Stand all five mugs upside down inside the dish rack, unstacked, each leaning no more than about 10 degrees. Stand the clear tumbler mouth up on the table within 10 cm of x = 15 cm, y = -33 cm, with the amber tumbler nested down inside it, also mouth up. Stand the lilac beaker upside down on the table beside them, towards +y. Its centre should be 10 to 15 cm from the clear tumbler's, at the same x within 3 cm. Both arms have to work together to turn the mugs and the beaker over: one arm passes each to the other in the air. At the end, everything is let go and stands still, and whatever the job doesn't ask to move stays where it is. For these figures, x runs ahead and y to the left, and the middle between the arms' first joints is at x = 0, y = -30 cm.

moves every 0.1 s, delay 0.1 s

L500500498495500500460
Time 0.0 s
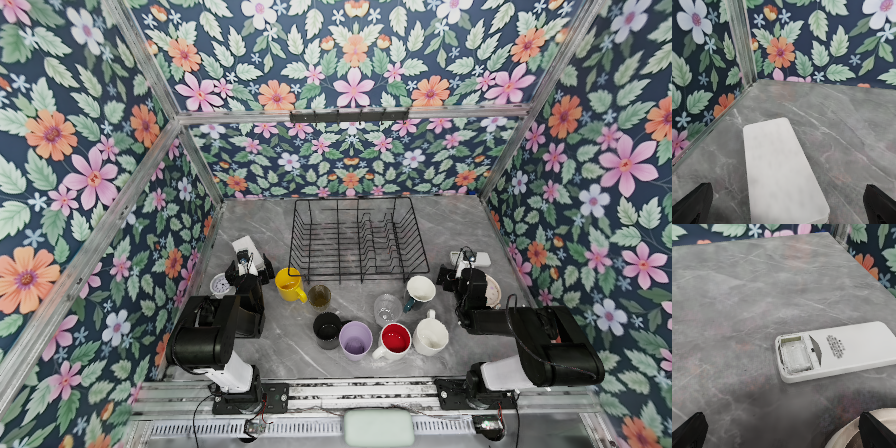C551 R596706362522545587597497477095 L420692367469517594595505530095

L500500496491500500460
L500486495491500500460
L500474496492500500473
L502473494489500498482
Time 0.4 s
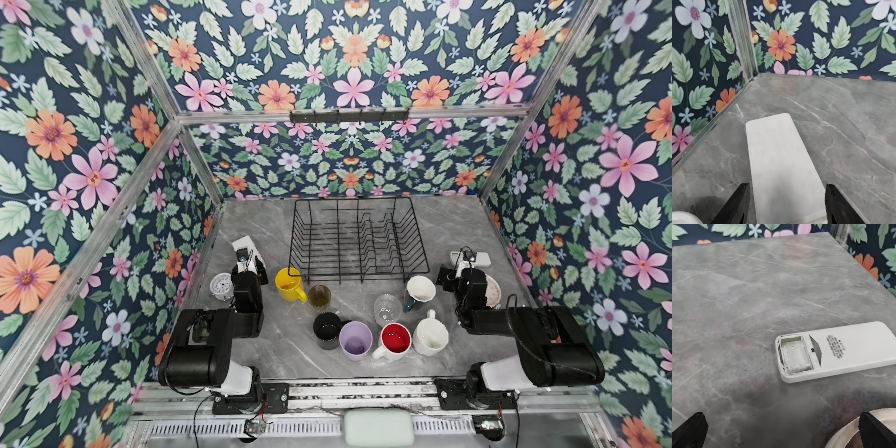C551 R596706362522545587597497477095 L420689366469521593595506530041

L503479491485500497495
L507493487479501496500
L511504483475501495500
L515515480471502494500
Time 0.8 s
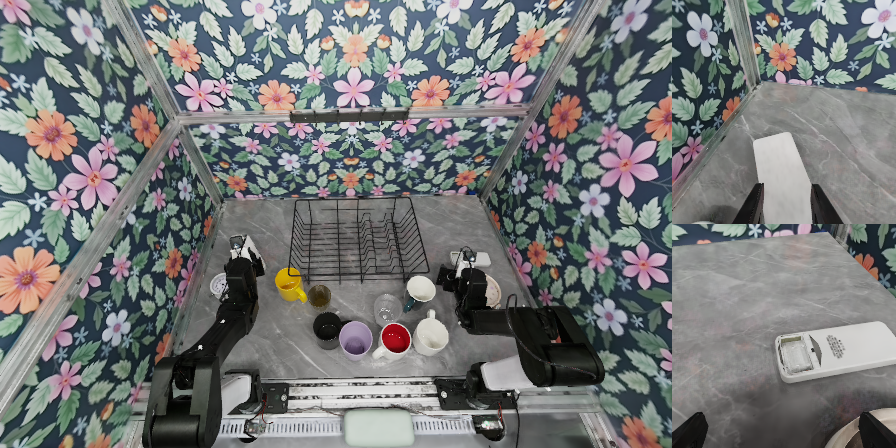C551 R596706362522545587597497477095 L420677366470528591595506530030

L516518478470502493500
L516518476470502493500
L517516475470502492500
L517514475470502492500
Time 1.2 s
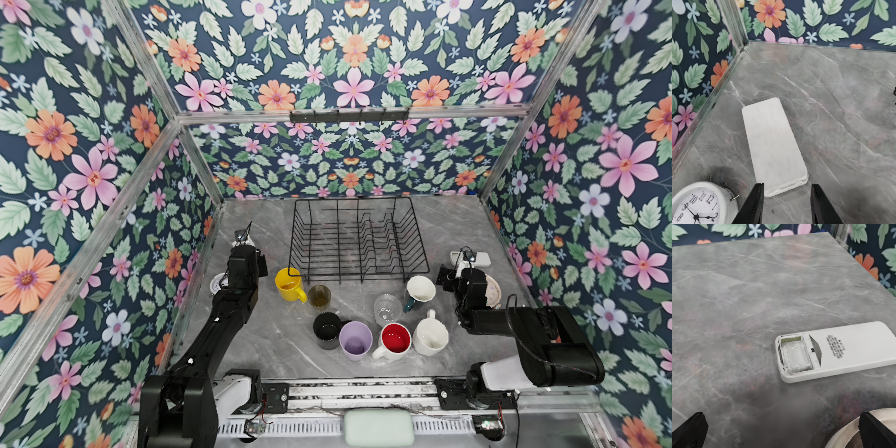C551 R596706362522545587597497477095 L425678362474552581596508525030

L517514475470502492500
L517517474469502493500
L517517473469502493500
L517516473469502493500
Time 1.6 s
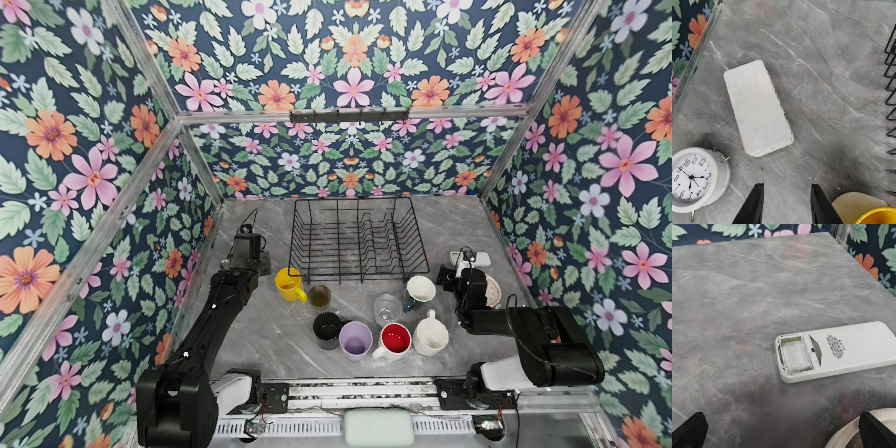C551 R596706362522545587597497477095 L431679359481572566598506521030

L517514473469502493500
L517514473470502493500
L517514472470502493500
L516513473471501494500
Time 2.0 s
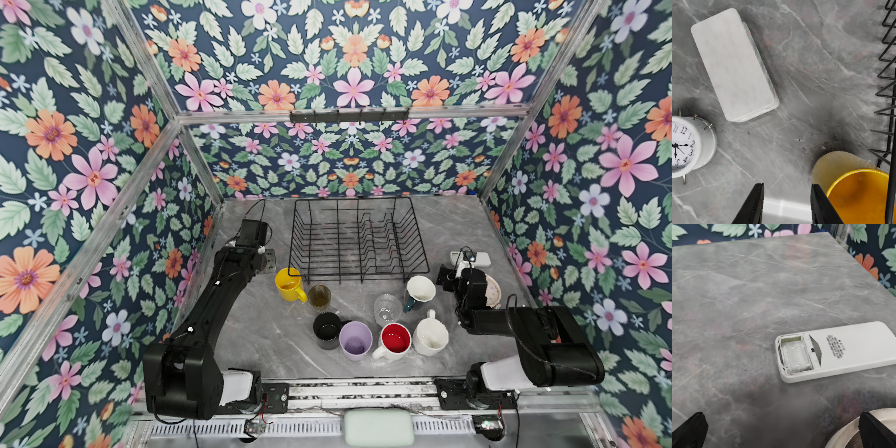C551 R596706362522545587597497477095 L436682356488588546598505517030

L515512474473501494500
L514511475474501495500
L512510476477501495500
L509507478481501497500
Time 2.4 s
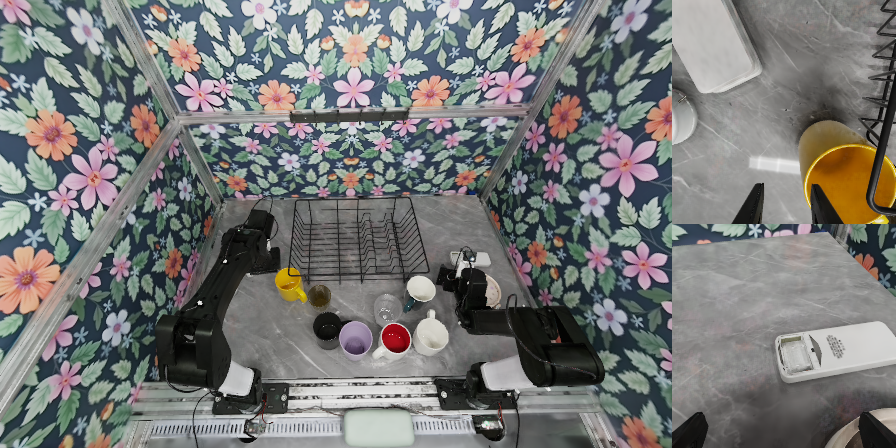C551 R596706362522545587597497477095 L440685353494596526599503514030

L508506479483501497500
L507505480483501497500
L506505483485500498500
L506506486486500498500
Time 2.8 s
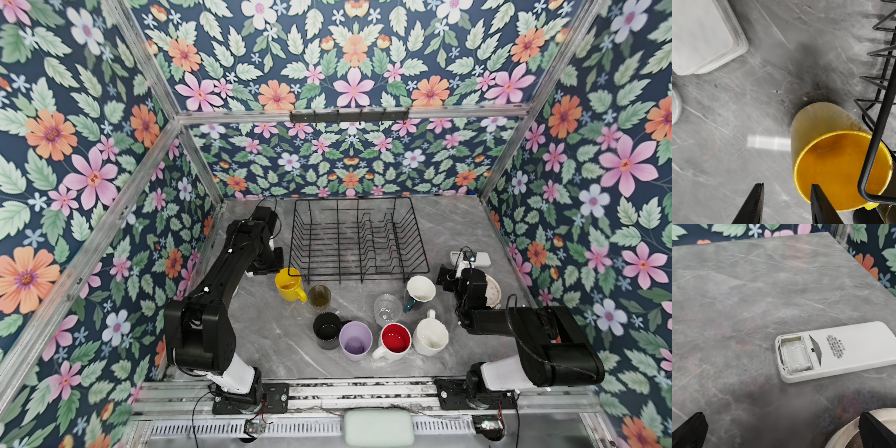C551 R596706362522545587597497477095 L442686351497599514599501513030

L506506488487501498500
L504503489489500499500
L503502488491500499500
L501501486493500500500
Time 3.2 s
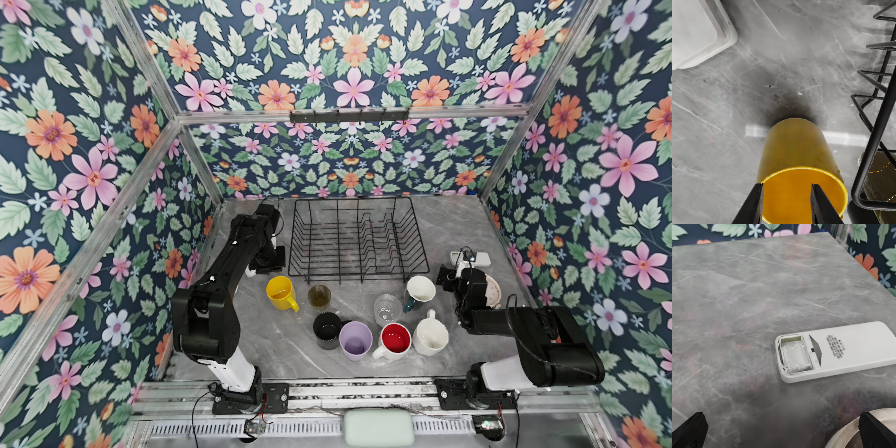C551 R596706362522545587597497477095 L444688352499600507599500513030

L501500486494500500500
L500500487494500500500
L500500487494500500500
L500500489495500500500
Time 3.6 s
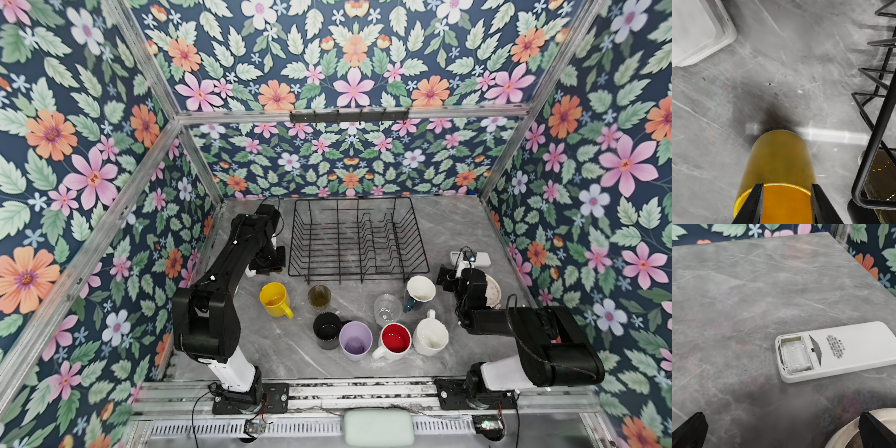C551 R596706362522545587597497477095 L444688351499600506599500513030

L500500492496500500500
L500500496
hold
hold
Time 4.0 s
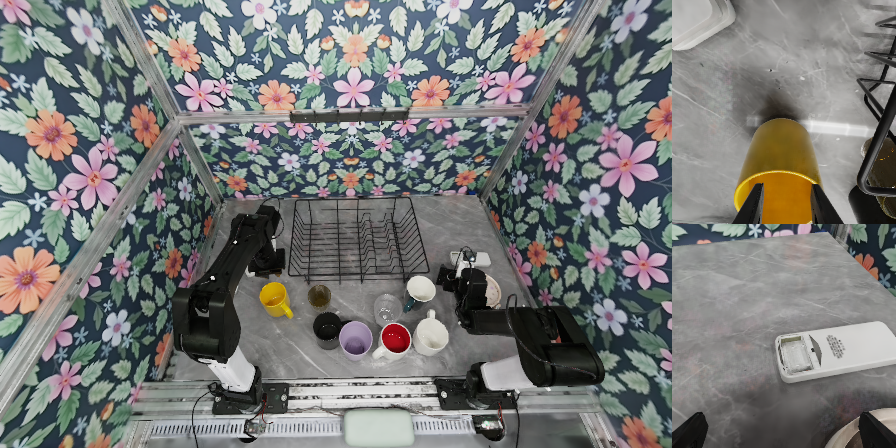C551 R596706362522545587597497477095 L444688348499600502599501512030

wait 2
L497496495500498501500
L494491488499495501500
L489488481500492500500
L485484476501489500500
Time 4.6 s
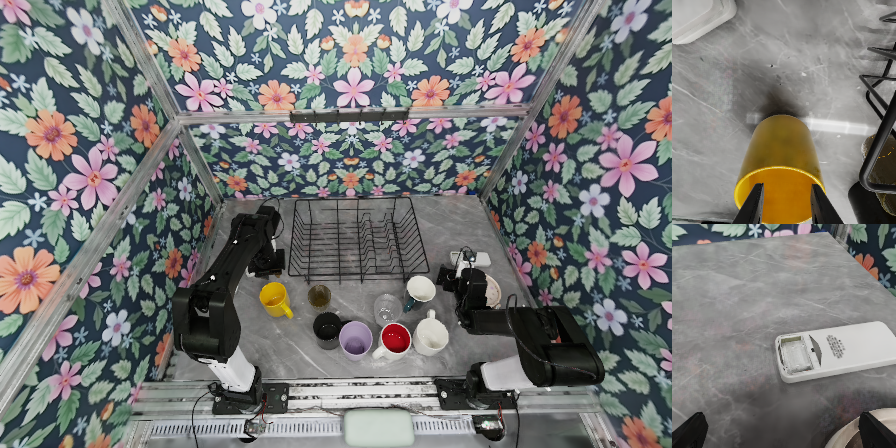C551 R596706362522545587597497477095 L444688347499600500599501514030

L482487473503488500500
L481494473502488500500
L484501476501490500500
L488502484501492500500
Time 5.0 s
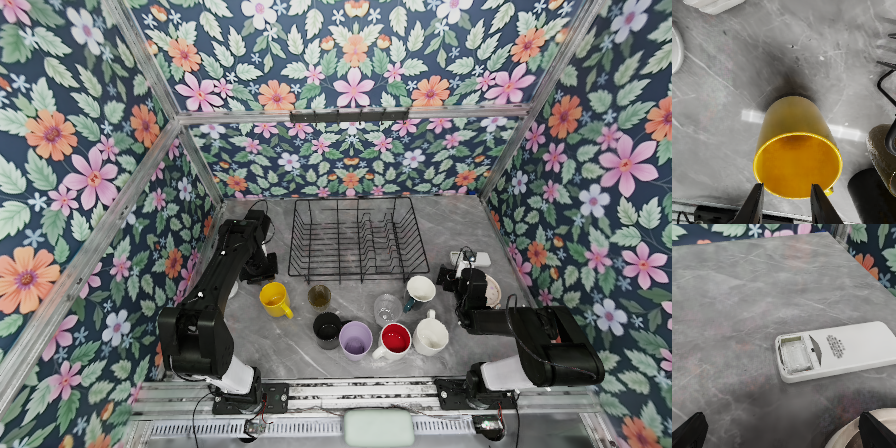C551 R596706362522545587597497477095 L439684341499600502597500524030

L491503488501494500500
L493503490501495500500
L493504489501496500500
L493504490501496500500
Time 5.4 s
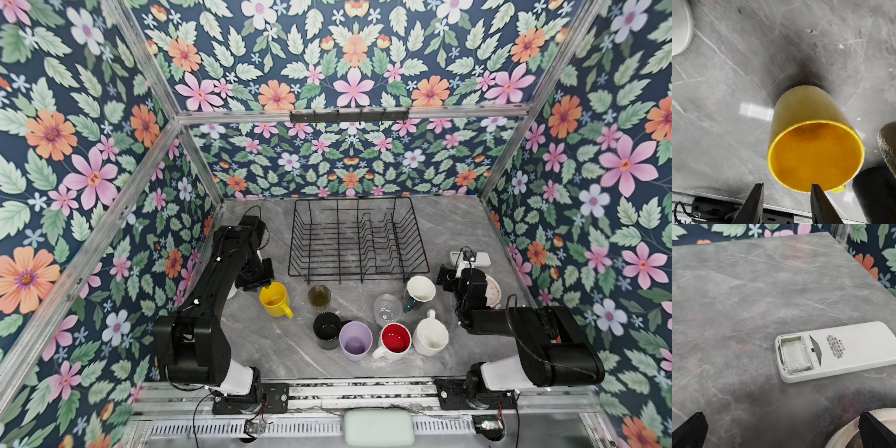C551 R596706362522545587597497477095 L437686337499600500596501529030

L493504491502496500500
L493504492502496500500
L494503493502497500500
L496501495502498500500
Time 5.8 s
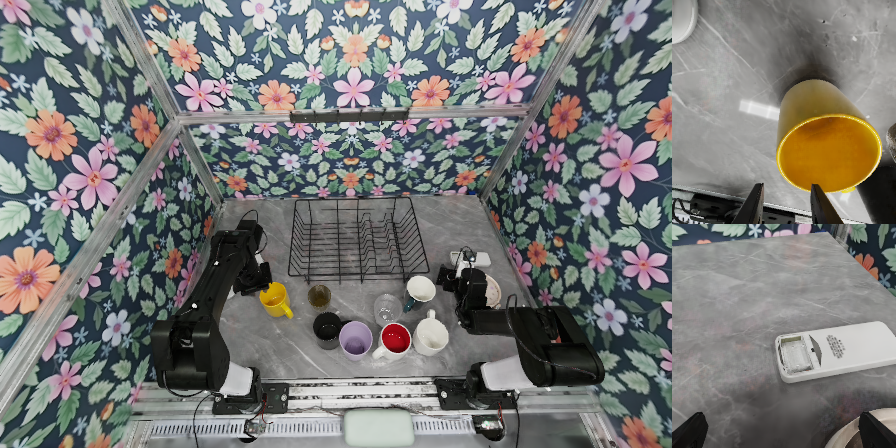C551 R596706362522545587597497477095 L436687334499600499595501531030

L497500497
L497500497
L497500497
L497500497
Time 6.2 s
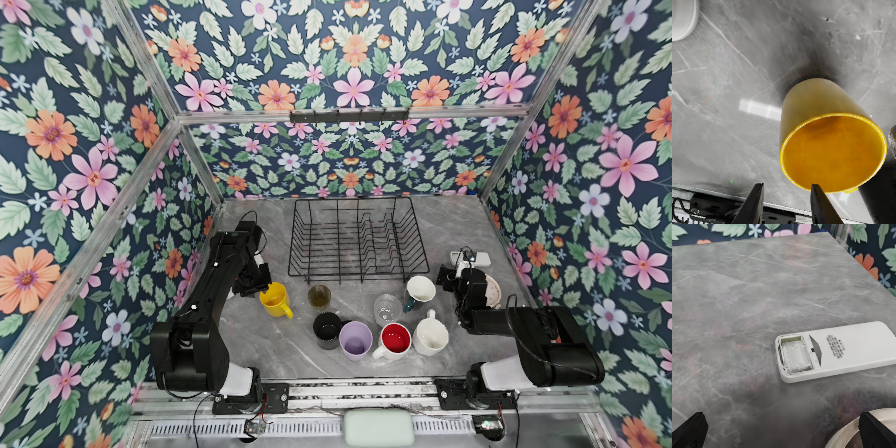C551 R596706362522545587597497477095 L435687334499600499595501532030

L498499498
hold
hold
hold
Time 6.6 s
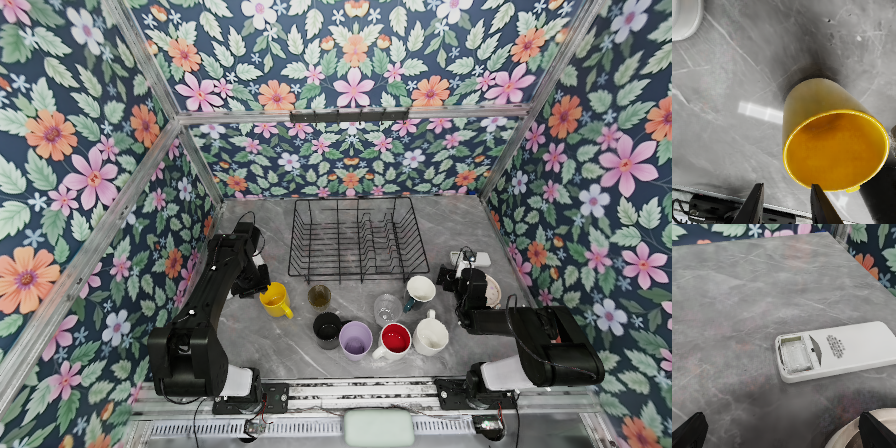C551 R596706362522545587597497477095 L435687333499600501595501533030

hold
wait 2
L499507504502500500500
L498513508503500500500
L498519508503500500500
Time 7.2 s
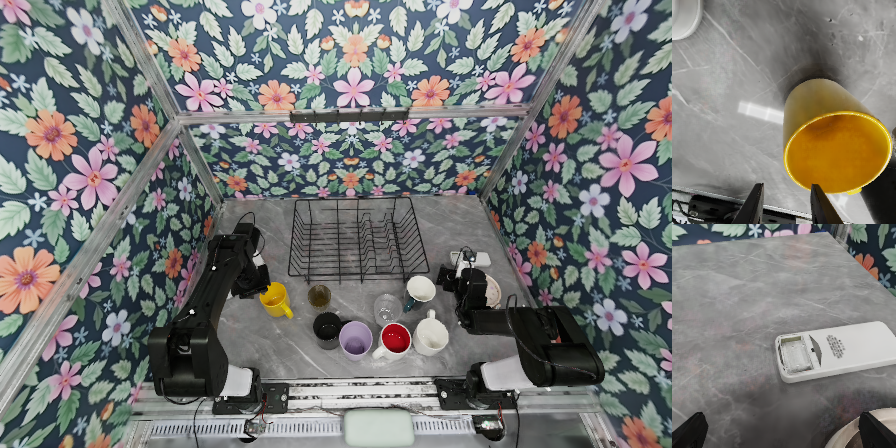C551 R596706362522545587597497477095 L435688333499600501594501533030

L499521509503500500500
L500515508
L500514507
L500514507
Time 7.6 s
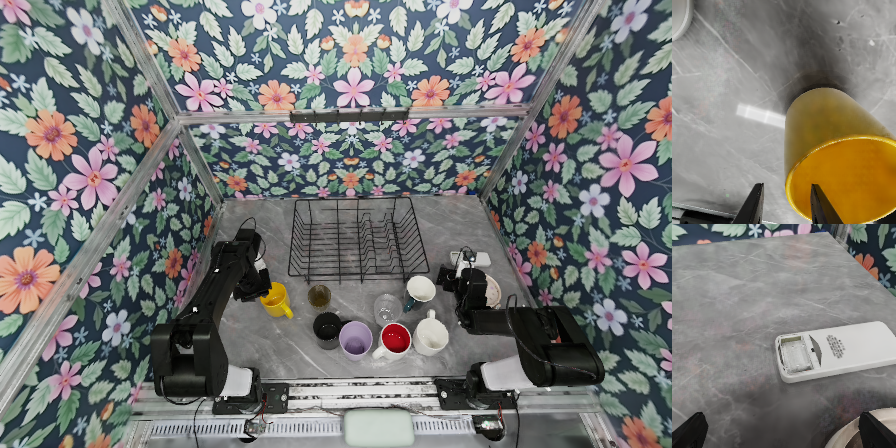C551 R596706362522545587597497477095 L434694334499600502594500533030

L500516504
L500513504
L500511503
L500511502499500500500
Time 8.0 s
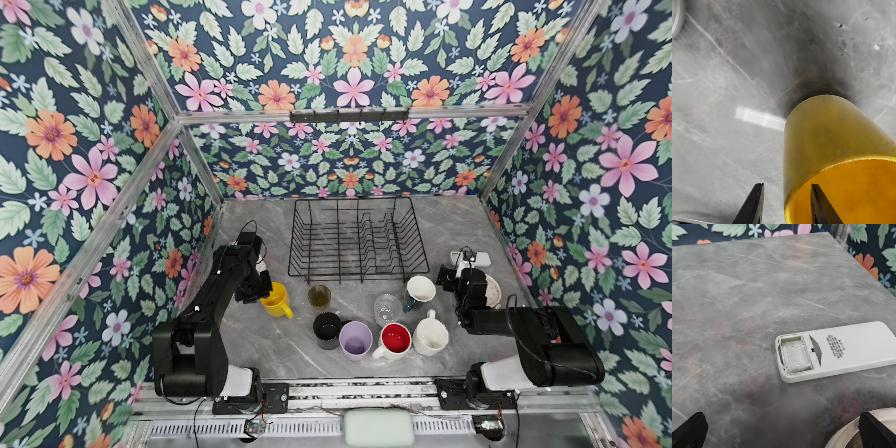C551 R596706362522545587597497477095 L434697334499600504594499533030

L500512499497500500500
L500512498497500500500
L500512498497500500500
L500509499
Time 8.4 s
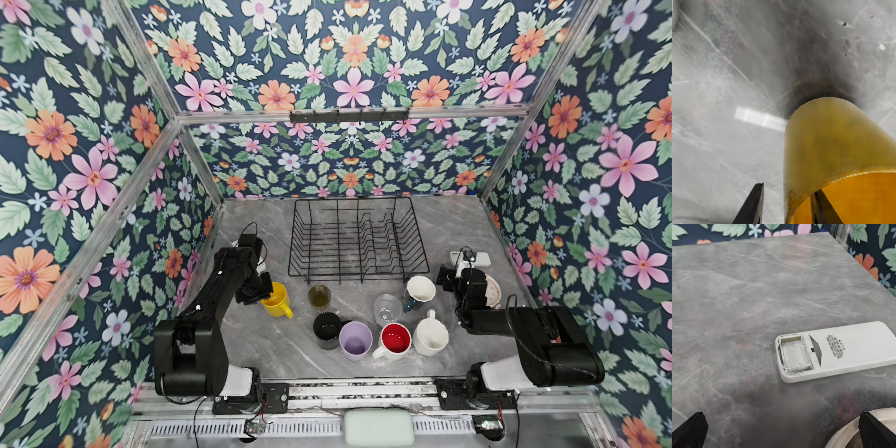C551 R596706362522545587597497477095 L434699334499600503594500533030

L500507500
L500505501
L500505501
L500505500
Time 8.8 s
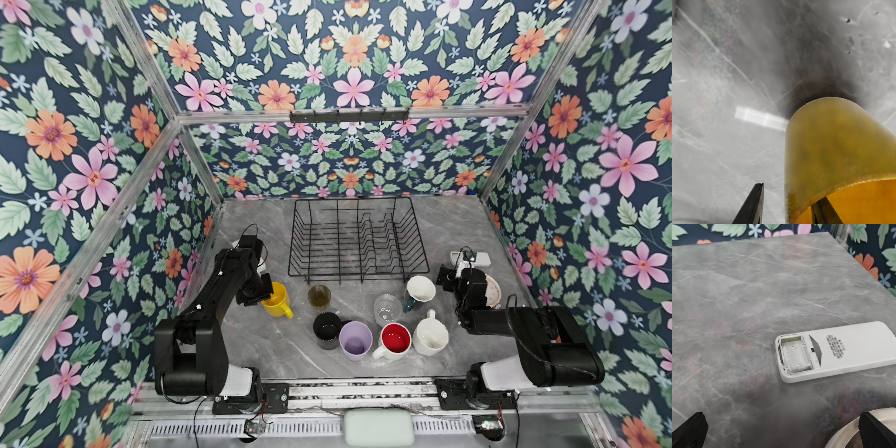C551 R596706362522545587597497477095 L434700333499600503594500533030

L500505500
L500504500
L500502500
hold
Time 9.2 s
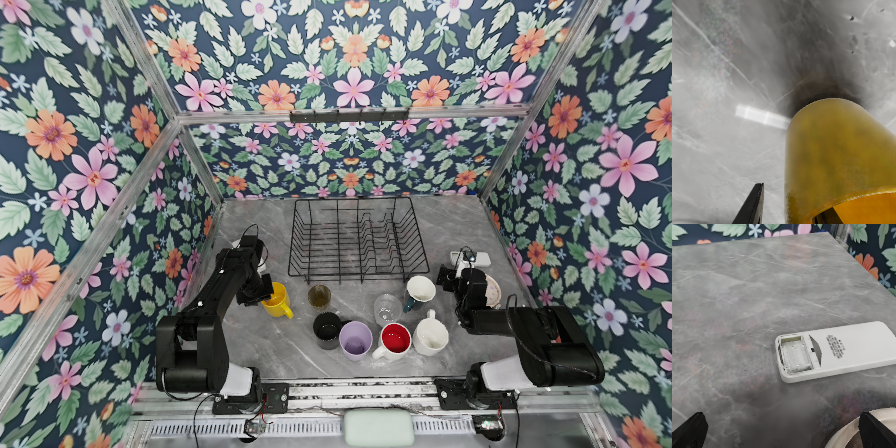C551 R596706362522545587597497477095 L434701333499600501594500533030

hold
hold
L500500500500500500470
L500500500500500500470
L500500500500500500487
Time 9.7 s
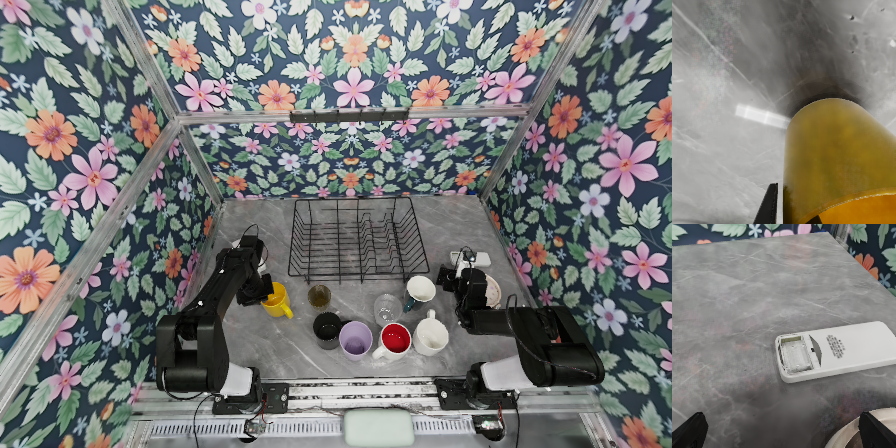C551 R596706362522545587597497477095 L434702333499600501594501533010

L501499501500501500494
L501499500500501500494
L501499500500501500494
R500498496496500500500 L501494498499501500494
R500497491491499500500 L501490496498501500494
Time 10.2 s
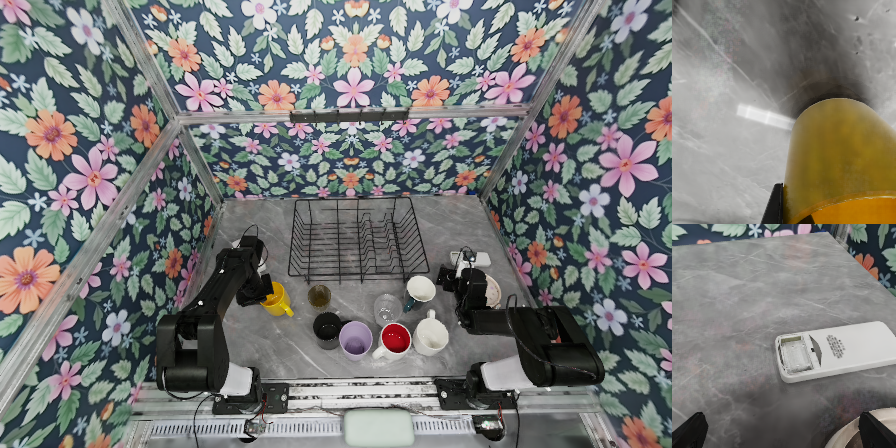C551 R596706362522545587597497477095 L434702333498600501594501534006

R498484492491498501500 L500483495498502501494
R497470496493495502500 L499476495499503501494
R504463498493494505500 L495469490504507503494
R513463495491494508500 L492466483508510505494
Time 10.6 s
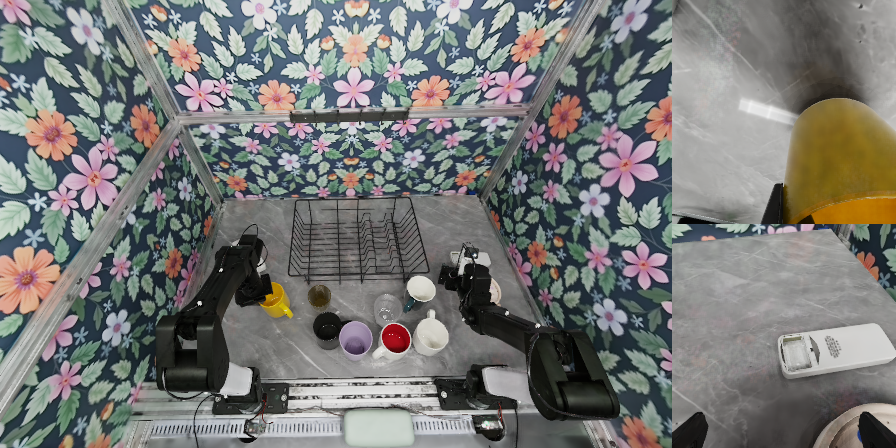C551 R595699361520549585598498479095 L434699332498600498594502533006

R514469493489496511500 L493462477512514507494
R506474492488496513500 L495463474515516509494
R491482491486496514500 L500469476515518510494
R483485491486496514500 L504473480516519510494
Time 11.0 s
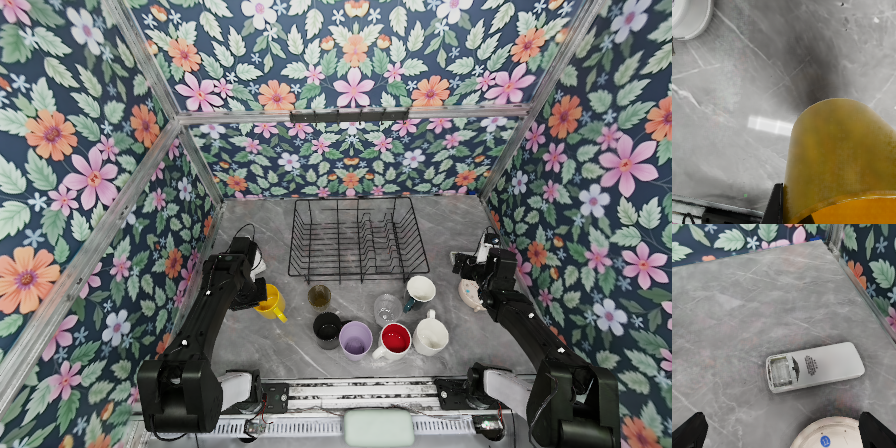C551 R602687361515555582598505479095 L433689326494599511597504523006

R476486490487497514500 L507473488517519511494
R473487490487498514500 L507472493519518511494
R468489491487498515500 L509472498520517511494
R466490491487498515500 L509472501521516511494
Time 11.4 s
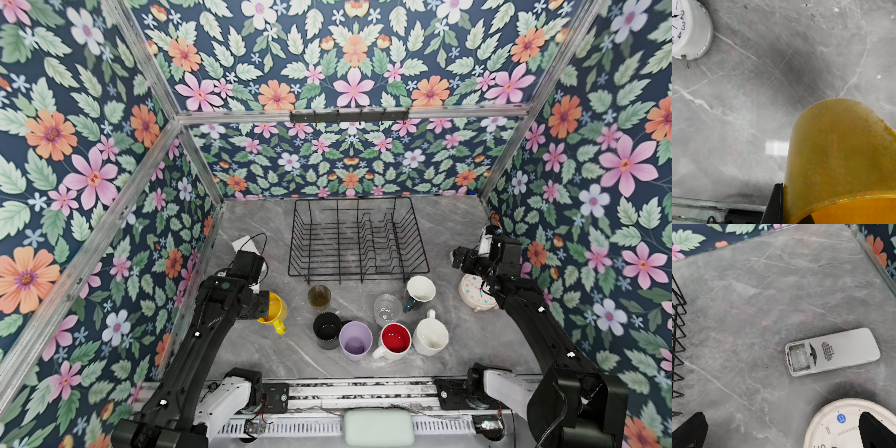C551 R596681360506565575597514480095 L437681319490596527599510503006

R467492491487498515500 L510471506523515511494
R467492490486498515500 L510470510524515511494
R467490491487498515500 L511468514525514510494
R467488491487498514500 L512466518527513509494
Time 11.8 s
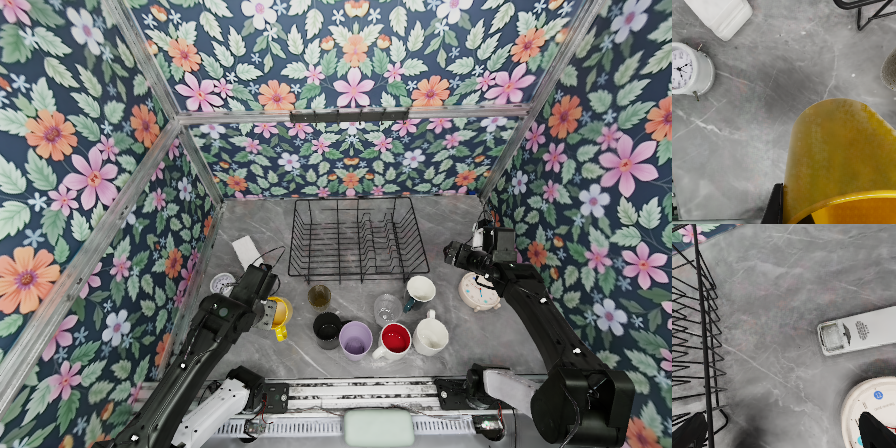C551 R587678359496574568595524480095 L443675317489589544597519484006

R468488491487498514500 L515464523528513508494
R469489490486498514500 L518462526530514507494
R470488490486498515500 L520460528531514506494
R469488489486497515500 L522459529532514505494
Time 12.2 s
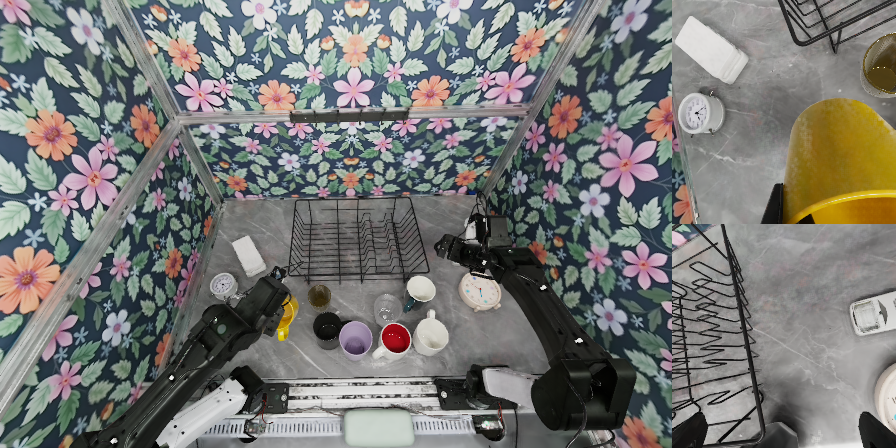C551 R578674359485579559592533478095 L448670318492580559589532468006

R468487489486497515500 L524457529532513504494
R467487488486497515500 L526455529533513503494
R466487488486497515500 L528453528533514502494
R467488487486497515500 L529451527534514500494
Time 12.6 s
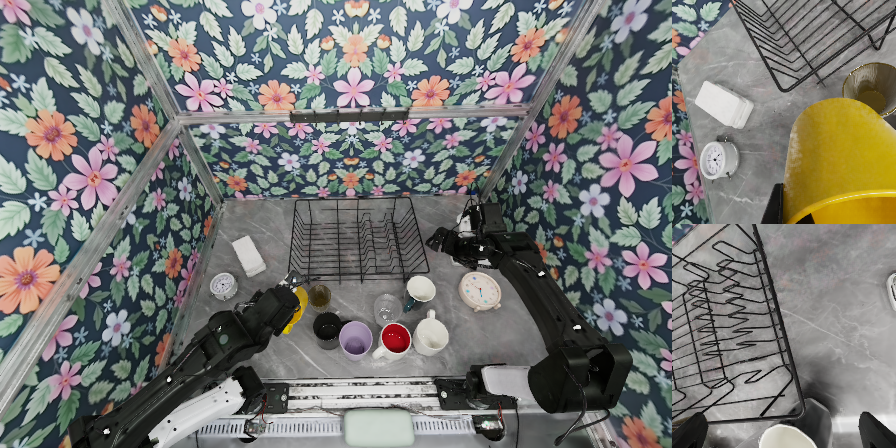C551 R570670358474583550587542476095 L456666322500568573578546457006

R467487487486497515500 L530449526534514499494
R466487487486497514500 L532447524534514498494
R466486488485497514500 L533446523534514497494
R466486487485497515500 L533444521535514496494
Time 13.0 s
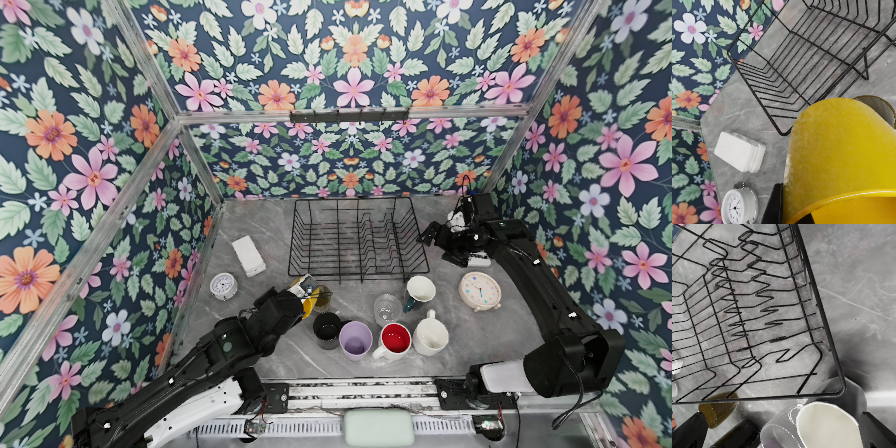C551 R561667357462584540582550473095 L464663326512554583564560452006

R467486487485497515500 L532442519535514495494
R467486486485497515500 L532439517536515493494
R467485486485497515500 L532437515536516492494
R467484486485497515500 L533435513535517490494
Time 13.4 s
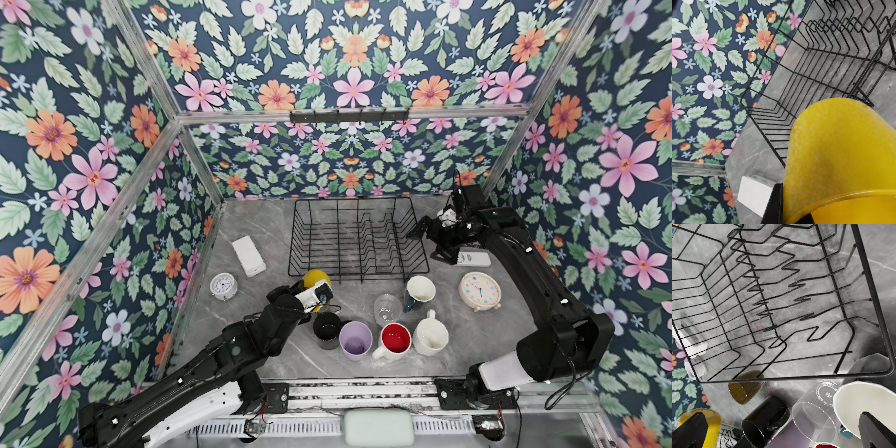C551 R552663356452582530576556468095 L473661329524539589548575454006

R467484486485497515500 L533434511535518490494
R467484486485496515500 L532432510536518489494
R467484486485496515500 L532432509537519489494
R468483486484496515500 L532433507537520489494
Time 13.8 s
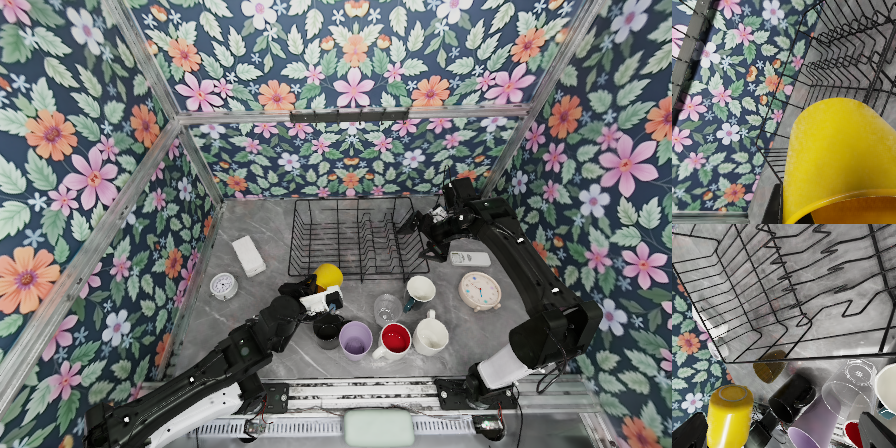C551 R544659355441578520570562463095 L481659332540526588534585460006

R468483486484496515500 L530432505538520488494
R468482486484496515500 L529430503539520488494
R476486486488497511500 L521429500534515485494
R485490487491498508500 L513427496529510483494
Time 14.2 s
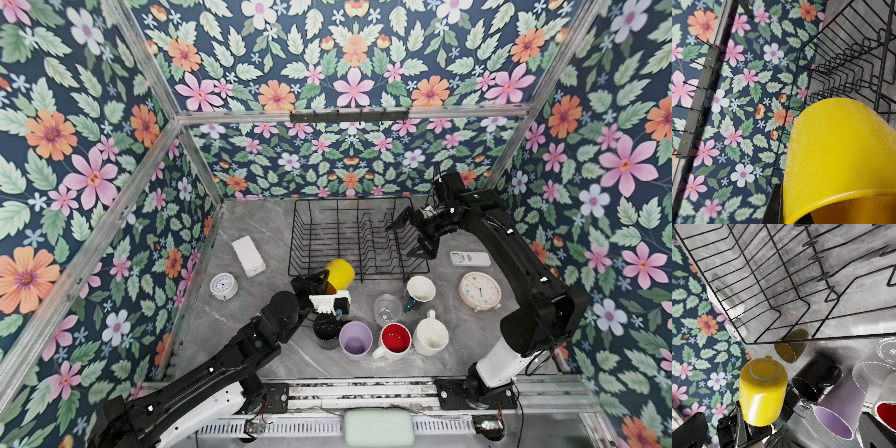C551 R535656355432573510563565457095 L489660336554516583522592468006

R492492489494498505500 L506427493525506482494
R487490490492498507500 L507432497527508483494
R480487490490497509500 L511438501529510486494
R475486490489496511500 L514443503530512488494
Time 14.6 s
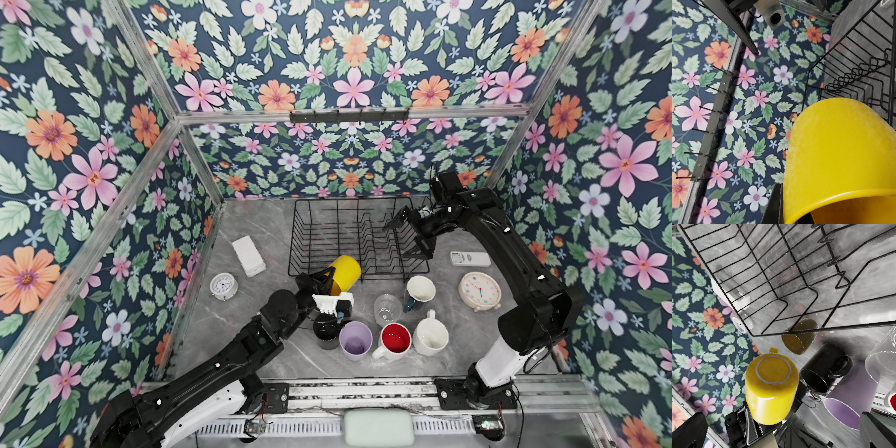C551 R533654354429570507560565454095 L493657336561508579520595475006

R475487489488496511500 L515443501531513489494
R482489489490497509500 L510437495530511487494
R484488489491497508500 L509433494530510486494
R485488489492497508500 L507433494530509486494
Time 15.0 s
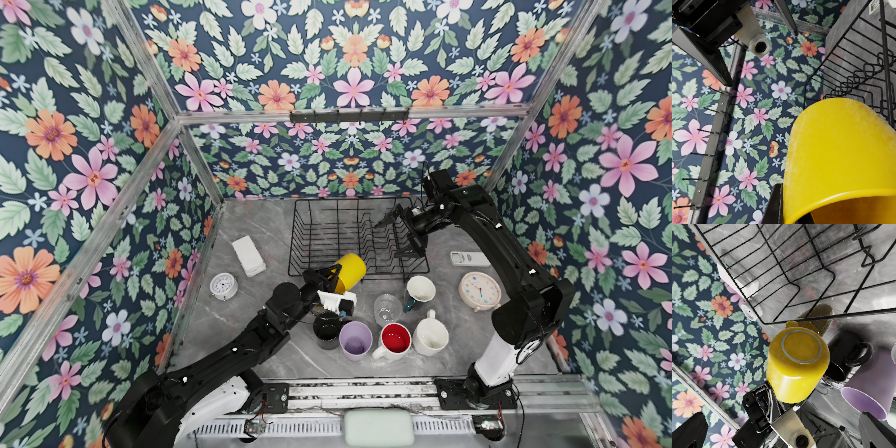C551 R527653354424565501556566450095 L497661339569506572513597480006

R485489490493497507500 L506436496528507486494
R487491491493497506500 L503440497525505487494
R489492492494497505500 L502441497523504486494
R490492493495497505500 L500442498522503486494
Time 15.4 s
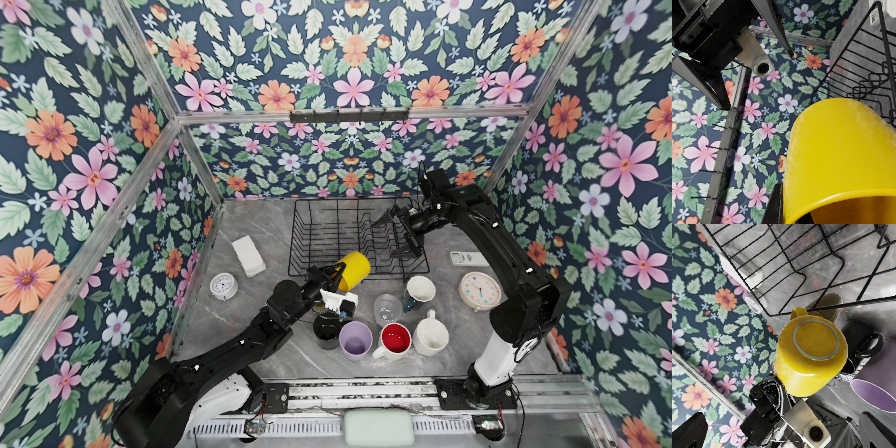C551 R524651353422562498554566448095 L500660340573502568511598486006

R491493492495497505500 L500443499521502487494
R491493492496497504500 L499443499520502487494
R492493492496497504500 L499440497520502486494
R493493493497497504500 L498438497520501485494
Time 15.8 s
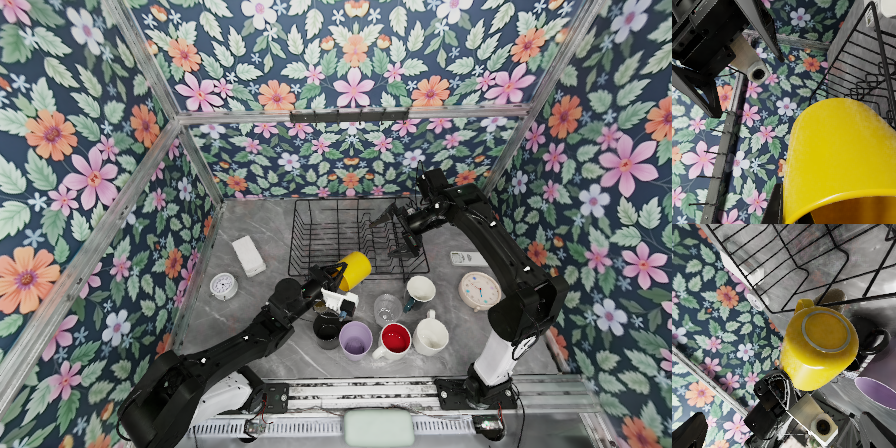C551 R523651353421561497553566447095 L500662341575503567509599486006

R495493493497497504500 L498437496521501485494
R495494493497497503500 L498436496520501485494
R495494494497497503500 L498437496520500485494
R496495494498498502500 L497438496520500485494
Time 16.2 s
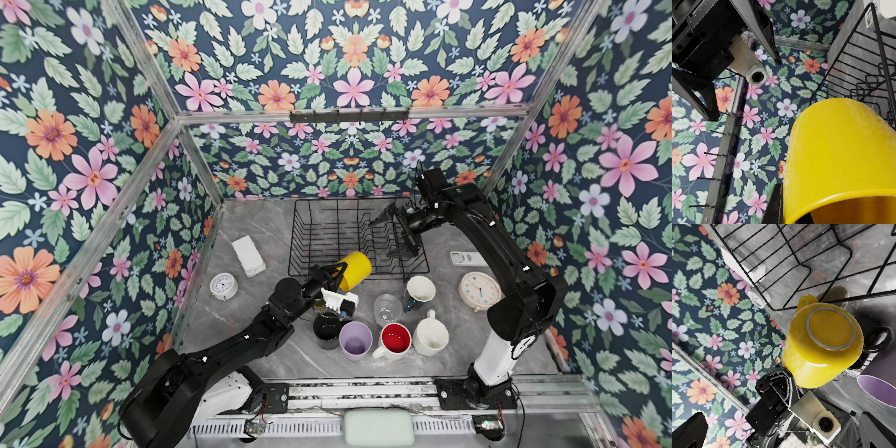C551 R522650353420560496553566447095 L501662341575502566509599487006

R498497494498498502500 L497439497519500486494
R499499495 L497443496518500486494
R500499497 L497450496516500488494
L496461495513500490494
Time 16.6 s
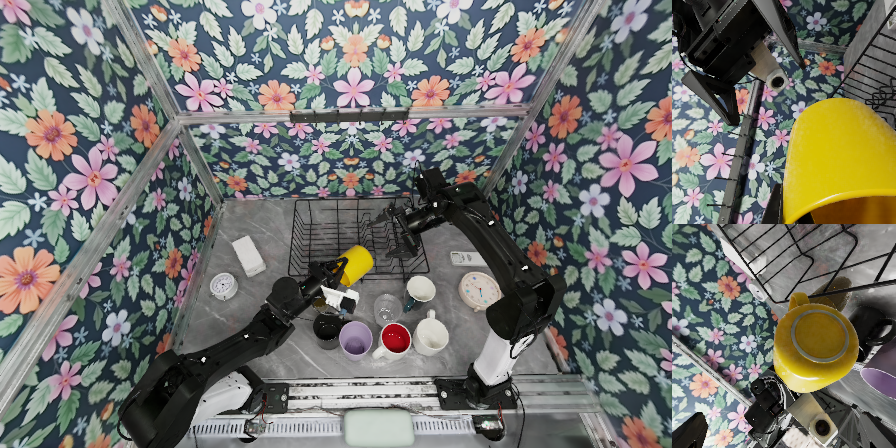C551 R521649351419558493552566446095 L501655342575493566514599494006

L497473496509500493494
L498483497506500495494
L499489499504500497494
L499494499502500498494
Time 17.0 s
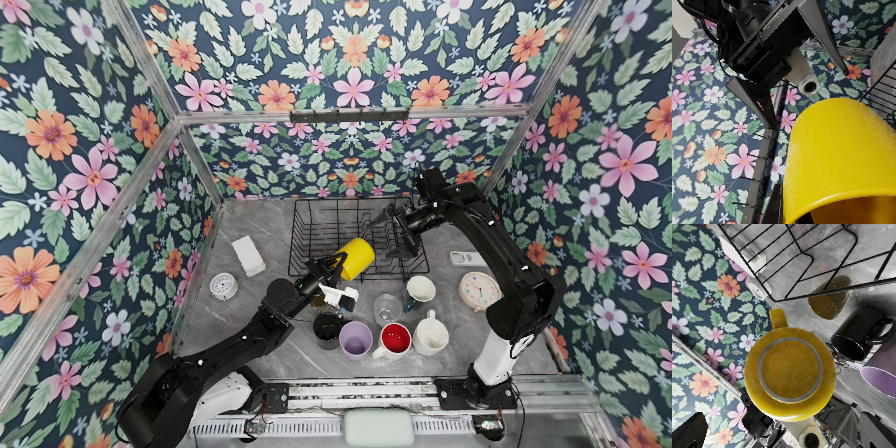C551 R521649351419558493552566446095 L500648341575483564520598502006

hold
hold
L500502501
L500503501
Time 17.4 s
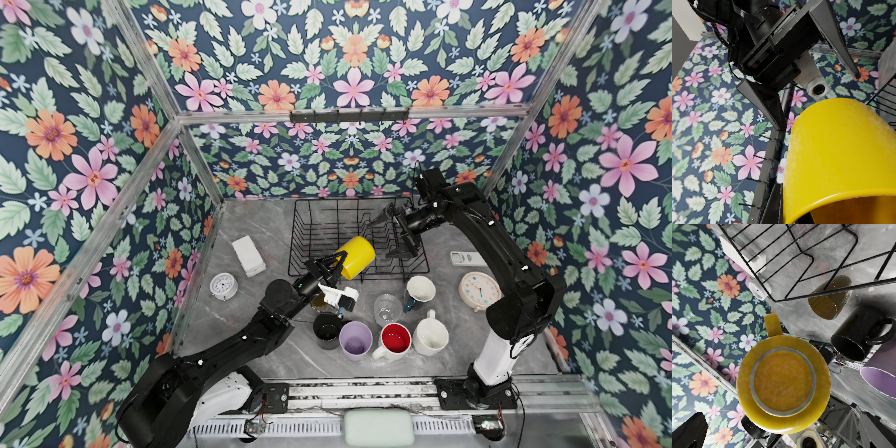C551 R521649351419558493552566446095 L500646340574481564522598504006

L500503501
L500502501
L500503501
L500503501
L501503500
L501502500
L501502500
R494502499502501498500 L501502500
R486503498503502497500 L501502500
R479507497503502498500 L501502500
R477507498504503499500 L501503500
R486504502503504499500 L500502500
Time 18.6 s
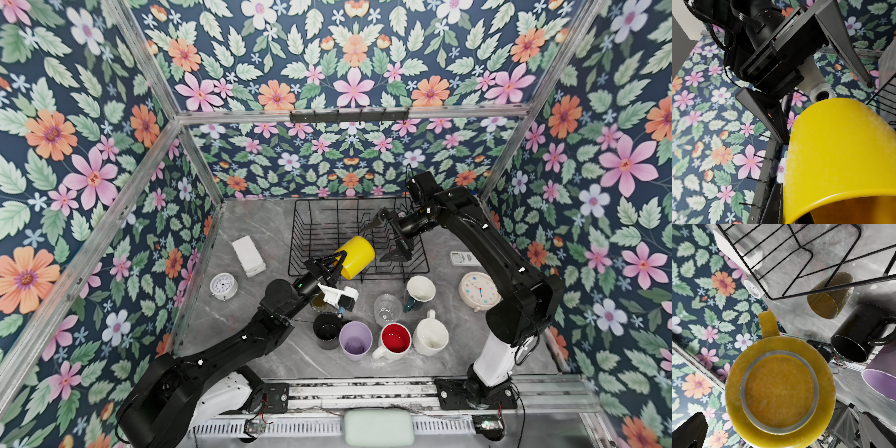C551 R516651348420559491554566448095 L500646341574481564522598504006

R488504506503504500500 L500502501
R490505507503504500500 L500502501
R489508505503504499500 L500502500
R491505504503503499500 L500502500
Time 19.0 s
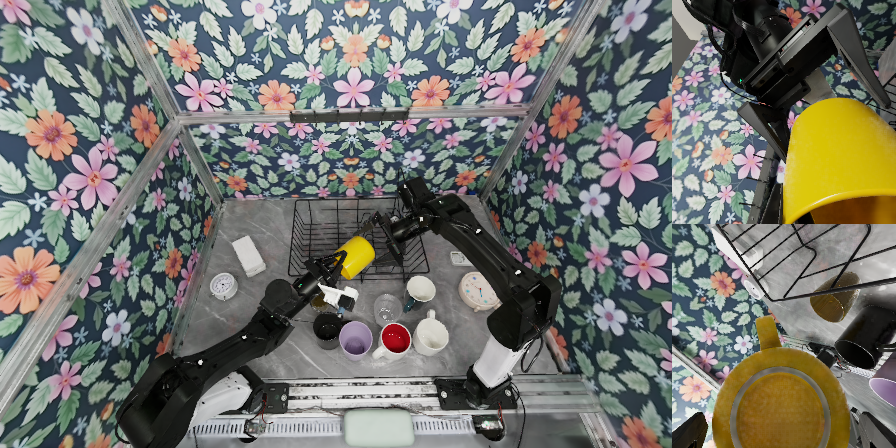C551 R512655348420559492554566447095 L500646341574481564522597504006

R494502504503503499500 L500502500
R496500504503503499500
R497503503502502499500
R496504501
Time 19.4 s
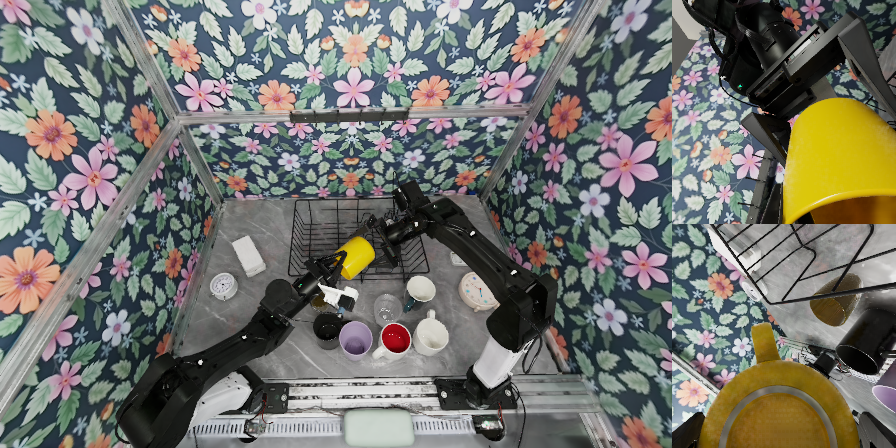C551 R509657348420559492554566447095 L500646341574481564522598504006

R496505501501502499500
R496504501
R498500502
R500498504502502499500
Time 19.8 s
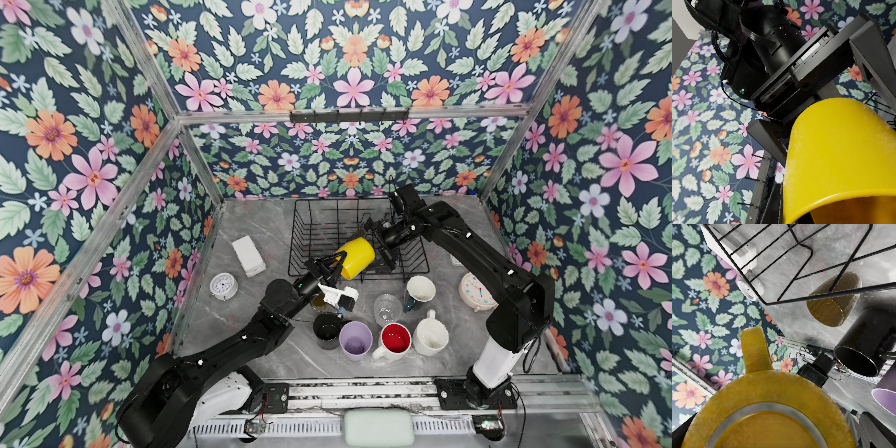C551 R508659346420559491555565447095 L500646341574481564521598504006

R501497504502502499500
R501497504502502499500
R501497504502502499500
R501497504
R501496503
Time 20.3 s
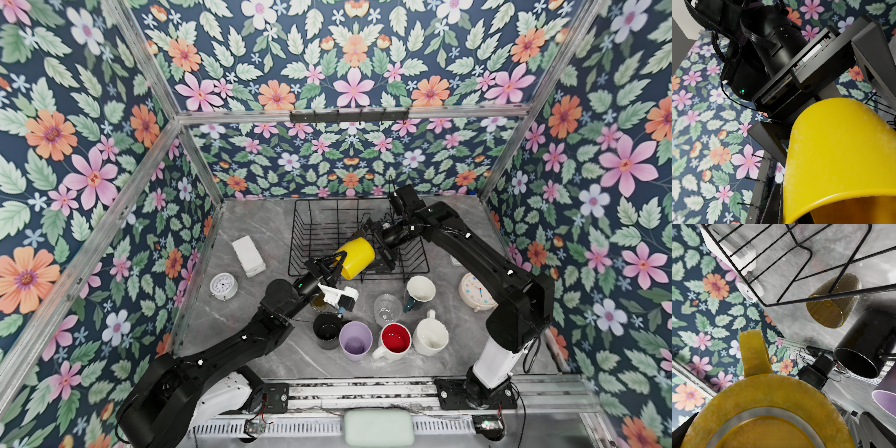C551 R508659347421560491555565447095 L500646341574481564521598504006

R500496502
R500496502
R500496501
R499496501
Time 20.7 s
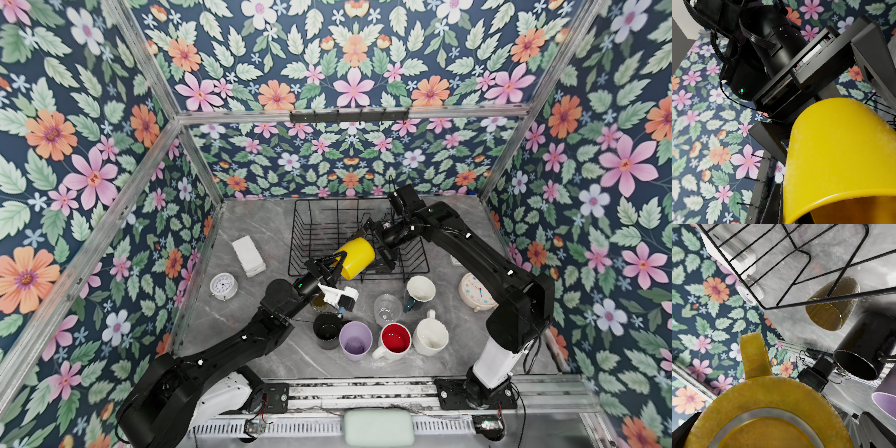C551 R508659347421561492555564446095 L500647341574481564521598503006

R499496501
R499497501
hold
hold
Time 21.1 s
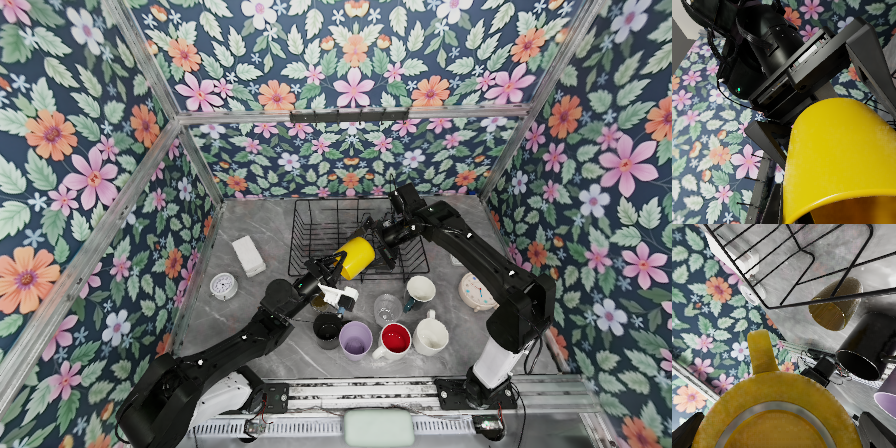C551 R508658348421560493554565447095 L500647341574481564521598503006

hold
hold
R500500499500500500460
R500501499500500500460
R501501499500500500460
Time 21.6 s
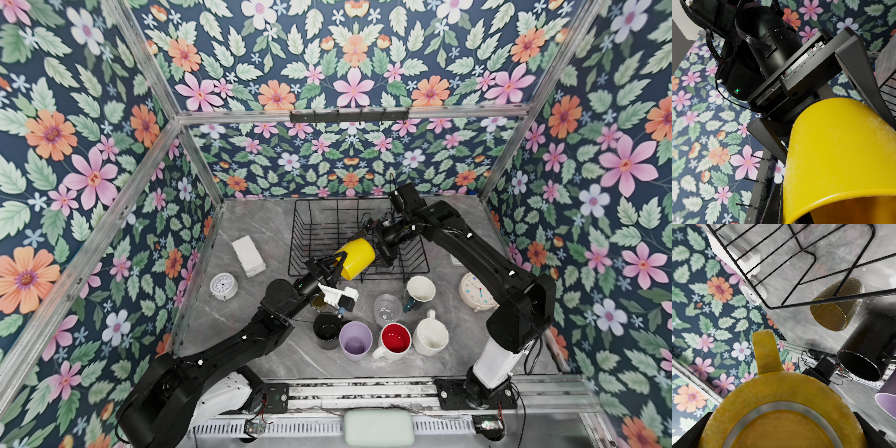C551 R507658348420560494554566447081 L500647340575482564521598503006

R501501499500500500460
R501501499500500500460
hold
hold
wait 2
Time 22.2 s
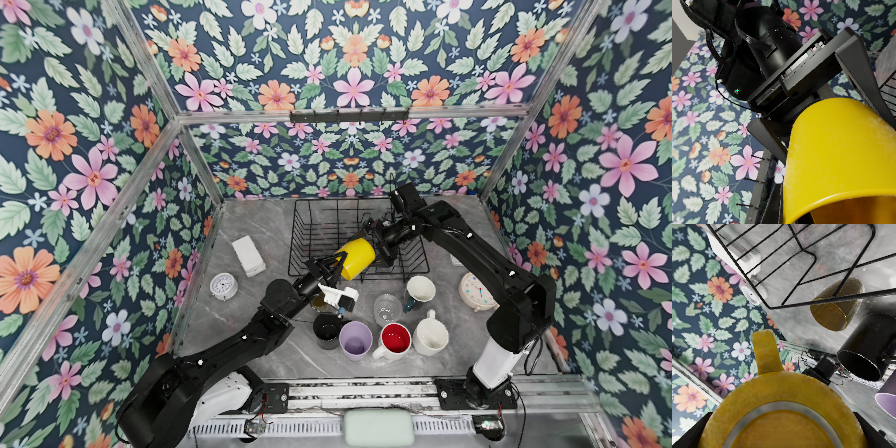C551 R508658348420560494554566447082 L500647340575481564521598503006

R500502499
R500502499
R500502500
R500502500
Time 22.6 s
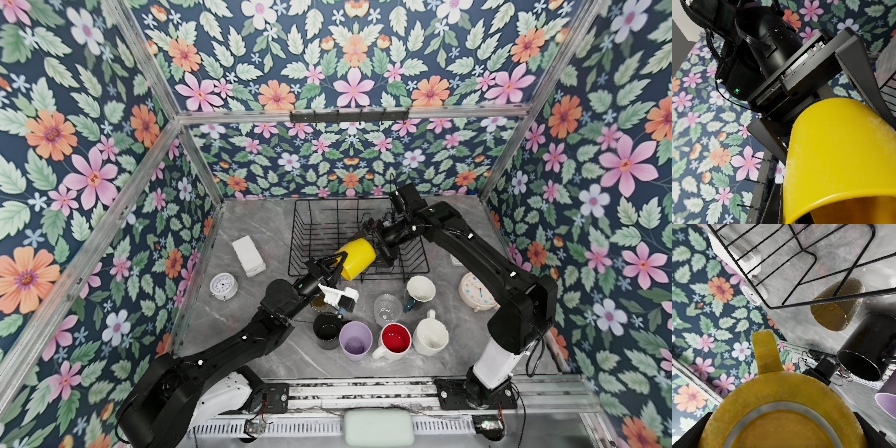C551 R508658348420560494554566448082 L501646340575481564521598504006

R500502500
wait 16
L500500501500499500524
L500500501500499500524
L500502501500500500519
L502509502498501503500
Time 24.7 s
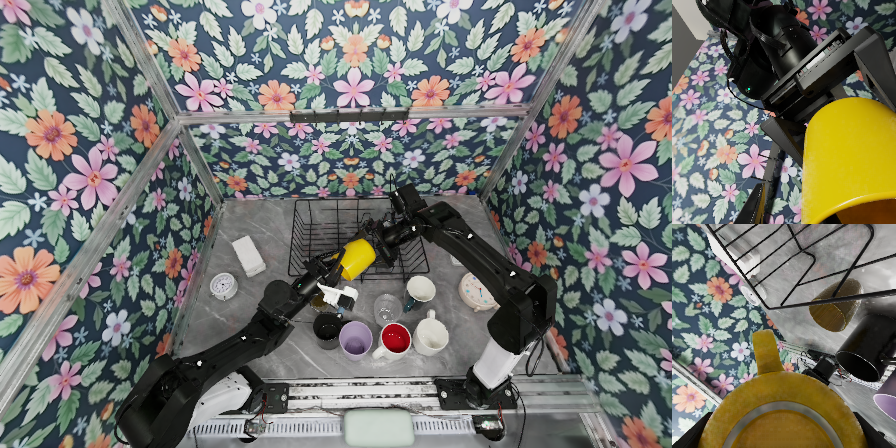C551 R508658348421560494554566448082 L500644340574478564524597506029

L503509501498501503500
L503509502498501503500
R503499501499499500490 L497514495497501504500
R507499502498499499490 L491518490496502505500
R511498507500498499490 L480522483493501504500
R514492513504499499490 L471520480492499503500
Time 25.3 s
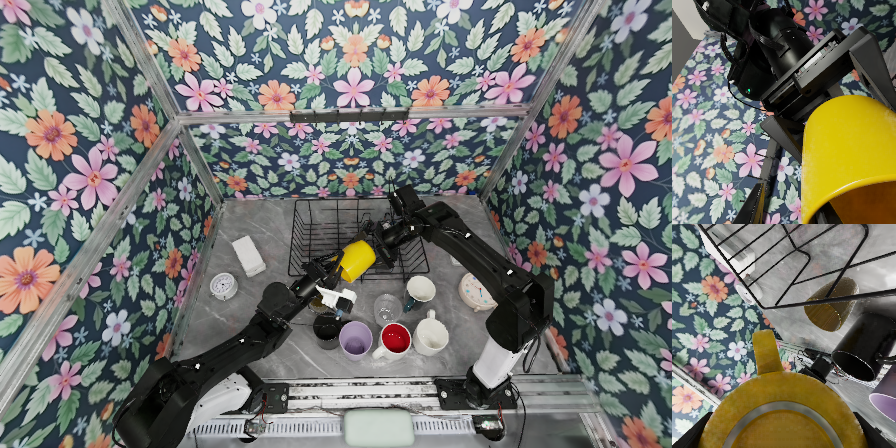C551 R508660347421561491556564448082 L498647339574480564523597504030

R513489524511499498490 L468515485489496499500
R510491530517498496490 L470514492485494496500
R500489532522496496490 L479526502477494496500
R495488531525495496490 L483536509473493496500
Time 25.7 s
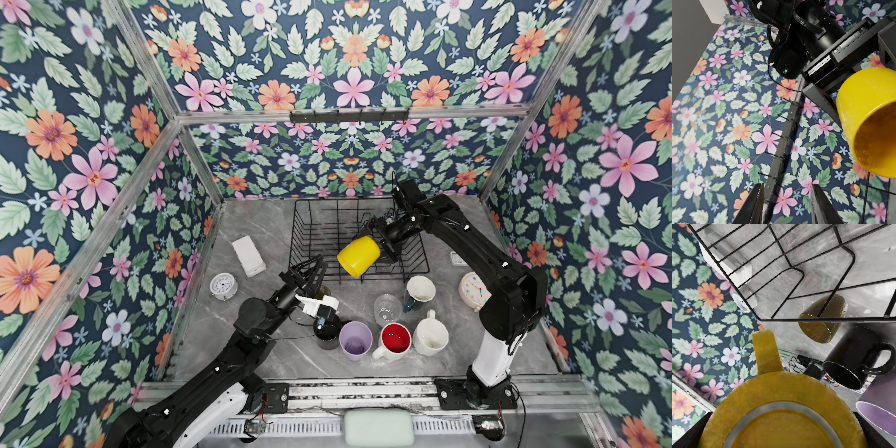C551 R512662353424565493560565453082 L486641333567473569531595507030

R491488532527494496490 L484539514470493495500
R490487533529494496490 L484537515470492493500
R486487534530493496490 L483534515471491492500
R483487535532493496490 L484529514472491491500
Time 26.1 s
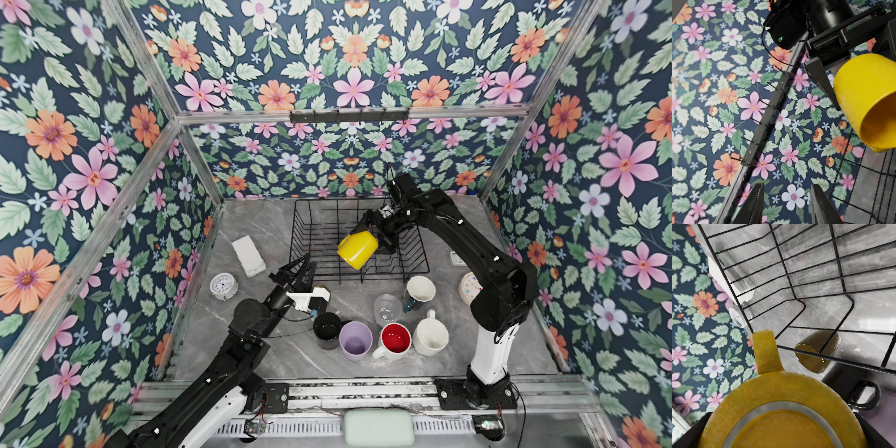C551 R511663361429570501567568470082 L478645337557481580541591493030

R482486537533493497490 L482524513473491490500
R483485538534493497490 L481521512474491489500
R483484539535493497490 L481522510474491489500
R482483540536493498490 L482525508473491489500
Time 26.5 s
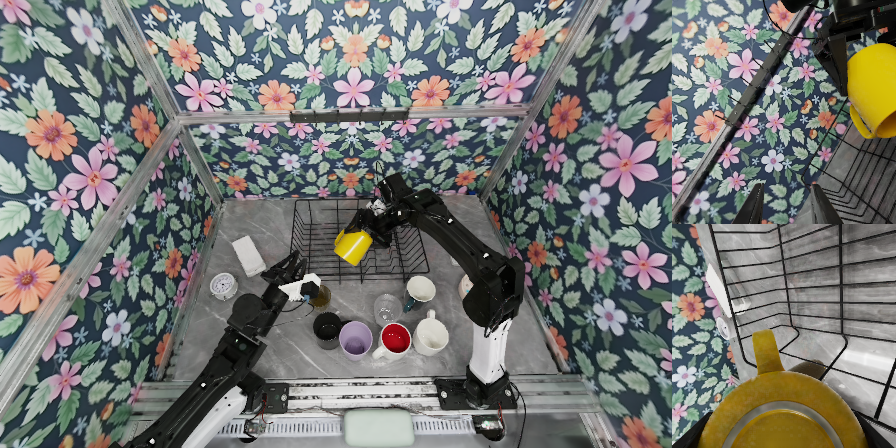C551 R507667367433574510573568492082 L471647341544490589554582482030

R482484539537493498490 L481525506473491488500
R481484539538494498490 L480526505473491488500
R482489538537494498490 L479525503473491488500
R483493536536494497490 L480525502473491488500
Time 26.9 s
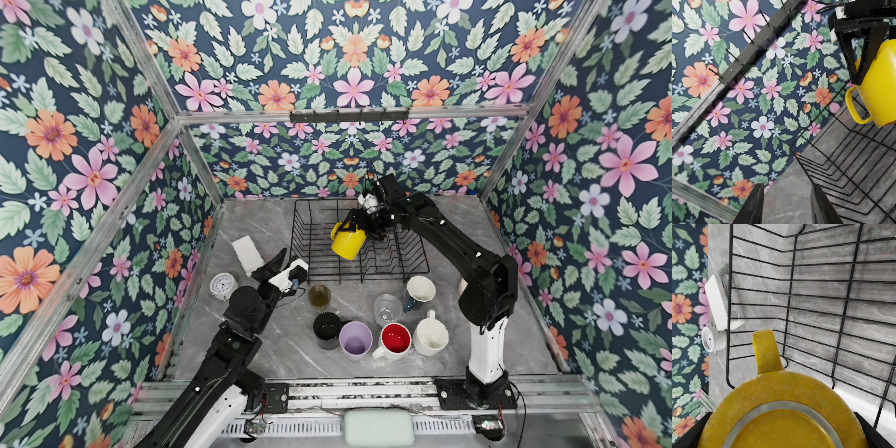C551 R504670374436573522576562516082 L463648344531501595568569477030

R482493537535494497490 L480525500473491487500
R481491539536494497490 L480526498473491487500
R480492542535493496490 L480526497473492487500
R480493543535493496490 L481526496473492486500
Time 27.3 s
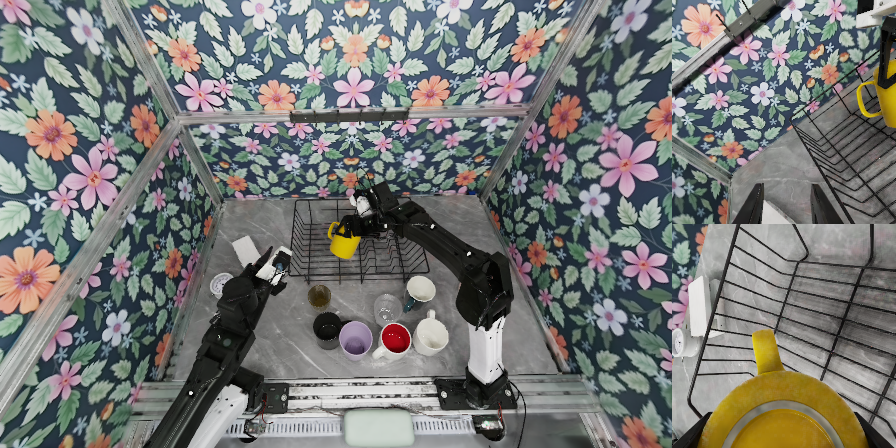C551 R501676380438572532578550537082 L454648346518513597581554477030

R482492545534493495490 L482527496473493486500
R483491546533493494490 L484528496472493485500
R485488546532493494490 L486527495473494486500
R486483547531492494490 L488525494474495485500
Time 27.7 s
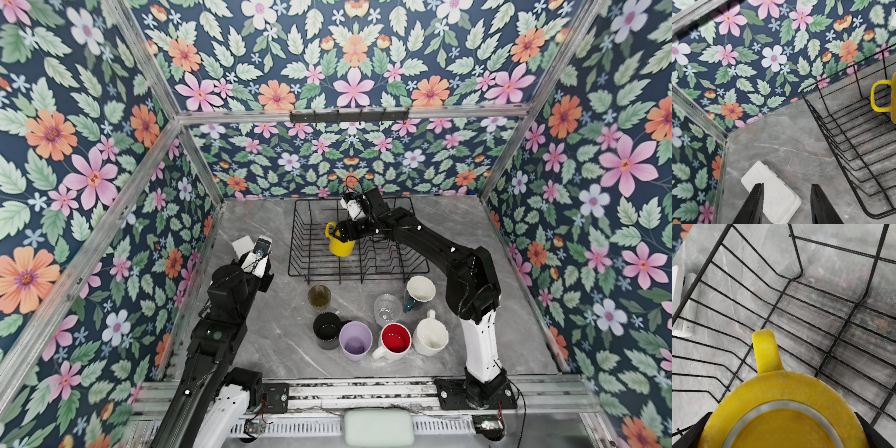C551 R498686388442572538577533555082 L443649347506527596591538484030

R487474548531493495490 L489524493476496486500
R489466547530494497490 L491523493478497487500
R491460541526497500490 L499522492481500490500
R493460538523498501490 L503520492483501491500
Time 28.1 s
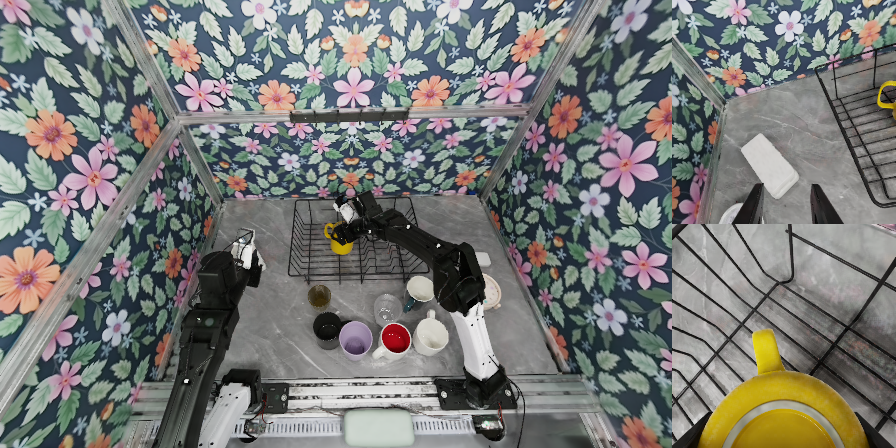C551 R497693394445573541572516568082 L435650348499540592596525491030

R494462535522499502490 L504519492485502491500
R495464534520500502490 L502517492486501492500
R497465532518501503490 L503515492488502493500
R497464532517503504490 L505513493488503494500
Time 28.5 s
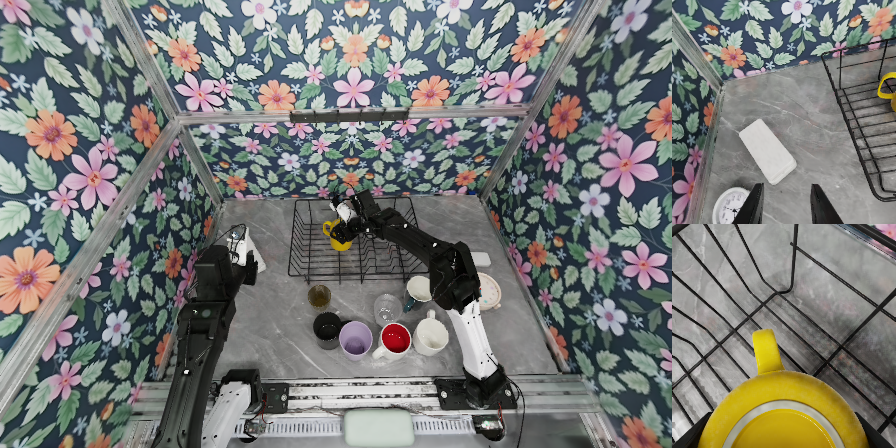C551 R495694398445572543567507573082 L432652348497547588598519494030

R498463531516503504490 L505513495489503495500
R498464531516504505490 L504511496490503495500
R498465531516504505490 L503511495490503495500
R498464531516505505490 L505511494491504495500
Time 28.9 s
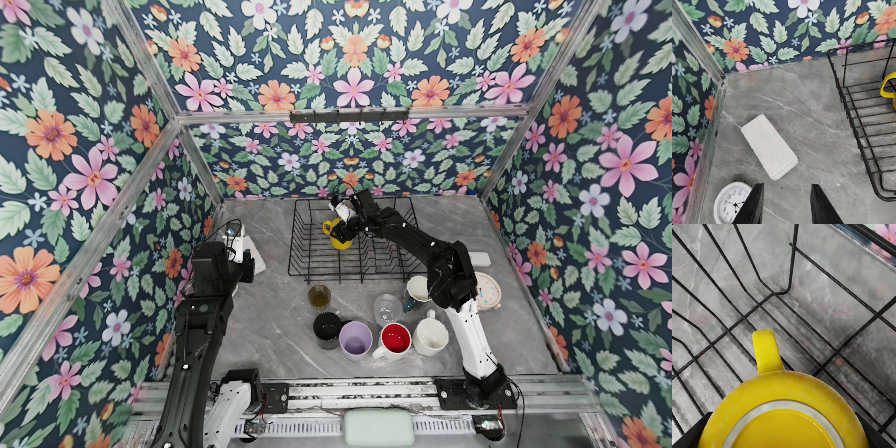C551 R495695399446572543566504575082 L430651349495549587599516496030

R498464531515505506490 L509512494491505496500
R499464530515505506490 L512513493491506496500
R499464529514506506490 L512514493491506496500
R499464529514506506490 L512513494492506497500
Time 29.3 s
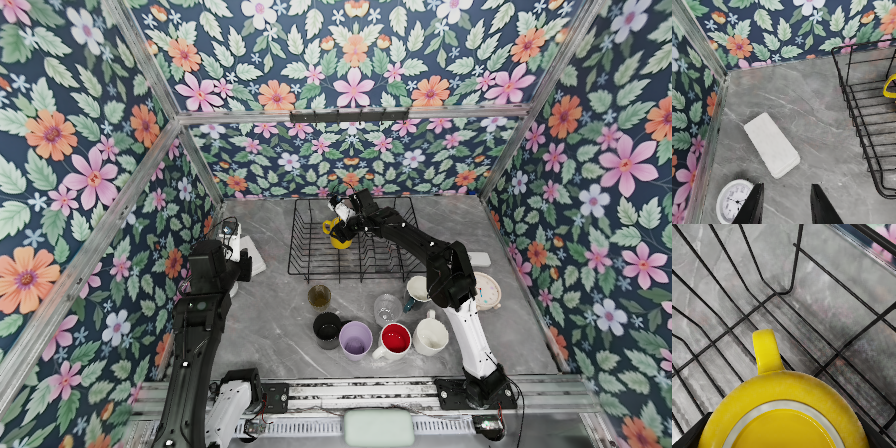C551 R495695400445572544565503576082 L429651349494550586599515498030

R499464529514506506490 L512513494492506497500
R499464526514506507490 L510511494493505497500
R499467521512505506490 L507509495495503498500
R496475512508502505490 L504506496497502499500
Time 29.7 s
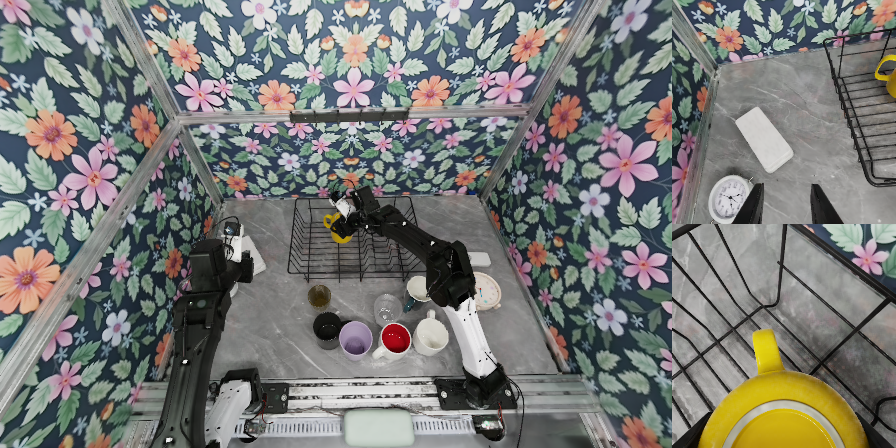C551 R496692405447568550568499574082 L431653348498554584599513494030

R493480503505500504490 L502504497
R493485500503499504490 L501502499
R495490498501499503490
R497493497
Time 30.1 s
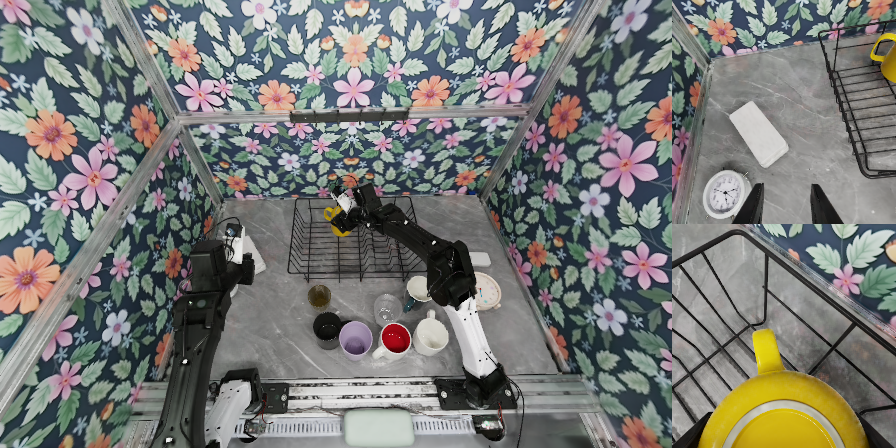C551 R496688409446564555569497572082 L431654347500556583599511492030

R497494496
R498495496
R498495496
R498495497
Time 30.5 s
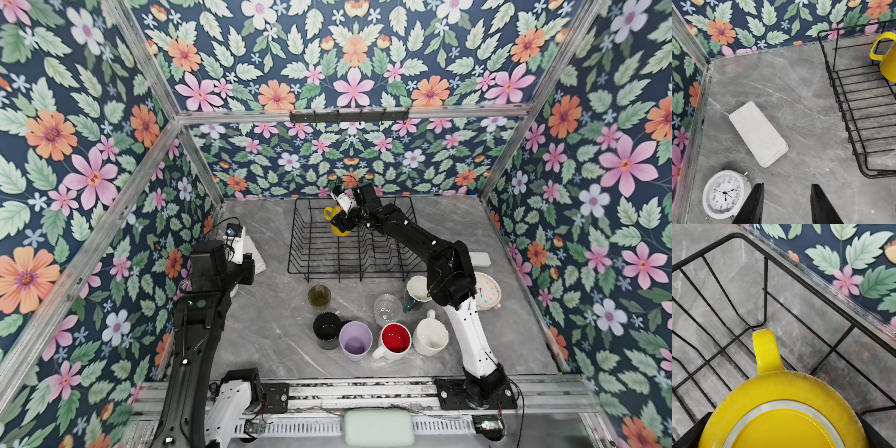C551 R496688409446563555570497572082 L431654347500556583599511492030

R498495497
R499495497
R499496498
R500496498
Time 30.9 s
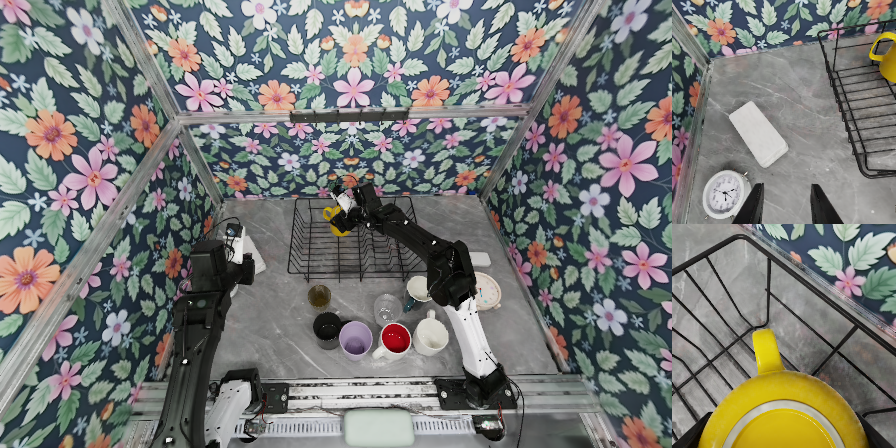C551 R496687408445563555569498572082 L431654347500556583599511492030

R500498498
hold
R500503499
R500505499
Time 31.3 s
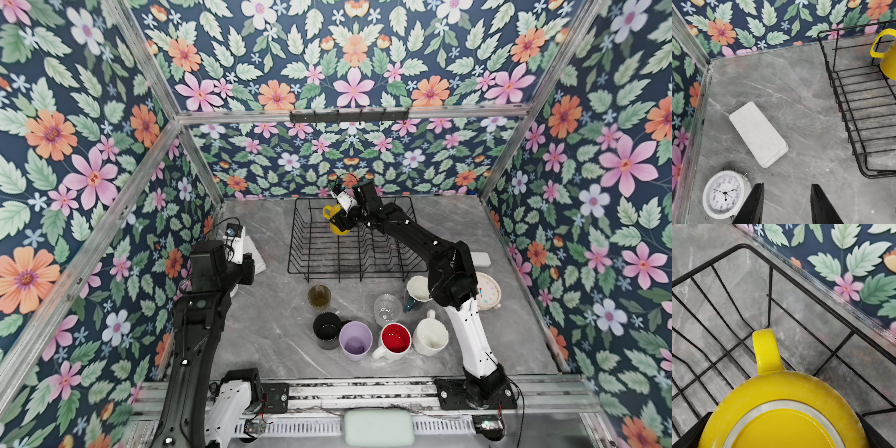C551 R495685408444562555569498572082 L431654347500556583599511492030

R501504499
R501504499
R501504499
R501504499
R506506504
R512507508498499498490
R519510514497499498490
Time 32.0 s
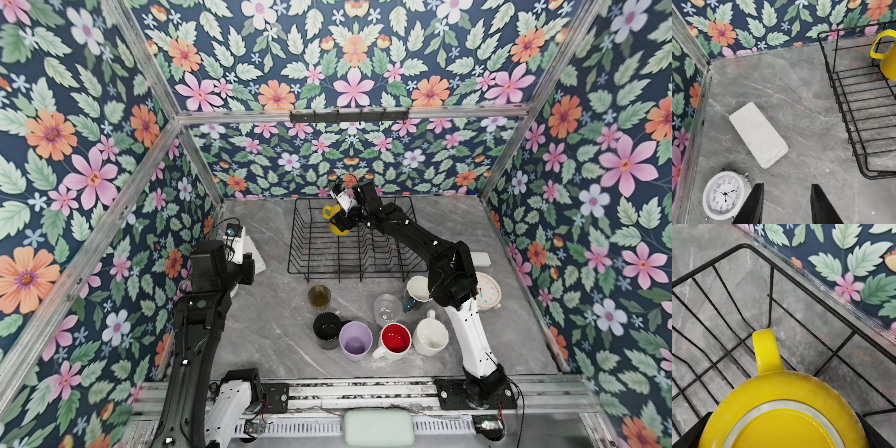C551 R495685408444562555569498573082 L431654348500556583599511492030

R521511518497499497490
R520513520498501498490
R515527518496501496490
R507542512492501495490
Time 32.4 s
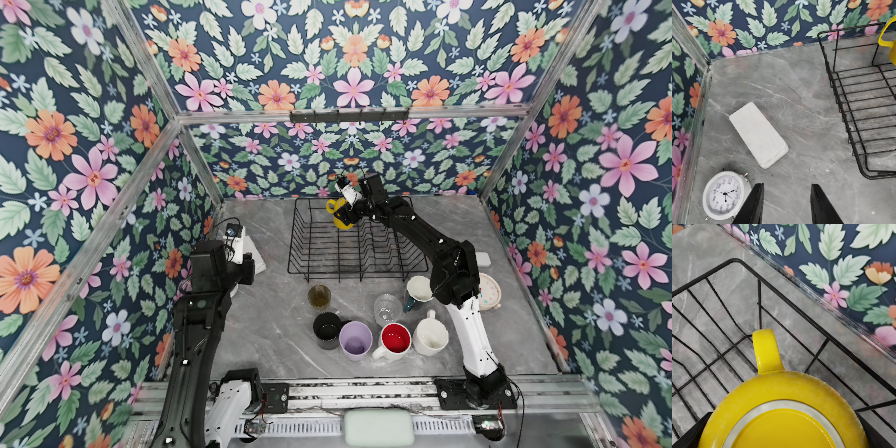C551 R500680412444561556569497572082 L431654348500556583599511492030

R503547510491500495490
R502545507491500495490
R502540505493500496490
R502534505495500497490
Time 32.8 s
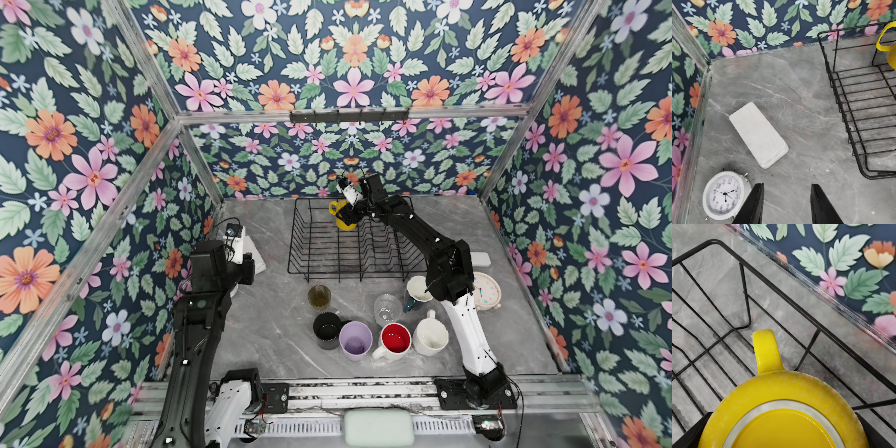C551 R501686414446565553570499572082 L431654348500556583599511492030

R502531506496500498490
R501533507497500498490
R501535507497500498490
R501533507497500498490
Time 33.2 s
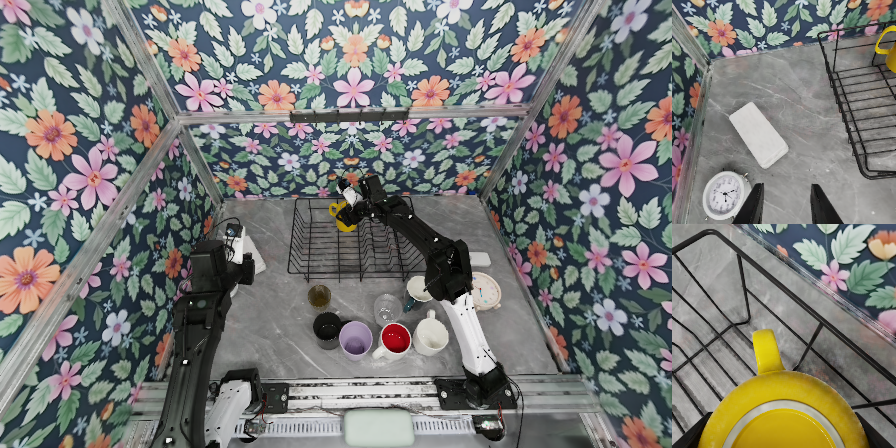C551 R501688414446566553570499572082 L431654348500556583599511492030

R501531507497500498490
R501529507497500498490
R501528507
R501526507
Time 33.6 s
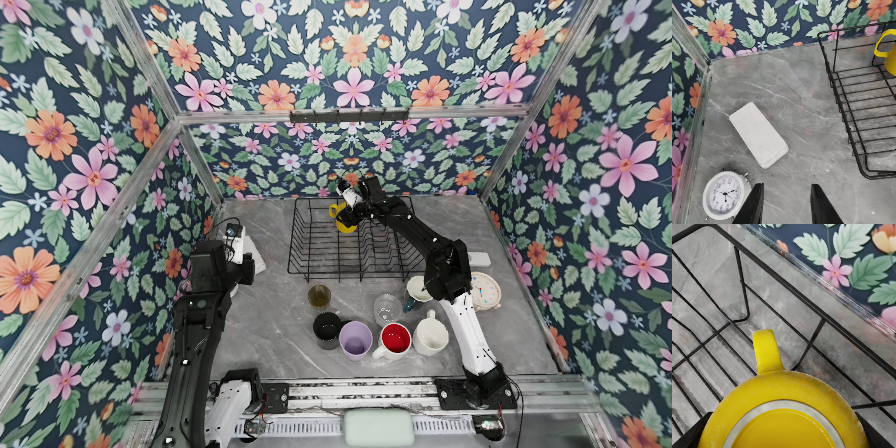C551 R501690414447567552570500572082 L431654348500556583599511492030

R501524507
R502522505
R501515503
R501506501
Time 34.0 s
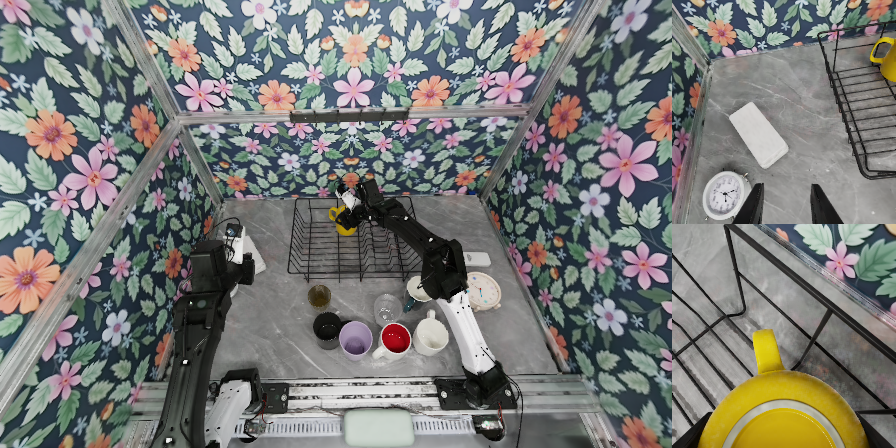C551 R500694415447568551569500572082 L431654348500556583599511492030

R501506500
R501506500
R501505500
R501505499
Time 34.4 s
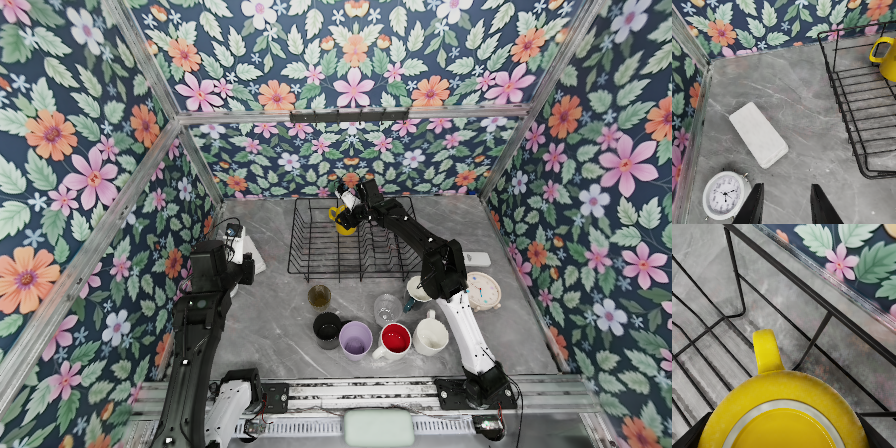C551 R500694415447568551569500572082 L431654348500556583599511492030

R501505499
R502506499
R501505499
R501505499
R501505499
R501505499
R501505499
R501505499
R501505499
R501504499
R501504499
R501504499
R501504499499500500514
R501504499499500500514
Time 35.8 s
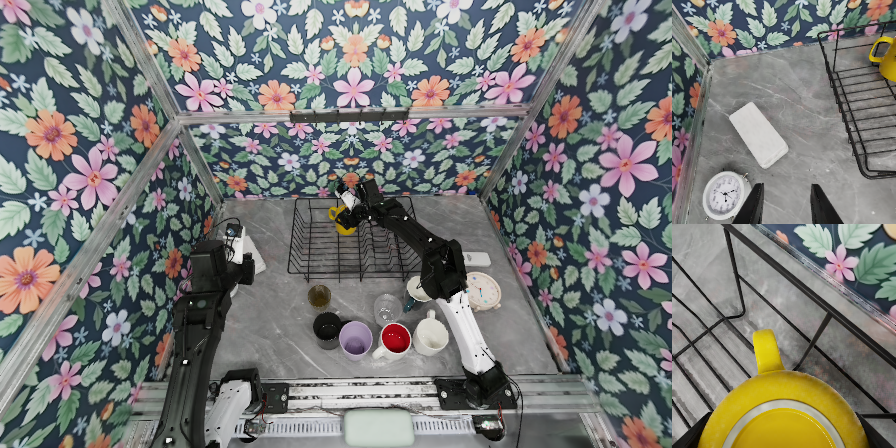C551 R500694415447568551569500572082 L431654348500556583599511492030

R501504499499500500513
R502503498
R502502498
R501502498
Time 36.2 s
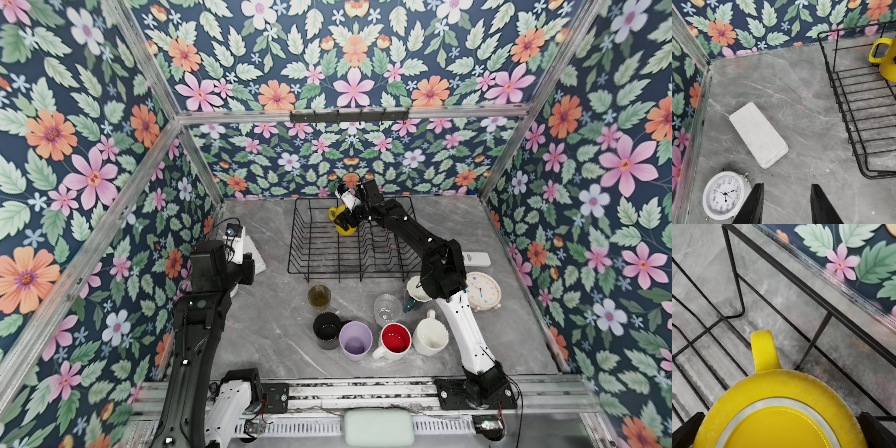C551 R500695416446567551569500573094 L431654348500556583599511492030

R504493494499500499500
R507483490499500498500
R511471486
R513454484
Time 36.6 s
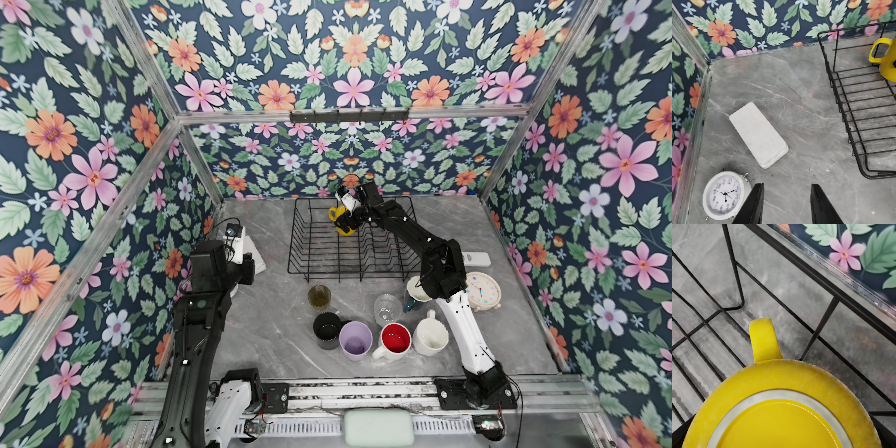C551 R501698414447570549569501573094 L431654348500556583599511492030

R517436477503500500500
R518426471505500501500
R516434461504499499500
R511446457503498498500
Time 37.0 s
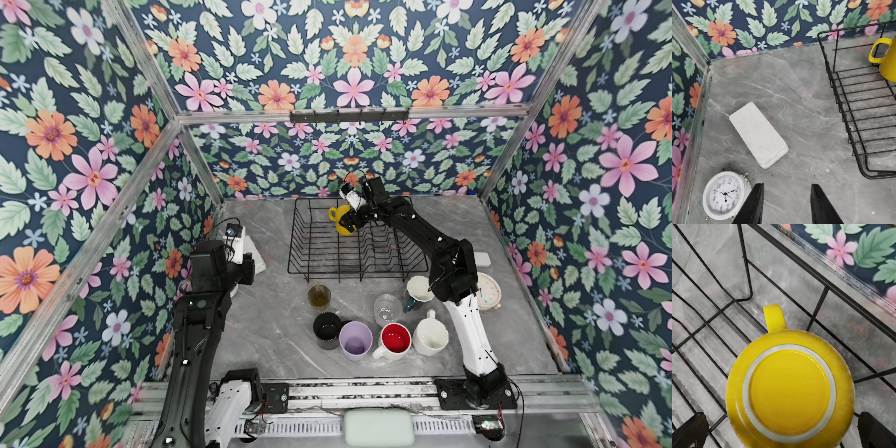C551 R505688408448571548569501572094 L431654348500556583599511492030

R508462455501497496500
R504477453499497494500
R498483449498497492500
R496485446497496491500
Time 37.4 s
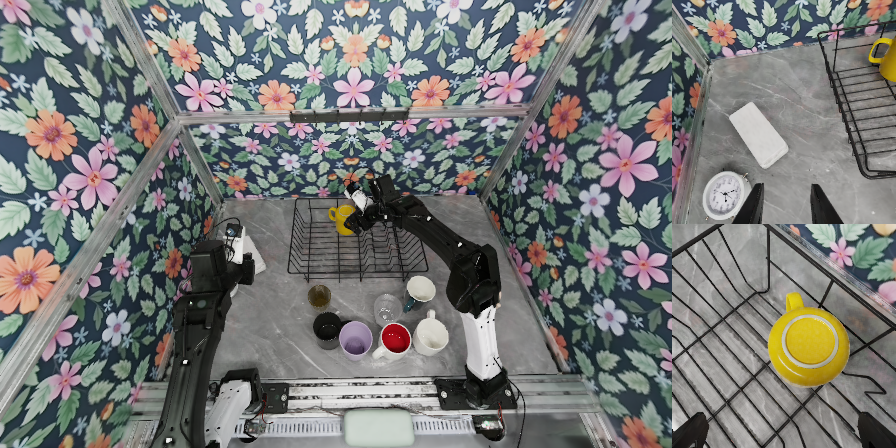C551 R509679397449572547568500573094 L431654348500556583599511492030

R498483460499498493500
R500483462499498493500
R501486460498498492500
R500489451496498491500
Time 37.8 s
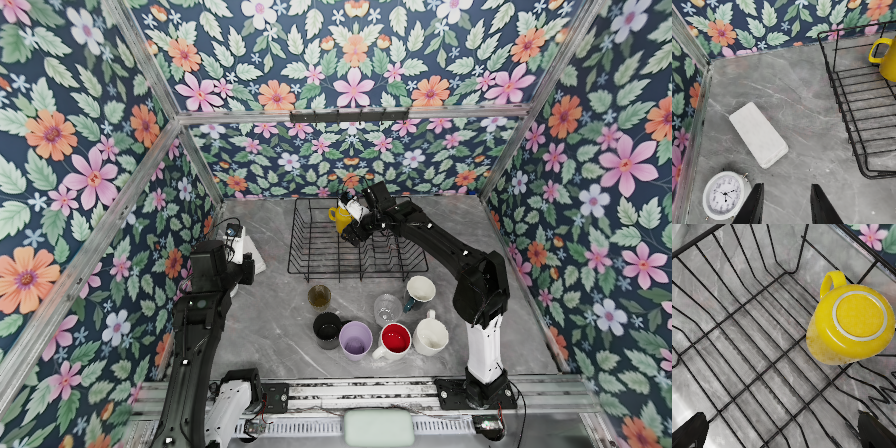C551 R506677385451576542565499576094 L431654348500556583599511492030

R500489459497498493500
R499487458497498493500
R500486457496499492500
R500487450495498490500
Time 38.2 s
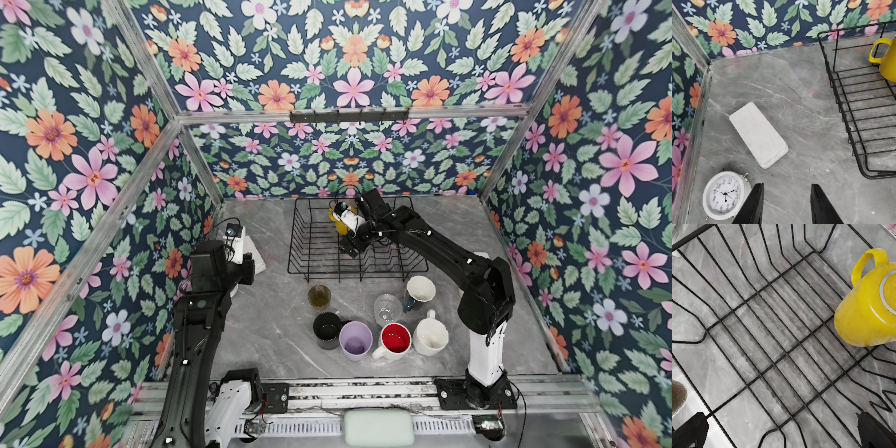C551 R504677374454581537561498579094 L431654348500556583599511492030

R501488459496499492500
R501487459496498492500
R501487458496499491500
R499486453496498490500
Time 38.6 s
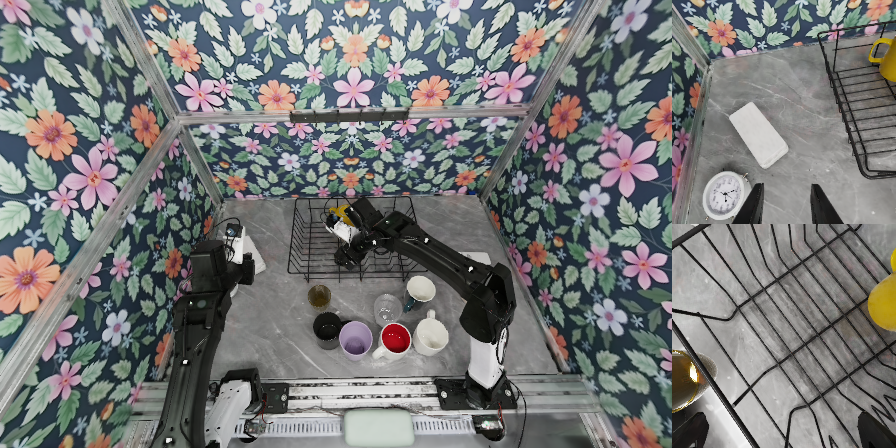C551 R501677362459586530557499582094 L431654348500556583599511492030

R495483448496497491500
R494480449497497492500
R497479452497498492500
R499481453497498491500
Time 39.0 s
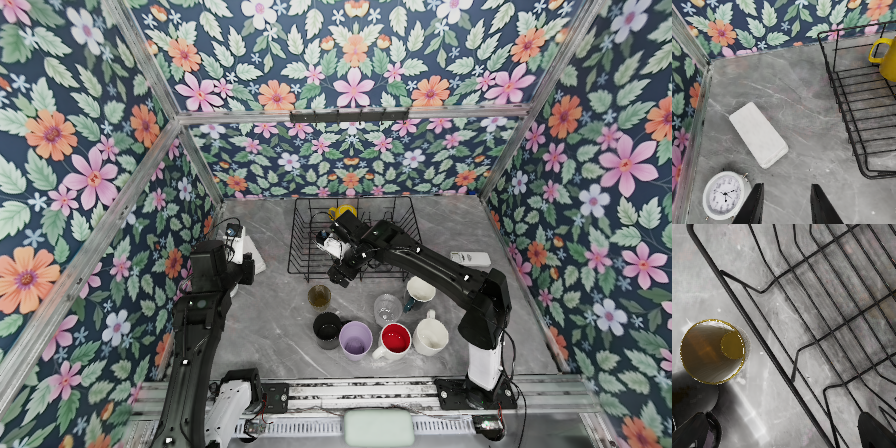C551 R496678347465591521552500586094 L431654348500556583599511492030

R499484452497498491500
R500488452497498490500
R500492451496498489500
R500494452496498489500
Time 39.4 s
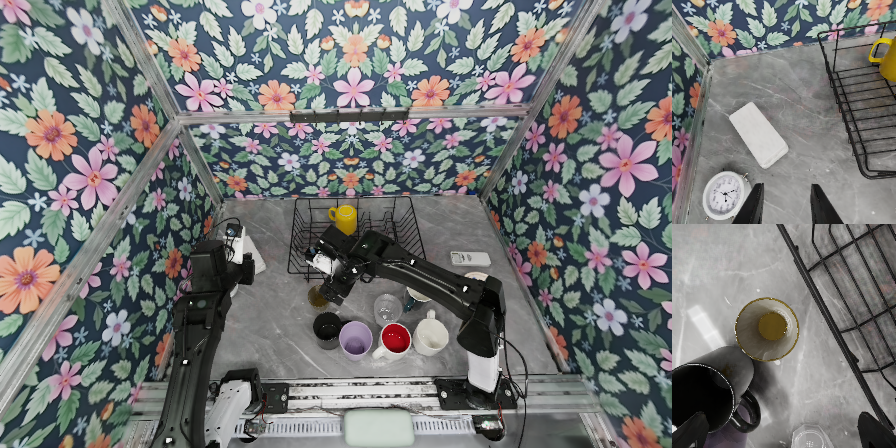C551 R492676333470594516547500588094 L431654348500556583599511492030

R500497454495497488500
R500506455494497486500
R500511455494496485500
R501512457495495484500
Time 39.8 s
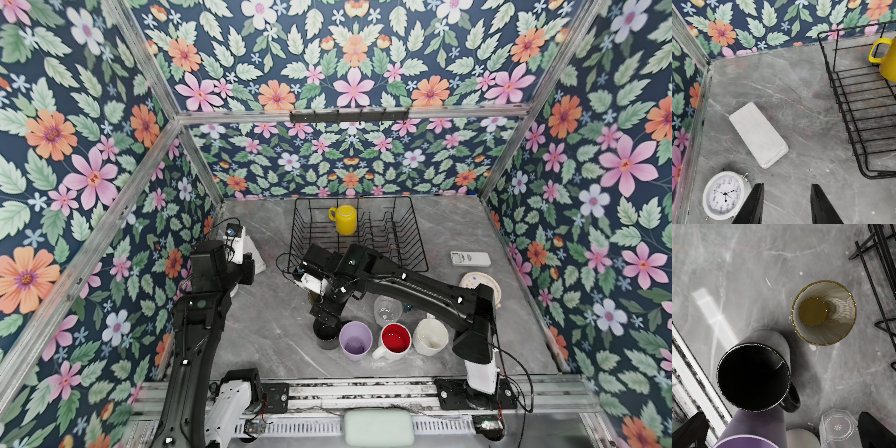C551 R488676319476597509542501591094 L431654348500556583599511492030

R502513462496495485500
R503512470497495486500
R506512477497496487500
R507510483498497488500
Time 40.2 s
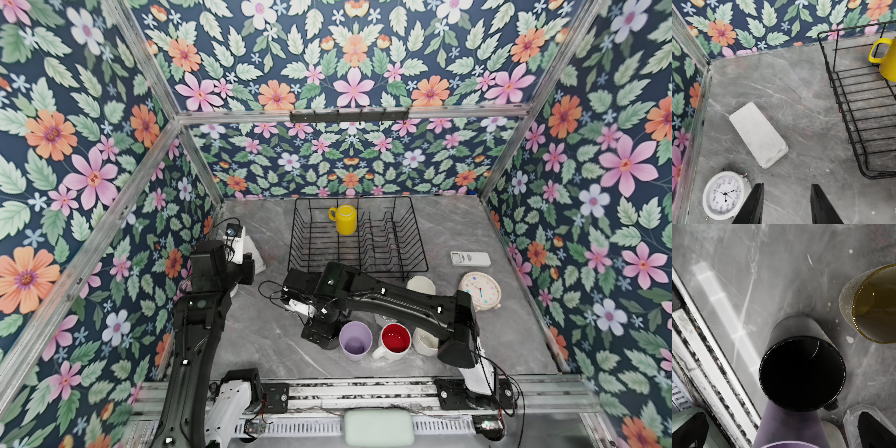C551 R484681308486599503535502593094 L431654348500556583599511492030

R509505487499498491500
R508504489499498492500
R508503490500498493500
R506505491500497492500
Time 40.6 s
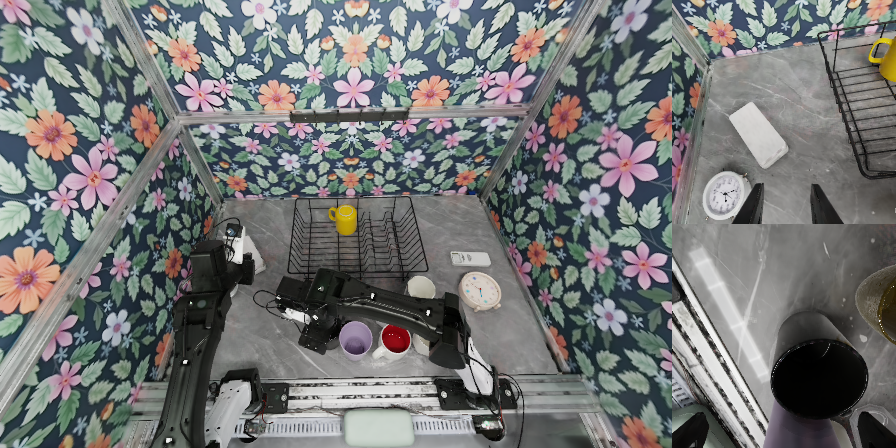C551 R483684305490600501534502594094 L431654348500556583599511492030

R506506491499497492500
R505506492499497492500
R507505492500497493500
R508502492500497493500
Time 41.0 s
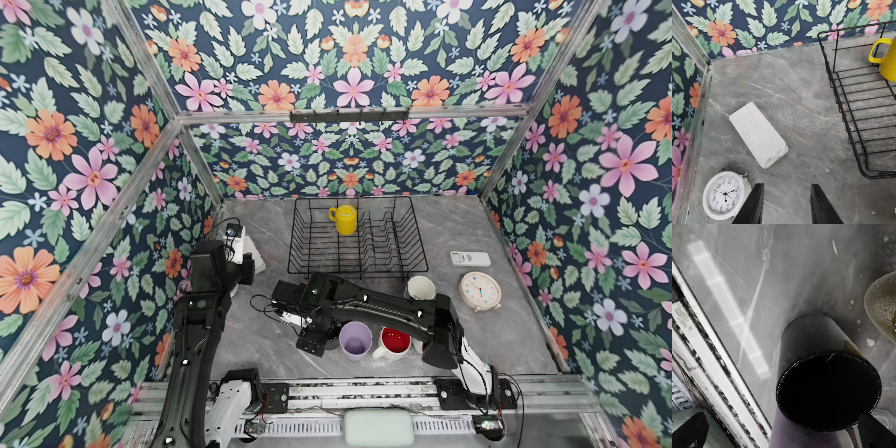C551 R482687304493600500533502595094 L431654348500556583599511492030

R509499492500497494500
R509499493500498494500
R510498494500498495500
R510498494500498495500
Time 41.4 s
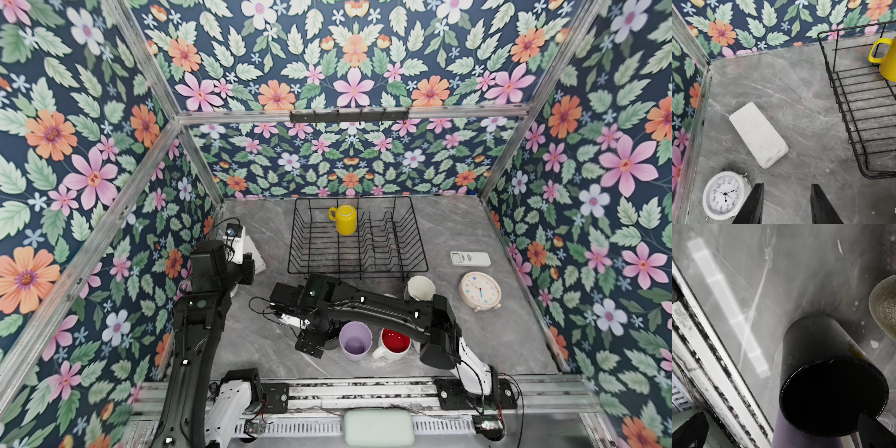C551 R482688303494600500532502595094 L431654348500556583599511492030

R510498494500498495500
R509497495500498495500
R507497497501499496500
R505498500
R504501501
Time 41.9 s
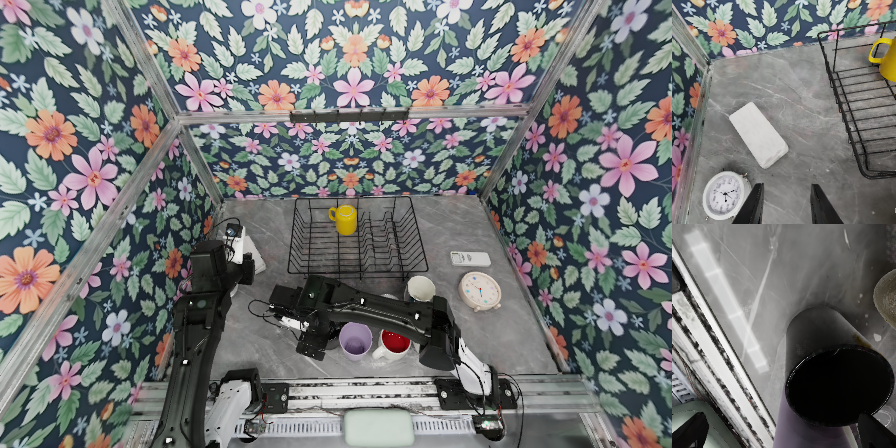C551 R483687302497600499531501595094 L431654348500556583599511492030

R502502501
R500502501
hold
hold
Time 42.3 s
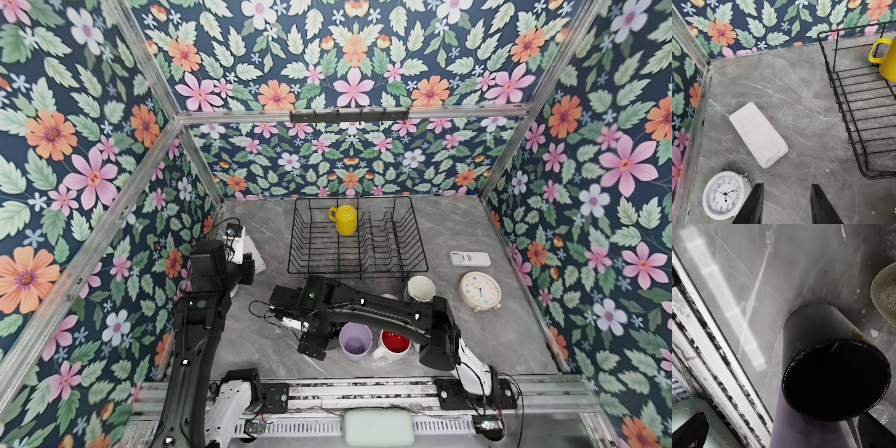C551 R484687302498600500531500595094 L431654348500556583599511492030

hold
R500501500499500500460
R500501500499500500460
R500501500500500500460
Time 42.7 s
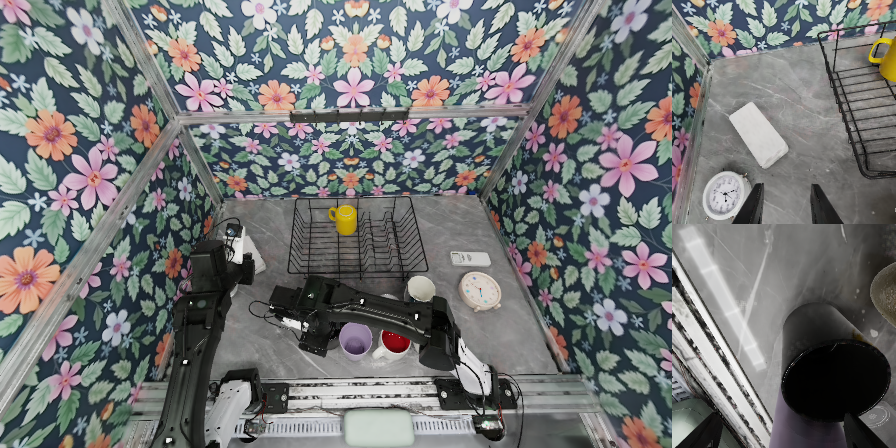C551 R484687302499600501531500595066 L431654348500556583599511492030

R500501500500500500474
R500500500500500500483
hold
hold
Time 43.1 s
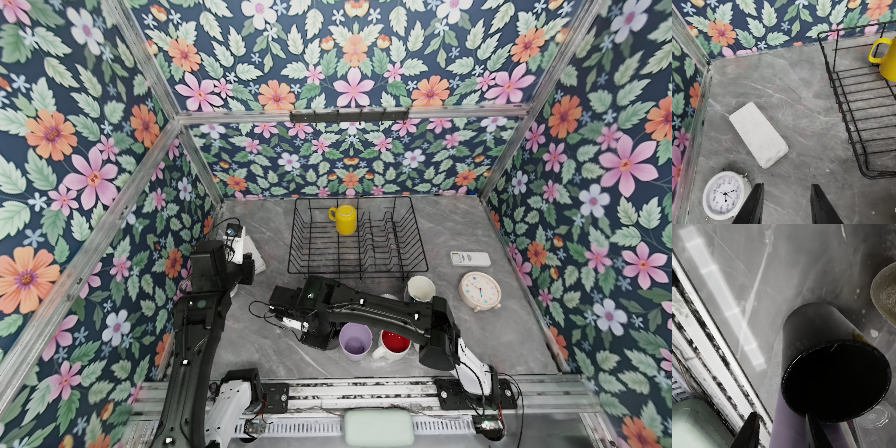C551 R484687302499600500531500595030 L431654348500556583599511492030

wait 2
R496506502500500502500
R492512503500500503500
R492519504
R492519504500500503500
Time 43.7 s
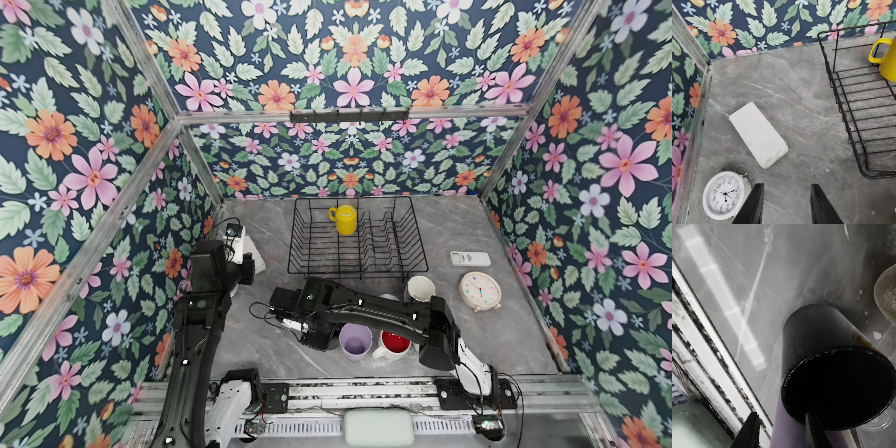C551 R484690302499600500531500595030 L431654348500556583599511492030

R493514503500500503500
R495512503500500503500
R496511502500500503500
R497511502
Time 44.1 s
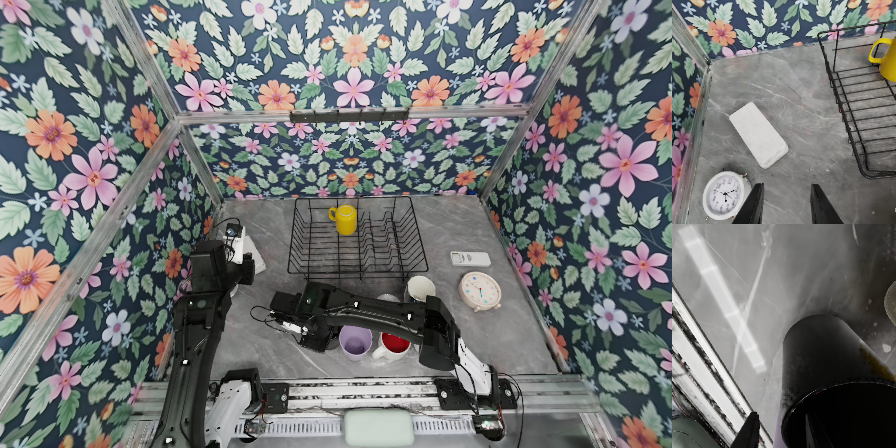C551 R483695302499600500530500595030 L431654348500556583599511492030

R497506502
R497502502500500503500
R500503501
R502503501500500501500
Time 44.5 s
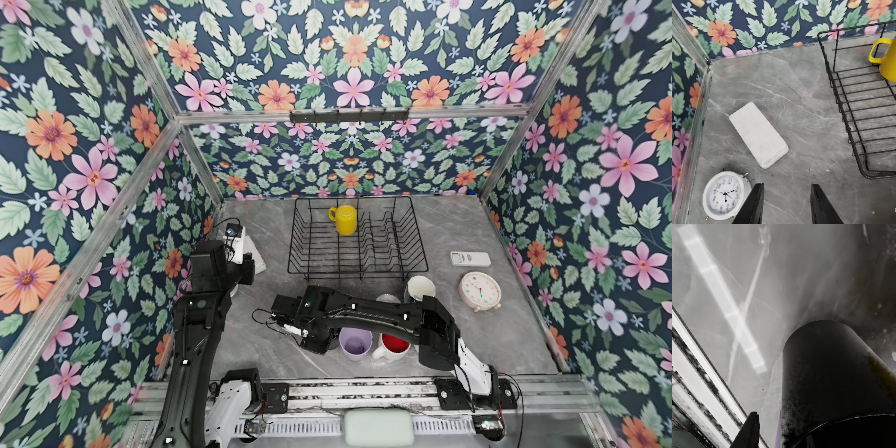C551 R483699302499600500530500595030 L431654348500556583599511492030

R503503501
R501499501
R500497502
R499493502
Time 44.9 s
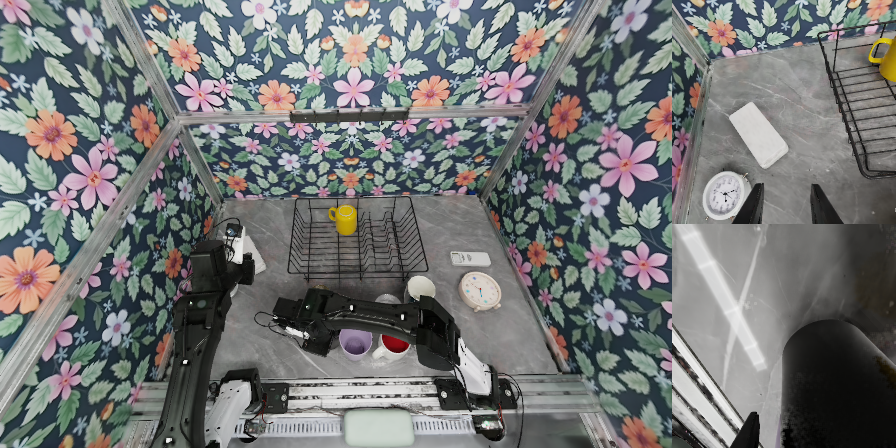C551 R484703302501600500530500595030 L431654348500556583599511492030

R498491502
R499491502
R500491502
R500491502
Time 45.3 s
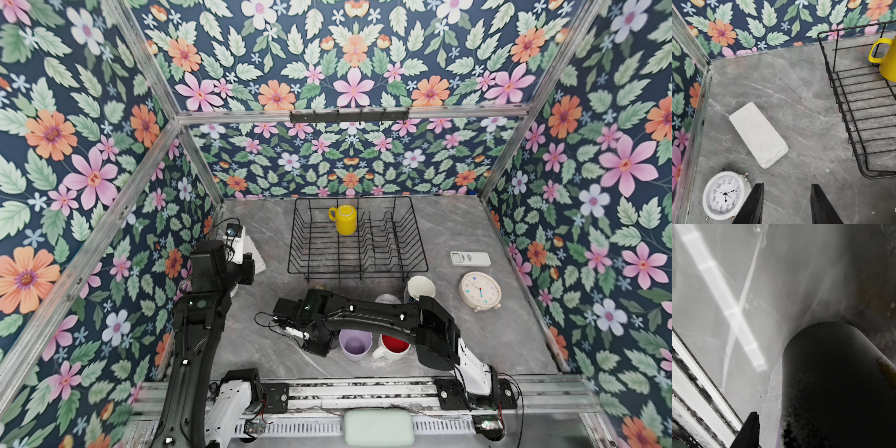C551 R483703302501600500530500595030 L431654348500556583599511492030

R500491501
R499491500
R500494500
hold
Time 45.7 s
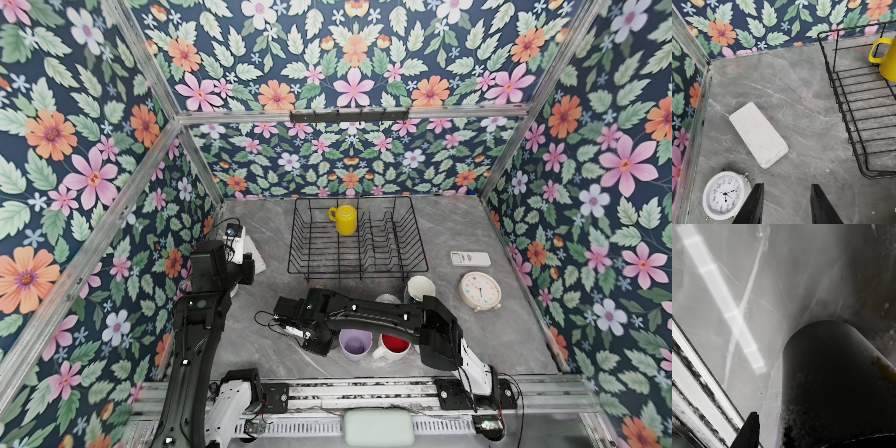C551 R483701302498600501530500595030 L431654348500556583599511492030

hold
R500502499
R500502500
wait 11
R500501500499500499470 L500500500500500500540
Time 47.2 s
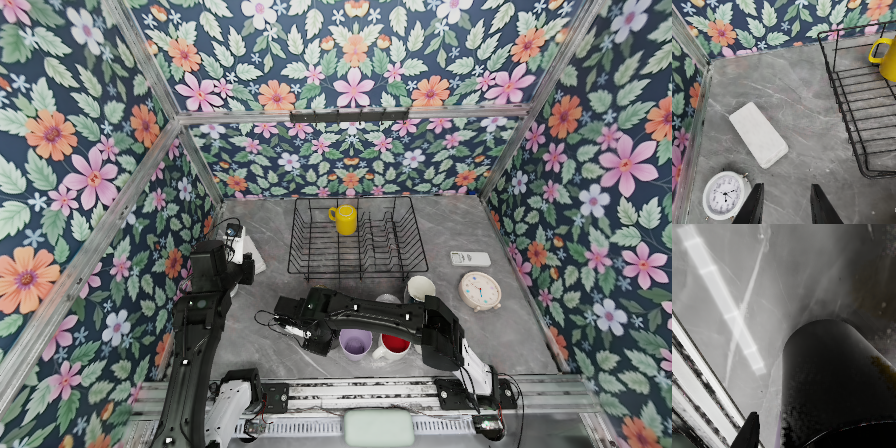C551 R483700302498600501530500595030 L431654348500556583599511492030

R500501500499500499470 L500500500500500500540
R500501500499500499488 L500500500500500500540
R500501501501500499494 L500500500500500500526
R500501501501500499494 L500500500500500500517
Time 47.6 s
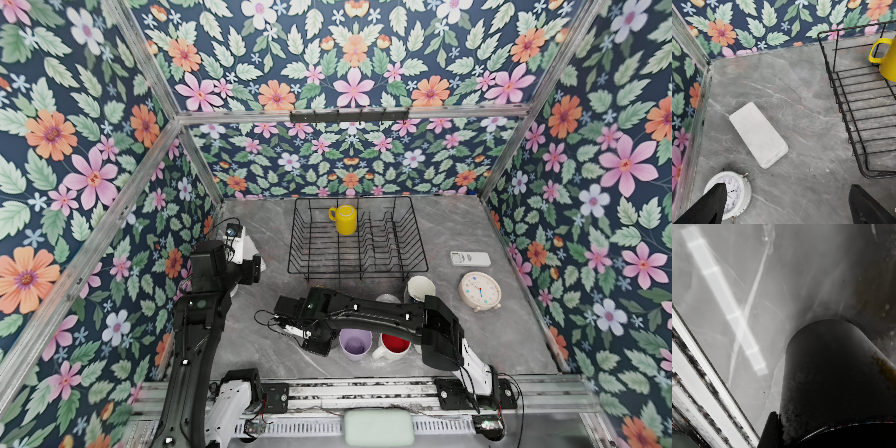C551 R483700302497600500530501595007 L431654348500556583599511492084

R500501501501500499494 L500500500499500500505
hold
hold
hold
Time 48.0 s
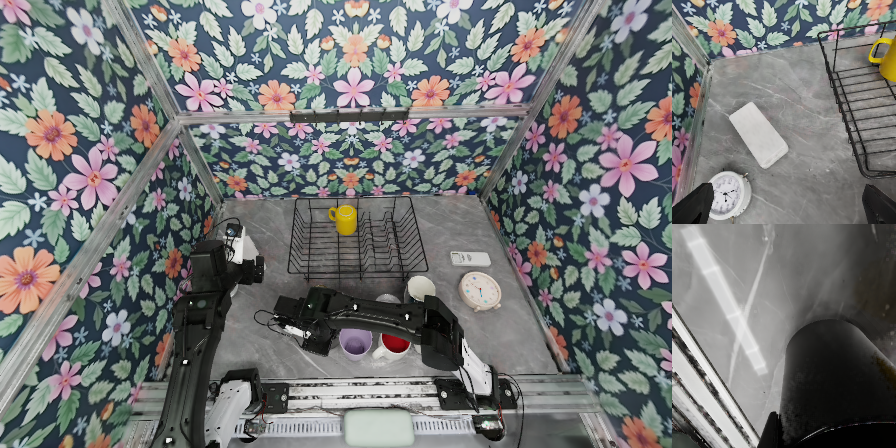C551 R483700302497600500530501595007 L431654348500556583599511492094

R501499500500500499494 L504500499499503496500
R502497500 L507499499498506492500
R502494500500500498494 L508497499497507489500
R502492500 L507495500497507488500
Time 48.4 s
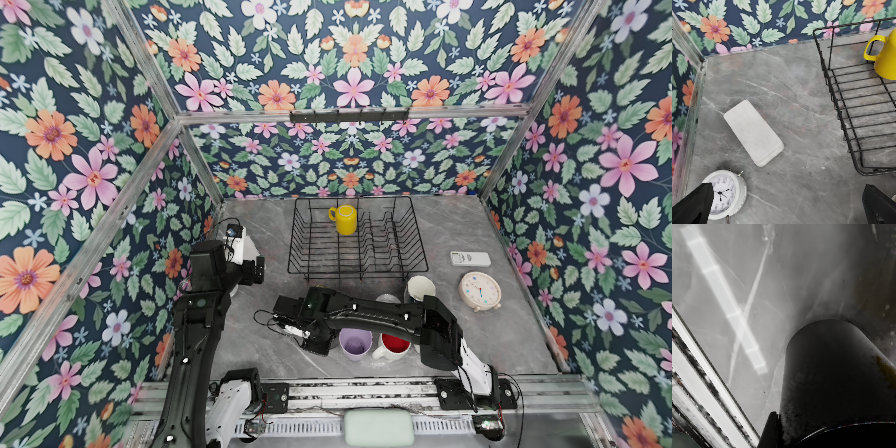C551 R483700302498600499530501595007 L432655347504558582599508490094

R501488500 L508492500498508486500
R500485500 L508492500497508485500
R495484498500499502494 L509492499497509484500
R490483496499497504494 L510492499496510483500
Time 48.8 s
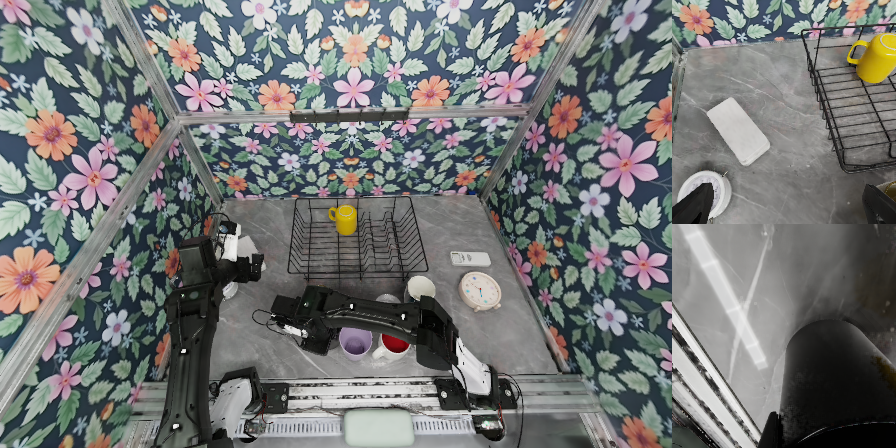C551 R483699302501600499530501595007 L432654348514559579599496486094

R482486492497495507494 L511492498496510481500
R474488487495492510494 L511491498496511480500
R465486481492491515494 L511490497496511479500
R458482477491491519494 L511490497495511478500
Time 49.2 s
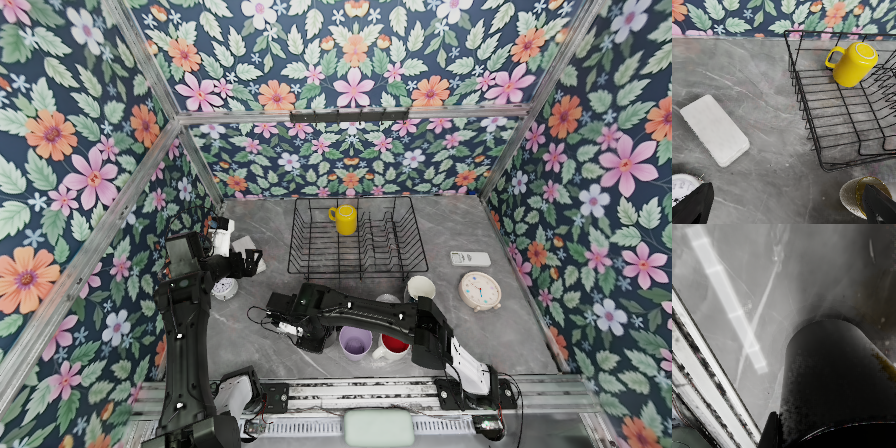C551 R479698302497600497527503596007 L432653349528559576596479481094

R456470478490494524494 L511490497496511479500
R456458481490497528494 L511490497496511479500
R465460486492499525494 L511492496497509484500
R469448491493502527494 L511491496497508485500
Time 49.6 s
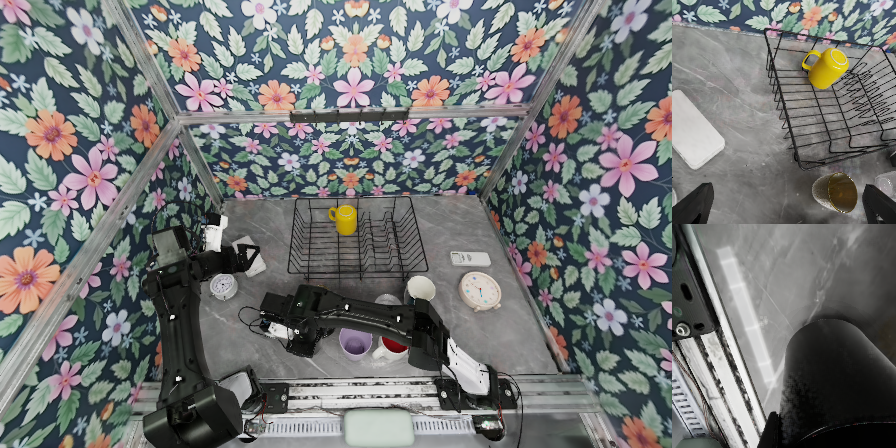C551 R470696297485598489522514597007 L432651350543557571589461477094

R473435495493504530494 L511491495497507485500
R478435496494505528494 L508491496498506487500
R481427500493506531494 L508492496497506486500
R482424506492507533494 L510492496497506484500
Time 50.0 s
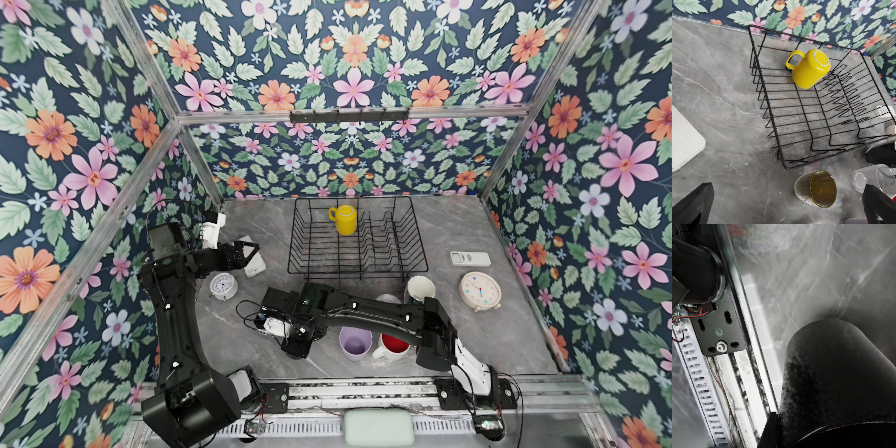C551 R465689296470594485522523595007 L433650350551554567584452475094

R485434505493506529494 L510492496498505486500
R487432511493506530494 L513492495498505485500
R489430514492506533494 L515491494497506484500
R491436510493504530494 L513492495497505485500
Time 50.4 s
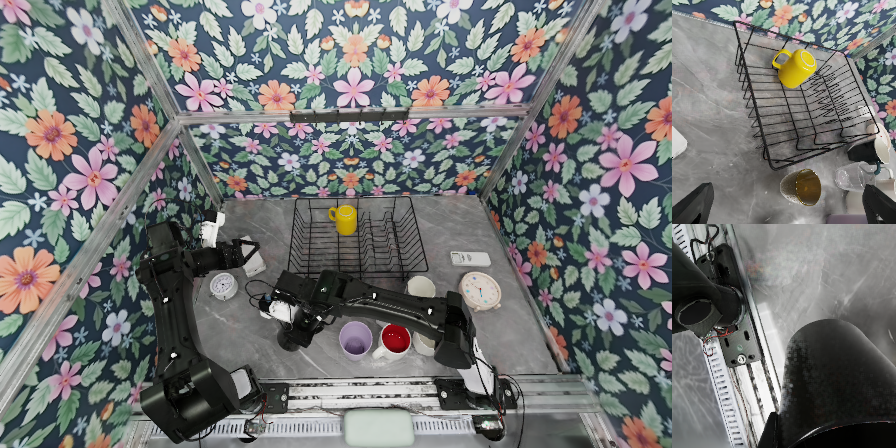C551 R465680300455587482527532591007 L434649350558550564578444473094

R495433516492505531494 L516492495496505483500
R497429519492505533494 L519491493496504482500
R497433515493503531494 L518491493496504483500
R503432518493505532494 L522493492495504482500
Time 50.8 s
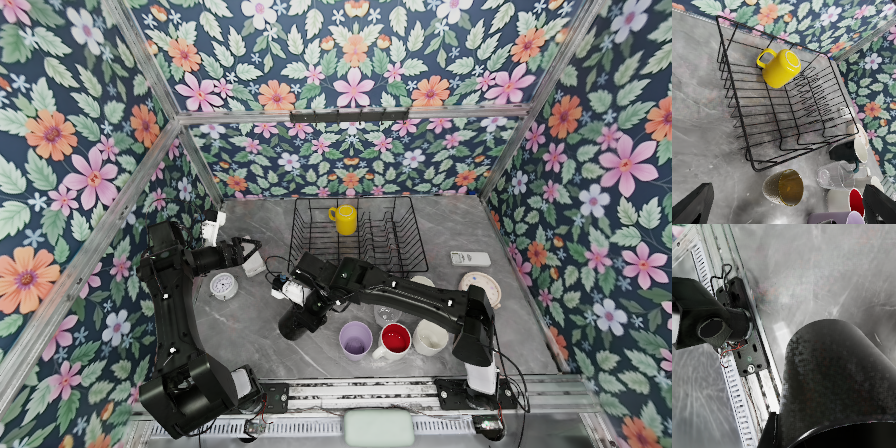C551 R468674307442579481532544584007 L437648350565545562571435472094

R506430517493505534494 L526493491495505482500
R505434511494503531494 L524494490496505483500
R508430512494505533494 L526490489497505483500
R510427512494505535494 L528488488497504483500
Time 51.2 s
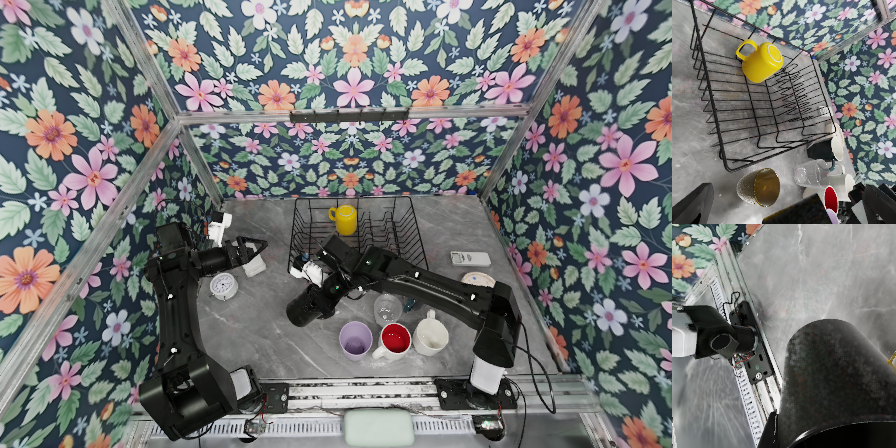C551 R474669315431570482536556575007 L442648349571540558562426474094

R508433504496502531494 L525490489498504485500
R512430506495503532494 L527488488498504484500
R515428506495505535494 L529487488498505483500
R524430505493506536494 L535488485497506481500
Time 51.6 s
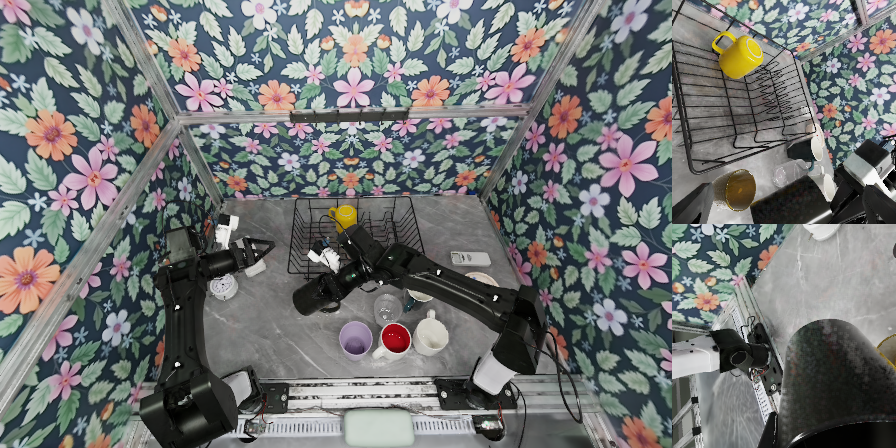C551 R480663320420558485537568564007 L449647347576533556553419474094

R529429507493507537494 L536485485497507481500
R528426508495507538494 L534484485498506481500
R527427505497506538494 L534483485498506481500
R527429503498505537494 L533485485498506481500
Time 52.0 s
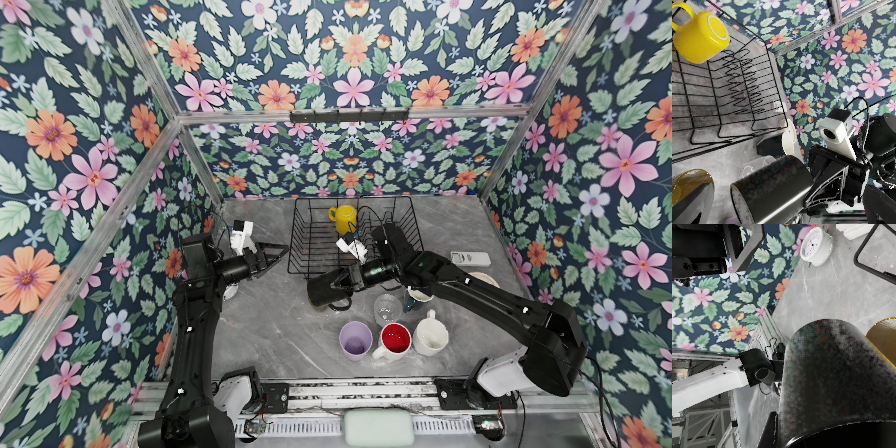C551 R492659326409541493534583544007 L461646342583522551539411475094

R528430501499505536494 L532484485499506481500
R528431500500505535494 L531487487499505482500
R528432499501505534494 L529489488499504483500
R525433496503505533494 L527490490500503485500
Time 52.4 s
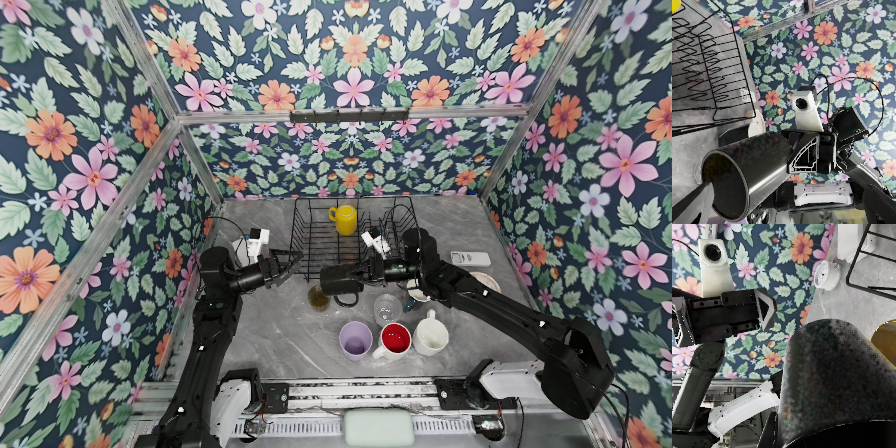C551 R501655331403522505523594524007 L472645337590509543521405476094

R523435494506504530494 L524491492500502486500
R517439490510501525494 L515491495502500490500
R515441490512501523494 L512492497501499491500
R515444490512502521494 L511495498501499492500
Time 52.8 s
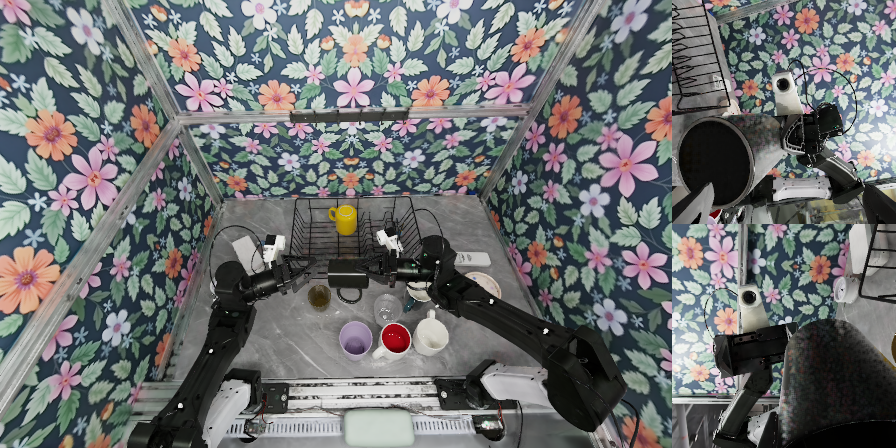C551 R506651333401508513509599511007 L481645333593499538508403477094

R515449490512502520494 L512499498500499493500
R514452489513501517494 L509502498499500494500
R512454490515501515494 L506502500499499496500
R512456489516501514494 L505503500499499497500
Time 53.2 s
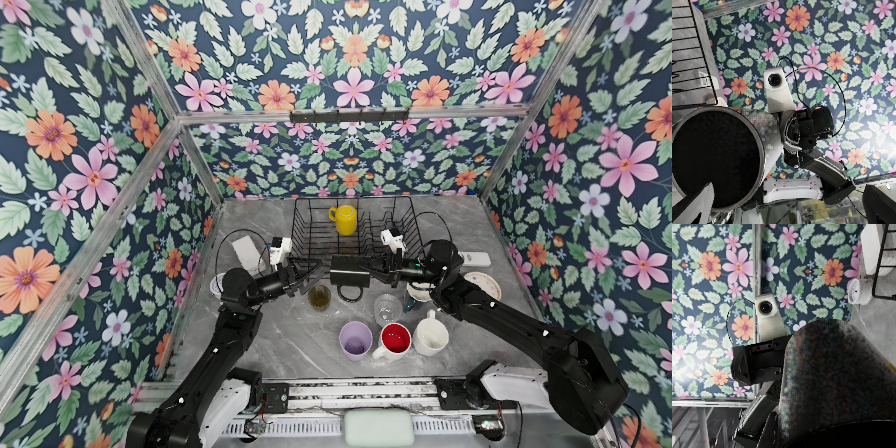C551 R508649334401502516502600505007 L485645332593494536503402478094

R511458489516502513494 L505504499499500498500
R511460489516502513494 L505506499498500498500
R511460490516502512494 L505507499498500498500
R510459490517501512494 L503505500
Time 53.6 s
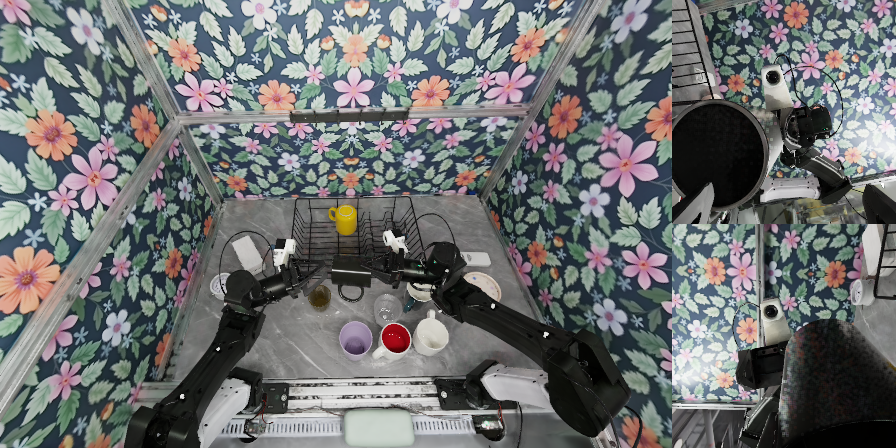C551 R509649334401500517500600503007 L487646331594493535501402479094

R509458489518501512494 L501503501
R509457489518501511494 L499502502
R508458488518500511494 L499502501
R508459488518500511494 L499502501
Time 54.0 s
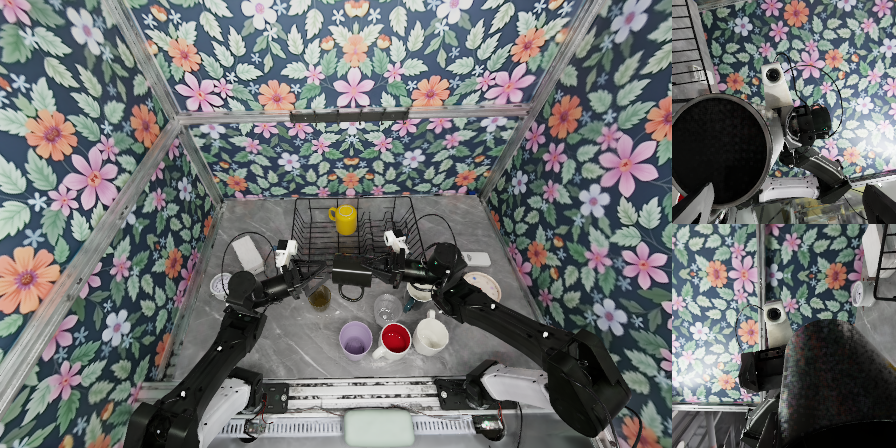C551 R509648334402499518499600503007 L487646331594493534500402480094

R507462489517500510494 L499503501
R505469492514500508494 L499502501
R503478496511500506494
R501485498509500505494
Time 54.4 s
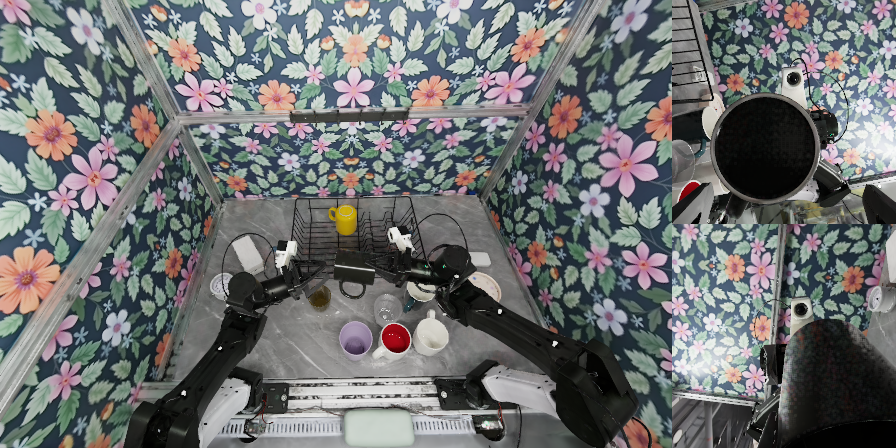C551 R511641332402492518494599511007 L487647331593493535500402480094

R501489499507500504494
R500492499505500503494
R500497500
hold
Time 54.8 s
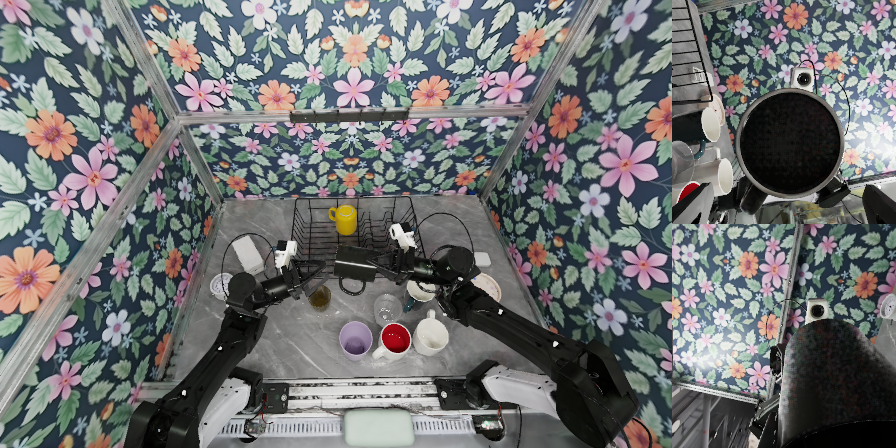C551 R511638331402487517490598518007 L487647331593492535499402480094

R499503501
R499504501
R499504502
R499504501
R499503501
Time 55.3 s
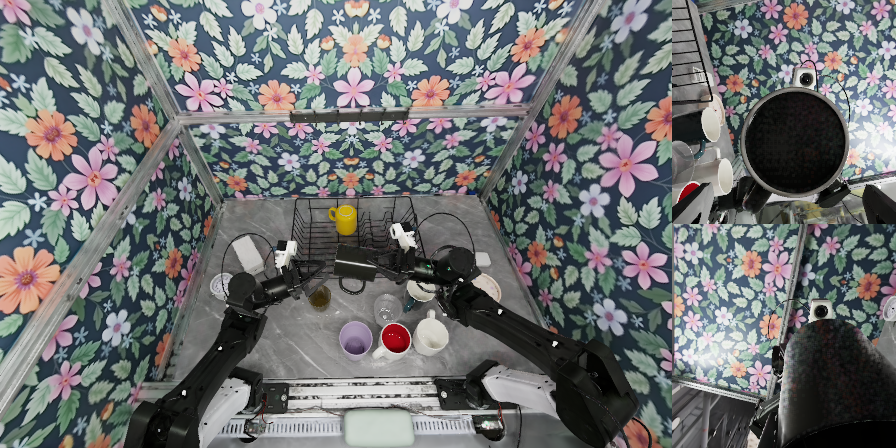C551 R511637331402486517489598519007 L487647331593492535499402480094

hold
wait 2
L507500502504498502500
L513500504509495504500
L520498507509495503500
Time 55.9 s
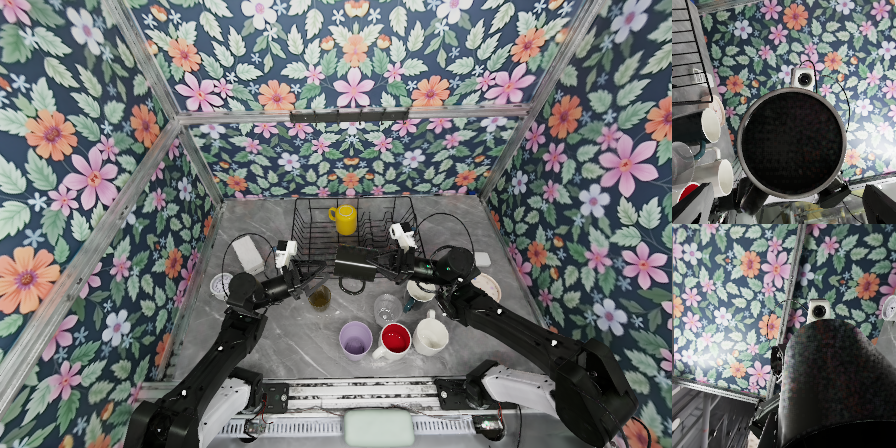C551 R511638331402486517489598519007 L488647331593492535500402479094

L522495511506496502500
L514493512504496501500
L512487513505497500500
L511486511505498499500
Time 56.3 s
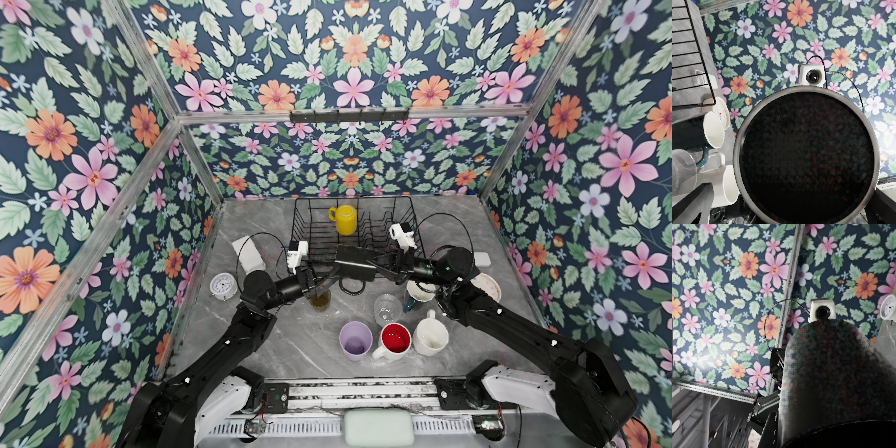C551 R511638332402487518490598518007 L495649332593494536503403476094

L513487510504499499500
L511488509504499499500
R500498499 L509488508504499499500
R500497499 L508489507504499500500
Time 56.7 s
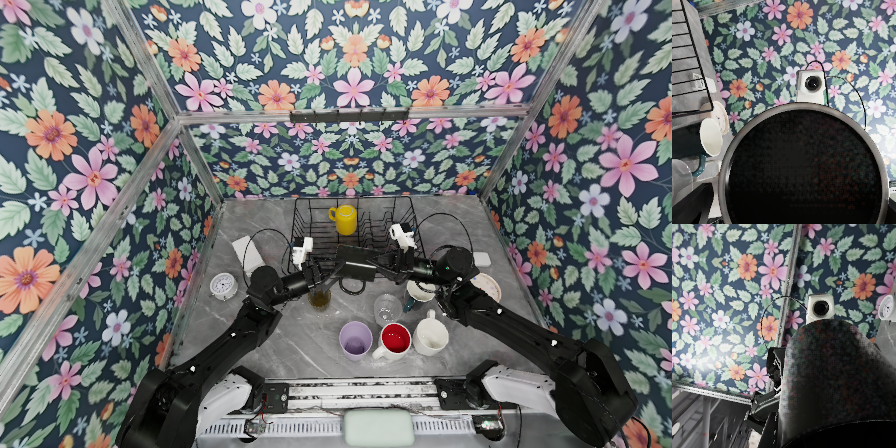C551 R511639332402487518491598517007 L498648335593494537503403476095

R500497499 L509489507504500500500
R500497499 L509489507503500500500
R500497499 L509489507503501500500
R500497498 L506490504503500500500
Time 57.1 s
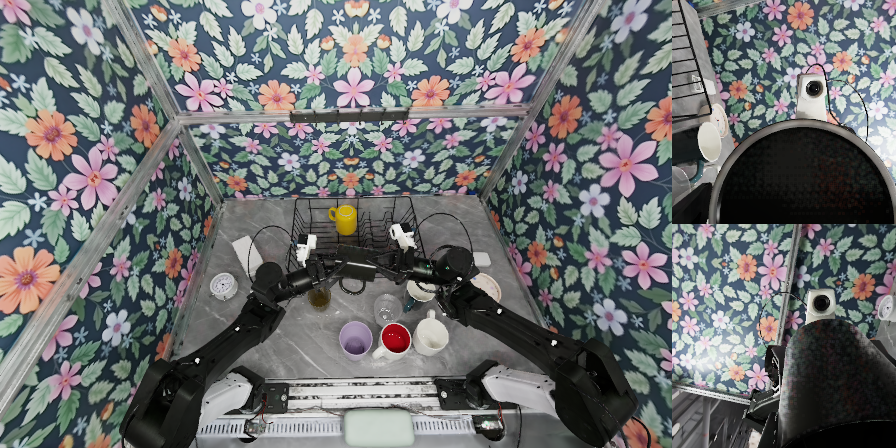C551 R511639332403488518491598517007 L501648337593494536503403477095

R500497499 L504490502504500500500
R500498499 L502491501504500500500
R500498499 L502491501503500500500
R500498498 L502491501503500500500
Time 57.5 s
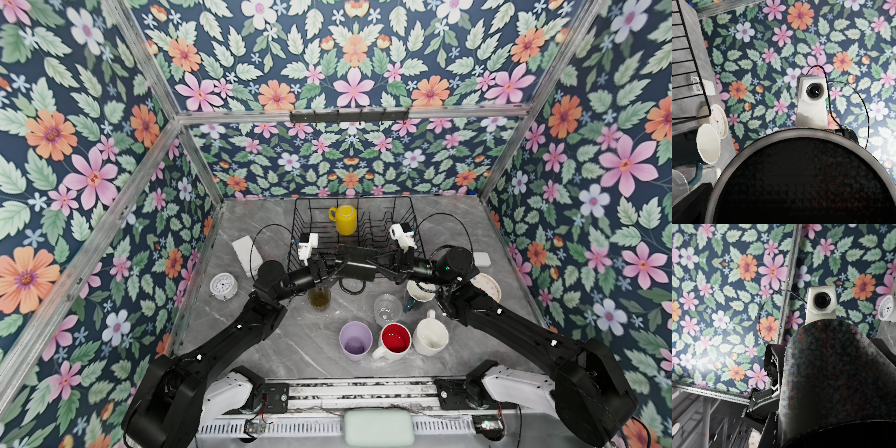C551 R511639332403487518491598517007 L501648337593494536503403476095

R500498499 L502491501503500500500
L502493501
L501495501
L500498500
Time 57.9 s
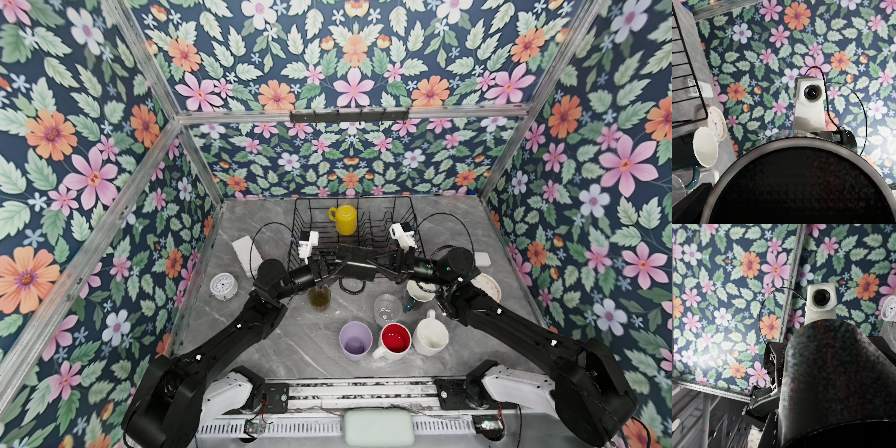C551 R511638332402486517490598519007 L502646337593493536503403474095

hold
hold
hold
hold
L500499500500500499460
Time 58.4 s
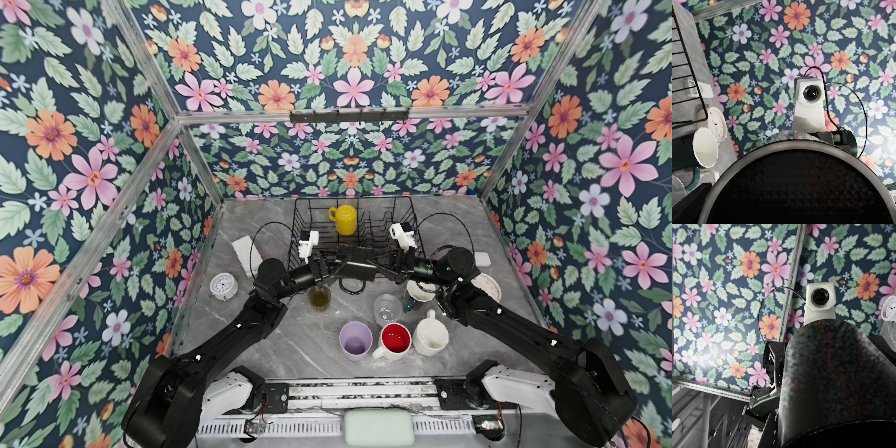C551 R511638331402486517490598519007 L502646338593493536503403474095

L500499500500500499460
L500501500500500500460
L500501500500500500460
L500501500500500500460
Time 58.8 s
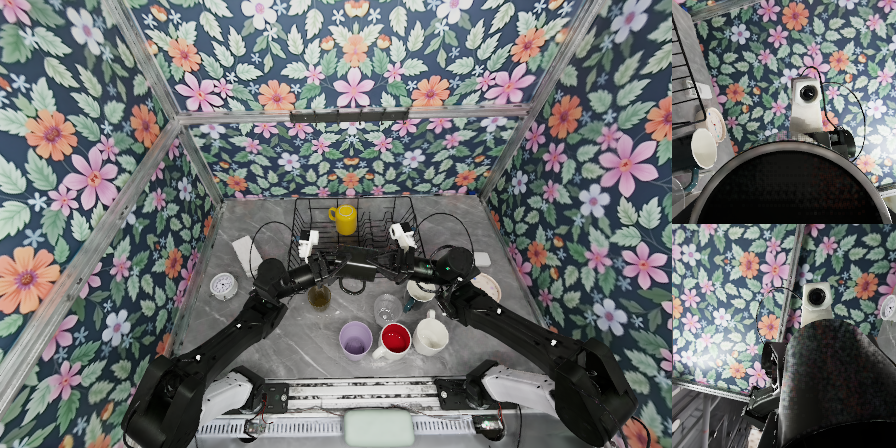C551 R511638332402487517490598518007 L502645337593493536503404473082

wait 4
R500500500500500500524
R500500500500500500524
R500500500499500499518
R500504501 L499495498
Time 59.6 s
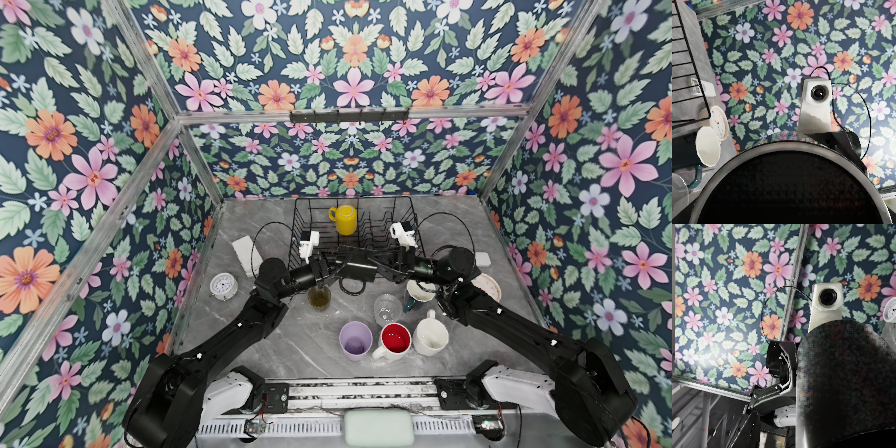C551 R511637332403485517489597520029 L502647338593494536504403475082

R500504501 L499495498
R500503500 L499495498
R508505495498498498500 L495495497502502499490
R517507489499495498500 L492495496502503499490
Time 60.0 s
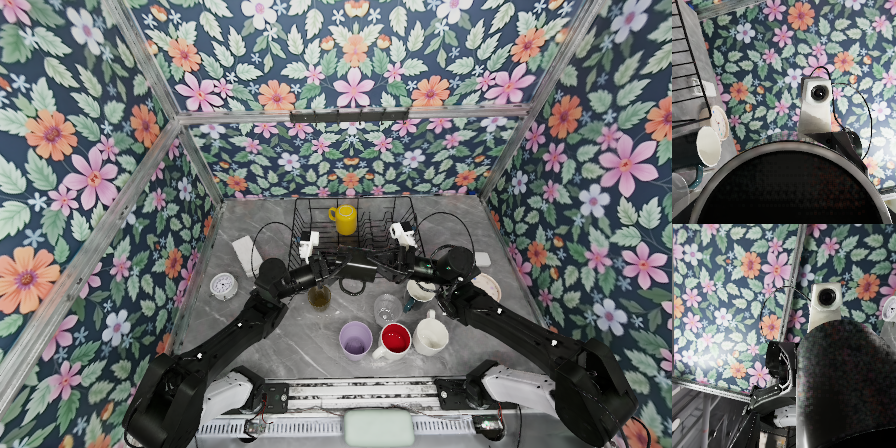C551 R511637332402486517490598519029 L502647338593495536504403476082

R528514488498495496500 L487498498501503501490
R537523488498496494500 L482503503500501504490
R527523489497496494500 L485504502499501504490
R524534490496496489500 L486505508500499508490
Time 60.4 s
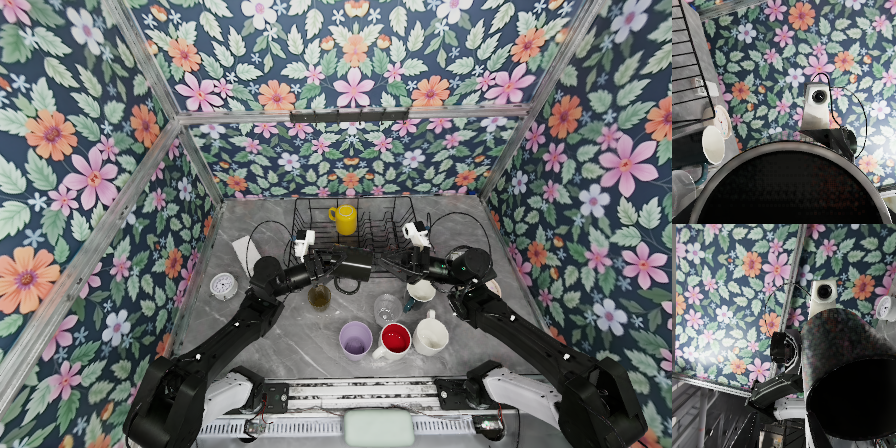C551 R521637331402487518491597521030 L498648339593496537505403476082

R524544493494497483500 L486503514501498512490
R525549496493498480500 L486498520503496514490
R521547496494499479500 L487491523505496514490
R514541495494497480500 L491493523505496514490
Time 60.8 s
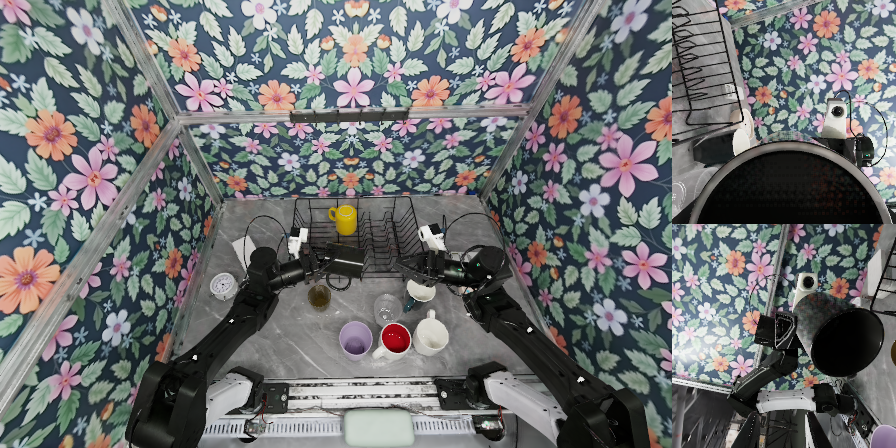C551 R529642330402499520504597524030 L493651344591507541517404479082

R513537494496497481500 L491500523503496515490
R514538494496497480500 L491506525502495516490
R515539492495497479500 L489507527501494517490
R517541493495498477500 L487505531502493520490
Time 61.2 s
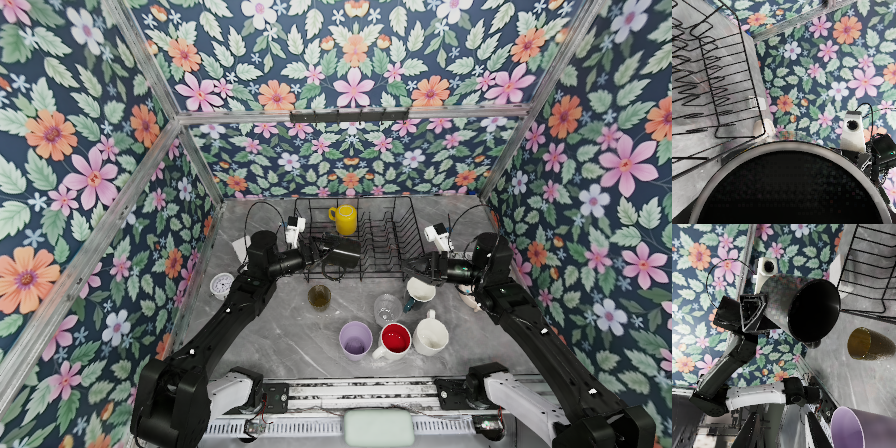C551 R534646331404516522521594527030 L491652351587519545532408478082

R520544494495499475500 L486504534502493522490
R523547495495500472500 L484504536503492523490
R525546496496500471500 L482505537503492524490
R526545497496500471500 L481506537502492525490
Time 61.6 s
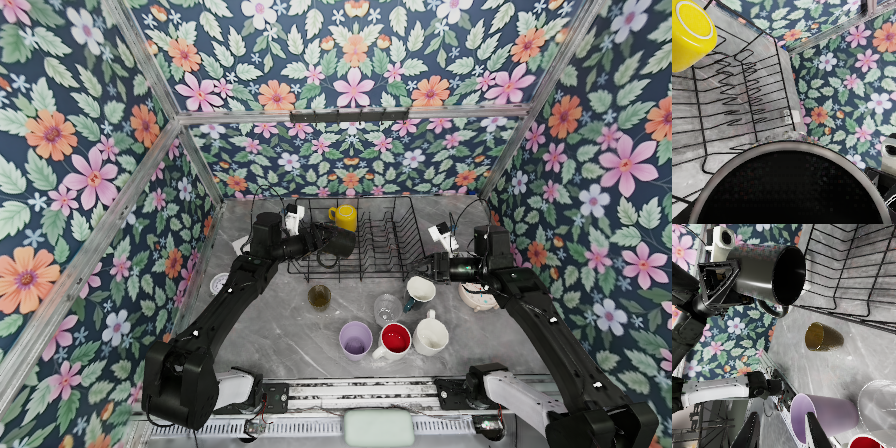C551 R540653333411537526543585530030 L488654362577536552552417480082

R528543498496500471500 L480505539502491525490
R528542498496501471500 L480503539502491525490
R528540499496501471500 L480503538502491525490
R528539498496501471500 L480502537502492525490
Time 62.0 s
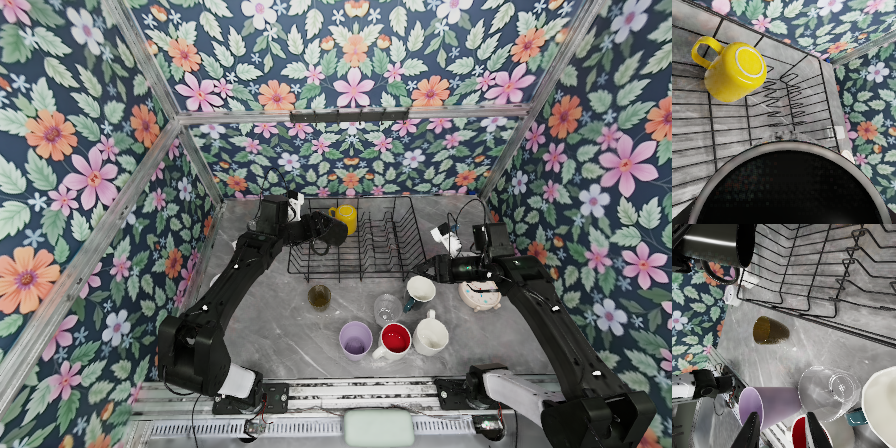C551 R548660335425559530566568532030 L483657375561553559572433485082

R528539499495501471500 L481502537502492525490
R528538499495502471500 L480502536501492525490
R527538498495501471500 L481502536501491525490
R525536498496501472500 L483502535501492524490
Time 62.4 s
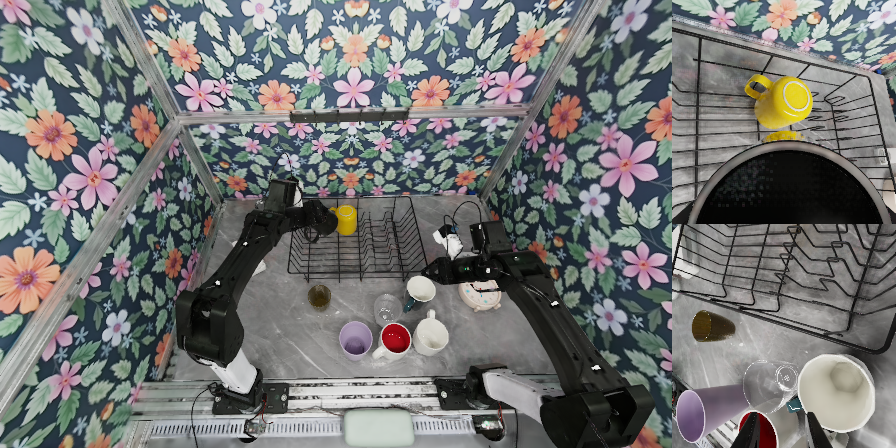C551 R556668338446576535584545531030 L477659388541565564588453492082

R525535498496501473500 L484502534501491524490
R523534498495501474500 L486503531501492523490
R521534497494501477500 L488502527501492521490
R516531495493501483500 L490500517501494515490
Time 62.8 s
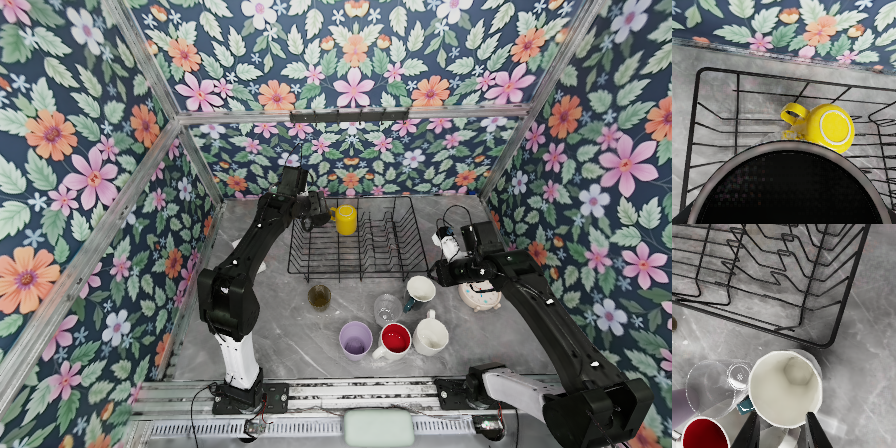C551 R562673340467586539593521530030 L474662400521572567596473499082

R514530494493501485500 L491499513501495513490
R511530493493500487500 L492498511501496511490
R509531493492499488500 L495496513502496510490
R507528492492499491500 L496496510502497508490
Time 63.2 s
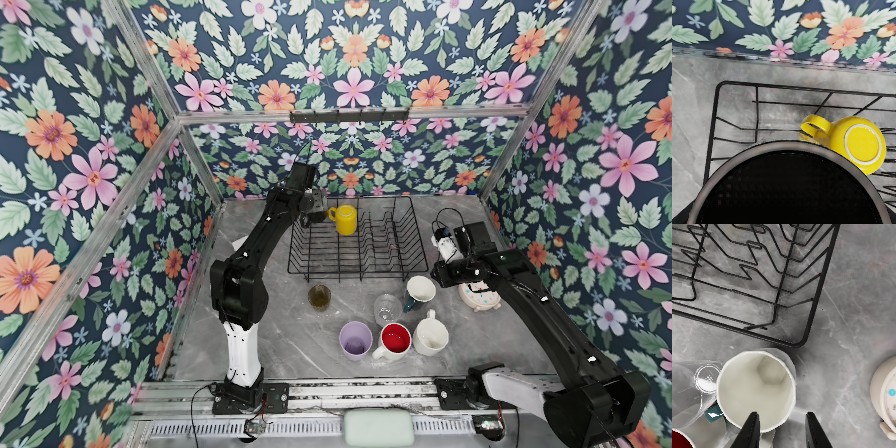C551 R566676341480589541595508529030 L473665405510574567599485502082

R505526492492499493500 L498496508501497506490
R502526490492499495500 L499495507501498505490
R501527489491499495500 L500494508502498504490
R501528489490499496500 L501495507502498504490
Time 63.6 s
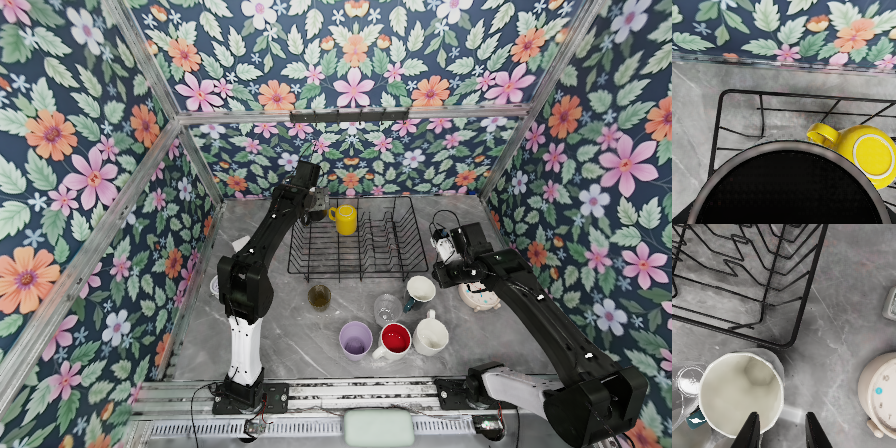C551 R567677342485590541596502529030 L473666408505574567599490504082

R501527489490499496500 L501495507502498504490
R501525489491499497500 L501494506502498503490
R500524488491499497500 L499493504501499502490
R500523488491499498500 L497492501
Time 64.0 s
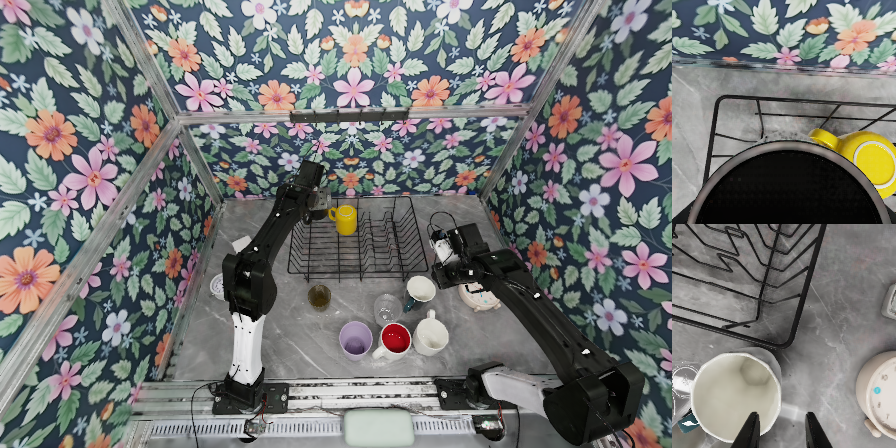C551 R568679342488591541596500529030 L474667410503574568600492504082

R500522488491499498500 L497491501
R500522488491499498500 L497491501
R500522488491499498500 L497491501
R500519489492499499500 L497492501
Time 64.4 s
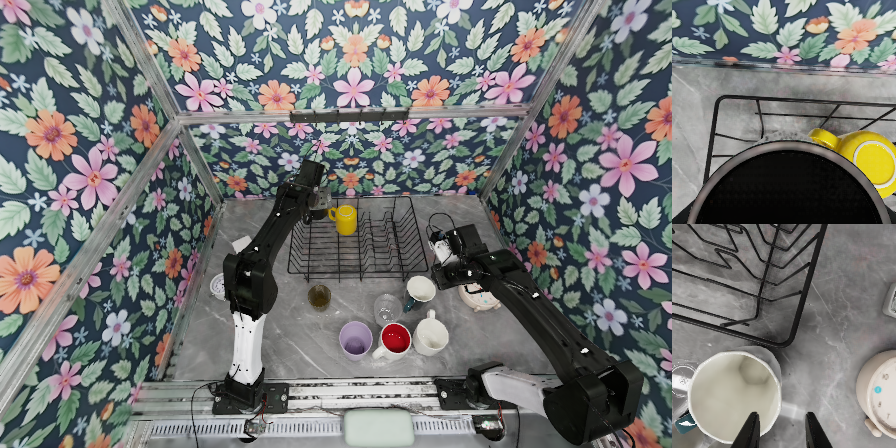C551 R568681341488591539595499530030 L474666410503574567600492504082

R500511492495499500500 L497496500
R500504495 L498500500
R500501496
R500501497
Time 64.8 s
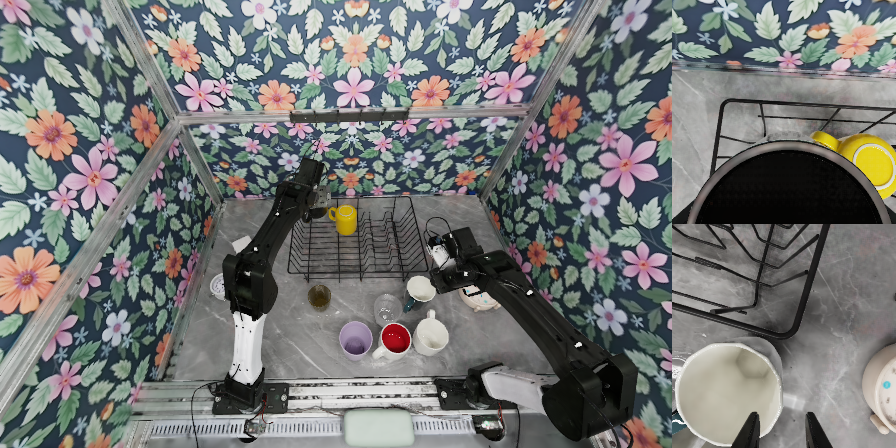C551 R568684340489593535595499530030 L474665410502573568600493504082

R500501498
hold
hold
hold
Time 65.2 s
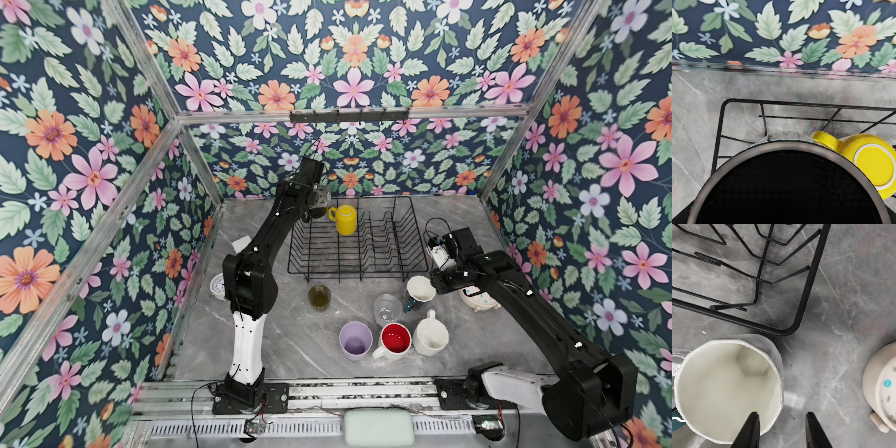C551 R568684339489593534595500531030 L474665410502573568600493504082

hold
hold
hold
R499502504 L500507503499500501490
R498506507502501500500 L500515505496501501490
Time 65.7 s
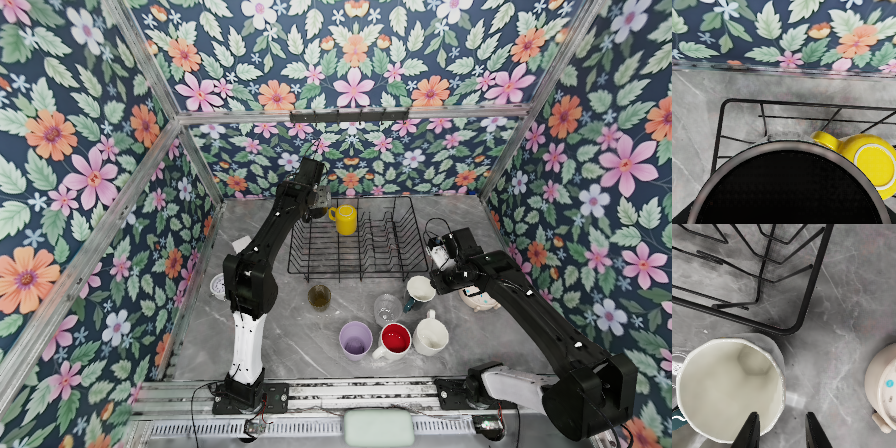C551 R568684339489594534595500531030 L474665410502573568600493504082

R497511509 L500526508493501502490
R497515511 L500535507491502503490
R497515513 L500541504489502503490
R497513514503501500500 L499543501488502503490
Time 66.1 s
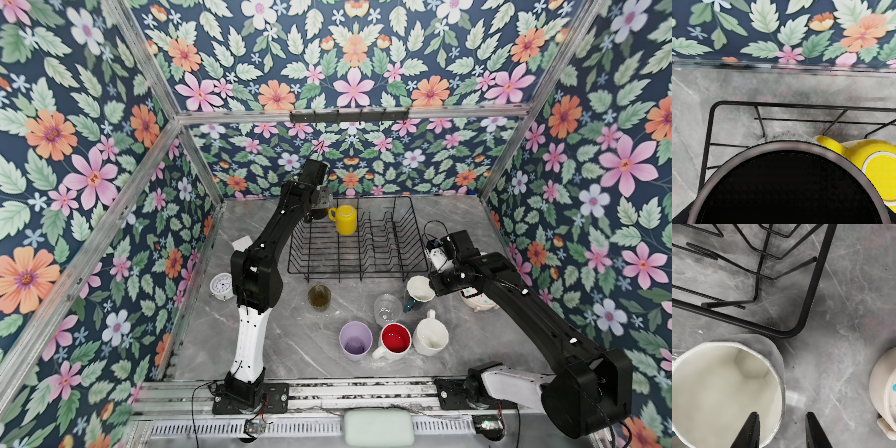C551 R567688339489594533595500531030 L475672413501576565600496504082

R497512514503501500500 L499539503489502502490
R497511513503501501500 L500535504491502501490
R497507511503501501500 L500524502493501500490
R498506510503501500500 L499521501495501499490
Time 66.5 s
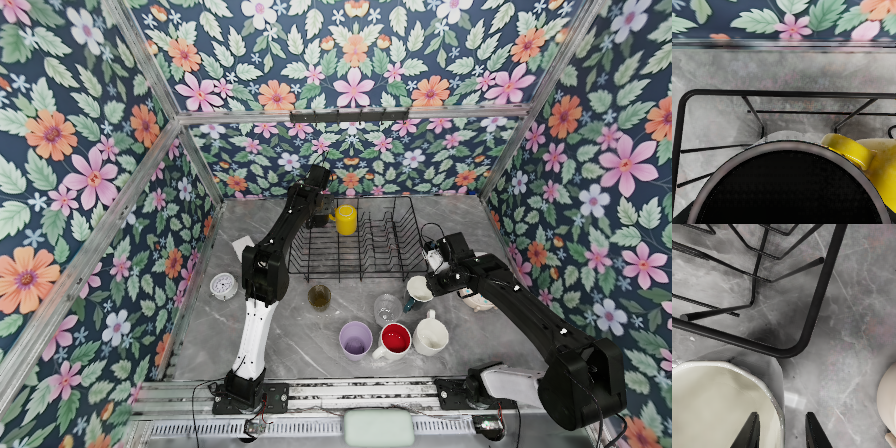C551 R567693341489594532595500531030 L475684416499581558600500503082

R498505509503501500500 L499518500497501498490
R498506508 L499518501
R498505507 L499517500
R498503507 L499516498
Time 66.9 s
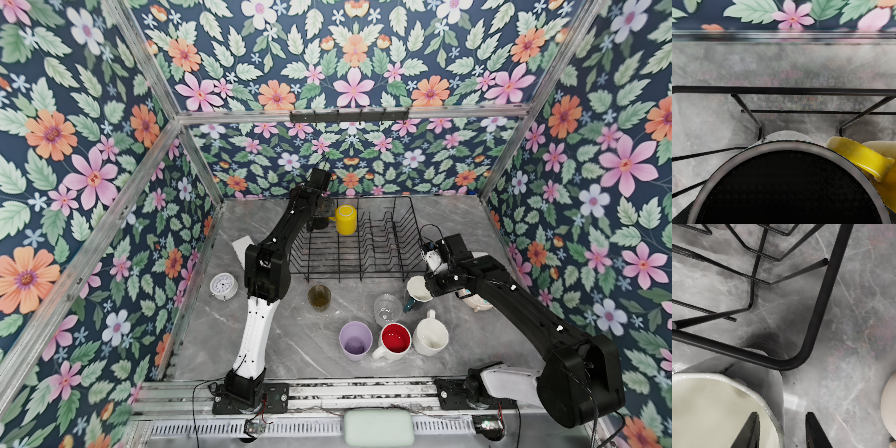C551 R567695342489594533595500531030 L476689417499583556600500502082

R499502506 L499514497
R499502505 L498515496497500499490
R499503505 L498510495497500499490
R499503505501501500500 L499506496
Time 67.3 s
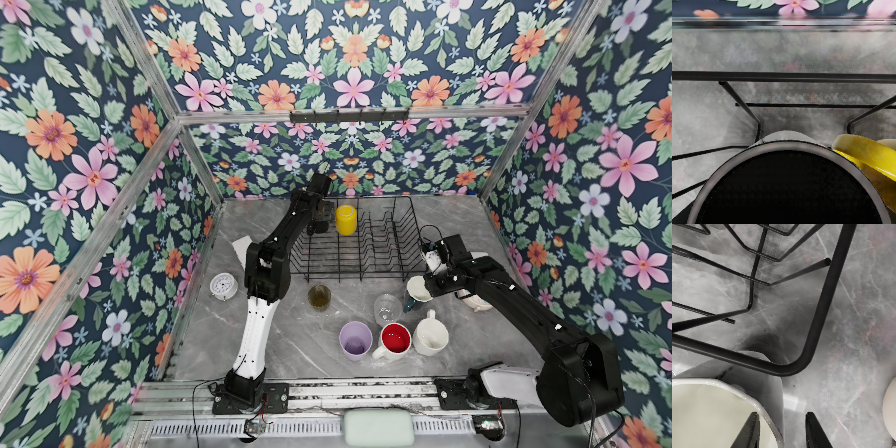C551 R567696342489594533595500531030 L475694416498584555600501502082

R499503505 L498509495
R499502505 L498509495
R499501505 L498506494
R499501505 L498504493497500499490
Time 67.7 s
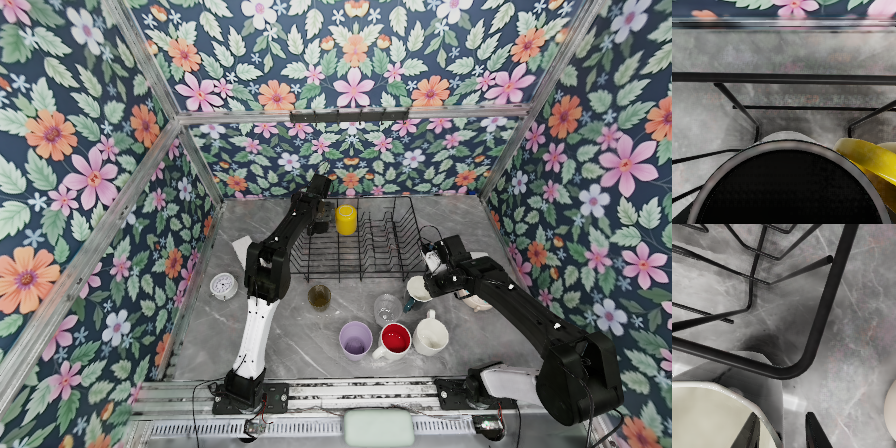C551 R567696342489594533595500531030 L475695417499583556600500502082

R499500505 L498504493497500499490
R499500505 L498504493497500499490
R499500504 L498504493497500499490
R499500503 L498504493497500499490
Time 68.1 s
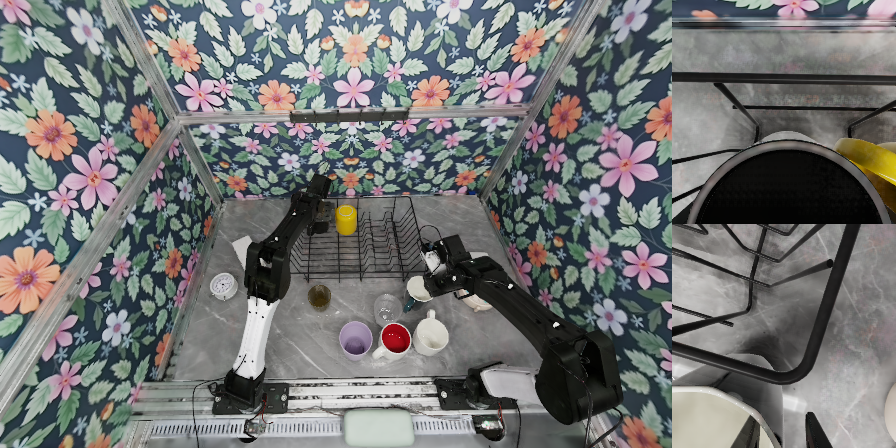C551 R566697343489594533595500531030 L475695417499583556600500502082

L498504493497500499490
L498504493496500500490
L498504493496500500490
L498503493496500500490
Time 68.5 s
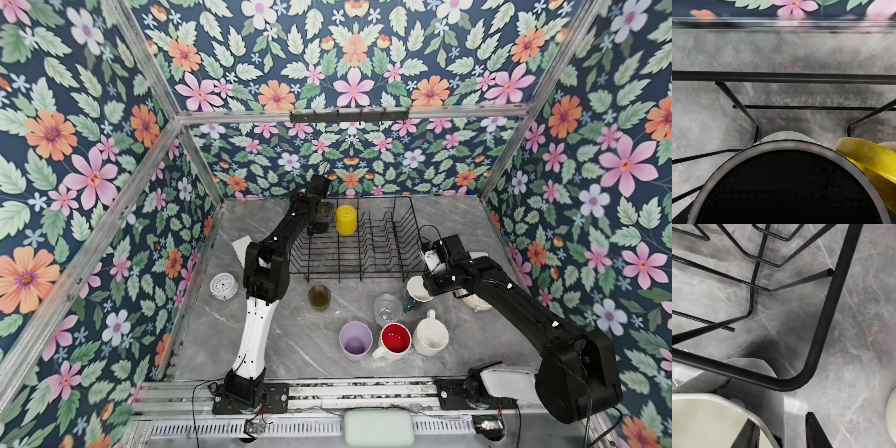C551 R566697343488593534595501531030 L475695417500583556600499502082

L499503493497500501490
L499503494497500501490
L499503495
L499503495
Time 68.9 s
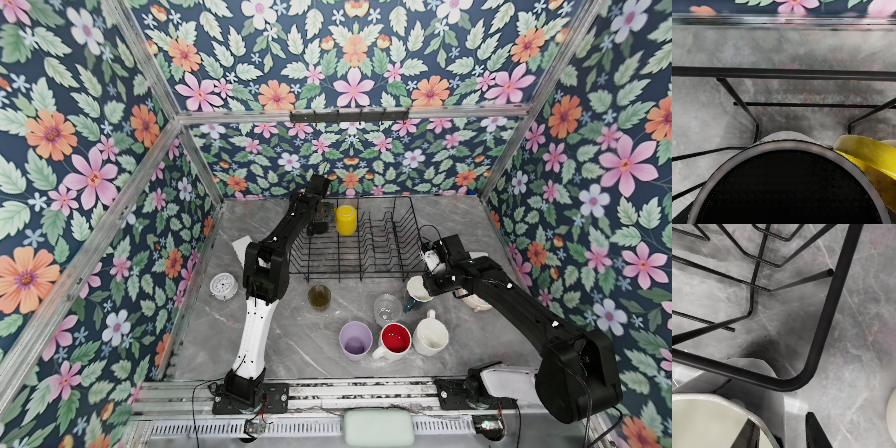C551 R566697343488593534595501531030 L475695416500583555600498502082

L499503496
L499503496
L499503496
L499503496
L500503496
L501502500
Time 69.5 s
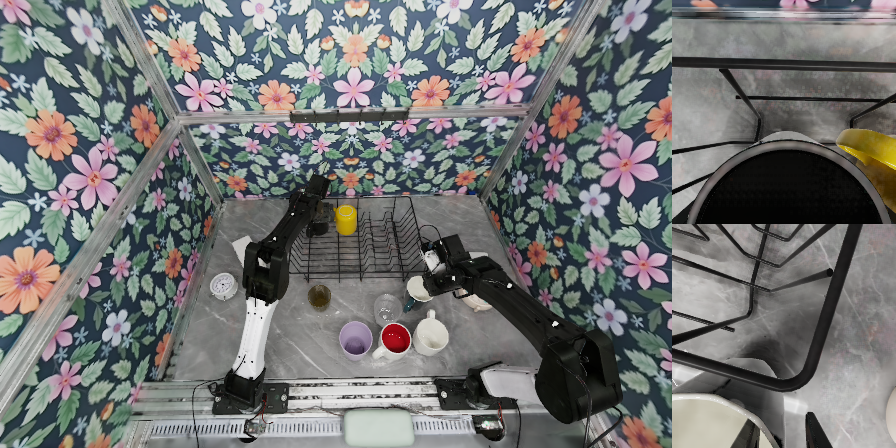C551 R566697343489593534595501531030 L475695415499584554600499503082

L501502502
L500502502
L501501502
L501502502
R501500500499500500470 L500501502501501500514
R500500500499500500470 L500501502501501500514
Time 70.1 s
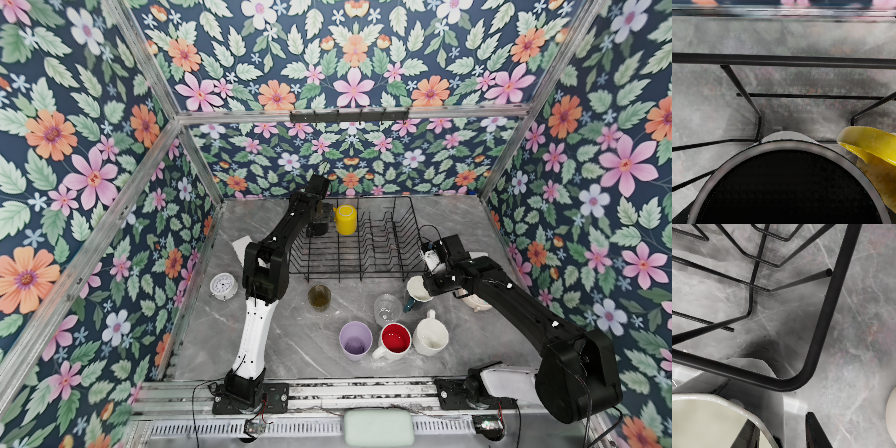C551 R566697343489593534595501531021 L475695415499585553600499503082

R501499500499500500488 L501501502500501500513
R501500499499500499493 L502496505
R501500499499500499493 L503493507503500499500
R501500499499500499493 L503494507503499498500
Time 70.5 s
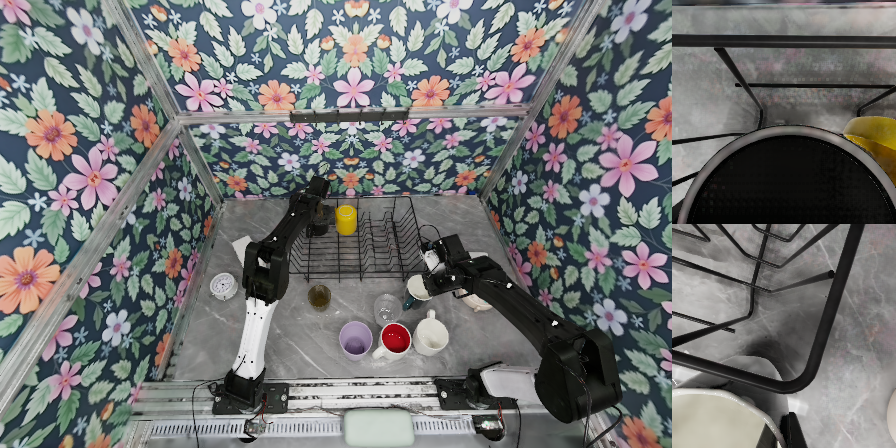C551 R566697343488593534595501531008 L474697414499586551600501502094

R505496493498500499493 L501489500501499499500
R508493487497499499493 L499485493499499500500
R510486482496500499493 L499476489
R510479479495500501493 L498466486
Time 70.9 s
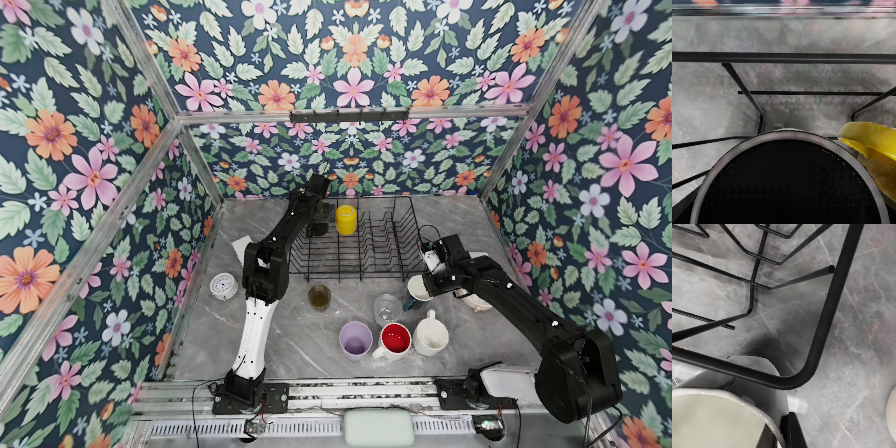C551 R566697342489594533595500531008 L474695414499585552600500502094

R505463484496501504493 L498459488500499498500
R497447493498502507493 L499457488501499497500
R489437500501502510493 L500460488502500496500
R484437502502502513493 L499464488502499496500
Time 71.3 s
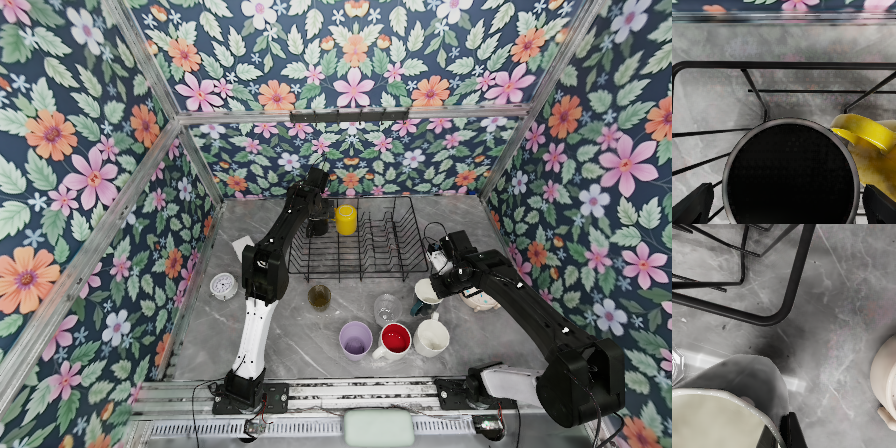C551 R570689338492596525596501529008 L474687412499586552600500501094

R484445499500503513493 L499468489502499496500
R483450498497504513493 L500469490502499495500
R482451498497505514493 L501469491503499494500
R481448499498505515493 L501468491504500493500
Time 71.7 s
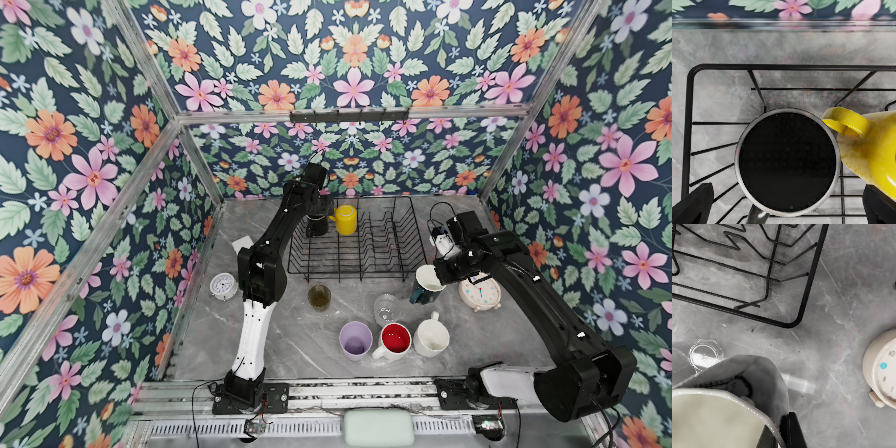C551 R567673339486596526596507527008 L474681410502585552600498501094

R479447499499505516493 L502466492505500492500
R477446498499505517493 L503467492505500490500
R476447498498506518493 L503470493505500489500
R480460496499504515493 L501479496504499491500
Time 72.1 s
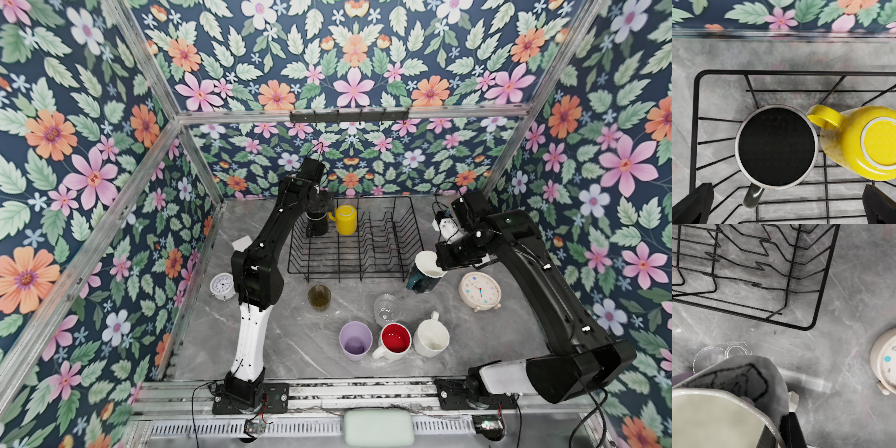C551 R563659341479595525596516522008 L476672408508583555600492499094

R476461494499506518493 L501477494506499488500
R472460492499507521493 L503474491508500484500
R469456494500507522493 L503471489509500482500
R464461493500507525493 L505463486512501477500
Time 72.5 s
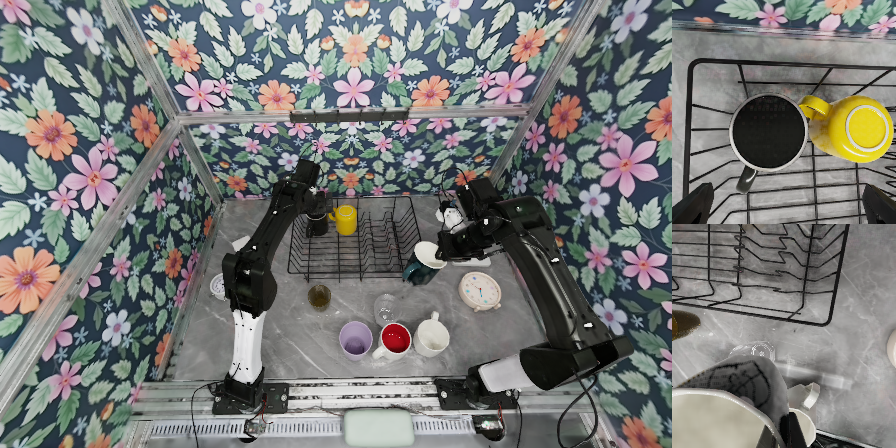C551 R559650341472593524596525514008 L476670403515582555599483498094

R461469489499508527493 L506463483514502473500
R461480488495509528493 L506468477513503471500
R461483489494509528493 L507468477513503470500
R461482497493509528493 L508466478513503469500
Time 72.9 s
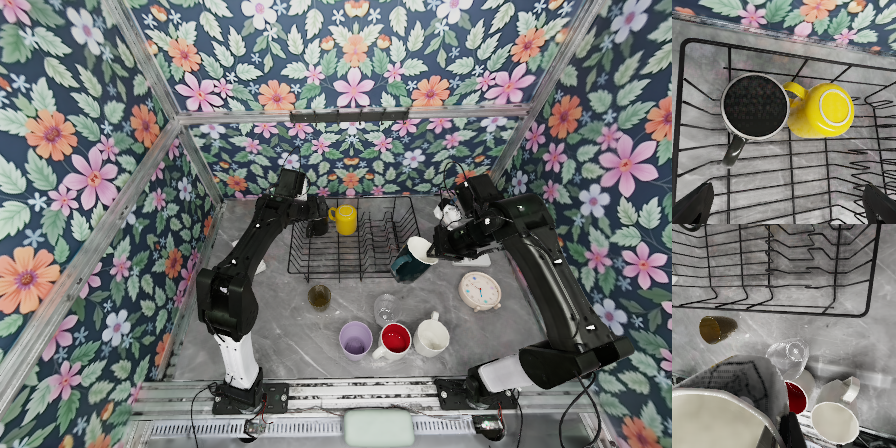C551 R552647338461589522592540502008 L475665394532573560593463496094

R460478505493509528493 L508466477513504469500
R459475515493509528493 L508464475513505469500
R457477521491508528493 L507462475513505469500
R457476525491508528493 L507461474514505469500
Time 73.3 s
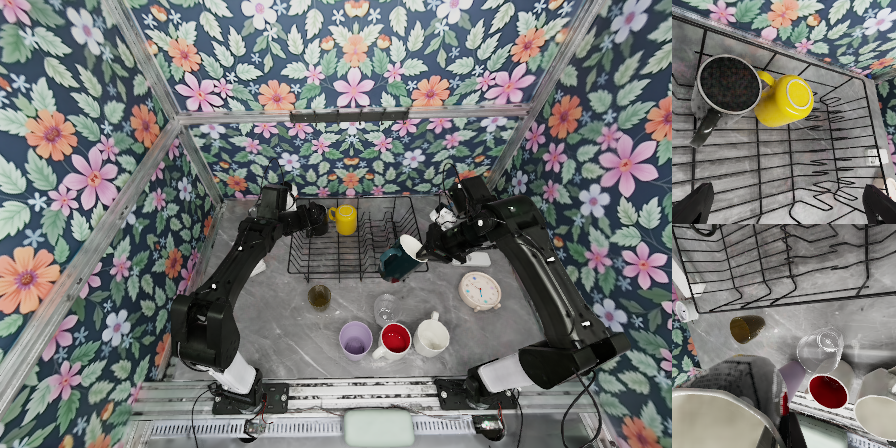C551 R545647339450585516584552484008 L475660384550558564580441492094

R457471524493508529493 L507461473514506469500
R457468519494508530493 L506463472514506469500
R457467516494507530493 L506462472514506470500
R457467515494507531493 L505462470514506470500
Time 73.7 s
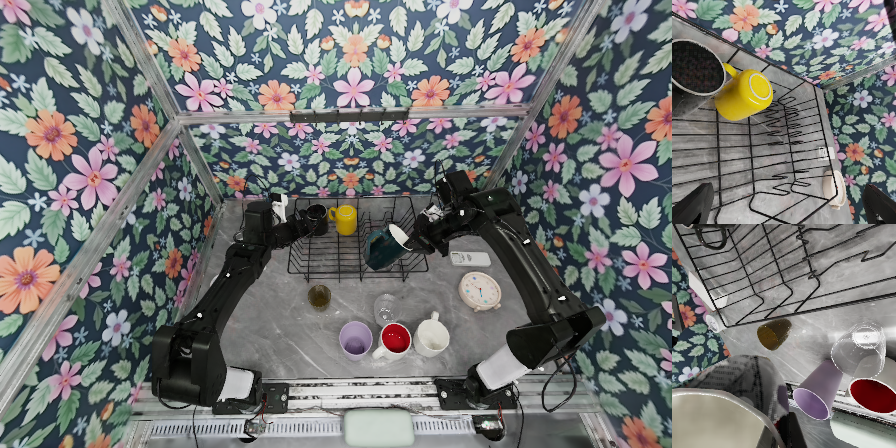C551 R537649346440579512572560465008 L475655375564537567561422485094

R458470516493506530493 L503460469515506470500
R458473516491506530493 L502461468515506470500
R458474517491505530493 L501460468515506471500
R457473515491504529493 L503462469515506472500
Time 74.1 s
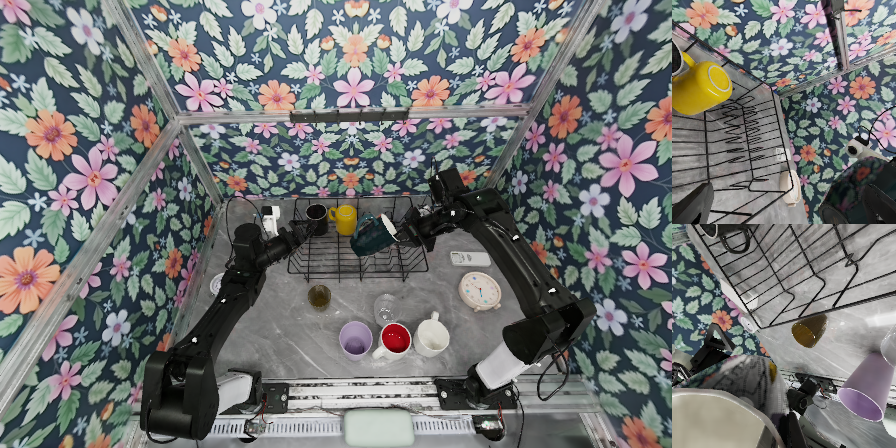C551 R529648351429570512556565449008 L475650365572514568538410478094

R457470514492504529493 L503463469515505472500
R458468511494503528493 L504466471514504474500
R460467508496502527493 L505469473513504476500
R468466505500499523493 L504471479512503482500
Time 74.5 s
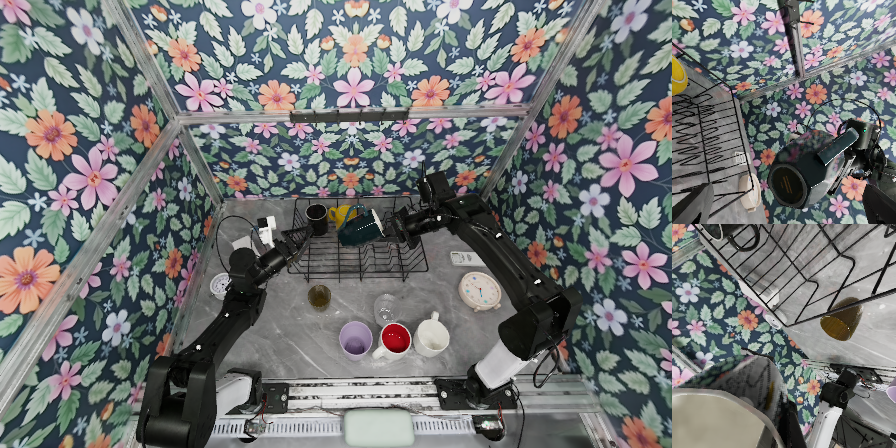C551 R520650355421561511540563433008 L476646358575491566515406470094

R471465503502498521493 L502474484511501484500
R473464501503497520493 L501481488509500486500
R474467500503496519493 L503488489506500487500
R478467498505495517493 L501493493504500491500
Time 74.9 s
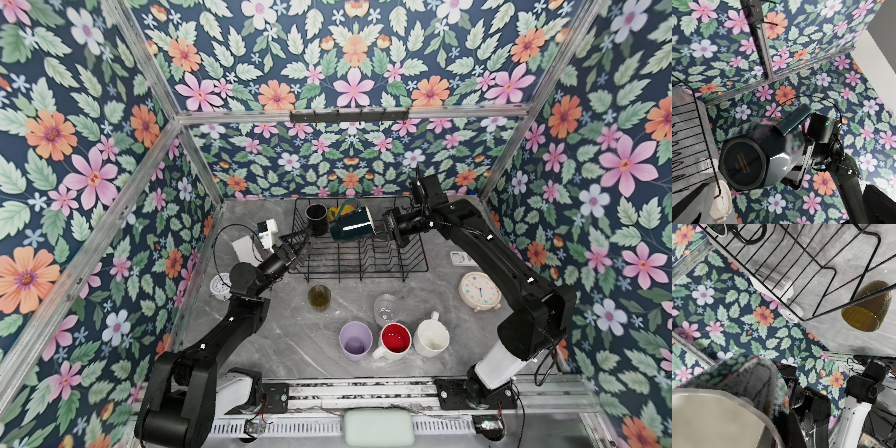C551 R514650357417555511530561426008 L478640353574476562501407463094

R481467497507494515493 L500496495503500493500
R482469495507494514493 L501499496502500494500
R482471493507493514493 L503505497500500495500
R482473492507493513493 L505507496500501496500
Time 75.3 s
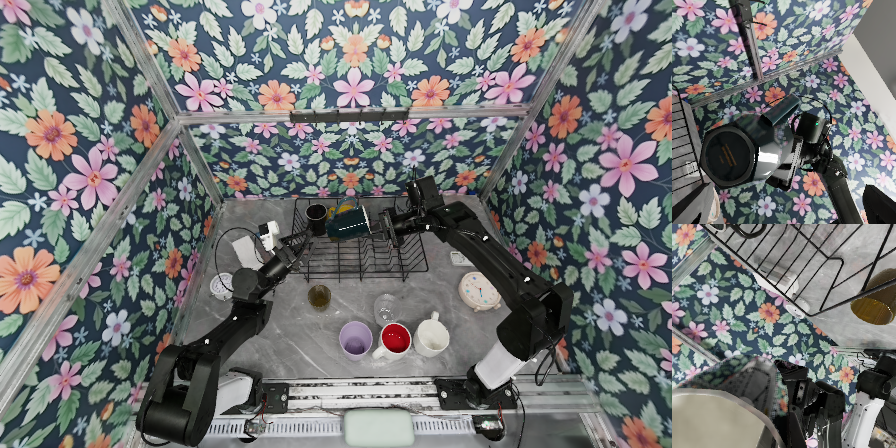C551 R511650357415552511526559423008 L479639352573471561496408461094

R483472493508493513493 L504506497500500496500
R485468494509493513493 L501503498500500496500
R487467495510493513493 L499501498501499497500
R489466496511493513493 L498500498501499497500
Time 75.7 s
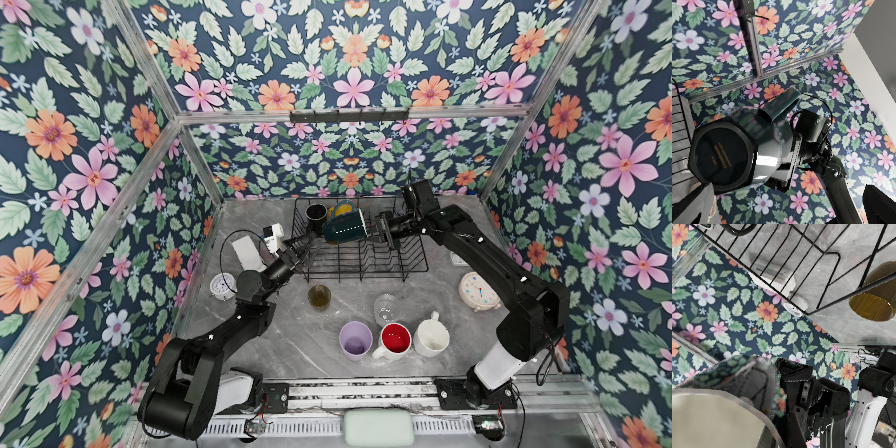C551 R509652356415552510525556421008 L481641351574470561493408462094

R490466496511492512493 L498501498
R490466495511492512493 L498502498
R490466495511492512493 L499501499
R491467496511493511493
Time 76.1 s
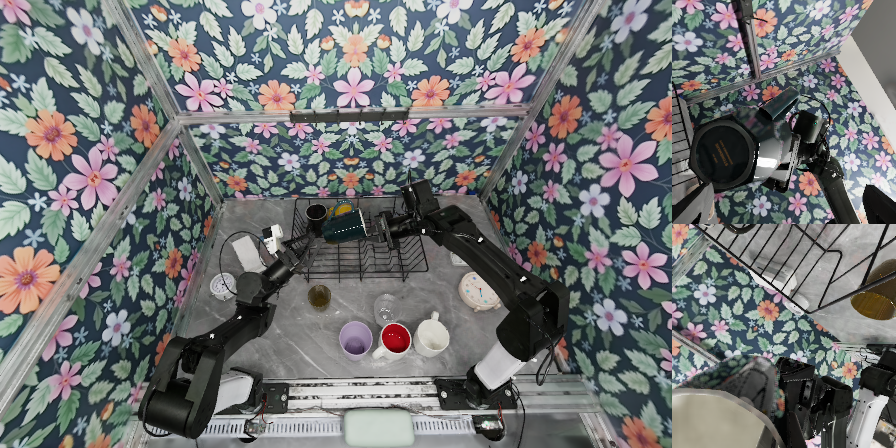C551 R509652356414550510524557421008 L480641351573469561492408462094

R492470496510494510493
R494474497509495508493
R497478497508497506493
R499483498506498504493 L500502500
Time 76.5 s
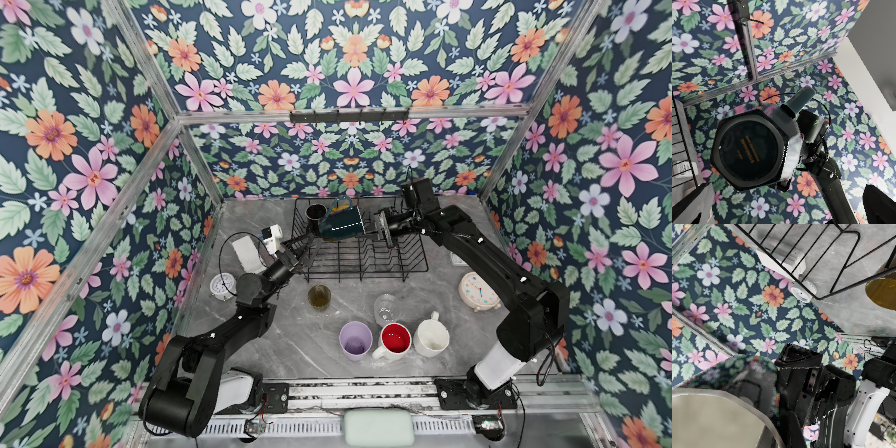C551 R507647356410544508524562425008 L480641351572467561491408461094

R500489499504500502493 L500502500
R500496500
R500502502
R501504502
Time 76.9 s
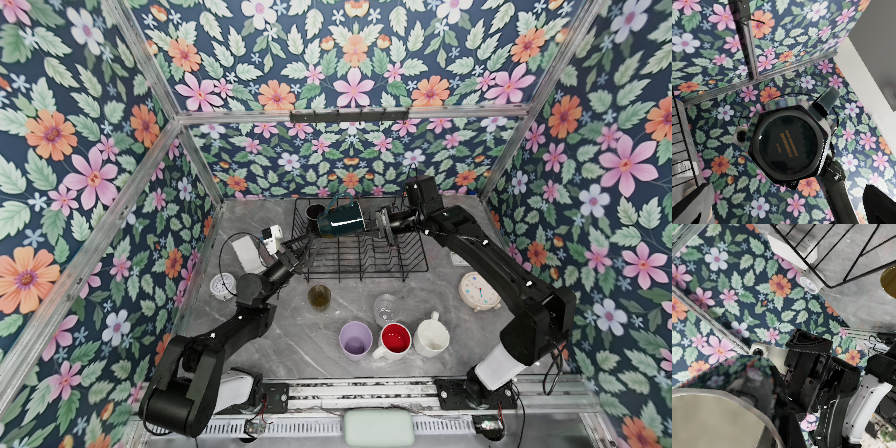C551 R506643355409540508523567429008 L480641351572467561491408461094

R501504502
R501504502
R501504502
R501504502
R501504502
R501504502
R501504502
R501503501
R500503501
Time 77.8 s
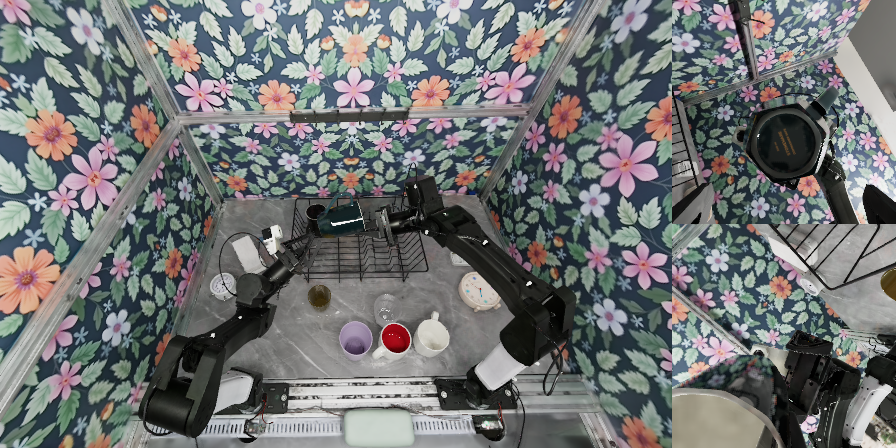C551 R506643355409540509522567429008 L480641351572467561491408461094

R500503500
R500502500
R500502500
R500502500 L505501503495499496500
R500502500 L510501506490497491500
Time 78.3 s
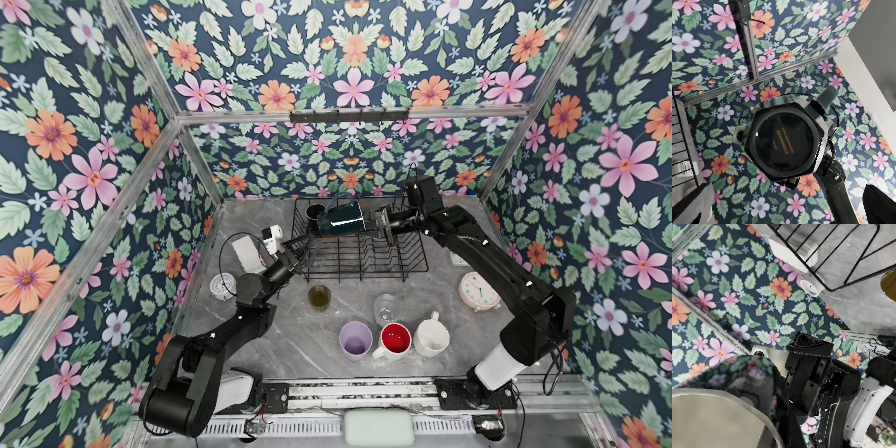C551 R506643355409540509522567429008 L480641351572468561491408462094

R500502500 L516499508490498491500
R500502500 L518497512492498493500
R500502500 L515493518496498495500
R500502500 L515487520499498497500
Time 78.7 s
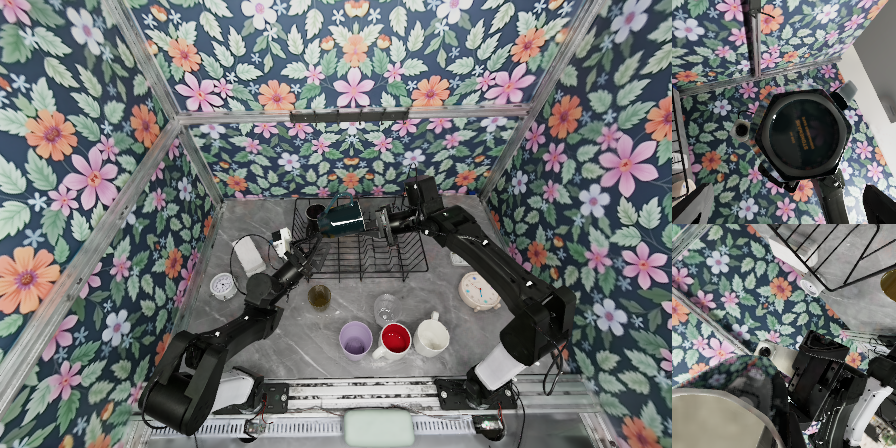C551 R506643355409540509522567429008 L486643352571469563485406470094

L509485515501498498500
L507485513
L506487513
L507488514
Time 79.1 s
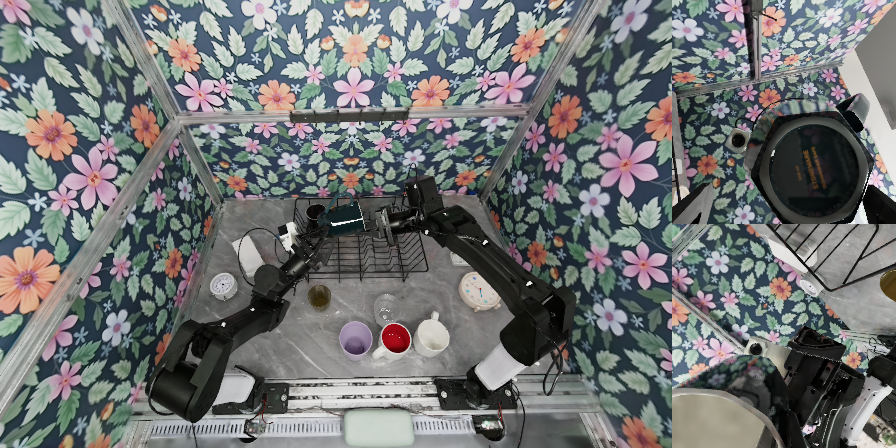C551 R506643355409541509522566429008 L490641356571469564484405472094

L506490511
L505489509
L505489509
L506489510502500499500
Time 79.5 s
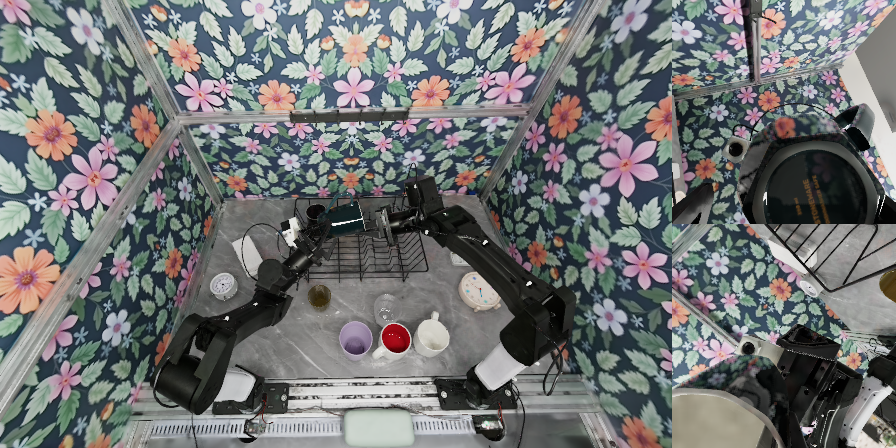C551 R507644355409541509522566428008 L491640359570469564484405472094

L506490511
L504490508
L503491505
L502492503
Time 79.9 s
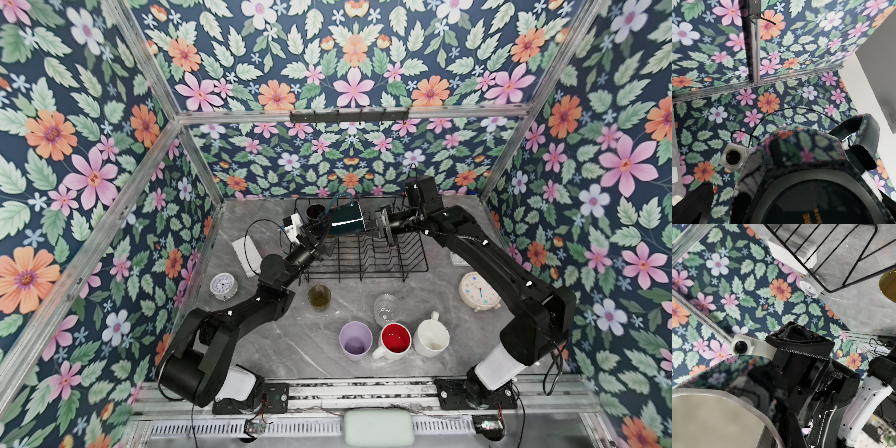C551 R507644356409541510522566428008 L492639361570469564484405472094

L502492503
L502492503
L502492503
L501493502
L501496500
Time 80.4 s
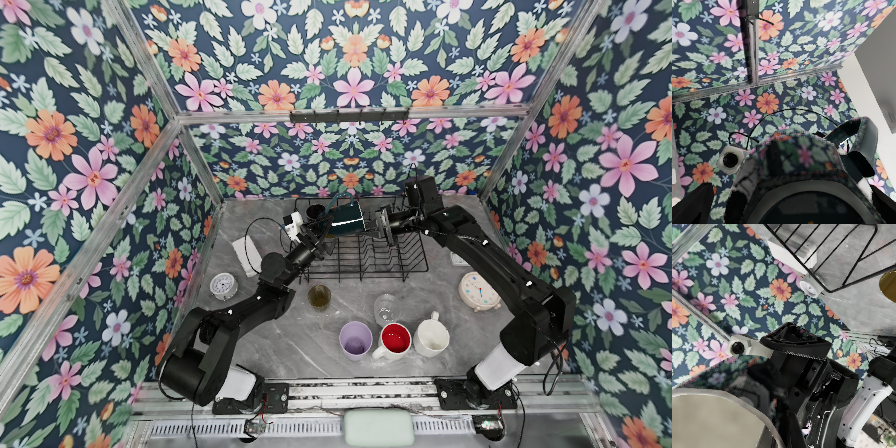C551 R507644356409541510522566428008 L493638362570468564484406471094

hold
hold
hold
hold
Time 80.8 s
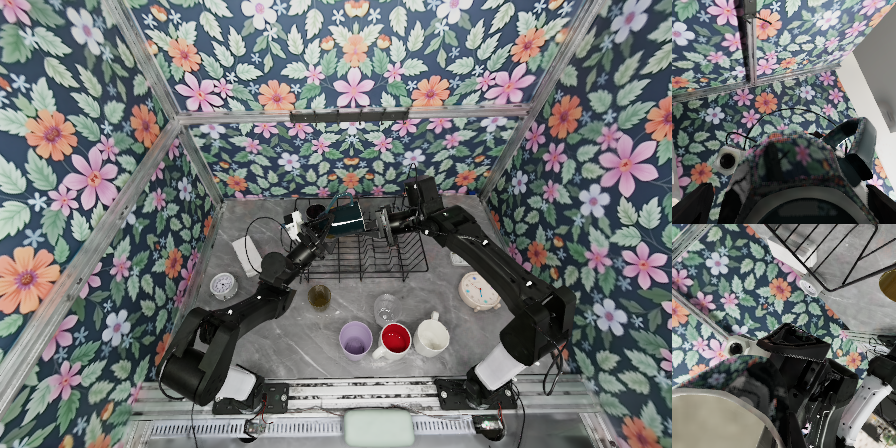C551 R506644355409541509522566428008 L493637362570468563483406471094

L499499501501499500460
L499499500501500500460
L500501500500500500460
L500501500500500500460
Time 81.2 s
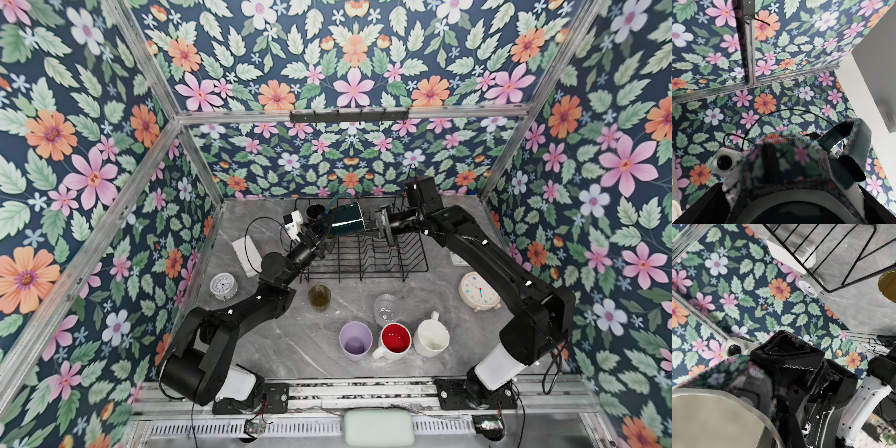C551 R507644355409541509523566428008 L493637362570467564483406470078

L500501500500500500460
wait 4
R500499500500499500523
R500499500500499500523
R500500500500500500518
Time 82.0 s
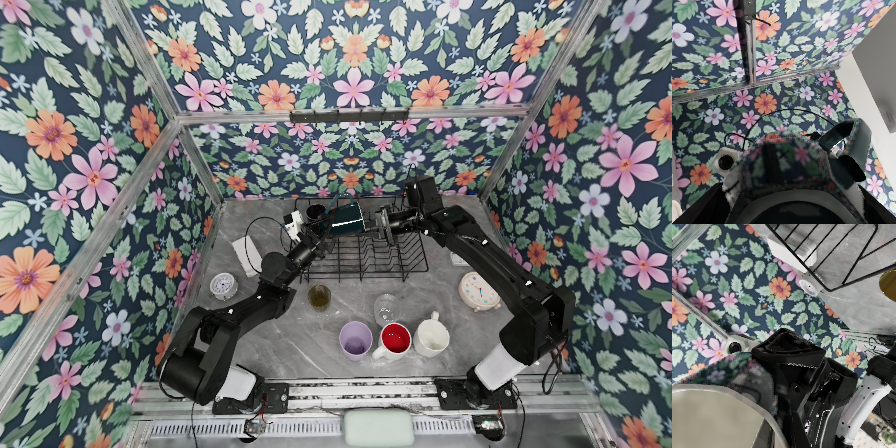C551 R506643355409540508523567429020 L493638362570468564484406471078

R501503501 L498492497503500499490
R501503500498501498500 L498491496503500499490
R501504500498501498500 L498492496503500499490
R511502495497500497500 L495493495504501499490
R520501490496498496500 L492495495504502499490
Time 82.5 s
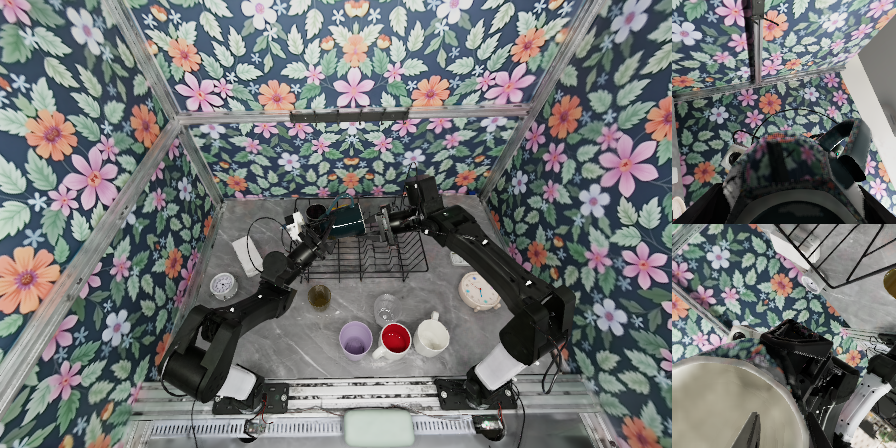C551 R506643355408539508523567430029 L493639363570470564484405473078

R533497486498497495500 L488501496503502502490
R542493483500495495500 L484506499503501504490
R544498479503493493500 L486510502502501510490
R541502474506490490500 L491513503501502515490
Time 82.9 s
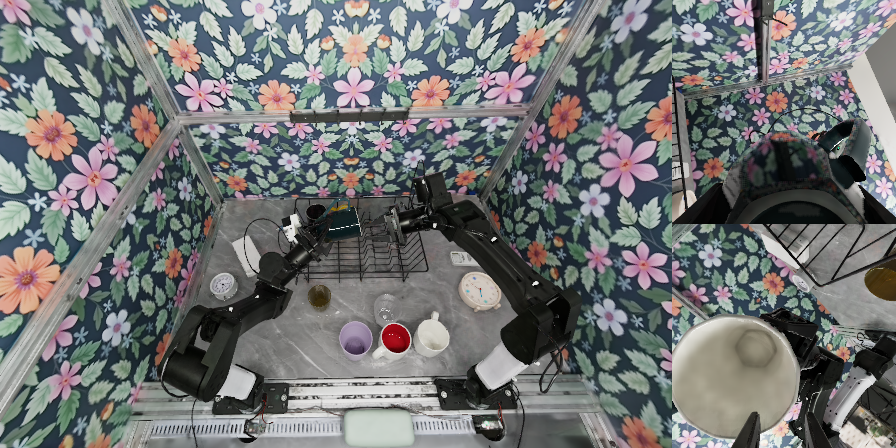C551 R514642354409542505527567431029 L490643363572474564488404475078

R532511469508486488500 L496513503501503519490
R526516468509484486500 L499509503502503521490
R523524468508483485500 L501502503504504523490
R522530469508483483500 L502497504505504524490
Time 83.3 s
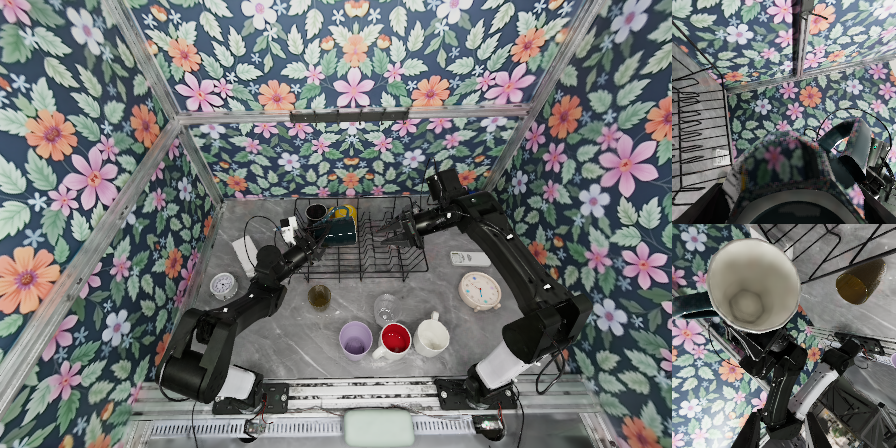C551 R522641347412548499541573445029 L488654366576493565507402481078

R523535471508483481500 L501496504506504524490
R523537472509483479500 L501499504505504525490
R524537472509482479500 L500502504504505526490
R524536471509482478500 L500502504503505526490
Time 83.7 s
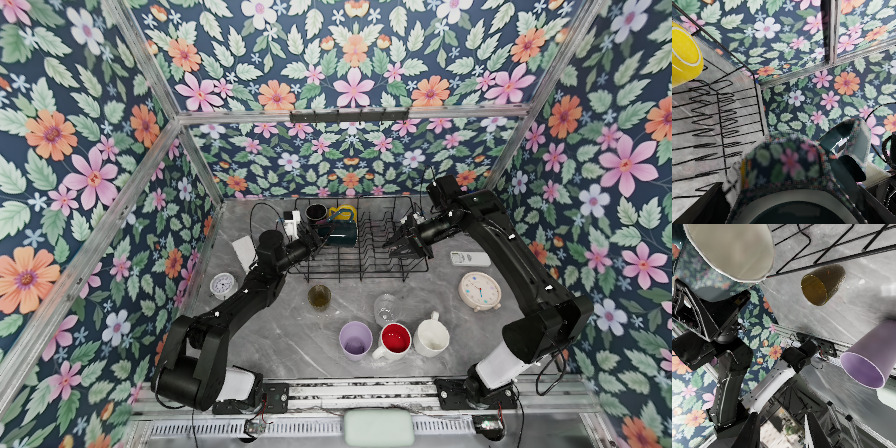C551 R526646340420559492558573464029 L489657368577512563530407480078

R524536468509481478500 L499501505504505526490
R526536466508481478500 L499502506503505526490
R528534464508481478500 L499505507502504526490
R529531464509481478500 L499510509501504526490
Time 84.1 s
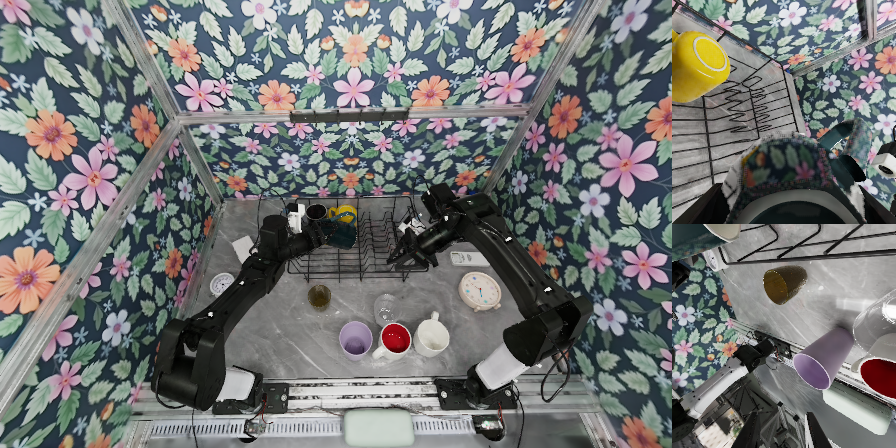C551 R530654334432572487573567486029 L488658370574531560552418478078

R529530464509481478500 L499514508500504527490
R529530464508481477500 L500514507499504527490
R530531466508482477500 L501512508499504526490
R530532467508482477500 L500509508500504526490
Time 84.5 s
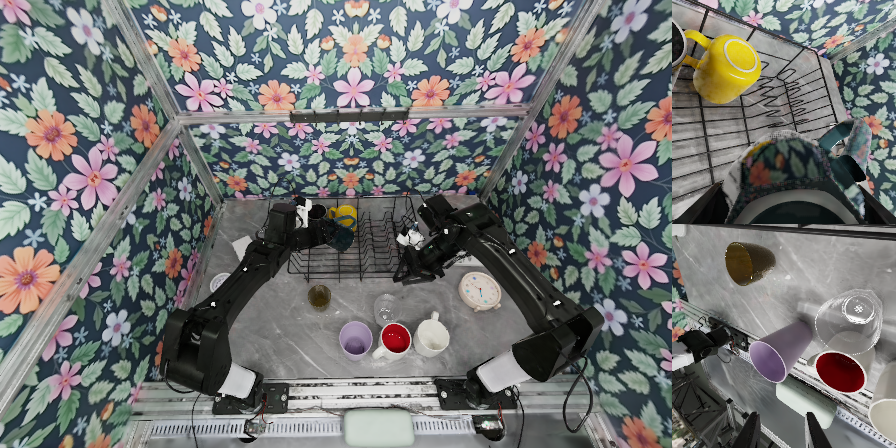C551 R534659326446583486582556511029 L488663374564550558572434477078

R532533467508482477500 L499509509500504526490
R532532470509483477500 L498510508500503526490
R532532472509483477500 L498510508499503526490
R531532473510483477500 L498510508499503525490
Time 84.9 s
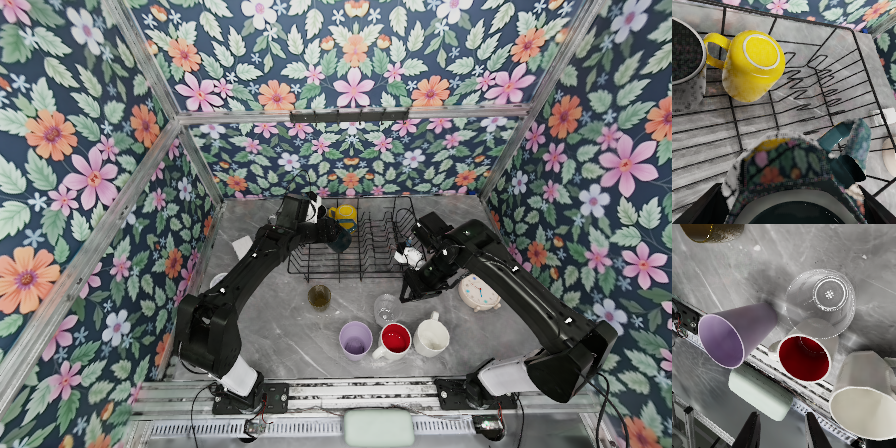C551 R539666317462591487585540534029 L489667377551566555586455475078

R531532474510484478500 L498508509499503524490
R531532475509486479500 L497508509499502523490
R530530477509487480500 L497507508499502522490
R529528480508489481500 L497506507499502520490
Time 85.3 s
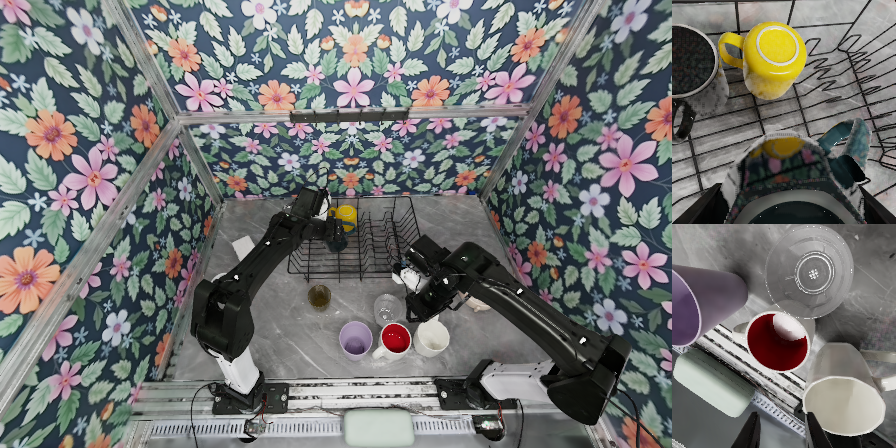C551 R543674308476597492581524554029 L490671380536577553593476472078

R525522487506493484500 L497503504498501515490
R525520490505495485500 L497502503499500512490
R523519491504496485500 L497501502499500511490
R524519489504496485500 L498500502499500510490
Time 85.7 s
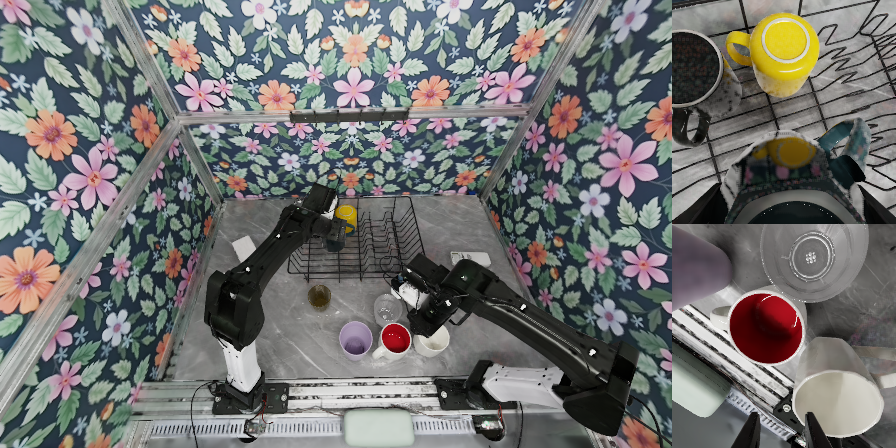C551 R546678304484599497576514564029 L490673382525582551595490470078

R522516491503498487500 L498500502499500507490
R522514492502499488500 L499499502499499505490
R521513493501500489500 L500498502499499504490
R521514491500500489500 L502497503500499504490
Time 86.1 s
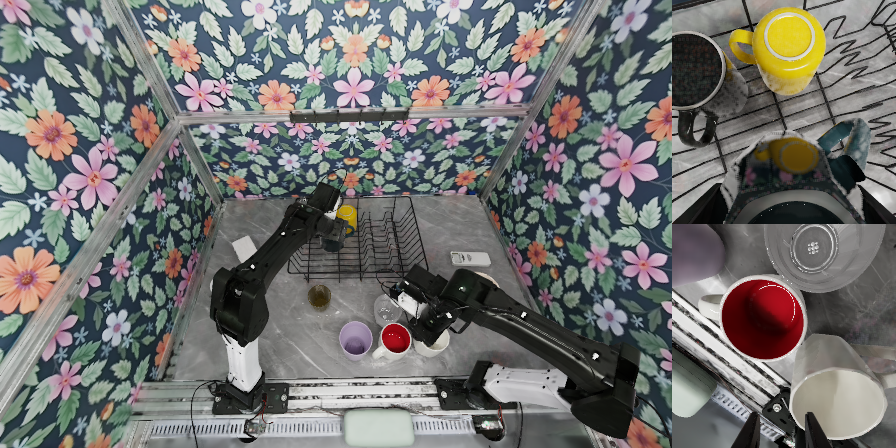C551 R547680301488599500572509569029 L490674383520584551595496469078

R522514490500499488500 L504497503500500503490
R522514490500499488500 L503498503500500503490
R521512492500500489500 L501498502
R521510495500502490500 L500497501
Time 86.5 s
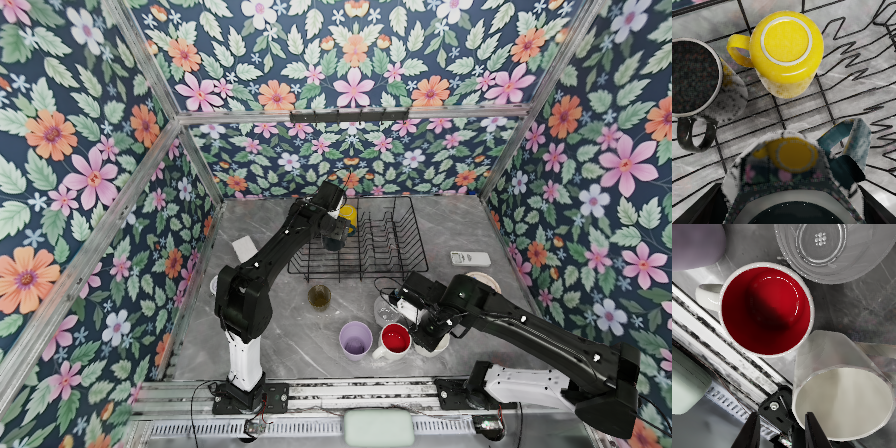C551 R547682299490600500569507572029 L491674384518584551595499468078

R520509497500503490500 L499496500
R520509497500503490500 L500496500
R520509497500503490500 L500496500
R520509497500503490500 L500496500
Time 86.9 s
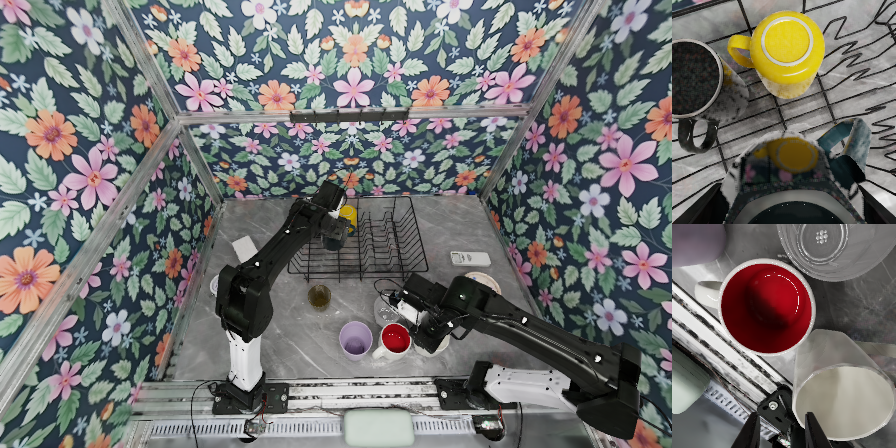C551 R548682299491600501569506573029 L491674384518584551595500467078

R517507497499503491500 L499497500
R513504498499502494500
R508502498499501496500
R504501499
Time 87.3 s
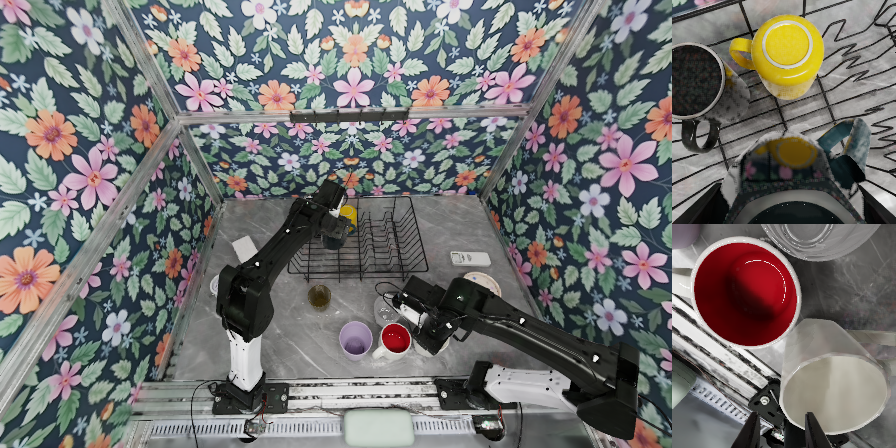C551 R551684298497600501570501571029 L491673384517584551595500468078

R502500499
hold
hold
hold
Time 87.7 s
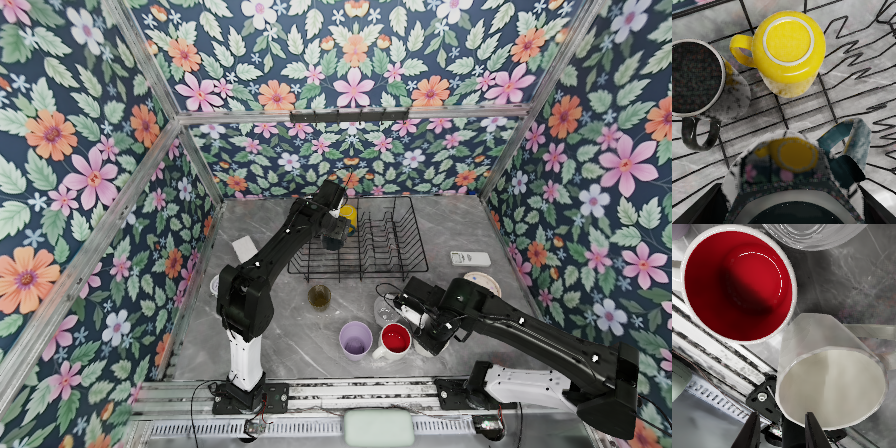C551 R552684298499600501570500571029 L491674384517585551595501468078

hold
R496502501500505501500 L500500508
R494504502501511502500 L500501516500501500490
R492508503501513502500 L501504525
R491512503501512502500 L500507529501501499490
R491517503501508502500 L498515523501502499490
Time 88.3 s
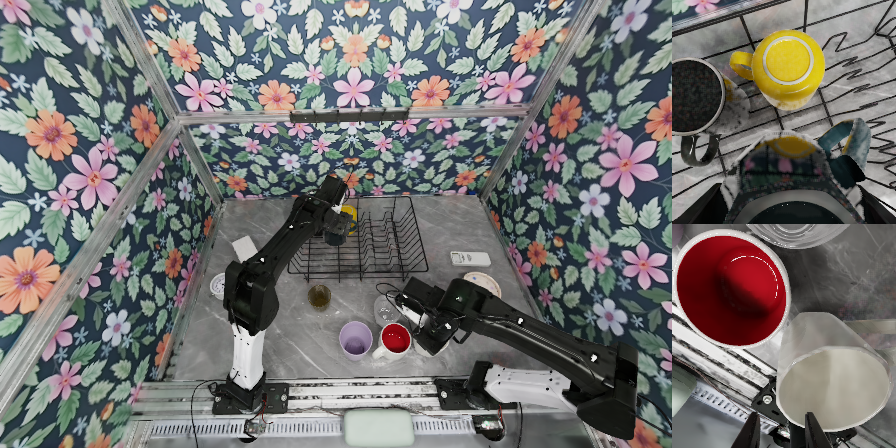C551 R552685298499600501576500565029 L493674390517584552595500469078

R492520503501504502500 L499520515502503499490
R494520503 L502523508502504498490
R494518503 L505528505502505498490
R494515503 L504528503502504498490
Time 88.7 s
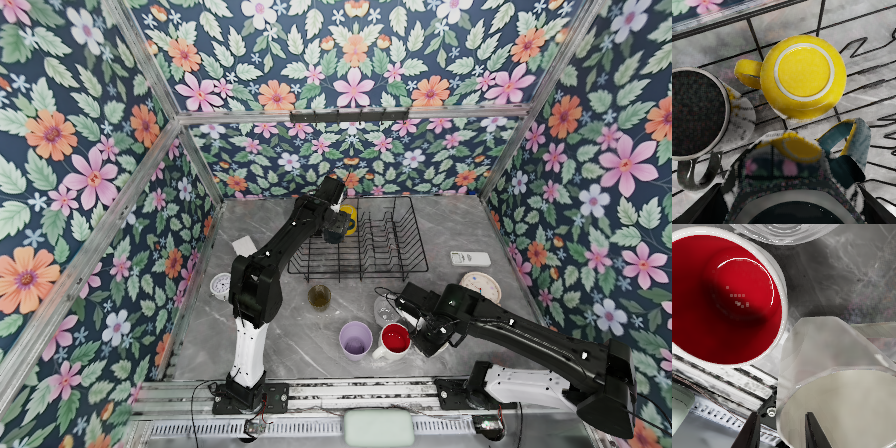C551 R552691298500600500580500561029 L492680394516584552595501469078

R494512503 L503523504503504498490
R494509502 L503517504503503498490
R494505502501499502500 L503508505503503498490
R495503502 L502506503503503498490
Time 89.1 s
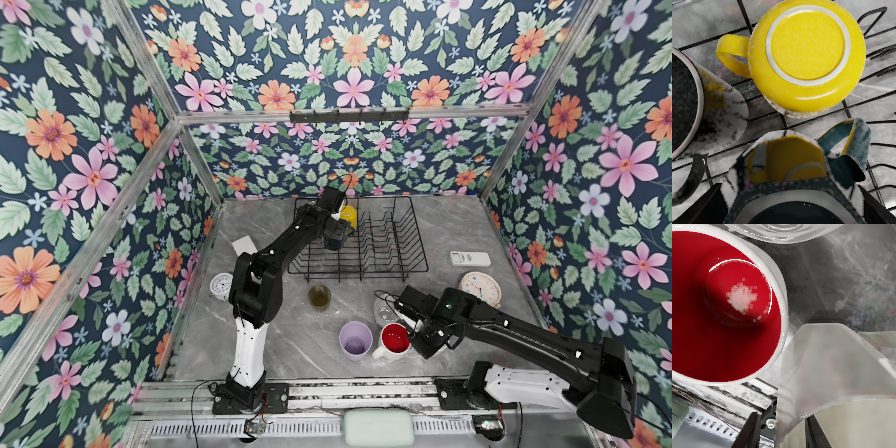C551 R552695298499600501580500560029 L492688394516585551595501468078

R496503501 L501508501502503498490
R497504500 L500512498500503499490
R498504500500499500500 L499511497
R498504500 L499509498500502499490
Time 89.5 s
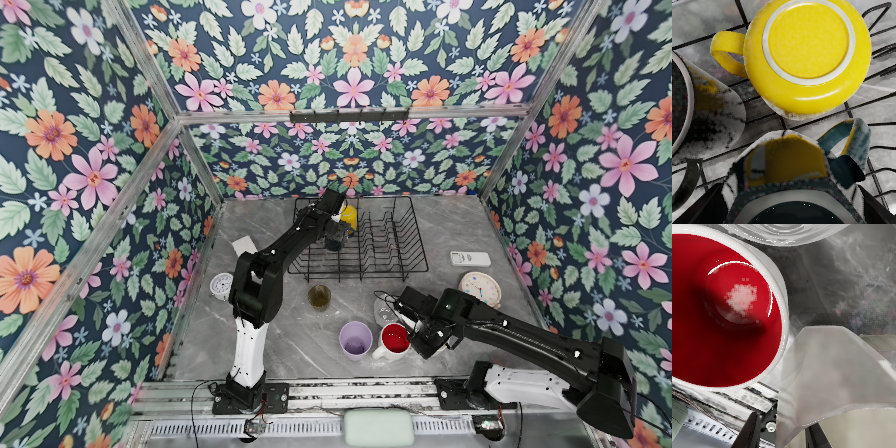C551 R552696298499600501580500560029 L492691394517584551595501467078

R497504500 L499510498499502499490
R497504500 L499509498
R497503500 L499507499
R497502501 L499507499
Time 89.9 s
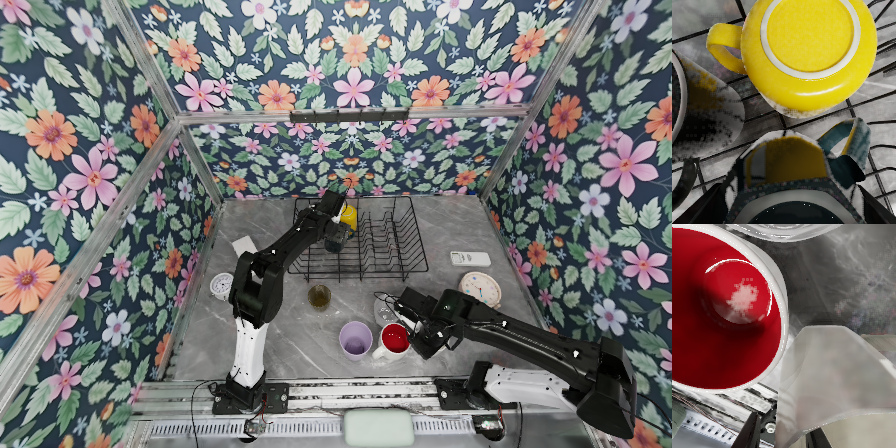C551 R552697298499600501580500560029 L492692394517584551595501467078

R497502501 L499507499
R498502500 L499507499
L499507499
L499506499
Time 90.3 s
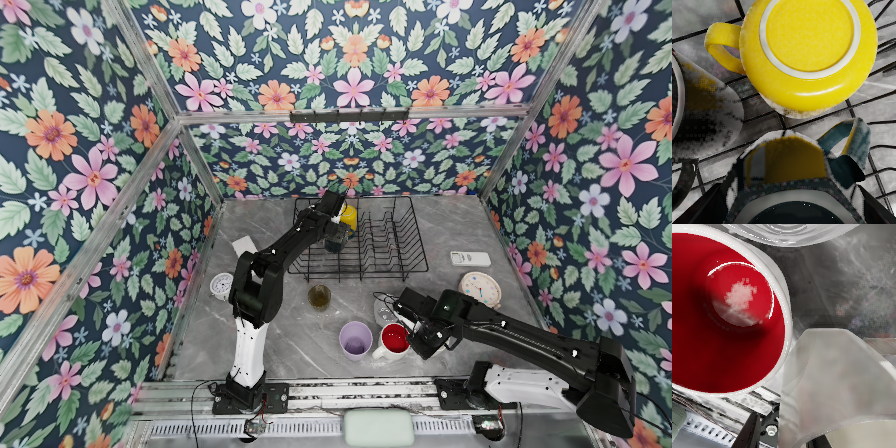C551 R551697298499600501579500561029 L492693393517584551594500467078

L500502499
hold
hold
hold
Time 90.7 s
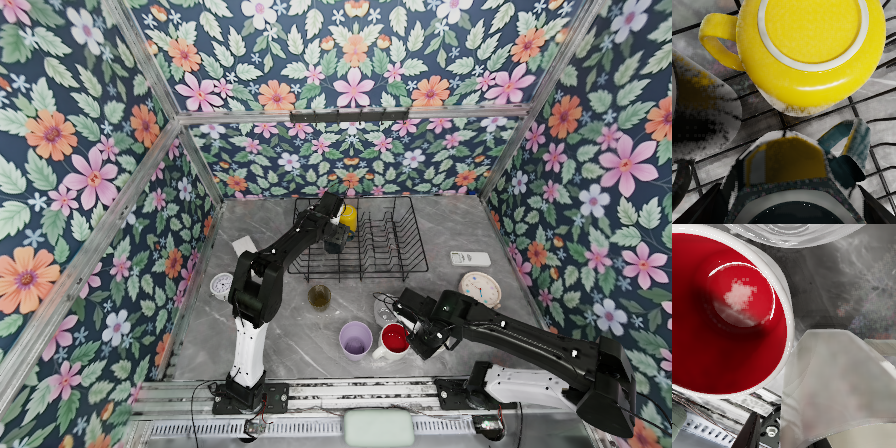C551 R551697298499600501579500561029 L491694393518585550594500466078

hold
hold
R500500500499500500470 L500499499500500500517
R500500500499500500470 L500499499500500500517
R500499500500500500488 L500499499500500501516
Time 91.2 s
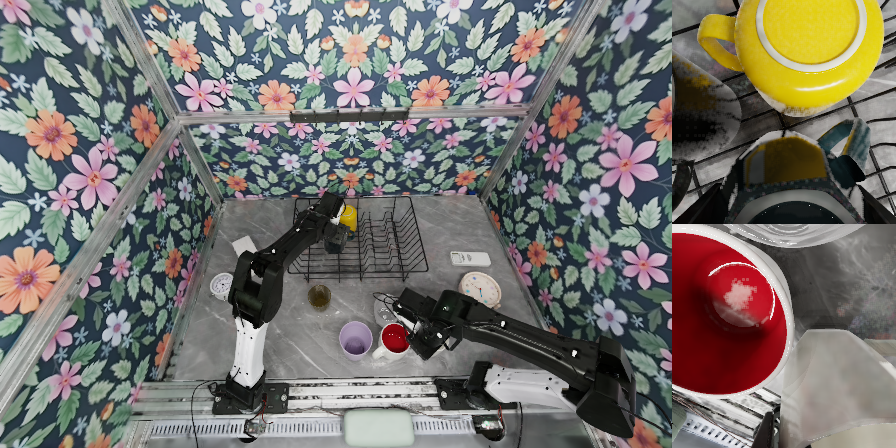C551 R551697298498600501579501561009 L492694394519584551594500466086

R502500499499500499494 L498502496
R502500499499500499494 L497503494
R502500499499500499494 L497503494
R507495497498499498494 L495496488496500503500
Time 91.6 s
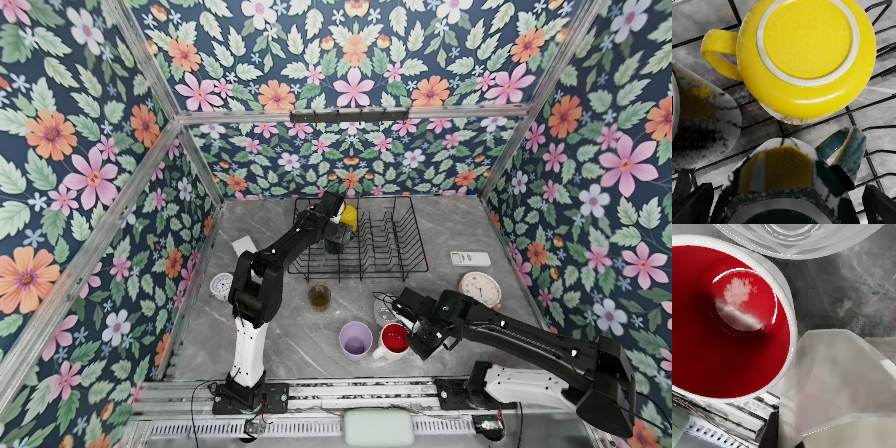C551 R550697298497600502579501561006 L492693395519583552594500466094

R512490496498498496494 L493488483495500503500
R516483495497497497494 L492473481495500502500
R517476497498497498494 L493459481496500500500
R515465501500496504494 L498445480497500495500
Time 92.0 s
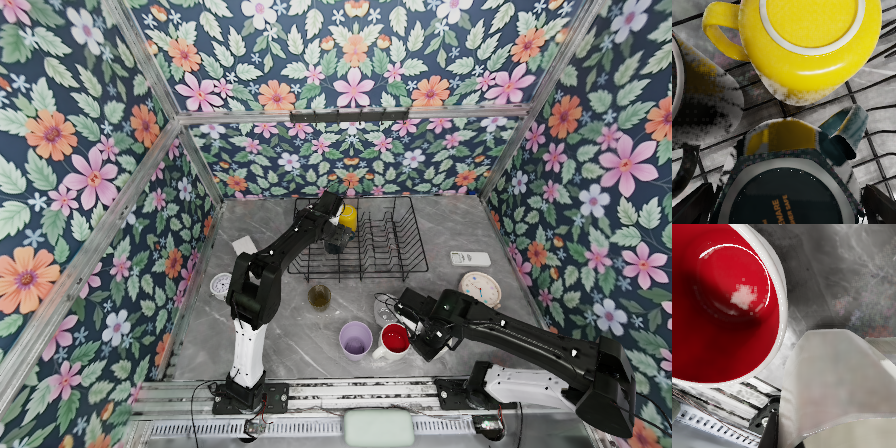C551 R554697297503600498579499562006 L490691391517586548594500466094

R514458503501494509494 L502440475497500491500
R514450505503494516494 L505447469495500483500
R514446505504493520494 L507454465493499478500
R508445507506493524494 L507470463491499474500
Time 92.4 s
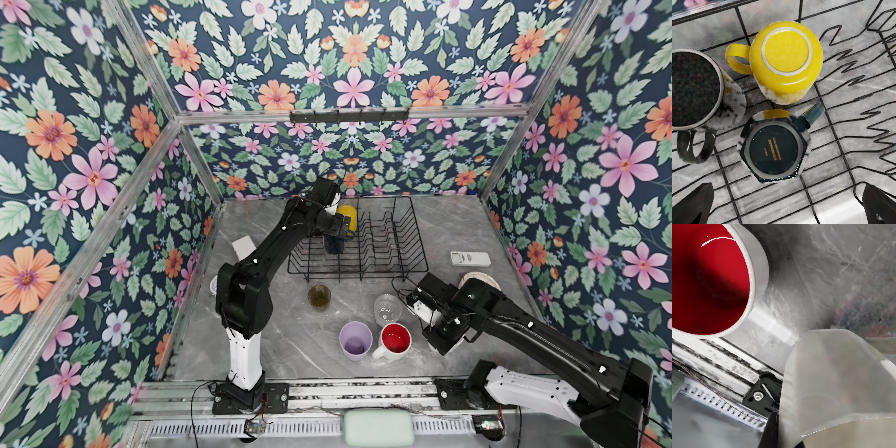C551 R560686299495600498579506562006 L491671385526583549593492465094

R501445509508493527494 L505485464489499474500
R490449511509494528494 L505497464487499474500
R482451514511495530494 L508497468488499473500
R471453517513495531494 L510493469490500472500
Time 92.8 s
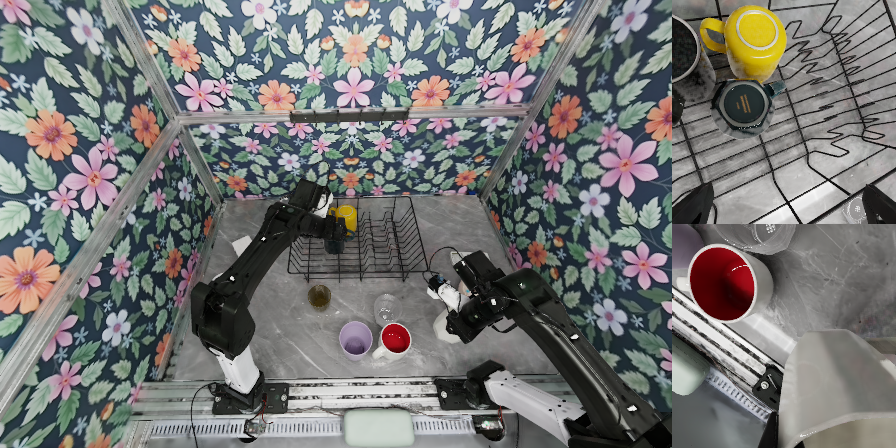C551 R564673302474597502578519559006 L490665373543579543589468468094

R464454519514497533494 L510488469491500472500
R457455520515497534494 L510484470492500472500
R453455523517497536494 L510483470491500472500
R451454525518497537494 L510484470491501471500
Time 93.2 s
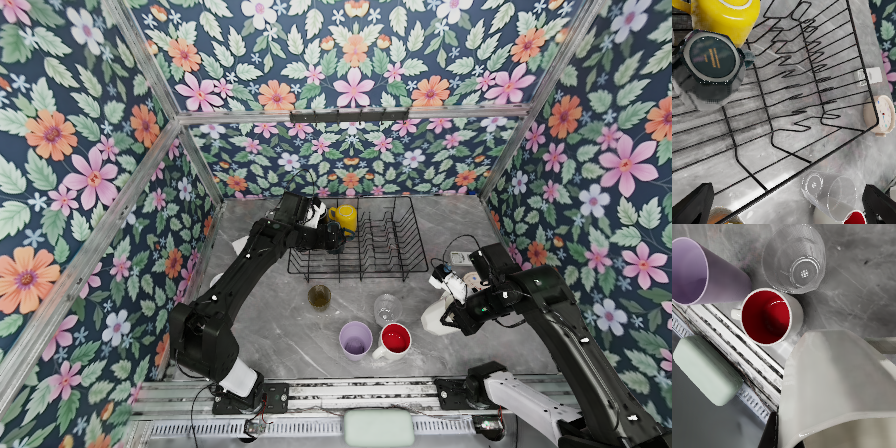C551 R557666305453588506572535560006 L491663363560571537580446474094

R451454525519497538494 L509484470490501471500
R452456524518497538494 L508485469490501471500
R453455523518497538494 L508483469490501471500
R452452522519496539494 L508483468491502471500
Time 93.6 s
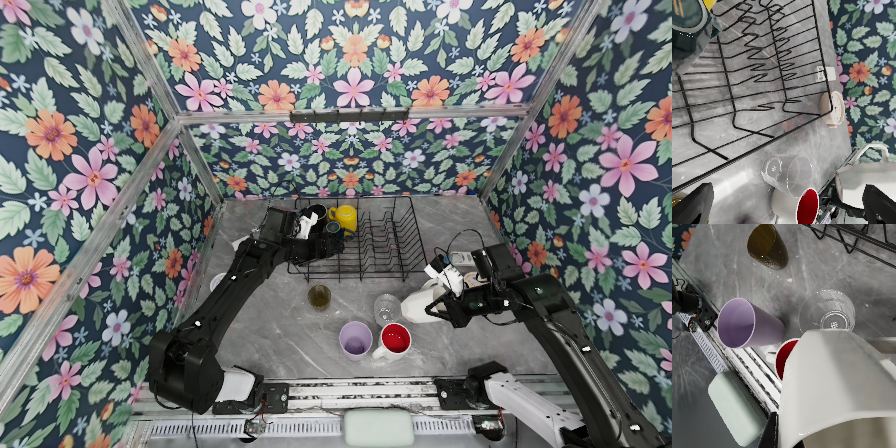C551 R547661310432572514564548560006 L491660352575557533564426481094

R452448521521495540494 L507482469491502471500
R453446519522494539494 L507482471491502473500
R455443517523493539494 L506482472491502474500
R459441515524493538494 L505482474492503475500
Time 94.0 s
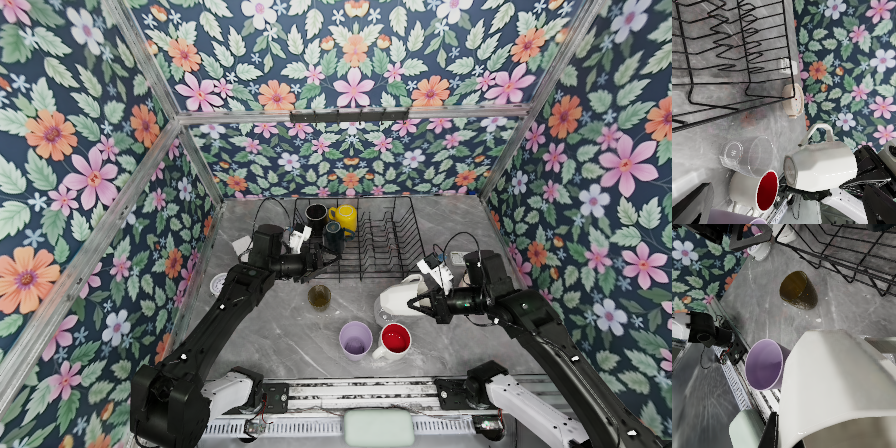C551 R537661314417552519552560561006 L491657342587539531544411489094

R462438512525493537494 L504484474492502476500
R466435509526493536494 L503485476493502478500
R468432506527493536494 L503485476493502478500
R472432504528494535494 L503485477494503480500
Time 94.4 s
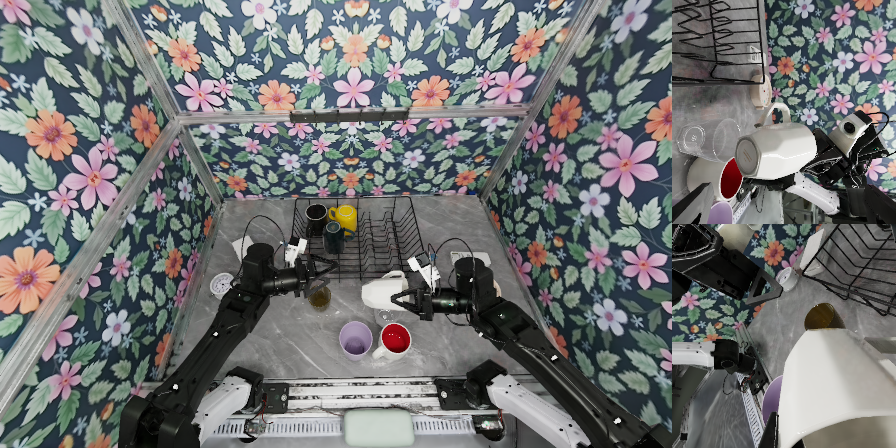C551 R527661317408532521538568562006 L491655333593522530525403496094

R475434502527495532494 L503487479494503482500
R481436501526496528494 L503488485496503486500
R487440500524497523494 L504492488497503490500
R492443500523498520494 L503497492497503493500
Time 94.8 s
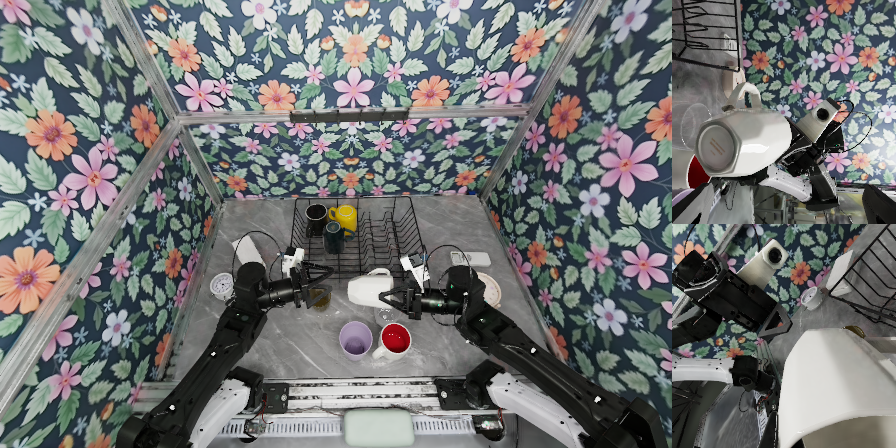C551 R520660318403516519525572565006 L490652327595509530509400501094

R494449499522498517494 L503501492497503495500
R494455498520498515494 L503503493497503497500
R494459497519498514494 L503504493498503497500
R494460497519498514494 L502504493498503497500
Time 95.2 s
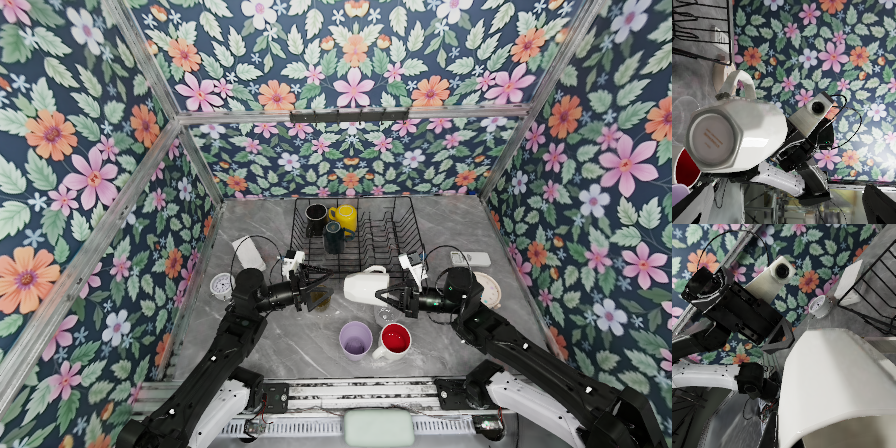C551 R518659319402511518521572566006 L491652325596505529505400503094

R495458497519498514494 L502505494498502498500
R497455498520499513494 L502504495499502499500
R498452498520499513494 L503502497
R499451497521500513494 L502504499
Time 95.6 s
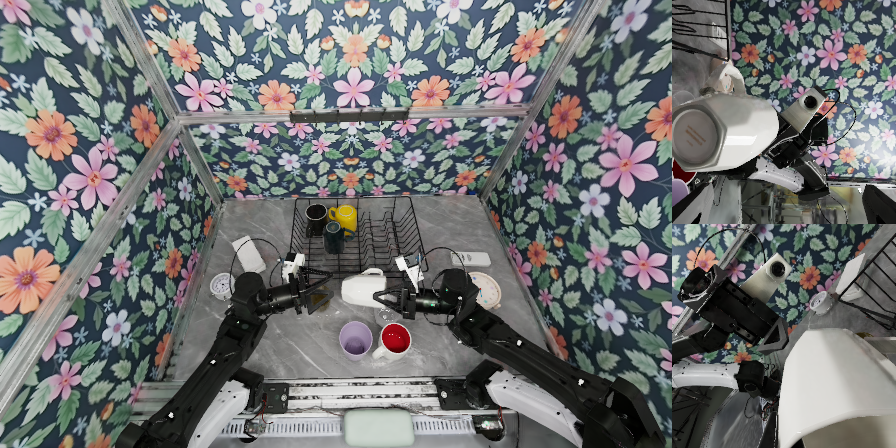C551 R517661319402511517520573565006 L491652324596504528503400503094

R499451497521499513494 L502505500
R499451497521499513494 L502505500
R500453497520499513494 L502504500
R500456497518499512494 L502503500
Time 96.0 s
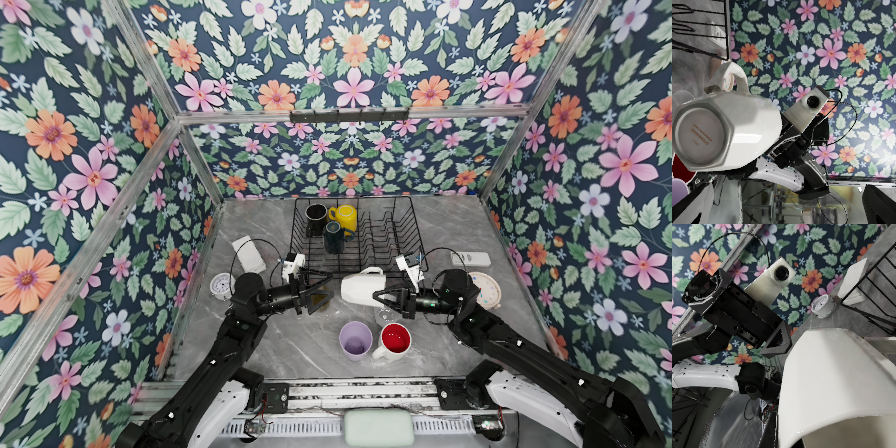C551 R516660319402509518518571567006 L491653324596504528503400503094

R500461498516499510494 L501502500
R500469499513500508494
R499475499510500506494
R499481499508500505494
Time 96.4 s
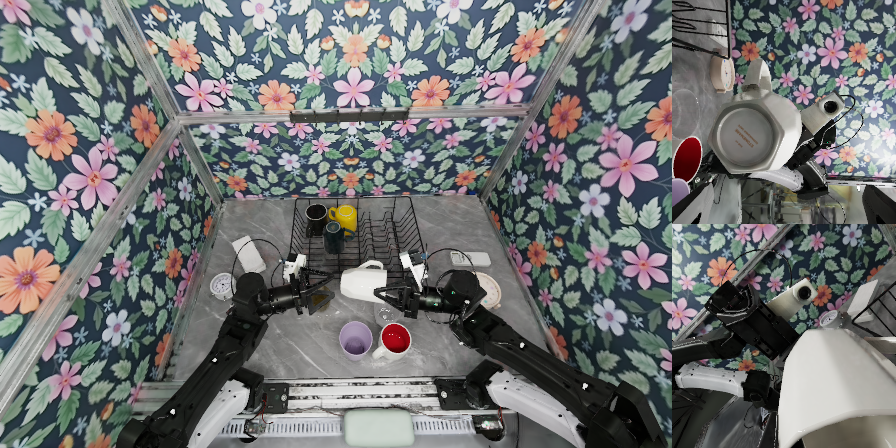C551 R516653319402501518514566574006 L491653324596504527503400504094

R500486500506500504494
R500492501504500502494
R500497502
hold
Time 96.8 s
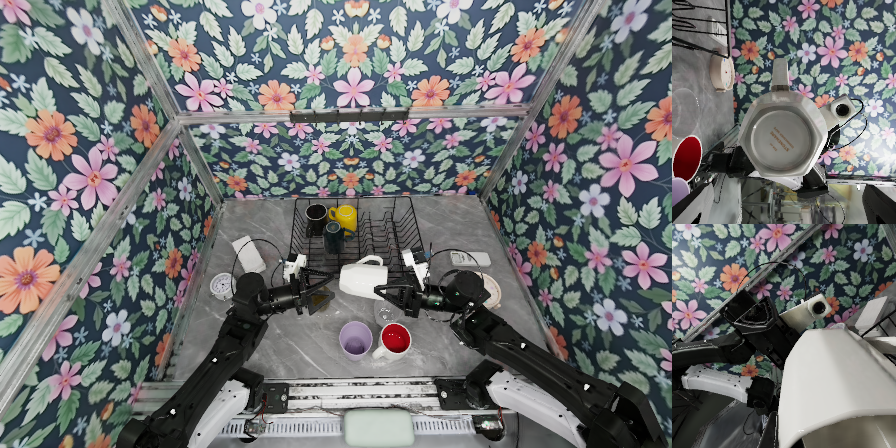C551 R516649318402496517511562578006 L491653324596504527503400504094

R500503502
R500504501
R500504501
R500504501
R500504501
R500504501
R500504501
R500503500
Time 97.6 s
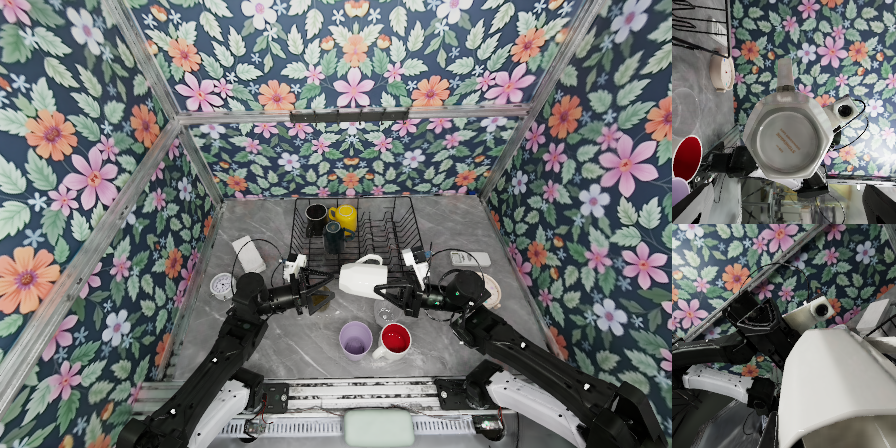C551 R516648318401496516510561578006 L491653324596504527503400504094

R500503500
R500502500
R500502500 L505499501502497497500
R500502500 L510498503505493495500
L517499503505493495500
L520496506505493495500
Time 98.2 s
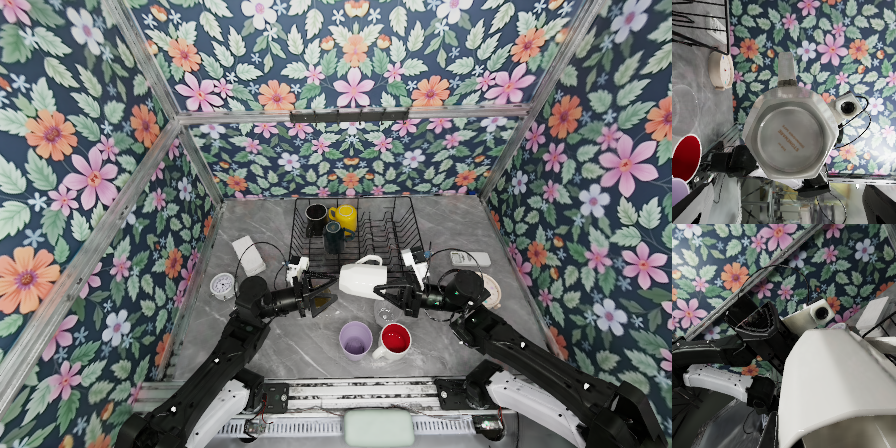C551 R516649318401496516511562578006 L494655322596503527502400503094

L520493512504494496500
L519493515503495497500
L512491514504496497500
L511485513505496497500
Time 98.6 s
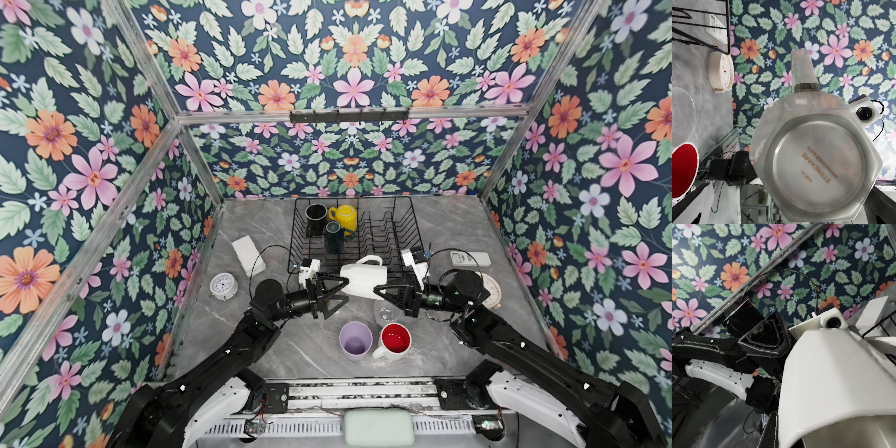C551 R516649318401497517511562578006 L501658323596503528502400504094

L511482512505497496500
L512483512505498497500
L510486512504498497500
R500498499 L508488510503498498500
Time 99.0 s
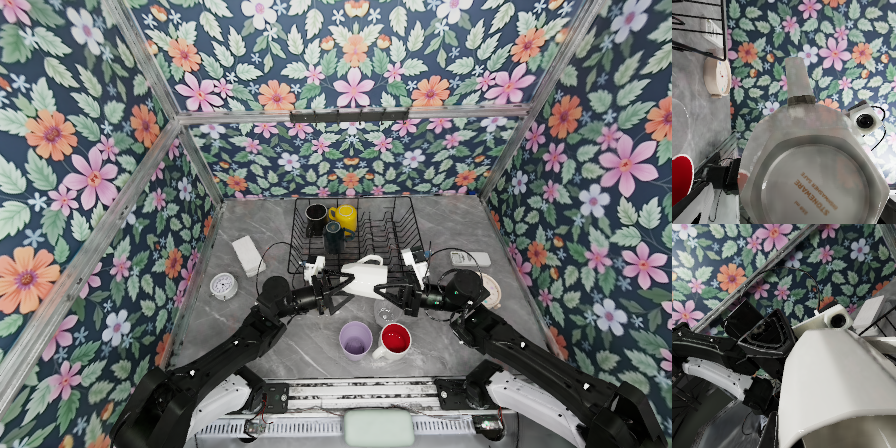C551 R516650319402497518512563577006 L504657326596501528501400503094

R500498498 L508490509502498498500
R500498498 L508491509502499499500
R500498499 L508492510
R500498499 L507493509
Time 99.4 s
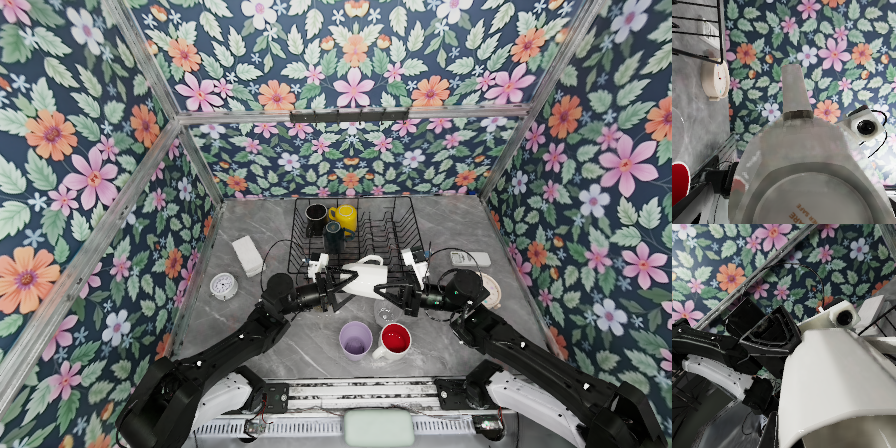C551 R516650319402498518512563577006 L506657328596501528500400502095

R500498499 L505493507
R500498500 L504493505
R500498500 L503493504
L502493504
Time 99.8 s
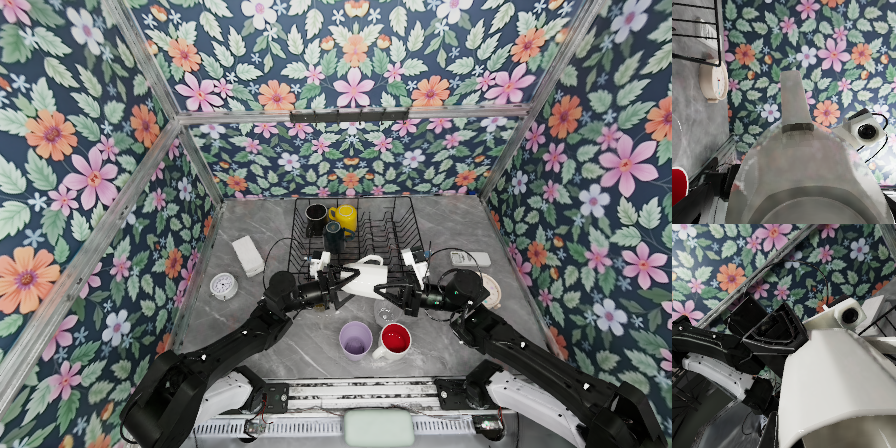C551 R516650319402497518512563577006 L507657329596500528500400502095

L502494504
L502494504
L502495504
L501498503
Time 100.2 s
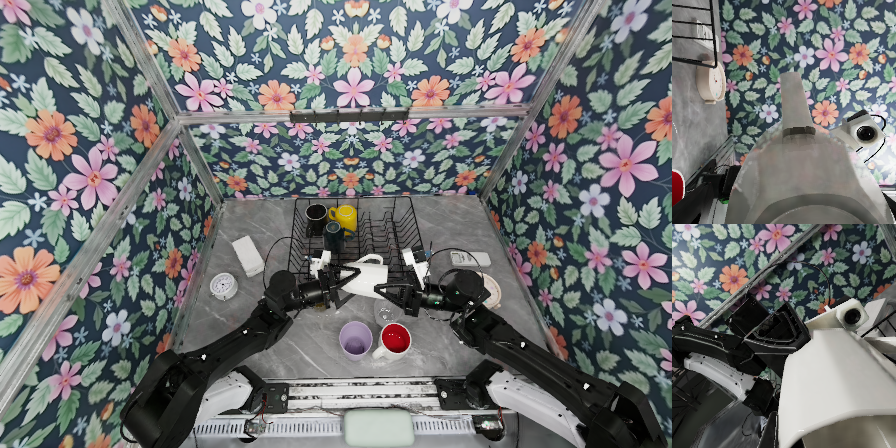C551 R516649319402496517511561578006 L508656329596500528499400501095

R500503500 L500499502
R500503501
R500503501
R500503501
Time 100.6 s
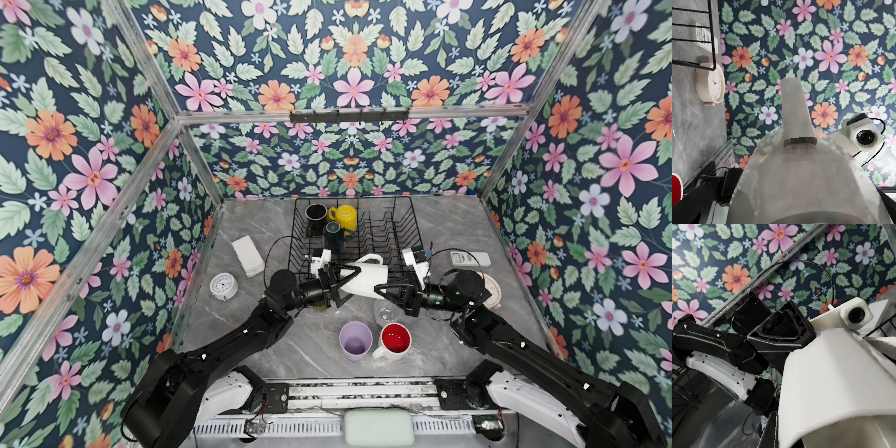C551 R516648318401496517510561579006 L508655329596500529499400501095

R500503501
R500503501
R500503501
R500503501
R500503501
R500502501
hold
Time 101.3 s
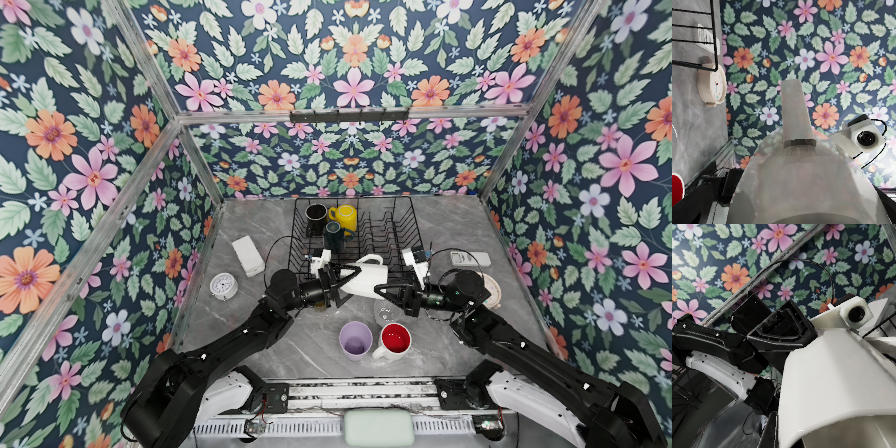C551 R516649318401496517511561578006 L508656330596500529500400501095

hold
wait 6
L500498499500500500460
L500499499500500500460
R500498500 L500502499499500500460
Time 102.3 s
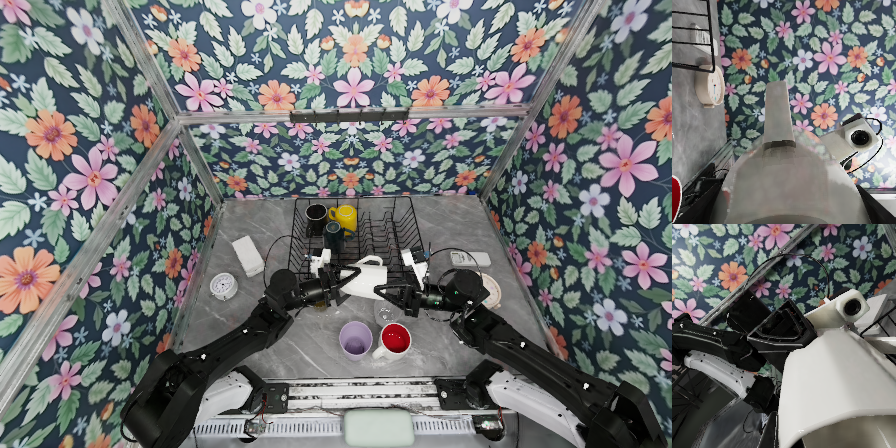C551 R516650319401497517511563577006 L508655330596500530499400500078

R501498500 L500502499499501500460
R501498500 L500502499499501500460
R500498500 L500502499
R500498499 L500502499
R500498500 L500502499
R501498500
R501498500
L500502499
L500502499
R500498499 L500502499
L500502499
L500502499
L500502499
L500502499
L500502499
L501502499
R500498500 L501501499
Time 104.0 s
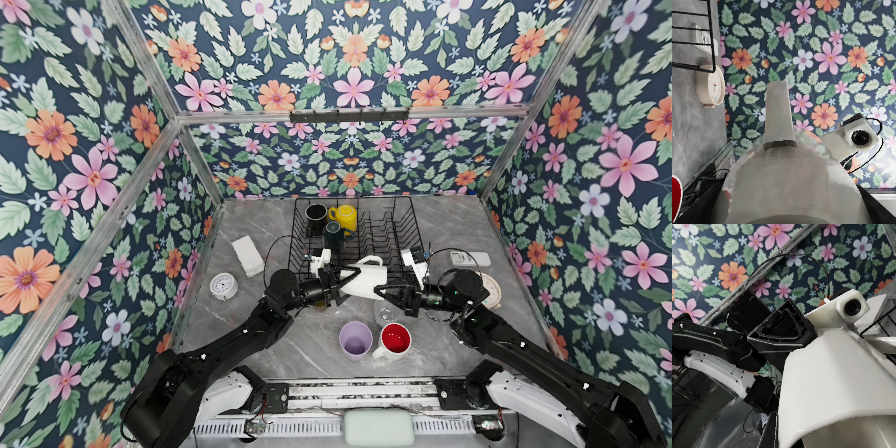C551 R516650318401497517511563577006 L508655330596500530499400500078

R500498500
R500498500
R501498500
R501498500
R500498500
R500498500
R500498500
R500498500
R500498500501500501525
R500498500501500501525
R500500501499500500519
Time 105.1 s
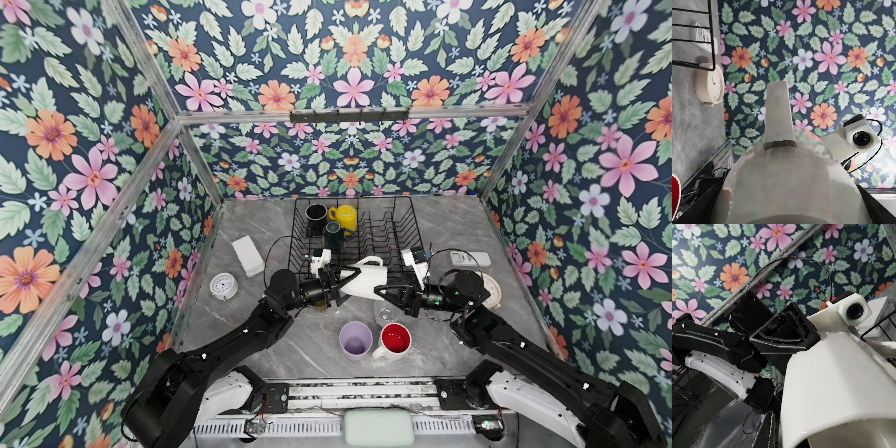C551 R516648318402495517510561579020 L508655330596499529499400502078

R499509502495500498500
R499510502495500497500
R499510502495500497500
R508513496494498496500 L496503499501500502490
R516516490492495495500 L492505498501502503490
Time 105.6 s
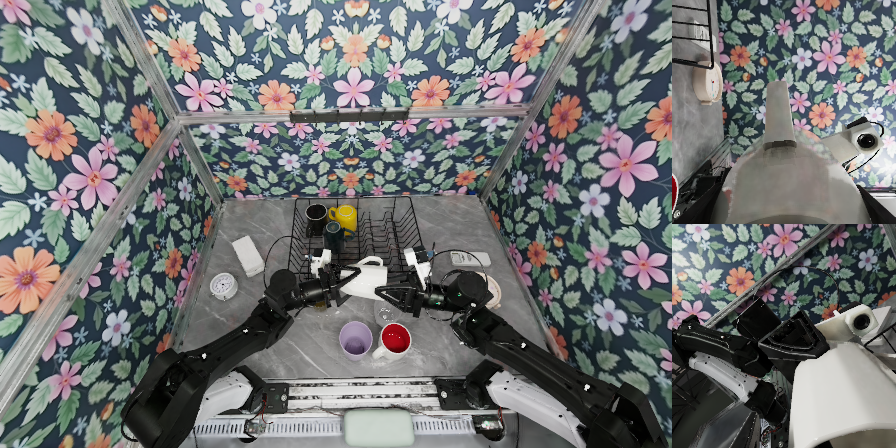C551 R516647318402493516509559580030 L508655330596499529498400502078

R529520489490496494500 L486508499500502505490
R538523489487498493500 L480508503500500506490
R527521490488498494500 L483505505500498505490
R519533491480500490500 L487499507502498507490
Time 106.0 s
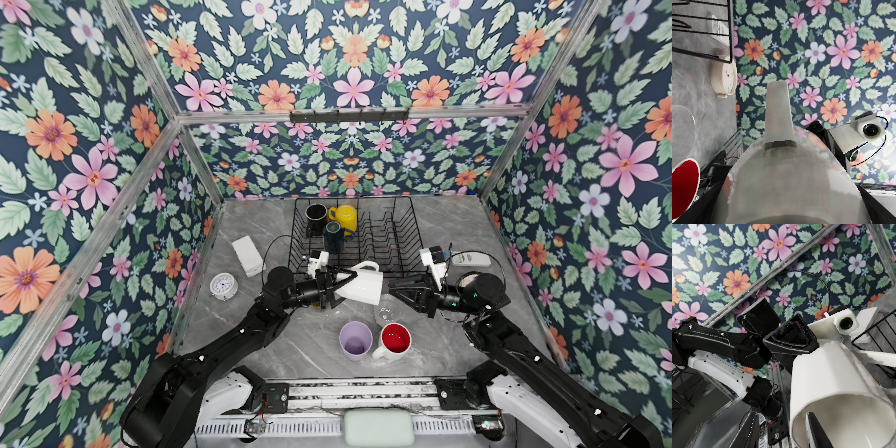C551 R527645318402493521513557581030 L505661329596507525506400506078

R513549496470503486500 L490487509507499509490
R512555502464508483500 L492476514511499511490
R511550503464511482500 L494467519515499512490
R508545502465513482500 L496465519516500513490
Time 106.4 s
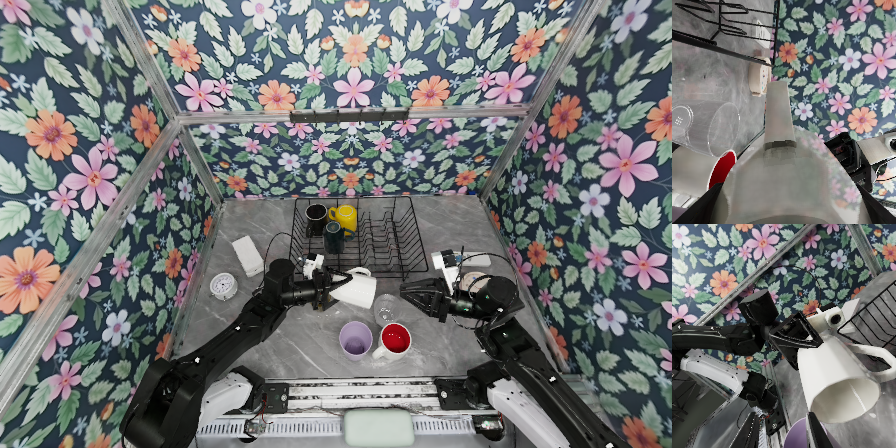C551 R532648317404502527522563574030 L501667331594523524521403511078

R508547502464514481500 L497471519515500515490
R507549498464515481500 L497477520513499517490
R507549496464515481500 L497482522512498518490
R508549493464516481500 L496483522512498519490
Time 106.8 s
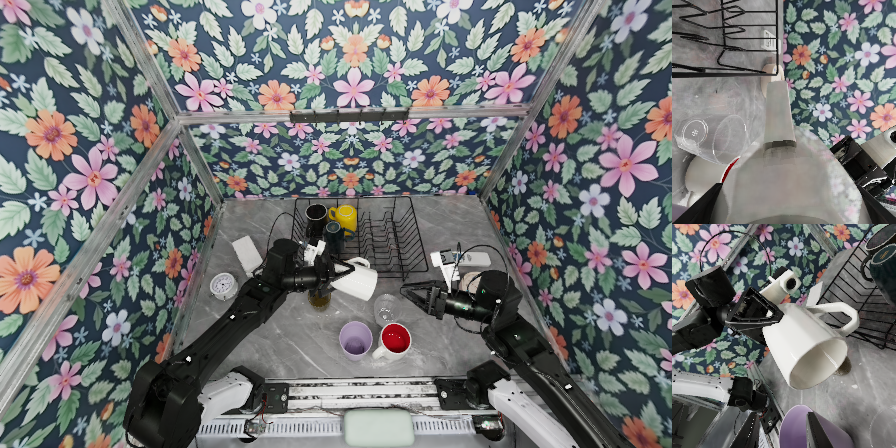C551 R533652319410519539540572556030 L501661335590536524537407502078

R510549491464517481500 L496482522512499519490
R512549488464518481500 L496480523513499519490
R514548486465519481500 L497480522513499519490
R516547484466519481500 L497480521512499519490
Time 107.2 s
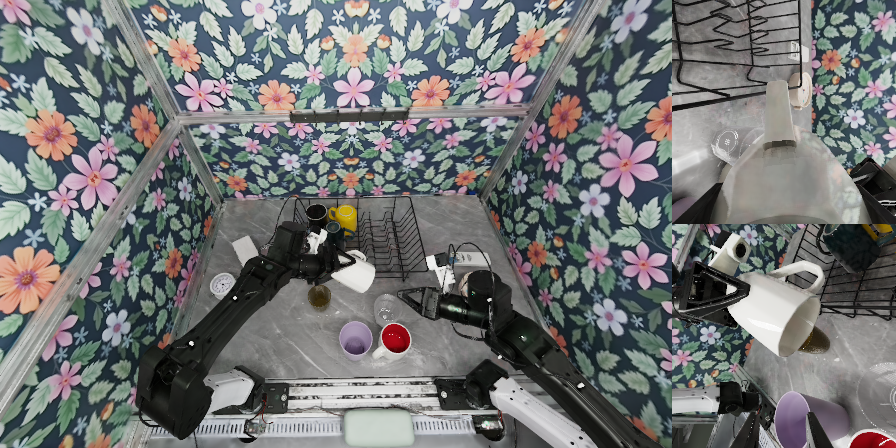C551 R533658318420539545555576533030 L500660341581553525555417496078

R517547482467520481500 L497481521512499519490
R518547480468520481500 L496481522512499519490
R519546478469520481500 L495482522512499519490
R520544478469520480500 L495482522512499519490
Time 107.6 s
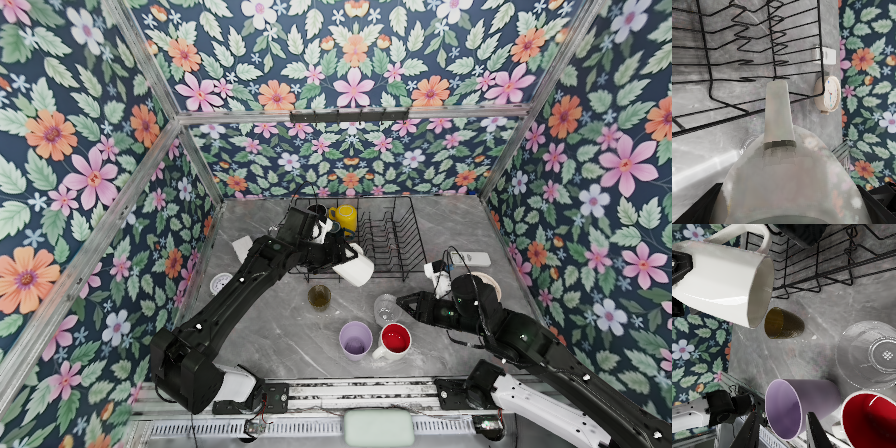C551 R534664314432557546567574508030 L501658346570567526571430490078

R521543477470520480500 L495482523512499520490
R521542475470519479500 L495483523512499520490
R523543473471519479500 L495483523512499520490
R524541472471518478500 L493485523511498520490
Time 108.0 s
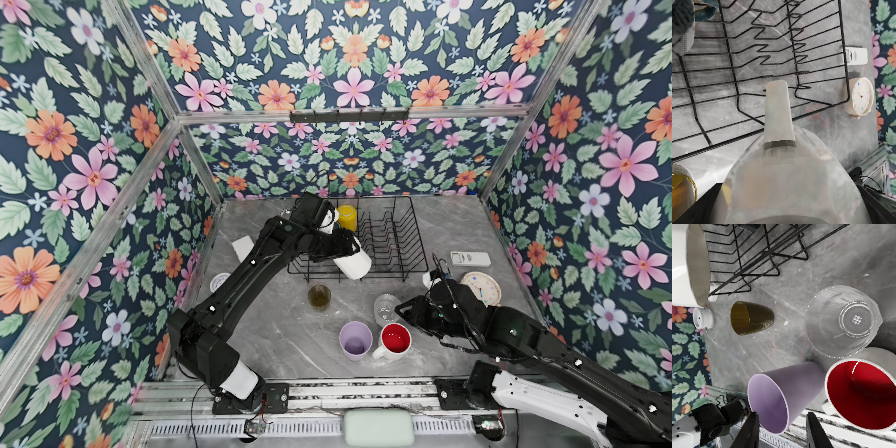C551 R534670310446573542574565482030 L501657351556578528583446484078

R525540472472518477500 L492486522511498521490
R526538472472518477500 L492488523512497520490
R527537471473518476500 L492489522512497520490
R528535471473517476500 L492491521512497519490
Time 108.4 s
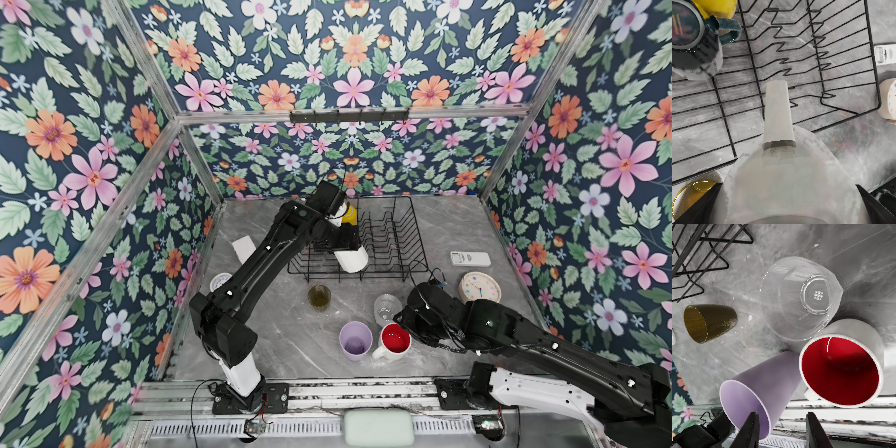C551 R534678306462587532577549459030 L501657356540586530591465479078

R528532471475516477500 L492490521512497519490
R528530472476515478500 L492491520512497517490
R528528471477513478500 L492491519511496515490
R527523473480509481500 L491490515510496511490
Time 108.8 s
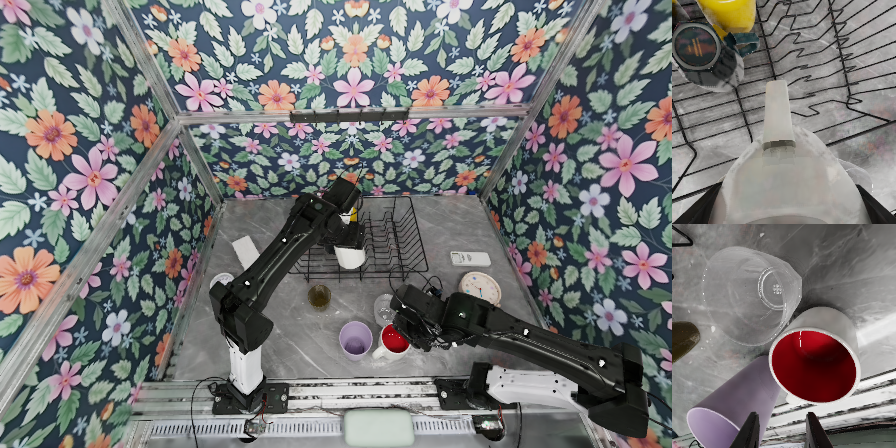C551 R535684304476594523574533442030 L502659360526591533595482474078

R526519473481507482500 L492489514510496510490
R526518473481507483500 L493488513510496509490
R526518473481507482500 L494488514510496508490
R527519474481506482500 L496489513510496507490
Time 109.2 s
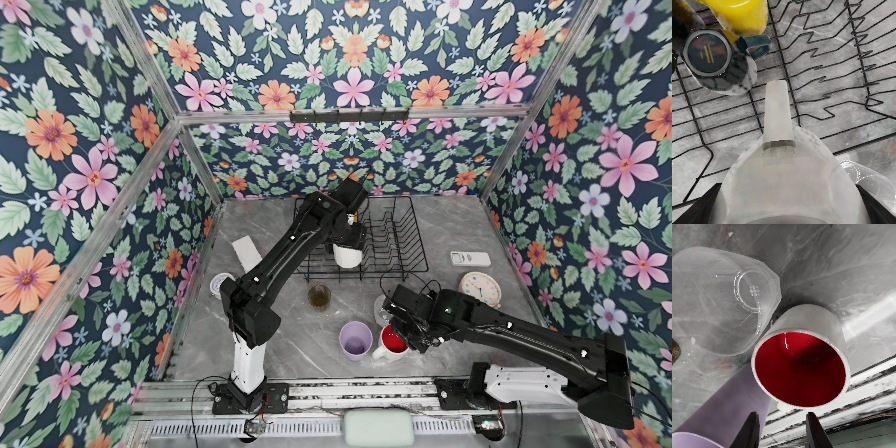C551 R535687303483597517572524435030 L502661362518592535596491473078

R527518475482506482500 L497490513510496506490
R527516476483505483500 L497488512510496505490
R527512477485503484500 L497486512509495503490
R527509477486502485500 L495484512509495502490
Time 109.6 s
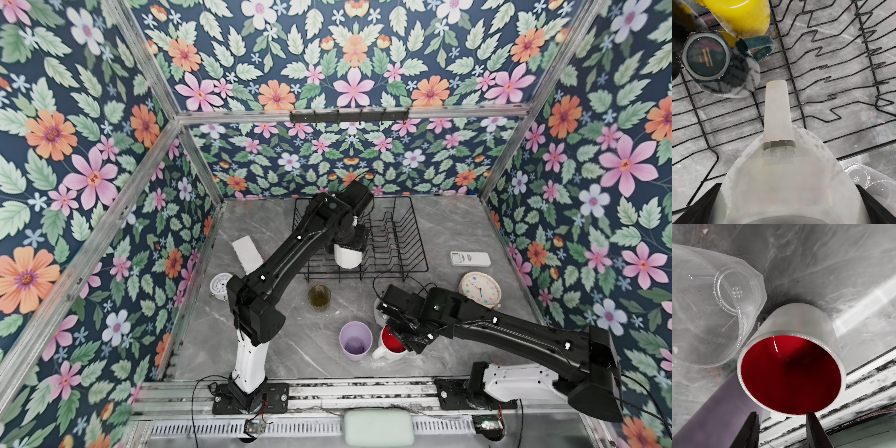C551 R535690302488599512570517431030 L503663362514593535596496471078

R527508477487502486500 L494483512509494502490
R528508477487502486500 L494483511509495501490
R528509477487502486500 L494483510509495501490
R527508478488502486500 L495486509508495501490
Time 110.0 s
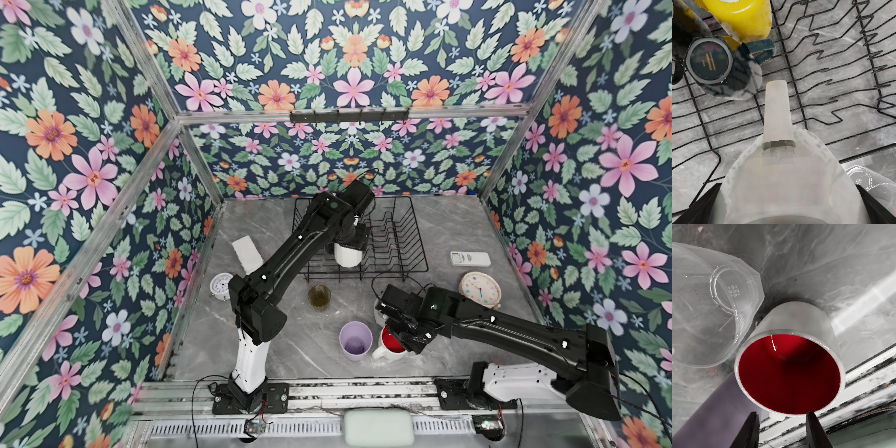C551 R535691301489599510570515430030 L503662363513592537596498472078

R525505481490501488500 L496488507506496500490
R522503485492501490500 L498489505505497499490
R519501488495500492500 L499492503503498499490
R516501492496500493500 L500495502
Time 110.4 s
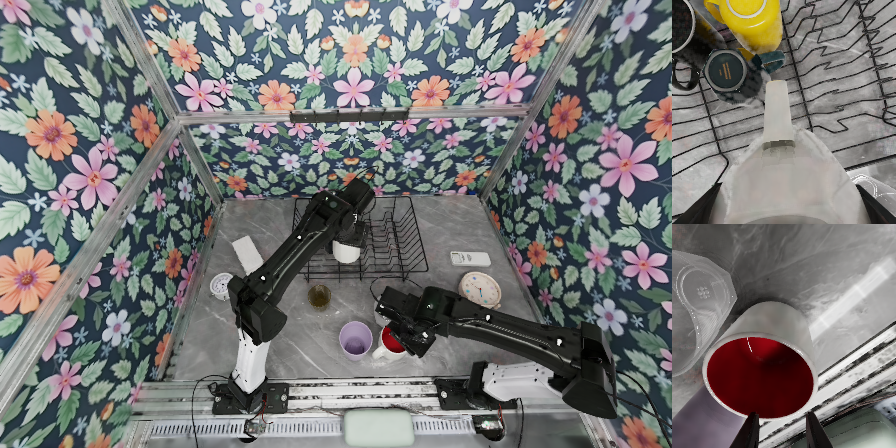C551 R538692298495600503570506429030 L501660365510591541597501474078

R512501494498500495500 L500495501
R508500497499500496500 L501497500
R504500499
hold
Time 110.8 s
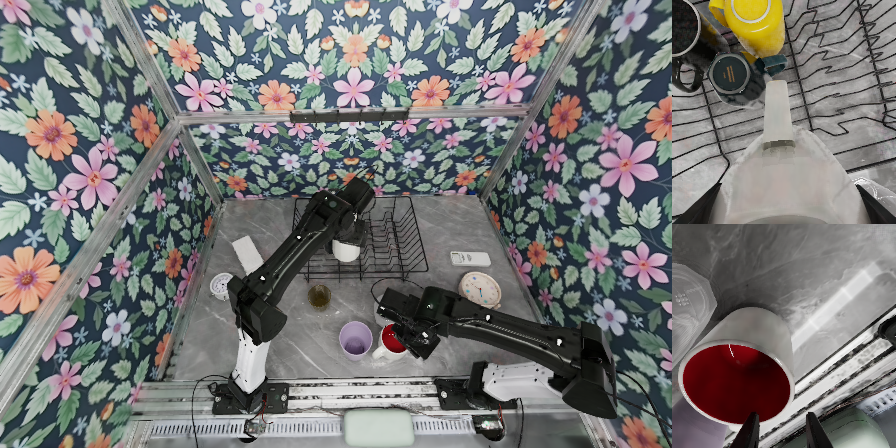C551 R541692296500600500570500429030 L501659365510590542597501475078

hold
hold
hold
R499500502
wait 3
R499503502501500501500 L503500507
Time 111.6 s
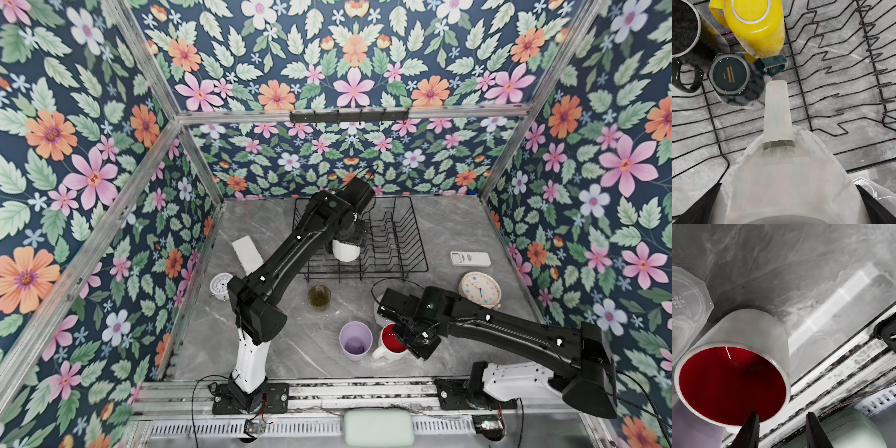C551 R541692296501600500570500428030 L501659365510590543597501475078

R498505501501500502500 L507501515
R498511501 L512509525502501499490
R499518499 L515528531500501500490
R502522498 L511549525498502502490
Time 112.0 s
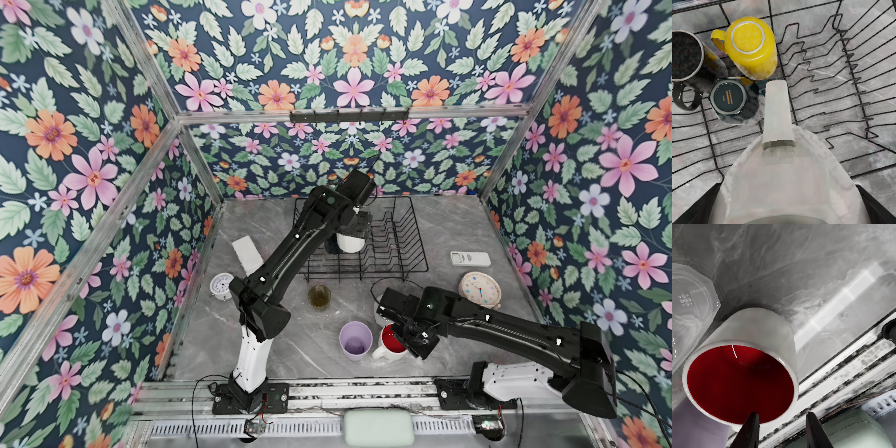C551 R540693297499600501570502428030 L505654369515586549597497475078

R503523498 L508556521498502502490
R502521499 L505559514498502502490
R502520498 L504548508
R502518498 L503536508503502497490
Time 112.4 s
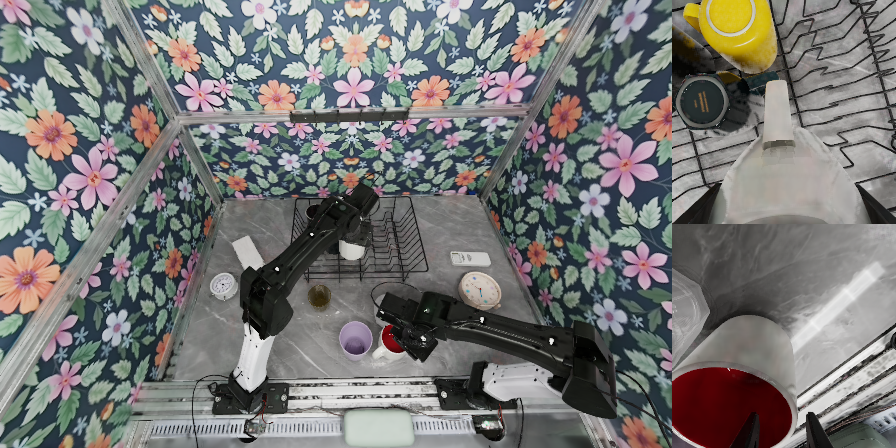C551 R541698297499600501570502428030 L506673373510590543597501475078

R503518498 L502528507504502496490
R503514498 L502514506505502496490
R503513498 L502512506504502496490
R503511498 L500513504503502497490
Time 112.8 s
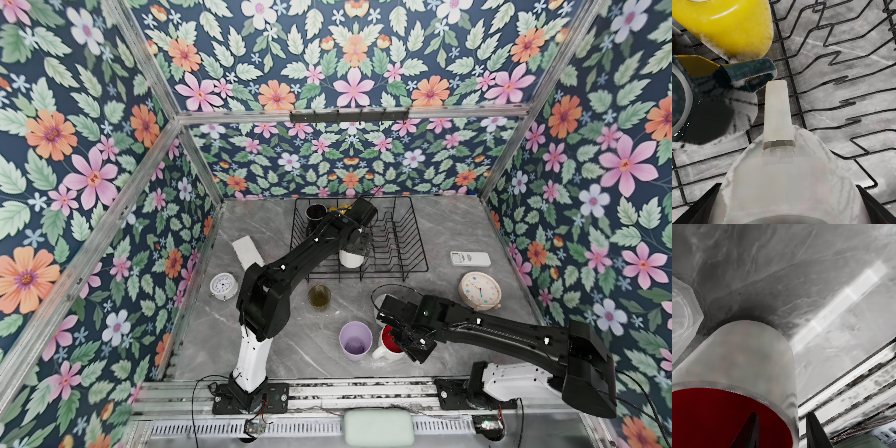C551 R541701297498600502570503428030 L507684374511589544596501474078

R504512497 L498515502
R505511497 L497514501500501499490
R505510497 L496512500
R505509497 L496510499499501500490
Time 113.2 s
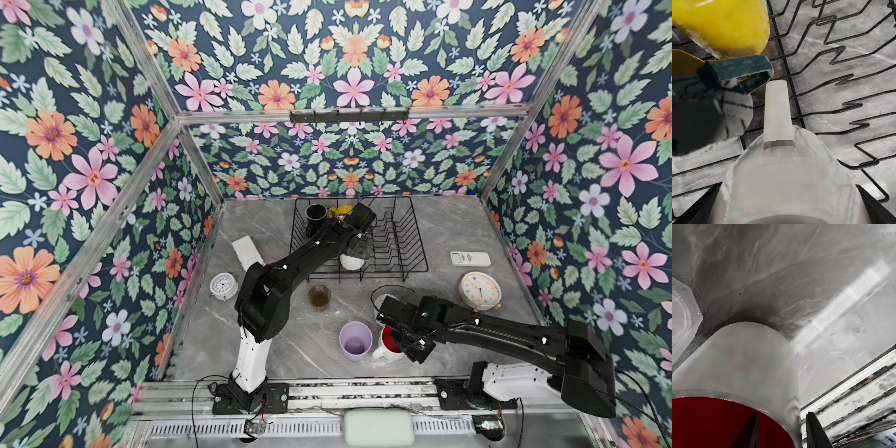C551 R540702297498600502570503428030 L507688374512588545596500473078

R506509496 L494512498
R506509496498500497500 L493512497
R507509496498500497500 L493513496498501501490
R506509496498500497500 L493512496497501502490
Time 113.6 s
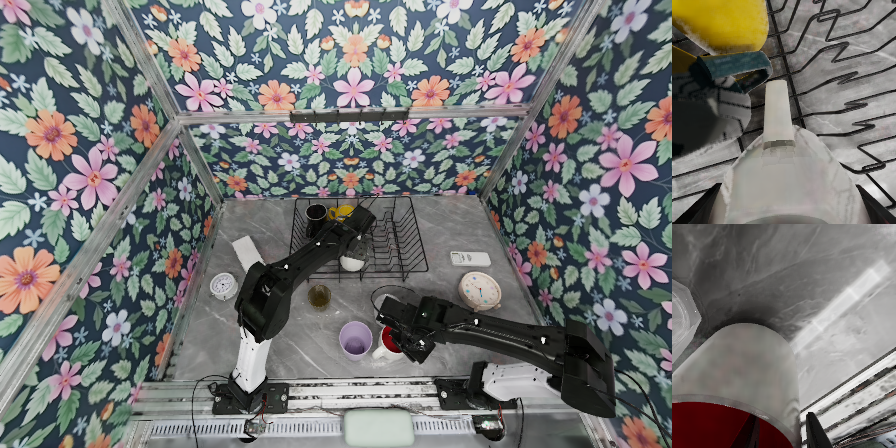C551 R540703297498600502570503428030 L507691374512589545596500473078

R506507496 L494509497
R506507496 L494507498
R506507496 L494507498
R506507496 L494507498
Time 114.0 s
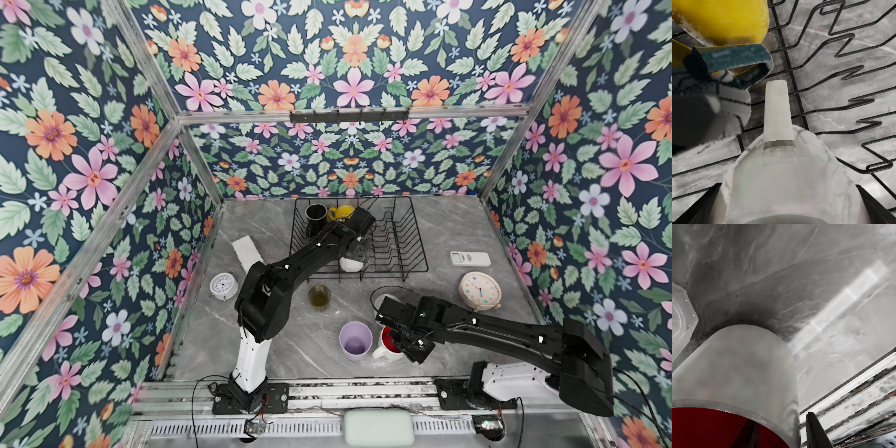C551 R541704297499600501570502428030 L506692373512589544596501473078

R505506497 L495507498
R503503498 L494507498
L495506498
L496505498
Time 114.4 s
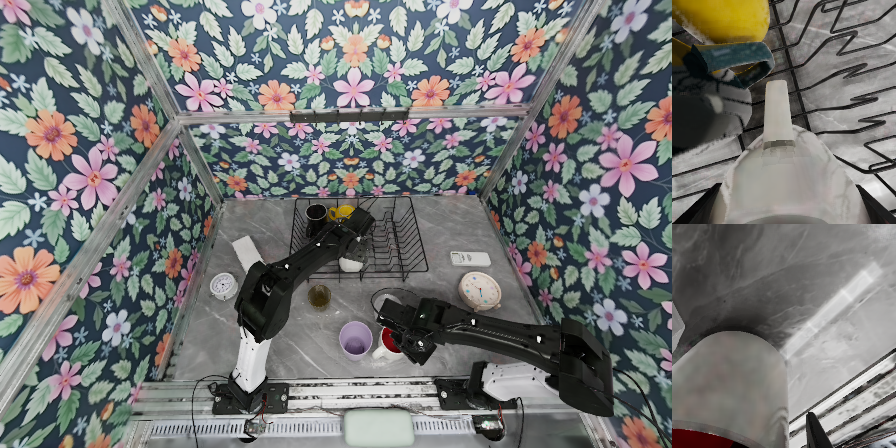C551 R542705296500600501570500428030 L506693373512589544596501473078

L499501498
hold
hold
hold
R500500500500500500469 L500499499500500500518
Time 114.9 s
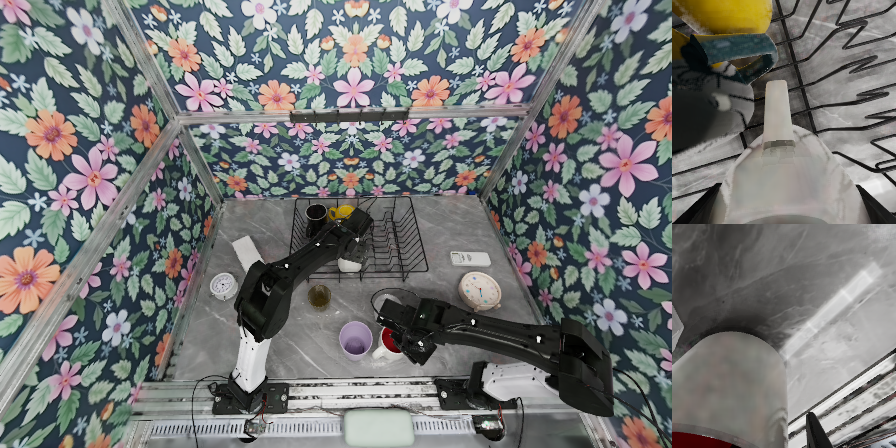C551 R542705296500600500570500428030 L505694373511590543596501472078

R500500500500500500469 L500499499500500500518
R500499500500500500488 L500499499500500500516
R500498500500499501493 L499504497
R500498500500499501493 L498511496497500502500
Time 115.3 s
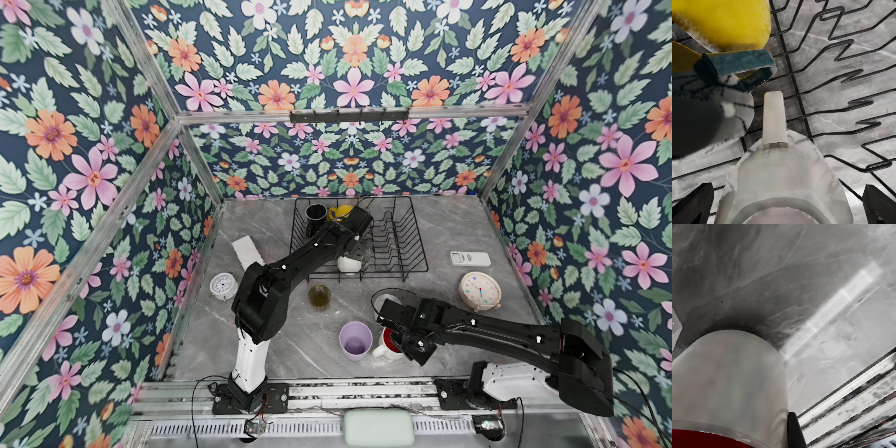C551 R542705296501600500569500428008 L506691374514588545596499472094

R500498500500499500493 L497512496496500503500
R505493492500500499493 L494505491495499504500
R511488485499502498493 L491497485493499505500
R516482479500502497493 L490483481493499505500
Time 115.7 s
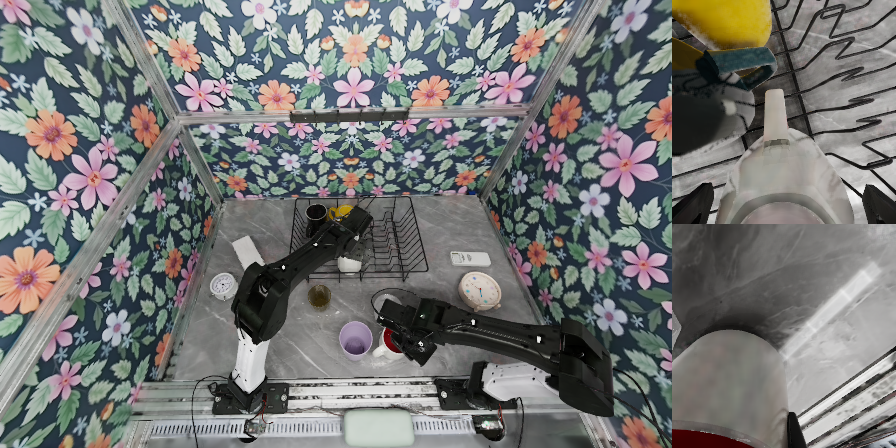C551 R543705295501600500569499428008 L505691373512589544596500472094

R518476477501501497493 L490469481494498503500
R520474482504498498493 L493459480493497500500
R523473488507496498493 L494453477492496498500
R522474494509496499493 L496457477492496497500
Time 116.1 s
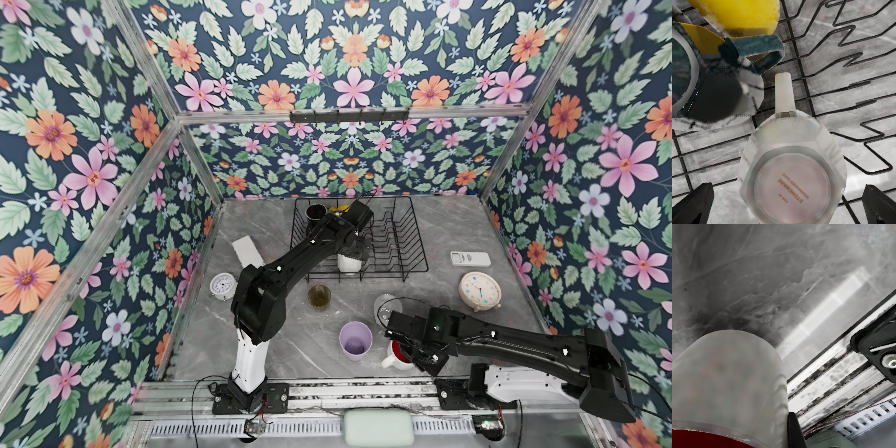C551 R548700288503600500571498429008 L503683370510591540596501473094

R519470501513492500493 L497460475490494495500
R517466507517489501493 L498463473488493493500
R510462513521486502493 L500467475487492491500
R504458517523485504493 L501476477485492490500
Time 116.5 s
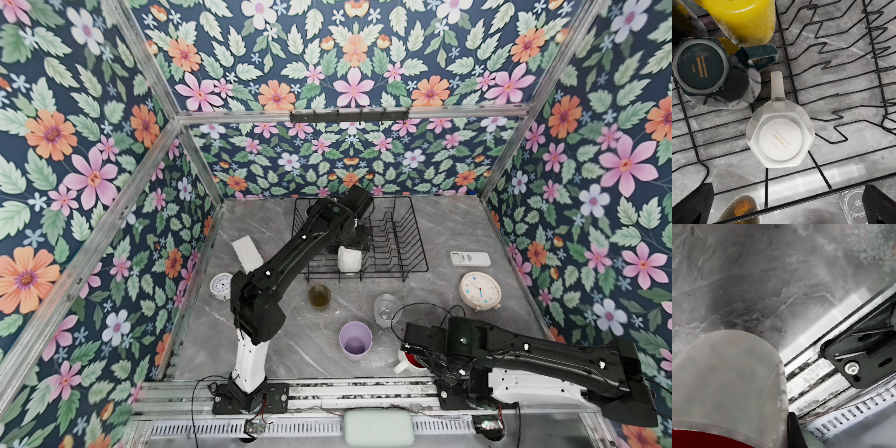C551 R555693286503599510577504436008 L504667366516591538597493478094

R499458521524484504493 L500489478483491491500
R496459523525483504493 L501496479481491492500
R493460526526483504493 L500502482481491492500
R490460527526482504493 L501503483481491492500
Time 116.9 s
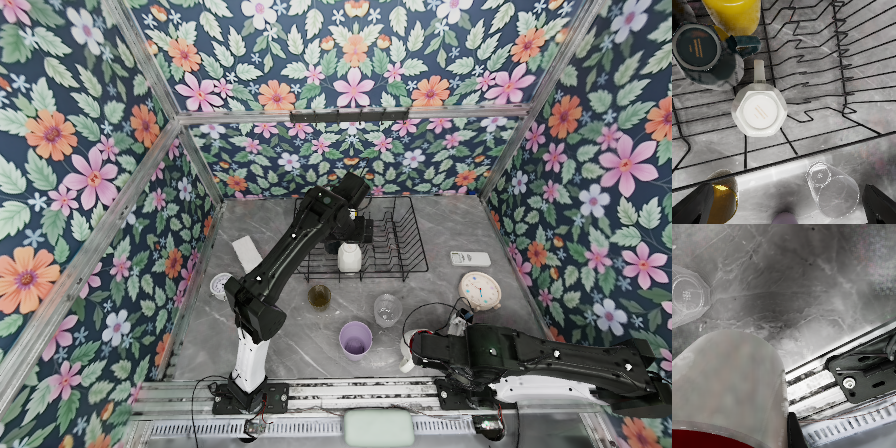C551 R556684289497596528586516452008 L505657361525592532597479485094

R487459530527482505493 L501502483482491491500
R483458531527482506493 L503499484483491490500
R479457533528482506493 L503499484483491490500
R474456535529482507493 L503497484483491490500
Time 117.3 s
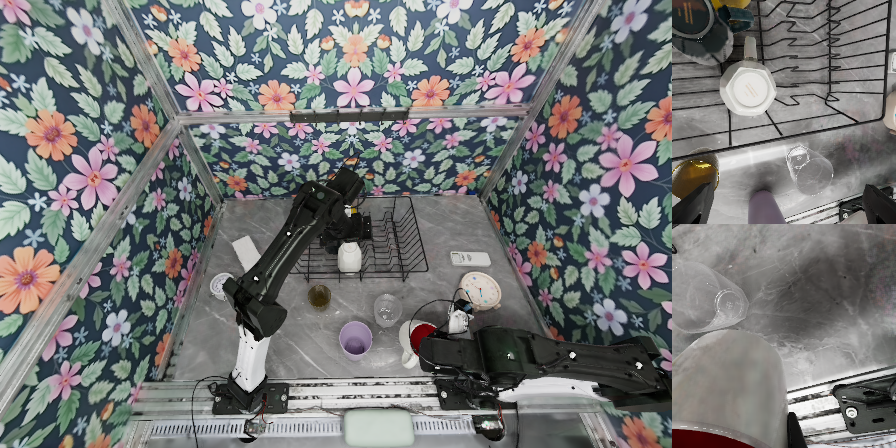C551 R555678294491590543593523472008 L505654357532592523595468495094

R469454537530481508493 L503495483483491489500
R466452539530482510493 L503494482483491488500
R465451541531482511493 L502495481483491488500
R465450542532483511493 L501492480483491488500
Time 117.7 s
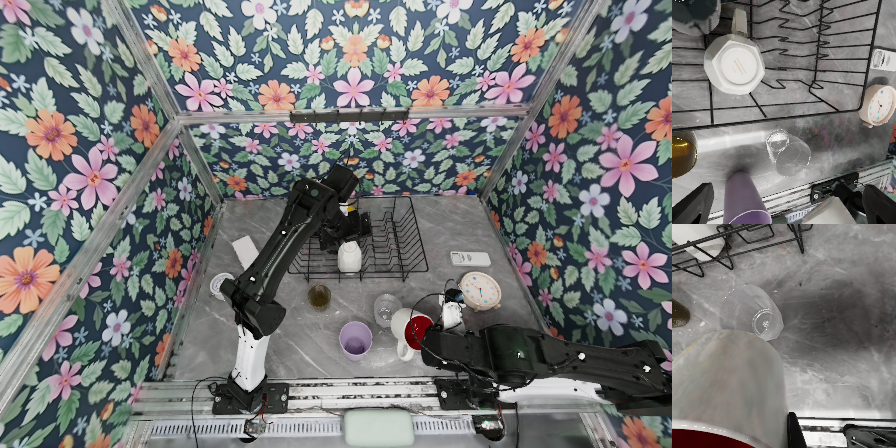C551 R550672301480580556596526497008 L506652354540590515591459507094

R465451541533483510493 L500487479484491488500
R464451540533483510493 L501484479485491487500
R464448538533484511493 L500485478484491488500
R464444536533483513493 L500486479483492488500
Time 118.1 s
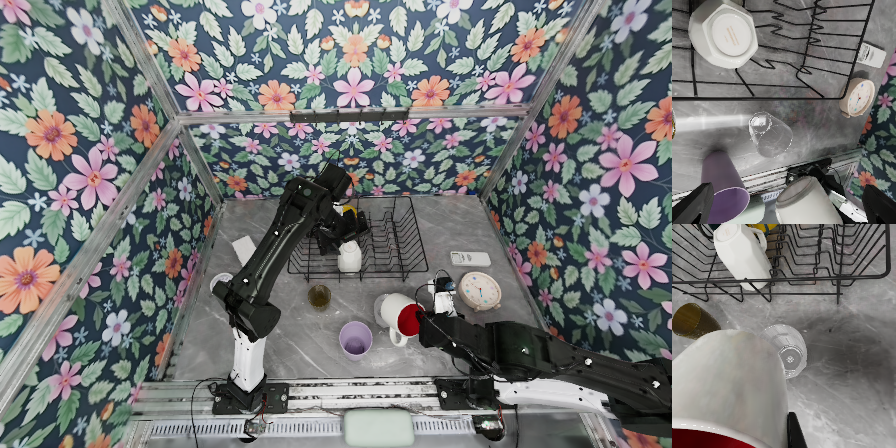C551 R545667311468567567595525520008 L506649350548587509585451520094

R464441532533482514493 L501486481483492488500
R464439530533481516493 L500488481482493488500
R465436526534480517493 L500488480482493488500
R466433524534480518493 L501486480482494488500
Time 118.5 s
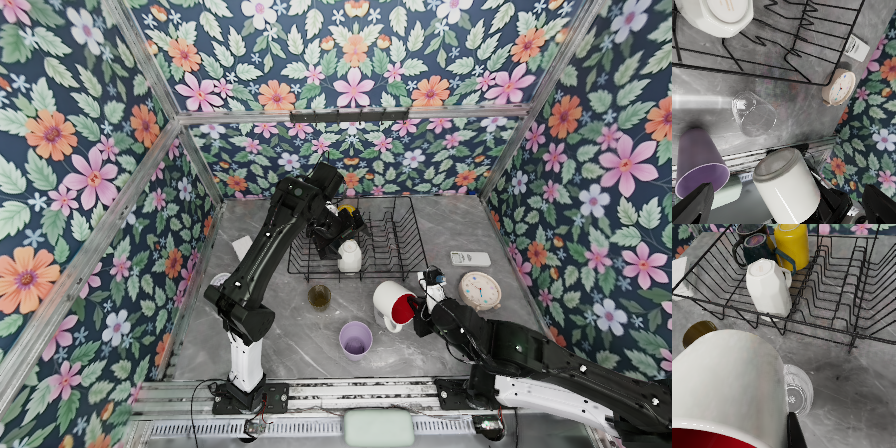C551 R540665320459554574591516539008 L505645347557582503578446532094

R470434517529484519493 L502489484486496491500
R472430514530483520493 L502488484487496491500
R475427514533482520493 L502488484486496490500
R480431511529486520493 L501490486488497492500
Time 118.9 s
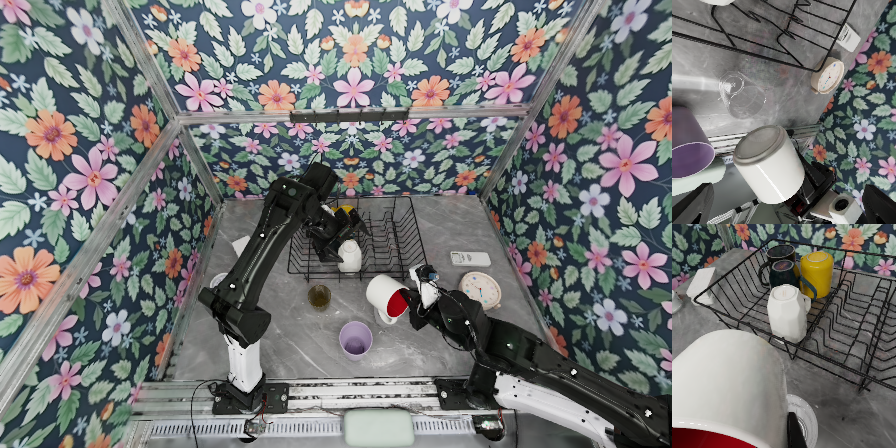C551 R536663325447543574583510554008 L506642344563578498572443541094

R481428510532484520493 L501487487488497490500
R482428505528487520493 L502491490490498492500
R483425506531485520493 L502490488488497491500
R486427503528488520493 L503491490491498492500
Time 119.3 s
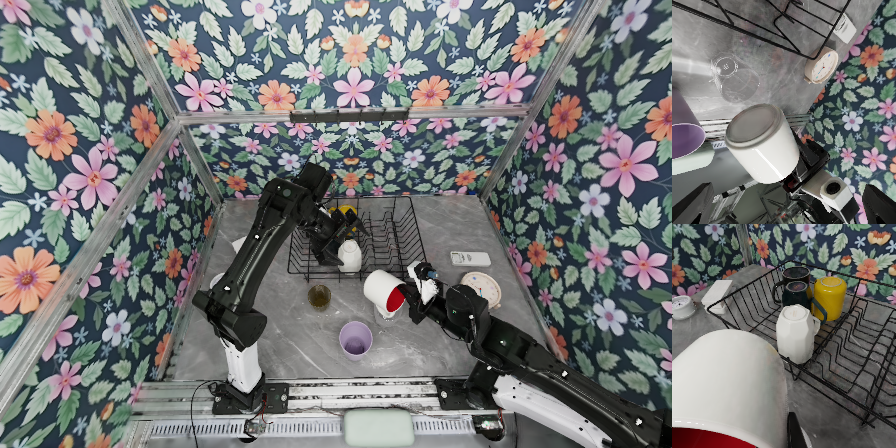C551 R534662328439533572577505563008 L505640341567574494567443547094

R487426505532486519493 L504489489490497491500
R488426504535485518493 L504487489489497489500
R489425505538483518493 L505486488487497488500
R489427500534486517493 L504489491489497490500
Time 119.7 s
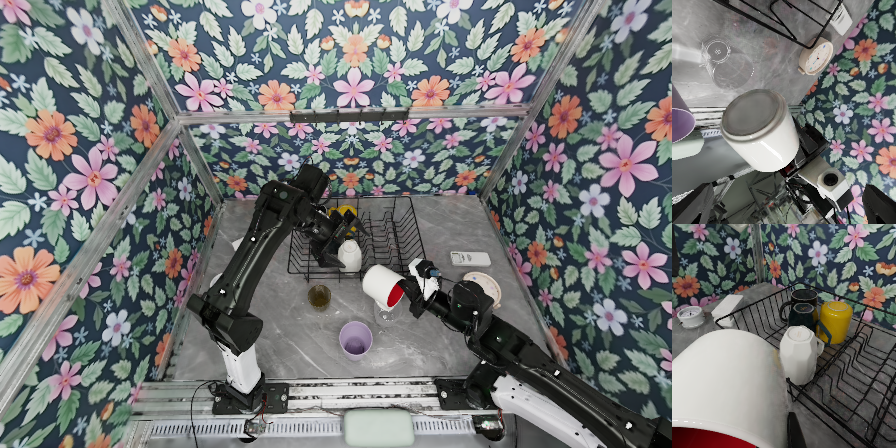C551 R533659332432523570571500570008 L506638339572569492562442553094

R489427494530488516493 L504491493492499492500
R490428490526491516493 L503494495494500494500
R493430493529490515493 L503493494492499493500
R495433497532489515493 L503492491490498491500
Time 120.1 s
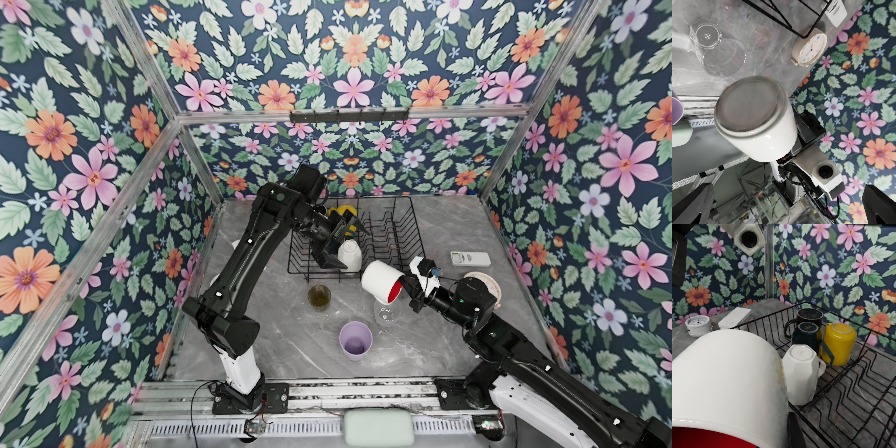C551 R532656333426514566566494575008 L506637338575565491558441557094

R496434499535488514493 L504490489489497489500
R497435498536488513493 L504488488489497488500
R496432494538487513493 L505487490490498488500
R495430491538486513493 L506488492490498489500
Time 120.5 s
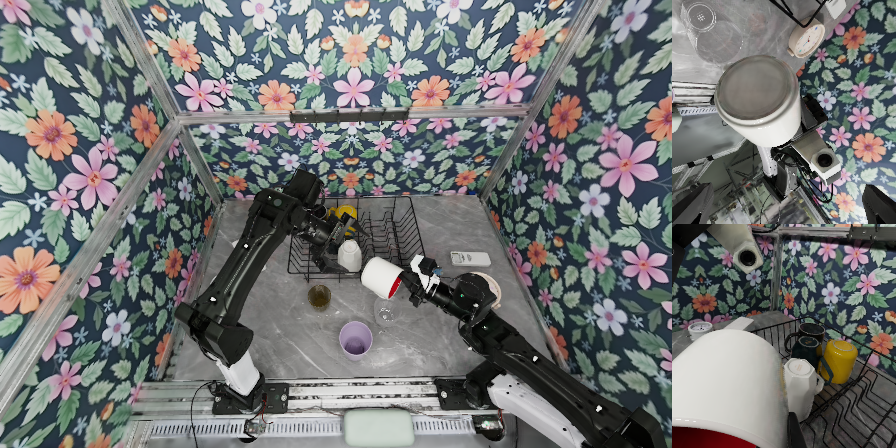C551 R531656337422505562561488578008 L506636335580560489552442562094

R495432490537487512493 L506490493490499490500
R497437490533490511493 L505493493490499492500
R499443490529492510493 L503494493492500493500
R500449492525494509493 L502495492492500494500
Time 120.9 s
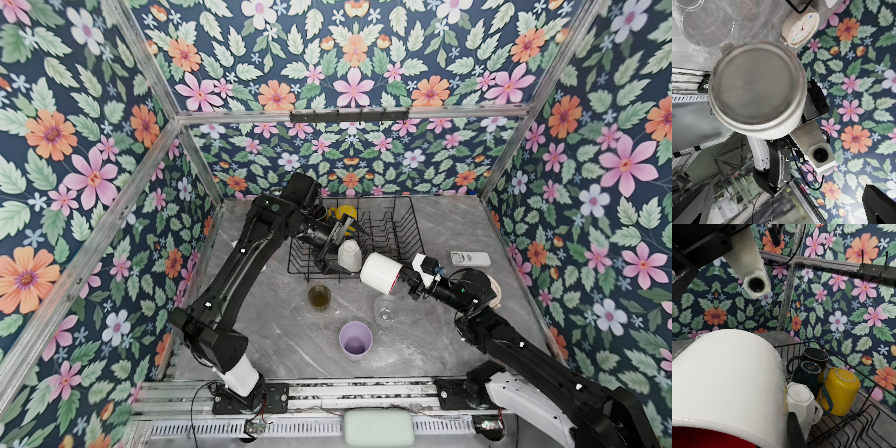C551 R529652339416494554554479581008 L507635334583554488547443567094

R501453493522496508493 L501495492493500494500
R502455492520497508493 L501495494494500495500
R502455491520498508493 L501494495495501496500
R503454491519498508493 L502495497496501496500
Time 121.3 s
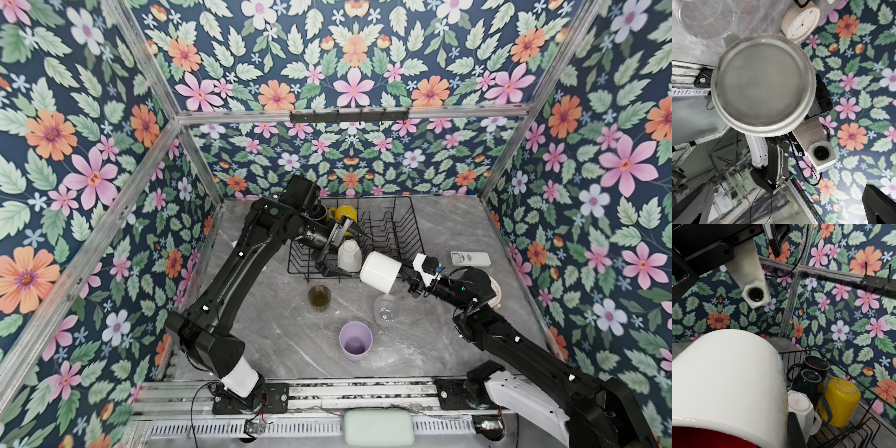C551 R529651339415492552552476582008 L507635333584552487545443569094

R503456492518498508493 L502495496496501496500
R502458492518498508493 L501495497495501496500
R502459492517499507493 L501497497496501497500
R502463493515499507493 L500498497497501498500
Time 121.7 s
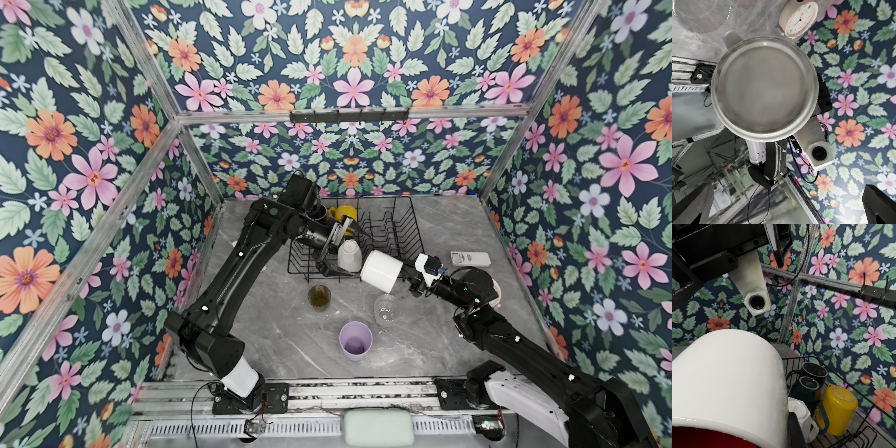C551 R529648339414488550552473581008 L508634333586550486544443570094

R502468494512500506493 L500500498
R502472495511500505493
R502477497508500504493
R501482497506500503493 L500502500
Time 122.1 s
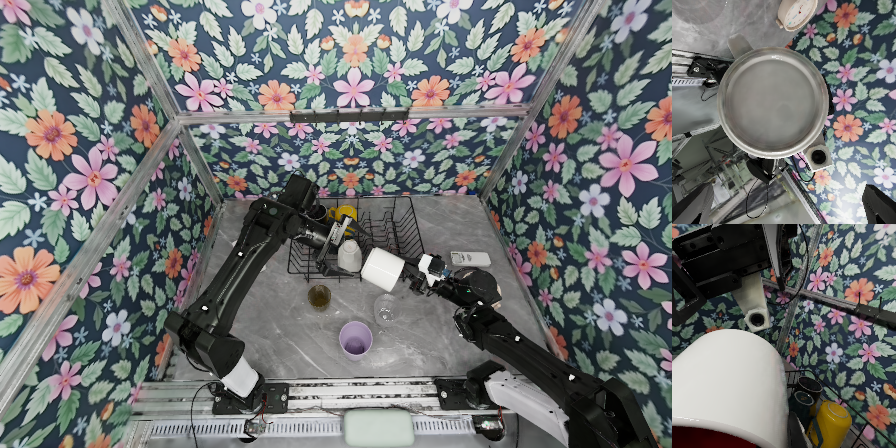C551 R529643338415481548552469580008 L508633332586548485544443570094

R501489498503500502493 L500503500
R501497500 L500502500
R500502501 L500502500
R500504502
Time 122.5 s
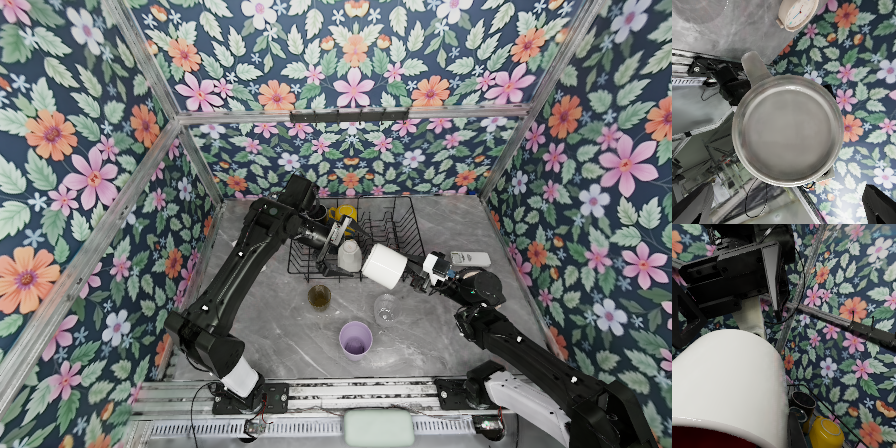C551 R530639337415476547553466578008 L508633332586548485544444570094

R500504502
R500504502
R500504502
R500504502
R500504502
R500504502
R500504501
R500503501
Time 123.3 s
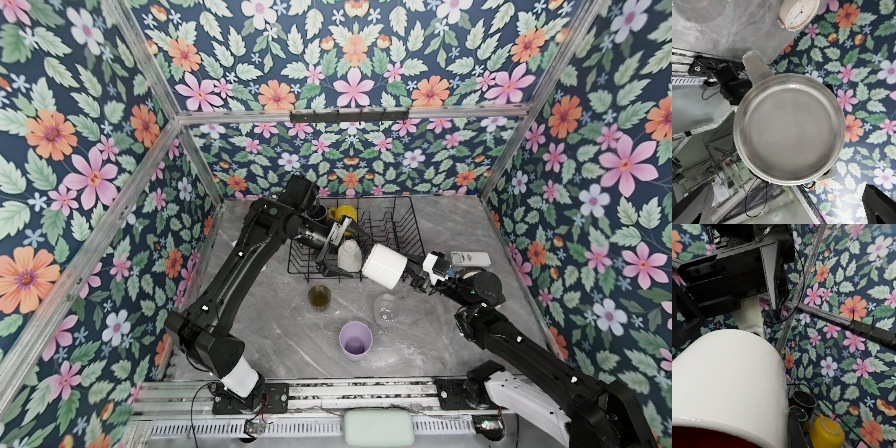C551 R530639337415477547553466578008 L508633332586548485544444571094

R500502501
hold
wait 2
L507505502497501504500
L513510503493502508500
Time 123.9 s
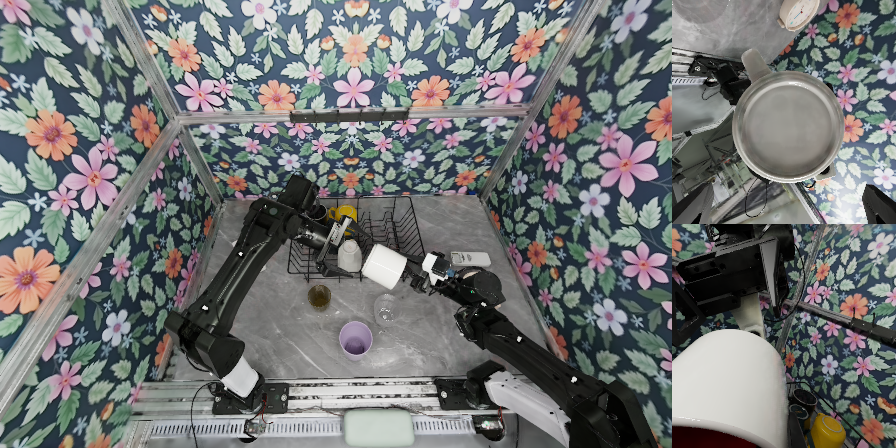C551 R530639337415477547552467578008 L508633332586548484544444571094

L521514505495502506500
L524518504498501503500
L516514502
L514512505
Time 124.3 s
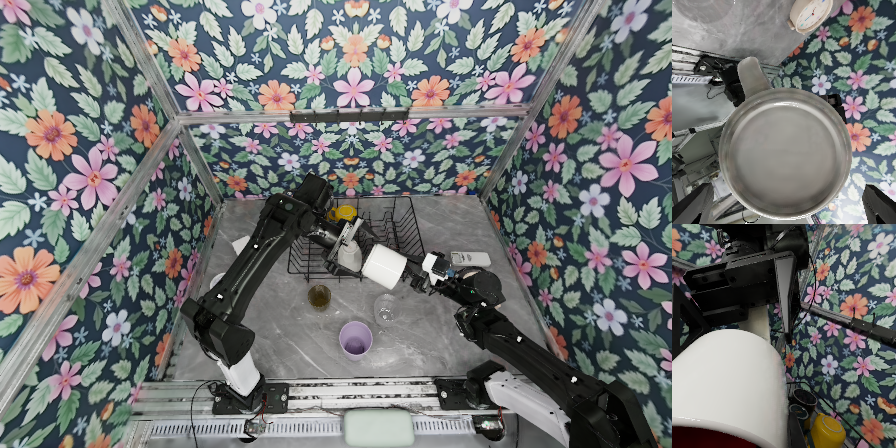C551 R530639337415477547552467578008 L514637333583552480549451572094

L512509505503498499500
L513510504
L510506502503500499500
L507502501503500498500
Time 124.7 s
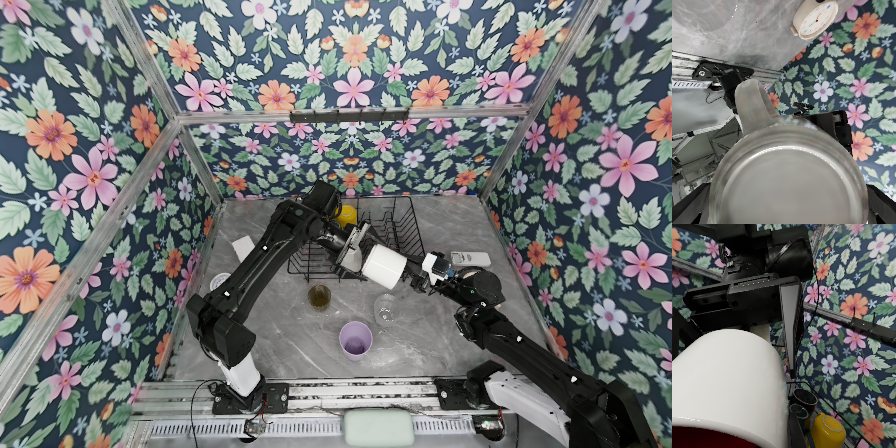C551 R530640337415478547552467578008 L517642333583553480549452573094

L505503501
L505506499501500499500
L504505498
L504504498501501500500
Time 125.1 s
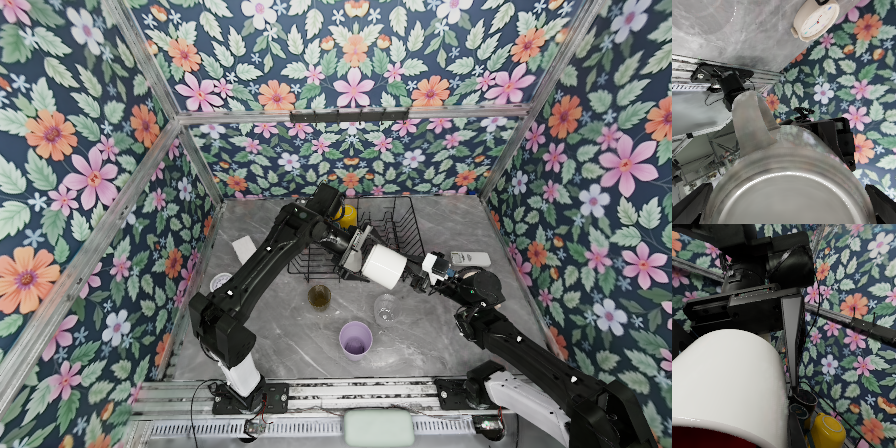C551 R530640337415478547552467578008 L519645334583552479549452573094

L503503498
L503501499
L502500499
hold
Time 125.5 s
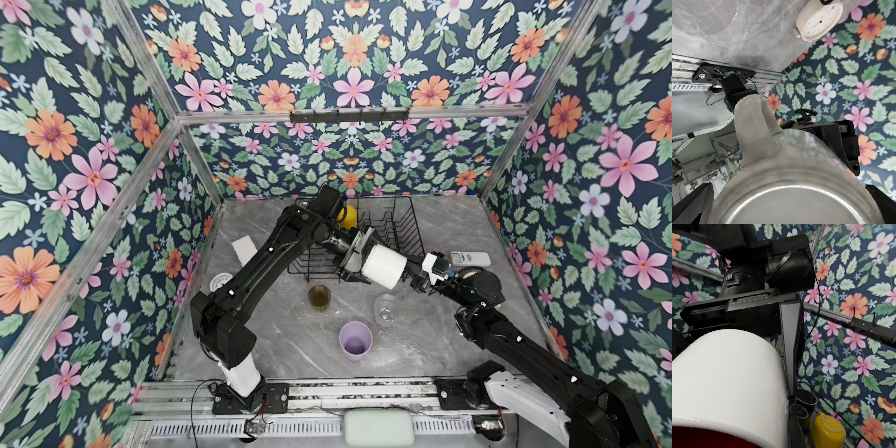C551 R530640337415478547552467578008 L520646333582553478549453573094

hold
L501500500502500499460
L501501500502500499460
L500501499501500500460
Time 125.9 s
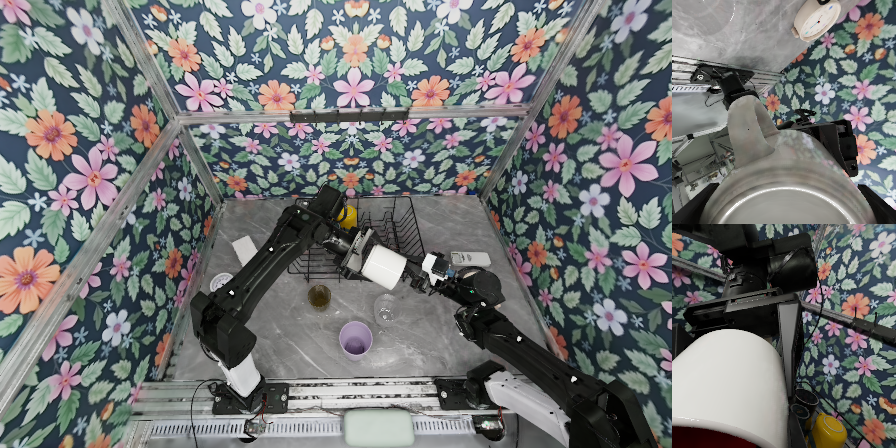C551 R529640337414478547552467579008 L520646333583552479549452573085

L500500499501500500460
L500500499501500500460
hold
hold
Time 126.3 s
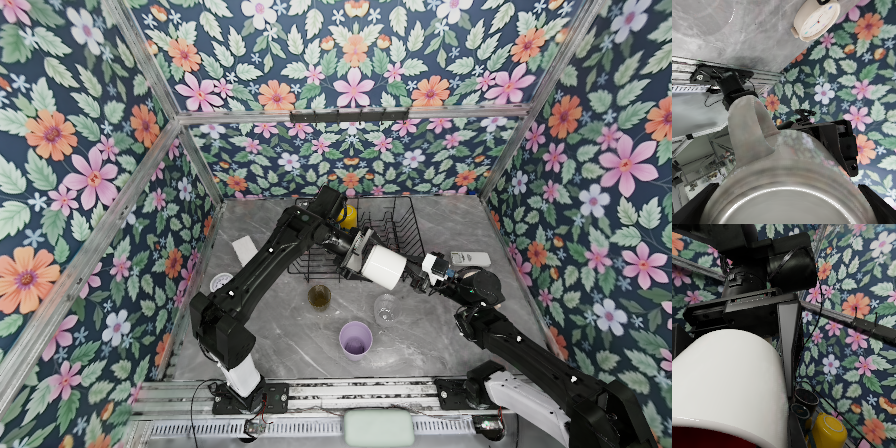C551 R529640337414478547552466579008 L520646333583552479549452573085

hold
hold
R501499501500501501523
R501499501500501501523
R500500500501501500518
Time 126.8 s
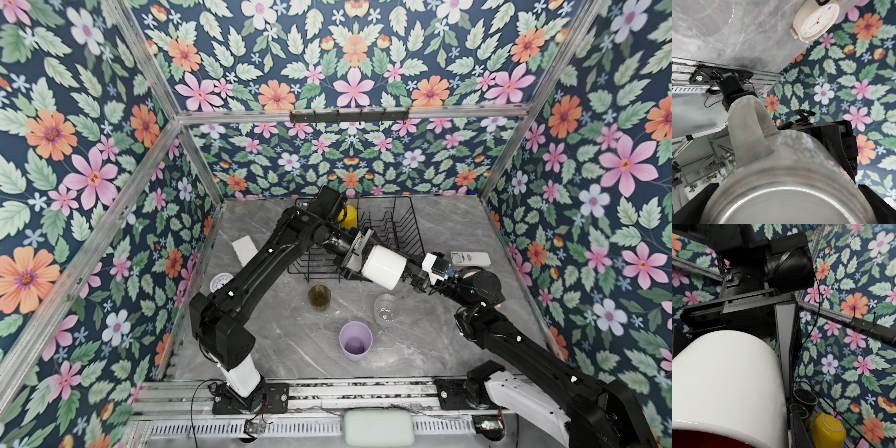C551 R530639338415477548553467578020 L520646333583553480549451573085

R498503498 L499497500
R498503497 L499497499
R498503498 L499497499
R504508491499496498500 L494497499499501500490
R511513485497494497500 L489498499499502500490
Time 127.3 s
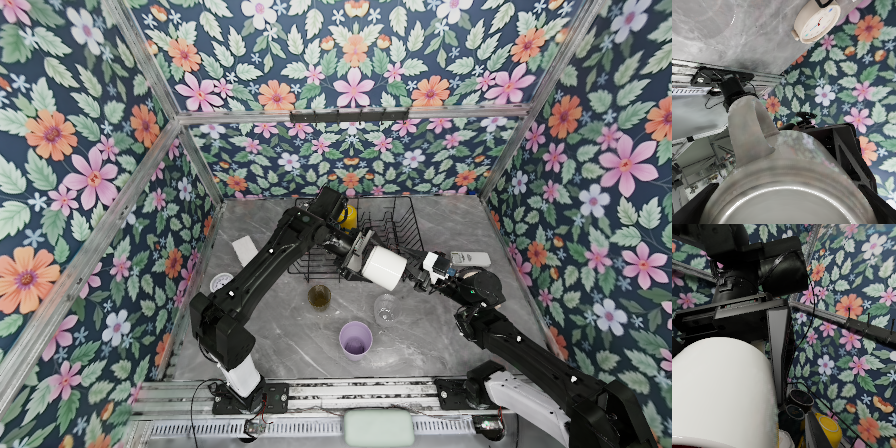C551 R530639338416476549554467577029 L520647333582553480549451572085

R520522479494495495500 L482498503500502502490
R527530478491497493500 L477498507501502503490
R519530484490497493500 L479498509500501503490
R509541490483498488500 L479504511502502506490
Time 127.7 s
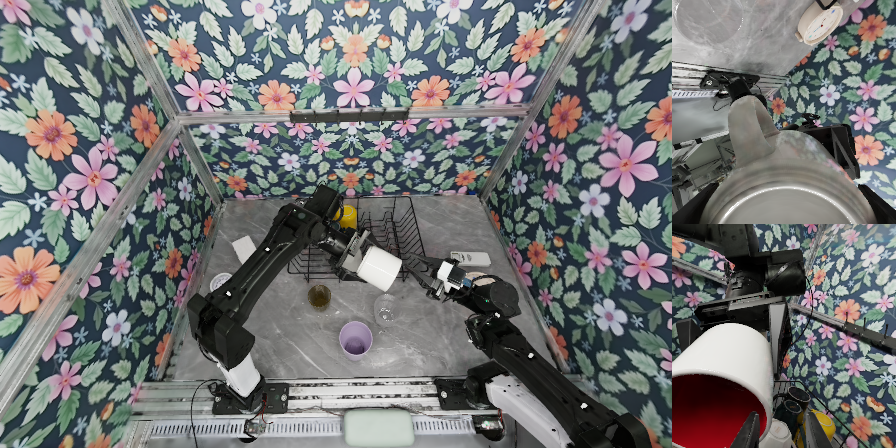C551 R538638332416475548554462575030 L516646333581556480552451570085

R499555493476497483500 L482506513505503507490
R494562495471498478500 L482504516509504508490
R490556493473499476500 L480505518511504509490
R486549490474499474500 L480506518512505511490
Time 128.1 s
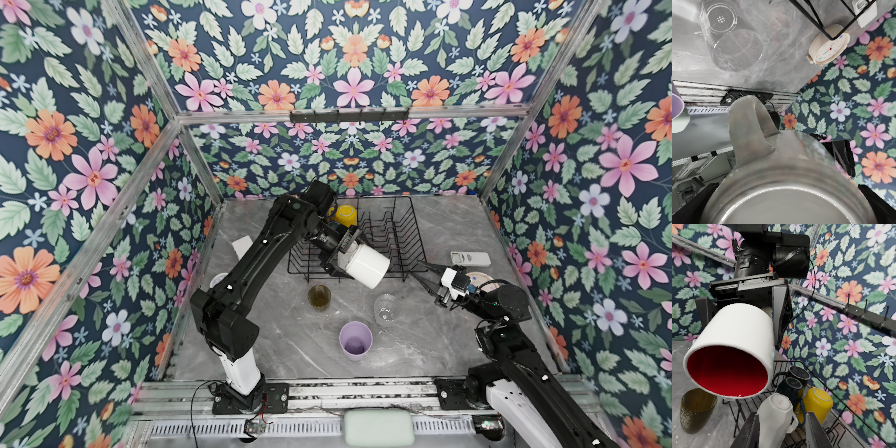C551 R540642329415488552552462577030 L509649337574565482558452566085

R483550488473500472500 L479509518512505512490
R484553487473501471500 L478510519513505513490
R487553486473503470500 L477511520513505514490
R489555484473503469500 L477510521514505514490
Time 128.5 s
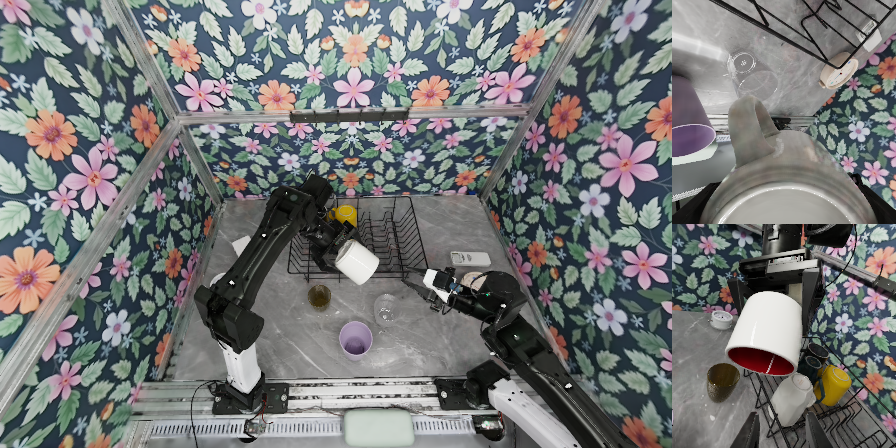C551 R534645325414511551544463582030 L503651341563577489568453556085

R490553481474503469500 L477510522514505514490
R491550477476503469500 L477511523514505514490
R493549474477502469500 L476511524514504515490
R494547473477502469500 L476510525514504515490
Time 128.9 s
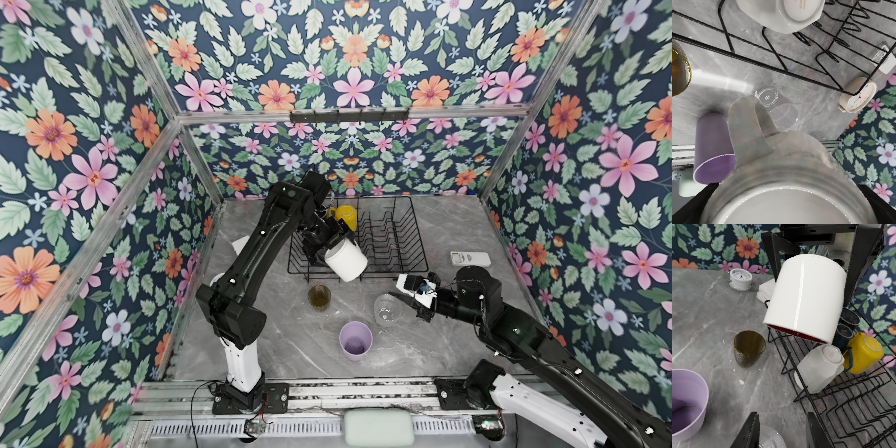C551 R527652320420539547536468588030 L496654346550587497578457545085

R496544472478502469500 L476509526514504515490
R496543471478502469500 L475508527514504515490
R497542469478502469500 L475507528515505516490
R500541468478502469500 L475507529515505516490
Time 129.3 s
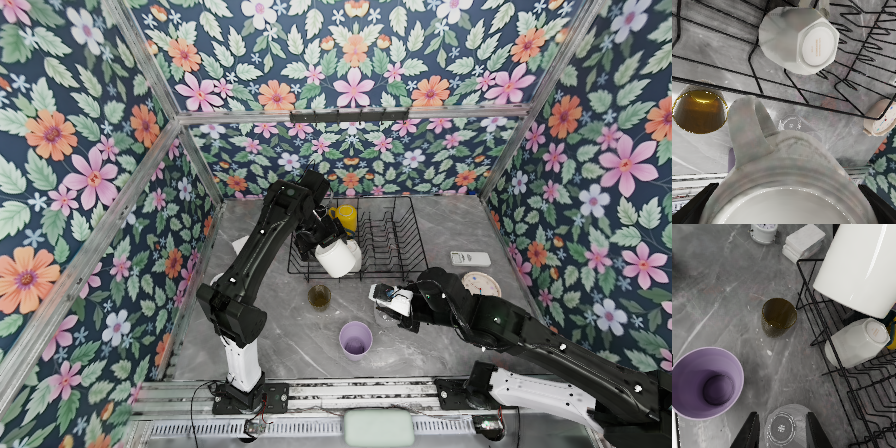C551 R519660314433564538528474593030 L489656351536593507586464535085

R501538467479501469500 L475506531515505517490
R503537466479501468500 L475505533516504517490
R504537465480500467500 L475504536517504517490
R506536464480500467500 L477504536518504516490
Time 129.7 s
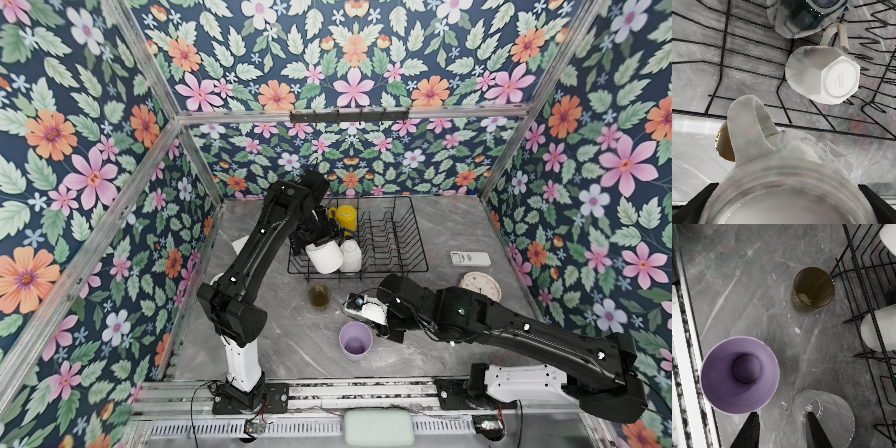C551 R512666307450582527523482596030 L483658355521596516593476526085

R508534464480500466500 L478506536518504516490
R510532466481499468500 L480508533517503516490
R512529468482499469500 L483503531517502514490
R519524472485499474500 L488495526516501509490
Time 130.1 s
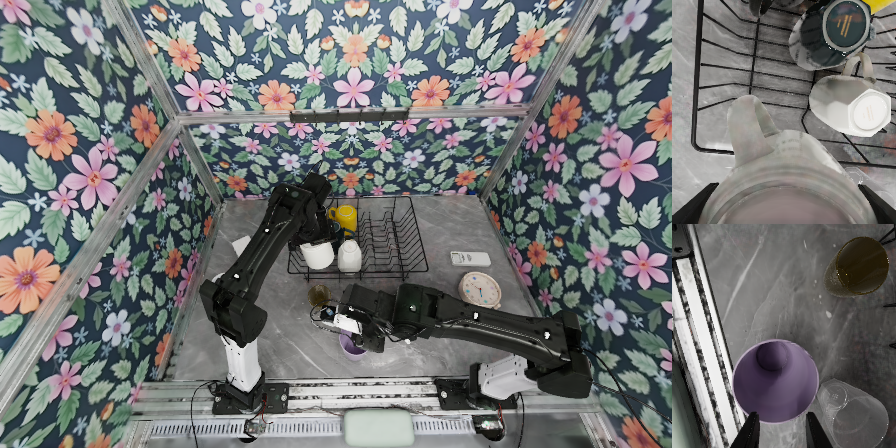C551 R505672301469593517519489598030 L477663362506597524598489518085

R520520473486499476500 L490491523515501507490
R521518473486499478500 L492490520514501506490
R518517474486498479500 L493490518514501506490
R520517476488498481500 L494489515512500504490
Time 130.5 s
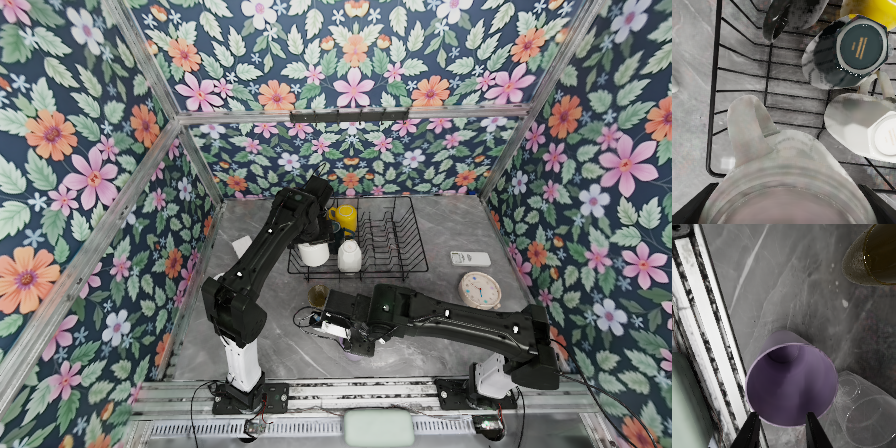C551 R503674298480597512518491598030 L475666365499595530599496515085

R521516477488498482500 L495488513511500503490
R520514478489498483500 L496488512510499502490
R517513479489498484500 L496489510510499502490
R517514480489498484500 L496490509509499502490
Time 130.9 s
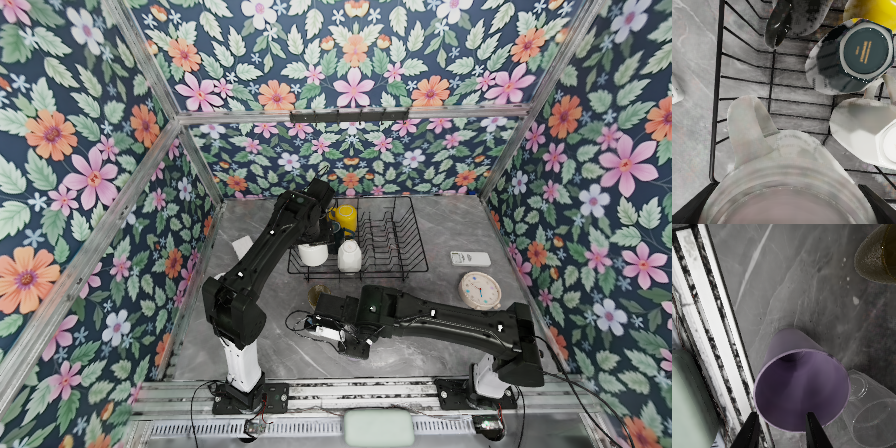C551 R501676297485598510517493598030 L475668366497595532599499513085

R518515480489498484500 L496490509509499502490
R520513480490498485500 L496488510509499502490
R522511480491498486500 L496486511509499501490
R523510481491499486500 L496485511509498501490
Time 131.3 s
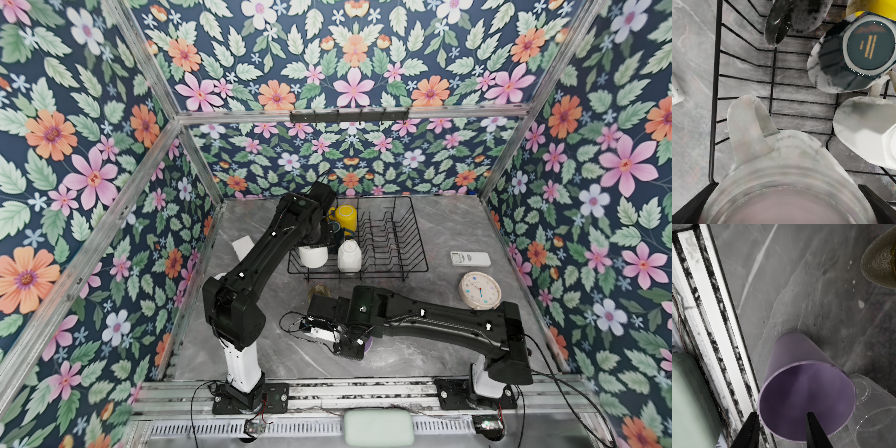C551 R499677297487599508517494598030 L475669366495595532599501512085

R524510482491499486500 L495485511509498500490
R524510483491499486500 L495485510509498500490
R524510483491498486500 L495485510508498500490
R522509484492499487500 L496486509507498500490
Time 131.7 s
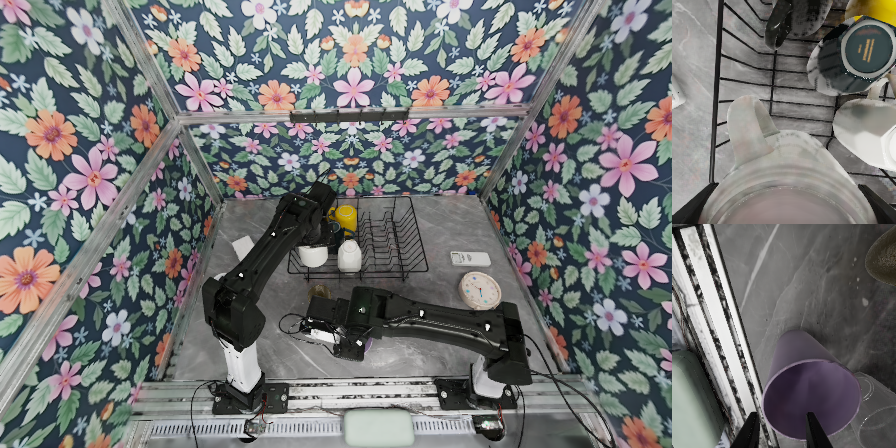C551 R500678295489599507517495598030 L475668366495594534599501512085

R520506487494499490500 L497490507505498500490
R517502492496499492500 L499494505504499500490
R514501496497500494500 L500495504
R510500498499500496500 L501495503
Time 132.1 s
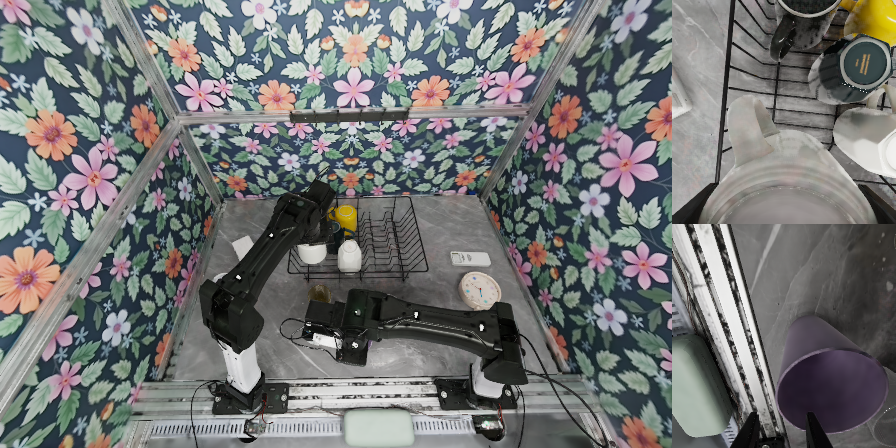C551 R503680292496600501515499599030 L474666368494592538599501513085

R506500500 L501497501
R502500501
hold
hold
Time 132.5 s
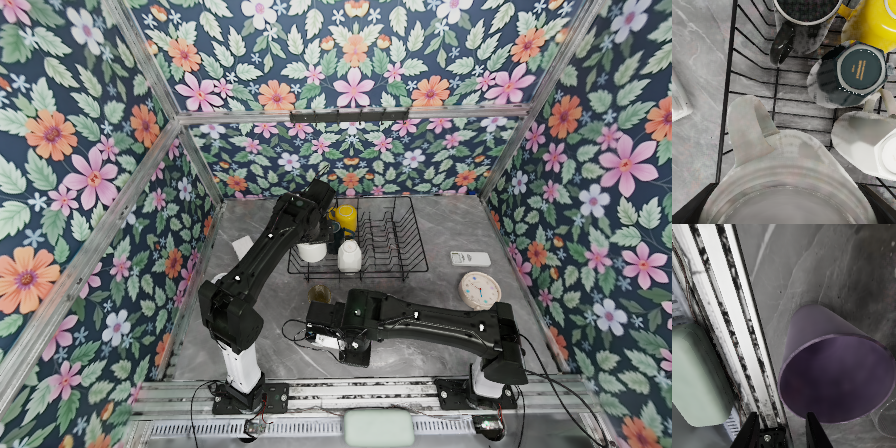C551 R505680292499600500515500599030 L474665368494592540599501513085

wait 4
R496504502 L503503509
R492509502500500502500 L506504517501500499490
R493515502 L509516522502501499490
R494521502 L509535522500501499490
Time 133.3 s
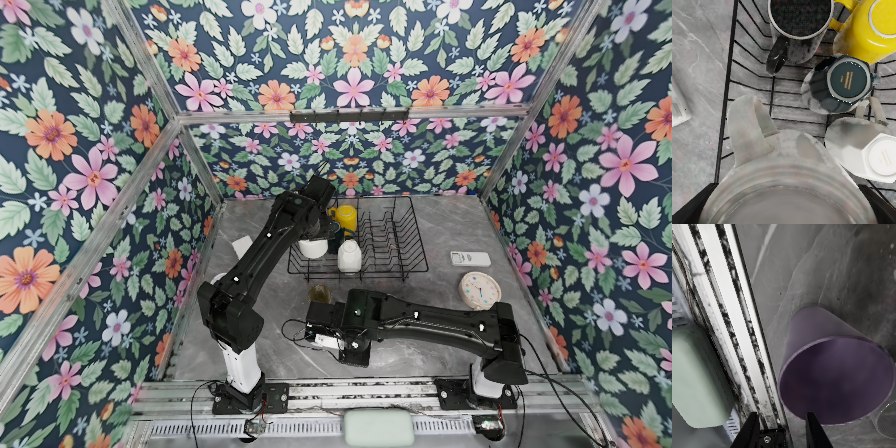C551 R504680292497600500515500599030 L475662370497590544599498513085

R498524501 L506551517
R498522501 L504560513497502501490
R498520501 L503559510497502501490
R499517501 L504555509
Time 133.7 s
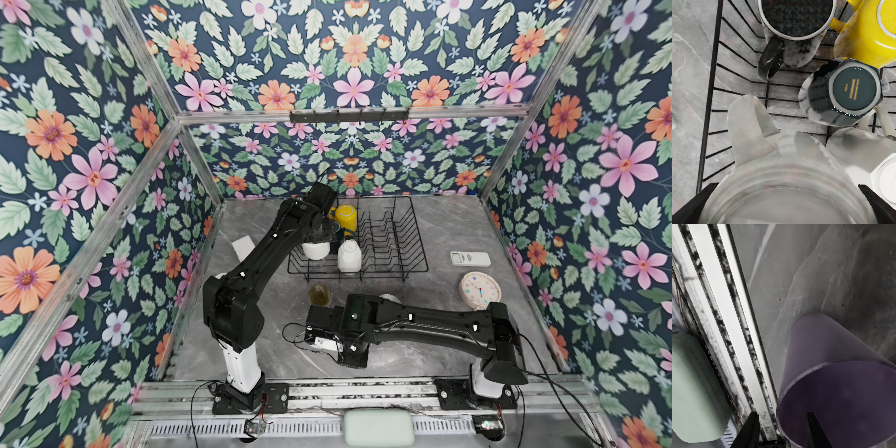C551 R504686292498600500515500599030 L476672373496590543599498513085

R499516501 L504549509
R500514501 L504547509
R500510501 L503536507
R500509501 L502533506
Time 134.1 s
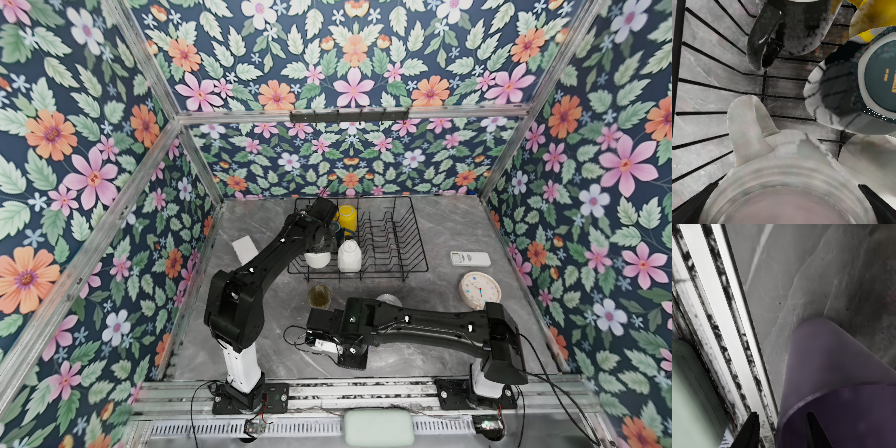C551 R504689292498600500515500599030 L476685374496590543599499512085

R501508501 L502531505499502499490
R502508501 L500534502498502500490
R502507500 L499531500497502501490
R502506500 L499530499496502501490
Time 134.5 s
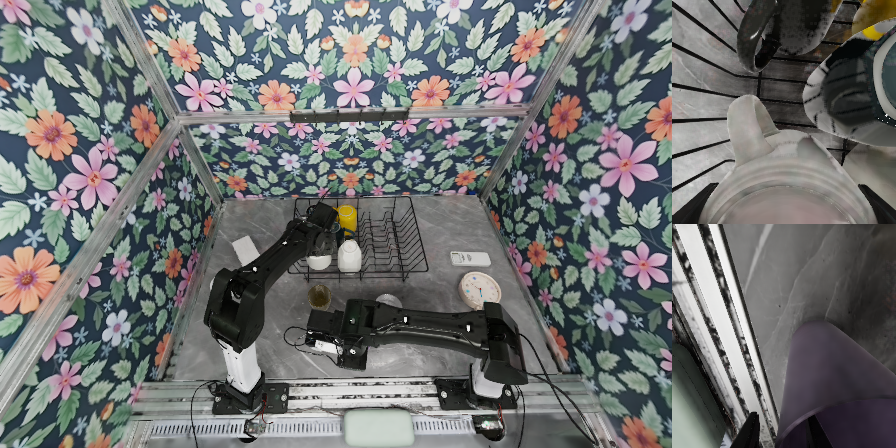C551 R503691292497600500515500599030 L477690375497589545599497512085

R502505500500500499500 L499528498495501501490
R503505500 L498529497495501501490
R503505500 L497532495494501502490
R504505500 L496534494493501502490
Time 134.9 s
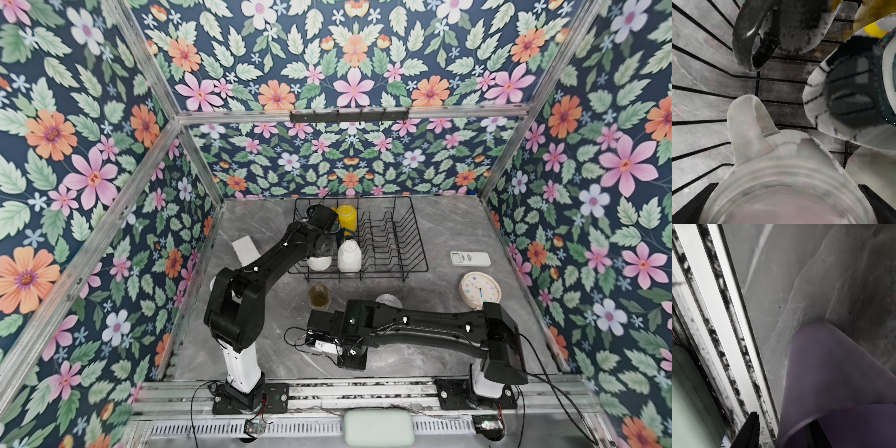C551 R503691292497600500515500599030 L477692375497589545599497512085

R504506500 L497533494493501502490
R504506500 L497529495494501502490
R503505500 L498527496494501502490
R502504500 L498525496494501502490
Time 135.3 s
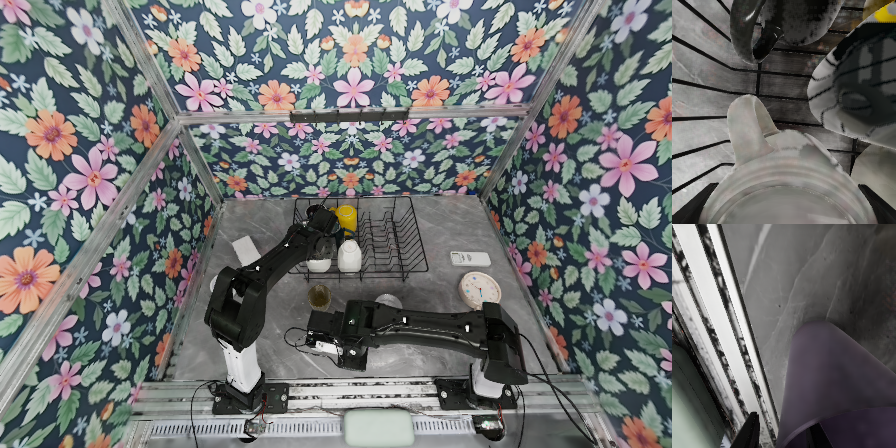C551 R504692292498600500515500599030 L476695374497590544599498512085

R503504500 L498524496494501502490
R502503500 L498523496495501502490
L498523496495501501490
L498520496495501501490
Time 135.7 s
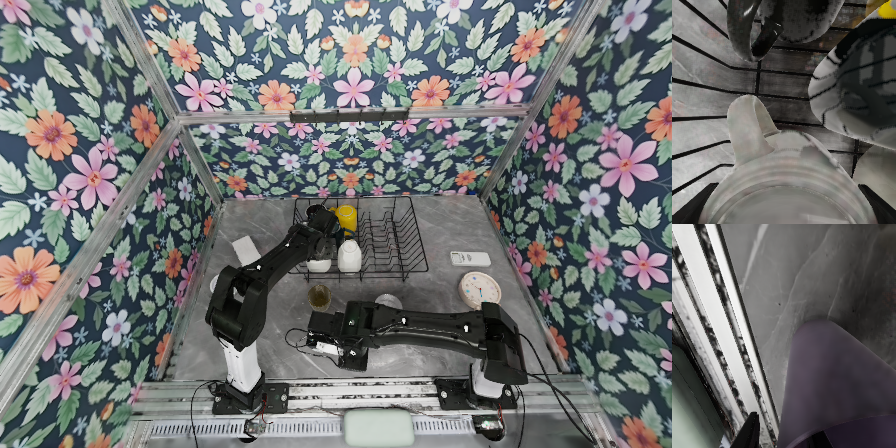C551 R504693292498600500515500599030 L476696374496590543599499512085

L498514496496501501490
L499507498
L500507497
L500507497
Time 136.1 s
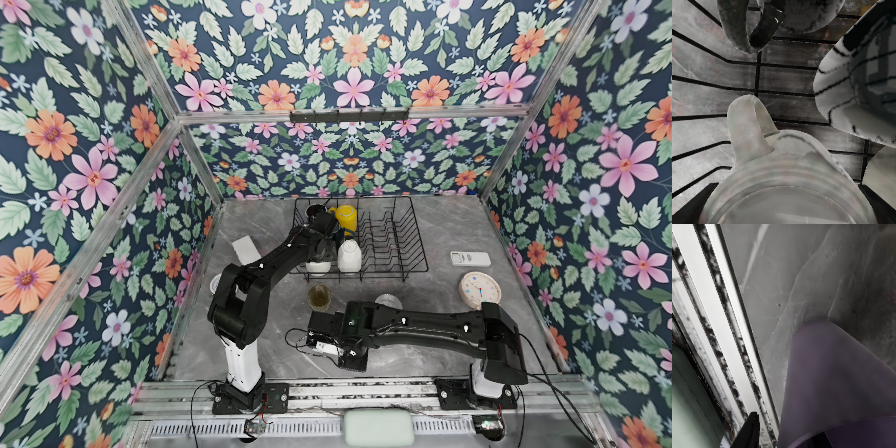C551 R504693292498600500515500599030 L476699374496591542599500511085

R501499500500500499470 L500507497497500500514
R501499500500500499470 L500507497498500500510
R500499500500500499488 L500506497498500500510
L499503496
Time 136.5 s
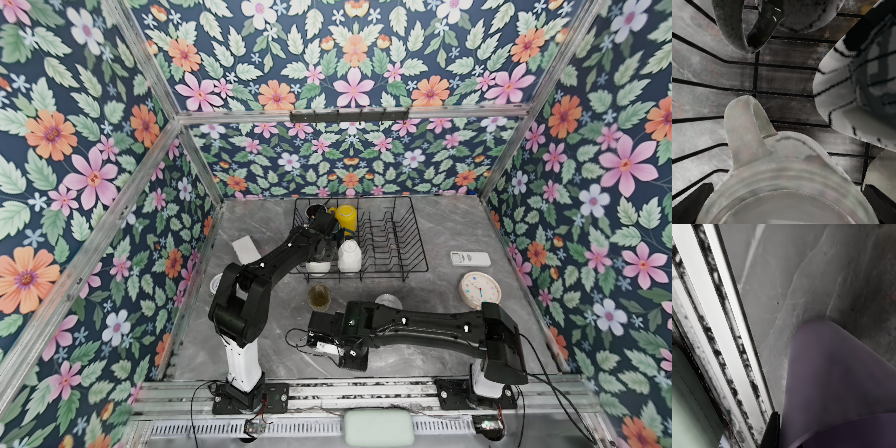C551 R505693292499600501515500599005 L476700374496591541599500511094

L499498497
L499498497
R500495500 L497490492497500501500
R503490500499500498496 L495482486496500502500
R502483500 L496469484496500502500
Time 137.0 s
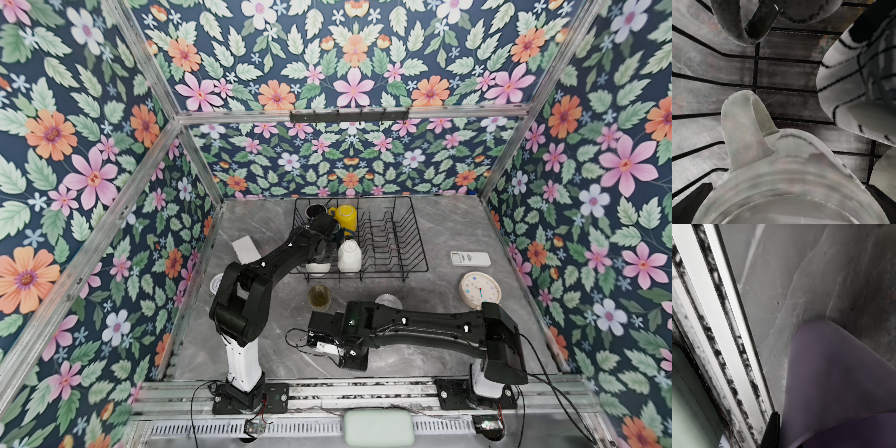C551 R505693292499600501515500599005 L475701373495592539599501511094

R501479499499500500496 L498454485498501500500
R499481499499500502496 L497442485500501496500
R499483500499500504496 L494437484500501493500
R498485500499500505496 L494445485500501493500
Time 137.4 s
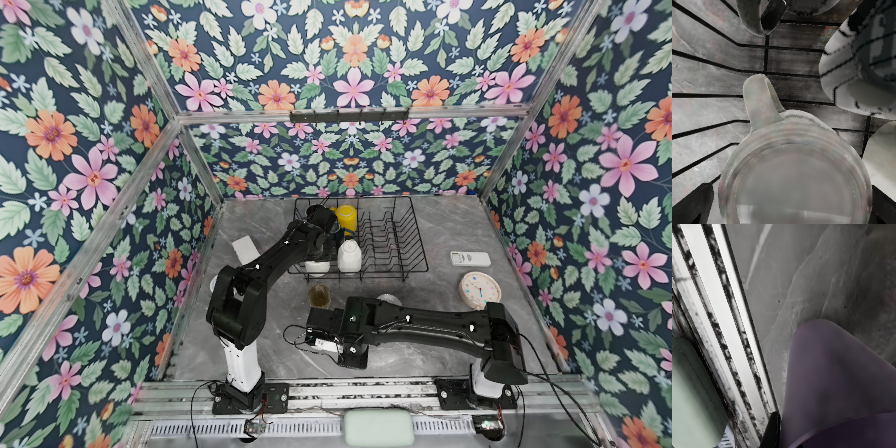C551 R504688292498600500515500599005 L475693369496594535599501510094

R496480503500500511496 L493449484500501489500
R495474505500501517496 L494451482500502485500
R496473506500501518496 L496456482500502485500
R497474507500501521496 L503457482502502481500
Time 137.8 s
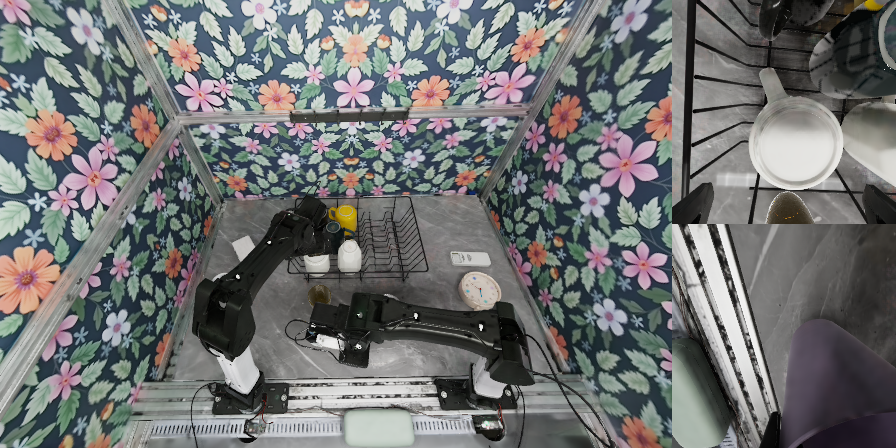C551 R504684293491600500517502599005 L472680366506594534599490511094

R497478508500501523496 L510461481503503478500
R498479509500502527496 L513467476502503474500
R498474511500502530496 L514472472501503472500
R496470512500502533496 L516474472501502471500
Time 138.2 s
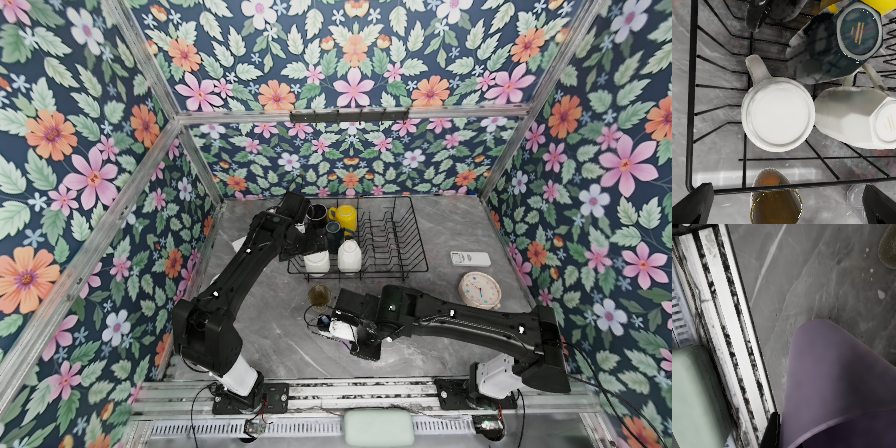C551 R507679295472596500520506598005 L473671360524591535595471510094

R494469512501501534496 L519473473501502470500
R493469512501501534496 L520472474501502470500
R493468511502500534496 L519470474501503469500
R492466512502500534496 L519470475502503469500
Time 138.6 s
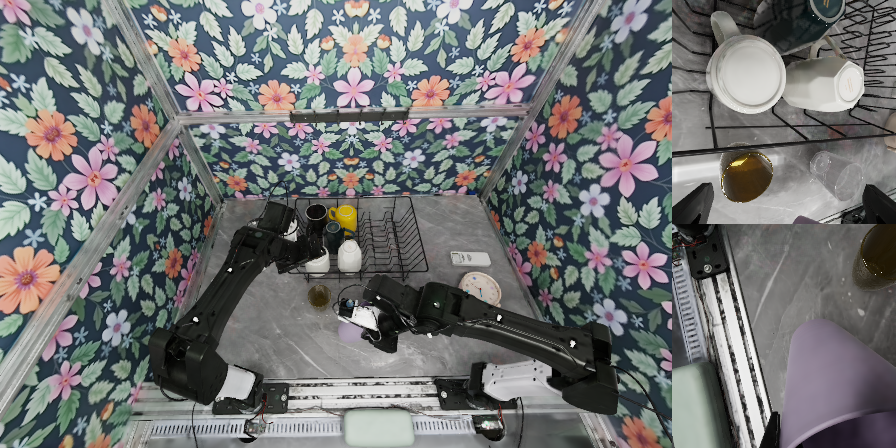C551 R511673299448586501523513596005 L475667351546583533585448512094

R493464512503500535496 L518470474502503468500
R493462513504499536496 L519470474502503468500
R494460513504499536496 L519470474502504468500
R495458512505499537496 L518469475503504468500
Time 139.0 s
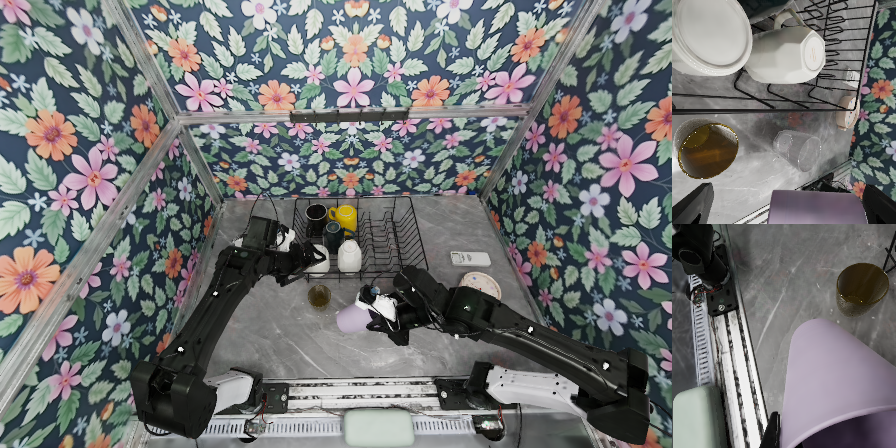C551 R513668303428569504524519595005 L478664343566568532568428514094

R495456512505499537496 L517469475503504469500
R497456511506499536496 L516468475503504469500
R498454511507499536496 L516466475503504470500
R499455510507499534496 L515467477503504471500
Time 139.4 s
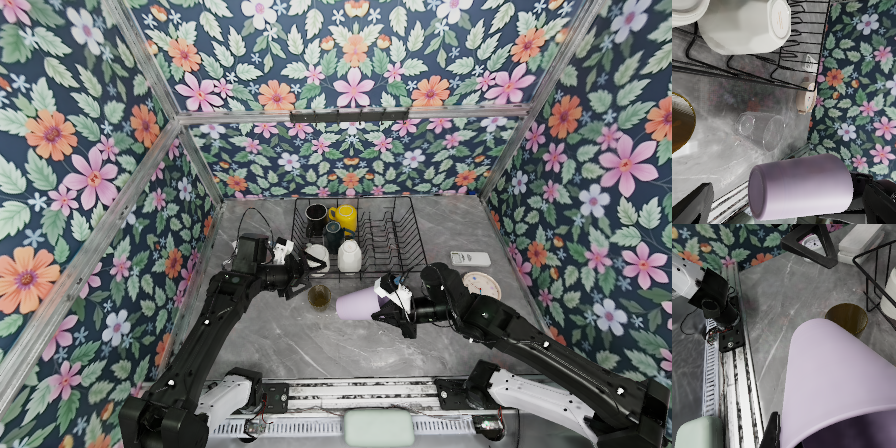C551 R516663308412547509524526594005 L481661334581549531547413516094

R500456509508499533496 L513467478504504473500
R501457508508499530496 L512469480504504475500
R501459506509500528496 L512469481504504477500
R500462503509499522496 L510472487505504483500
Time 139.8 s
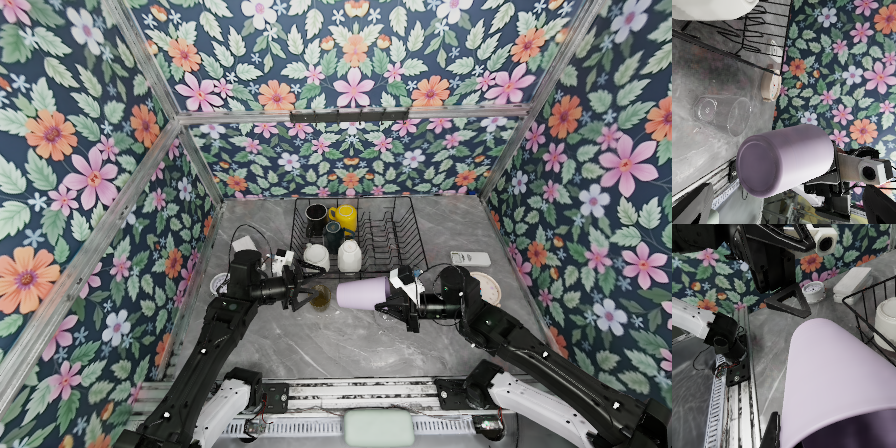C551 R517658312404525513521532592005 L483658328590530532525405518094

R500464502509499521496 L509473488505504484500
R501467502509500519496 L509475488506504486500
R502472502509500517496 L508479487505504488500
R502477501508500514496 L508481487506504490500
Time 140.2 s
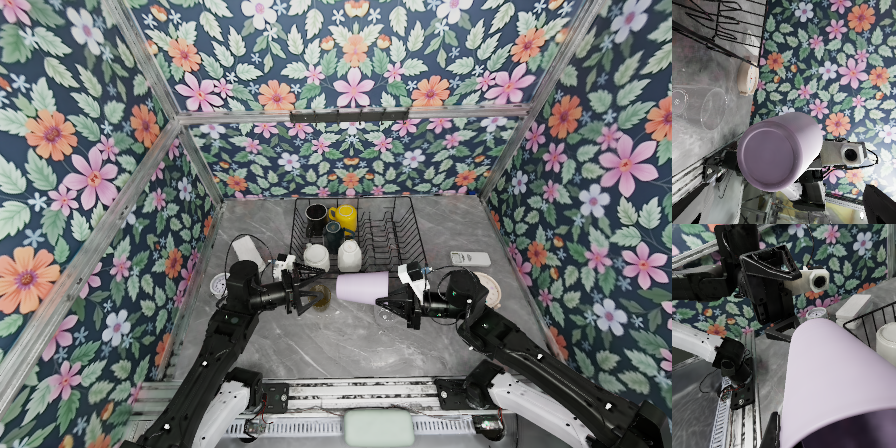C551 R517655314402512515518534592005 L485655325593518531512402519094

R501479500508500512496 L507483489506504492500
R501484500507500510496 L506489489505504493500
R501488500506500508496 L506490490504503494500
R501489501505500508496 L505491490504503495500
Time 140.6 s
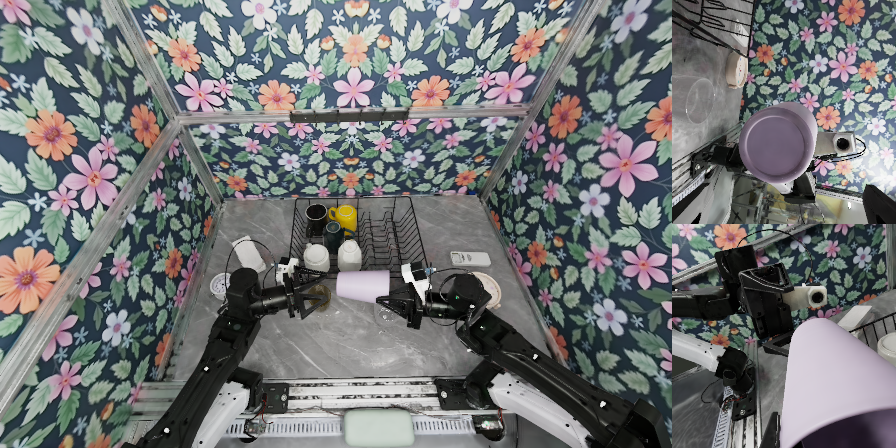C551 R517654314401505516517534592005 L487655323595512530506402519094

R501488501506500507496 L504488492505502496500
R501487500506500506496 L502488495506501497500
R501486499507500506496 L502488497506501497500
R501486499507500506496 L501489497506501498500
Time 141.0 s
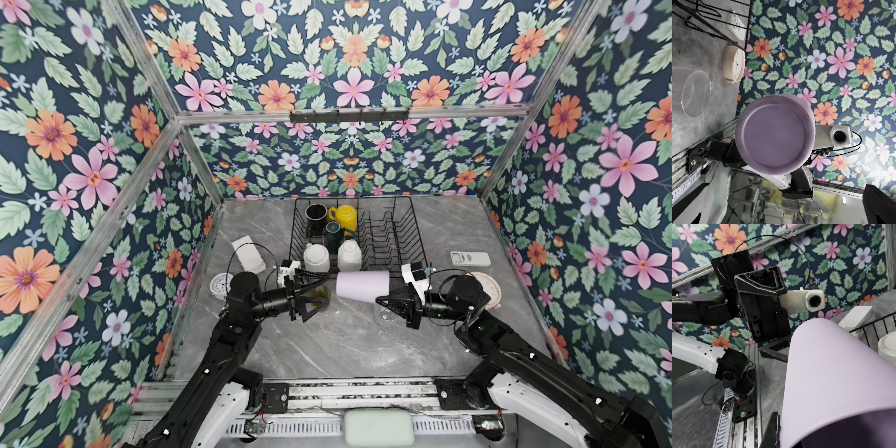C551 R517654314401504516516535592005 L488655322595510528505402519094

R501486499506500505496 L501490497505501498500
R501487499506500505496 L501490497505501498500
R501488499505500504496 L501491497505501498500
R501490499504500503496 L501493498504501499500
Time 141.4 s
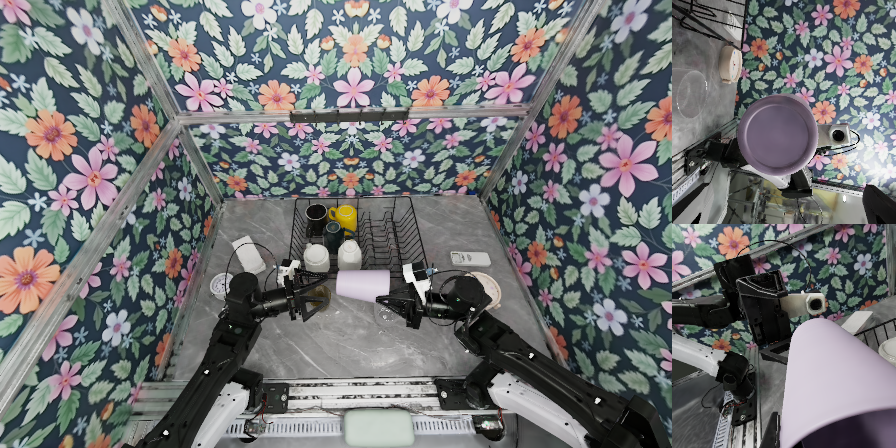C551 R517653314401501516515533593005 L488653321596508528504402517094

R501494500503500502496 L501497499
R501497500
hold
hold
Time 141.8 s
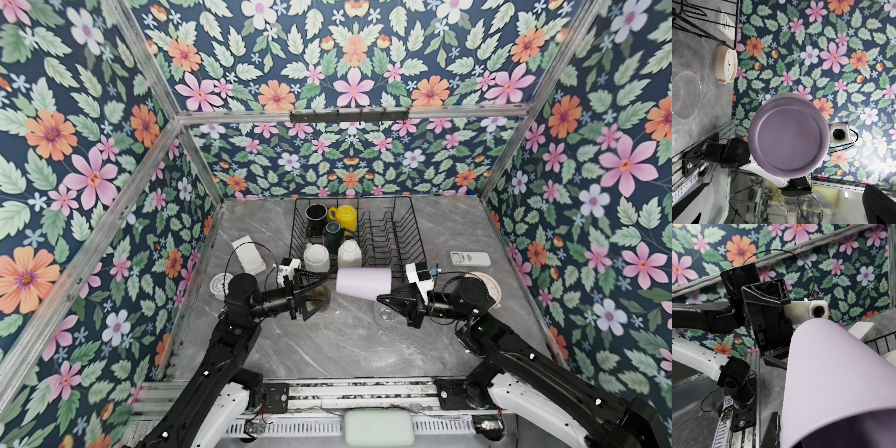C551 R518650314401498515514530594005 L488652321596507528503401514094

R500502500
R500502500
R500502500
R500502500
R500502500
R500502500
R500502500
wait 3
L506499502503497499500
L513499505507493498500
L520500509507494498500
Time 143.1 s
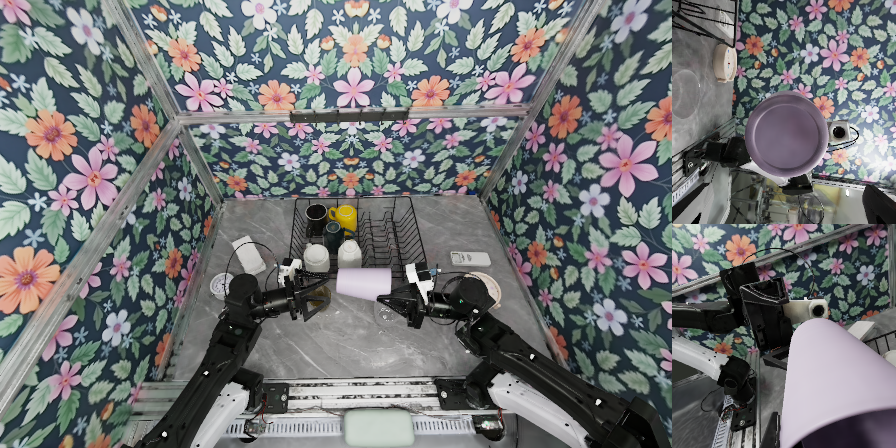C551 R518651314401498515514531594005 L489652320596506527503401513094

L521501515505494498500
L513498517504494498500
L511497517503494498500
L509492515504495497500
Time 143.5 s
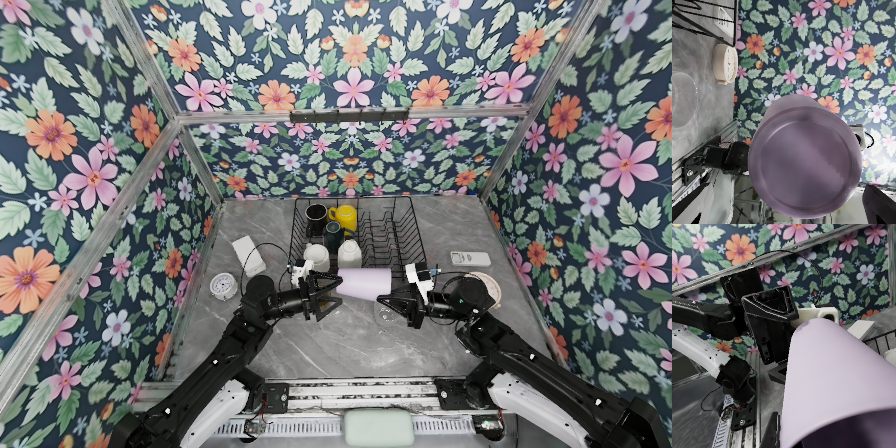C551 R518651314401498515514531594005 L496655322596507527504401512094

L511490513505497497500
L509490512504497497500
L507488511504497497500
L506488510503498497500
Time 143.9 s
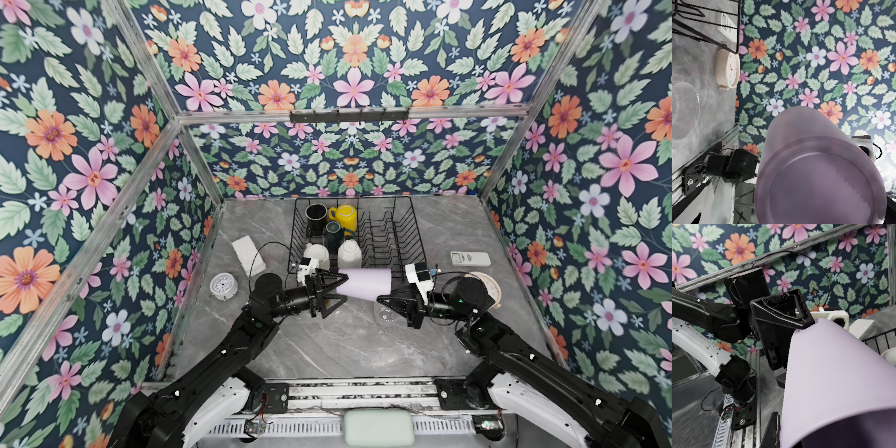C551 R518651314401499515514531594005 L500657324596507528504401512094

L506489510503498498500
L506490510502499498500
L506492509
R500498500 L505492509
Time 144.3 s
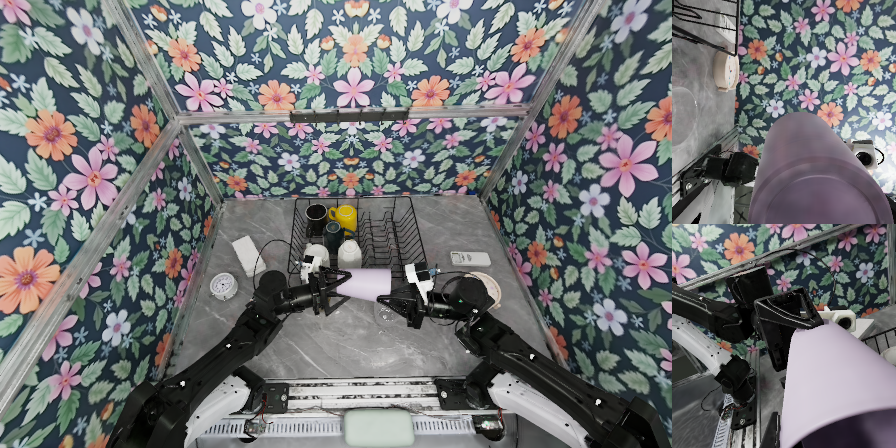C551 R518651314401499515514532594005 L502657326596507528504401512094

R500498500 L503492506
R499498500 L502491505
R499497500 L501491504
R500497500 L501491504
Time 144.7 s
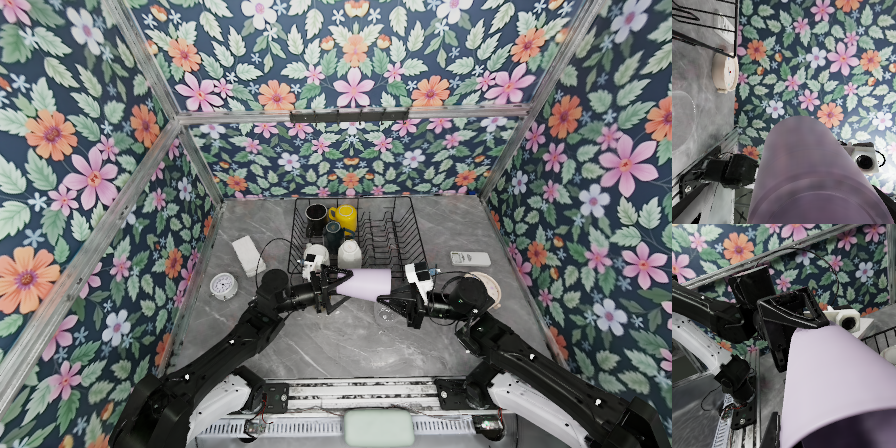C551 R518652314401499516515532594005 L503658327596507527504401511094

R500497501 L500491504
R500498500 L500491504
R499498500 L500492504
L500494504
L500496503
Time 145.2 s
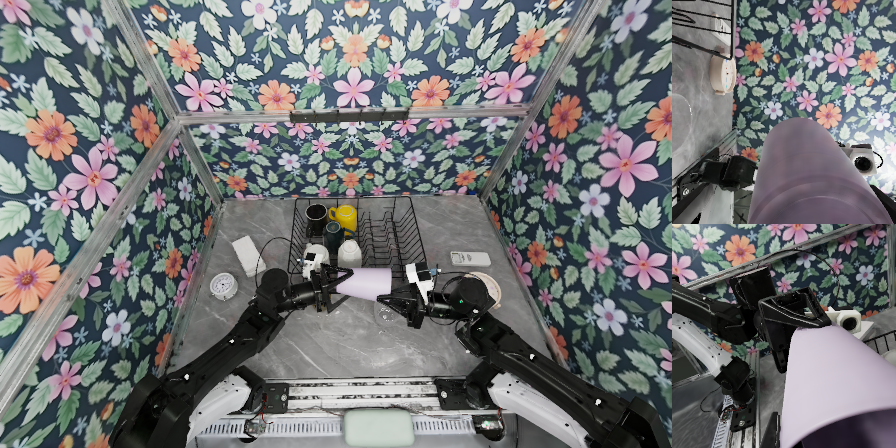C551 R518651314401498516514531594005 L503656327596506528503401510094

L500497501
hold
hold
hold
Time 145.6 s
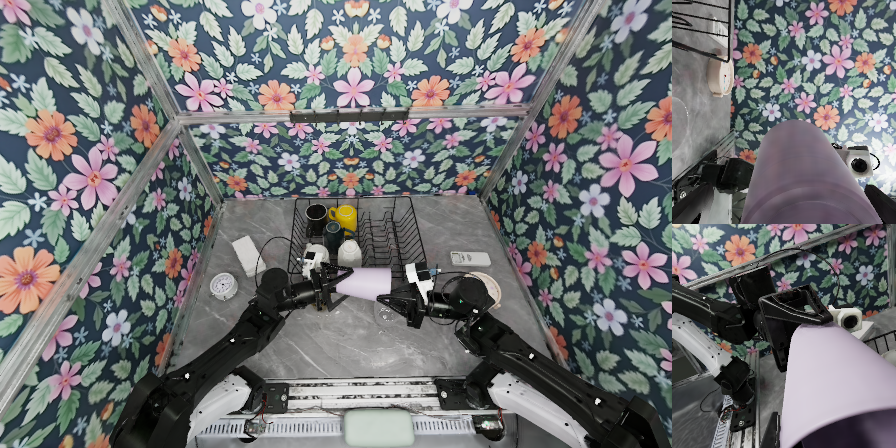C551 R518651314401498516514531594005 L503656328596505529503401510094

hold
L500499500500500500460
L500499499500500500460
L500500499499500501460
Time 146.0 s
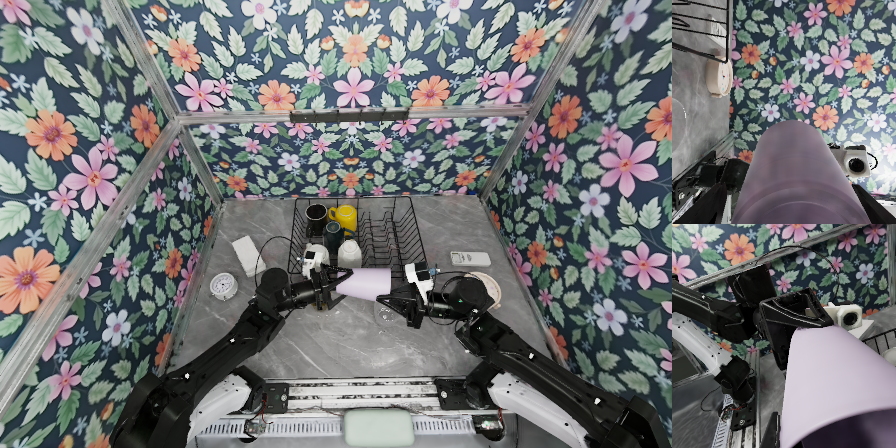C551 R518651314401499515514531594005 L503655328595505529502400510072

R501497500 L500504498498501501460
R501497500 L500504498498501501460
R500497500 L500504498498501501460
R500497499 L500504499
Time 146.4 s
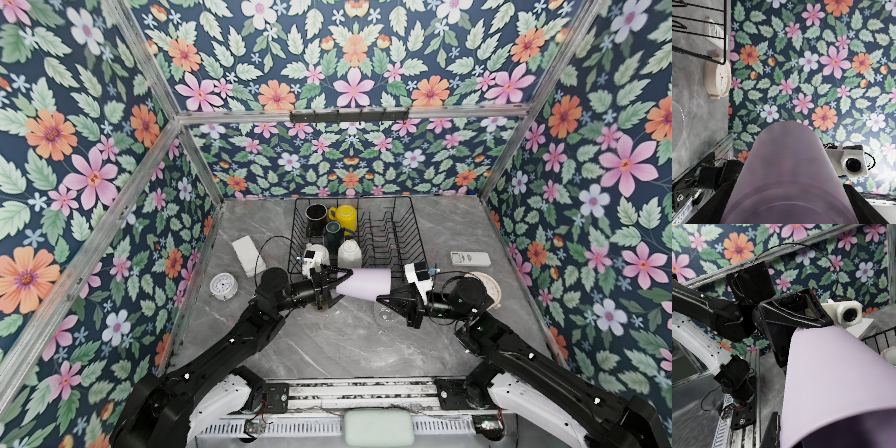C551 R517652314401499515514532594005 L503654328595504530502400509067

R500497499 L499503499
R501497500 L499504499
R501498500 L499504499
R501498500 L500504499
R500498499 L500503499
R500498500 L500503499
R500498500 L500503499
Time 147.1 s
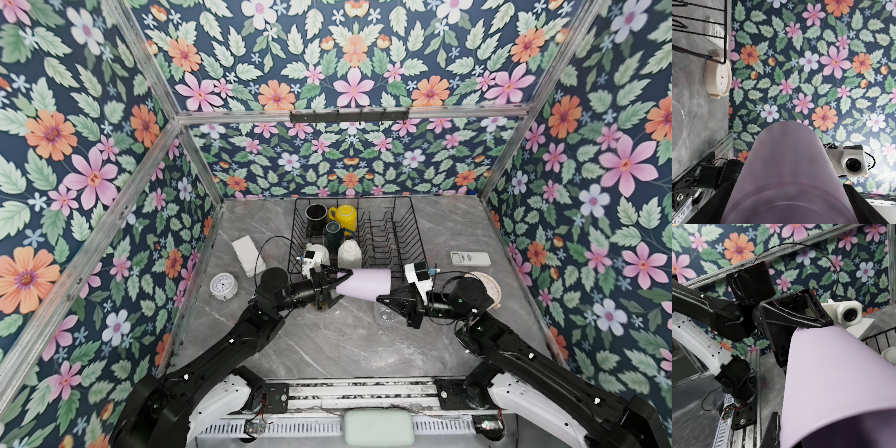C551 R517652314401499515514532594005 L503654328595505530502400510067

R500498500 L500504499
R500498500 L500503499
L500503499
L501503499
L501503499
L500503499
L500503500
L500503500
L501503499
L501503499
L500503499
L500503500
L500503500
L500503499
L500503500
L500503500
L500503499
R500498500501500500540 L501503499
R500498500501500500540 L501502499
R500500500499500500540
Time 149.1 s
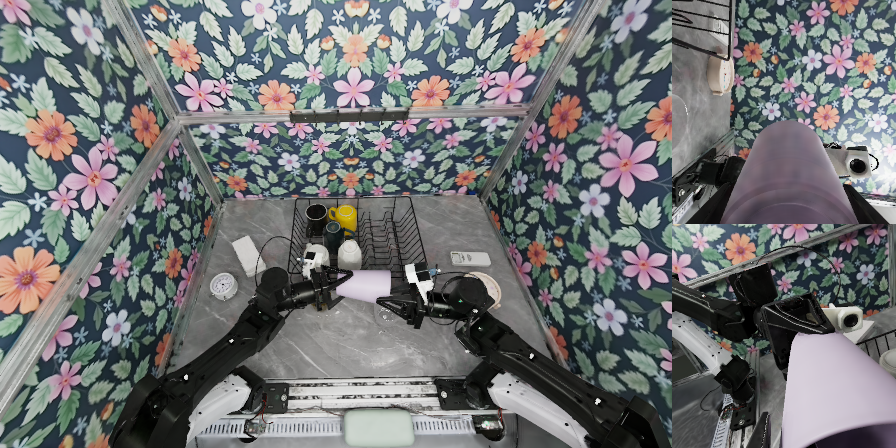C551 R518650314401498515514529595029 L503656327596507528503401513067

R500505501496500499540 L499494503505498499490
R500505501496500499540 L499493503506498499490
R499506501495500499527 L499492503506498498490
R499506501495500499510 L500492502506499498490
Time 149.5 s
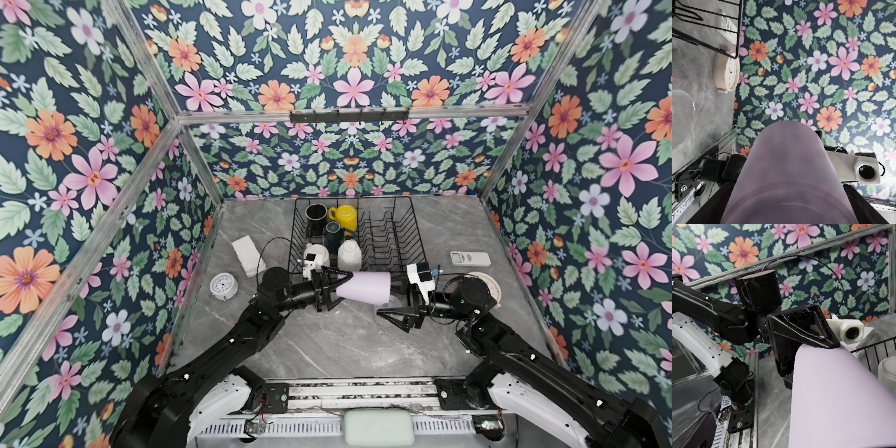C551 R518649314401497515514528595088 L503657328596508528504401515067

R499506501496500499500 L500493501505499498490
R500506501496500499500 L500492501504499498490
R500506501497500499500 L500492501503499498490
R500506501 L500492501503499498490
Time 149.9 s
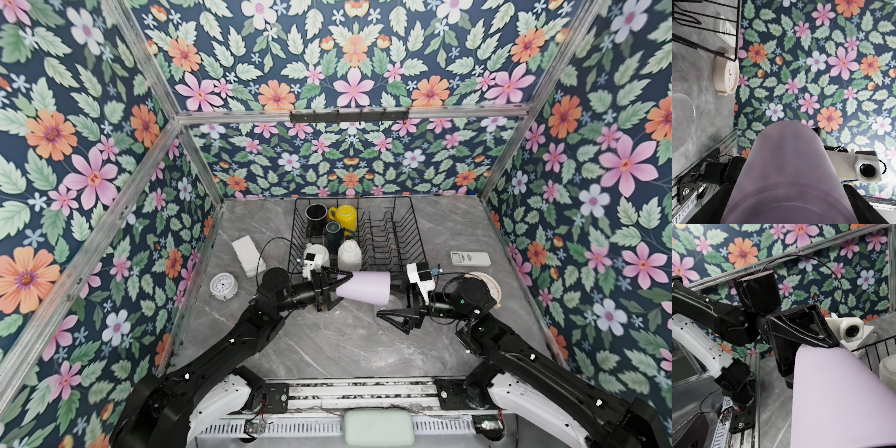C551 R518649314401497515514529595094 L503657328595508529504401513067

R508510494496497497500 L496494499502501499490
R518513487495494496500 L492497498501503500490
R530517484494494494500 L485502497502504502490
R537524482493494492500 L480506497502504504490
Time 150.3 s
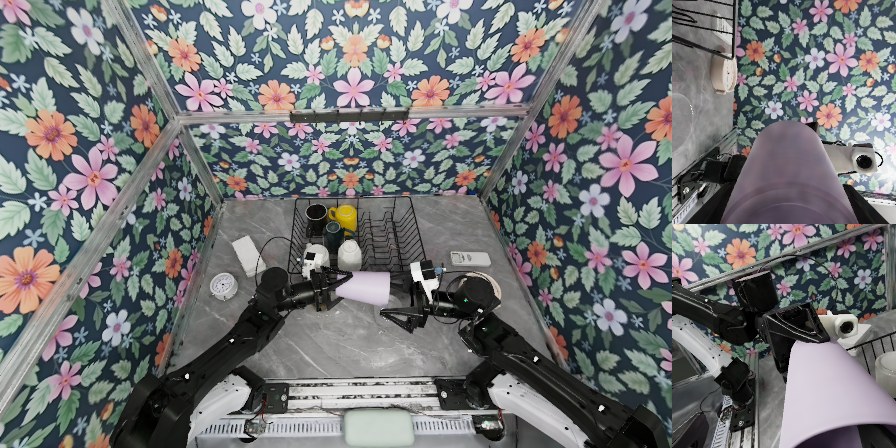C551 R521649314401497516515529595094 L502656328596507528504401511067

R526528484491493492500 L485506495501504504490
R519536487489494488500 L487512491503506508490
R515539491488496485500 L487518489504507513490
R514537495489500482500 L485520488507508516490
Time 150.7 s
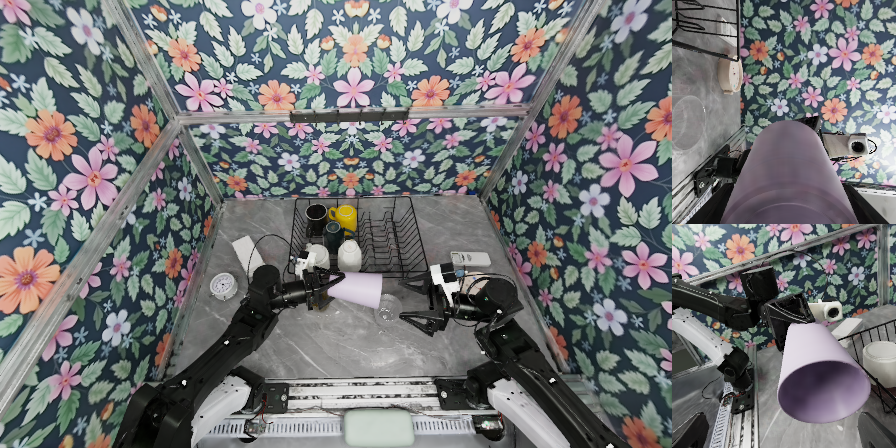C551 R531650313402503517517529594094 L497658327596510525509401506067

R512528497492502482500 L486518486509509518490
R507527495493501480500 L487515483511511519490
R506532498492502478500 L487516480512512520490
R506535499490503476500 L487517478512512521490
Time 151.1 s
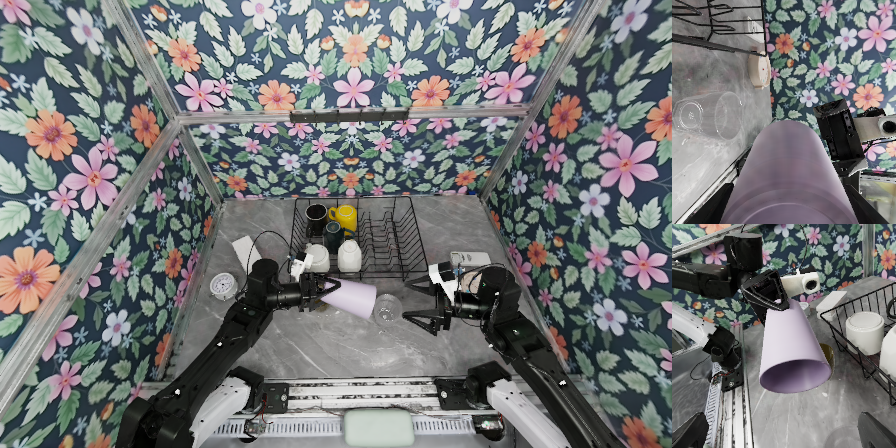C551 R534654314404519522527529592094 L493663325595524521525404493067

R505536498490503476500 L487518477512513522490
R506535497490502476500 L486518477513513522490
R507533497491503476500 L485518479513512523490
R507532497491503476500 L485520480512511523490
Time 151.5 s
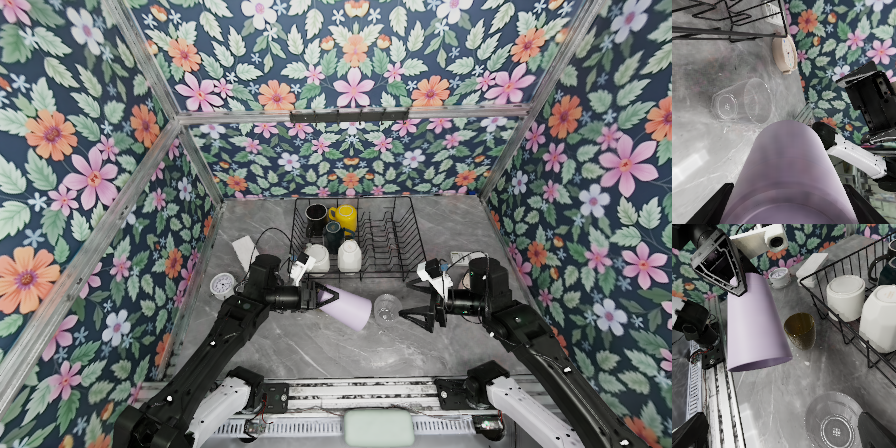C551 R535660317412540525538527589094 L491666321591539515542413474067

R507531496491503476500 L484520480511511524490
R508530497491503476500 L485520480511511524490
R508530498491503476500 L484519481511510524490
R509530497491503476500 L484519481511510525490
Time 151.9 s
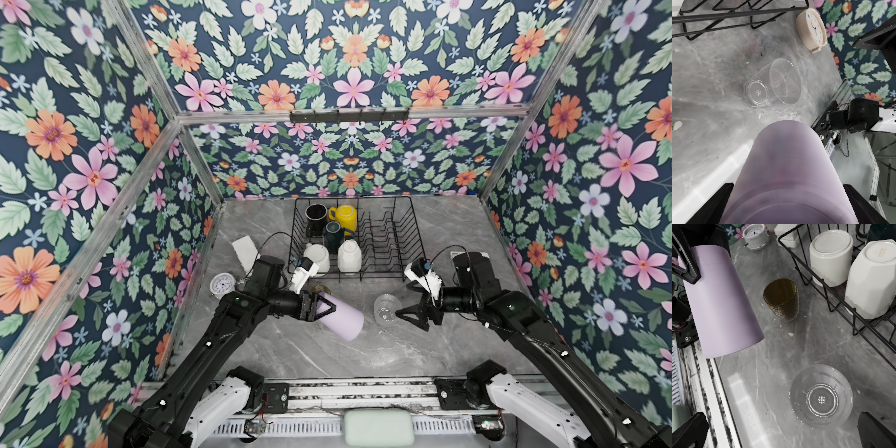C551 R536667319424559525547523585094 L488671316582555513555429456067

R509529496491503476500 L483517481512509525490
R509529496491503476500 L482514482513509524490
R510526495492504477500 L481513483513509524490
R510525495491504477500 L481513484512508524490
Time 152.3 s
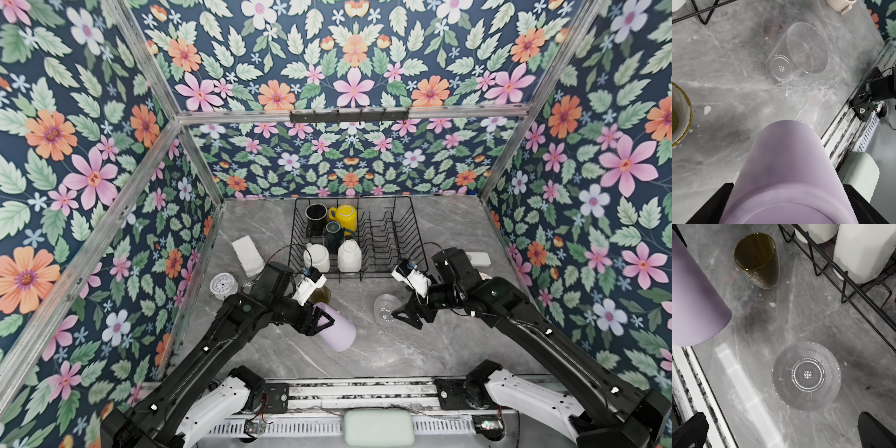C551 R536674320440577523554517583094 L486676311570570513562449440067

R510526495491504477500 L481513485512508524490
R510524495491504478500 L481513485512507523490
R510524494491503479500 L480511487512506522490
R511522493491503480500 L481510488511505520490
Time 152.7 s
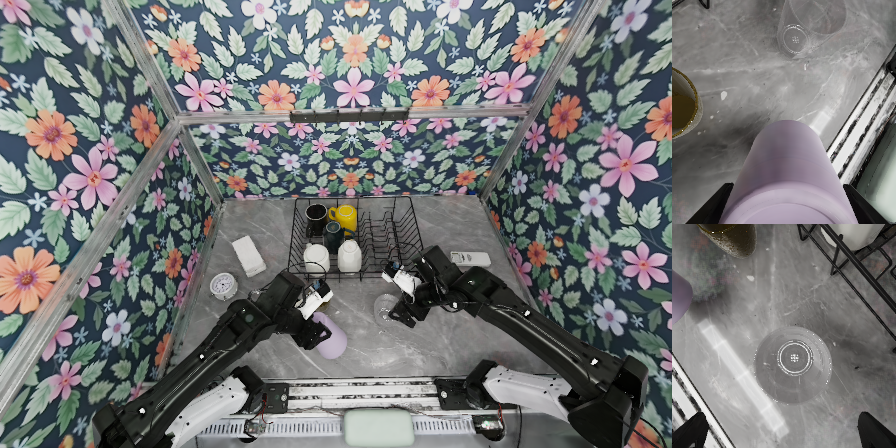C551 R536679322458588521559509580094 L484680306557580516561472426067

R510520492491503481500 L480511489509504519490
R510515490492502486500 L482509493506501515490
R510513490493502487500 L482509493505500514490
R510512489493501488500 L483509493504500513490
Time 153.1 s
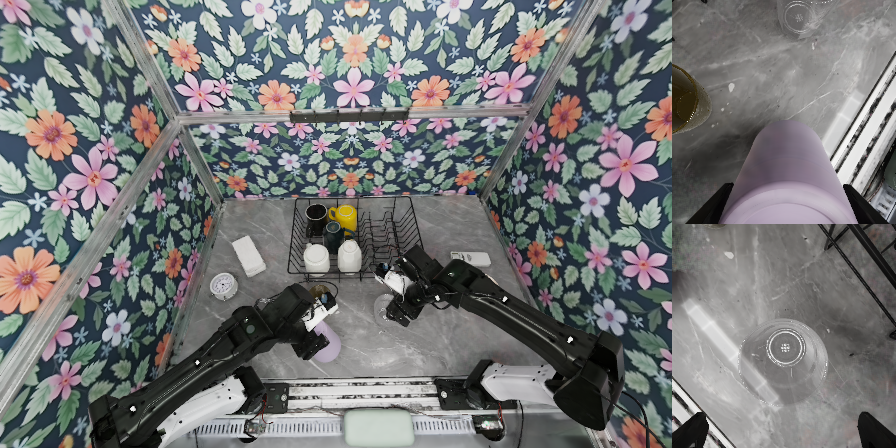C551 R536683323471594518562504578094 L483682303548585521557488419067

R508512489493500489500 L484509492503500512490
R507513489493500490500 L484510492502500511490
R507512489493500491500 L485510491501500510490
R505510489493499492500 L486510490500501510490
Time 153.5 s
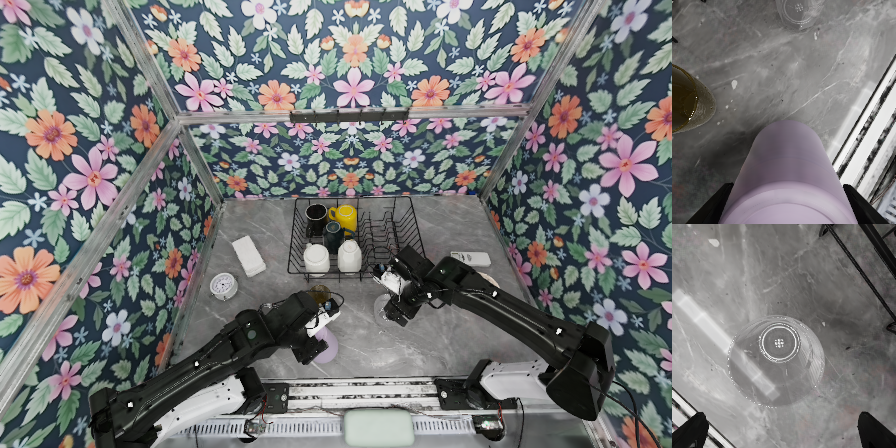C551 R537685324479596517563500577094 L483683301544587524554496416067

R505508488493499493500 L487509491499500509490
R506507487493499494500 L486508494499498508490
R507506487494499495500 L486507496498497507490
R508506487494499495500 L486507497498496507490
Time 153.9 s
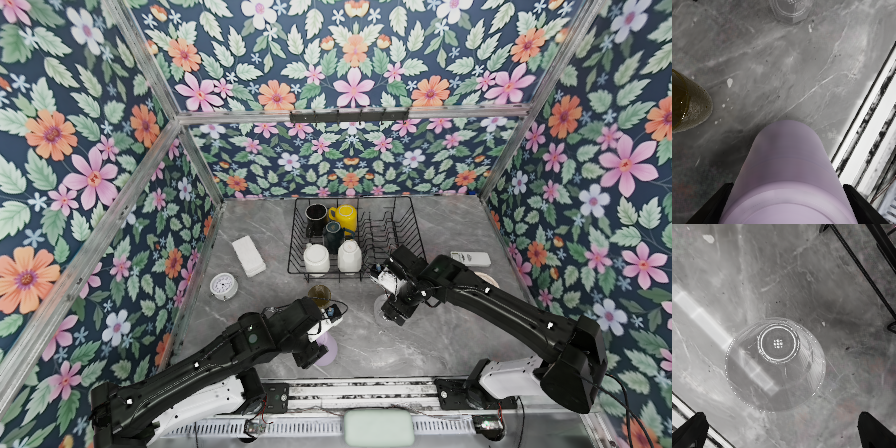C551 R536686324481597517563499577094 L483684299542587524550499414067

R507506487494499495500 L486507497497496506490
R507506486494499496500 L486507497497496506490
R506505488495499496500 L488506497497497505490
R505504491496499498500 L491504497498498504490
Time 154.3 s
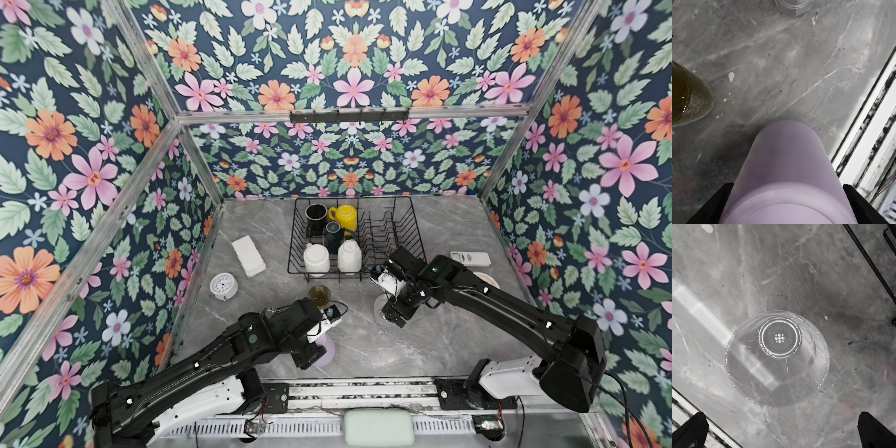C551 R537687323484598514563499578094 L481684299539589524551500414067

R503503494497499499500 L494503498499498502490
R502502497 L497501499
R501502498
R500502499
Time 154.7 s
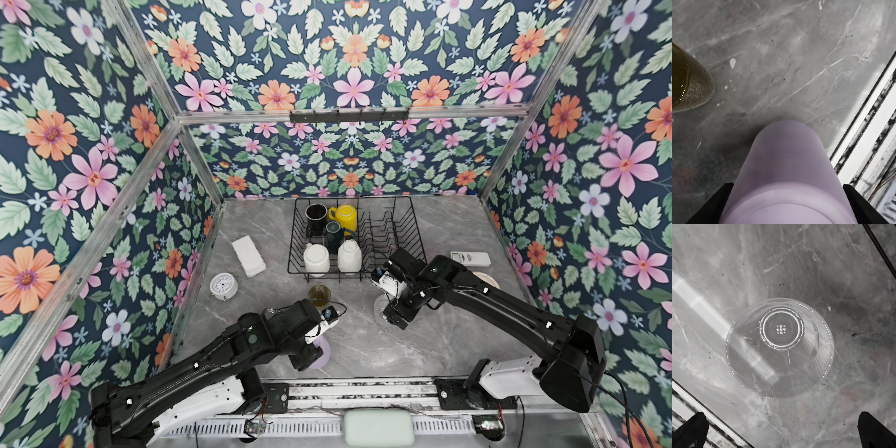C551 R538687321486598512563500578094 L479686298536590523553500415067

hold
hold
hold
hold
hold
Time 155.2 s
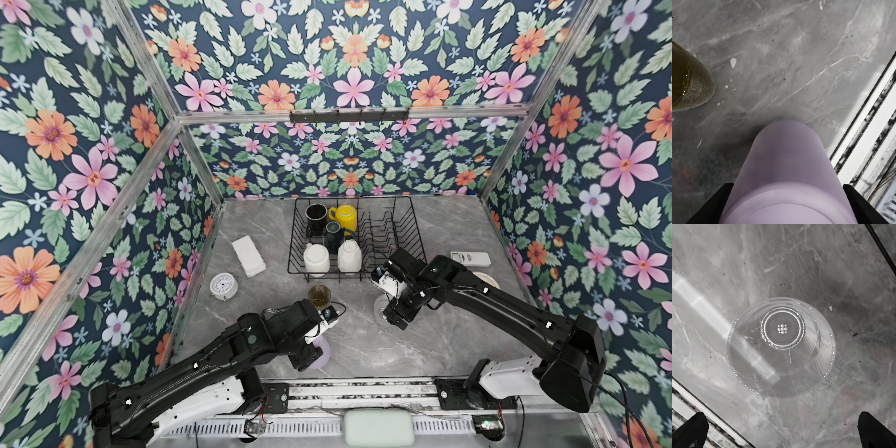C551 R538687321485598512563500578094 L479685298536590523553500415067

hold
hold
hold
hold
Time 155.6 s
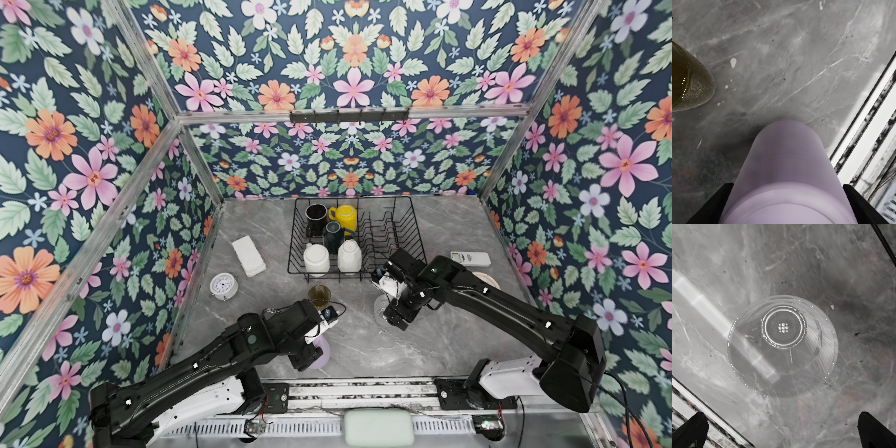C551 R538688321485598511562500578094 L479685298536590523553500415067

hold
R496506505501500501500 L503504502
R492512509503500502500 L505509503501500498490
R489520511 L505514503
R488522511 L504515502
R490515510 L504509502
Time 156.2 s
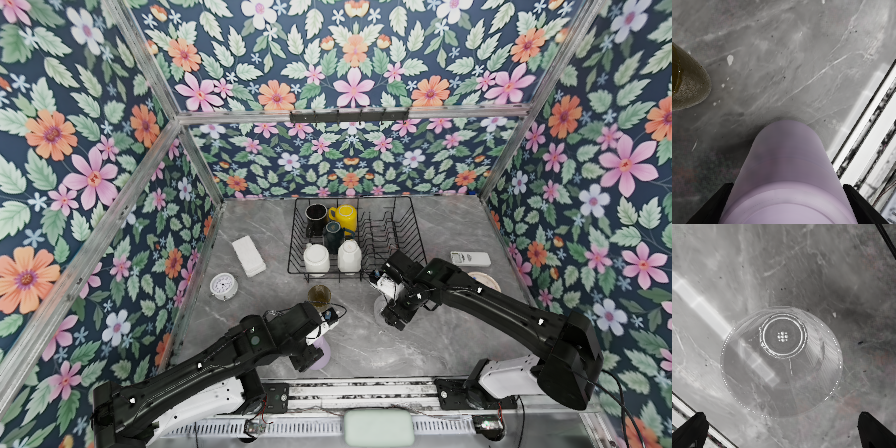C551 R537692322485598512562500578094 L479689298536590523553500415067

R490511510 L505506502
R490509510 L505505502
R491510508501501500500 L504506502
R492511506 L503505502
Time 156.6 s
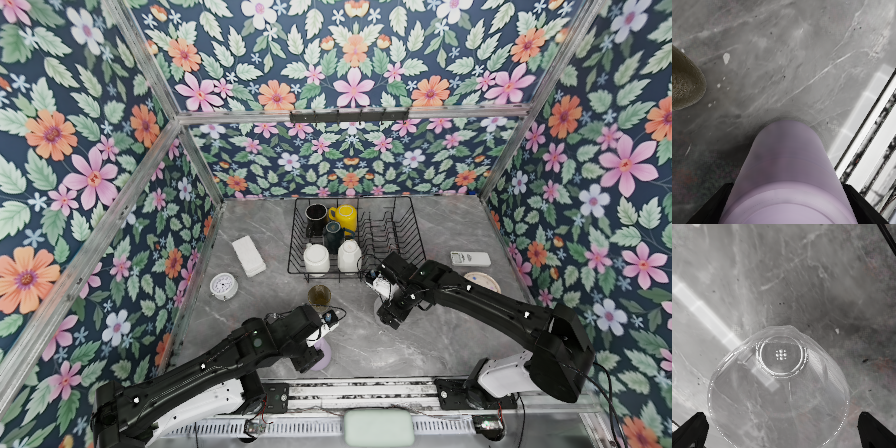C551 R534697324484598513562500578094 L479692298537590524553500415067

R493509505 L502504501500500499490
R494508504500501499500 L501504501
R495508504 L501505500
R496508503 L500506499500501500490
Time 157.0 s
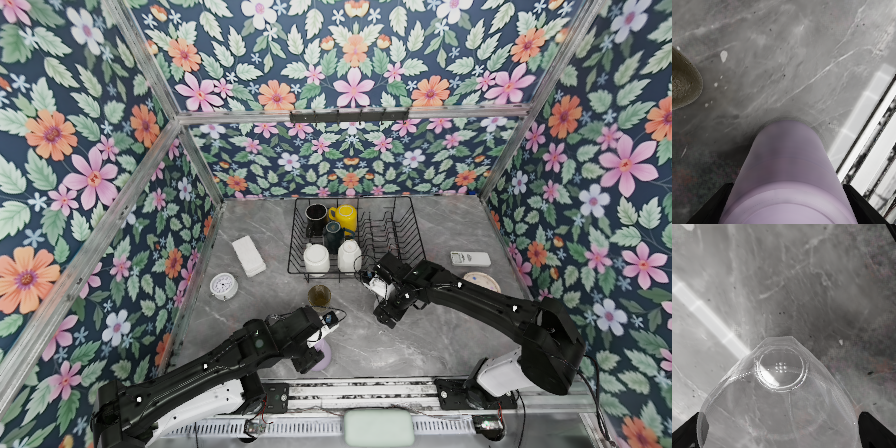C551 R532700326484598512562500578094 L479694298537590524553500415067

R496505503 L501503500
R497503502 L501503500
R498502501 L501503500
R499502500 L501503500
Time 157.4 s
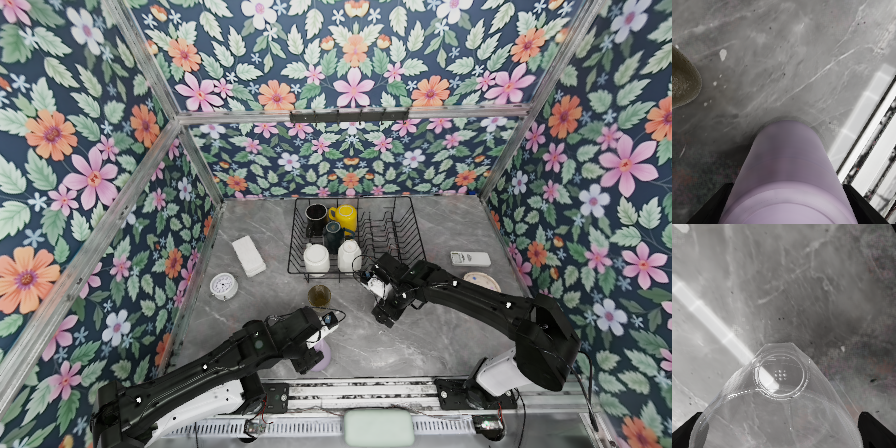C551 R532701327484598512562500578094 L479695298537590524553500415067

L501503500
L501503500
L501503500
L501503500
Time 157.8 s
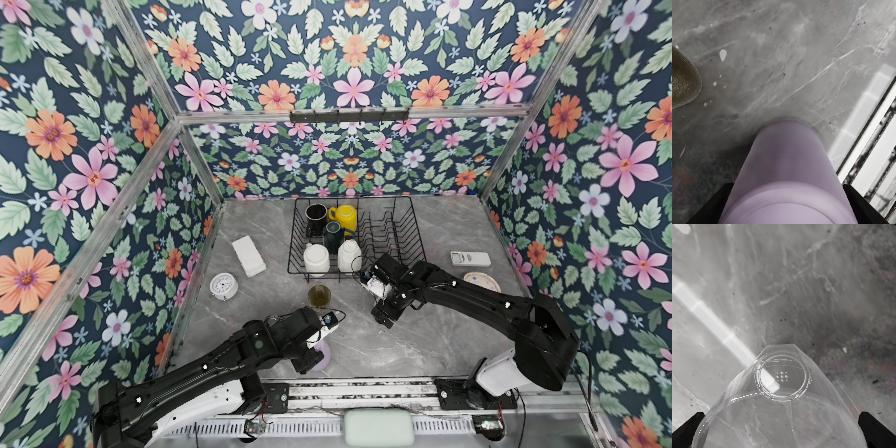C551 R531701326484598512562501578094 L479695298537590524553500415067

L501502500
L501502500
R500500501500500499460 L500502500500500500522
R501500500500500499460 L501502500500500500522
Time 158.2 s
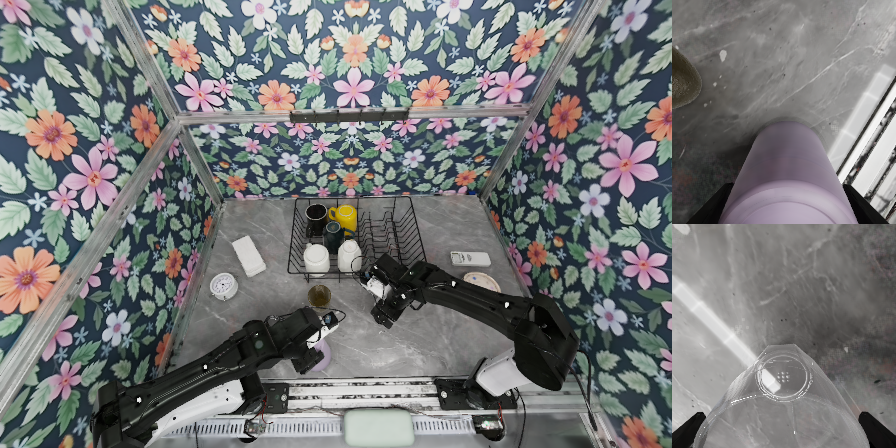C551 R531702326484598512563501578088 L479695298537590524553500415068

R501500501500500499460 L500502499500500501520
R501499501500500499460
R501499501500500499460 L500497500
L499497500
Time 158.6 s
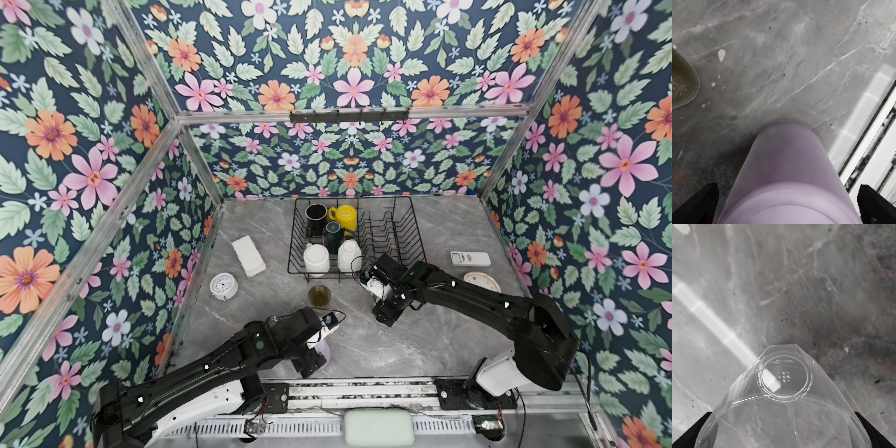C551 R531702326485598512563501578083 L479696299537590524553500415088

L500497500
R502496499499500499490 L494490497499500502500
R504492497498500498490 L488484493497500504500
R504486496 L486474492497500504500
R504480496499501499490 L485470490497501504500
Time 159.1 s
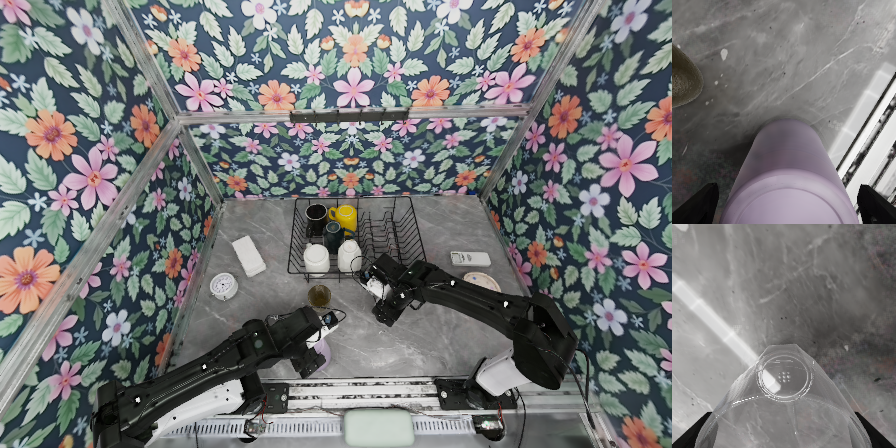C551 R532701326486599510563501578083 L479693298536590523553501415088

R499476491501502501490 L487464492498501501500
R495474485502503502490 L490460495499502498500
R494476484502503503490 L491469496499502498500
R490476483503503504490 L493474508501501495500
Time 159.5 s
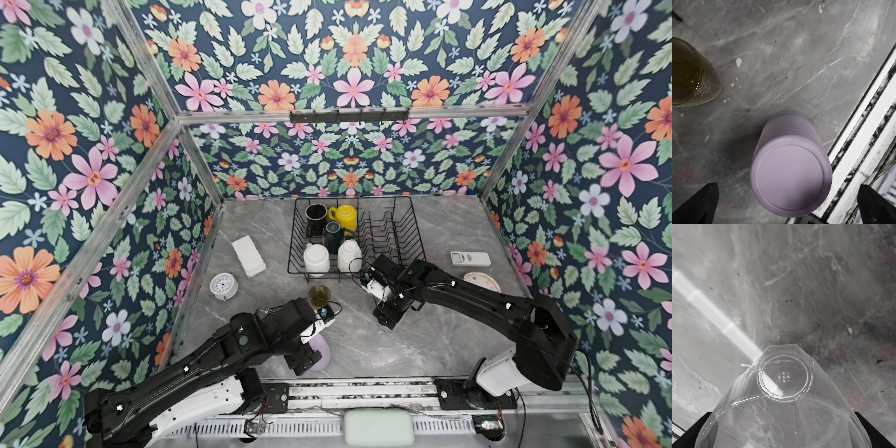C551 R532699322490599508563500577083 L477680298537589525554501416088

R485478484503504505490 L494478517502499492500
R483480485503503505490 L496478521503499490500
R481480486503503506490 L498477525505498488500
R481481488503503506490 L500477530507498486500
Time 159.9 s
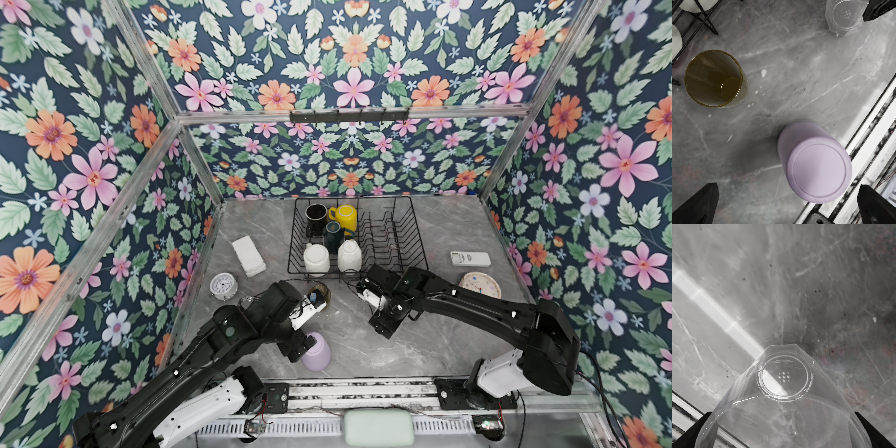C551 R529697316491599508564499577083 L474674305540587529560500420088

R482482489503503506490 L501478531507497486500
R480482488503502505490 L501476533508497486500
R480483488503502505490 L501473535509496485500
R480484489502502504490 L501474535509496486500
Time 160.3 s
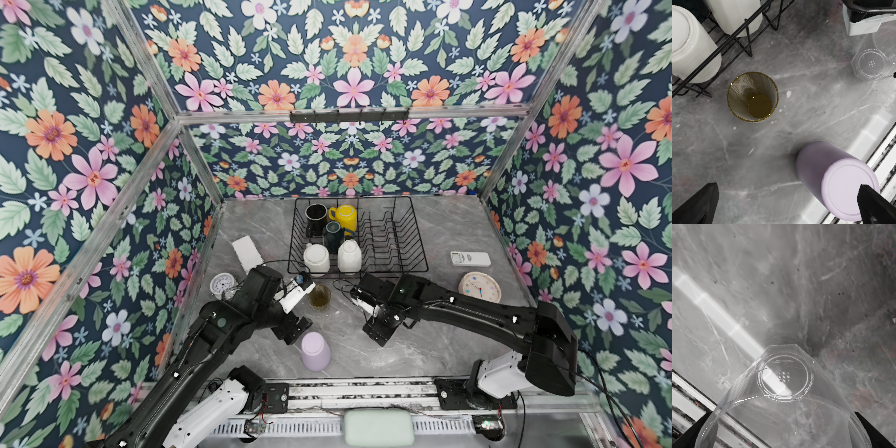C551 R524694311489599510564499577083 L470669315545581538568497426088

R480487488502502504490 L500474537509495486500
R479489487501503503490 L500474539509495486500
R480489488501502504490 L499473538510495486500
R480490489501502504490 L499474535510496487500
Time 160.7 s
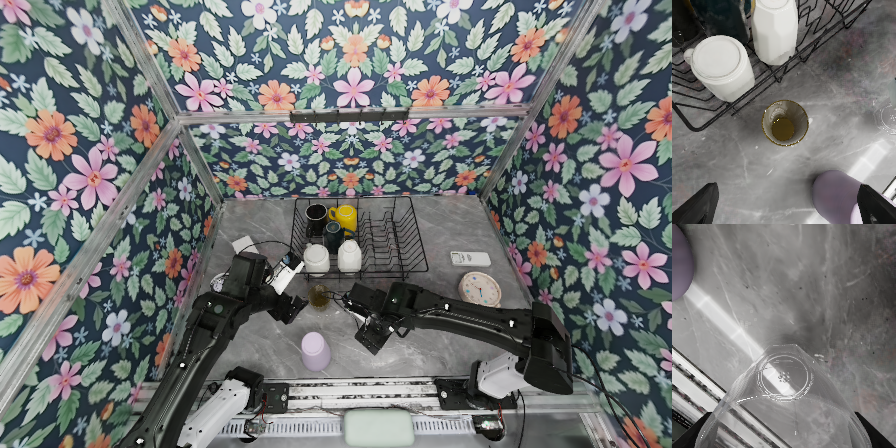C551 R518693306489599510563499577083 L467665326548574548576493435088

R482491492501502504490 L501476530509497488500
R483492493502502504490 L501476526509497489500
R484492494502502504490 L502478523508497490500
R487491496502502504490 L502480518507498492500
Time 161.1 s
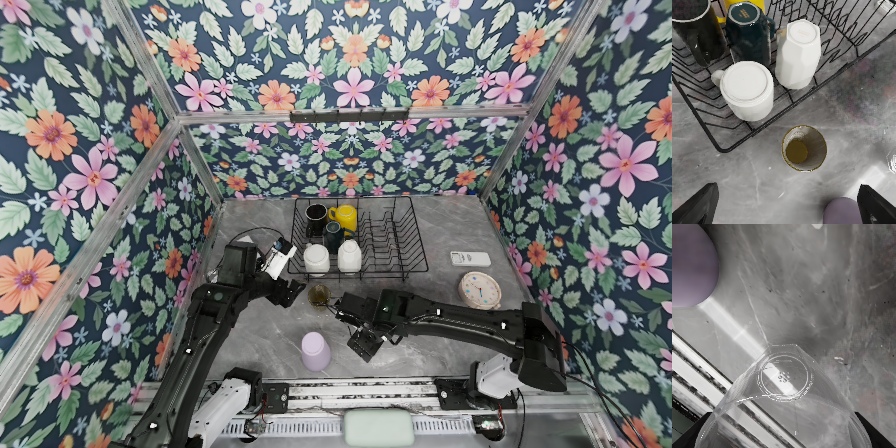C551 R514693302489599510563499577083 L464662335549568554579490440088

R487491497501501505490 L502483515506498493500
R488492498501500505490 L501484514505499494500
R488493497501500504490 L500486513504499494500
R487494497501499504490 L499487513504499494500
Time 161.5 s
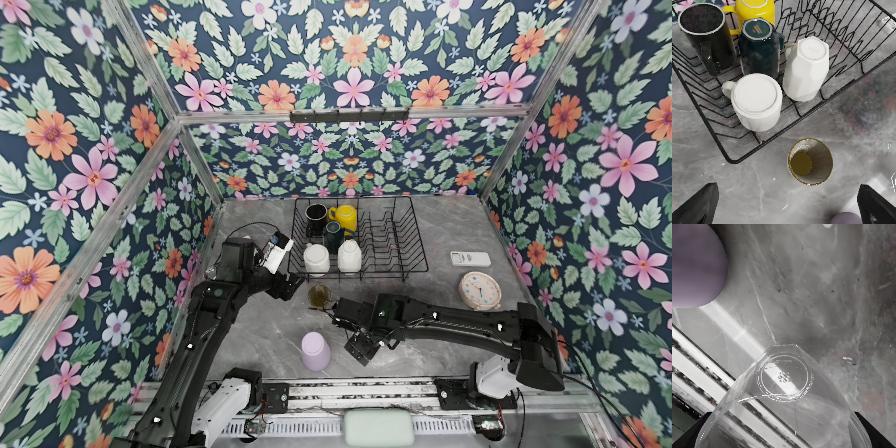C551 R513693300489599510564499577083 L463660339549566557581489443088

R486494497501499505490 L500487512504499495500
R487493498502499505490 L500487511504499495500
R488491499502500505490 L502487509504500495500
R489491500502500505490 L502488507504500496500
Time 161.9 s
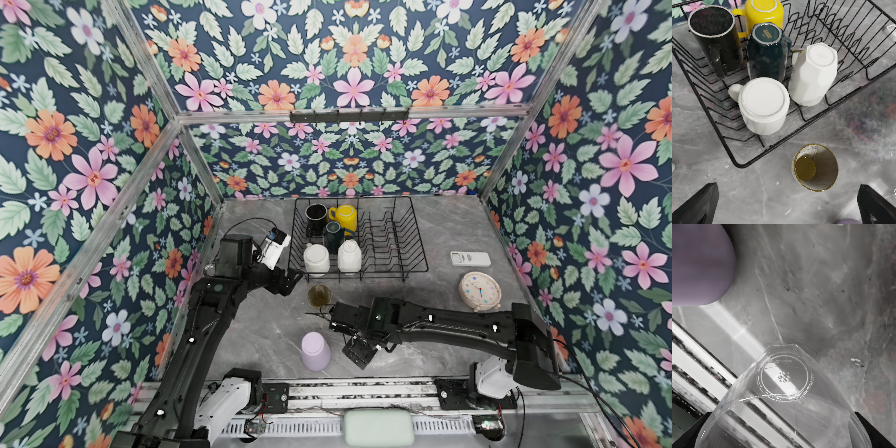C551 R511694299490599510562498578083 L462660341549565558583488445088

R490491502501501505490 L503488505504501496500
R491490503501501505490 L504488504504501496500
R491490503501501505490 L503488504504501497500
R491490503501500505490 L503488504505502497500
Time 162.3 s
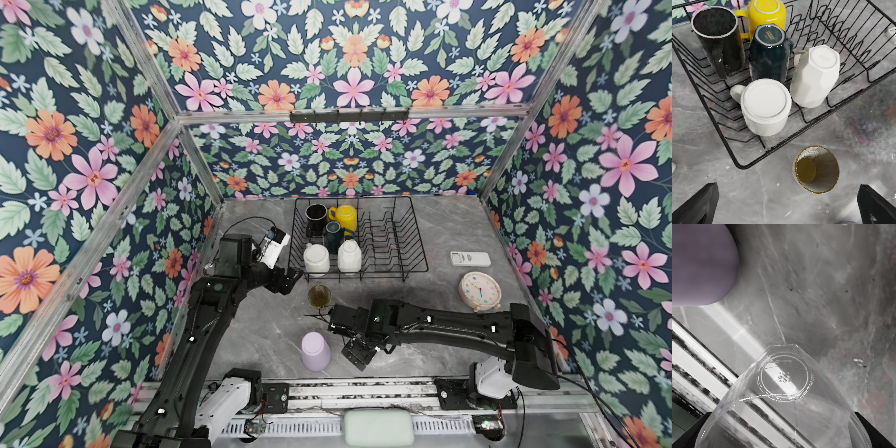C551 R511694298490599510562498578083 L462660342549565559583487446088

R493492502501500505490 L503490504504502497500
R495494501501500504490 L502493502503501498500
R498496501 L502496501
R499496500 L501498500
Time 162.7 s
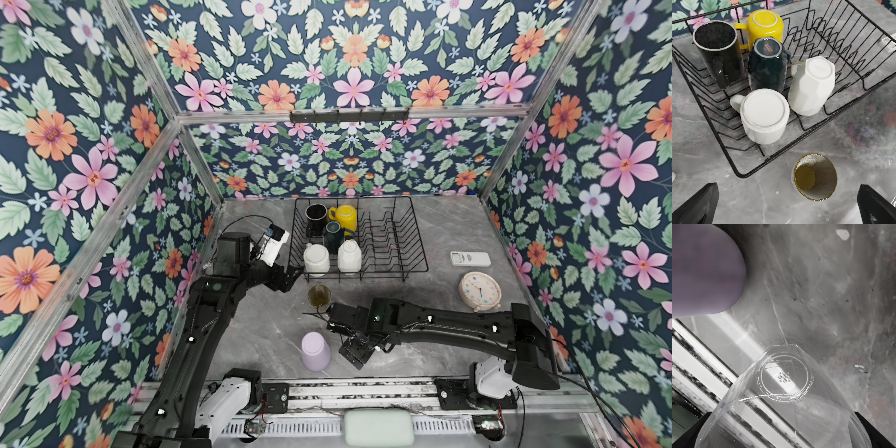C551 R509693299487599511563500578083 L463657343551562560582487445088

R500496500
R501496500
R501497500
hold
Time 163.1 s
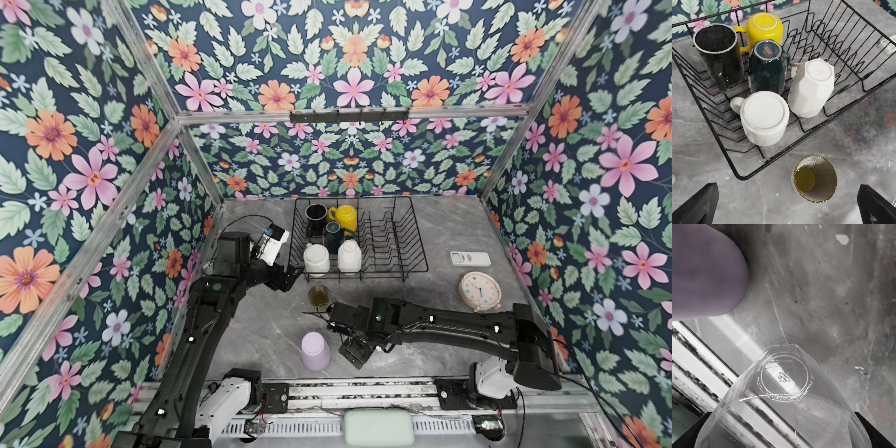C551 R508692299485598512563500578083 L463657343551561561582487444088

hold
R501502499
R501502499
R501502499
R501502500
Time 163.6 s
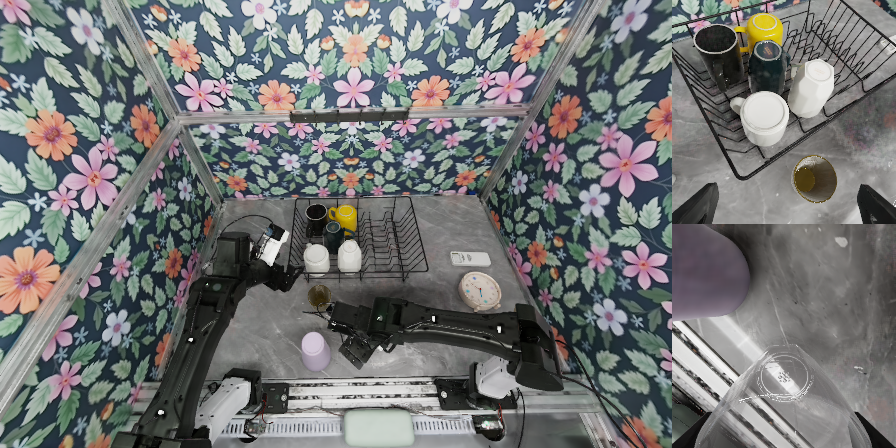C551 R508692299485598512563500578083 L463657343551561561582487444088

R501502500
R501502500
R501502499
R501502499
R501502499
R501502499
R498507500
R495513501500500502490
R495518502
R496520501
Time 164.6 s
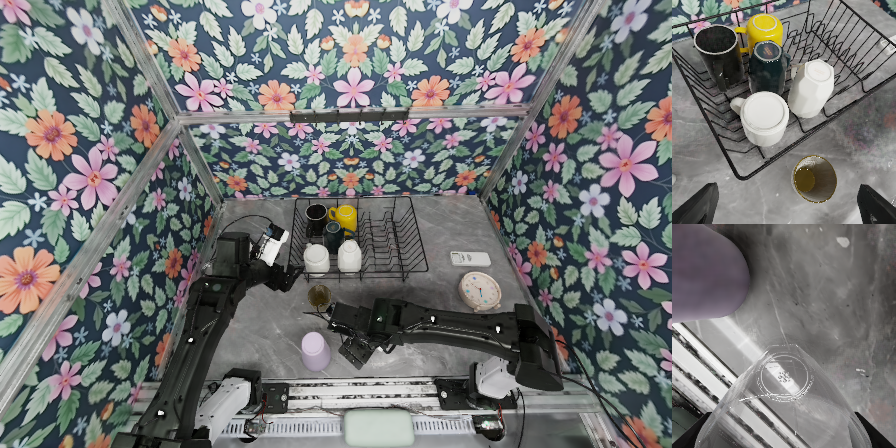C551 R508694299484598512562501578083 L463657343551561561582487444088

R495516501
R493511501
R495510500
R498511499500500499490
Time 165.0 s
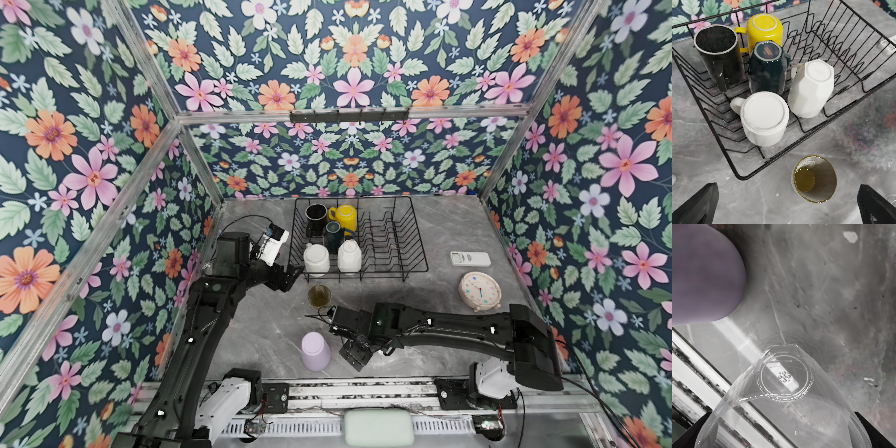C551 R508698299483598512562501578083 L463657343551561561582487445088

R501513499
R502514499499500497490
R502514500499500497490
R501511500499500497490
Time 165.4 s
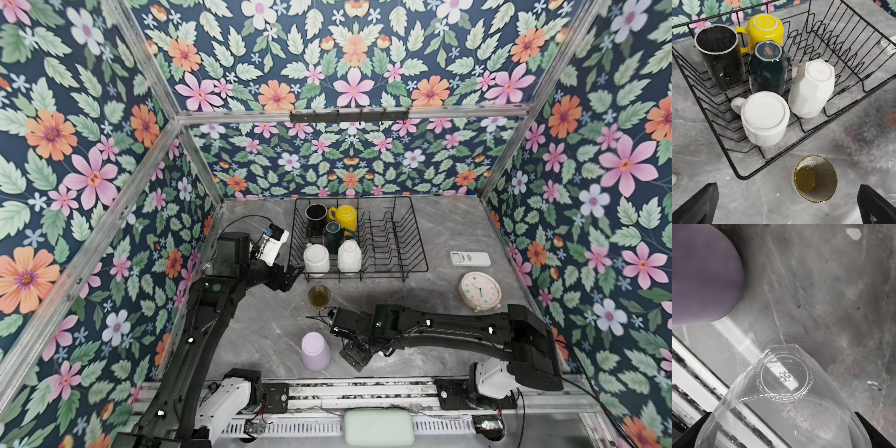C551 R508700299483598512562501578083 L463657343551561561582487445088

R501510500
R500508500
R500507499
R500507499
R500507499
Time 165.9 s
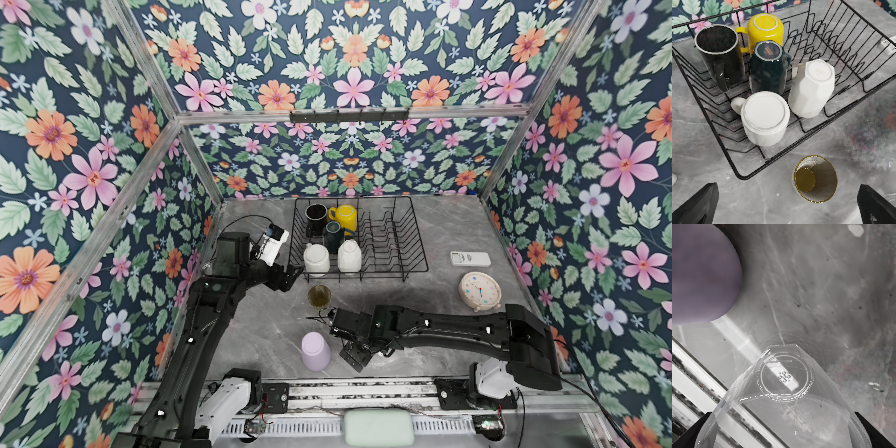C551 R509701299484598512562501578083 L463657343551561561582487445088

R500506500
R500503500
R500503500
R500503500500500499514 L500501500500500500507
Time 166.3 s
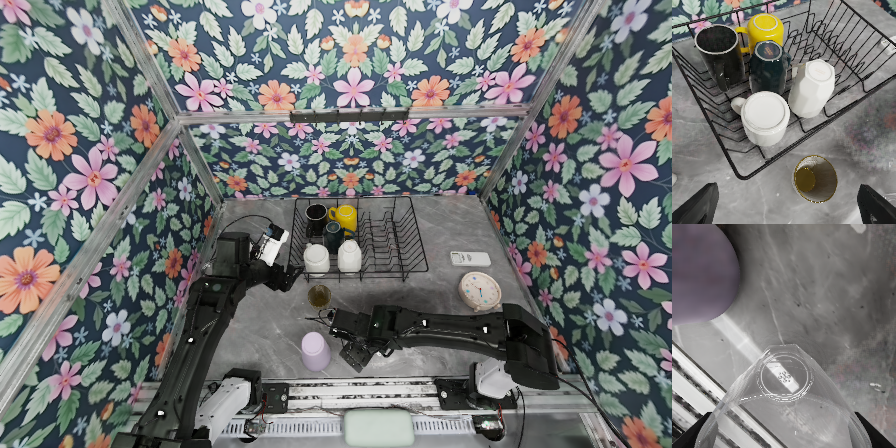C551 R509702299484598512562501578083 L463657343551561561582487445088

R500503500500500499513 L500501500500500500507
R500503500500500499512
hold
R500496500
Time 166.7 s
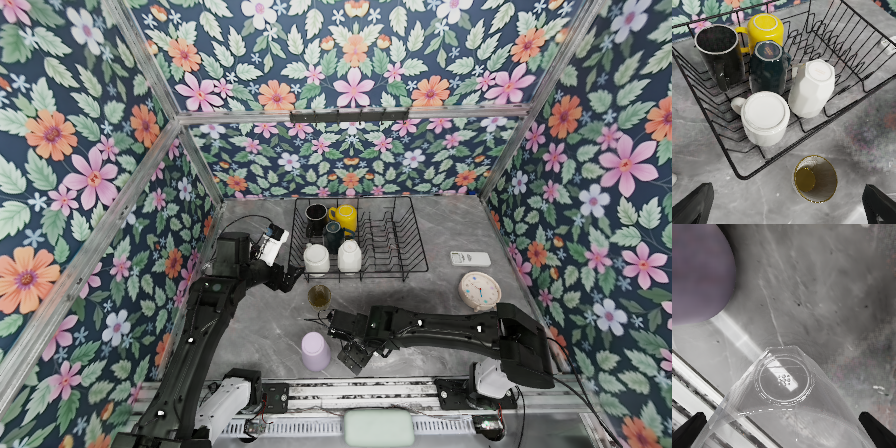C551 R509703299486598511562500578094 L463657343551561561582487445094

R500496500
R506487498500500499500 L499505499498496501500
R512478496499500496500 L498509499496492502500
R511464497500500498500 L499514497495489504500
R506450498 L499517496494486505500
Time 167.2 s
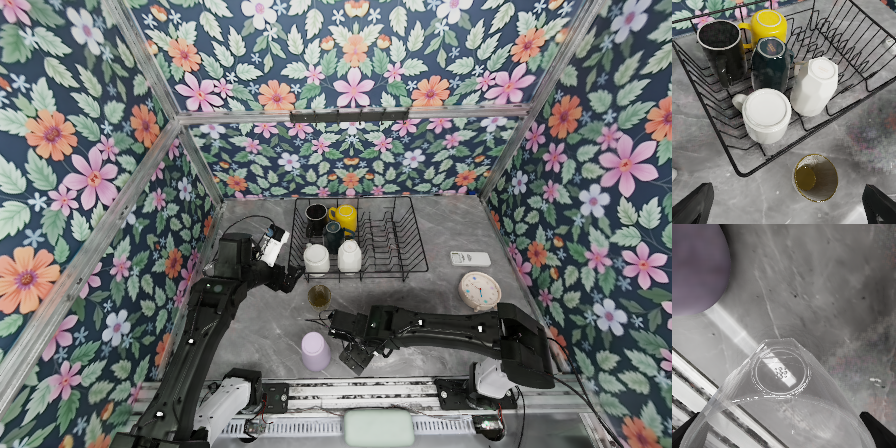C551 R510702298489599510562499578094 L463658342548562562584487448094

R509448507504500506500 L502522493493484505500
R516452515506501510500 L503524492492482506500
R519467515506501508500 L501520494494485505500
R523474521507502508500 L499516496495486505500
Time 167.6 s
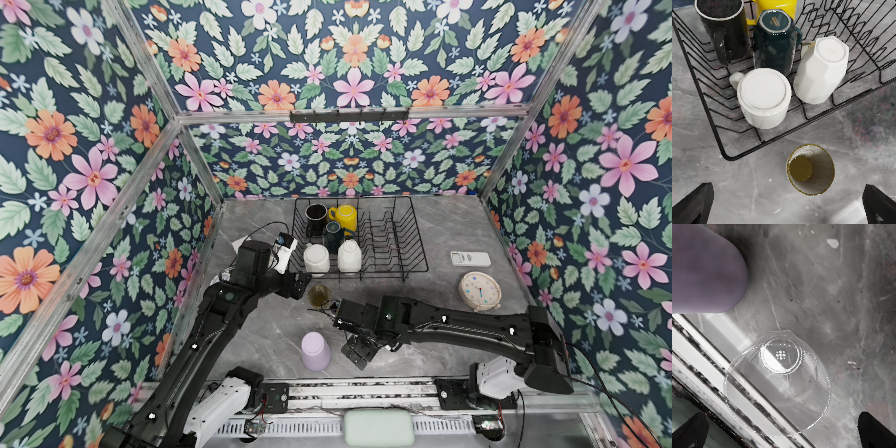C551 R511687300480597514563502578094 L467664339539569561589488456094

R526482525508502507500 L499515496495487504500
R530483530509502509500 L502516494495488504500
R519484523508501508500 L500514495496491503500
R516481523509500510500 L500516495495490504500
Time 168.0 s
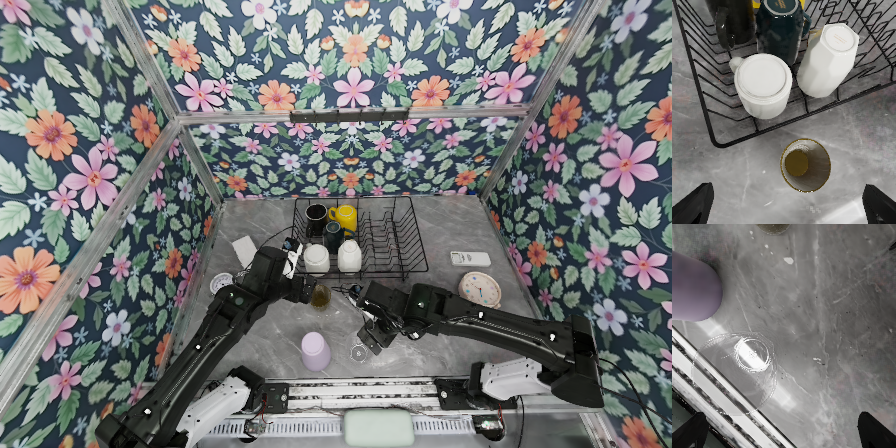C551 R520681308473594521567503574094 L469667337532572562593489464094

R516481525508500510500 L501518495495490505500
R522481529509501512500 L505520493494490505500
R524476531510501514500 L505522492493490506500
R521474529510500515500 L504522492493489506500
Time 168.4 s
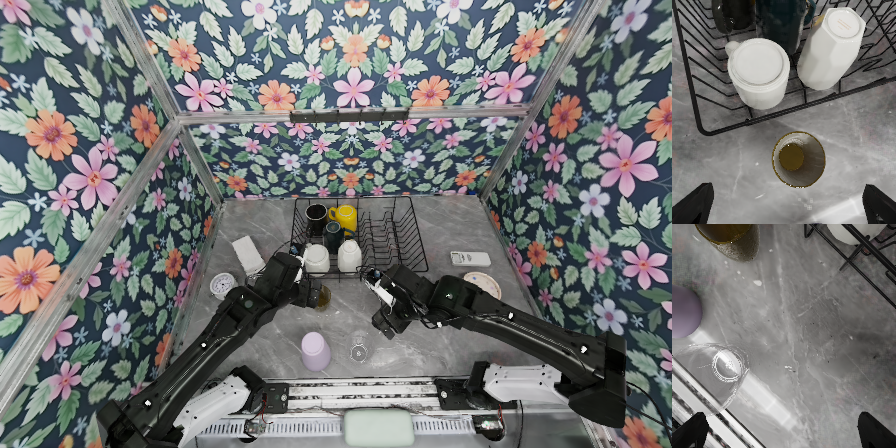C551 R528676316466589529571504571094 L472671334527575560595490470094

R519474529510499515500 L504522492494489506500
R517475529510499515500 L504521493494490506500
R517476528511498515500 L503522495495490506500
R517474528511498515500 L503522496495491506500
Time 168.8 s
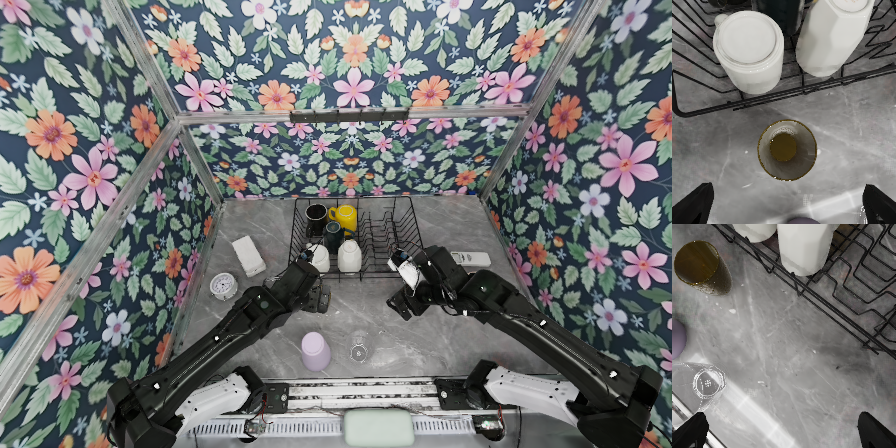C551 R538670326458582539575507566094 L476676332521579557597492476094

R508478520510497512500 L500517498496492505500
R507478520510497512500 L500518500496493505500
R507480519510498511500 L500519501496494506500
R512480522509500511500 L502519501496495506500
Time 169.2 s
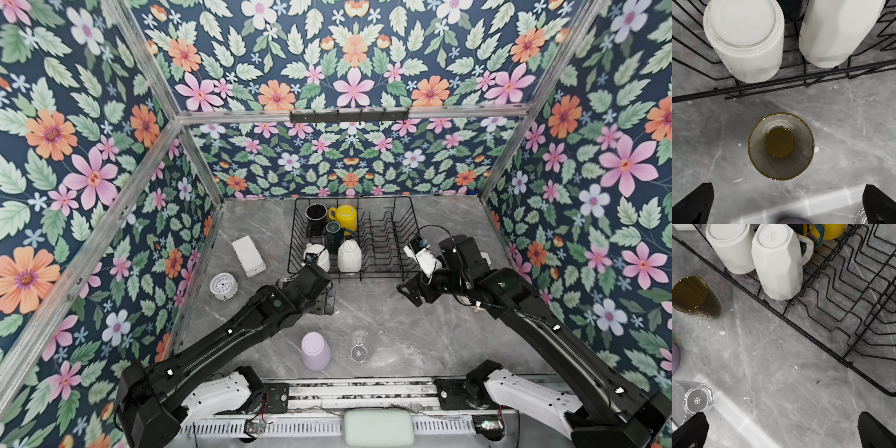C551 R544665334452574546577510563094 L479681331516582555598493482094

R509480519509499509500 L501516501497496505500
R505483515508498508500 L499513502499497504500
R503485512507498506500 L498511503500497504500
R504486511507499505500 L498512503499498505500
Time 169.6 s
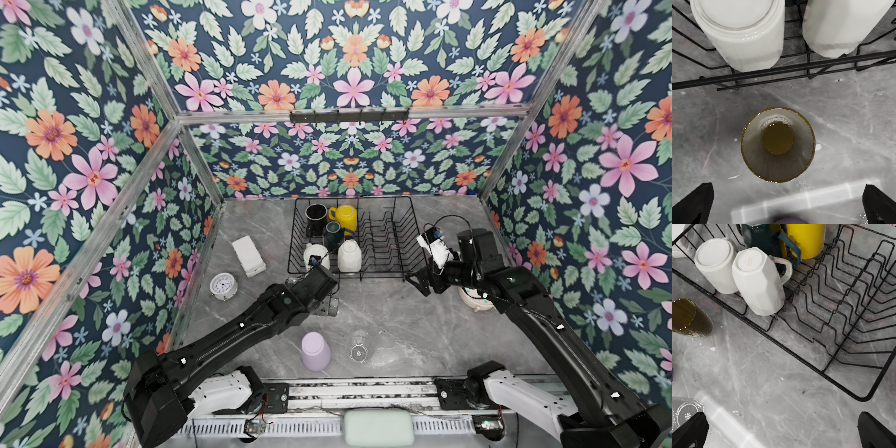C551 R550663339450569552579513560094 L480685331513584552599495484094

R503488510506500505500 L497512502499498505500
R503488509506500504500 L497511502499499505500
R502489509506500504500 L497509502500499504500
R503490508505500504500 L497510502499499505500
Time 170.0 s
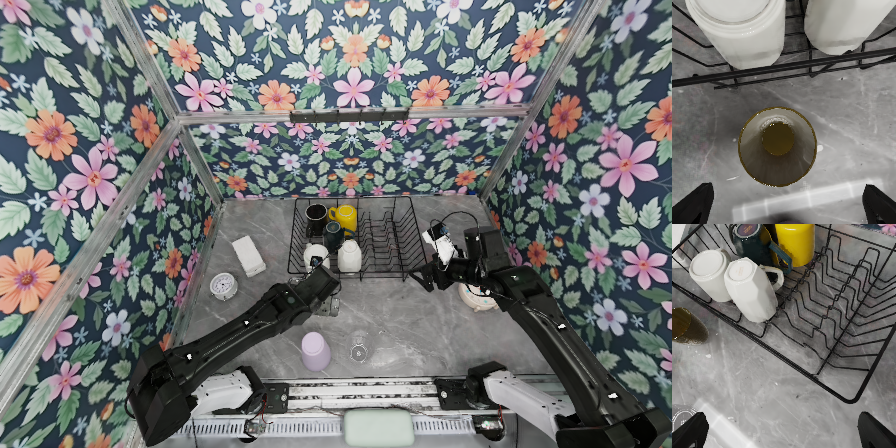C551 R552661341450567554580514558094 L480686331512585551599496484094

R503490509505500504500 L496511501499499505500
R501490507505499503500 L496510501499499505500
R498491505505498503500 L496507501500499504500
R496491504505497502500 L496506501500499504500
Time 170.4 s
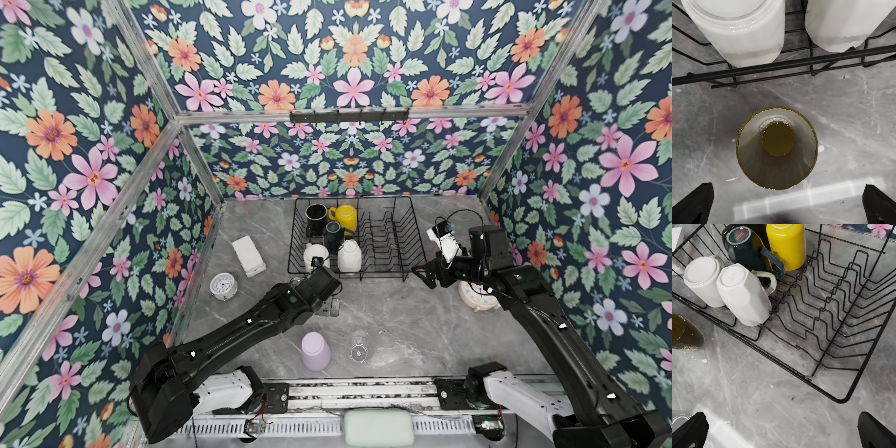C551 R554661343450566556582514556094 L480688331511586551599497484094

R496491504505497502500 L496506501500499504500
R497492504505498502500 L496507501500499504500
R497492504505498502500 L496506500500499504500
R497493504504498502500 L497504500
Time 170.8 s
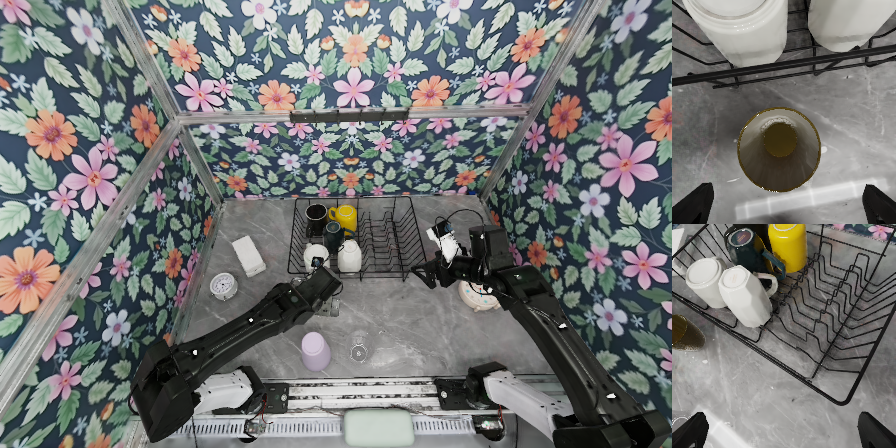C551 R554660343449565556581514557094 L480689331509586551599499485094

R498495502503499501500
R499497501
hold
hold
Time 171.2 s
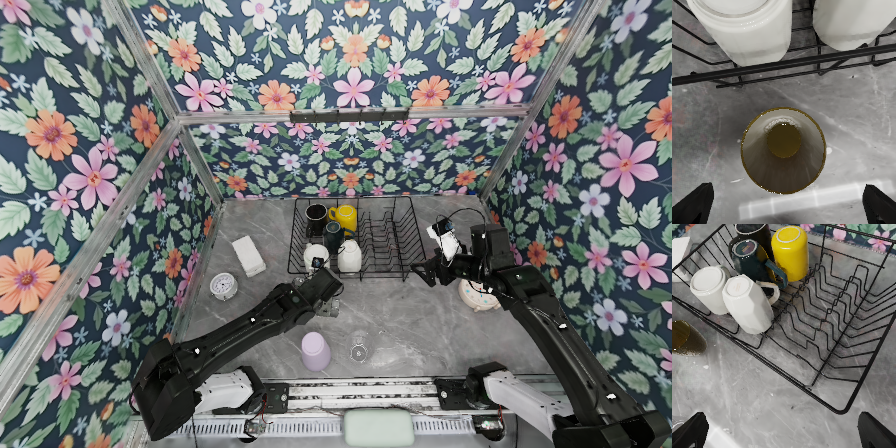C551 R553659344448563558580513558094 L479689332507586551599500485094

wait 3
L502505507500501499500
L505509514502501497500
L506515517502501497500
L507515517502502497500
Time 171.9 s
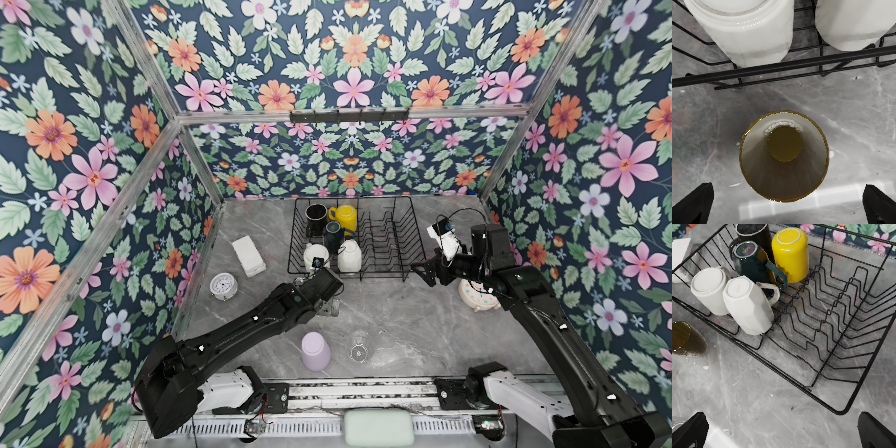C551 R553658344448563558580513558094 L479692333506586551599501486094

L508512515502503497500
L508506512502503496500
L507504509501502497500
L505504506500502497500
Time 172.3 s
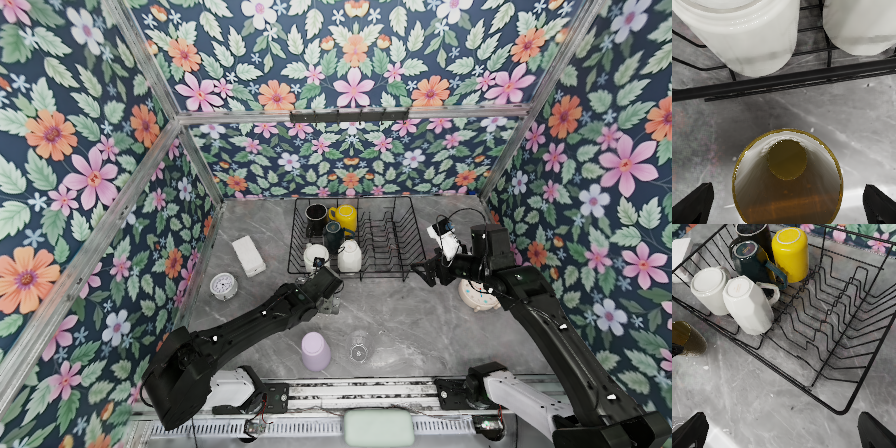C551 R553659344448563558580513558094 L480696336506585552599501486094

L504506505
L502507504499502499500
L502508504
L502508504498502499500
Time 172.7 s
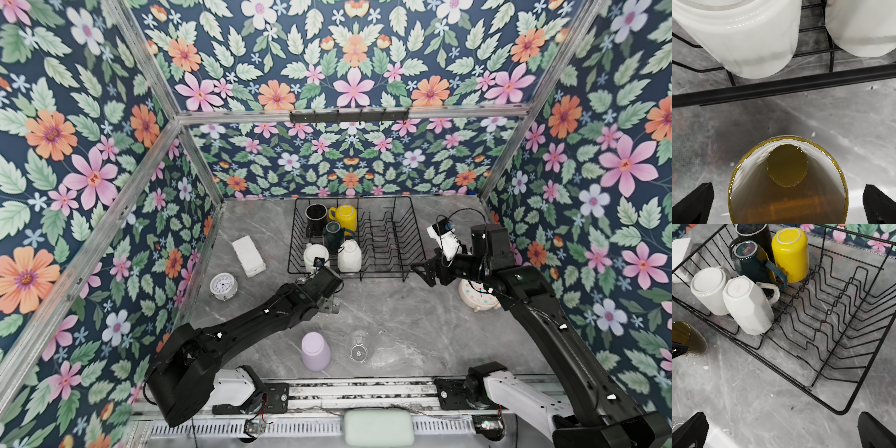C551 R553659344448563558580513558094 L480699337506585552599501487094

L502505503
L503502503
L504499502
L503499502
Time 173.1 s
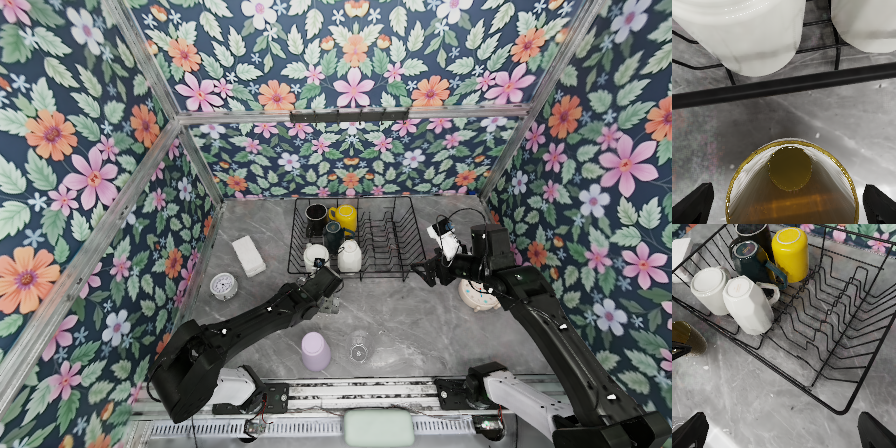C551 R553659344448563558580513558094 L479701338505586551599502487094

L503499502
L503499502
L503499501
L503499501
L502499500
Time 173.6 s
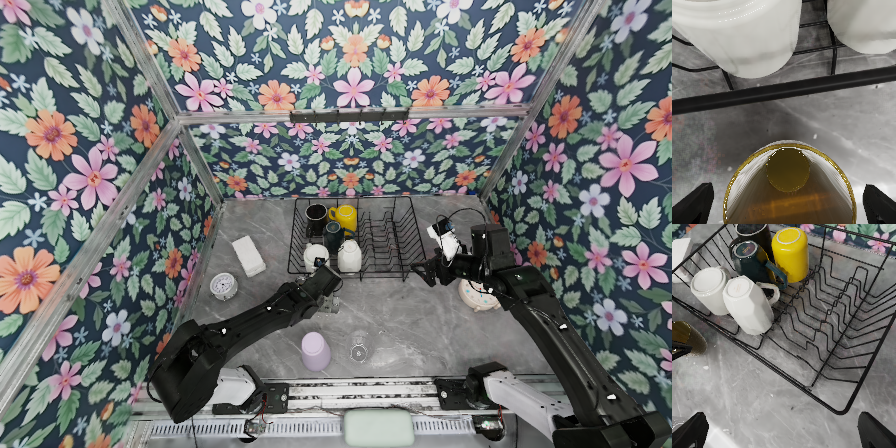C551 R553659344448563558580513558094 L480701338507586550599501486094

hold
hold
hold
L500499501501499500460
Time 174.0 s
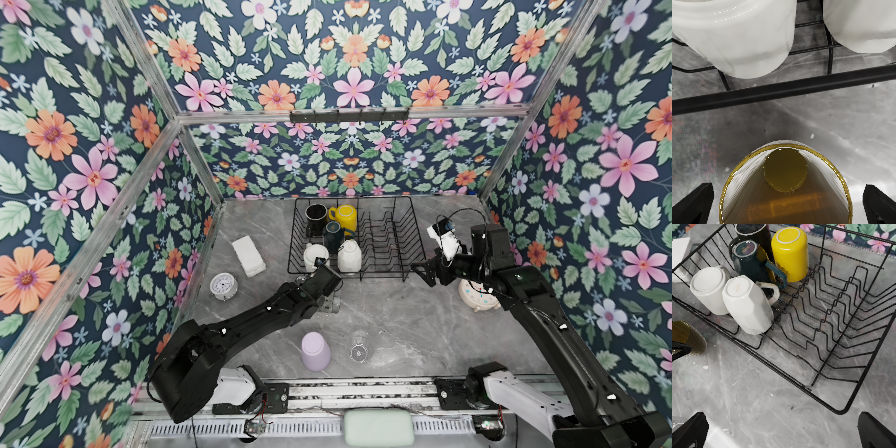C551 R553659344448563558580513558094 L480701338508586550599500485094

L500499501501499500460
L500499501501499500460
L500499500500499500460
L500499500500499500460
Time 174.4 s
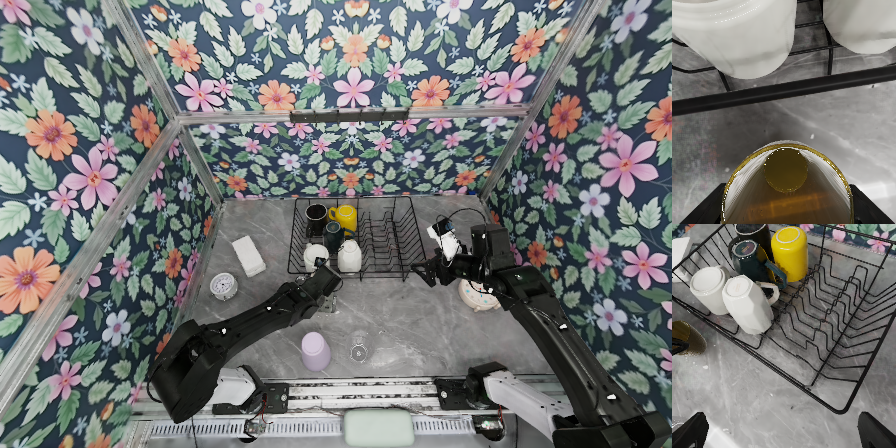C551 R553659344448563558580513558094 L480700338508586550599500485072

L500500500500500500460
L493494492499499502490
L486489483497498504490
L485477478496497504490
L486465476496496504490
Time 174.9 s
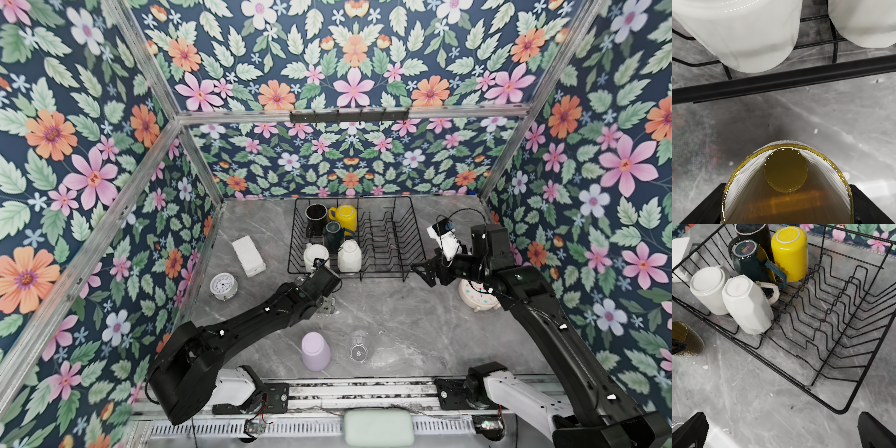C551 R553659344448563558580513558094 L478700336506587548599501486072

L500451481498495502490
L510445484499494502490
L521444483500495502490
L525448480500495503490
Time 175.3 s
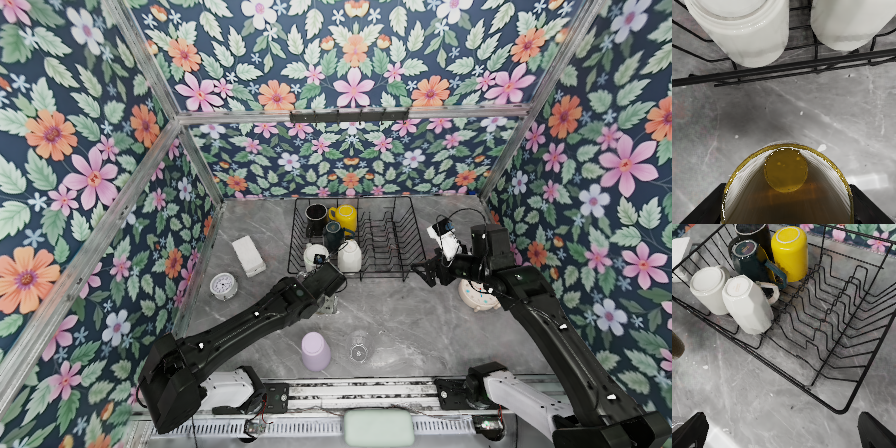C551 R553659344448563558580513558094 L482684331507587548599499487072

L527455473500495504490
L526458468501494504490
L522472466502495503490
L517486467502494502490
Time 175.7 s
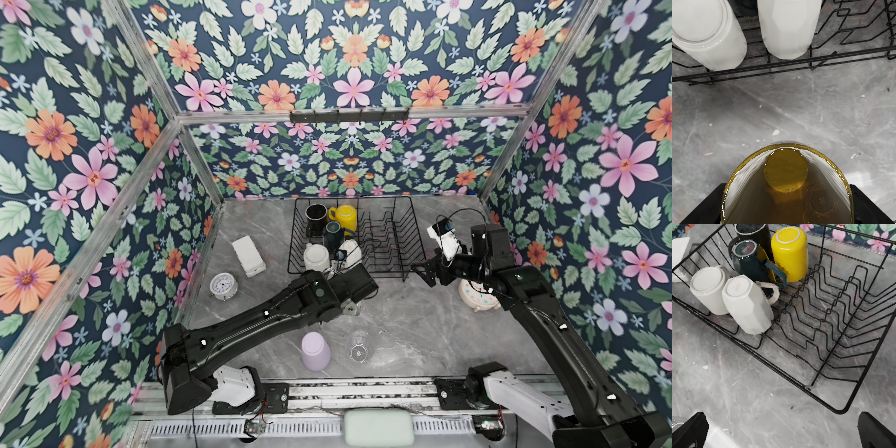C551 R553659344448563558580513558094 L498669323510586549599497485072

L513498469501494502490
L506500481501494502490
L506502483502496501490
L504503483502497501490
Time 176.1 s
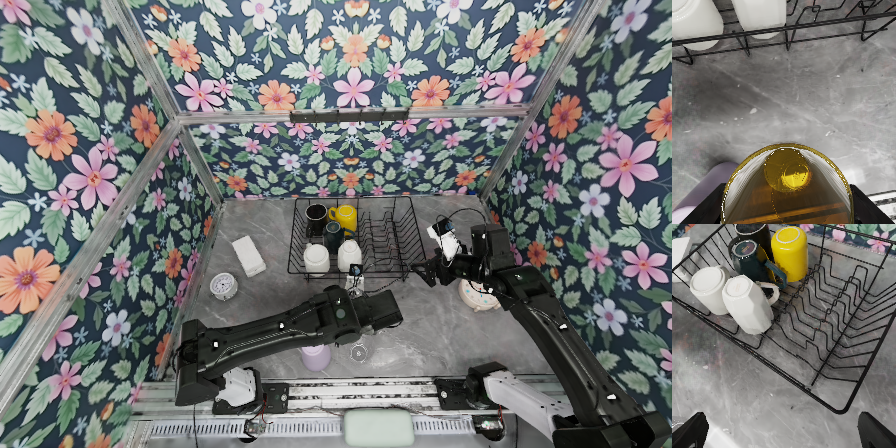C551 R553659344448563558580513558094 L505668313510587549599496486072

L505504481503498502490
L504506482502499503490
L501507487502499504490
L497505491502499504490
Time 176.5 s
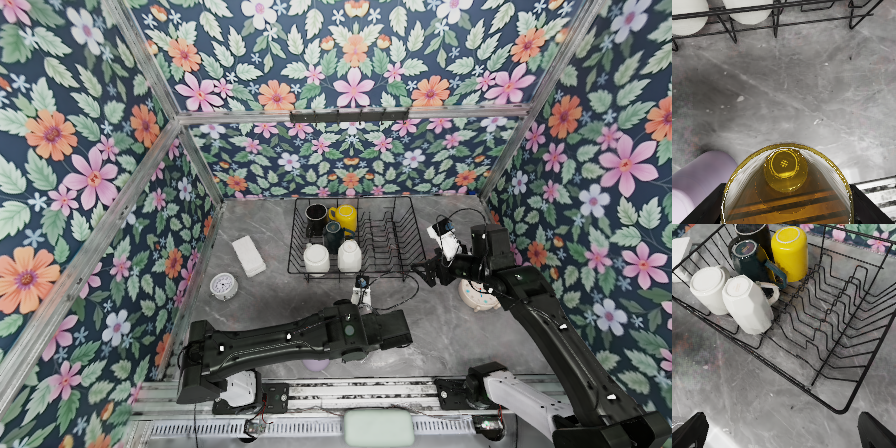C551 R553659344448563558580513558094 L509669306512586549599495485072

L496505493502500505490
L495505493502500505490
L495506494502500506490
L494506494502500506490
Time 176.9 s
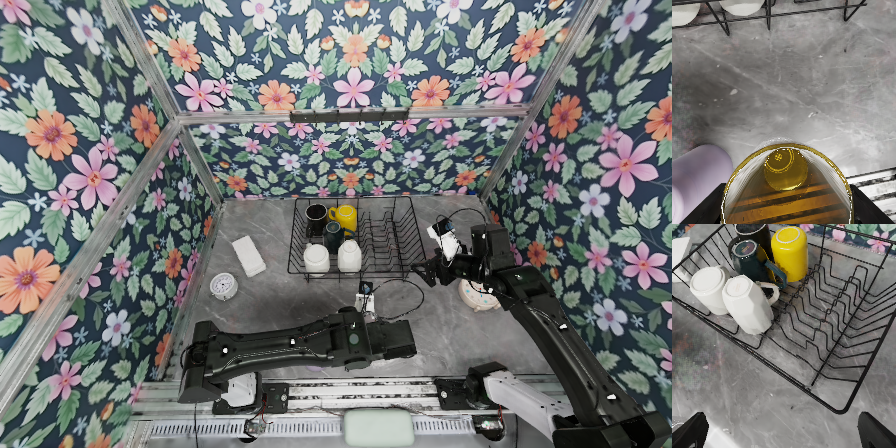C551 R553659344448563558580513558094 L511670303513586549599494484072

L494506494502501506490
L493505496502500506490
L492504498503500506490
L491504501503499506490
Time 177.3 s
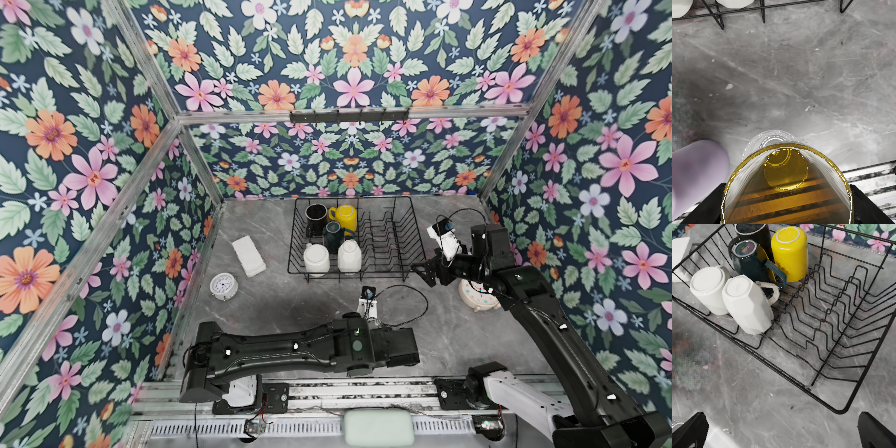C551 R553659344448563558580513558094 L512671301513587548598495483072

L491503502503499505490
L490502502503499505490
L490503502502500505490
L492502502502500505490
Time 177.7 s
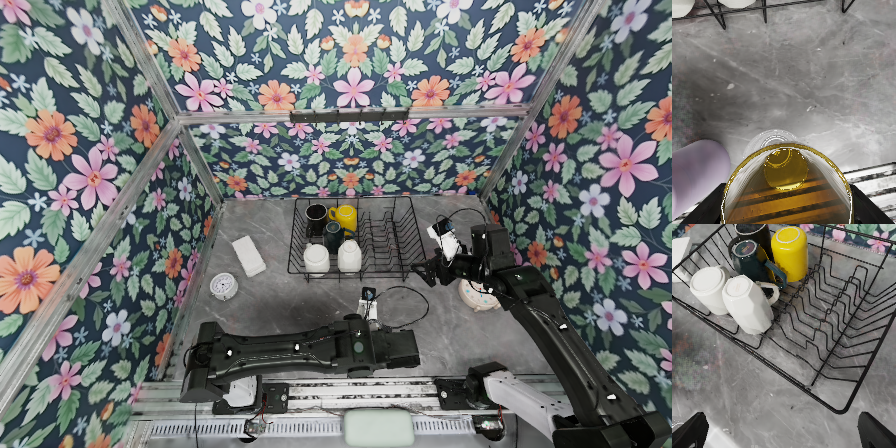C551 R553659344448563558580513558094 L511672301512586549599496484072

L494501501501500504490
L497500501
hold
hold
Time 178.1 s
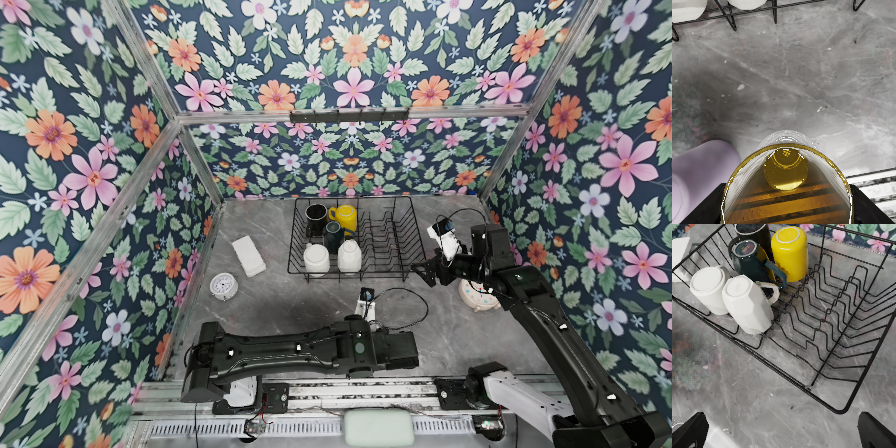C551 R553659344448563558580513558094 L509672301508586550599500484072

L501499500
L502499500
L502499500
L502499500
L502498500
L501498500
L501498500
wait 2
L504505500500500497490
L507512500500500496490
L507522500500500496490
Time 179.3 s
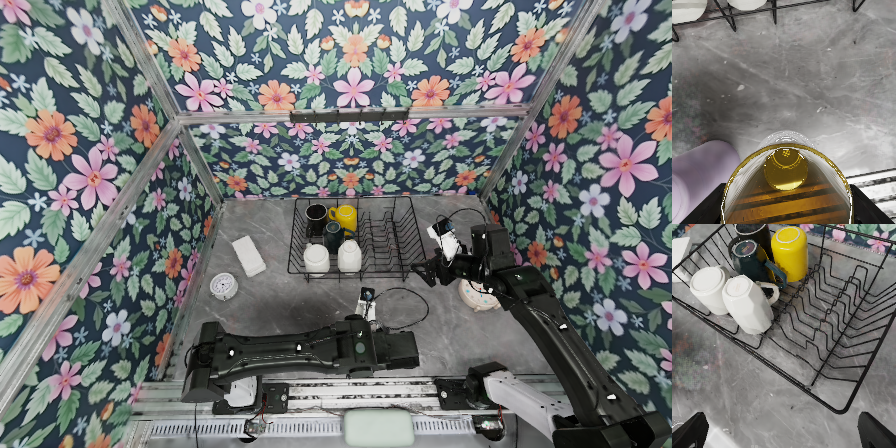C551 R553659344448563558580513558094 L510672301509586550599500484072

L505529500500500497490
L504533500500500497490
L504532500500500496490
L504524500500500496490
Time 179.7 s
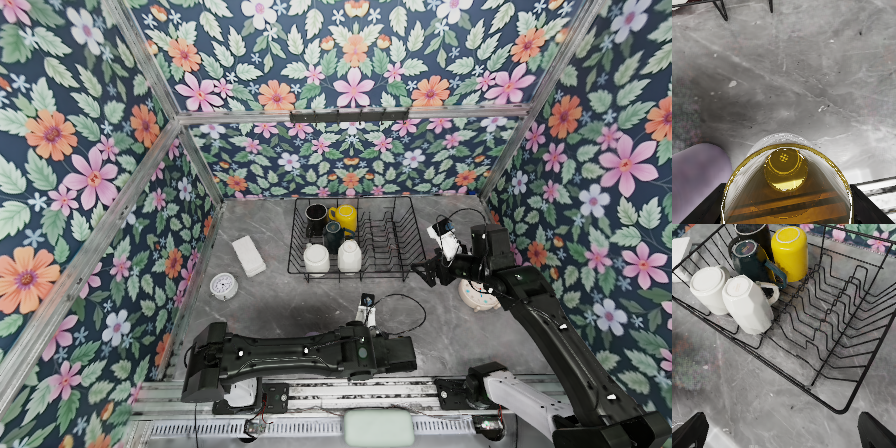C551 R553659344448563558580513558094 L510681301509586550599500484072

L504520500500500496490
L504517500500500496490
L501518500
L500516500
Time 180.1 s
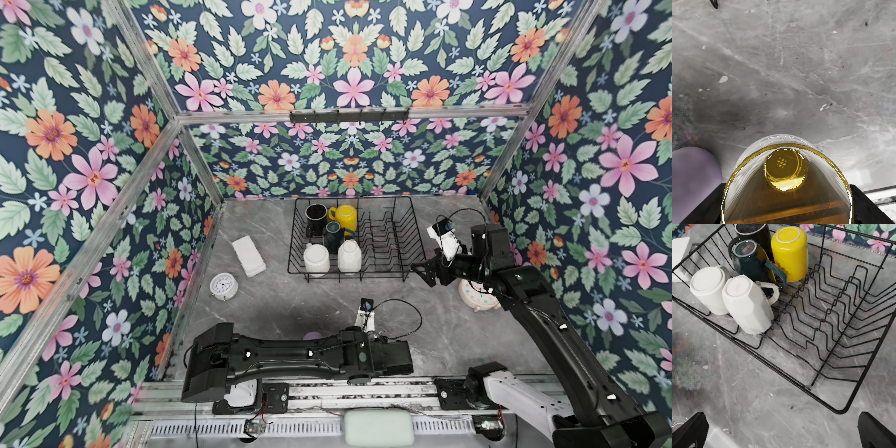C551 R553659344448563558580513558094 L511688301510586550599498484072

L500513500500500499490
L499512500
L497512500500500501490
L495514500
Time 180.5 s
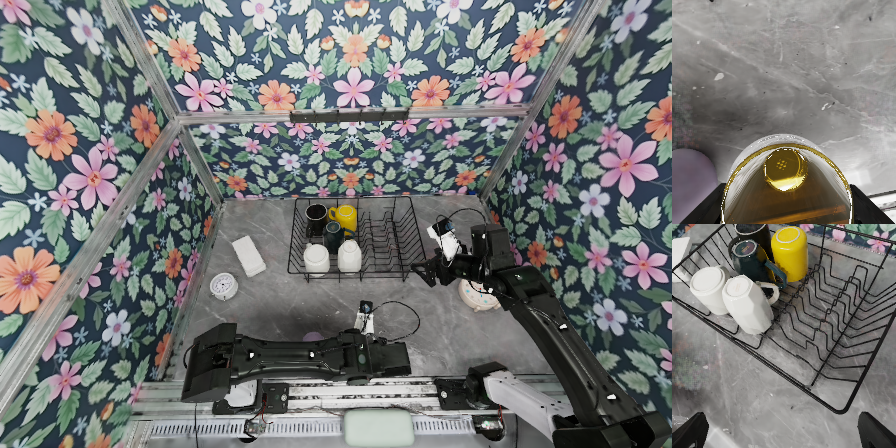C551 R553659344448563558580513558094 L511691301511586550599498484072

L495514500500500502490
L496513500
L497510500
L497508500
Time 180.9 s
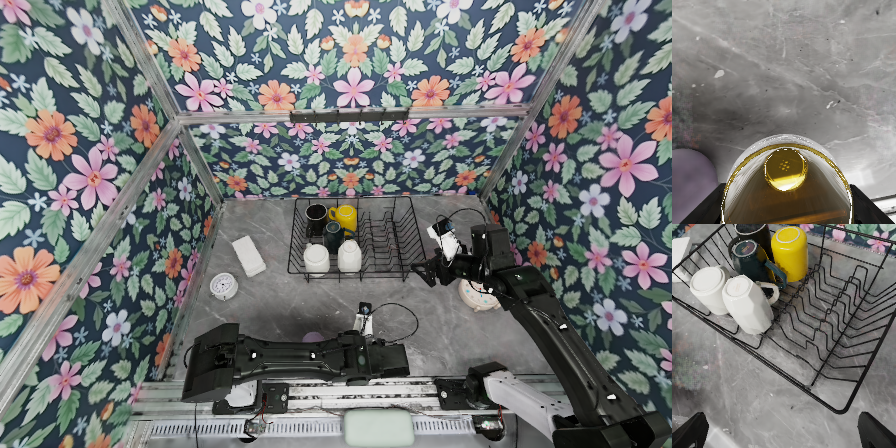C551 R553659344448563558580513558094 L510693301510586550599498484072

L496507500
L496507500
L497506500
L499503500
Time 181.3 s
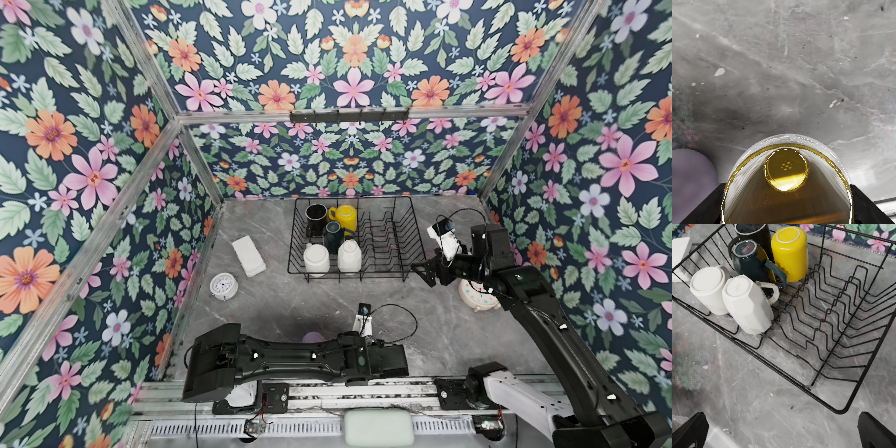C551 R553659344448563558580513558094 L509694301509586550599499484072

hold
hold
hold
hold
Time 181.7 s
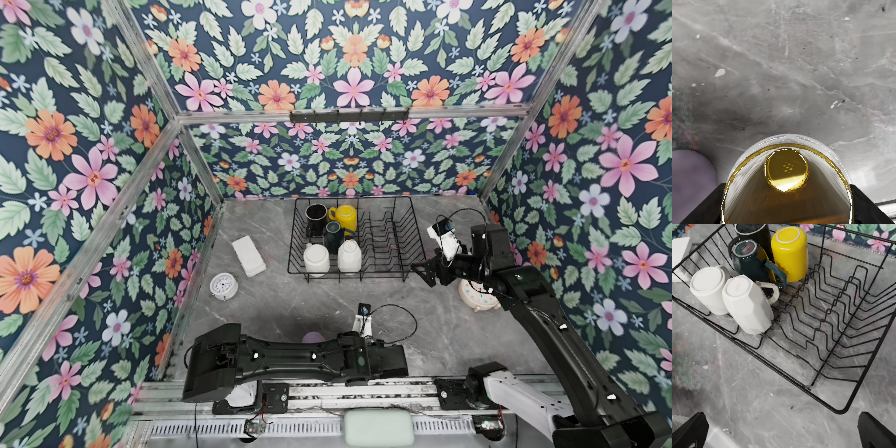C551 R553659344448563558580513558094 L509694301509586551599499484072

hold
L499501499499500501522
L499501499499500501522
L499501499499500501520
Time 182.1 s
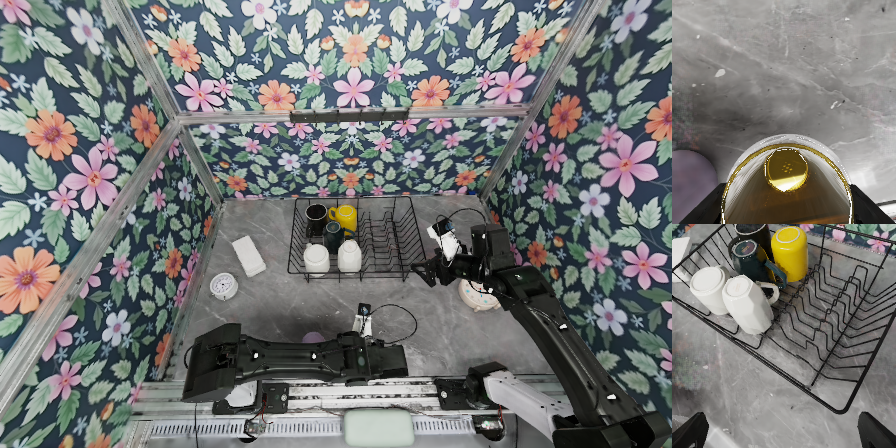C551 R553659344448563558580513558094 L509694301509586551599499484082

hold
hold
hold
hold
L494492497499499502500
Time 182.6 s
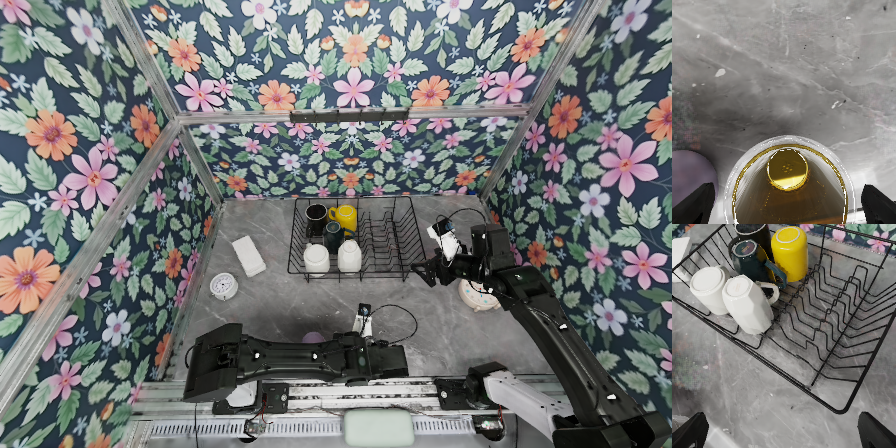C551 R553659344448563558580513558094 L509695301509586551599500484093

L489483494499499504500
L489471491499499504500
L491460489500499503500
L499450492500498501500
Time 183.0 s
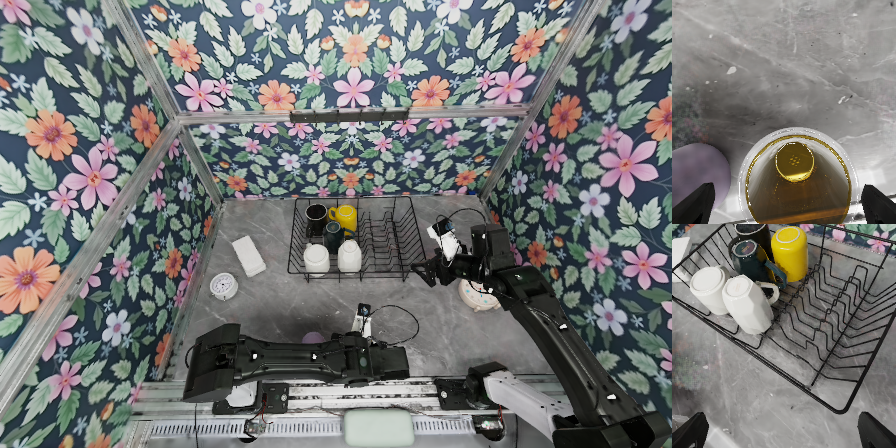C551 R553659344448563558580513558094 L508691300505586550599504483093

L504444496500497500500
L496454512500491499500
L485471525500487500500
L477487528500486502500
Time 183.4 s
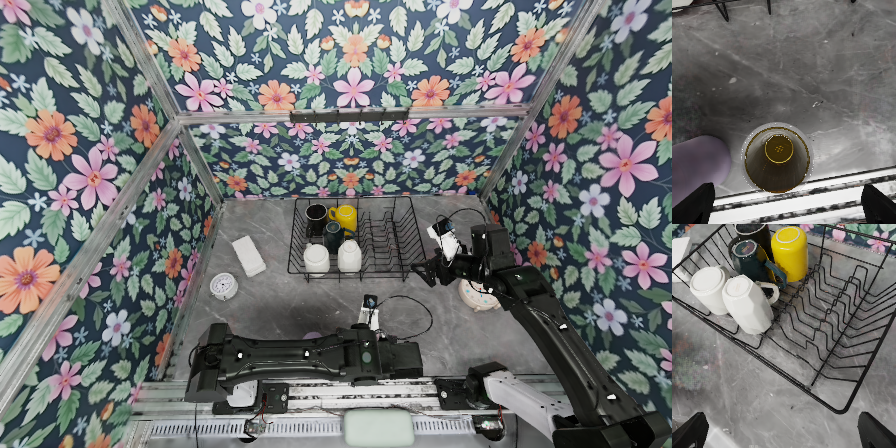C551 R553659344448563558580513558094 L511675300507586551599500486093

L474491532500485501500
L475489532501485498500
L475489532501485496500
L474489530501485496500
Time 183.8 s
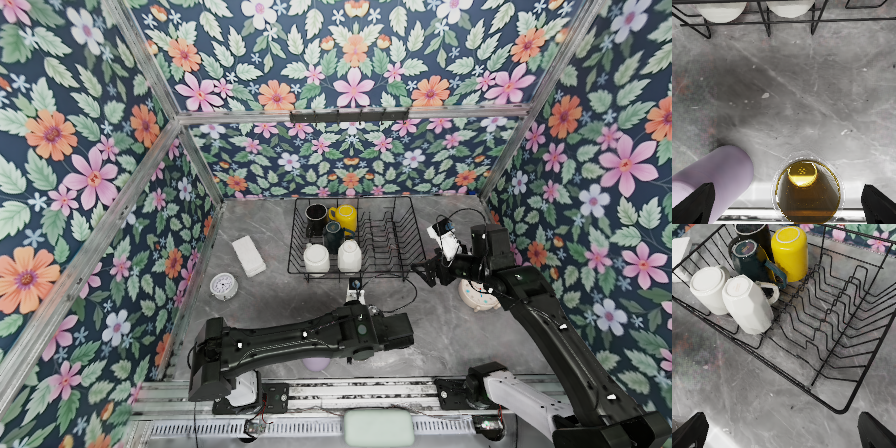C551 R553659344448563558580513558094 L503675310496586550600503503093

L475491525502488496500
L477494520501489497500
L480496517501491497500
L485495514501493497500
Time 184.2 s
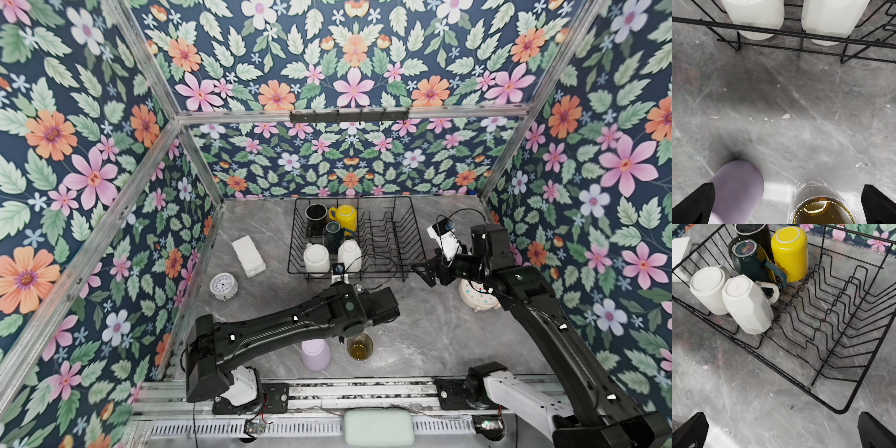C551 R553659344448563558580513558094 L495674319490586550599502516093

L487495511501494497500
L490494508502495497500
L491494507502496497500
L491494507502496497500
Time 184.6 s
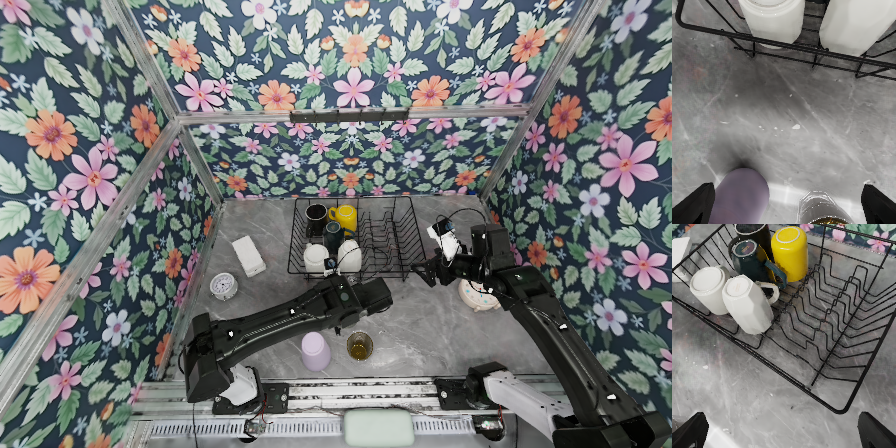C551 R553659344448563558580513558094 L491674322486586549597503522093

L491494508502496497500
L491494508502496497500
L493494506502497497500
L495494504502498497500
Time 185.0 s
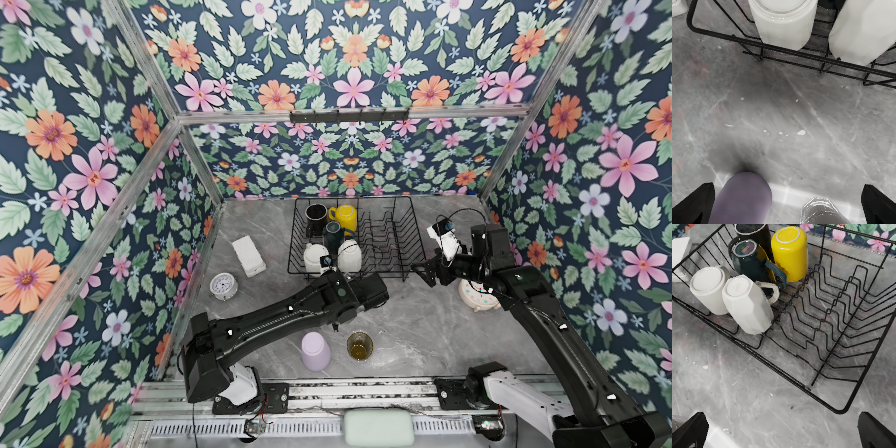C551 R553659344448563558580513558094 L489674324484586548597503526093

L497493502502499497500
L497493502502499497500
L497493502502499497500
L498494501502499497500
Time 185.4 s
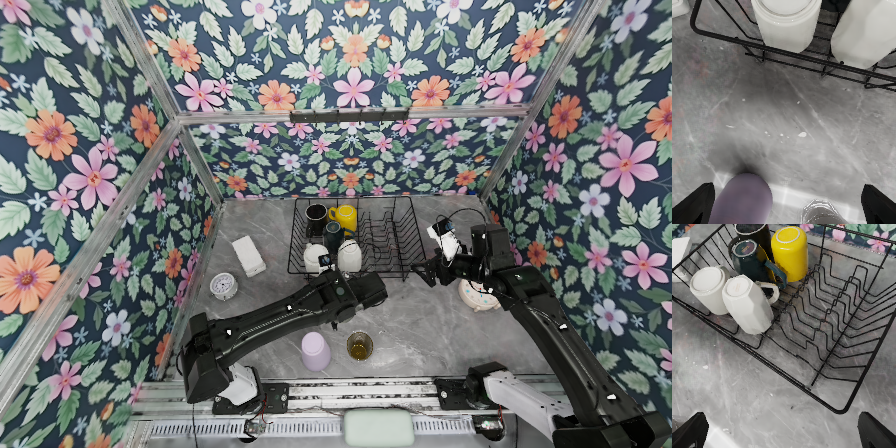C551 R553659344448563558580513558094 L488674324485586548596502527093

L499497501
hold
hold
hold
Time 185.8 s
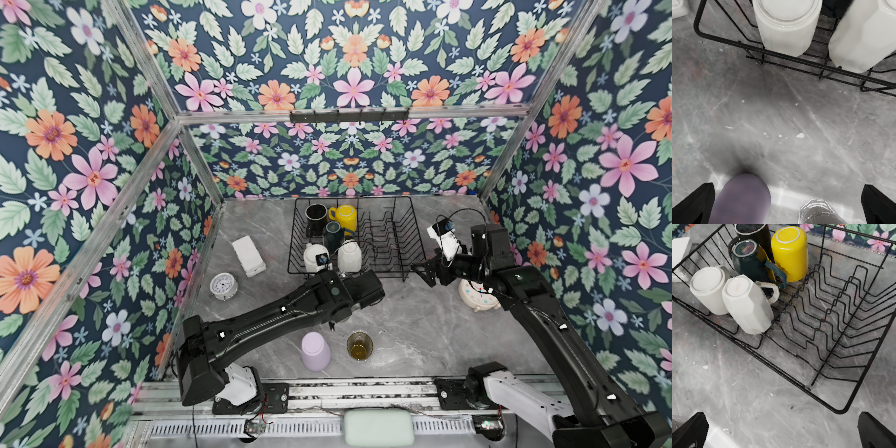C551 R553659344448563558580513558094 L488673324486586549596500527093

hold
hold
hold
hold
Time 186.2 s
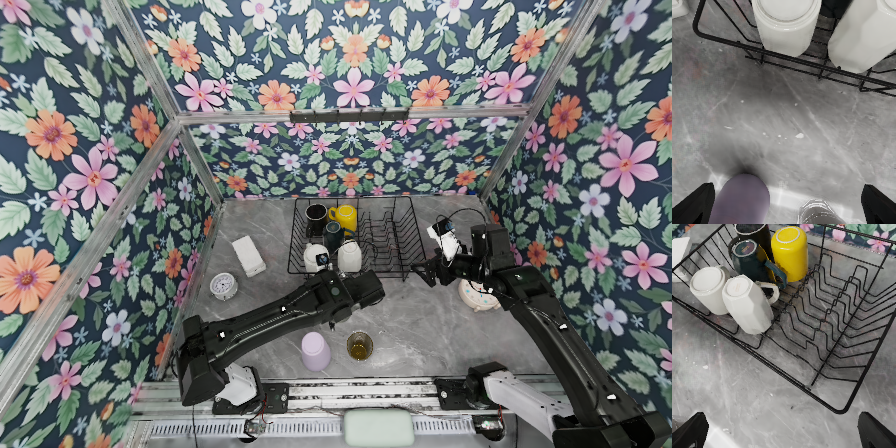C551 R553659344448563558580513558094 L488673324486586549596500527093

hold
hold
hold
hold
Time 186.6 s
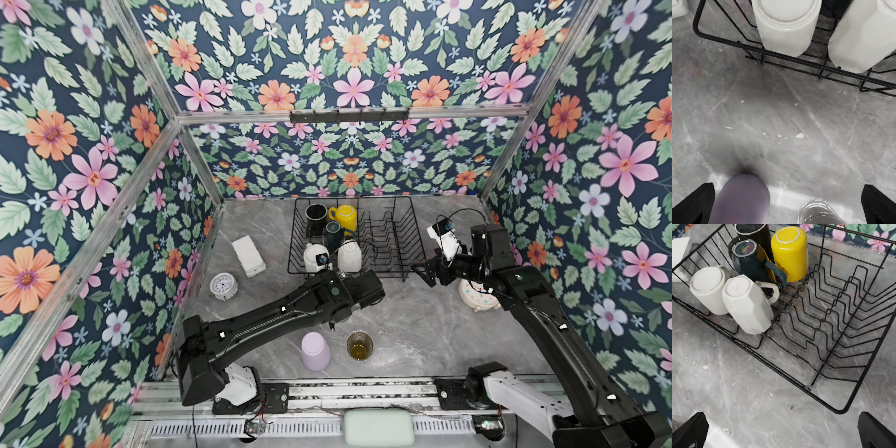C551 R553659344448563558580513558094 L488673324486586549596500527093

hold
hold
hold
hold
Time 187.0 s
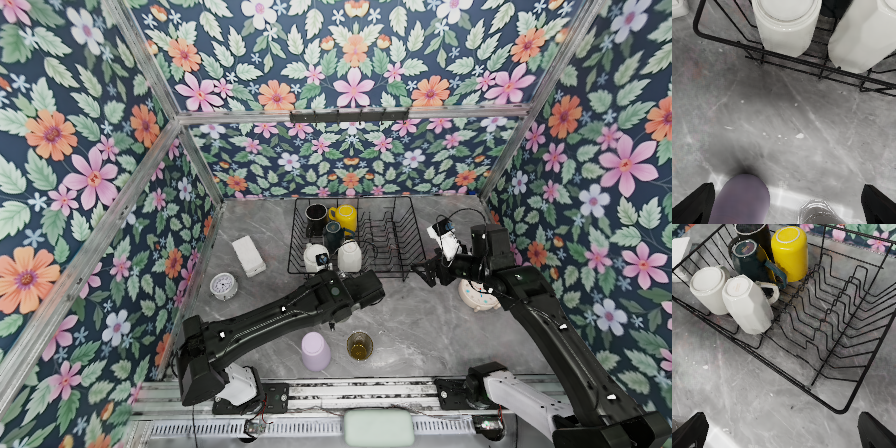C551 R553659344448563558580513558094 L488673325486586549596500527093

done
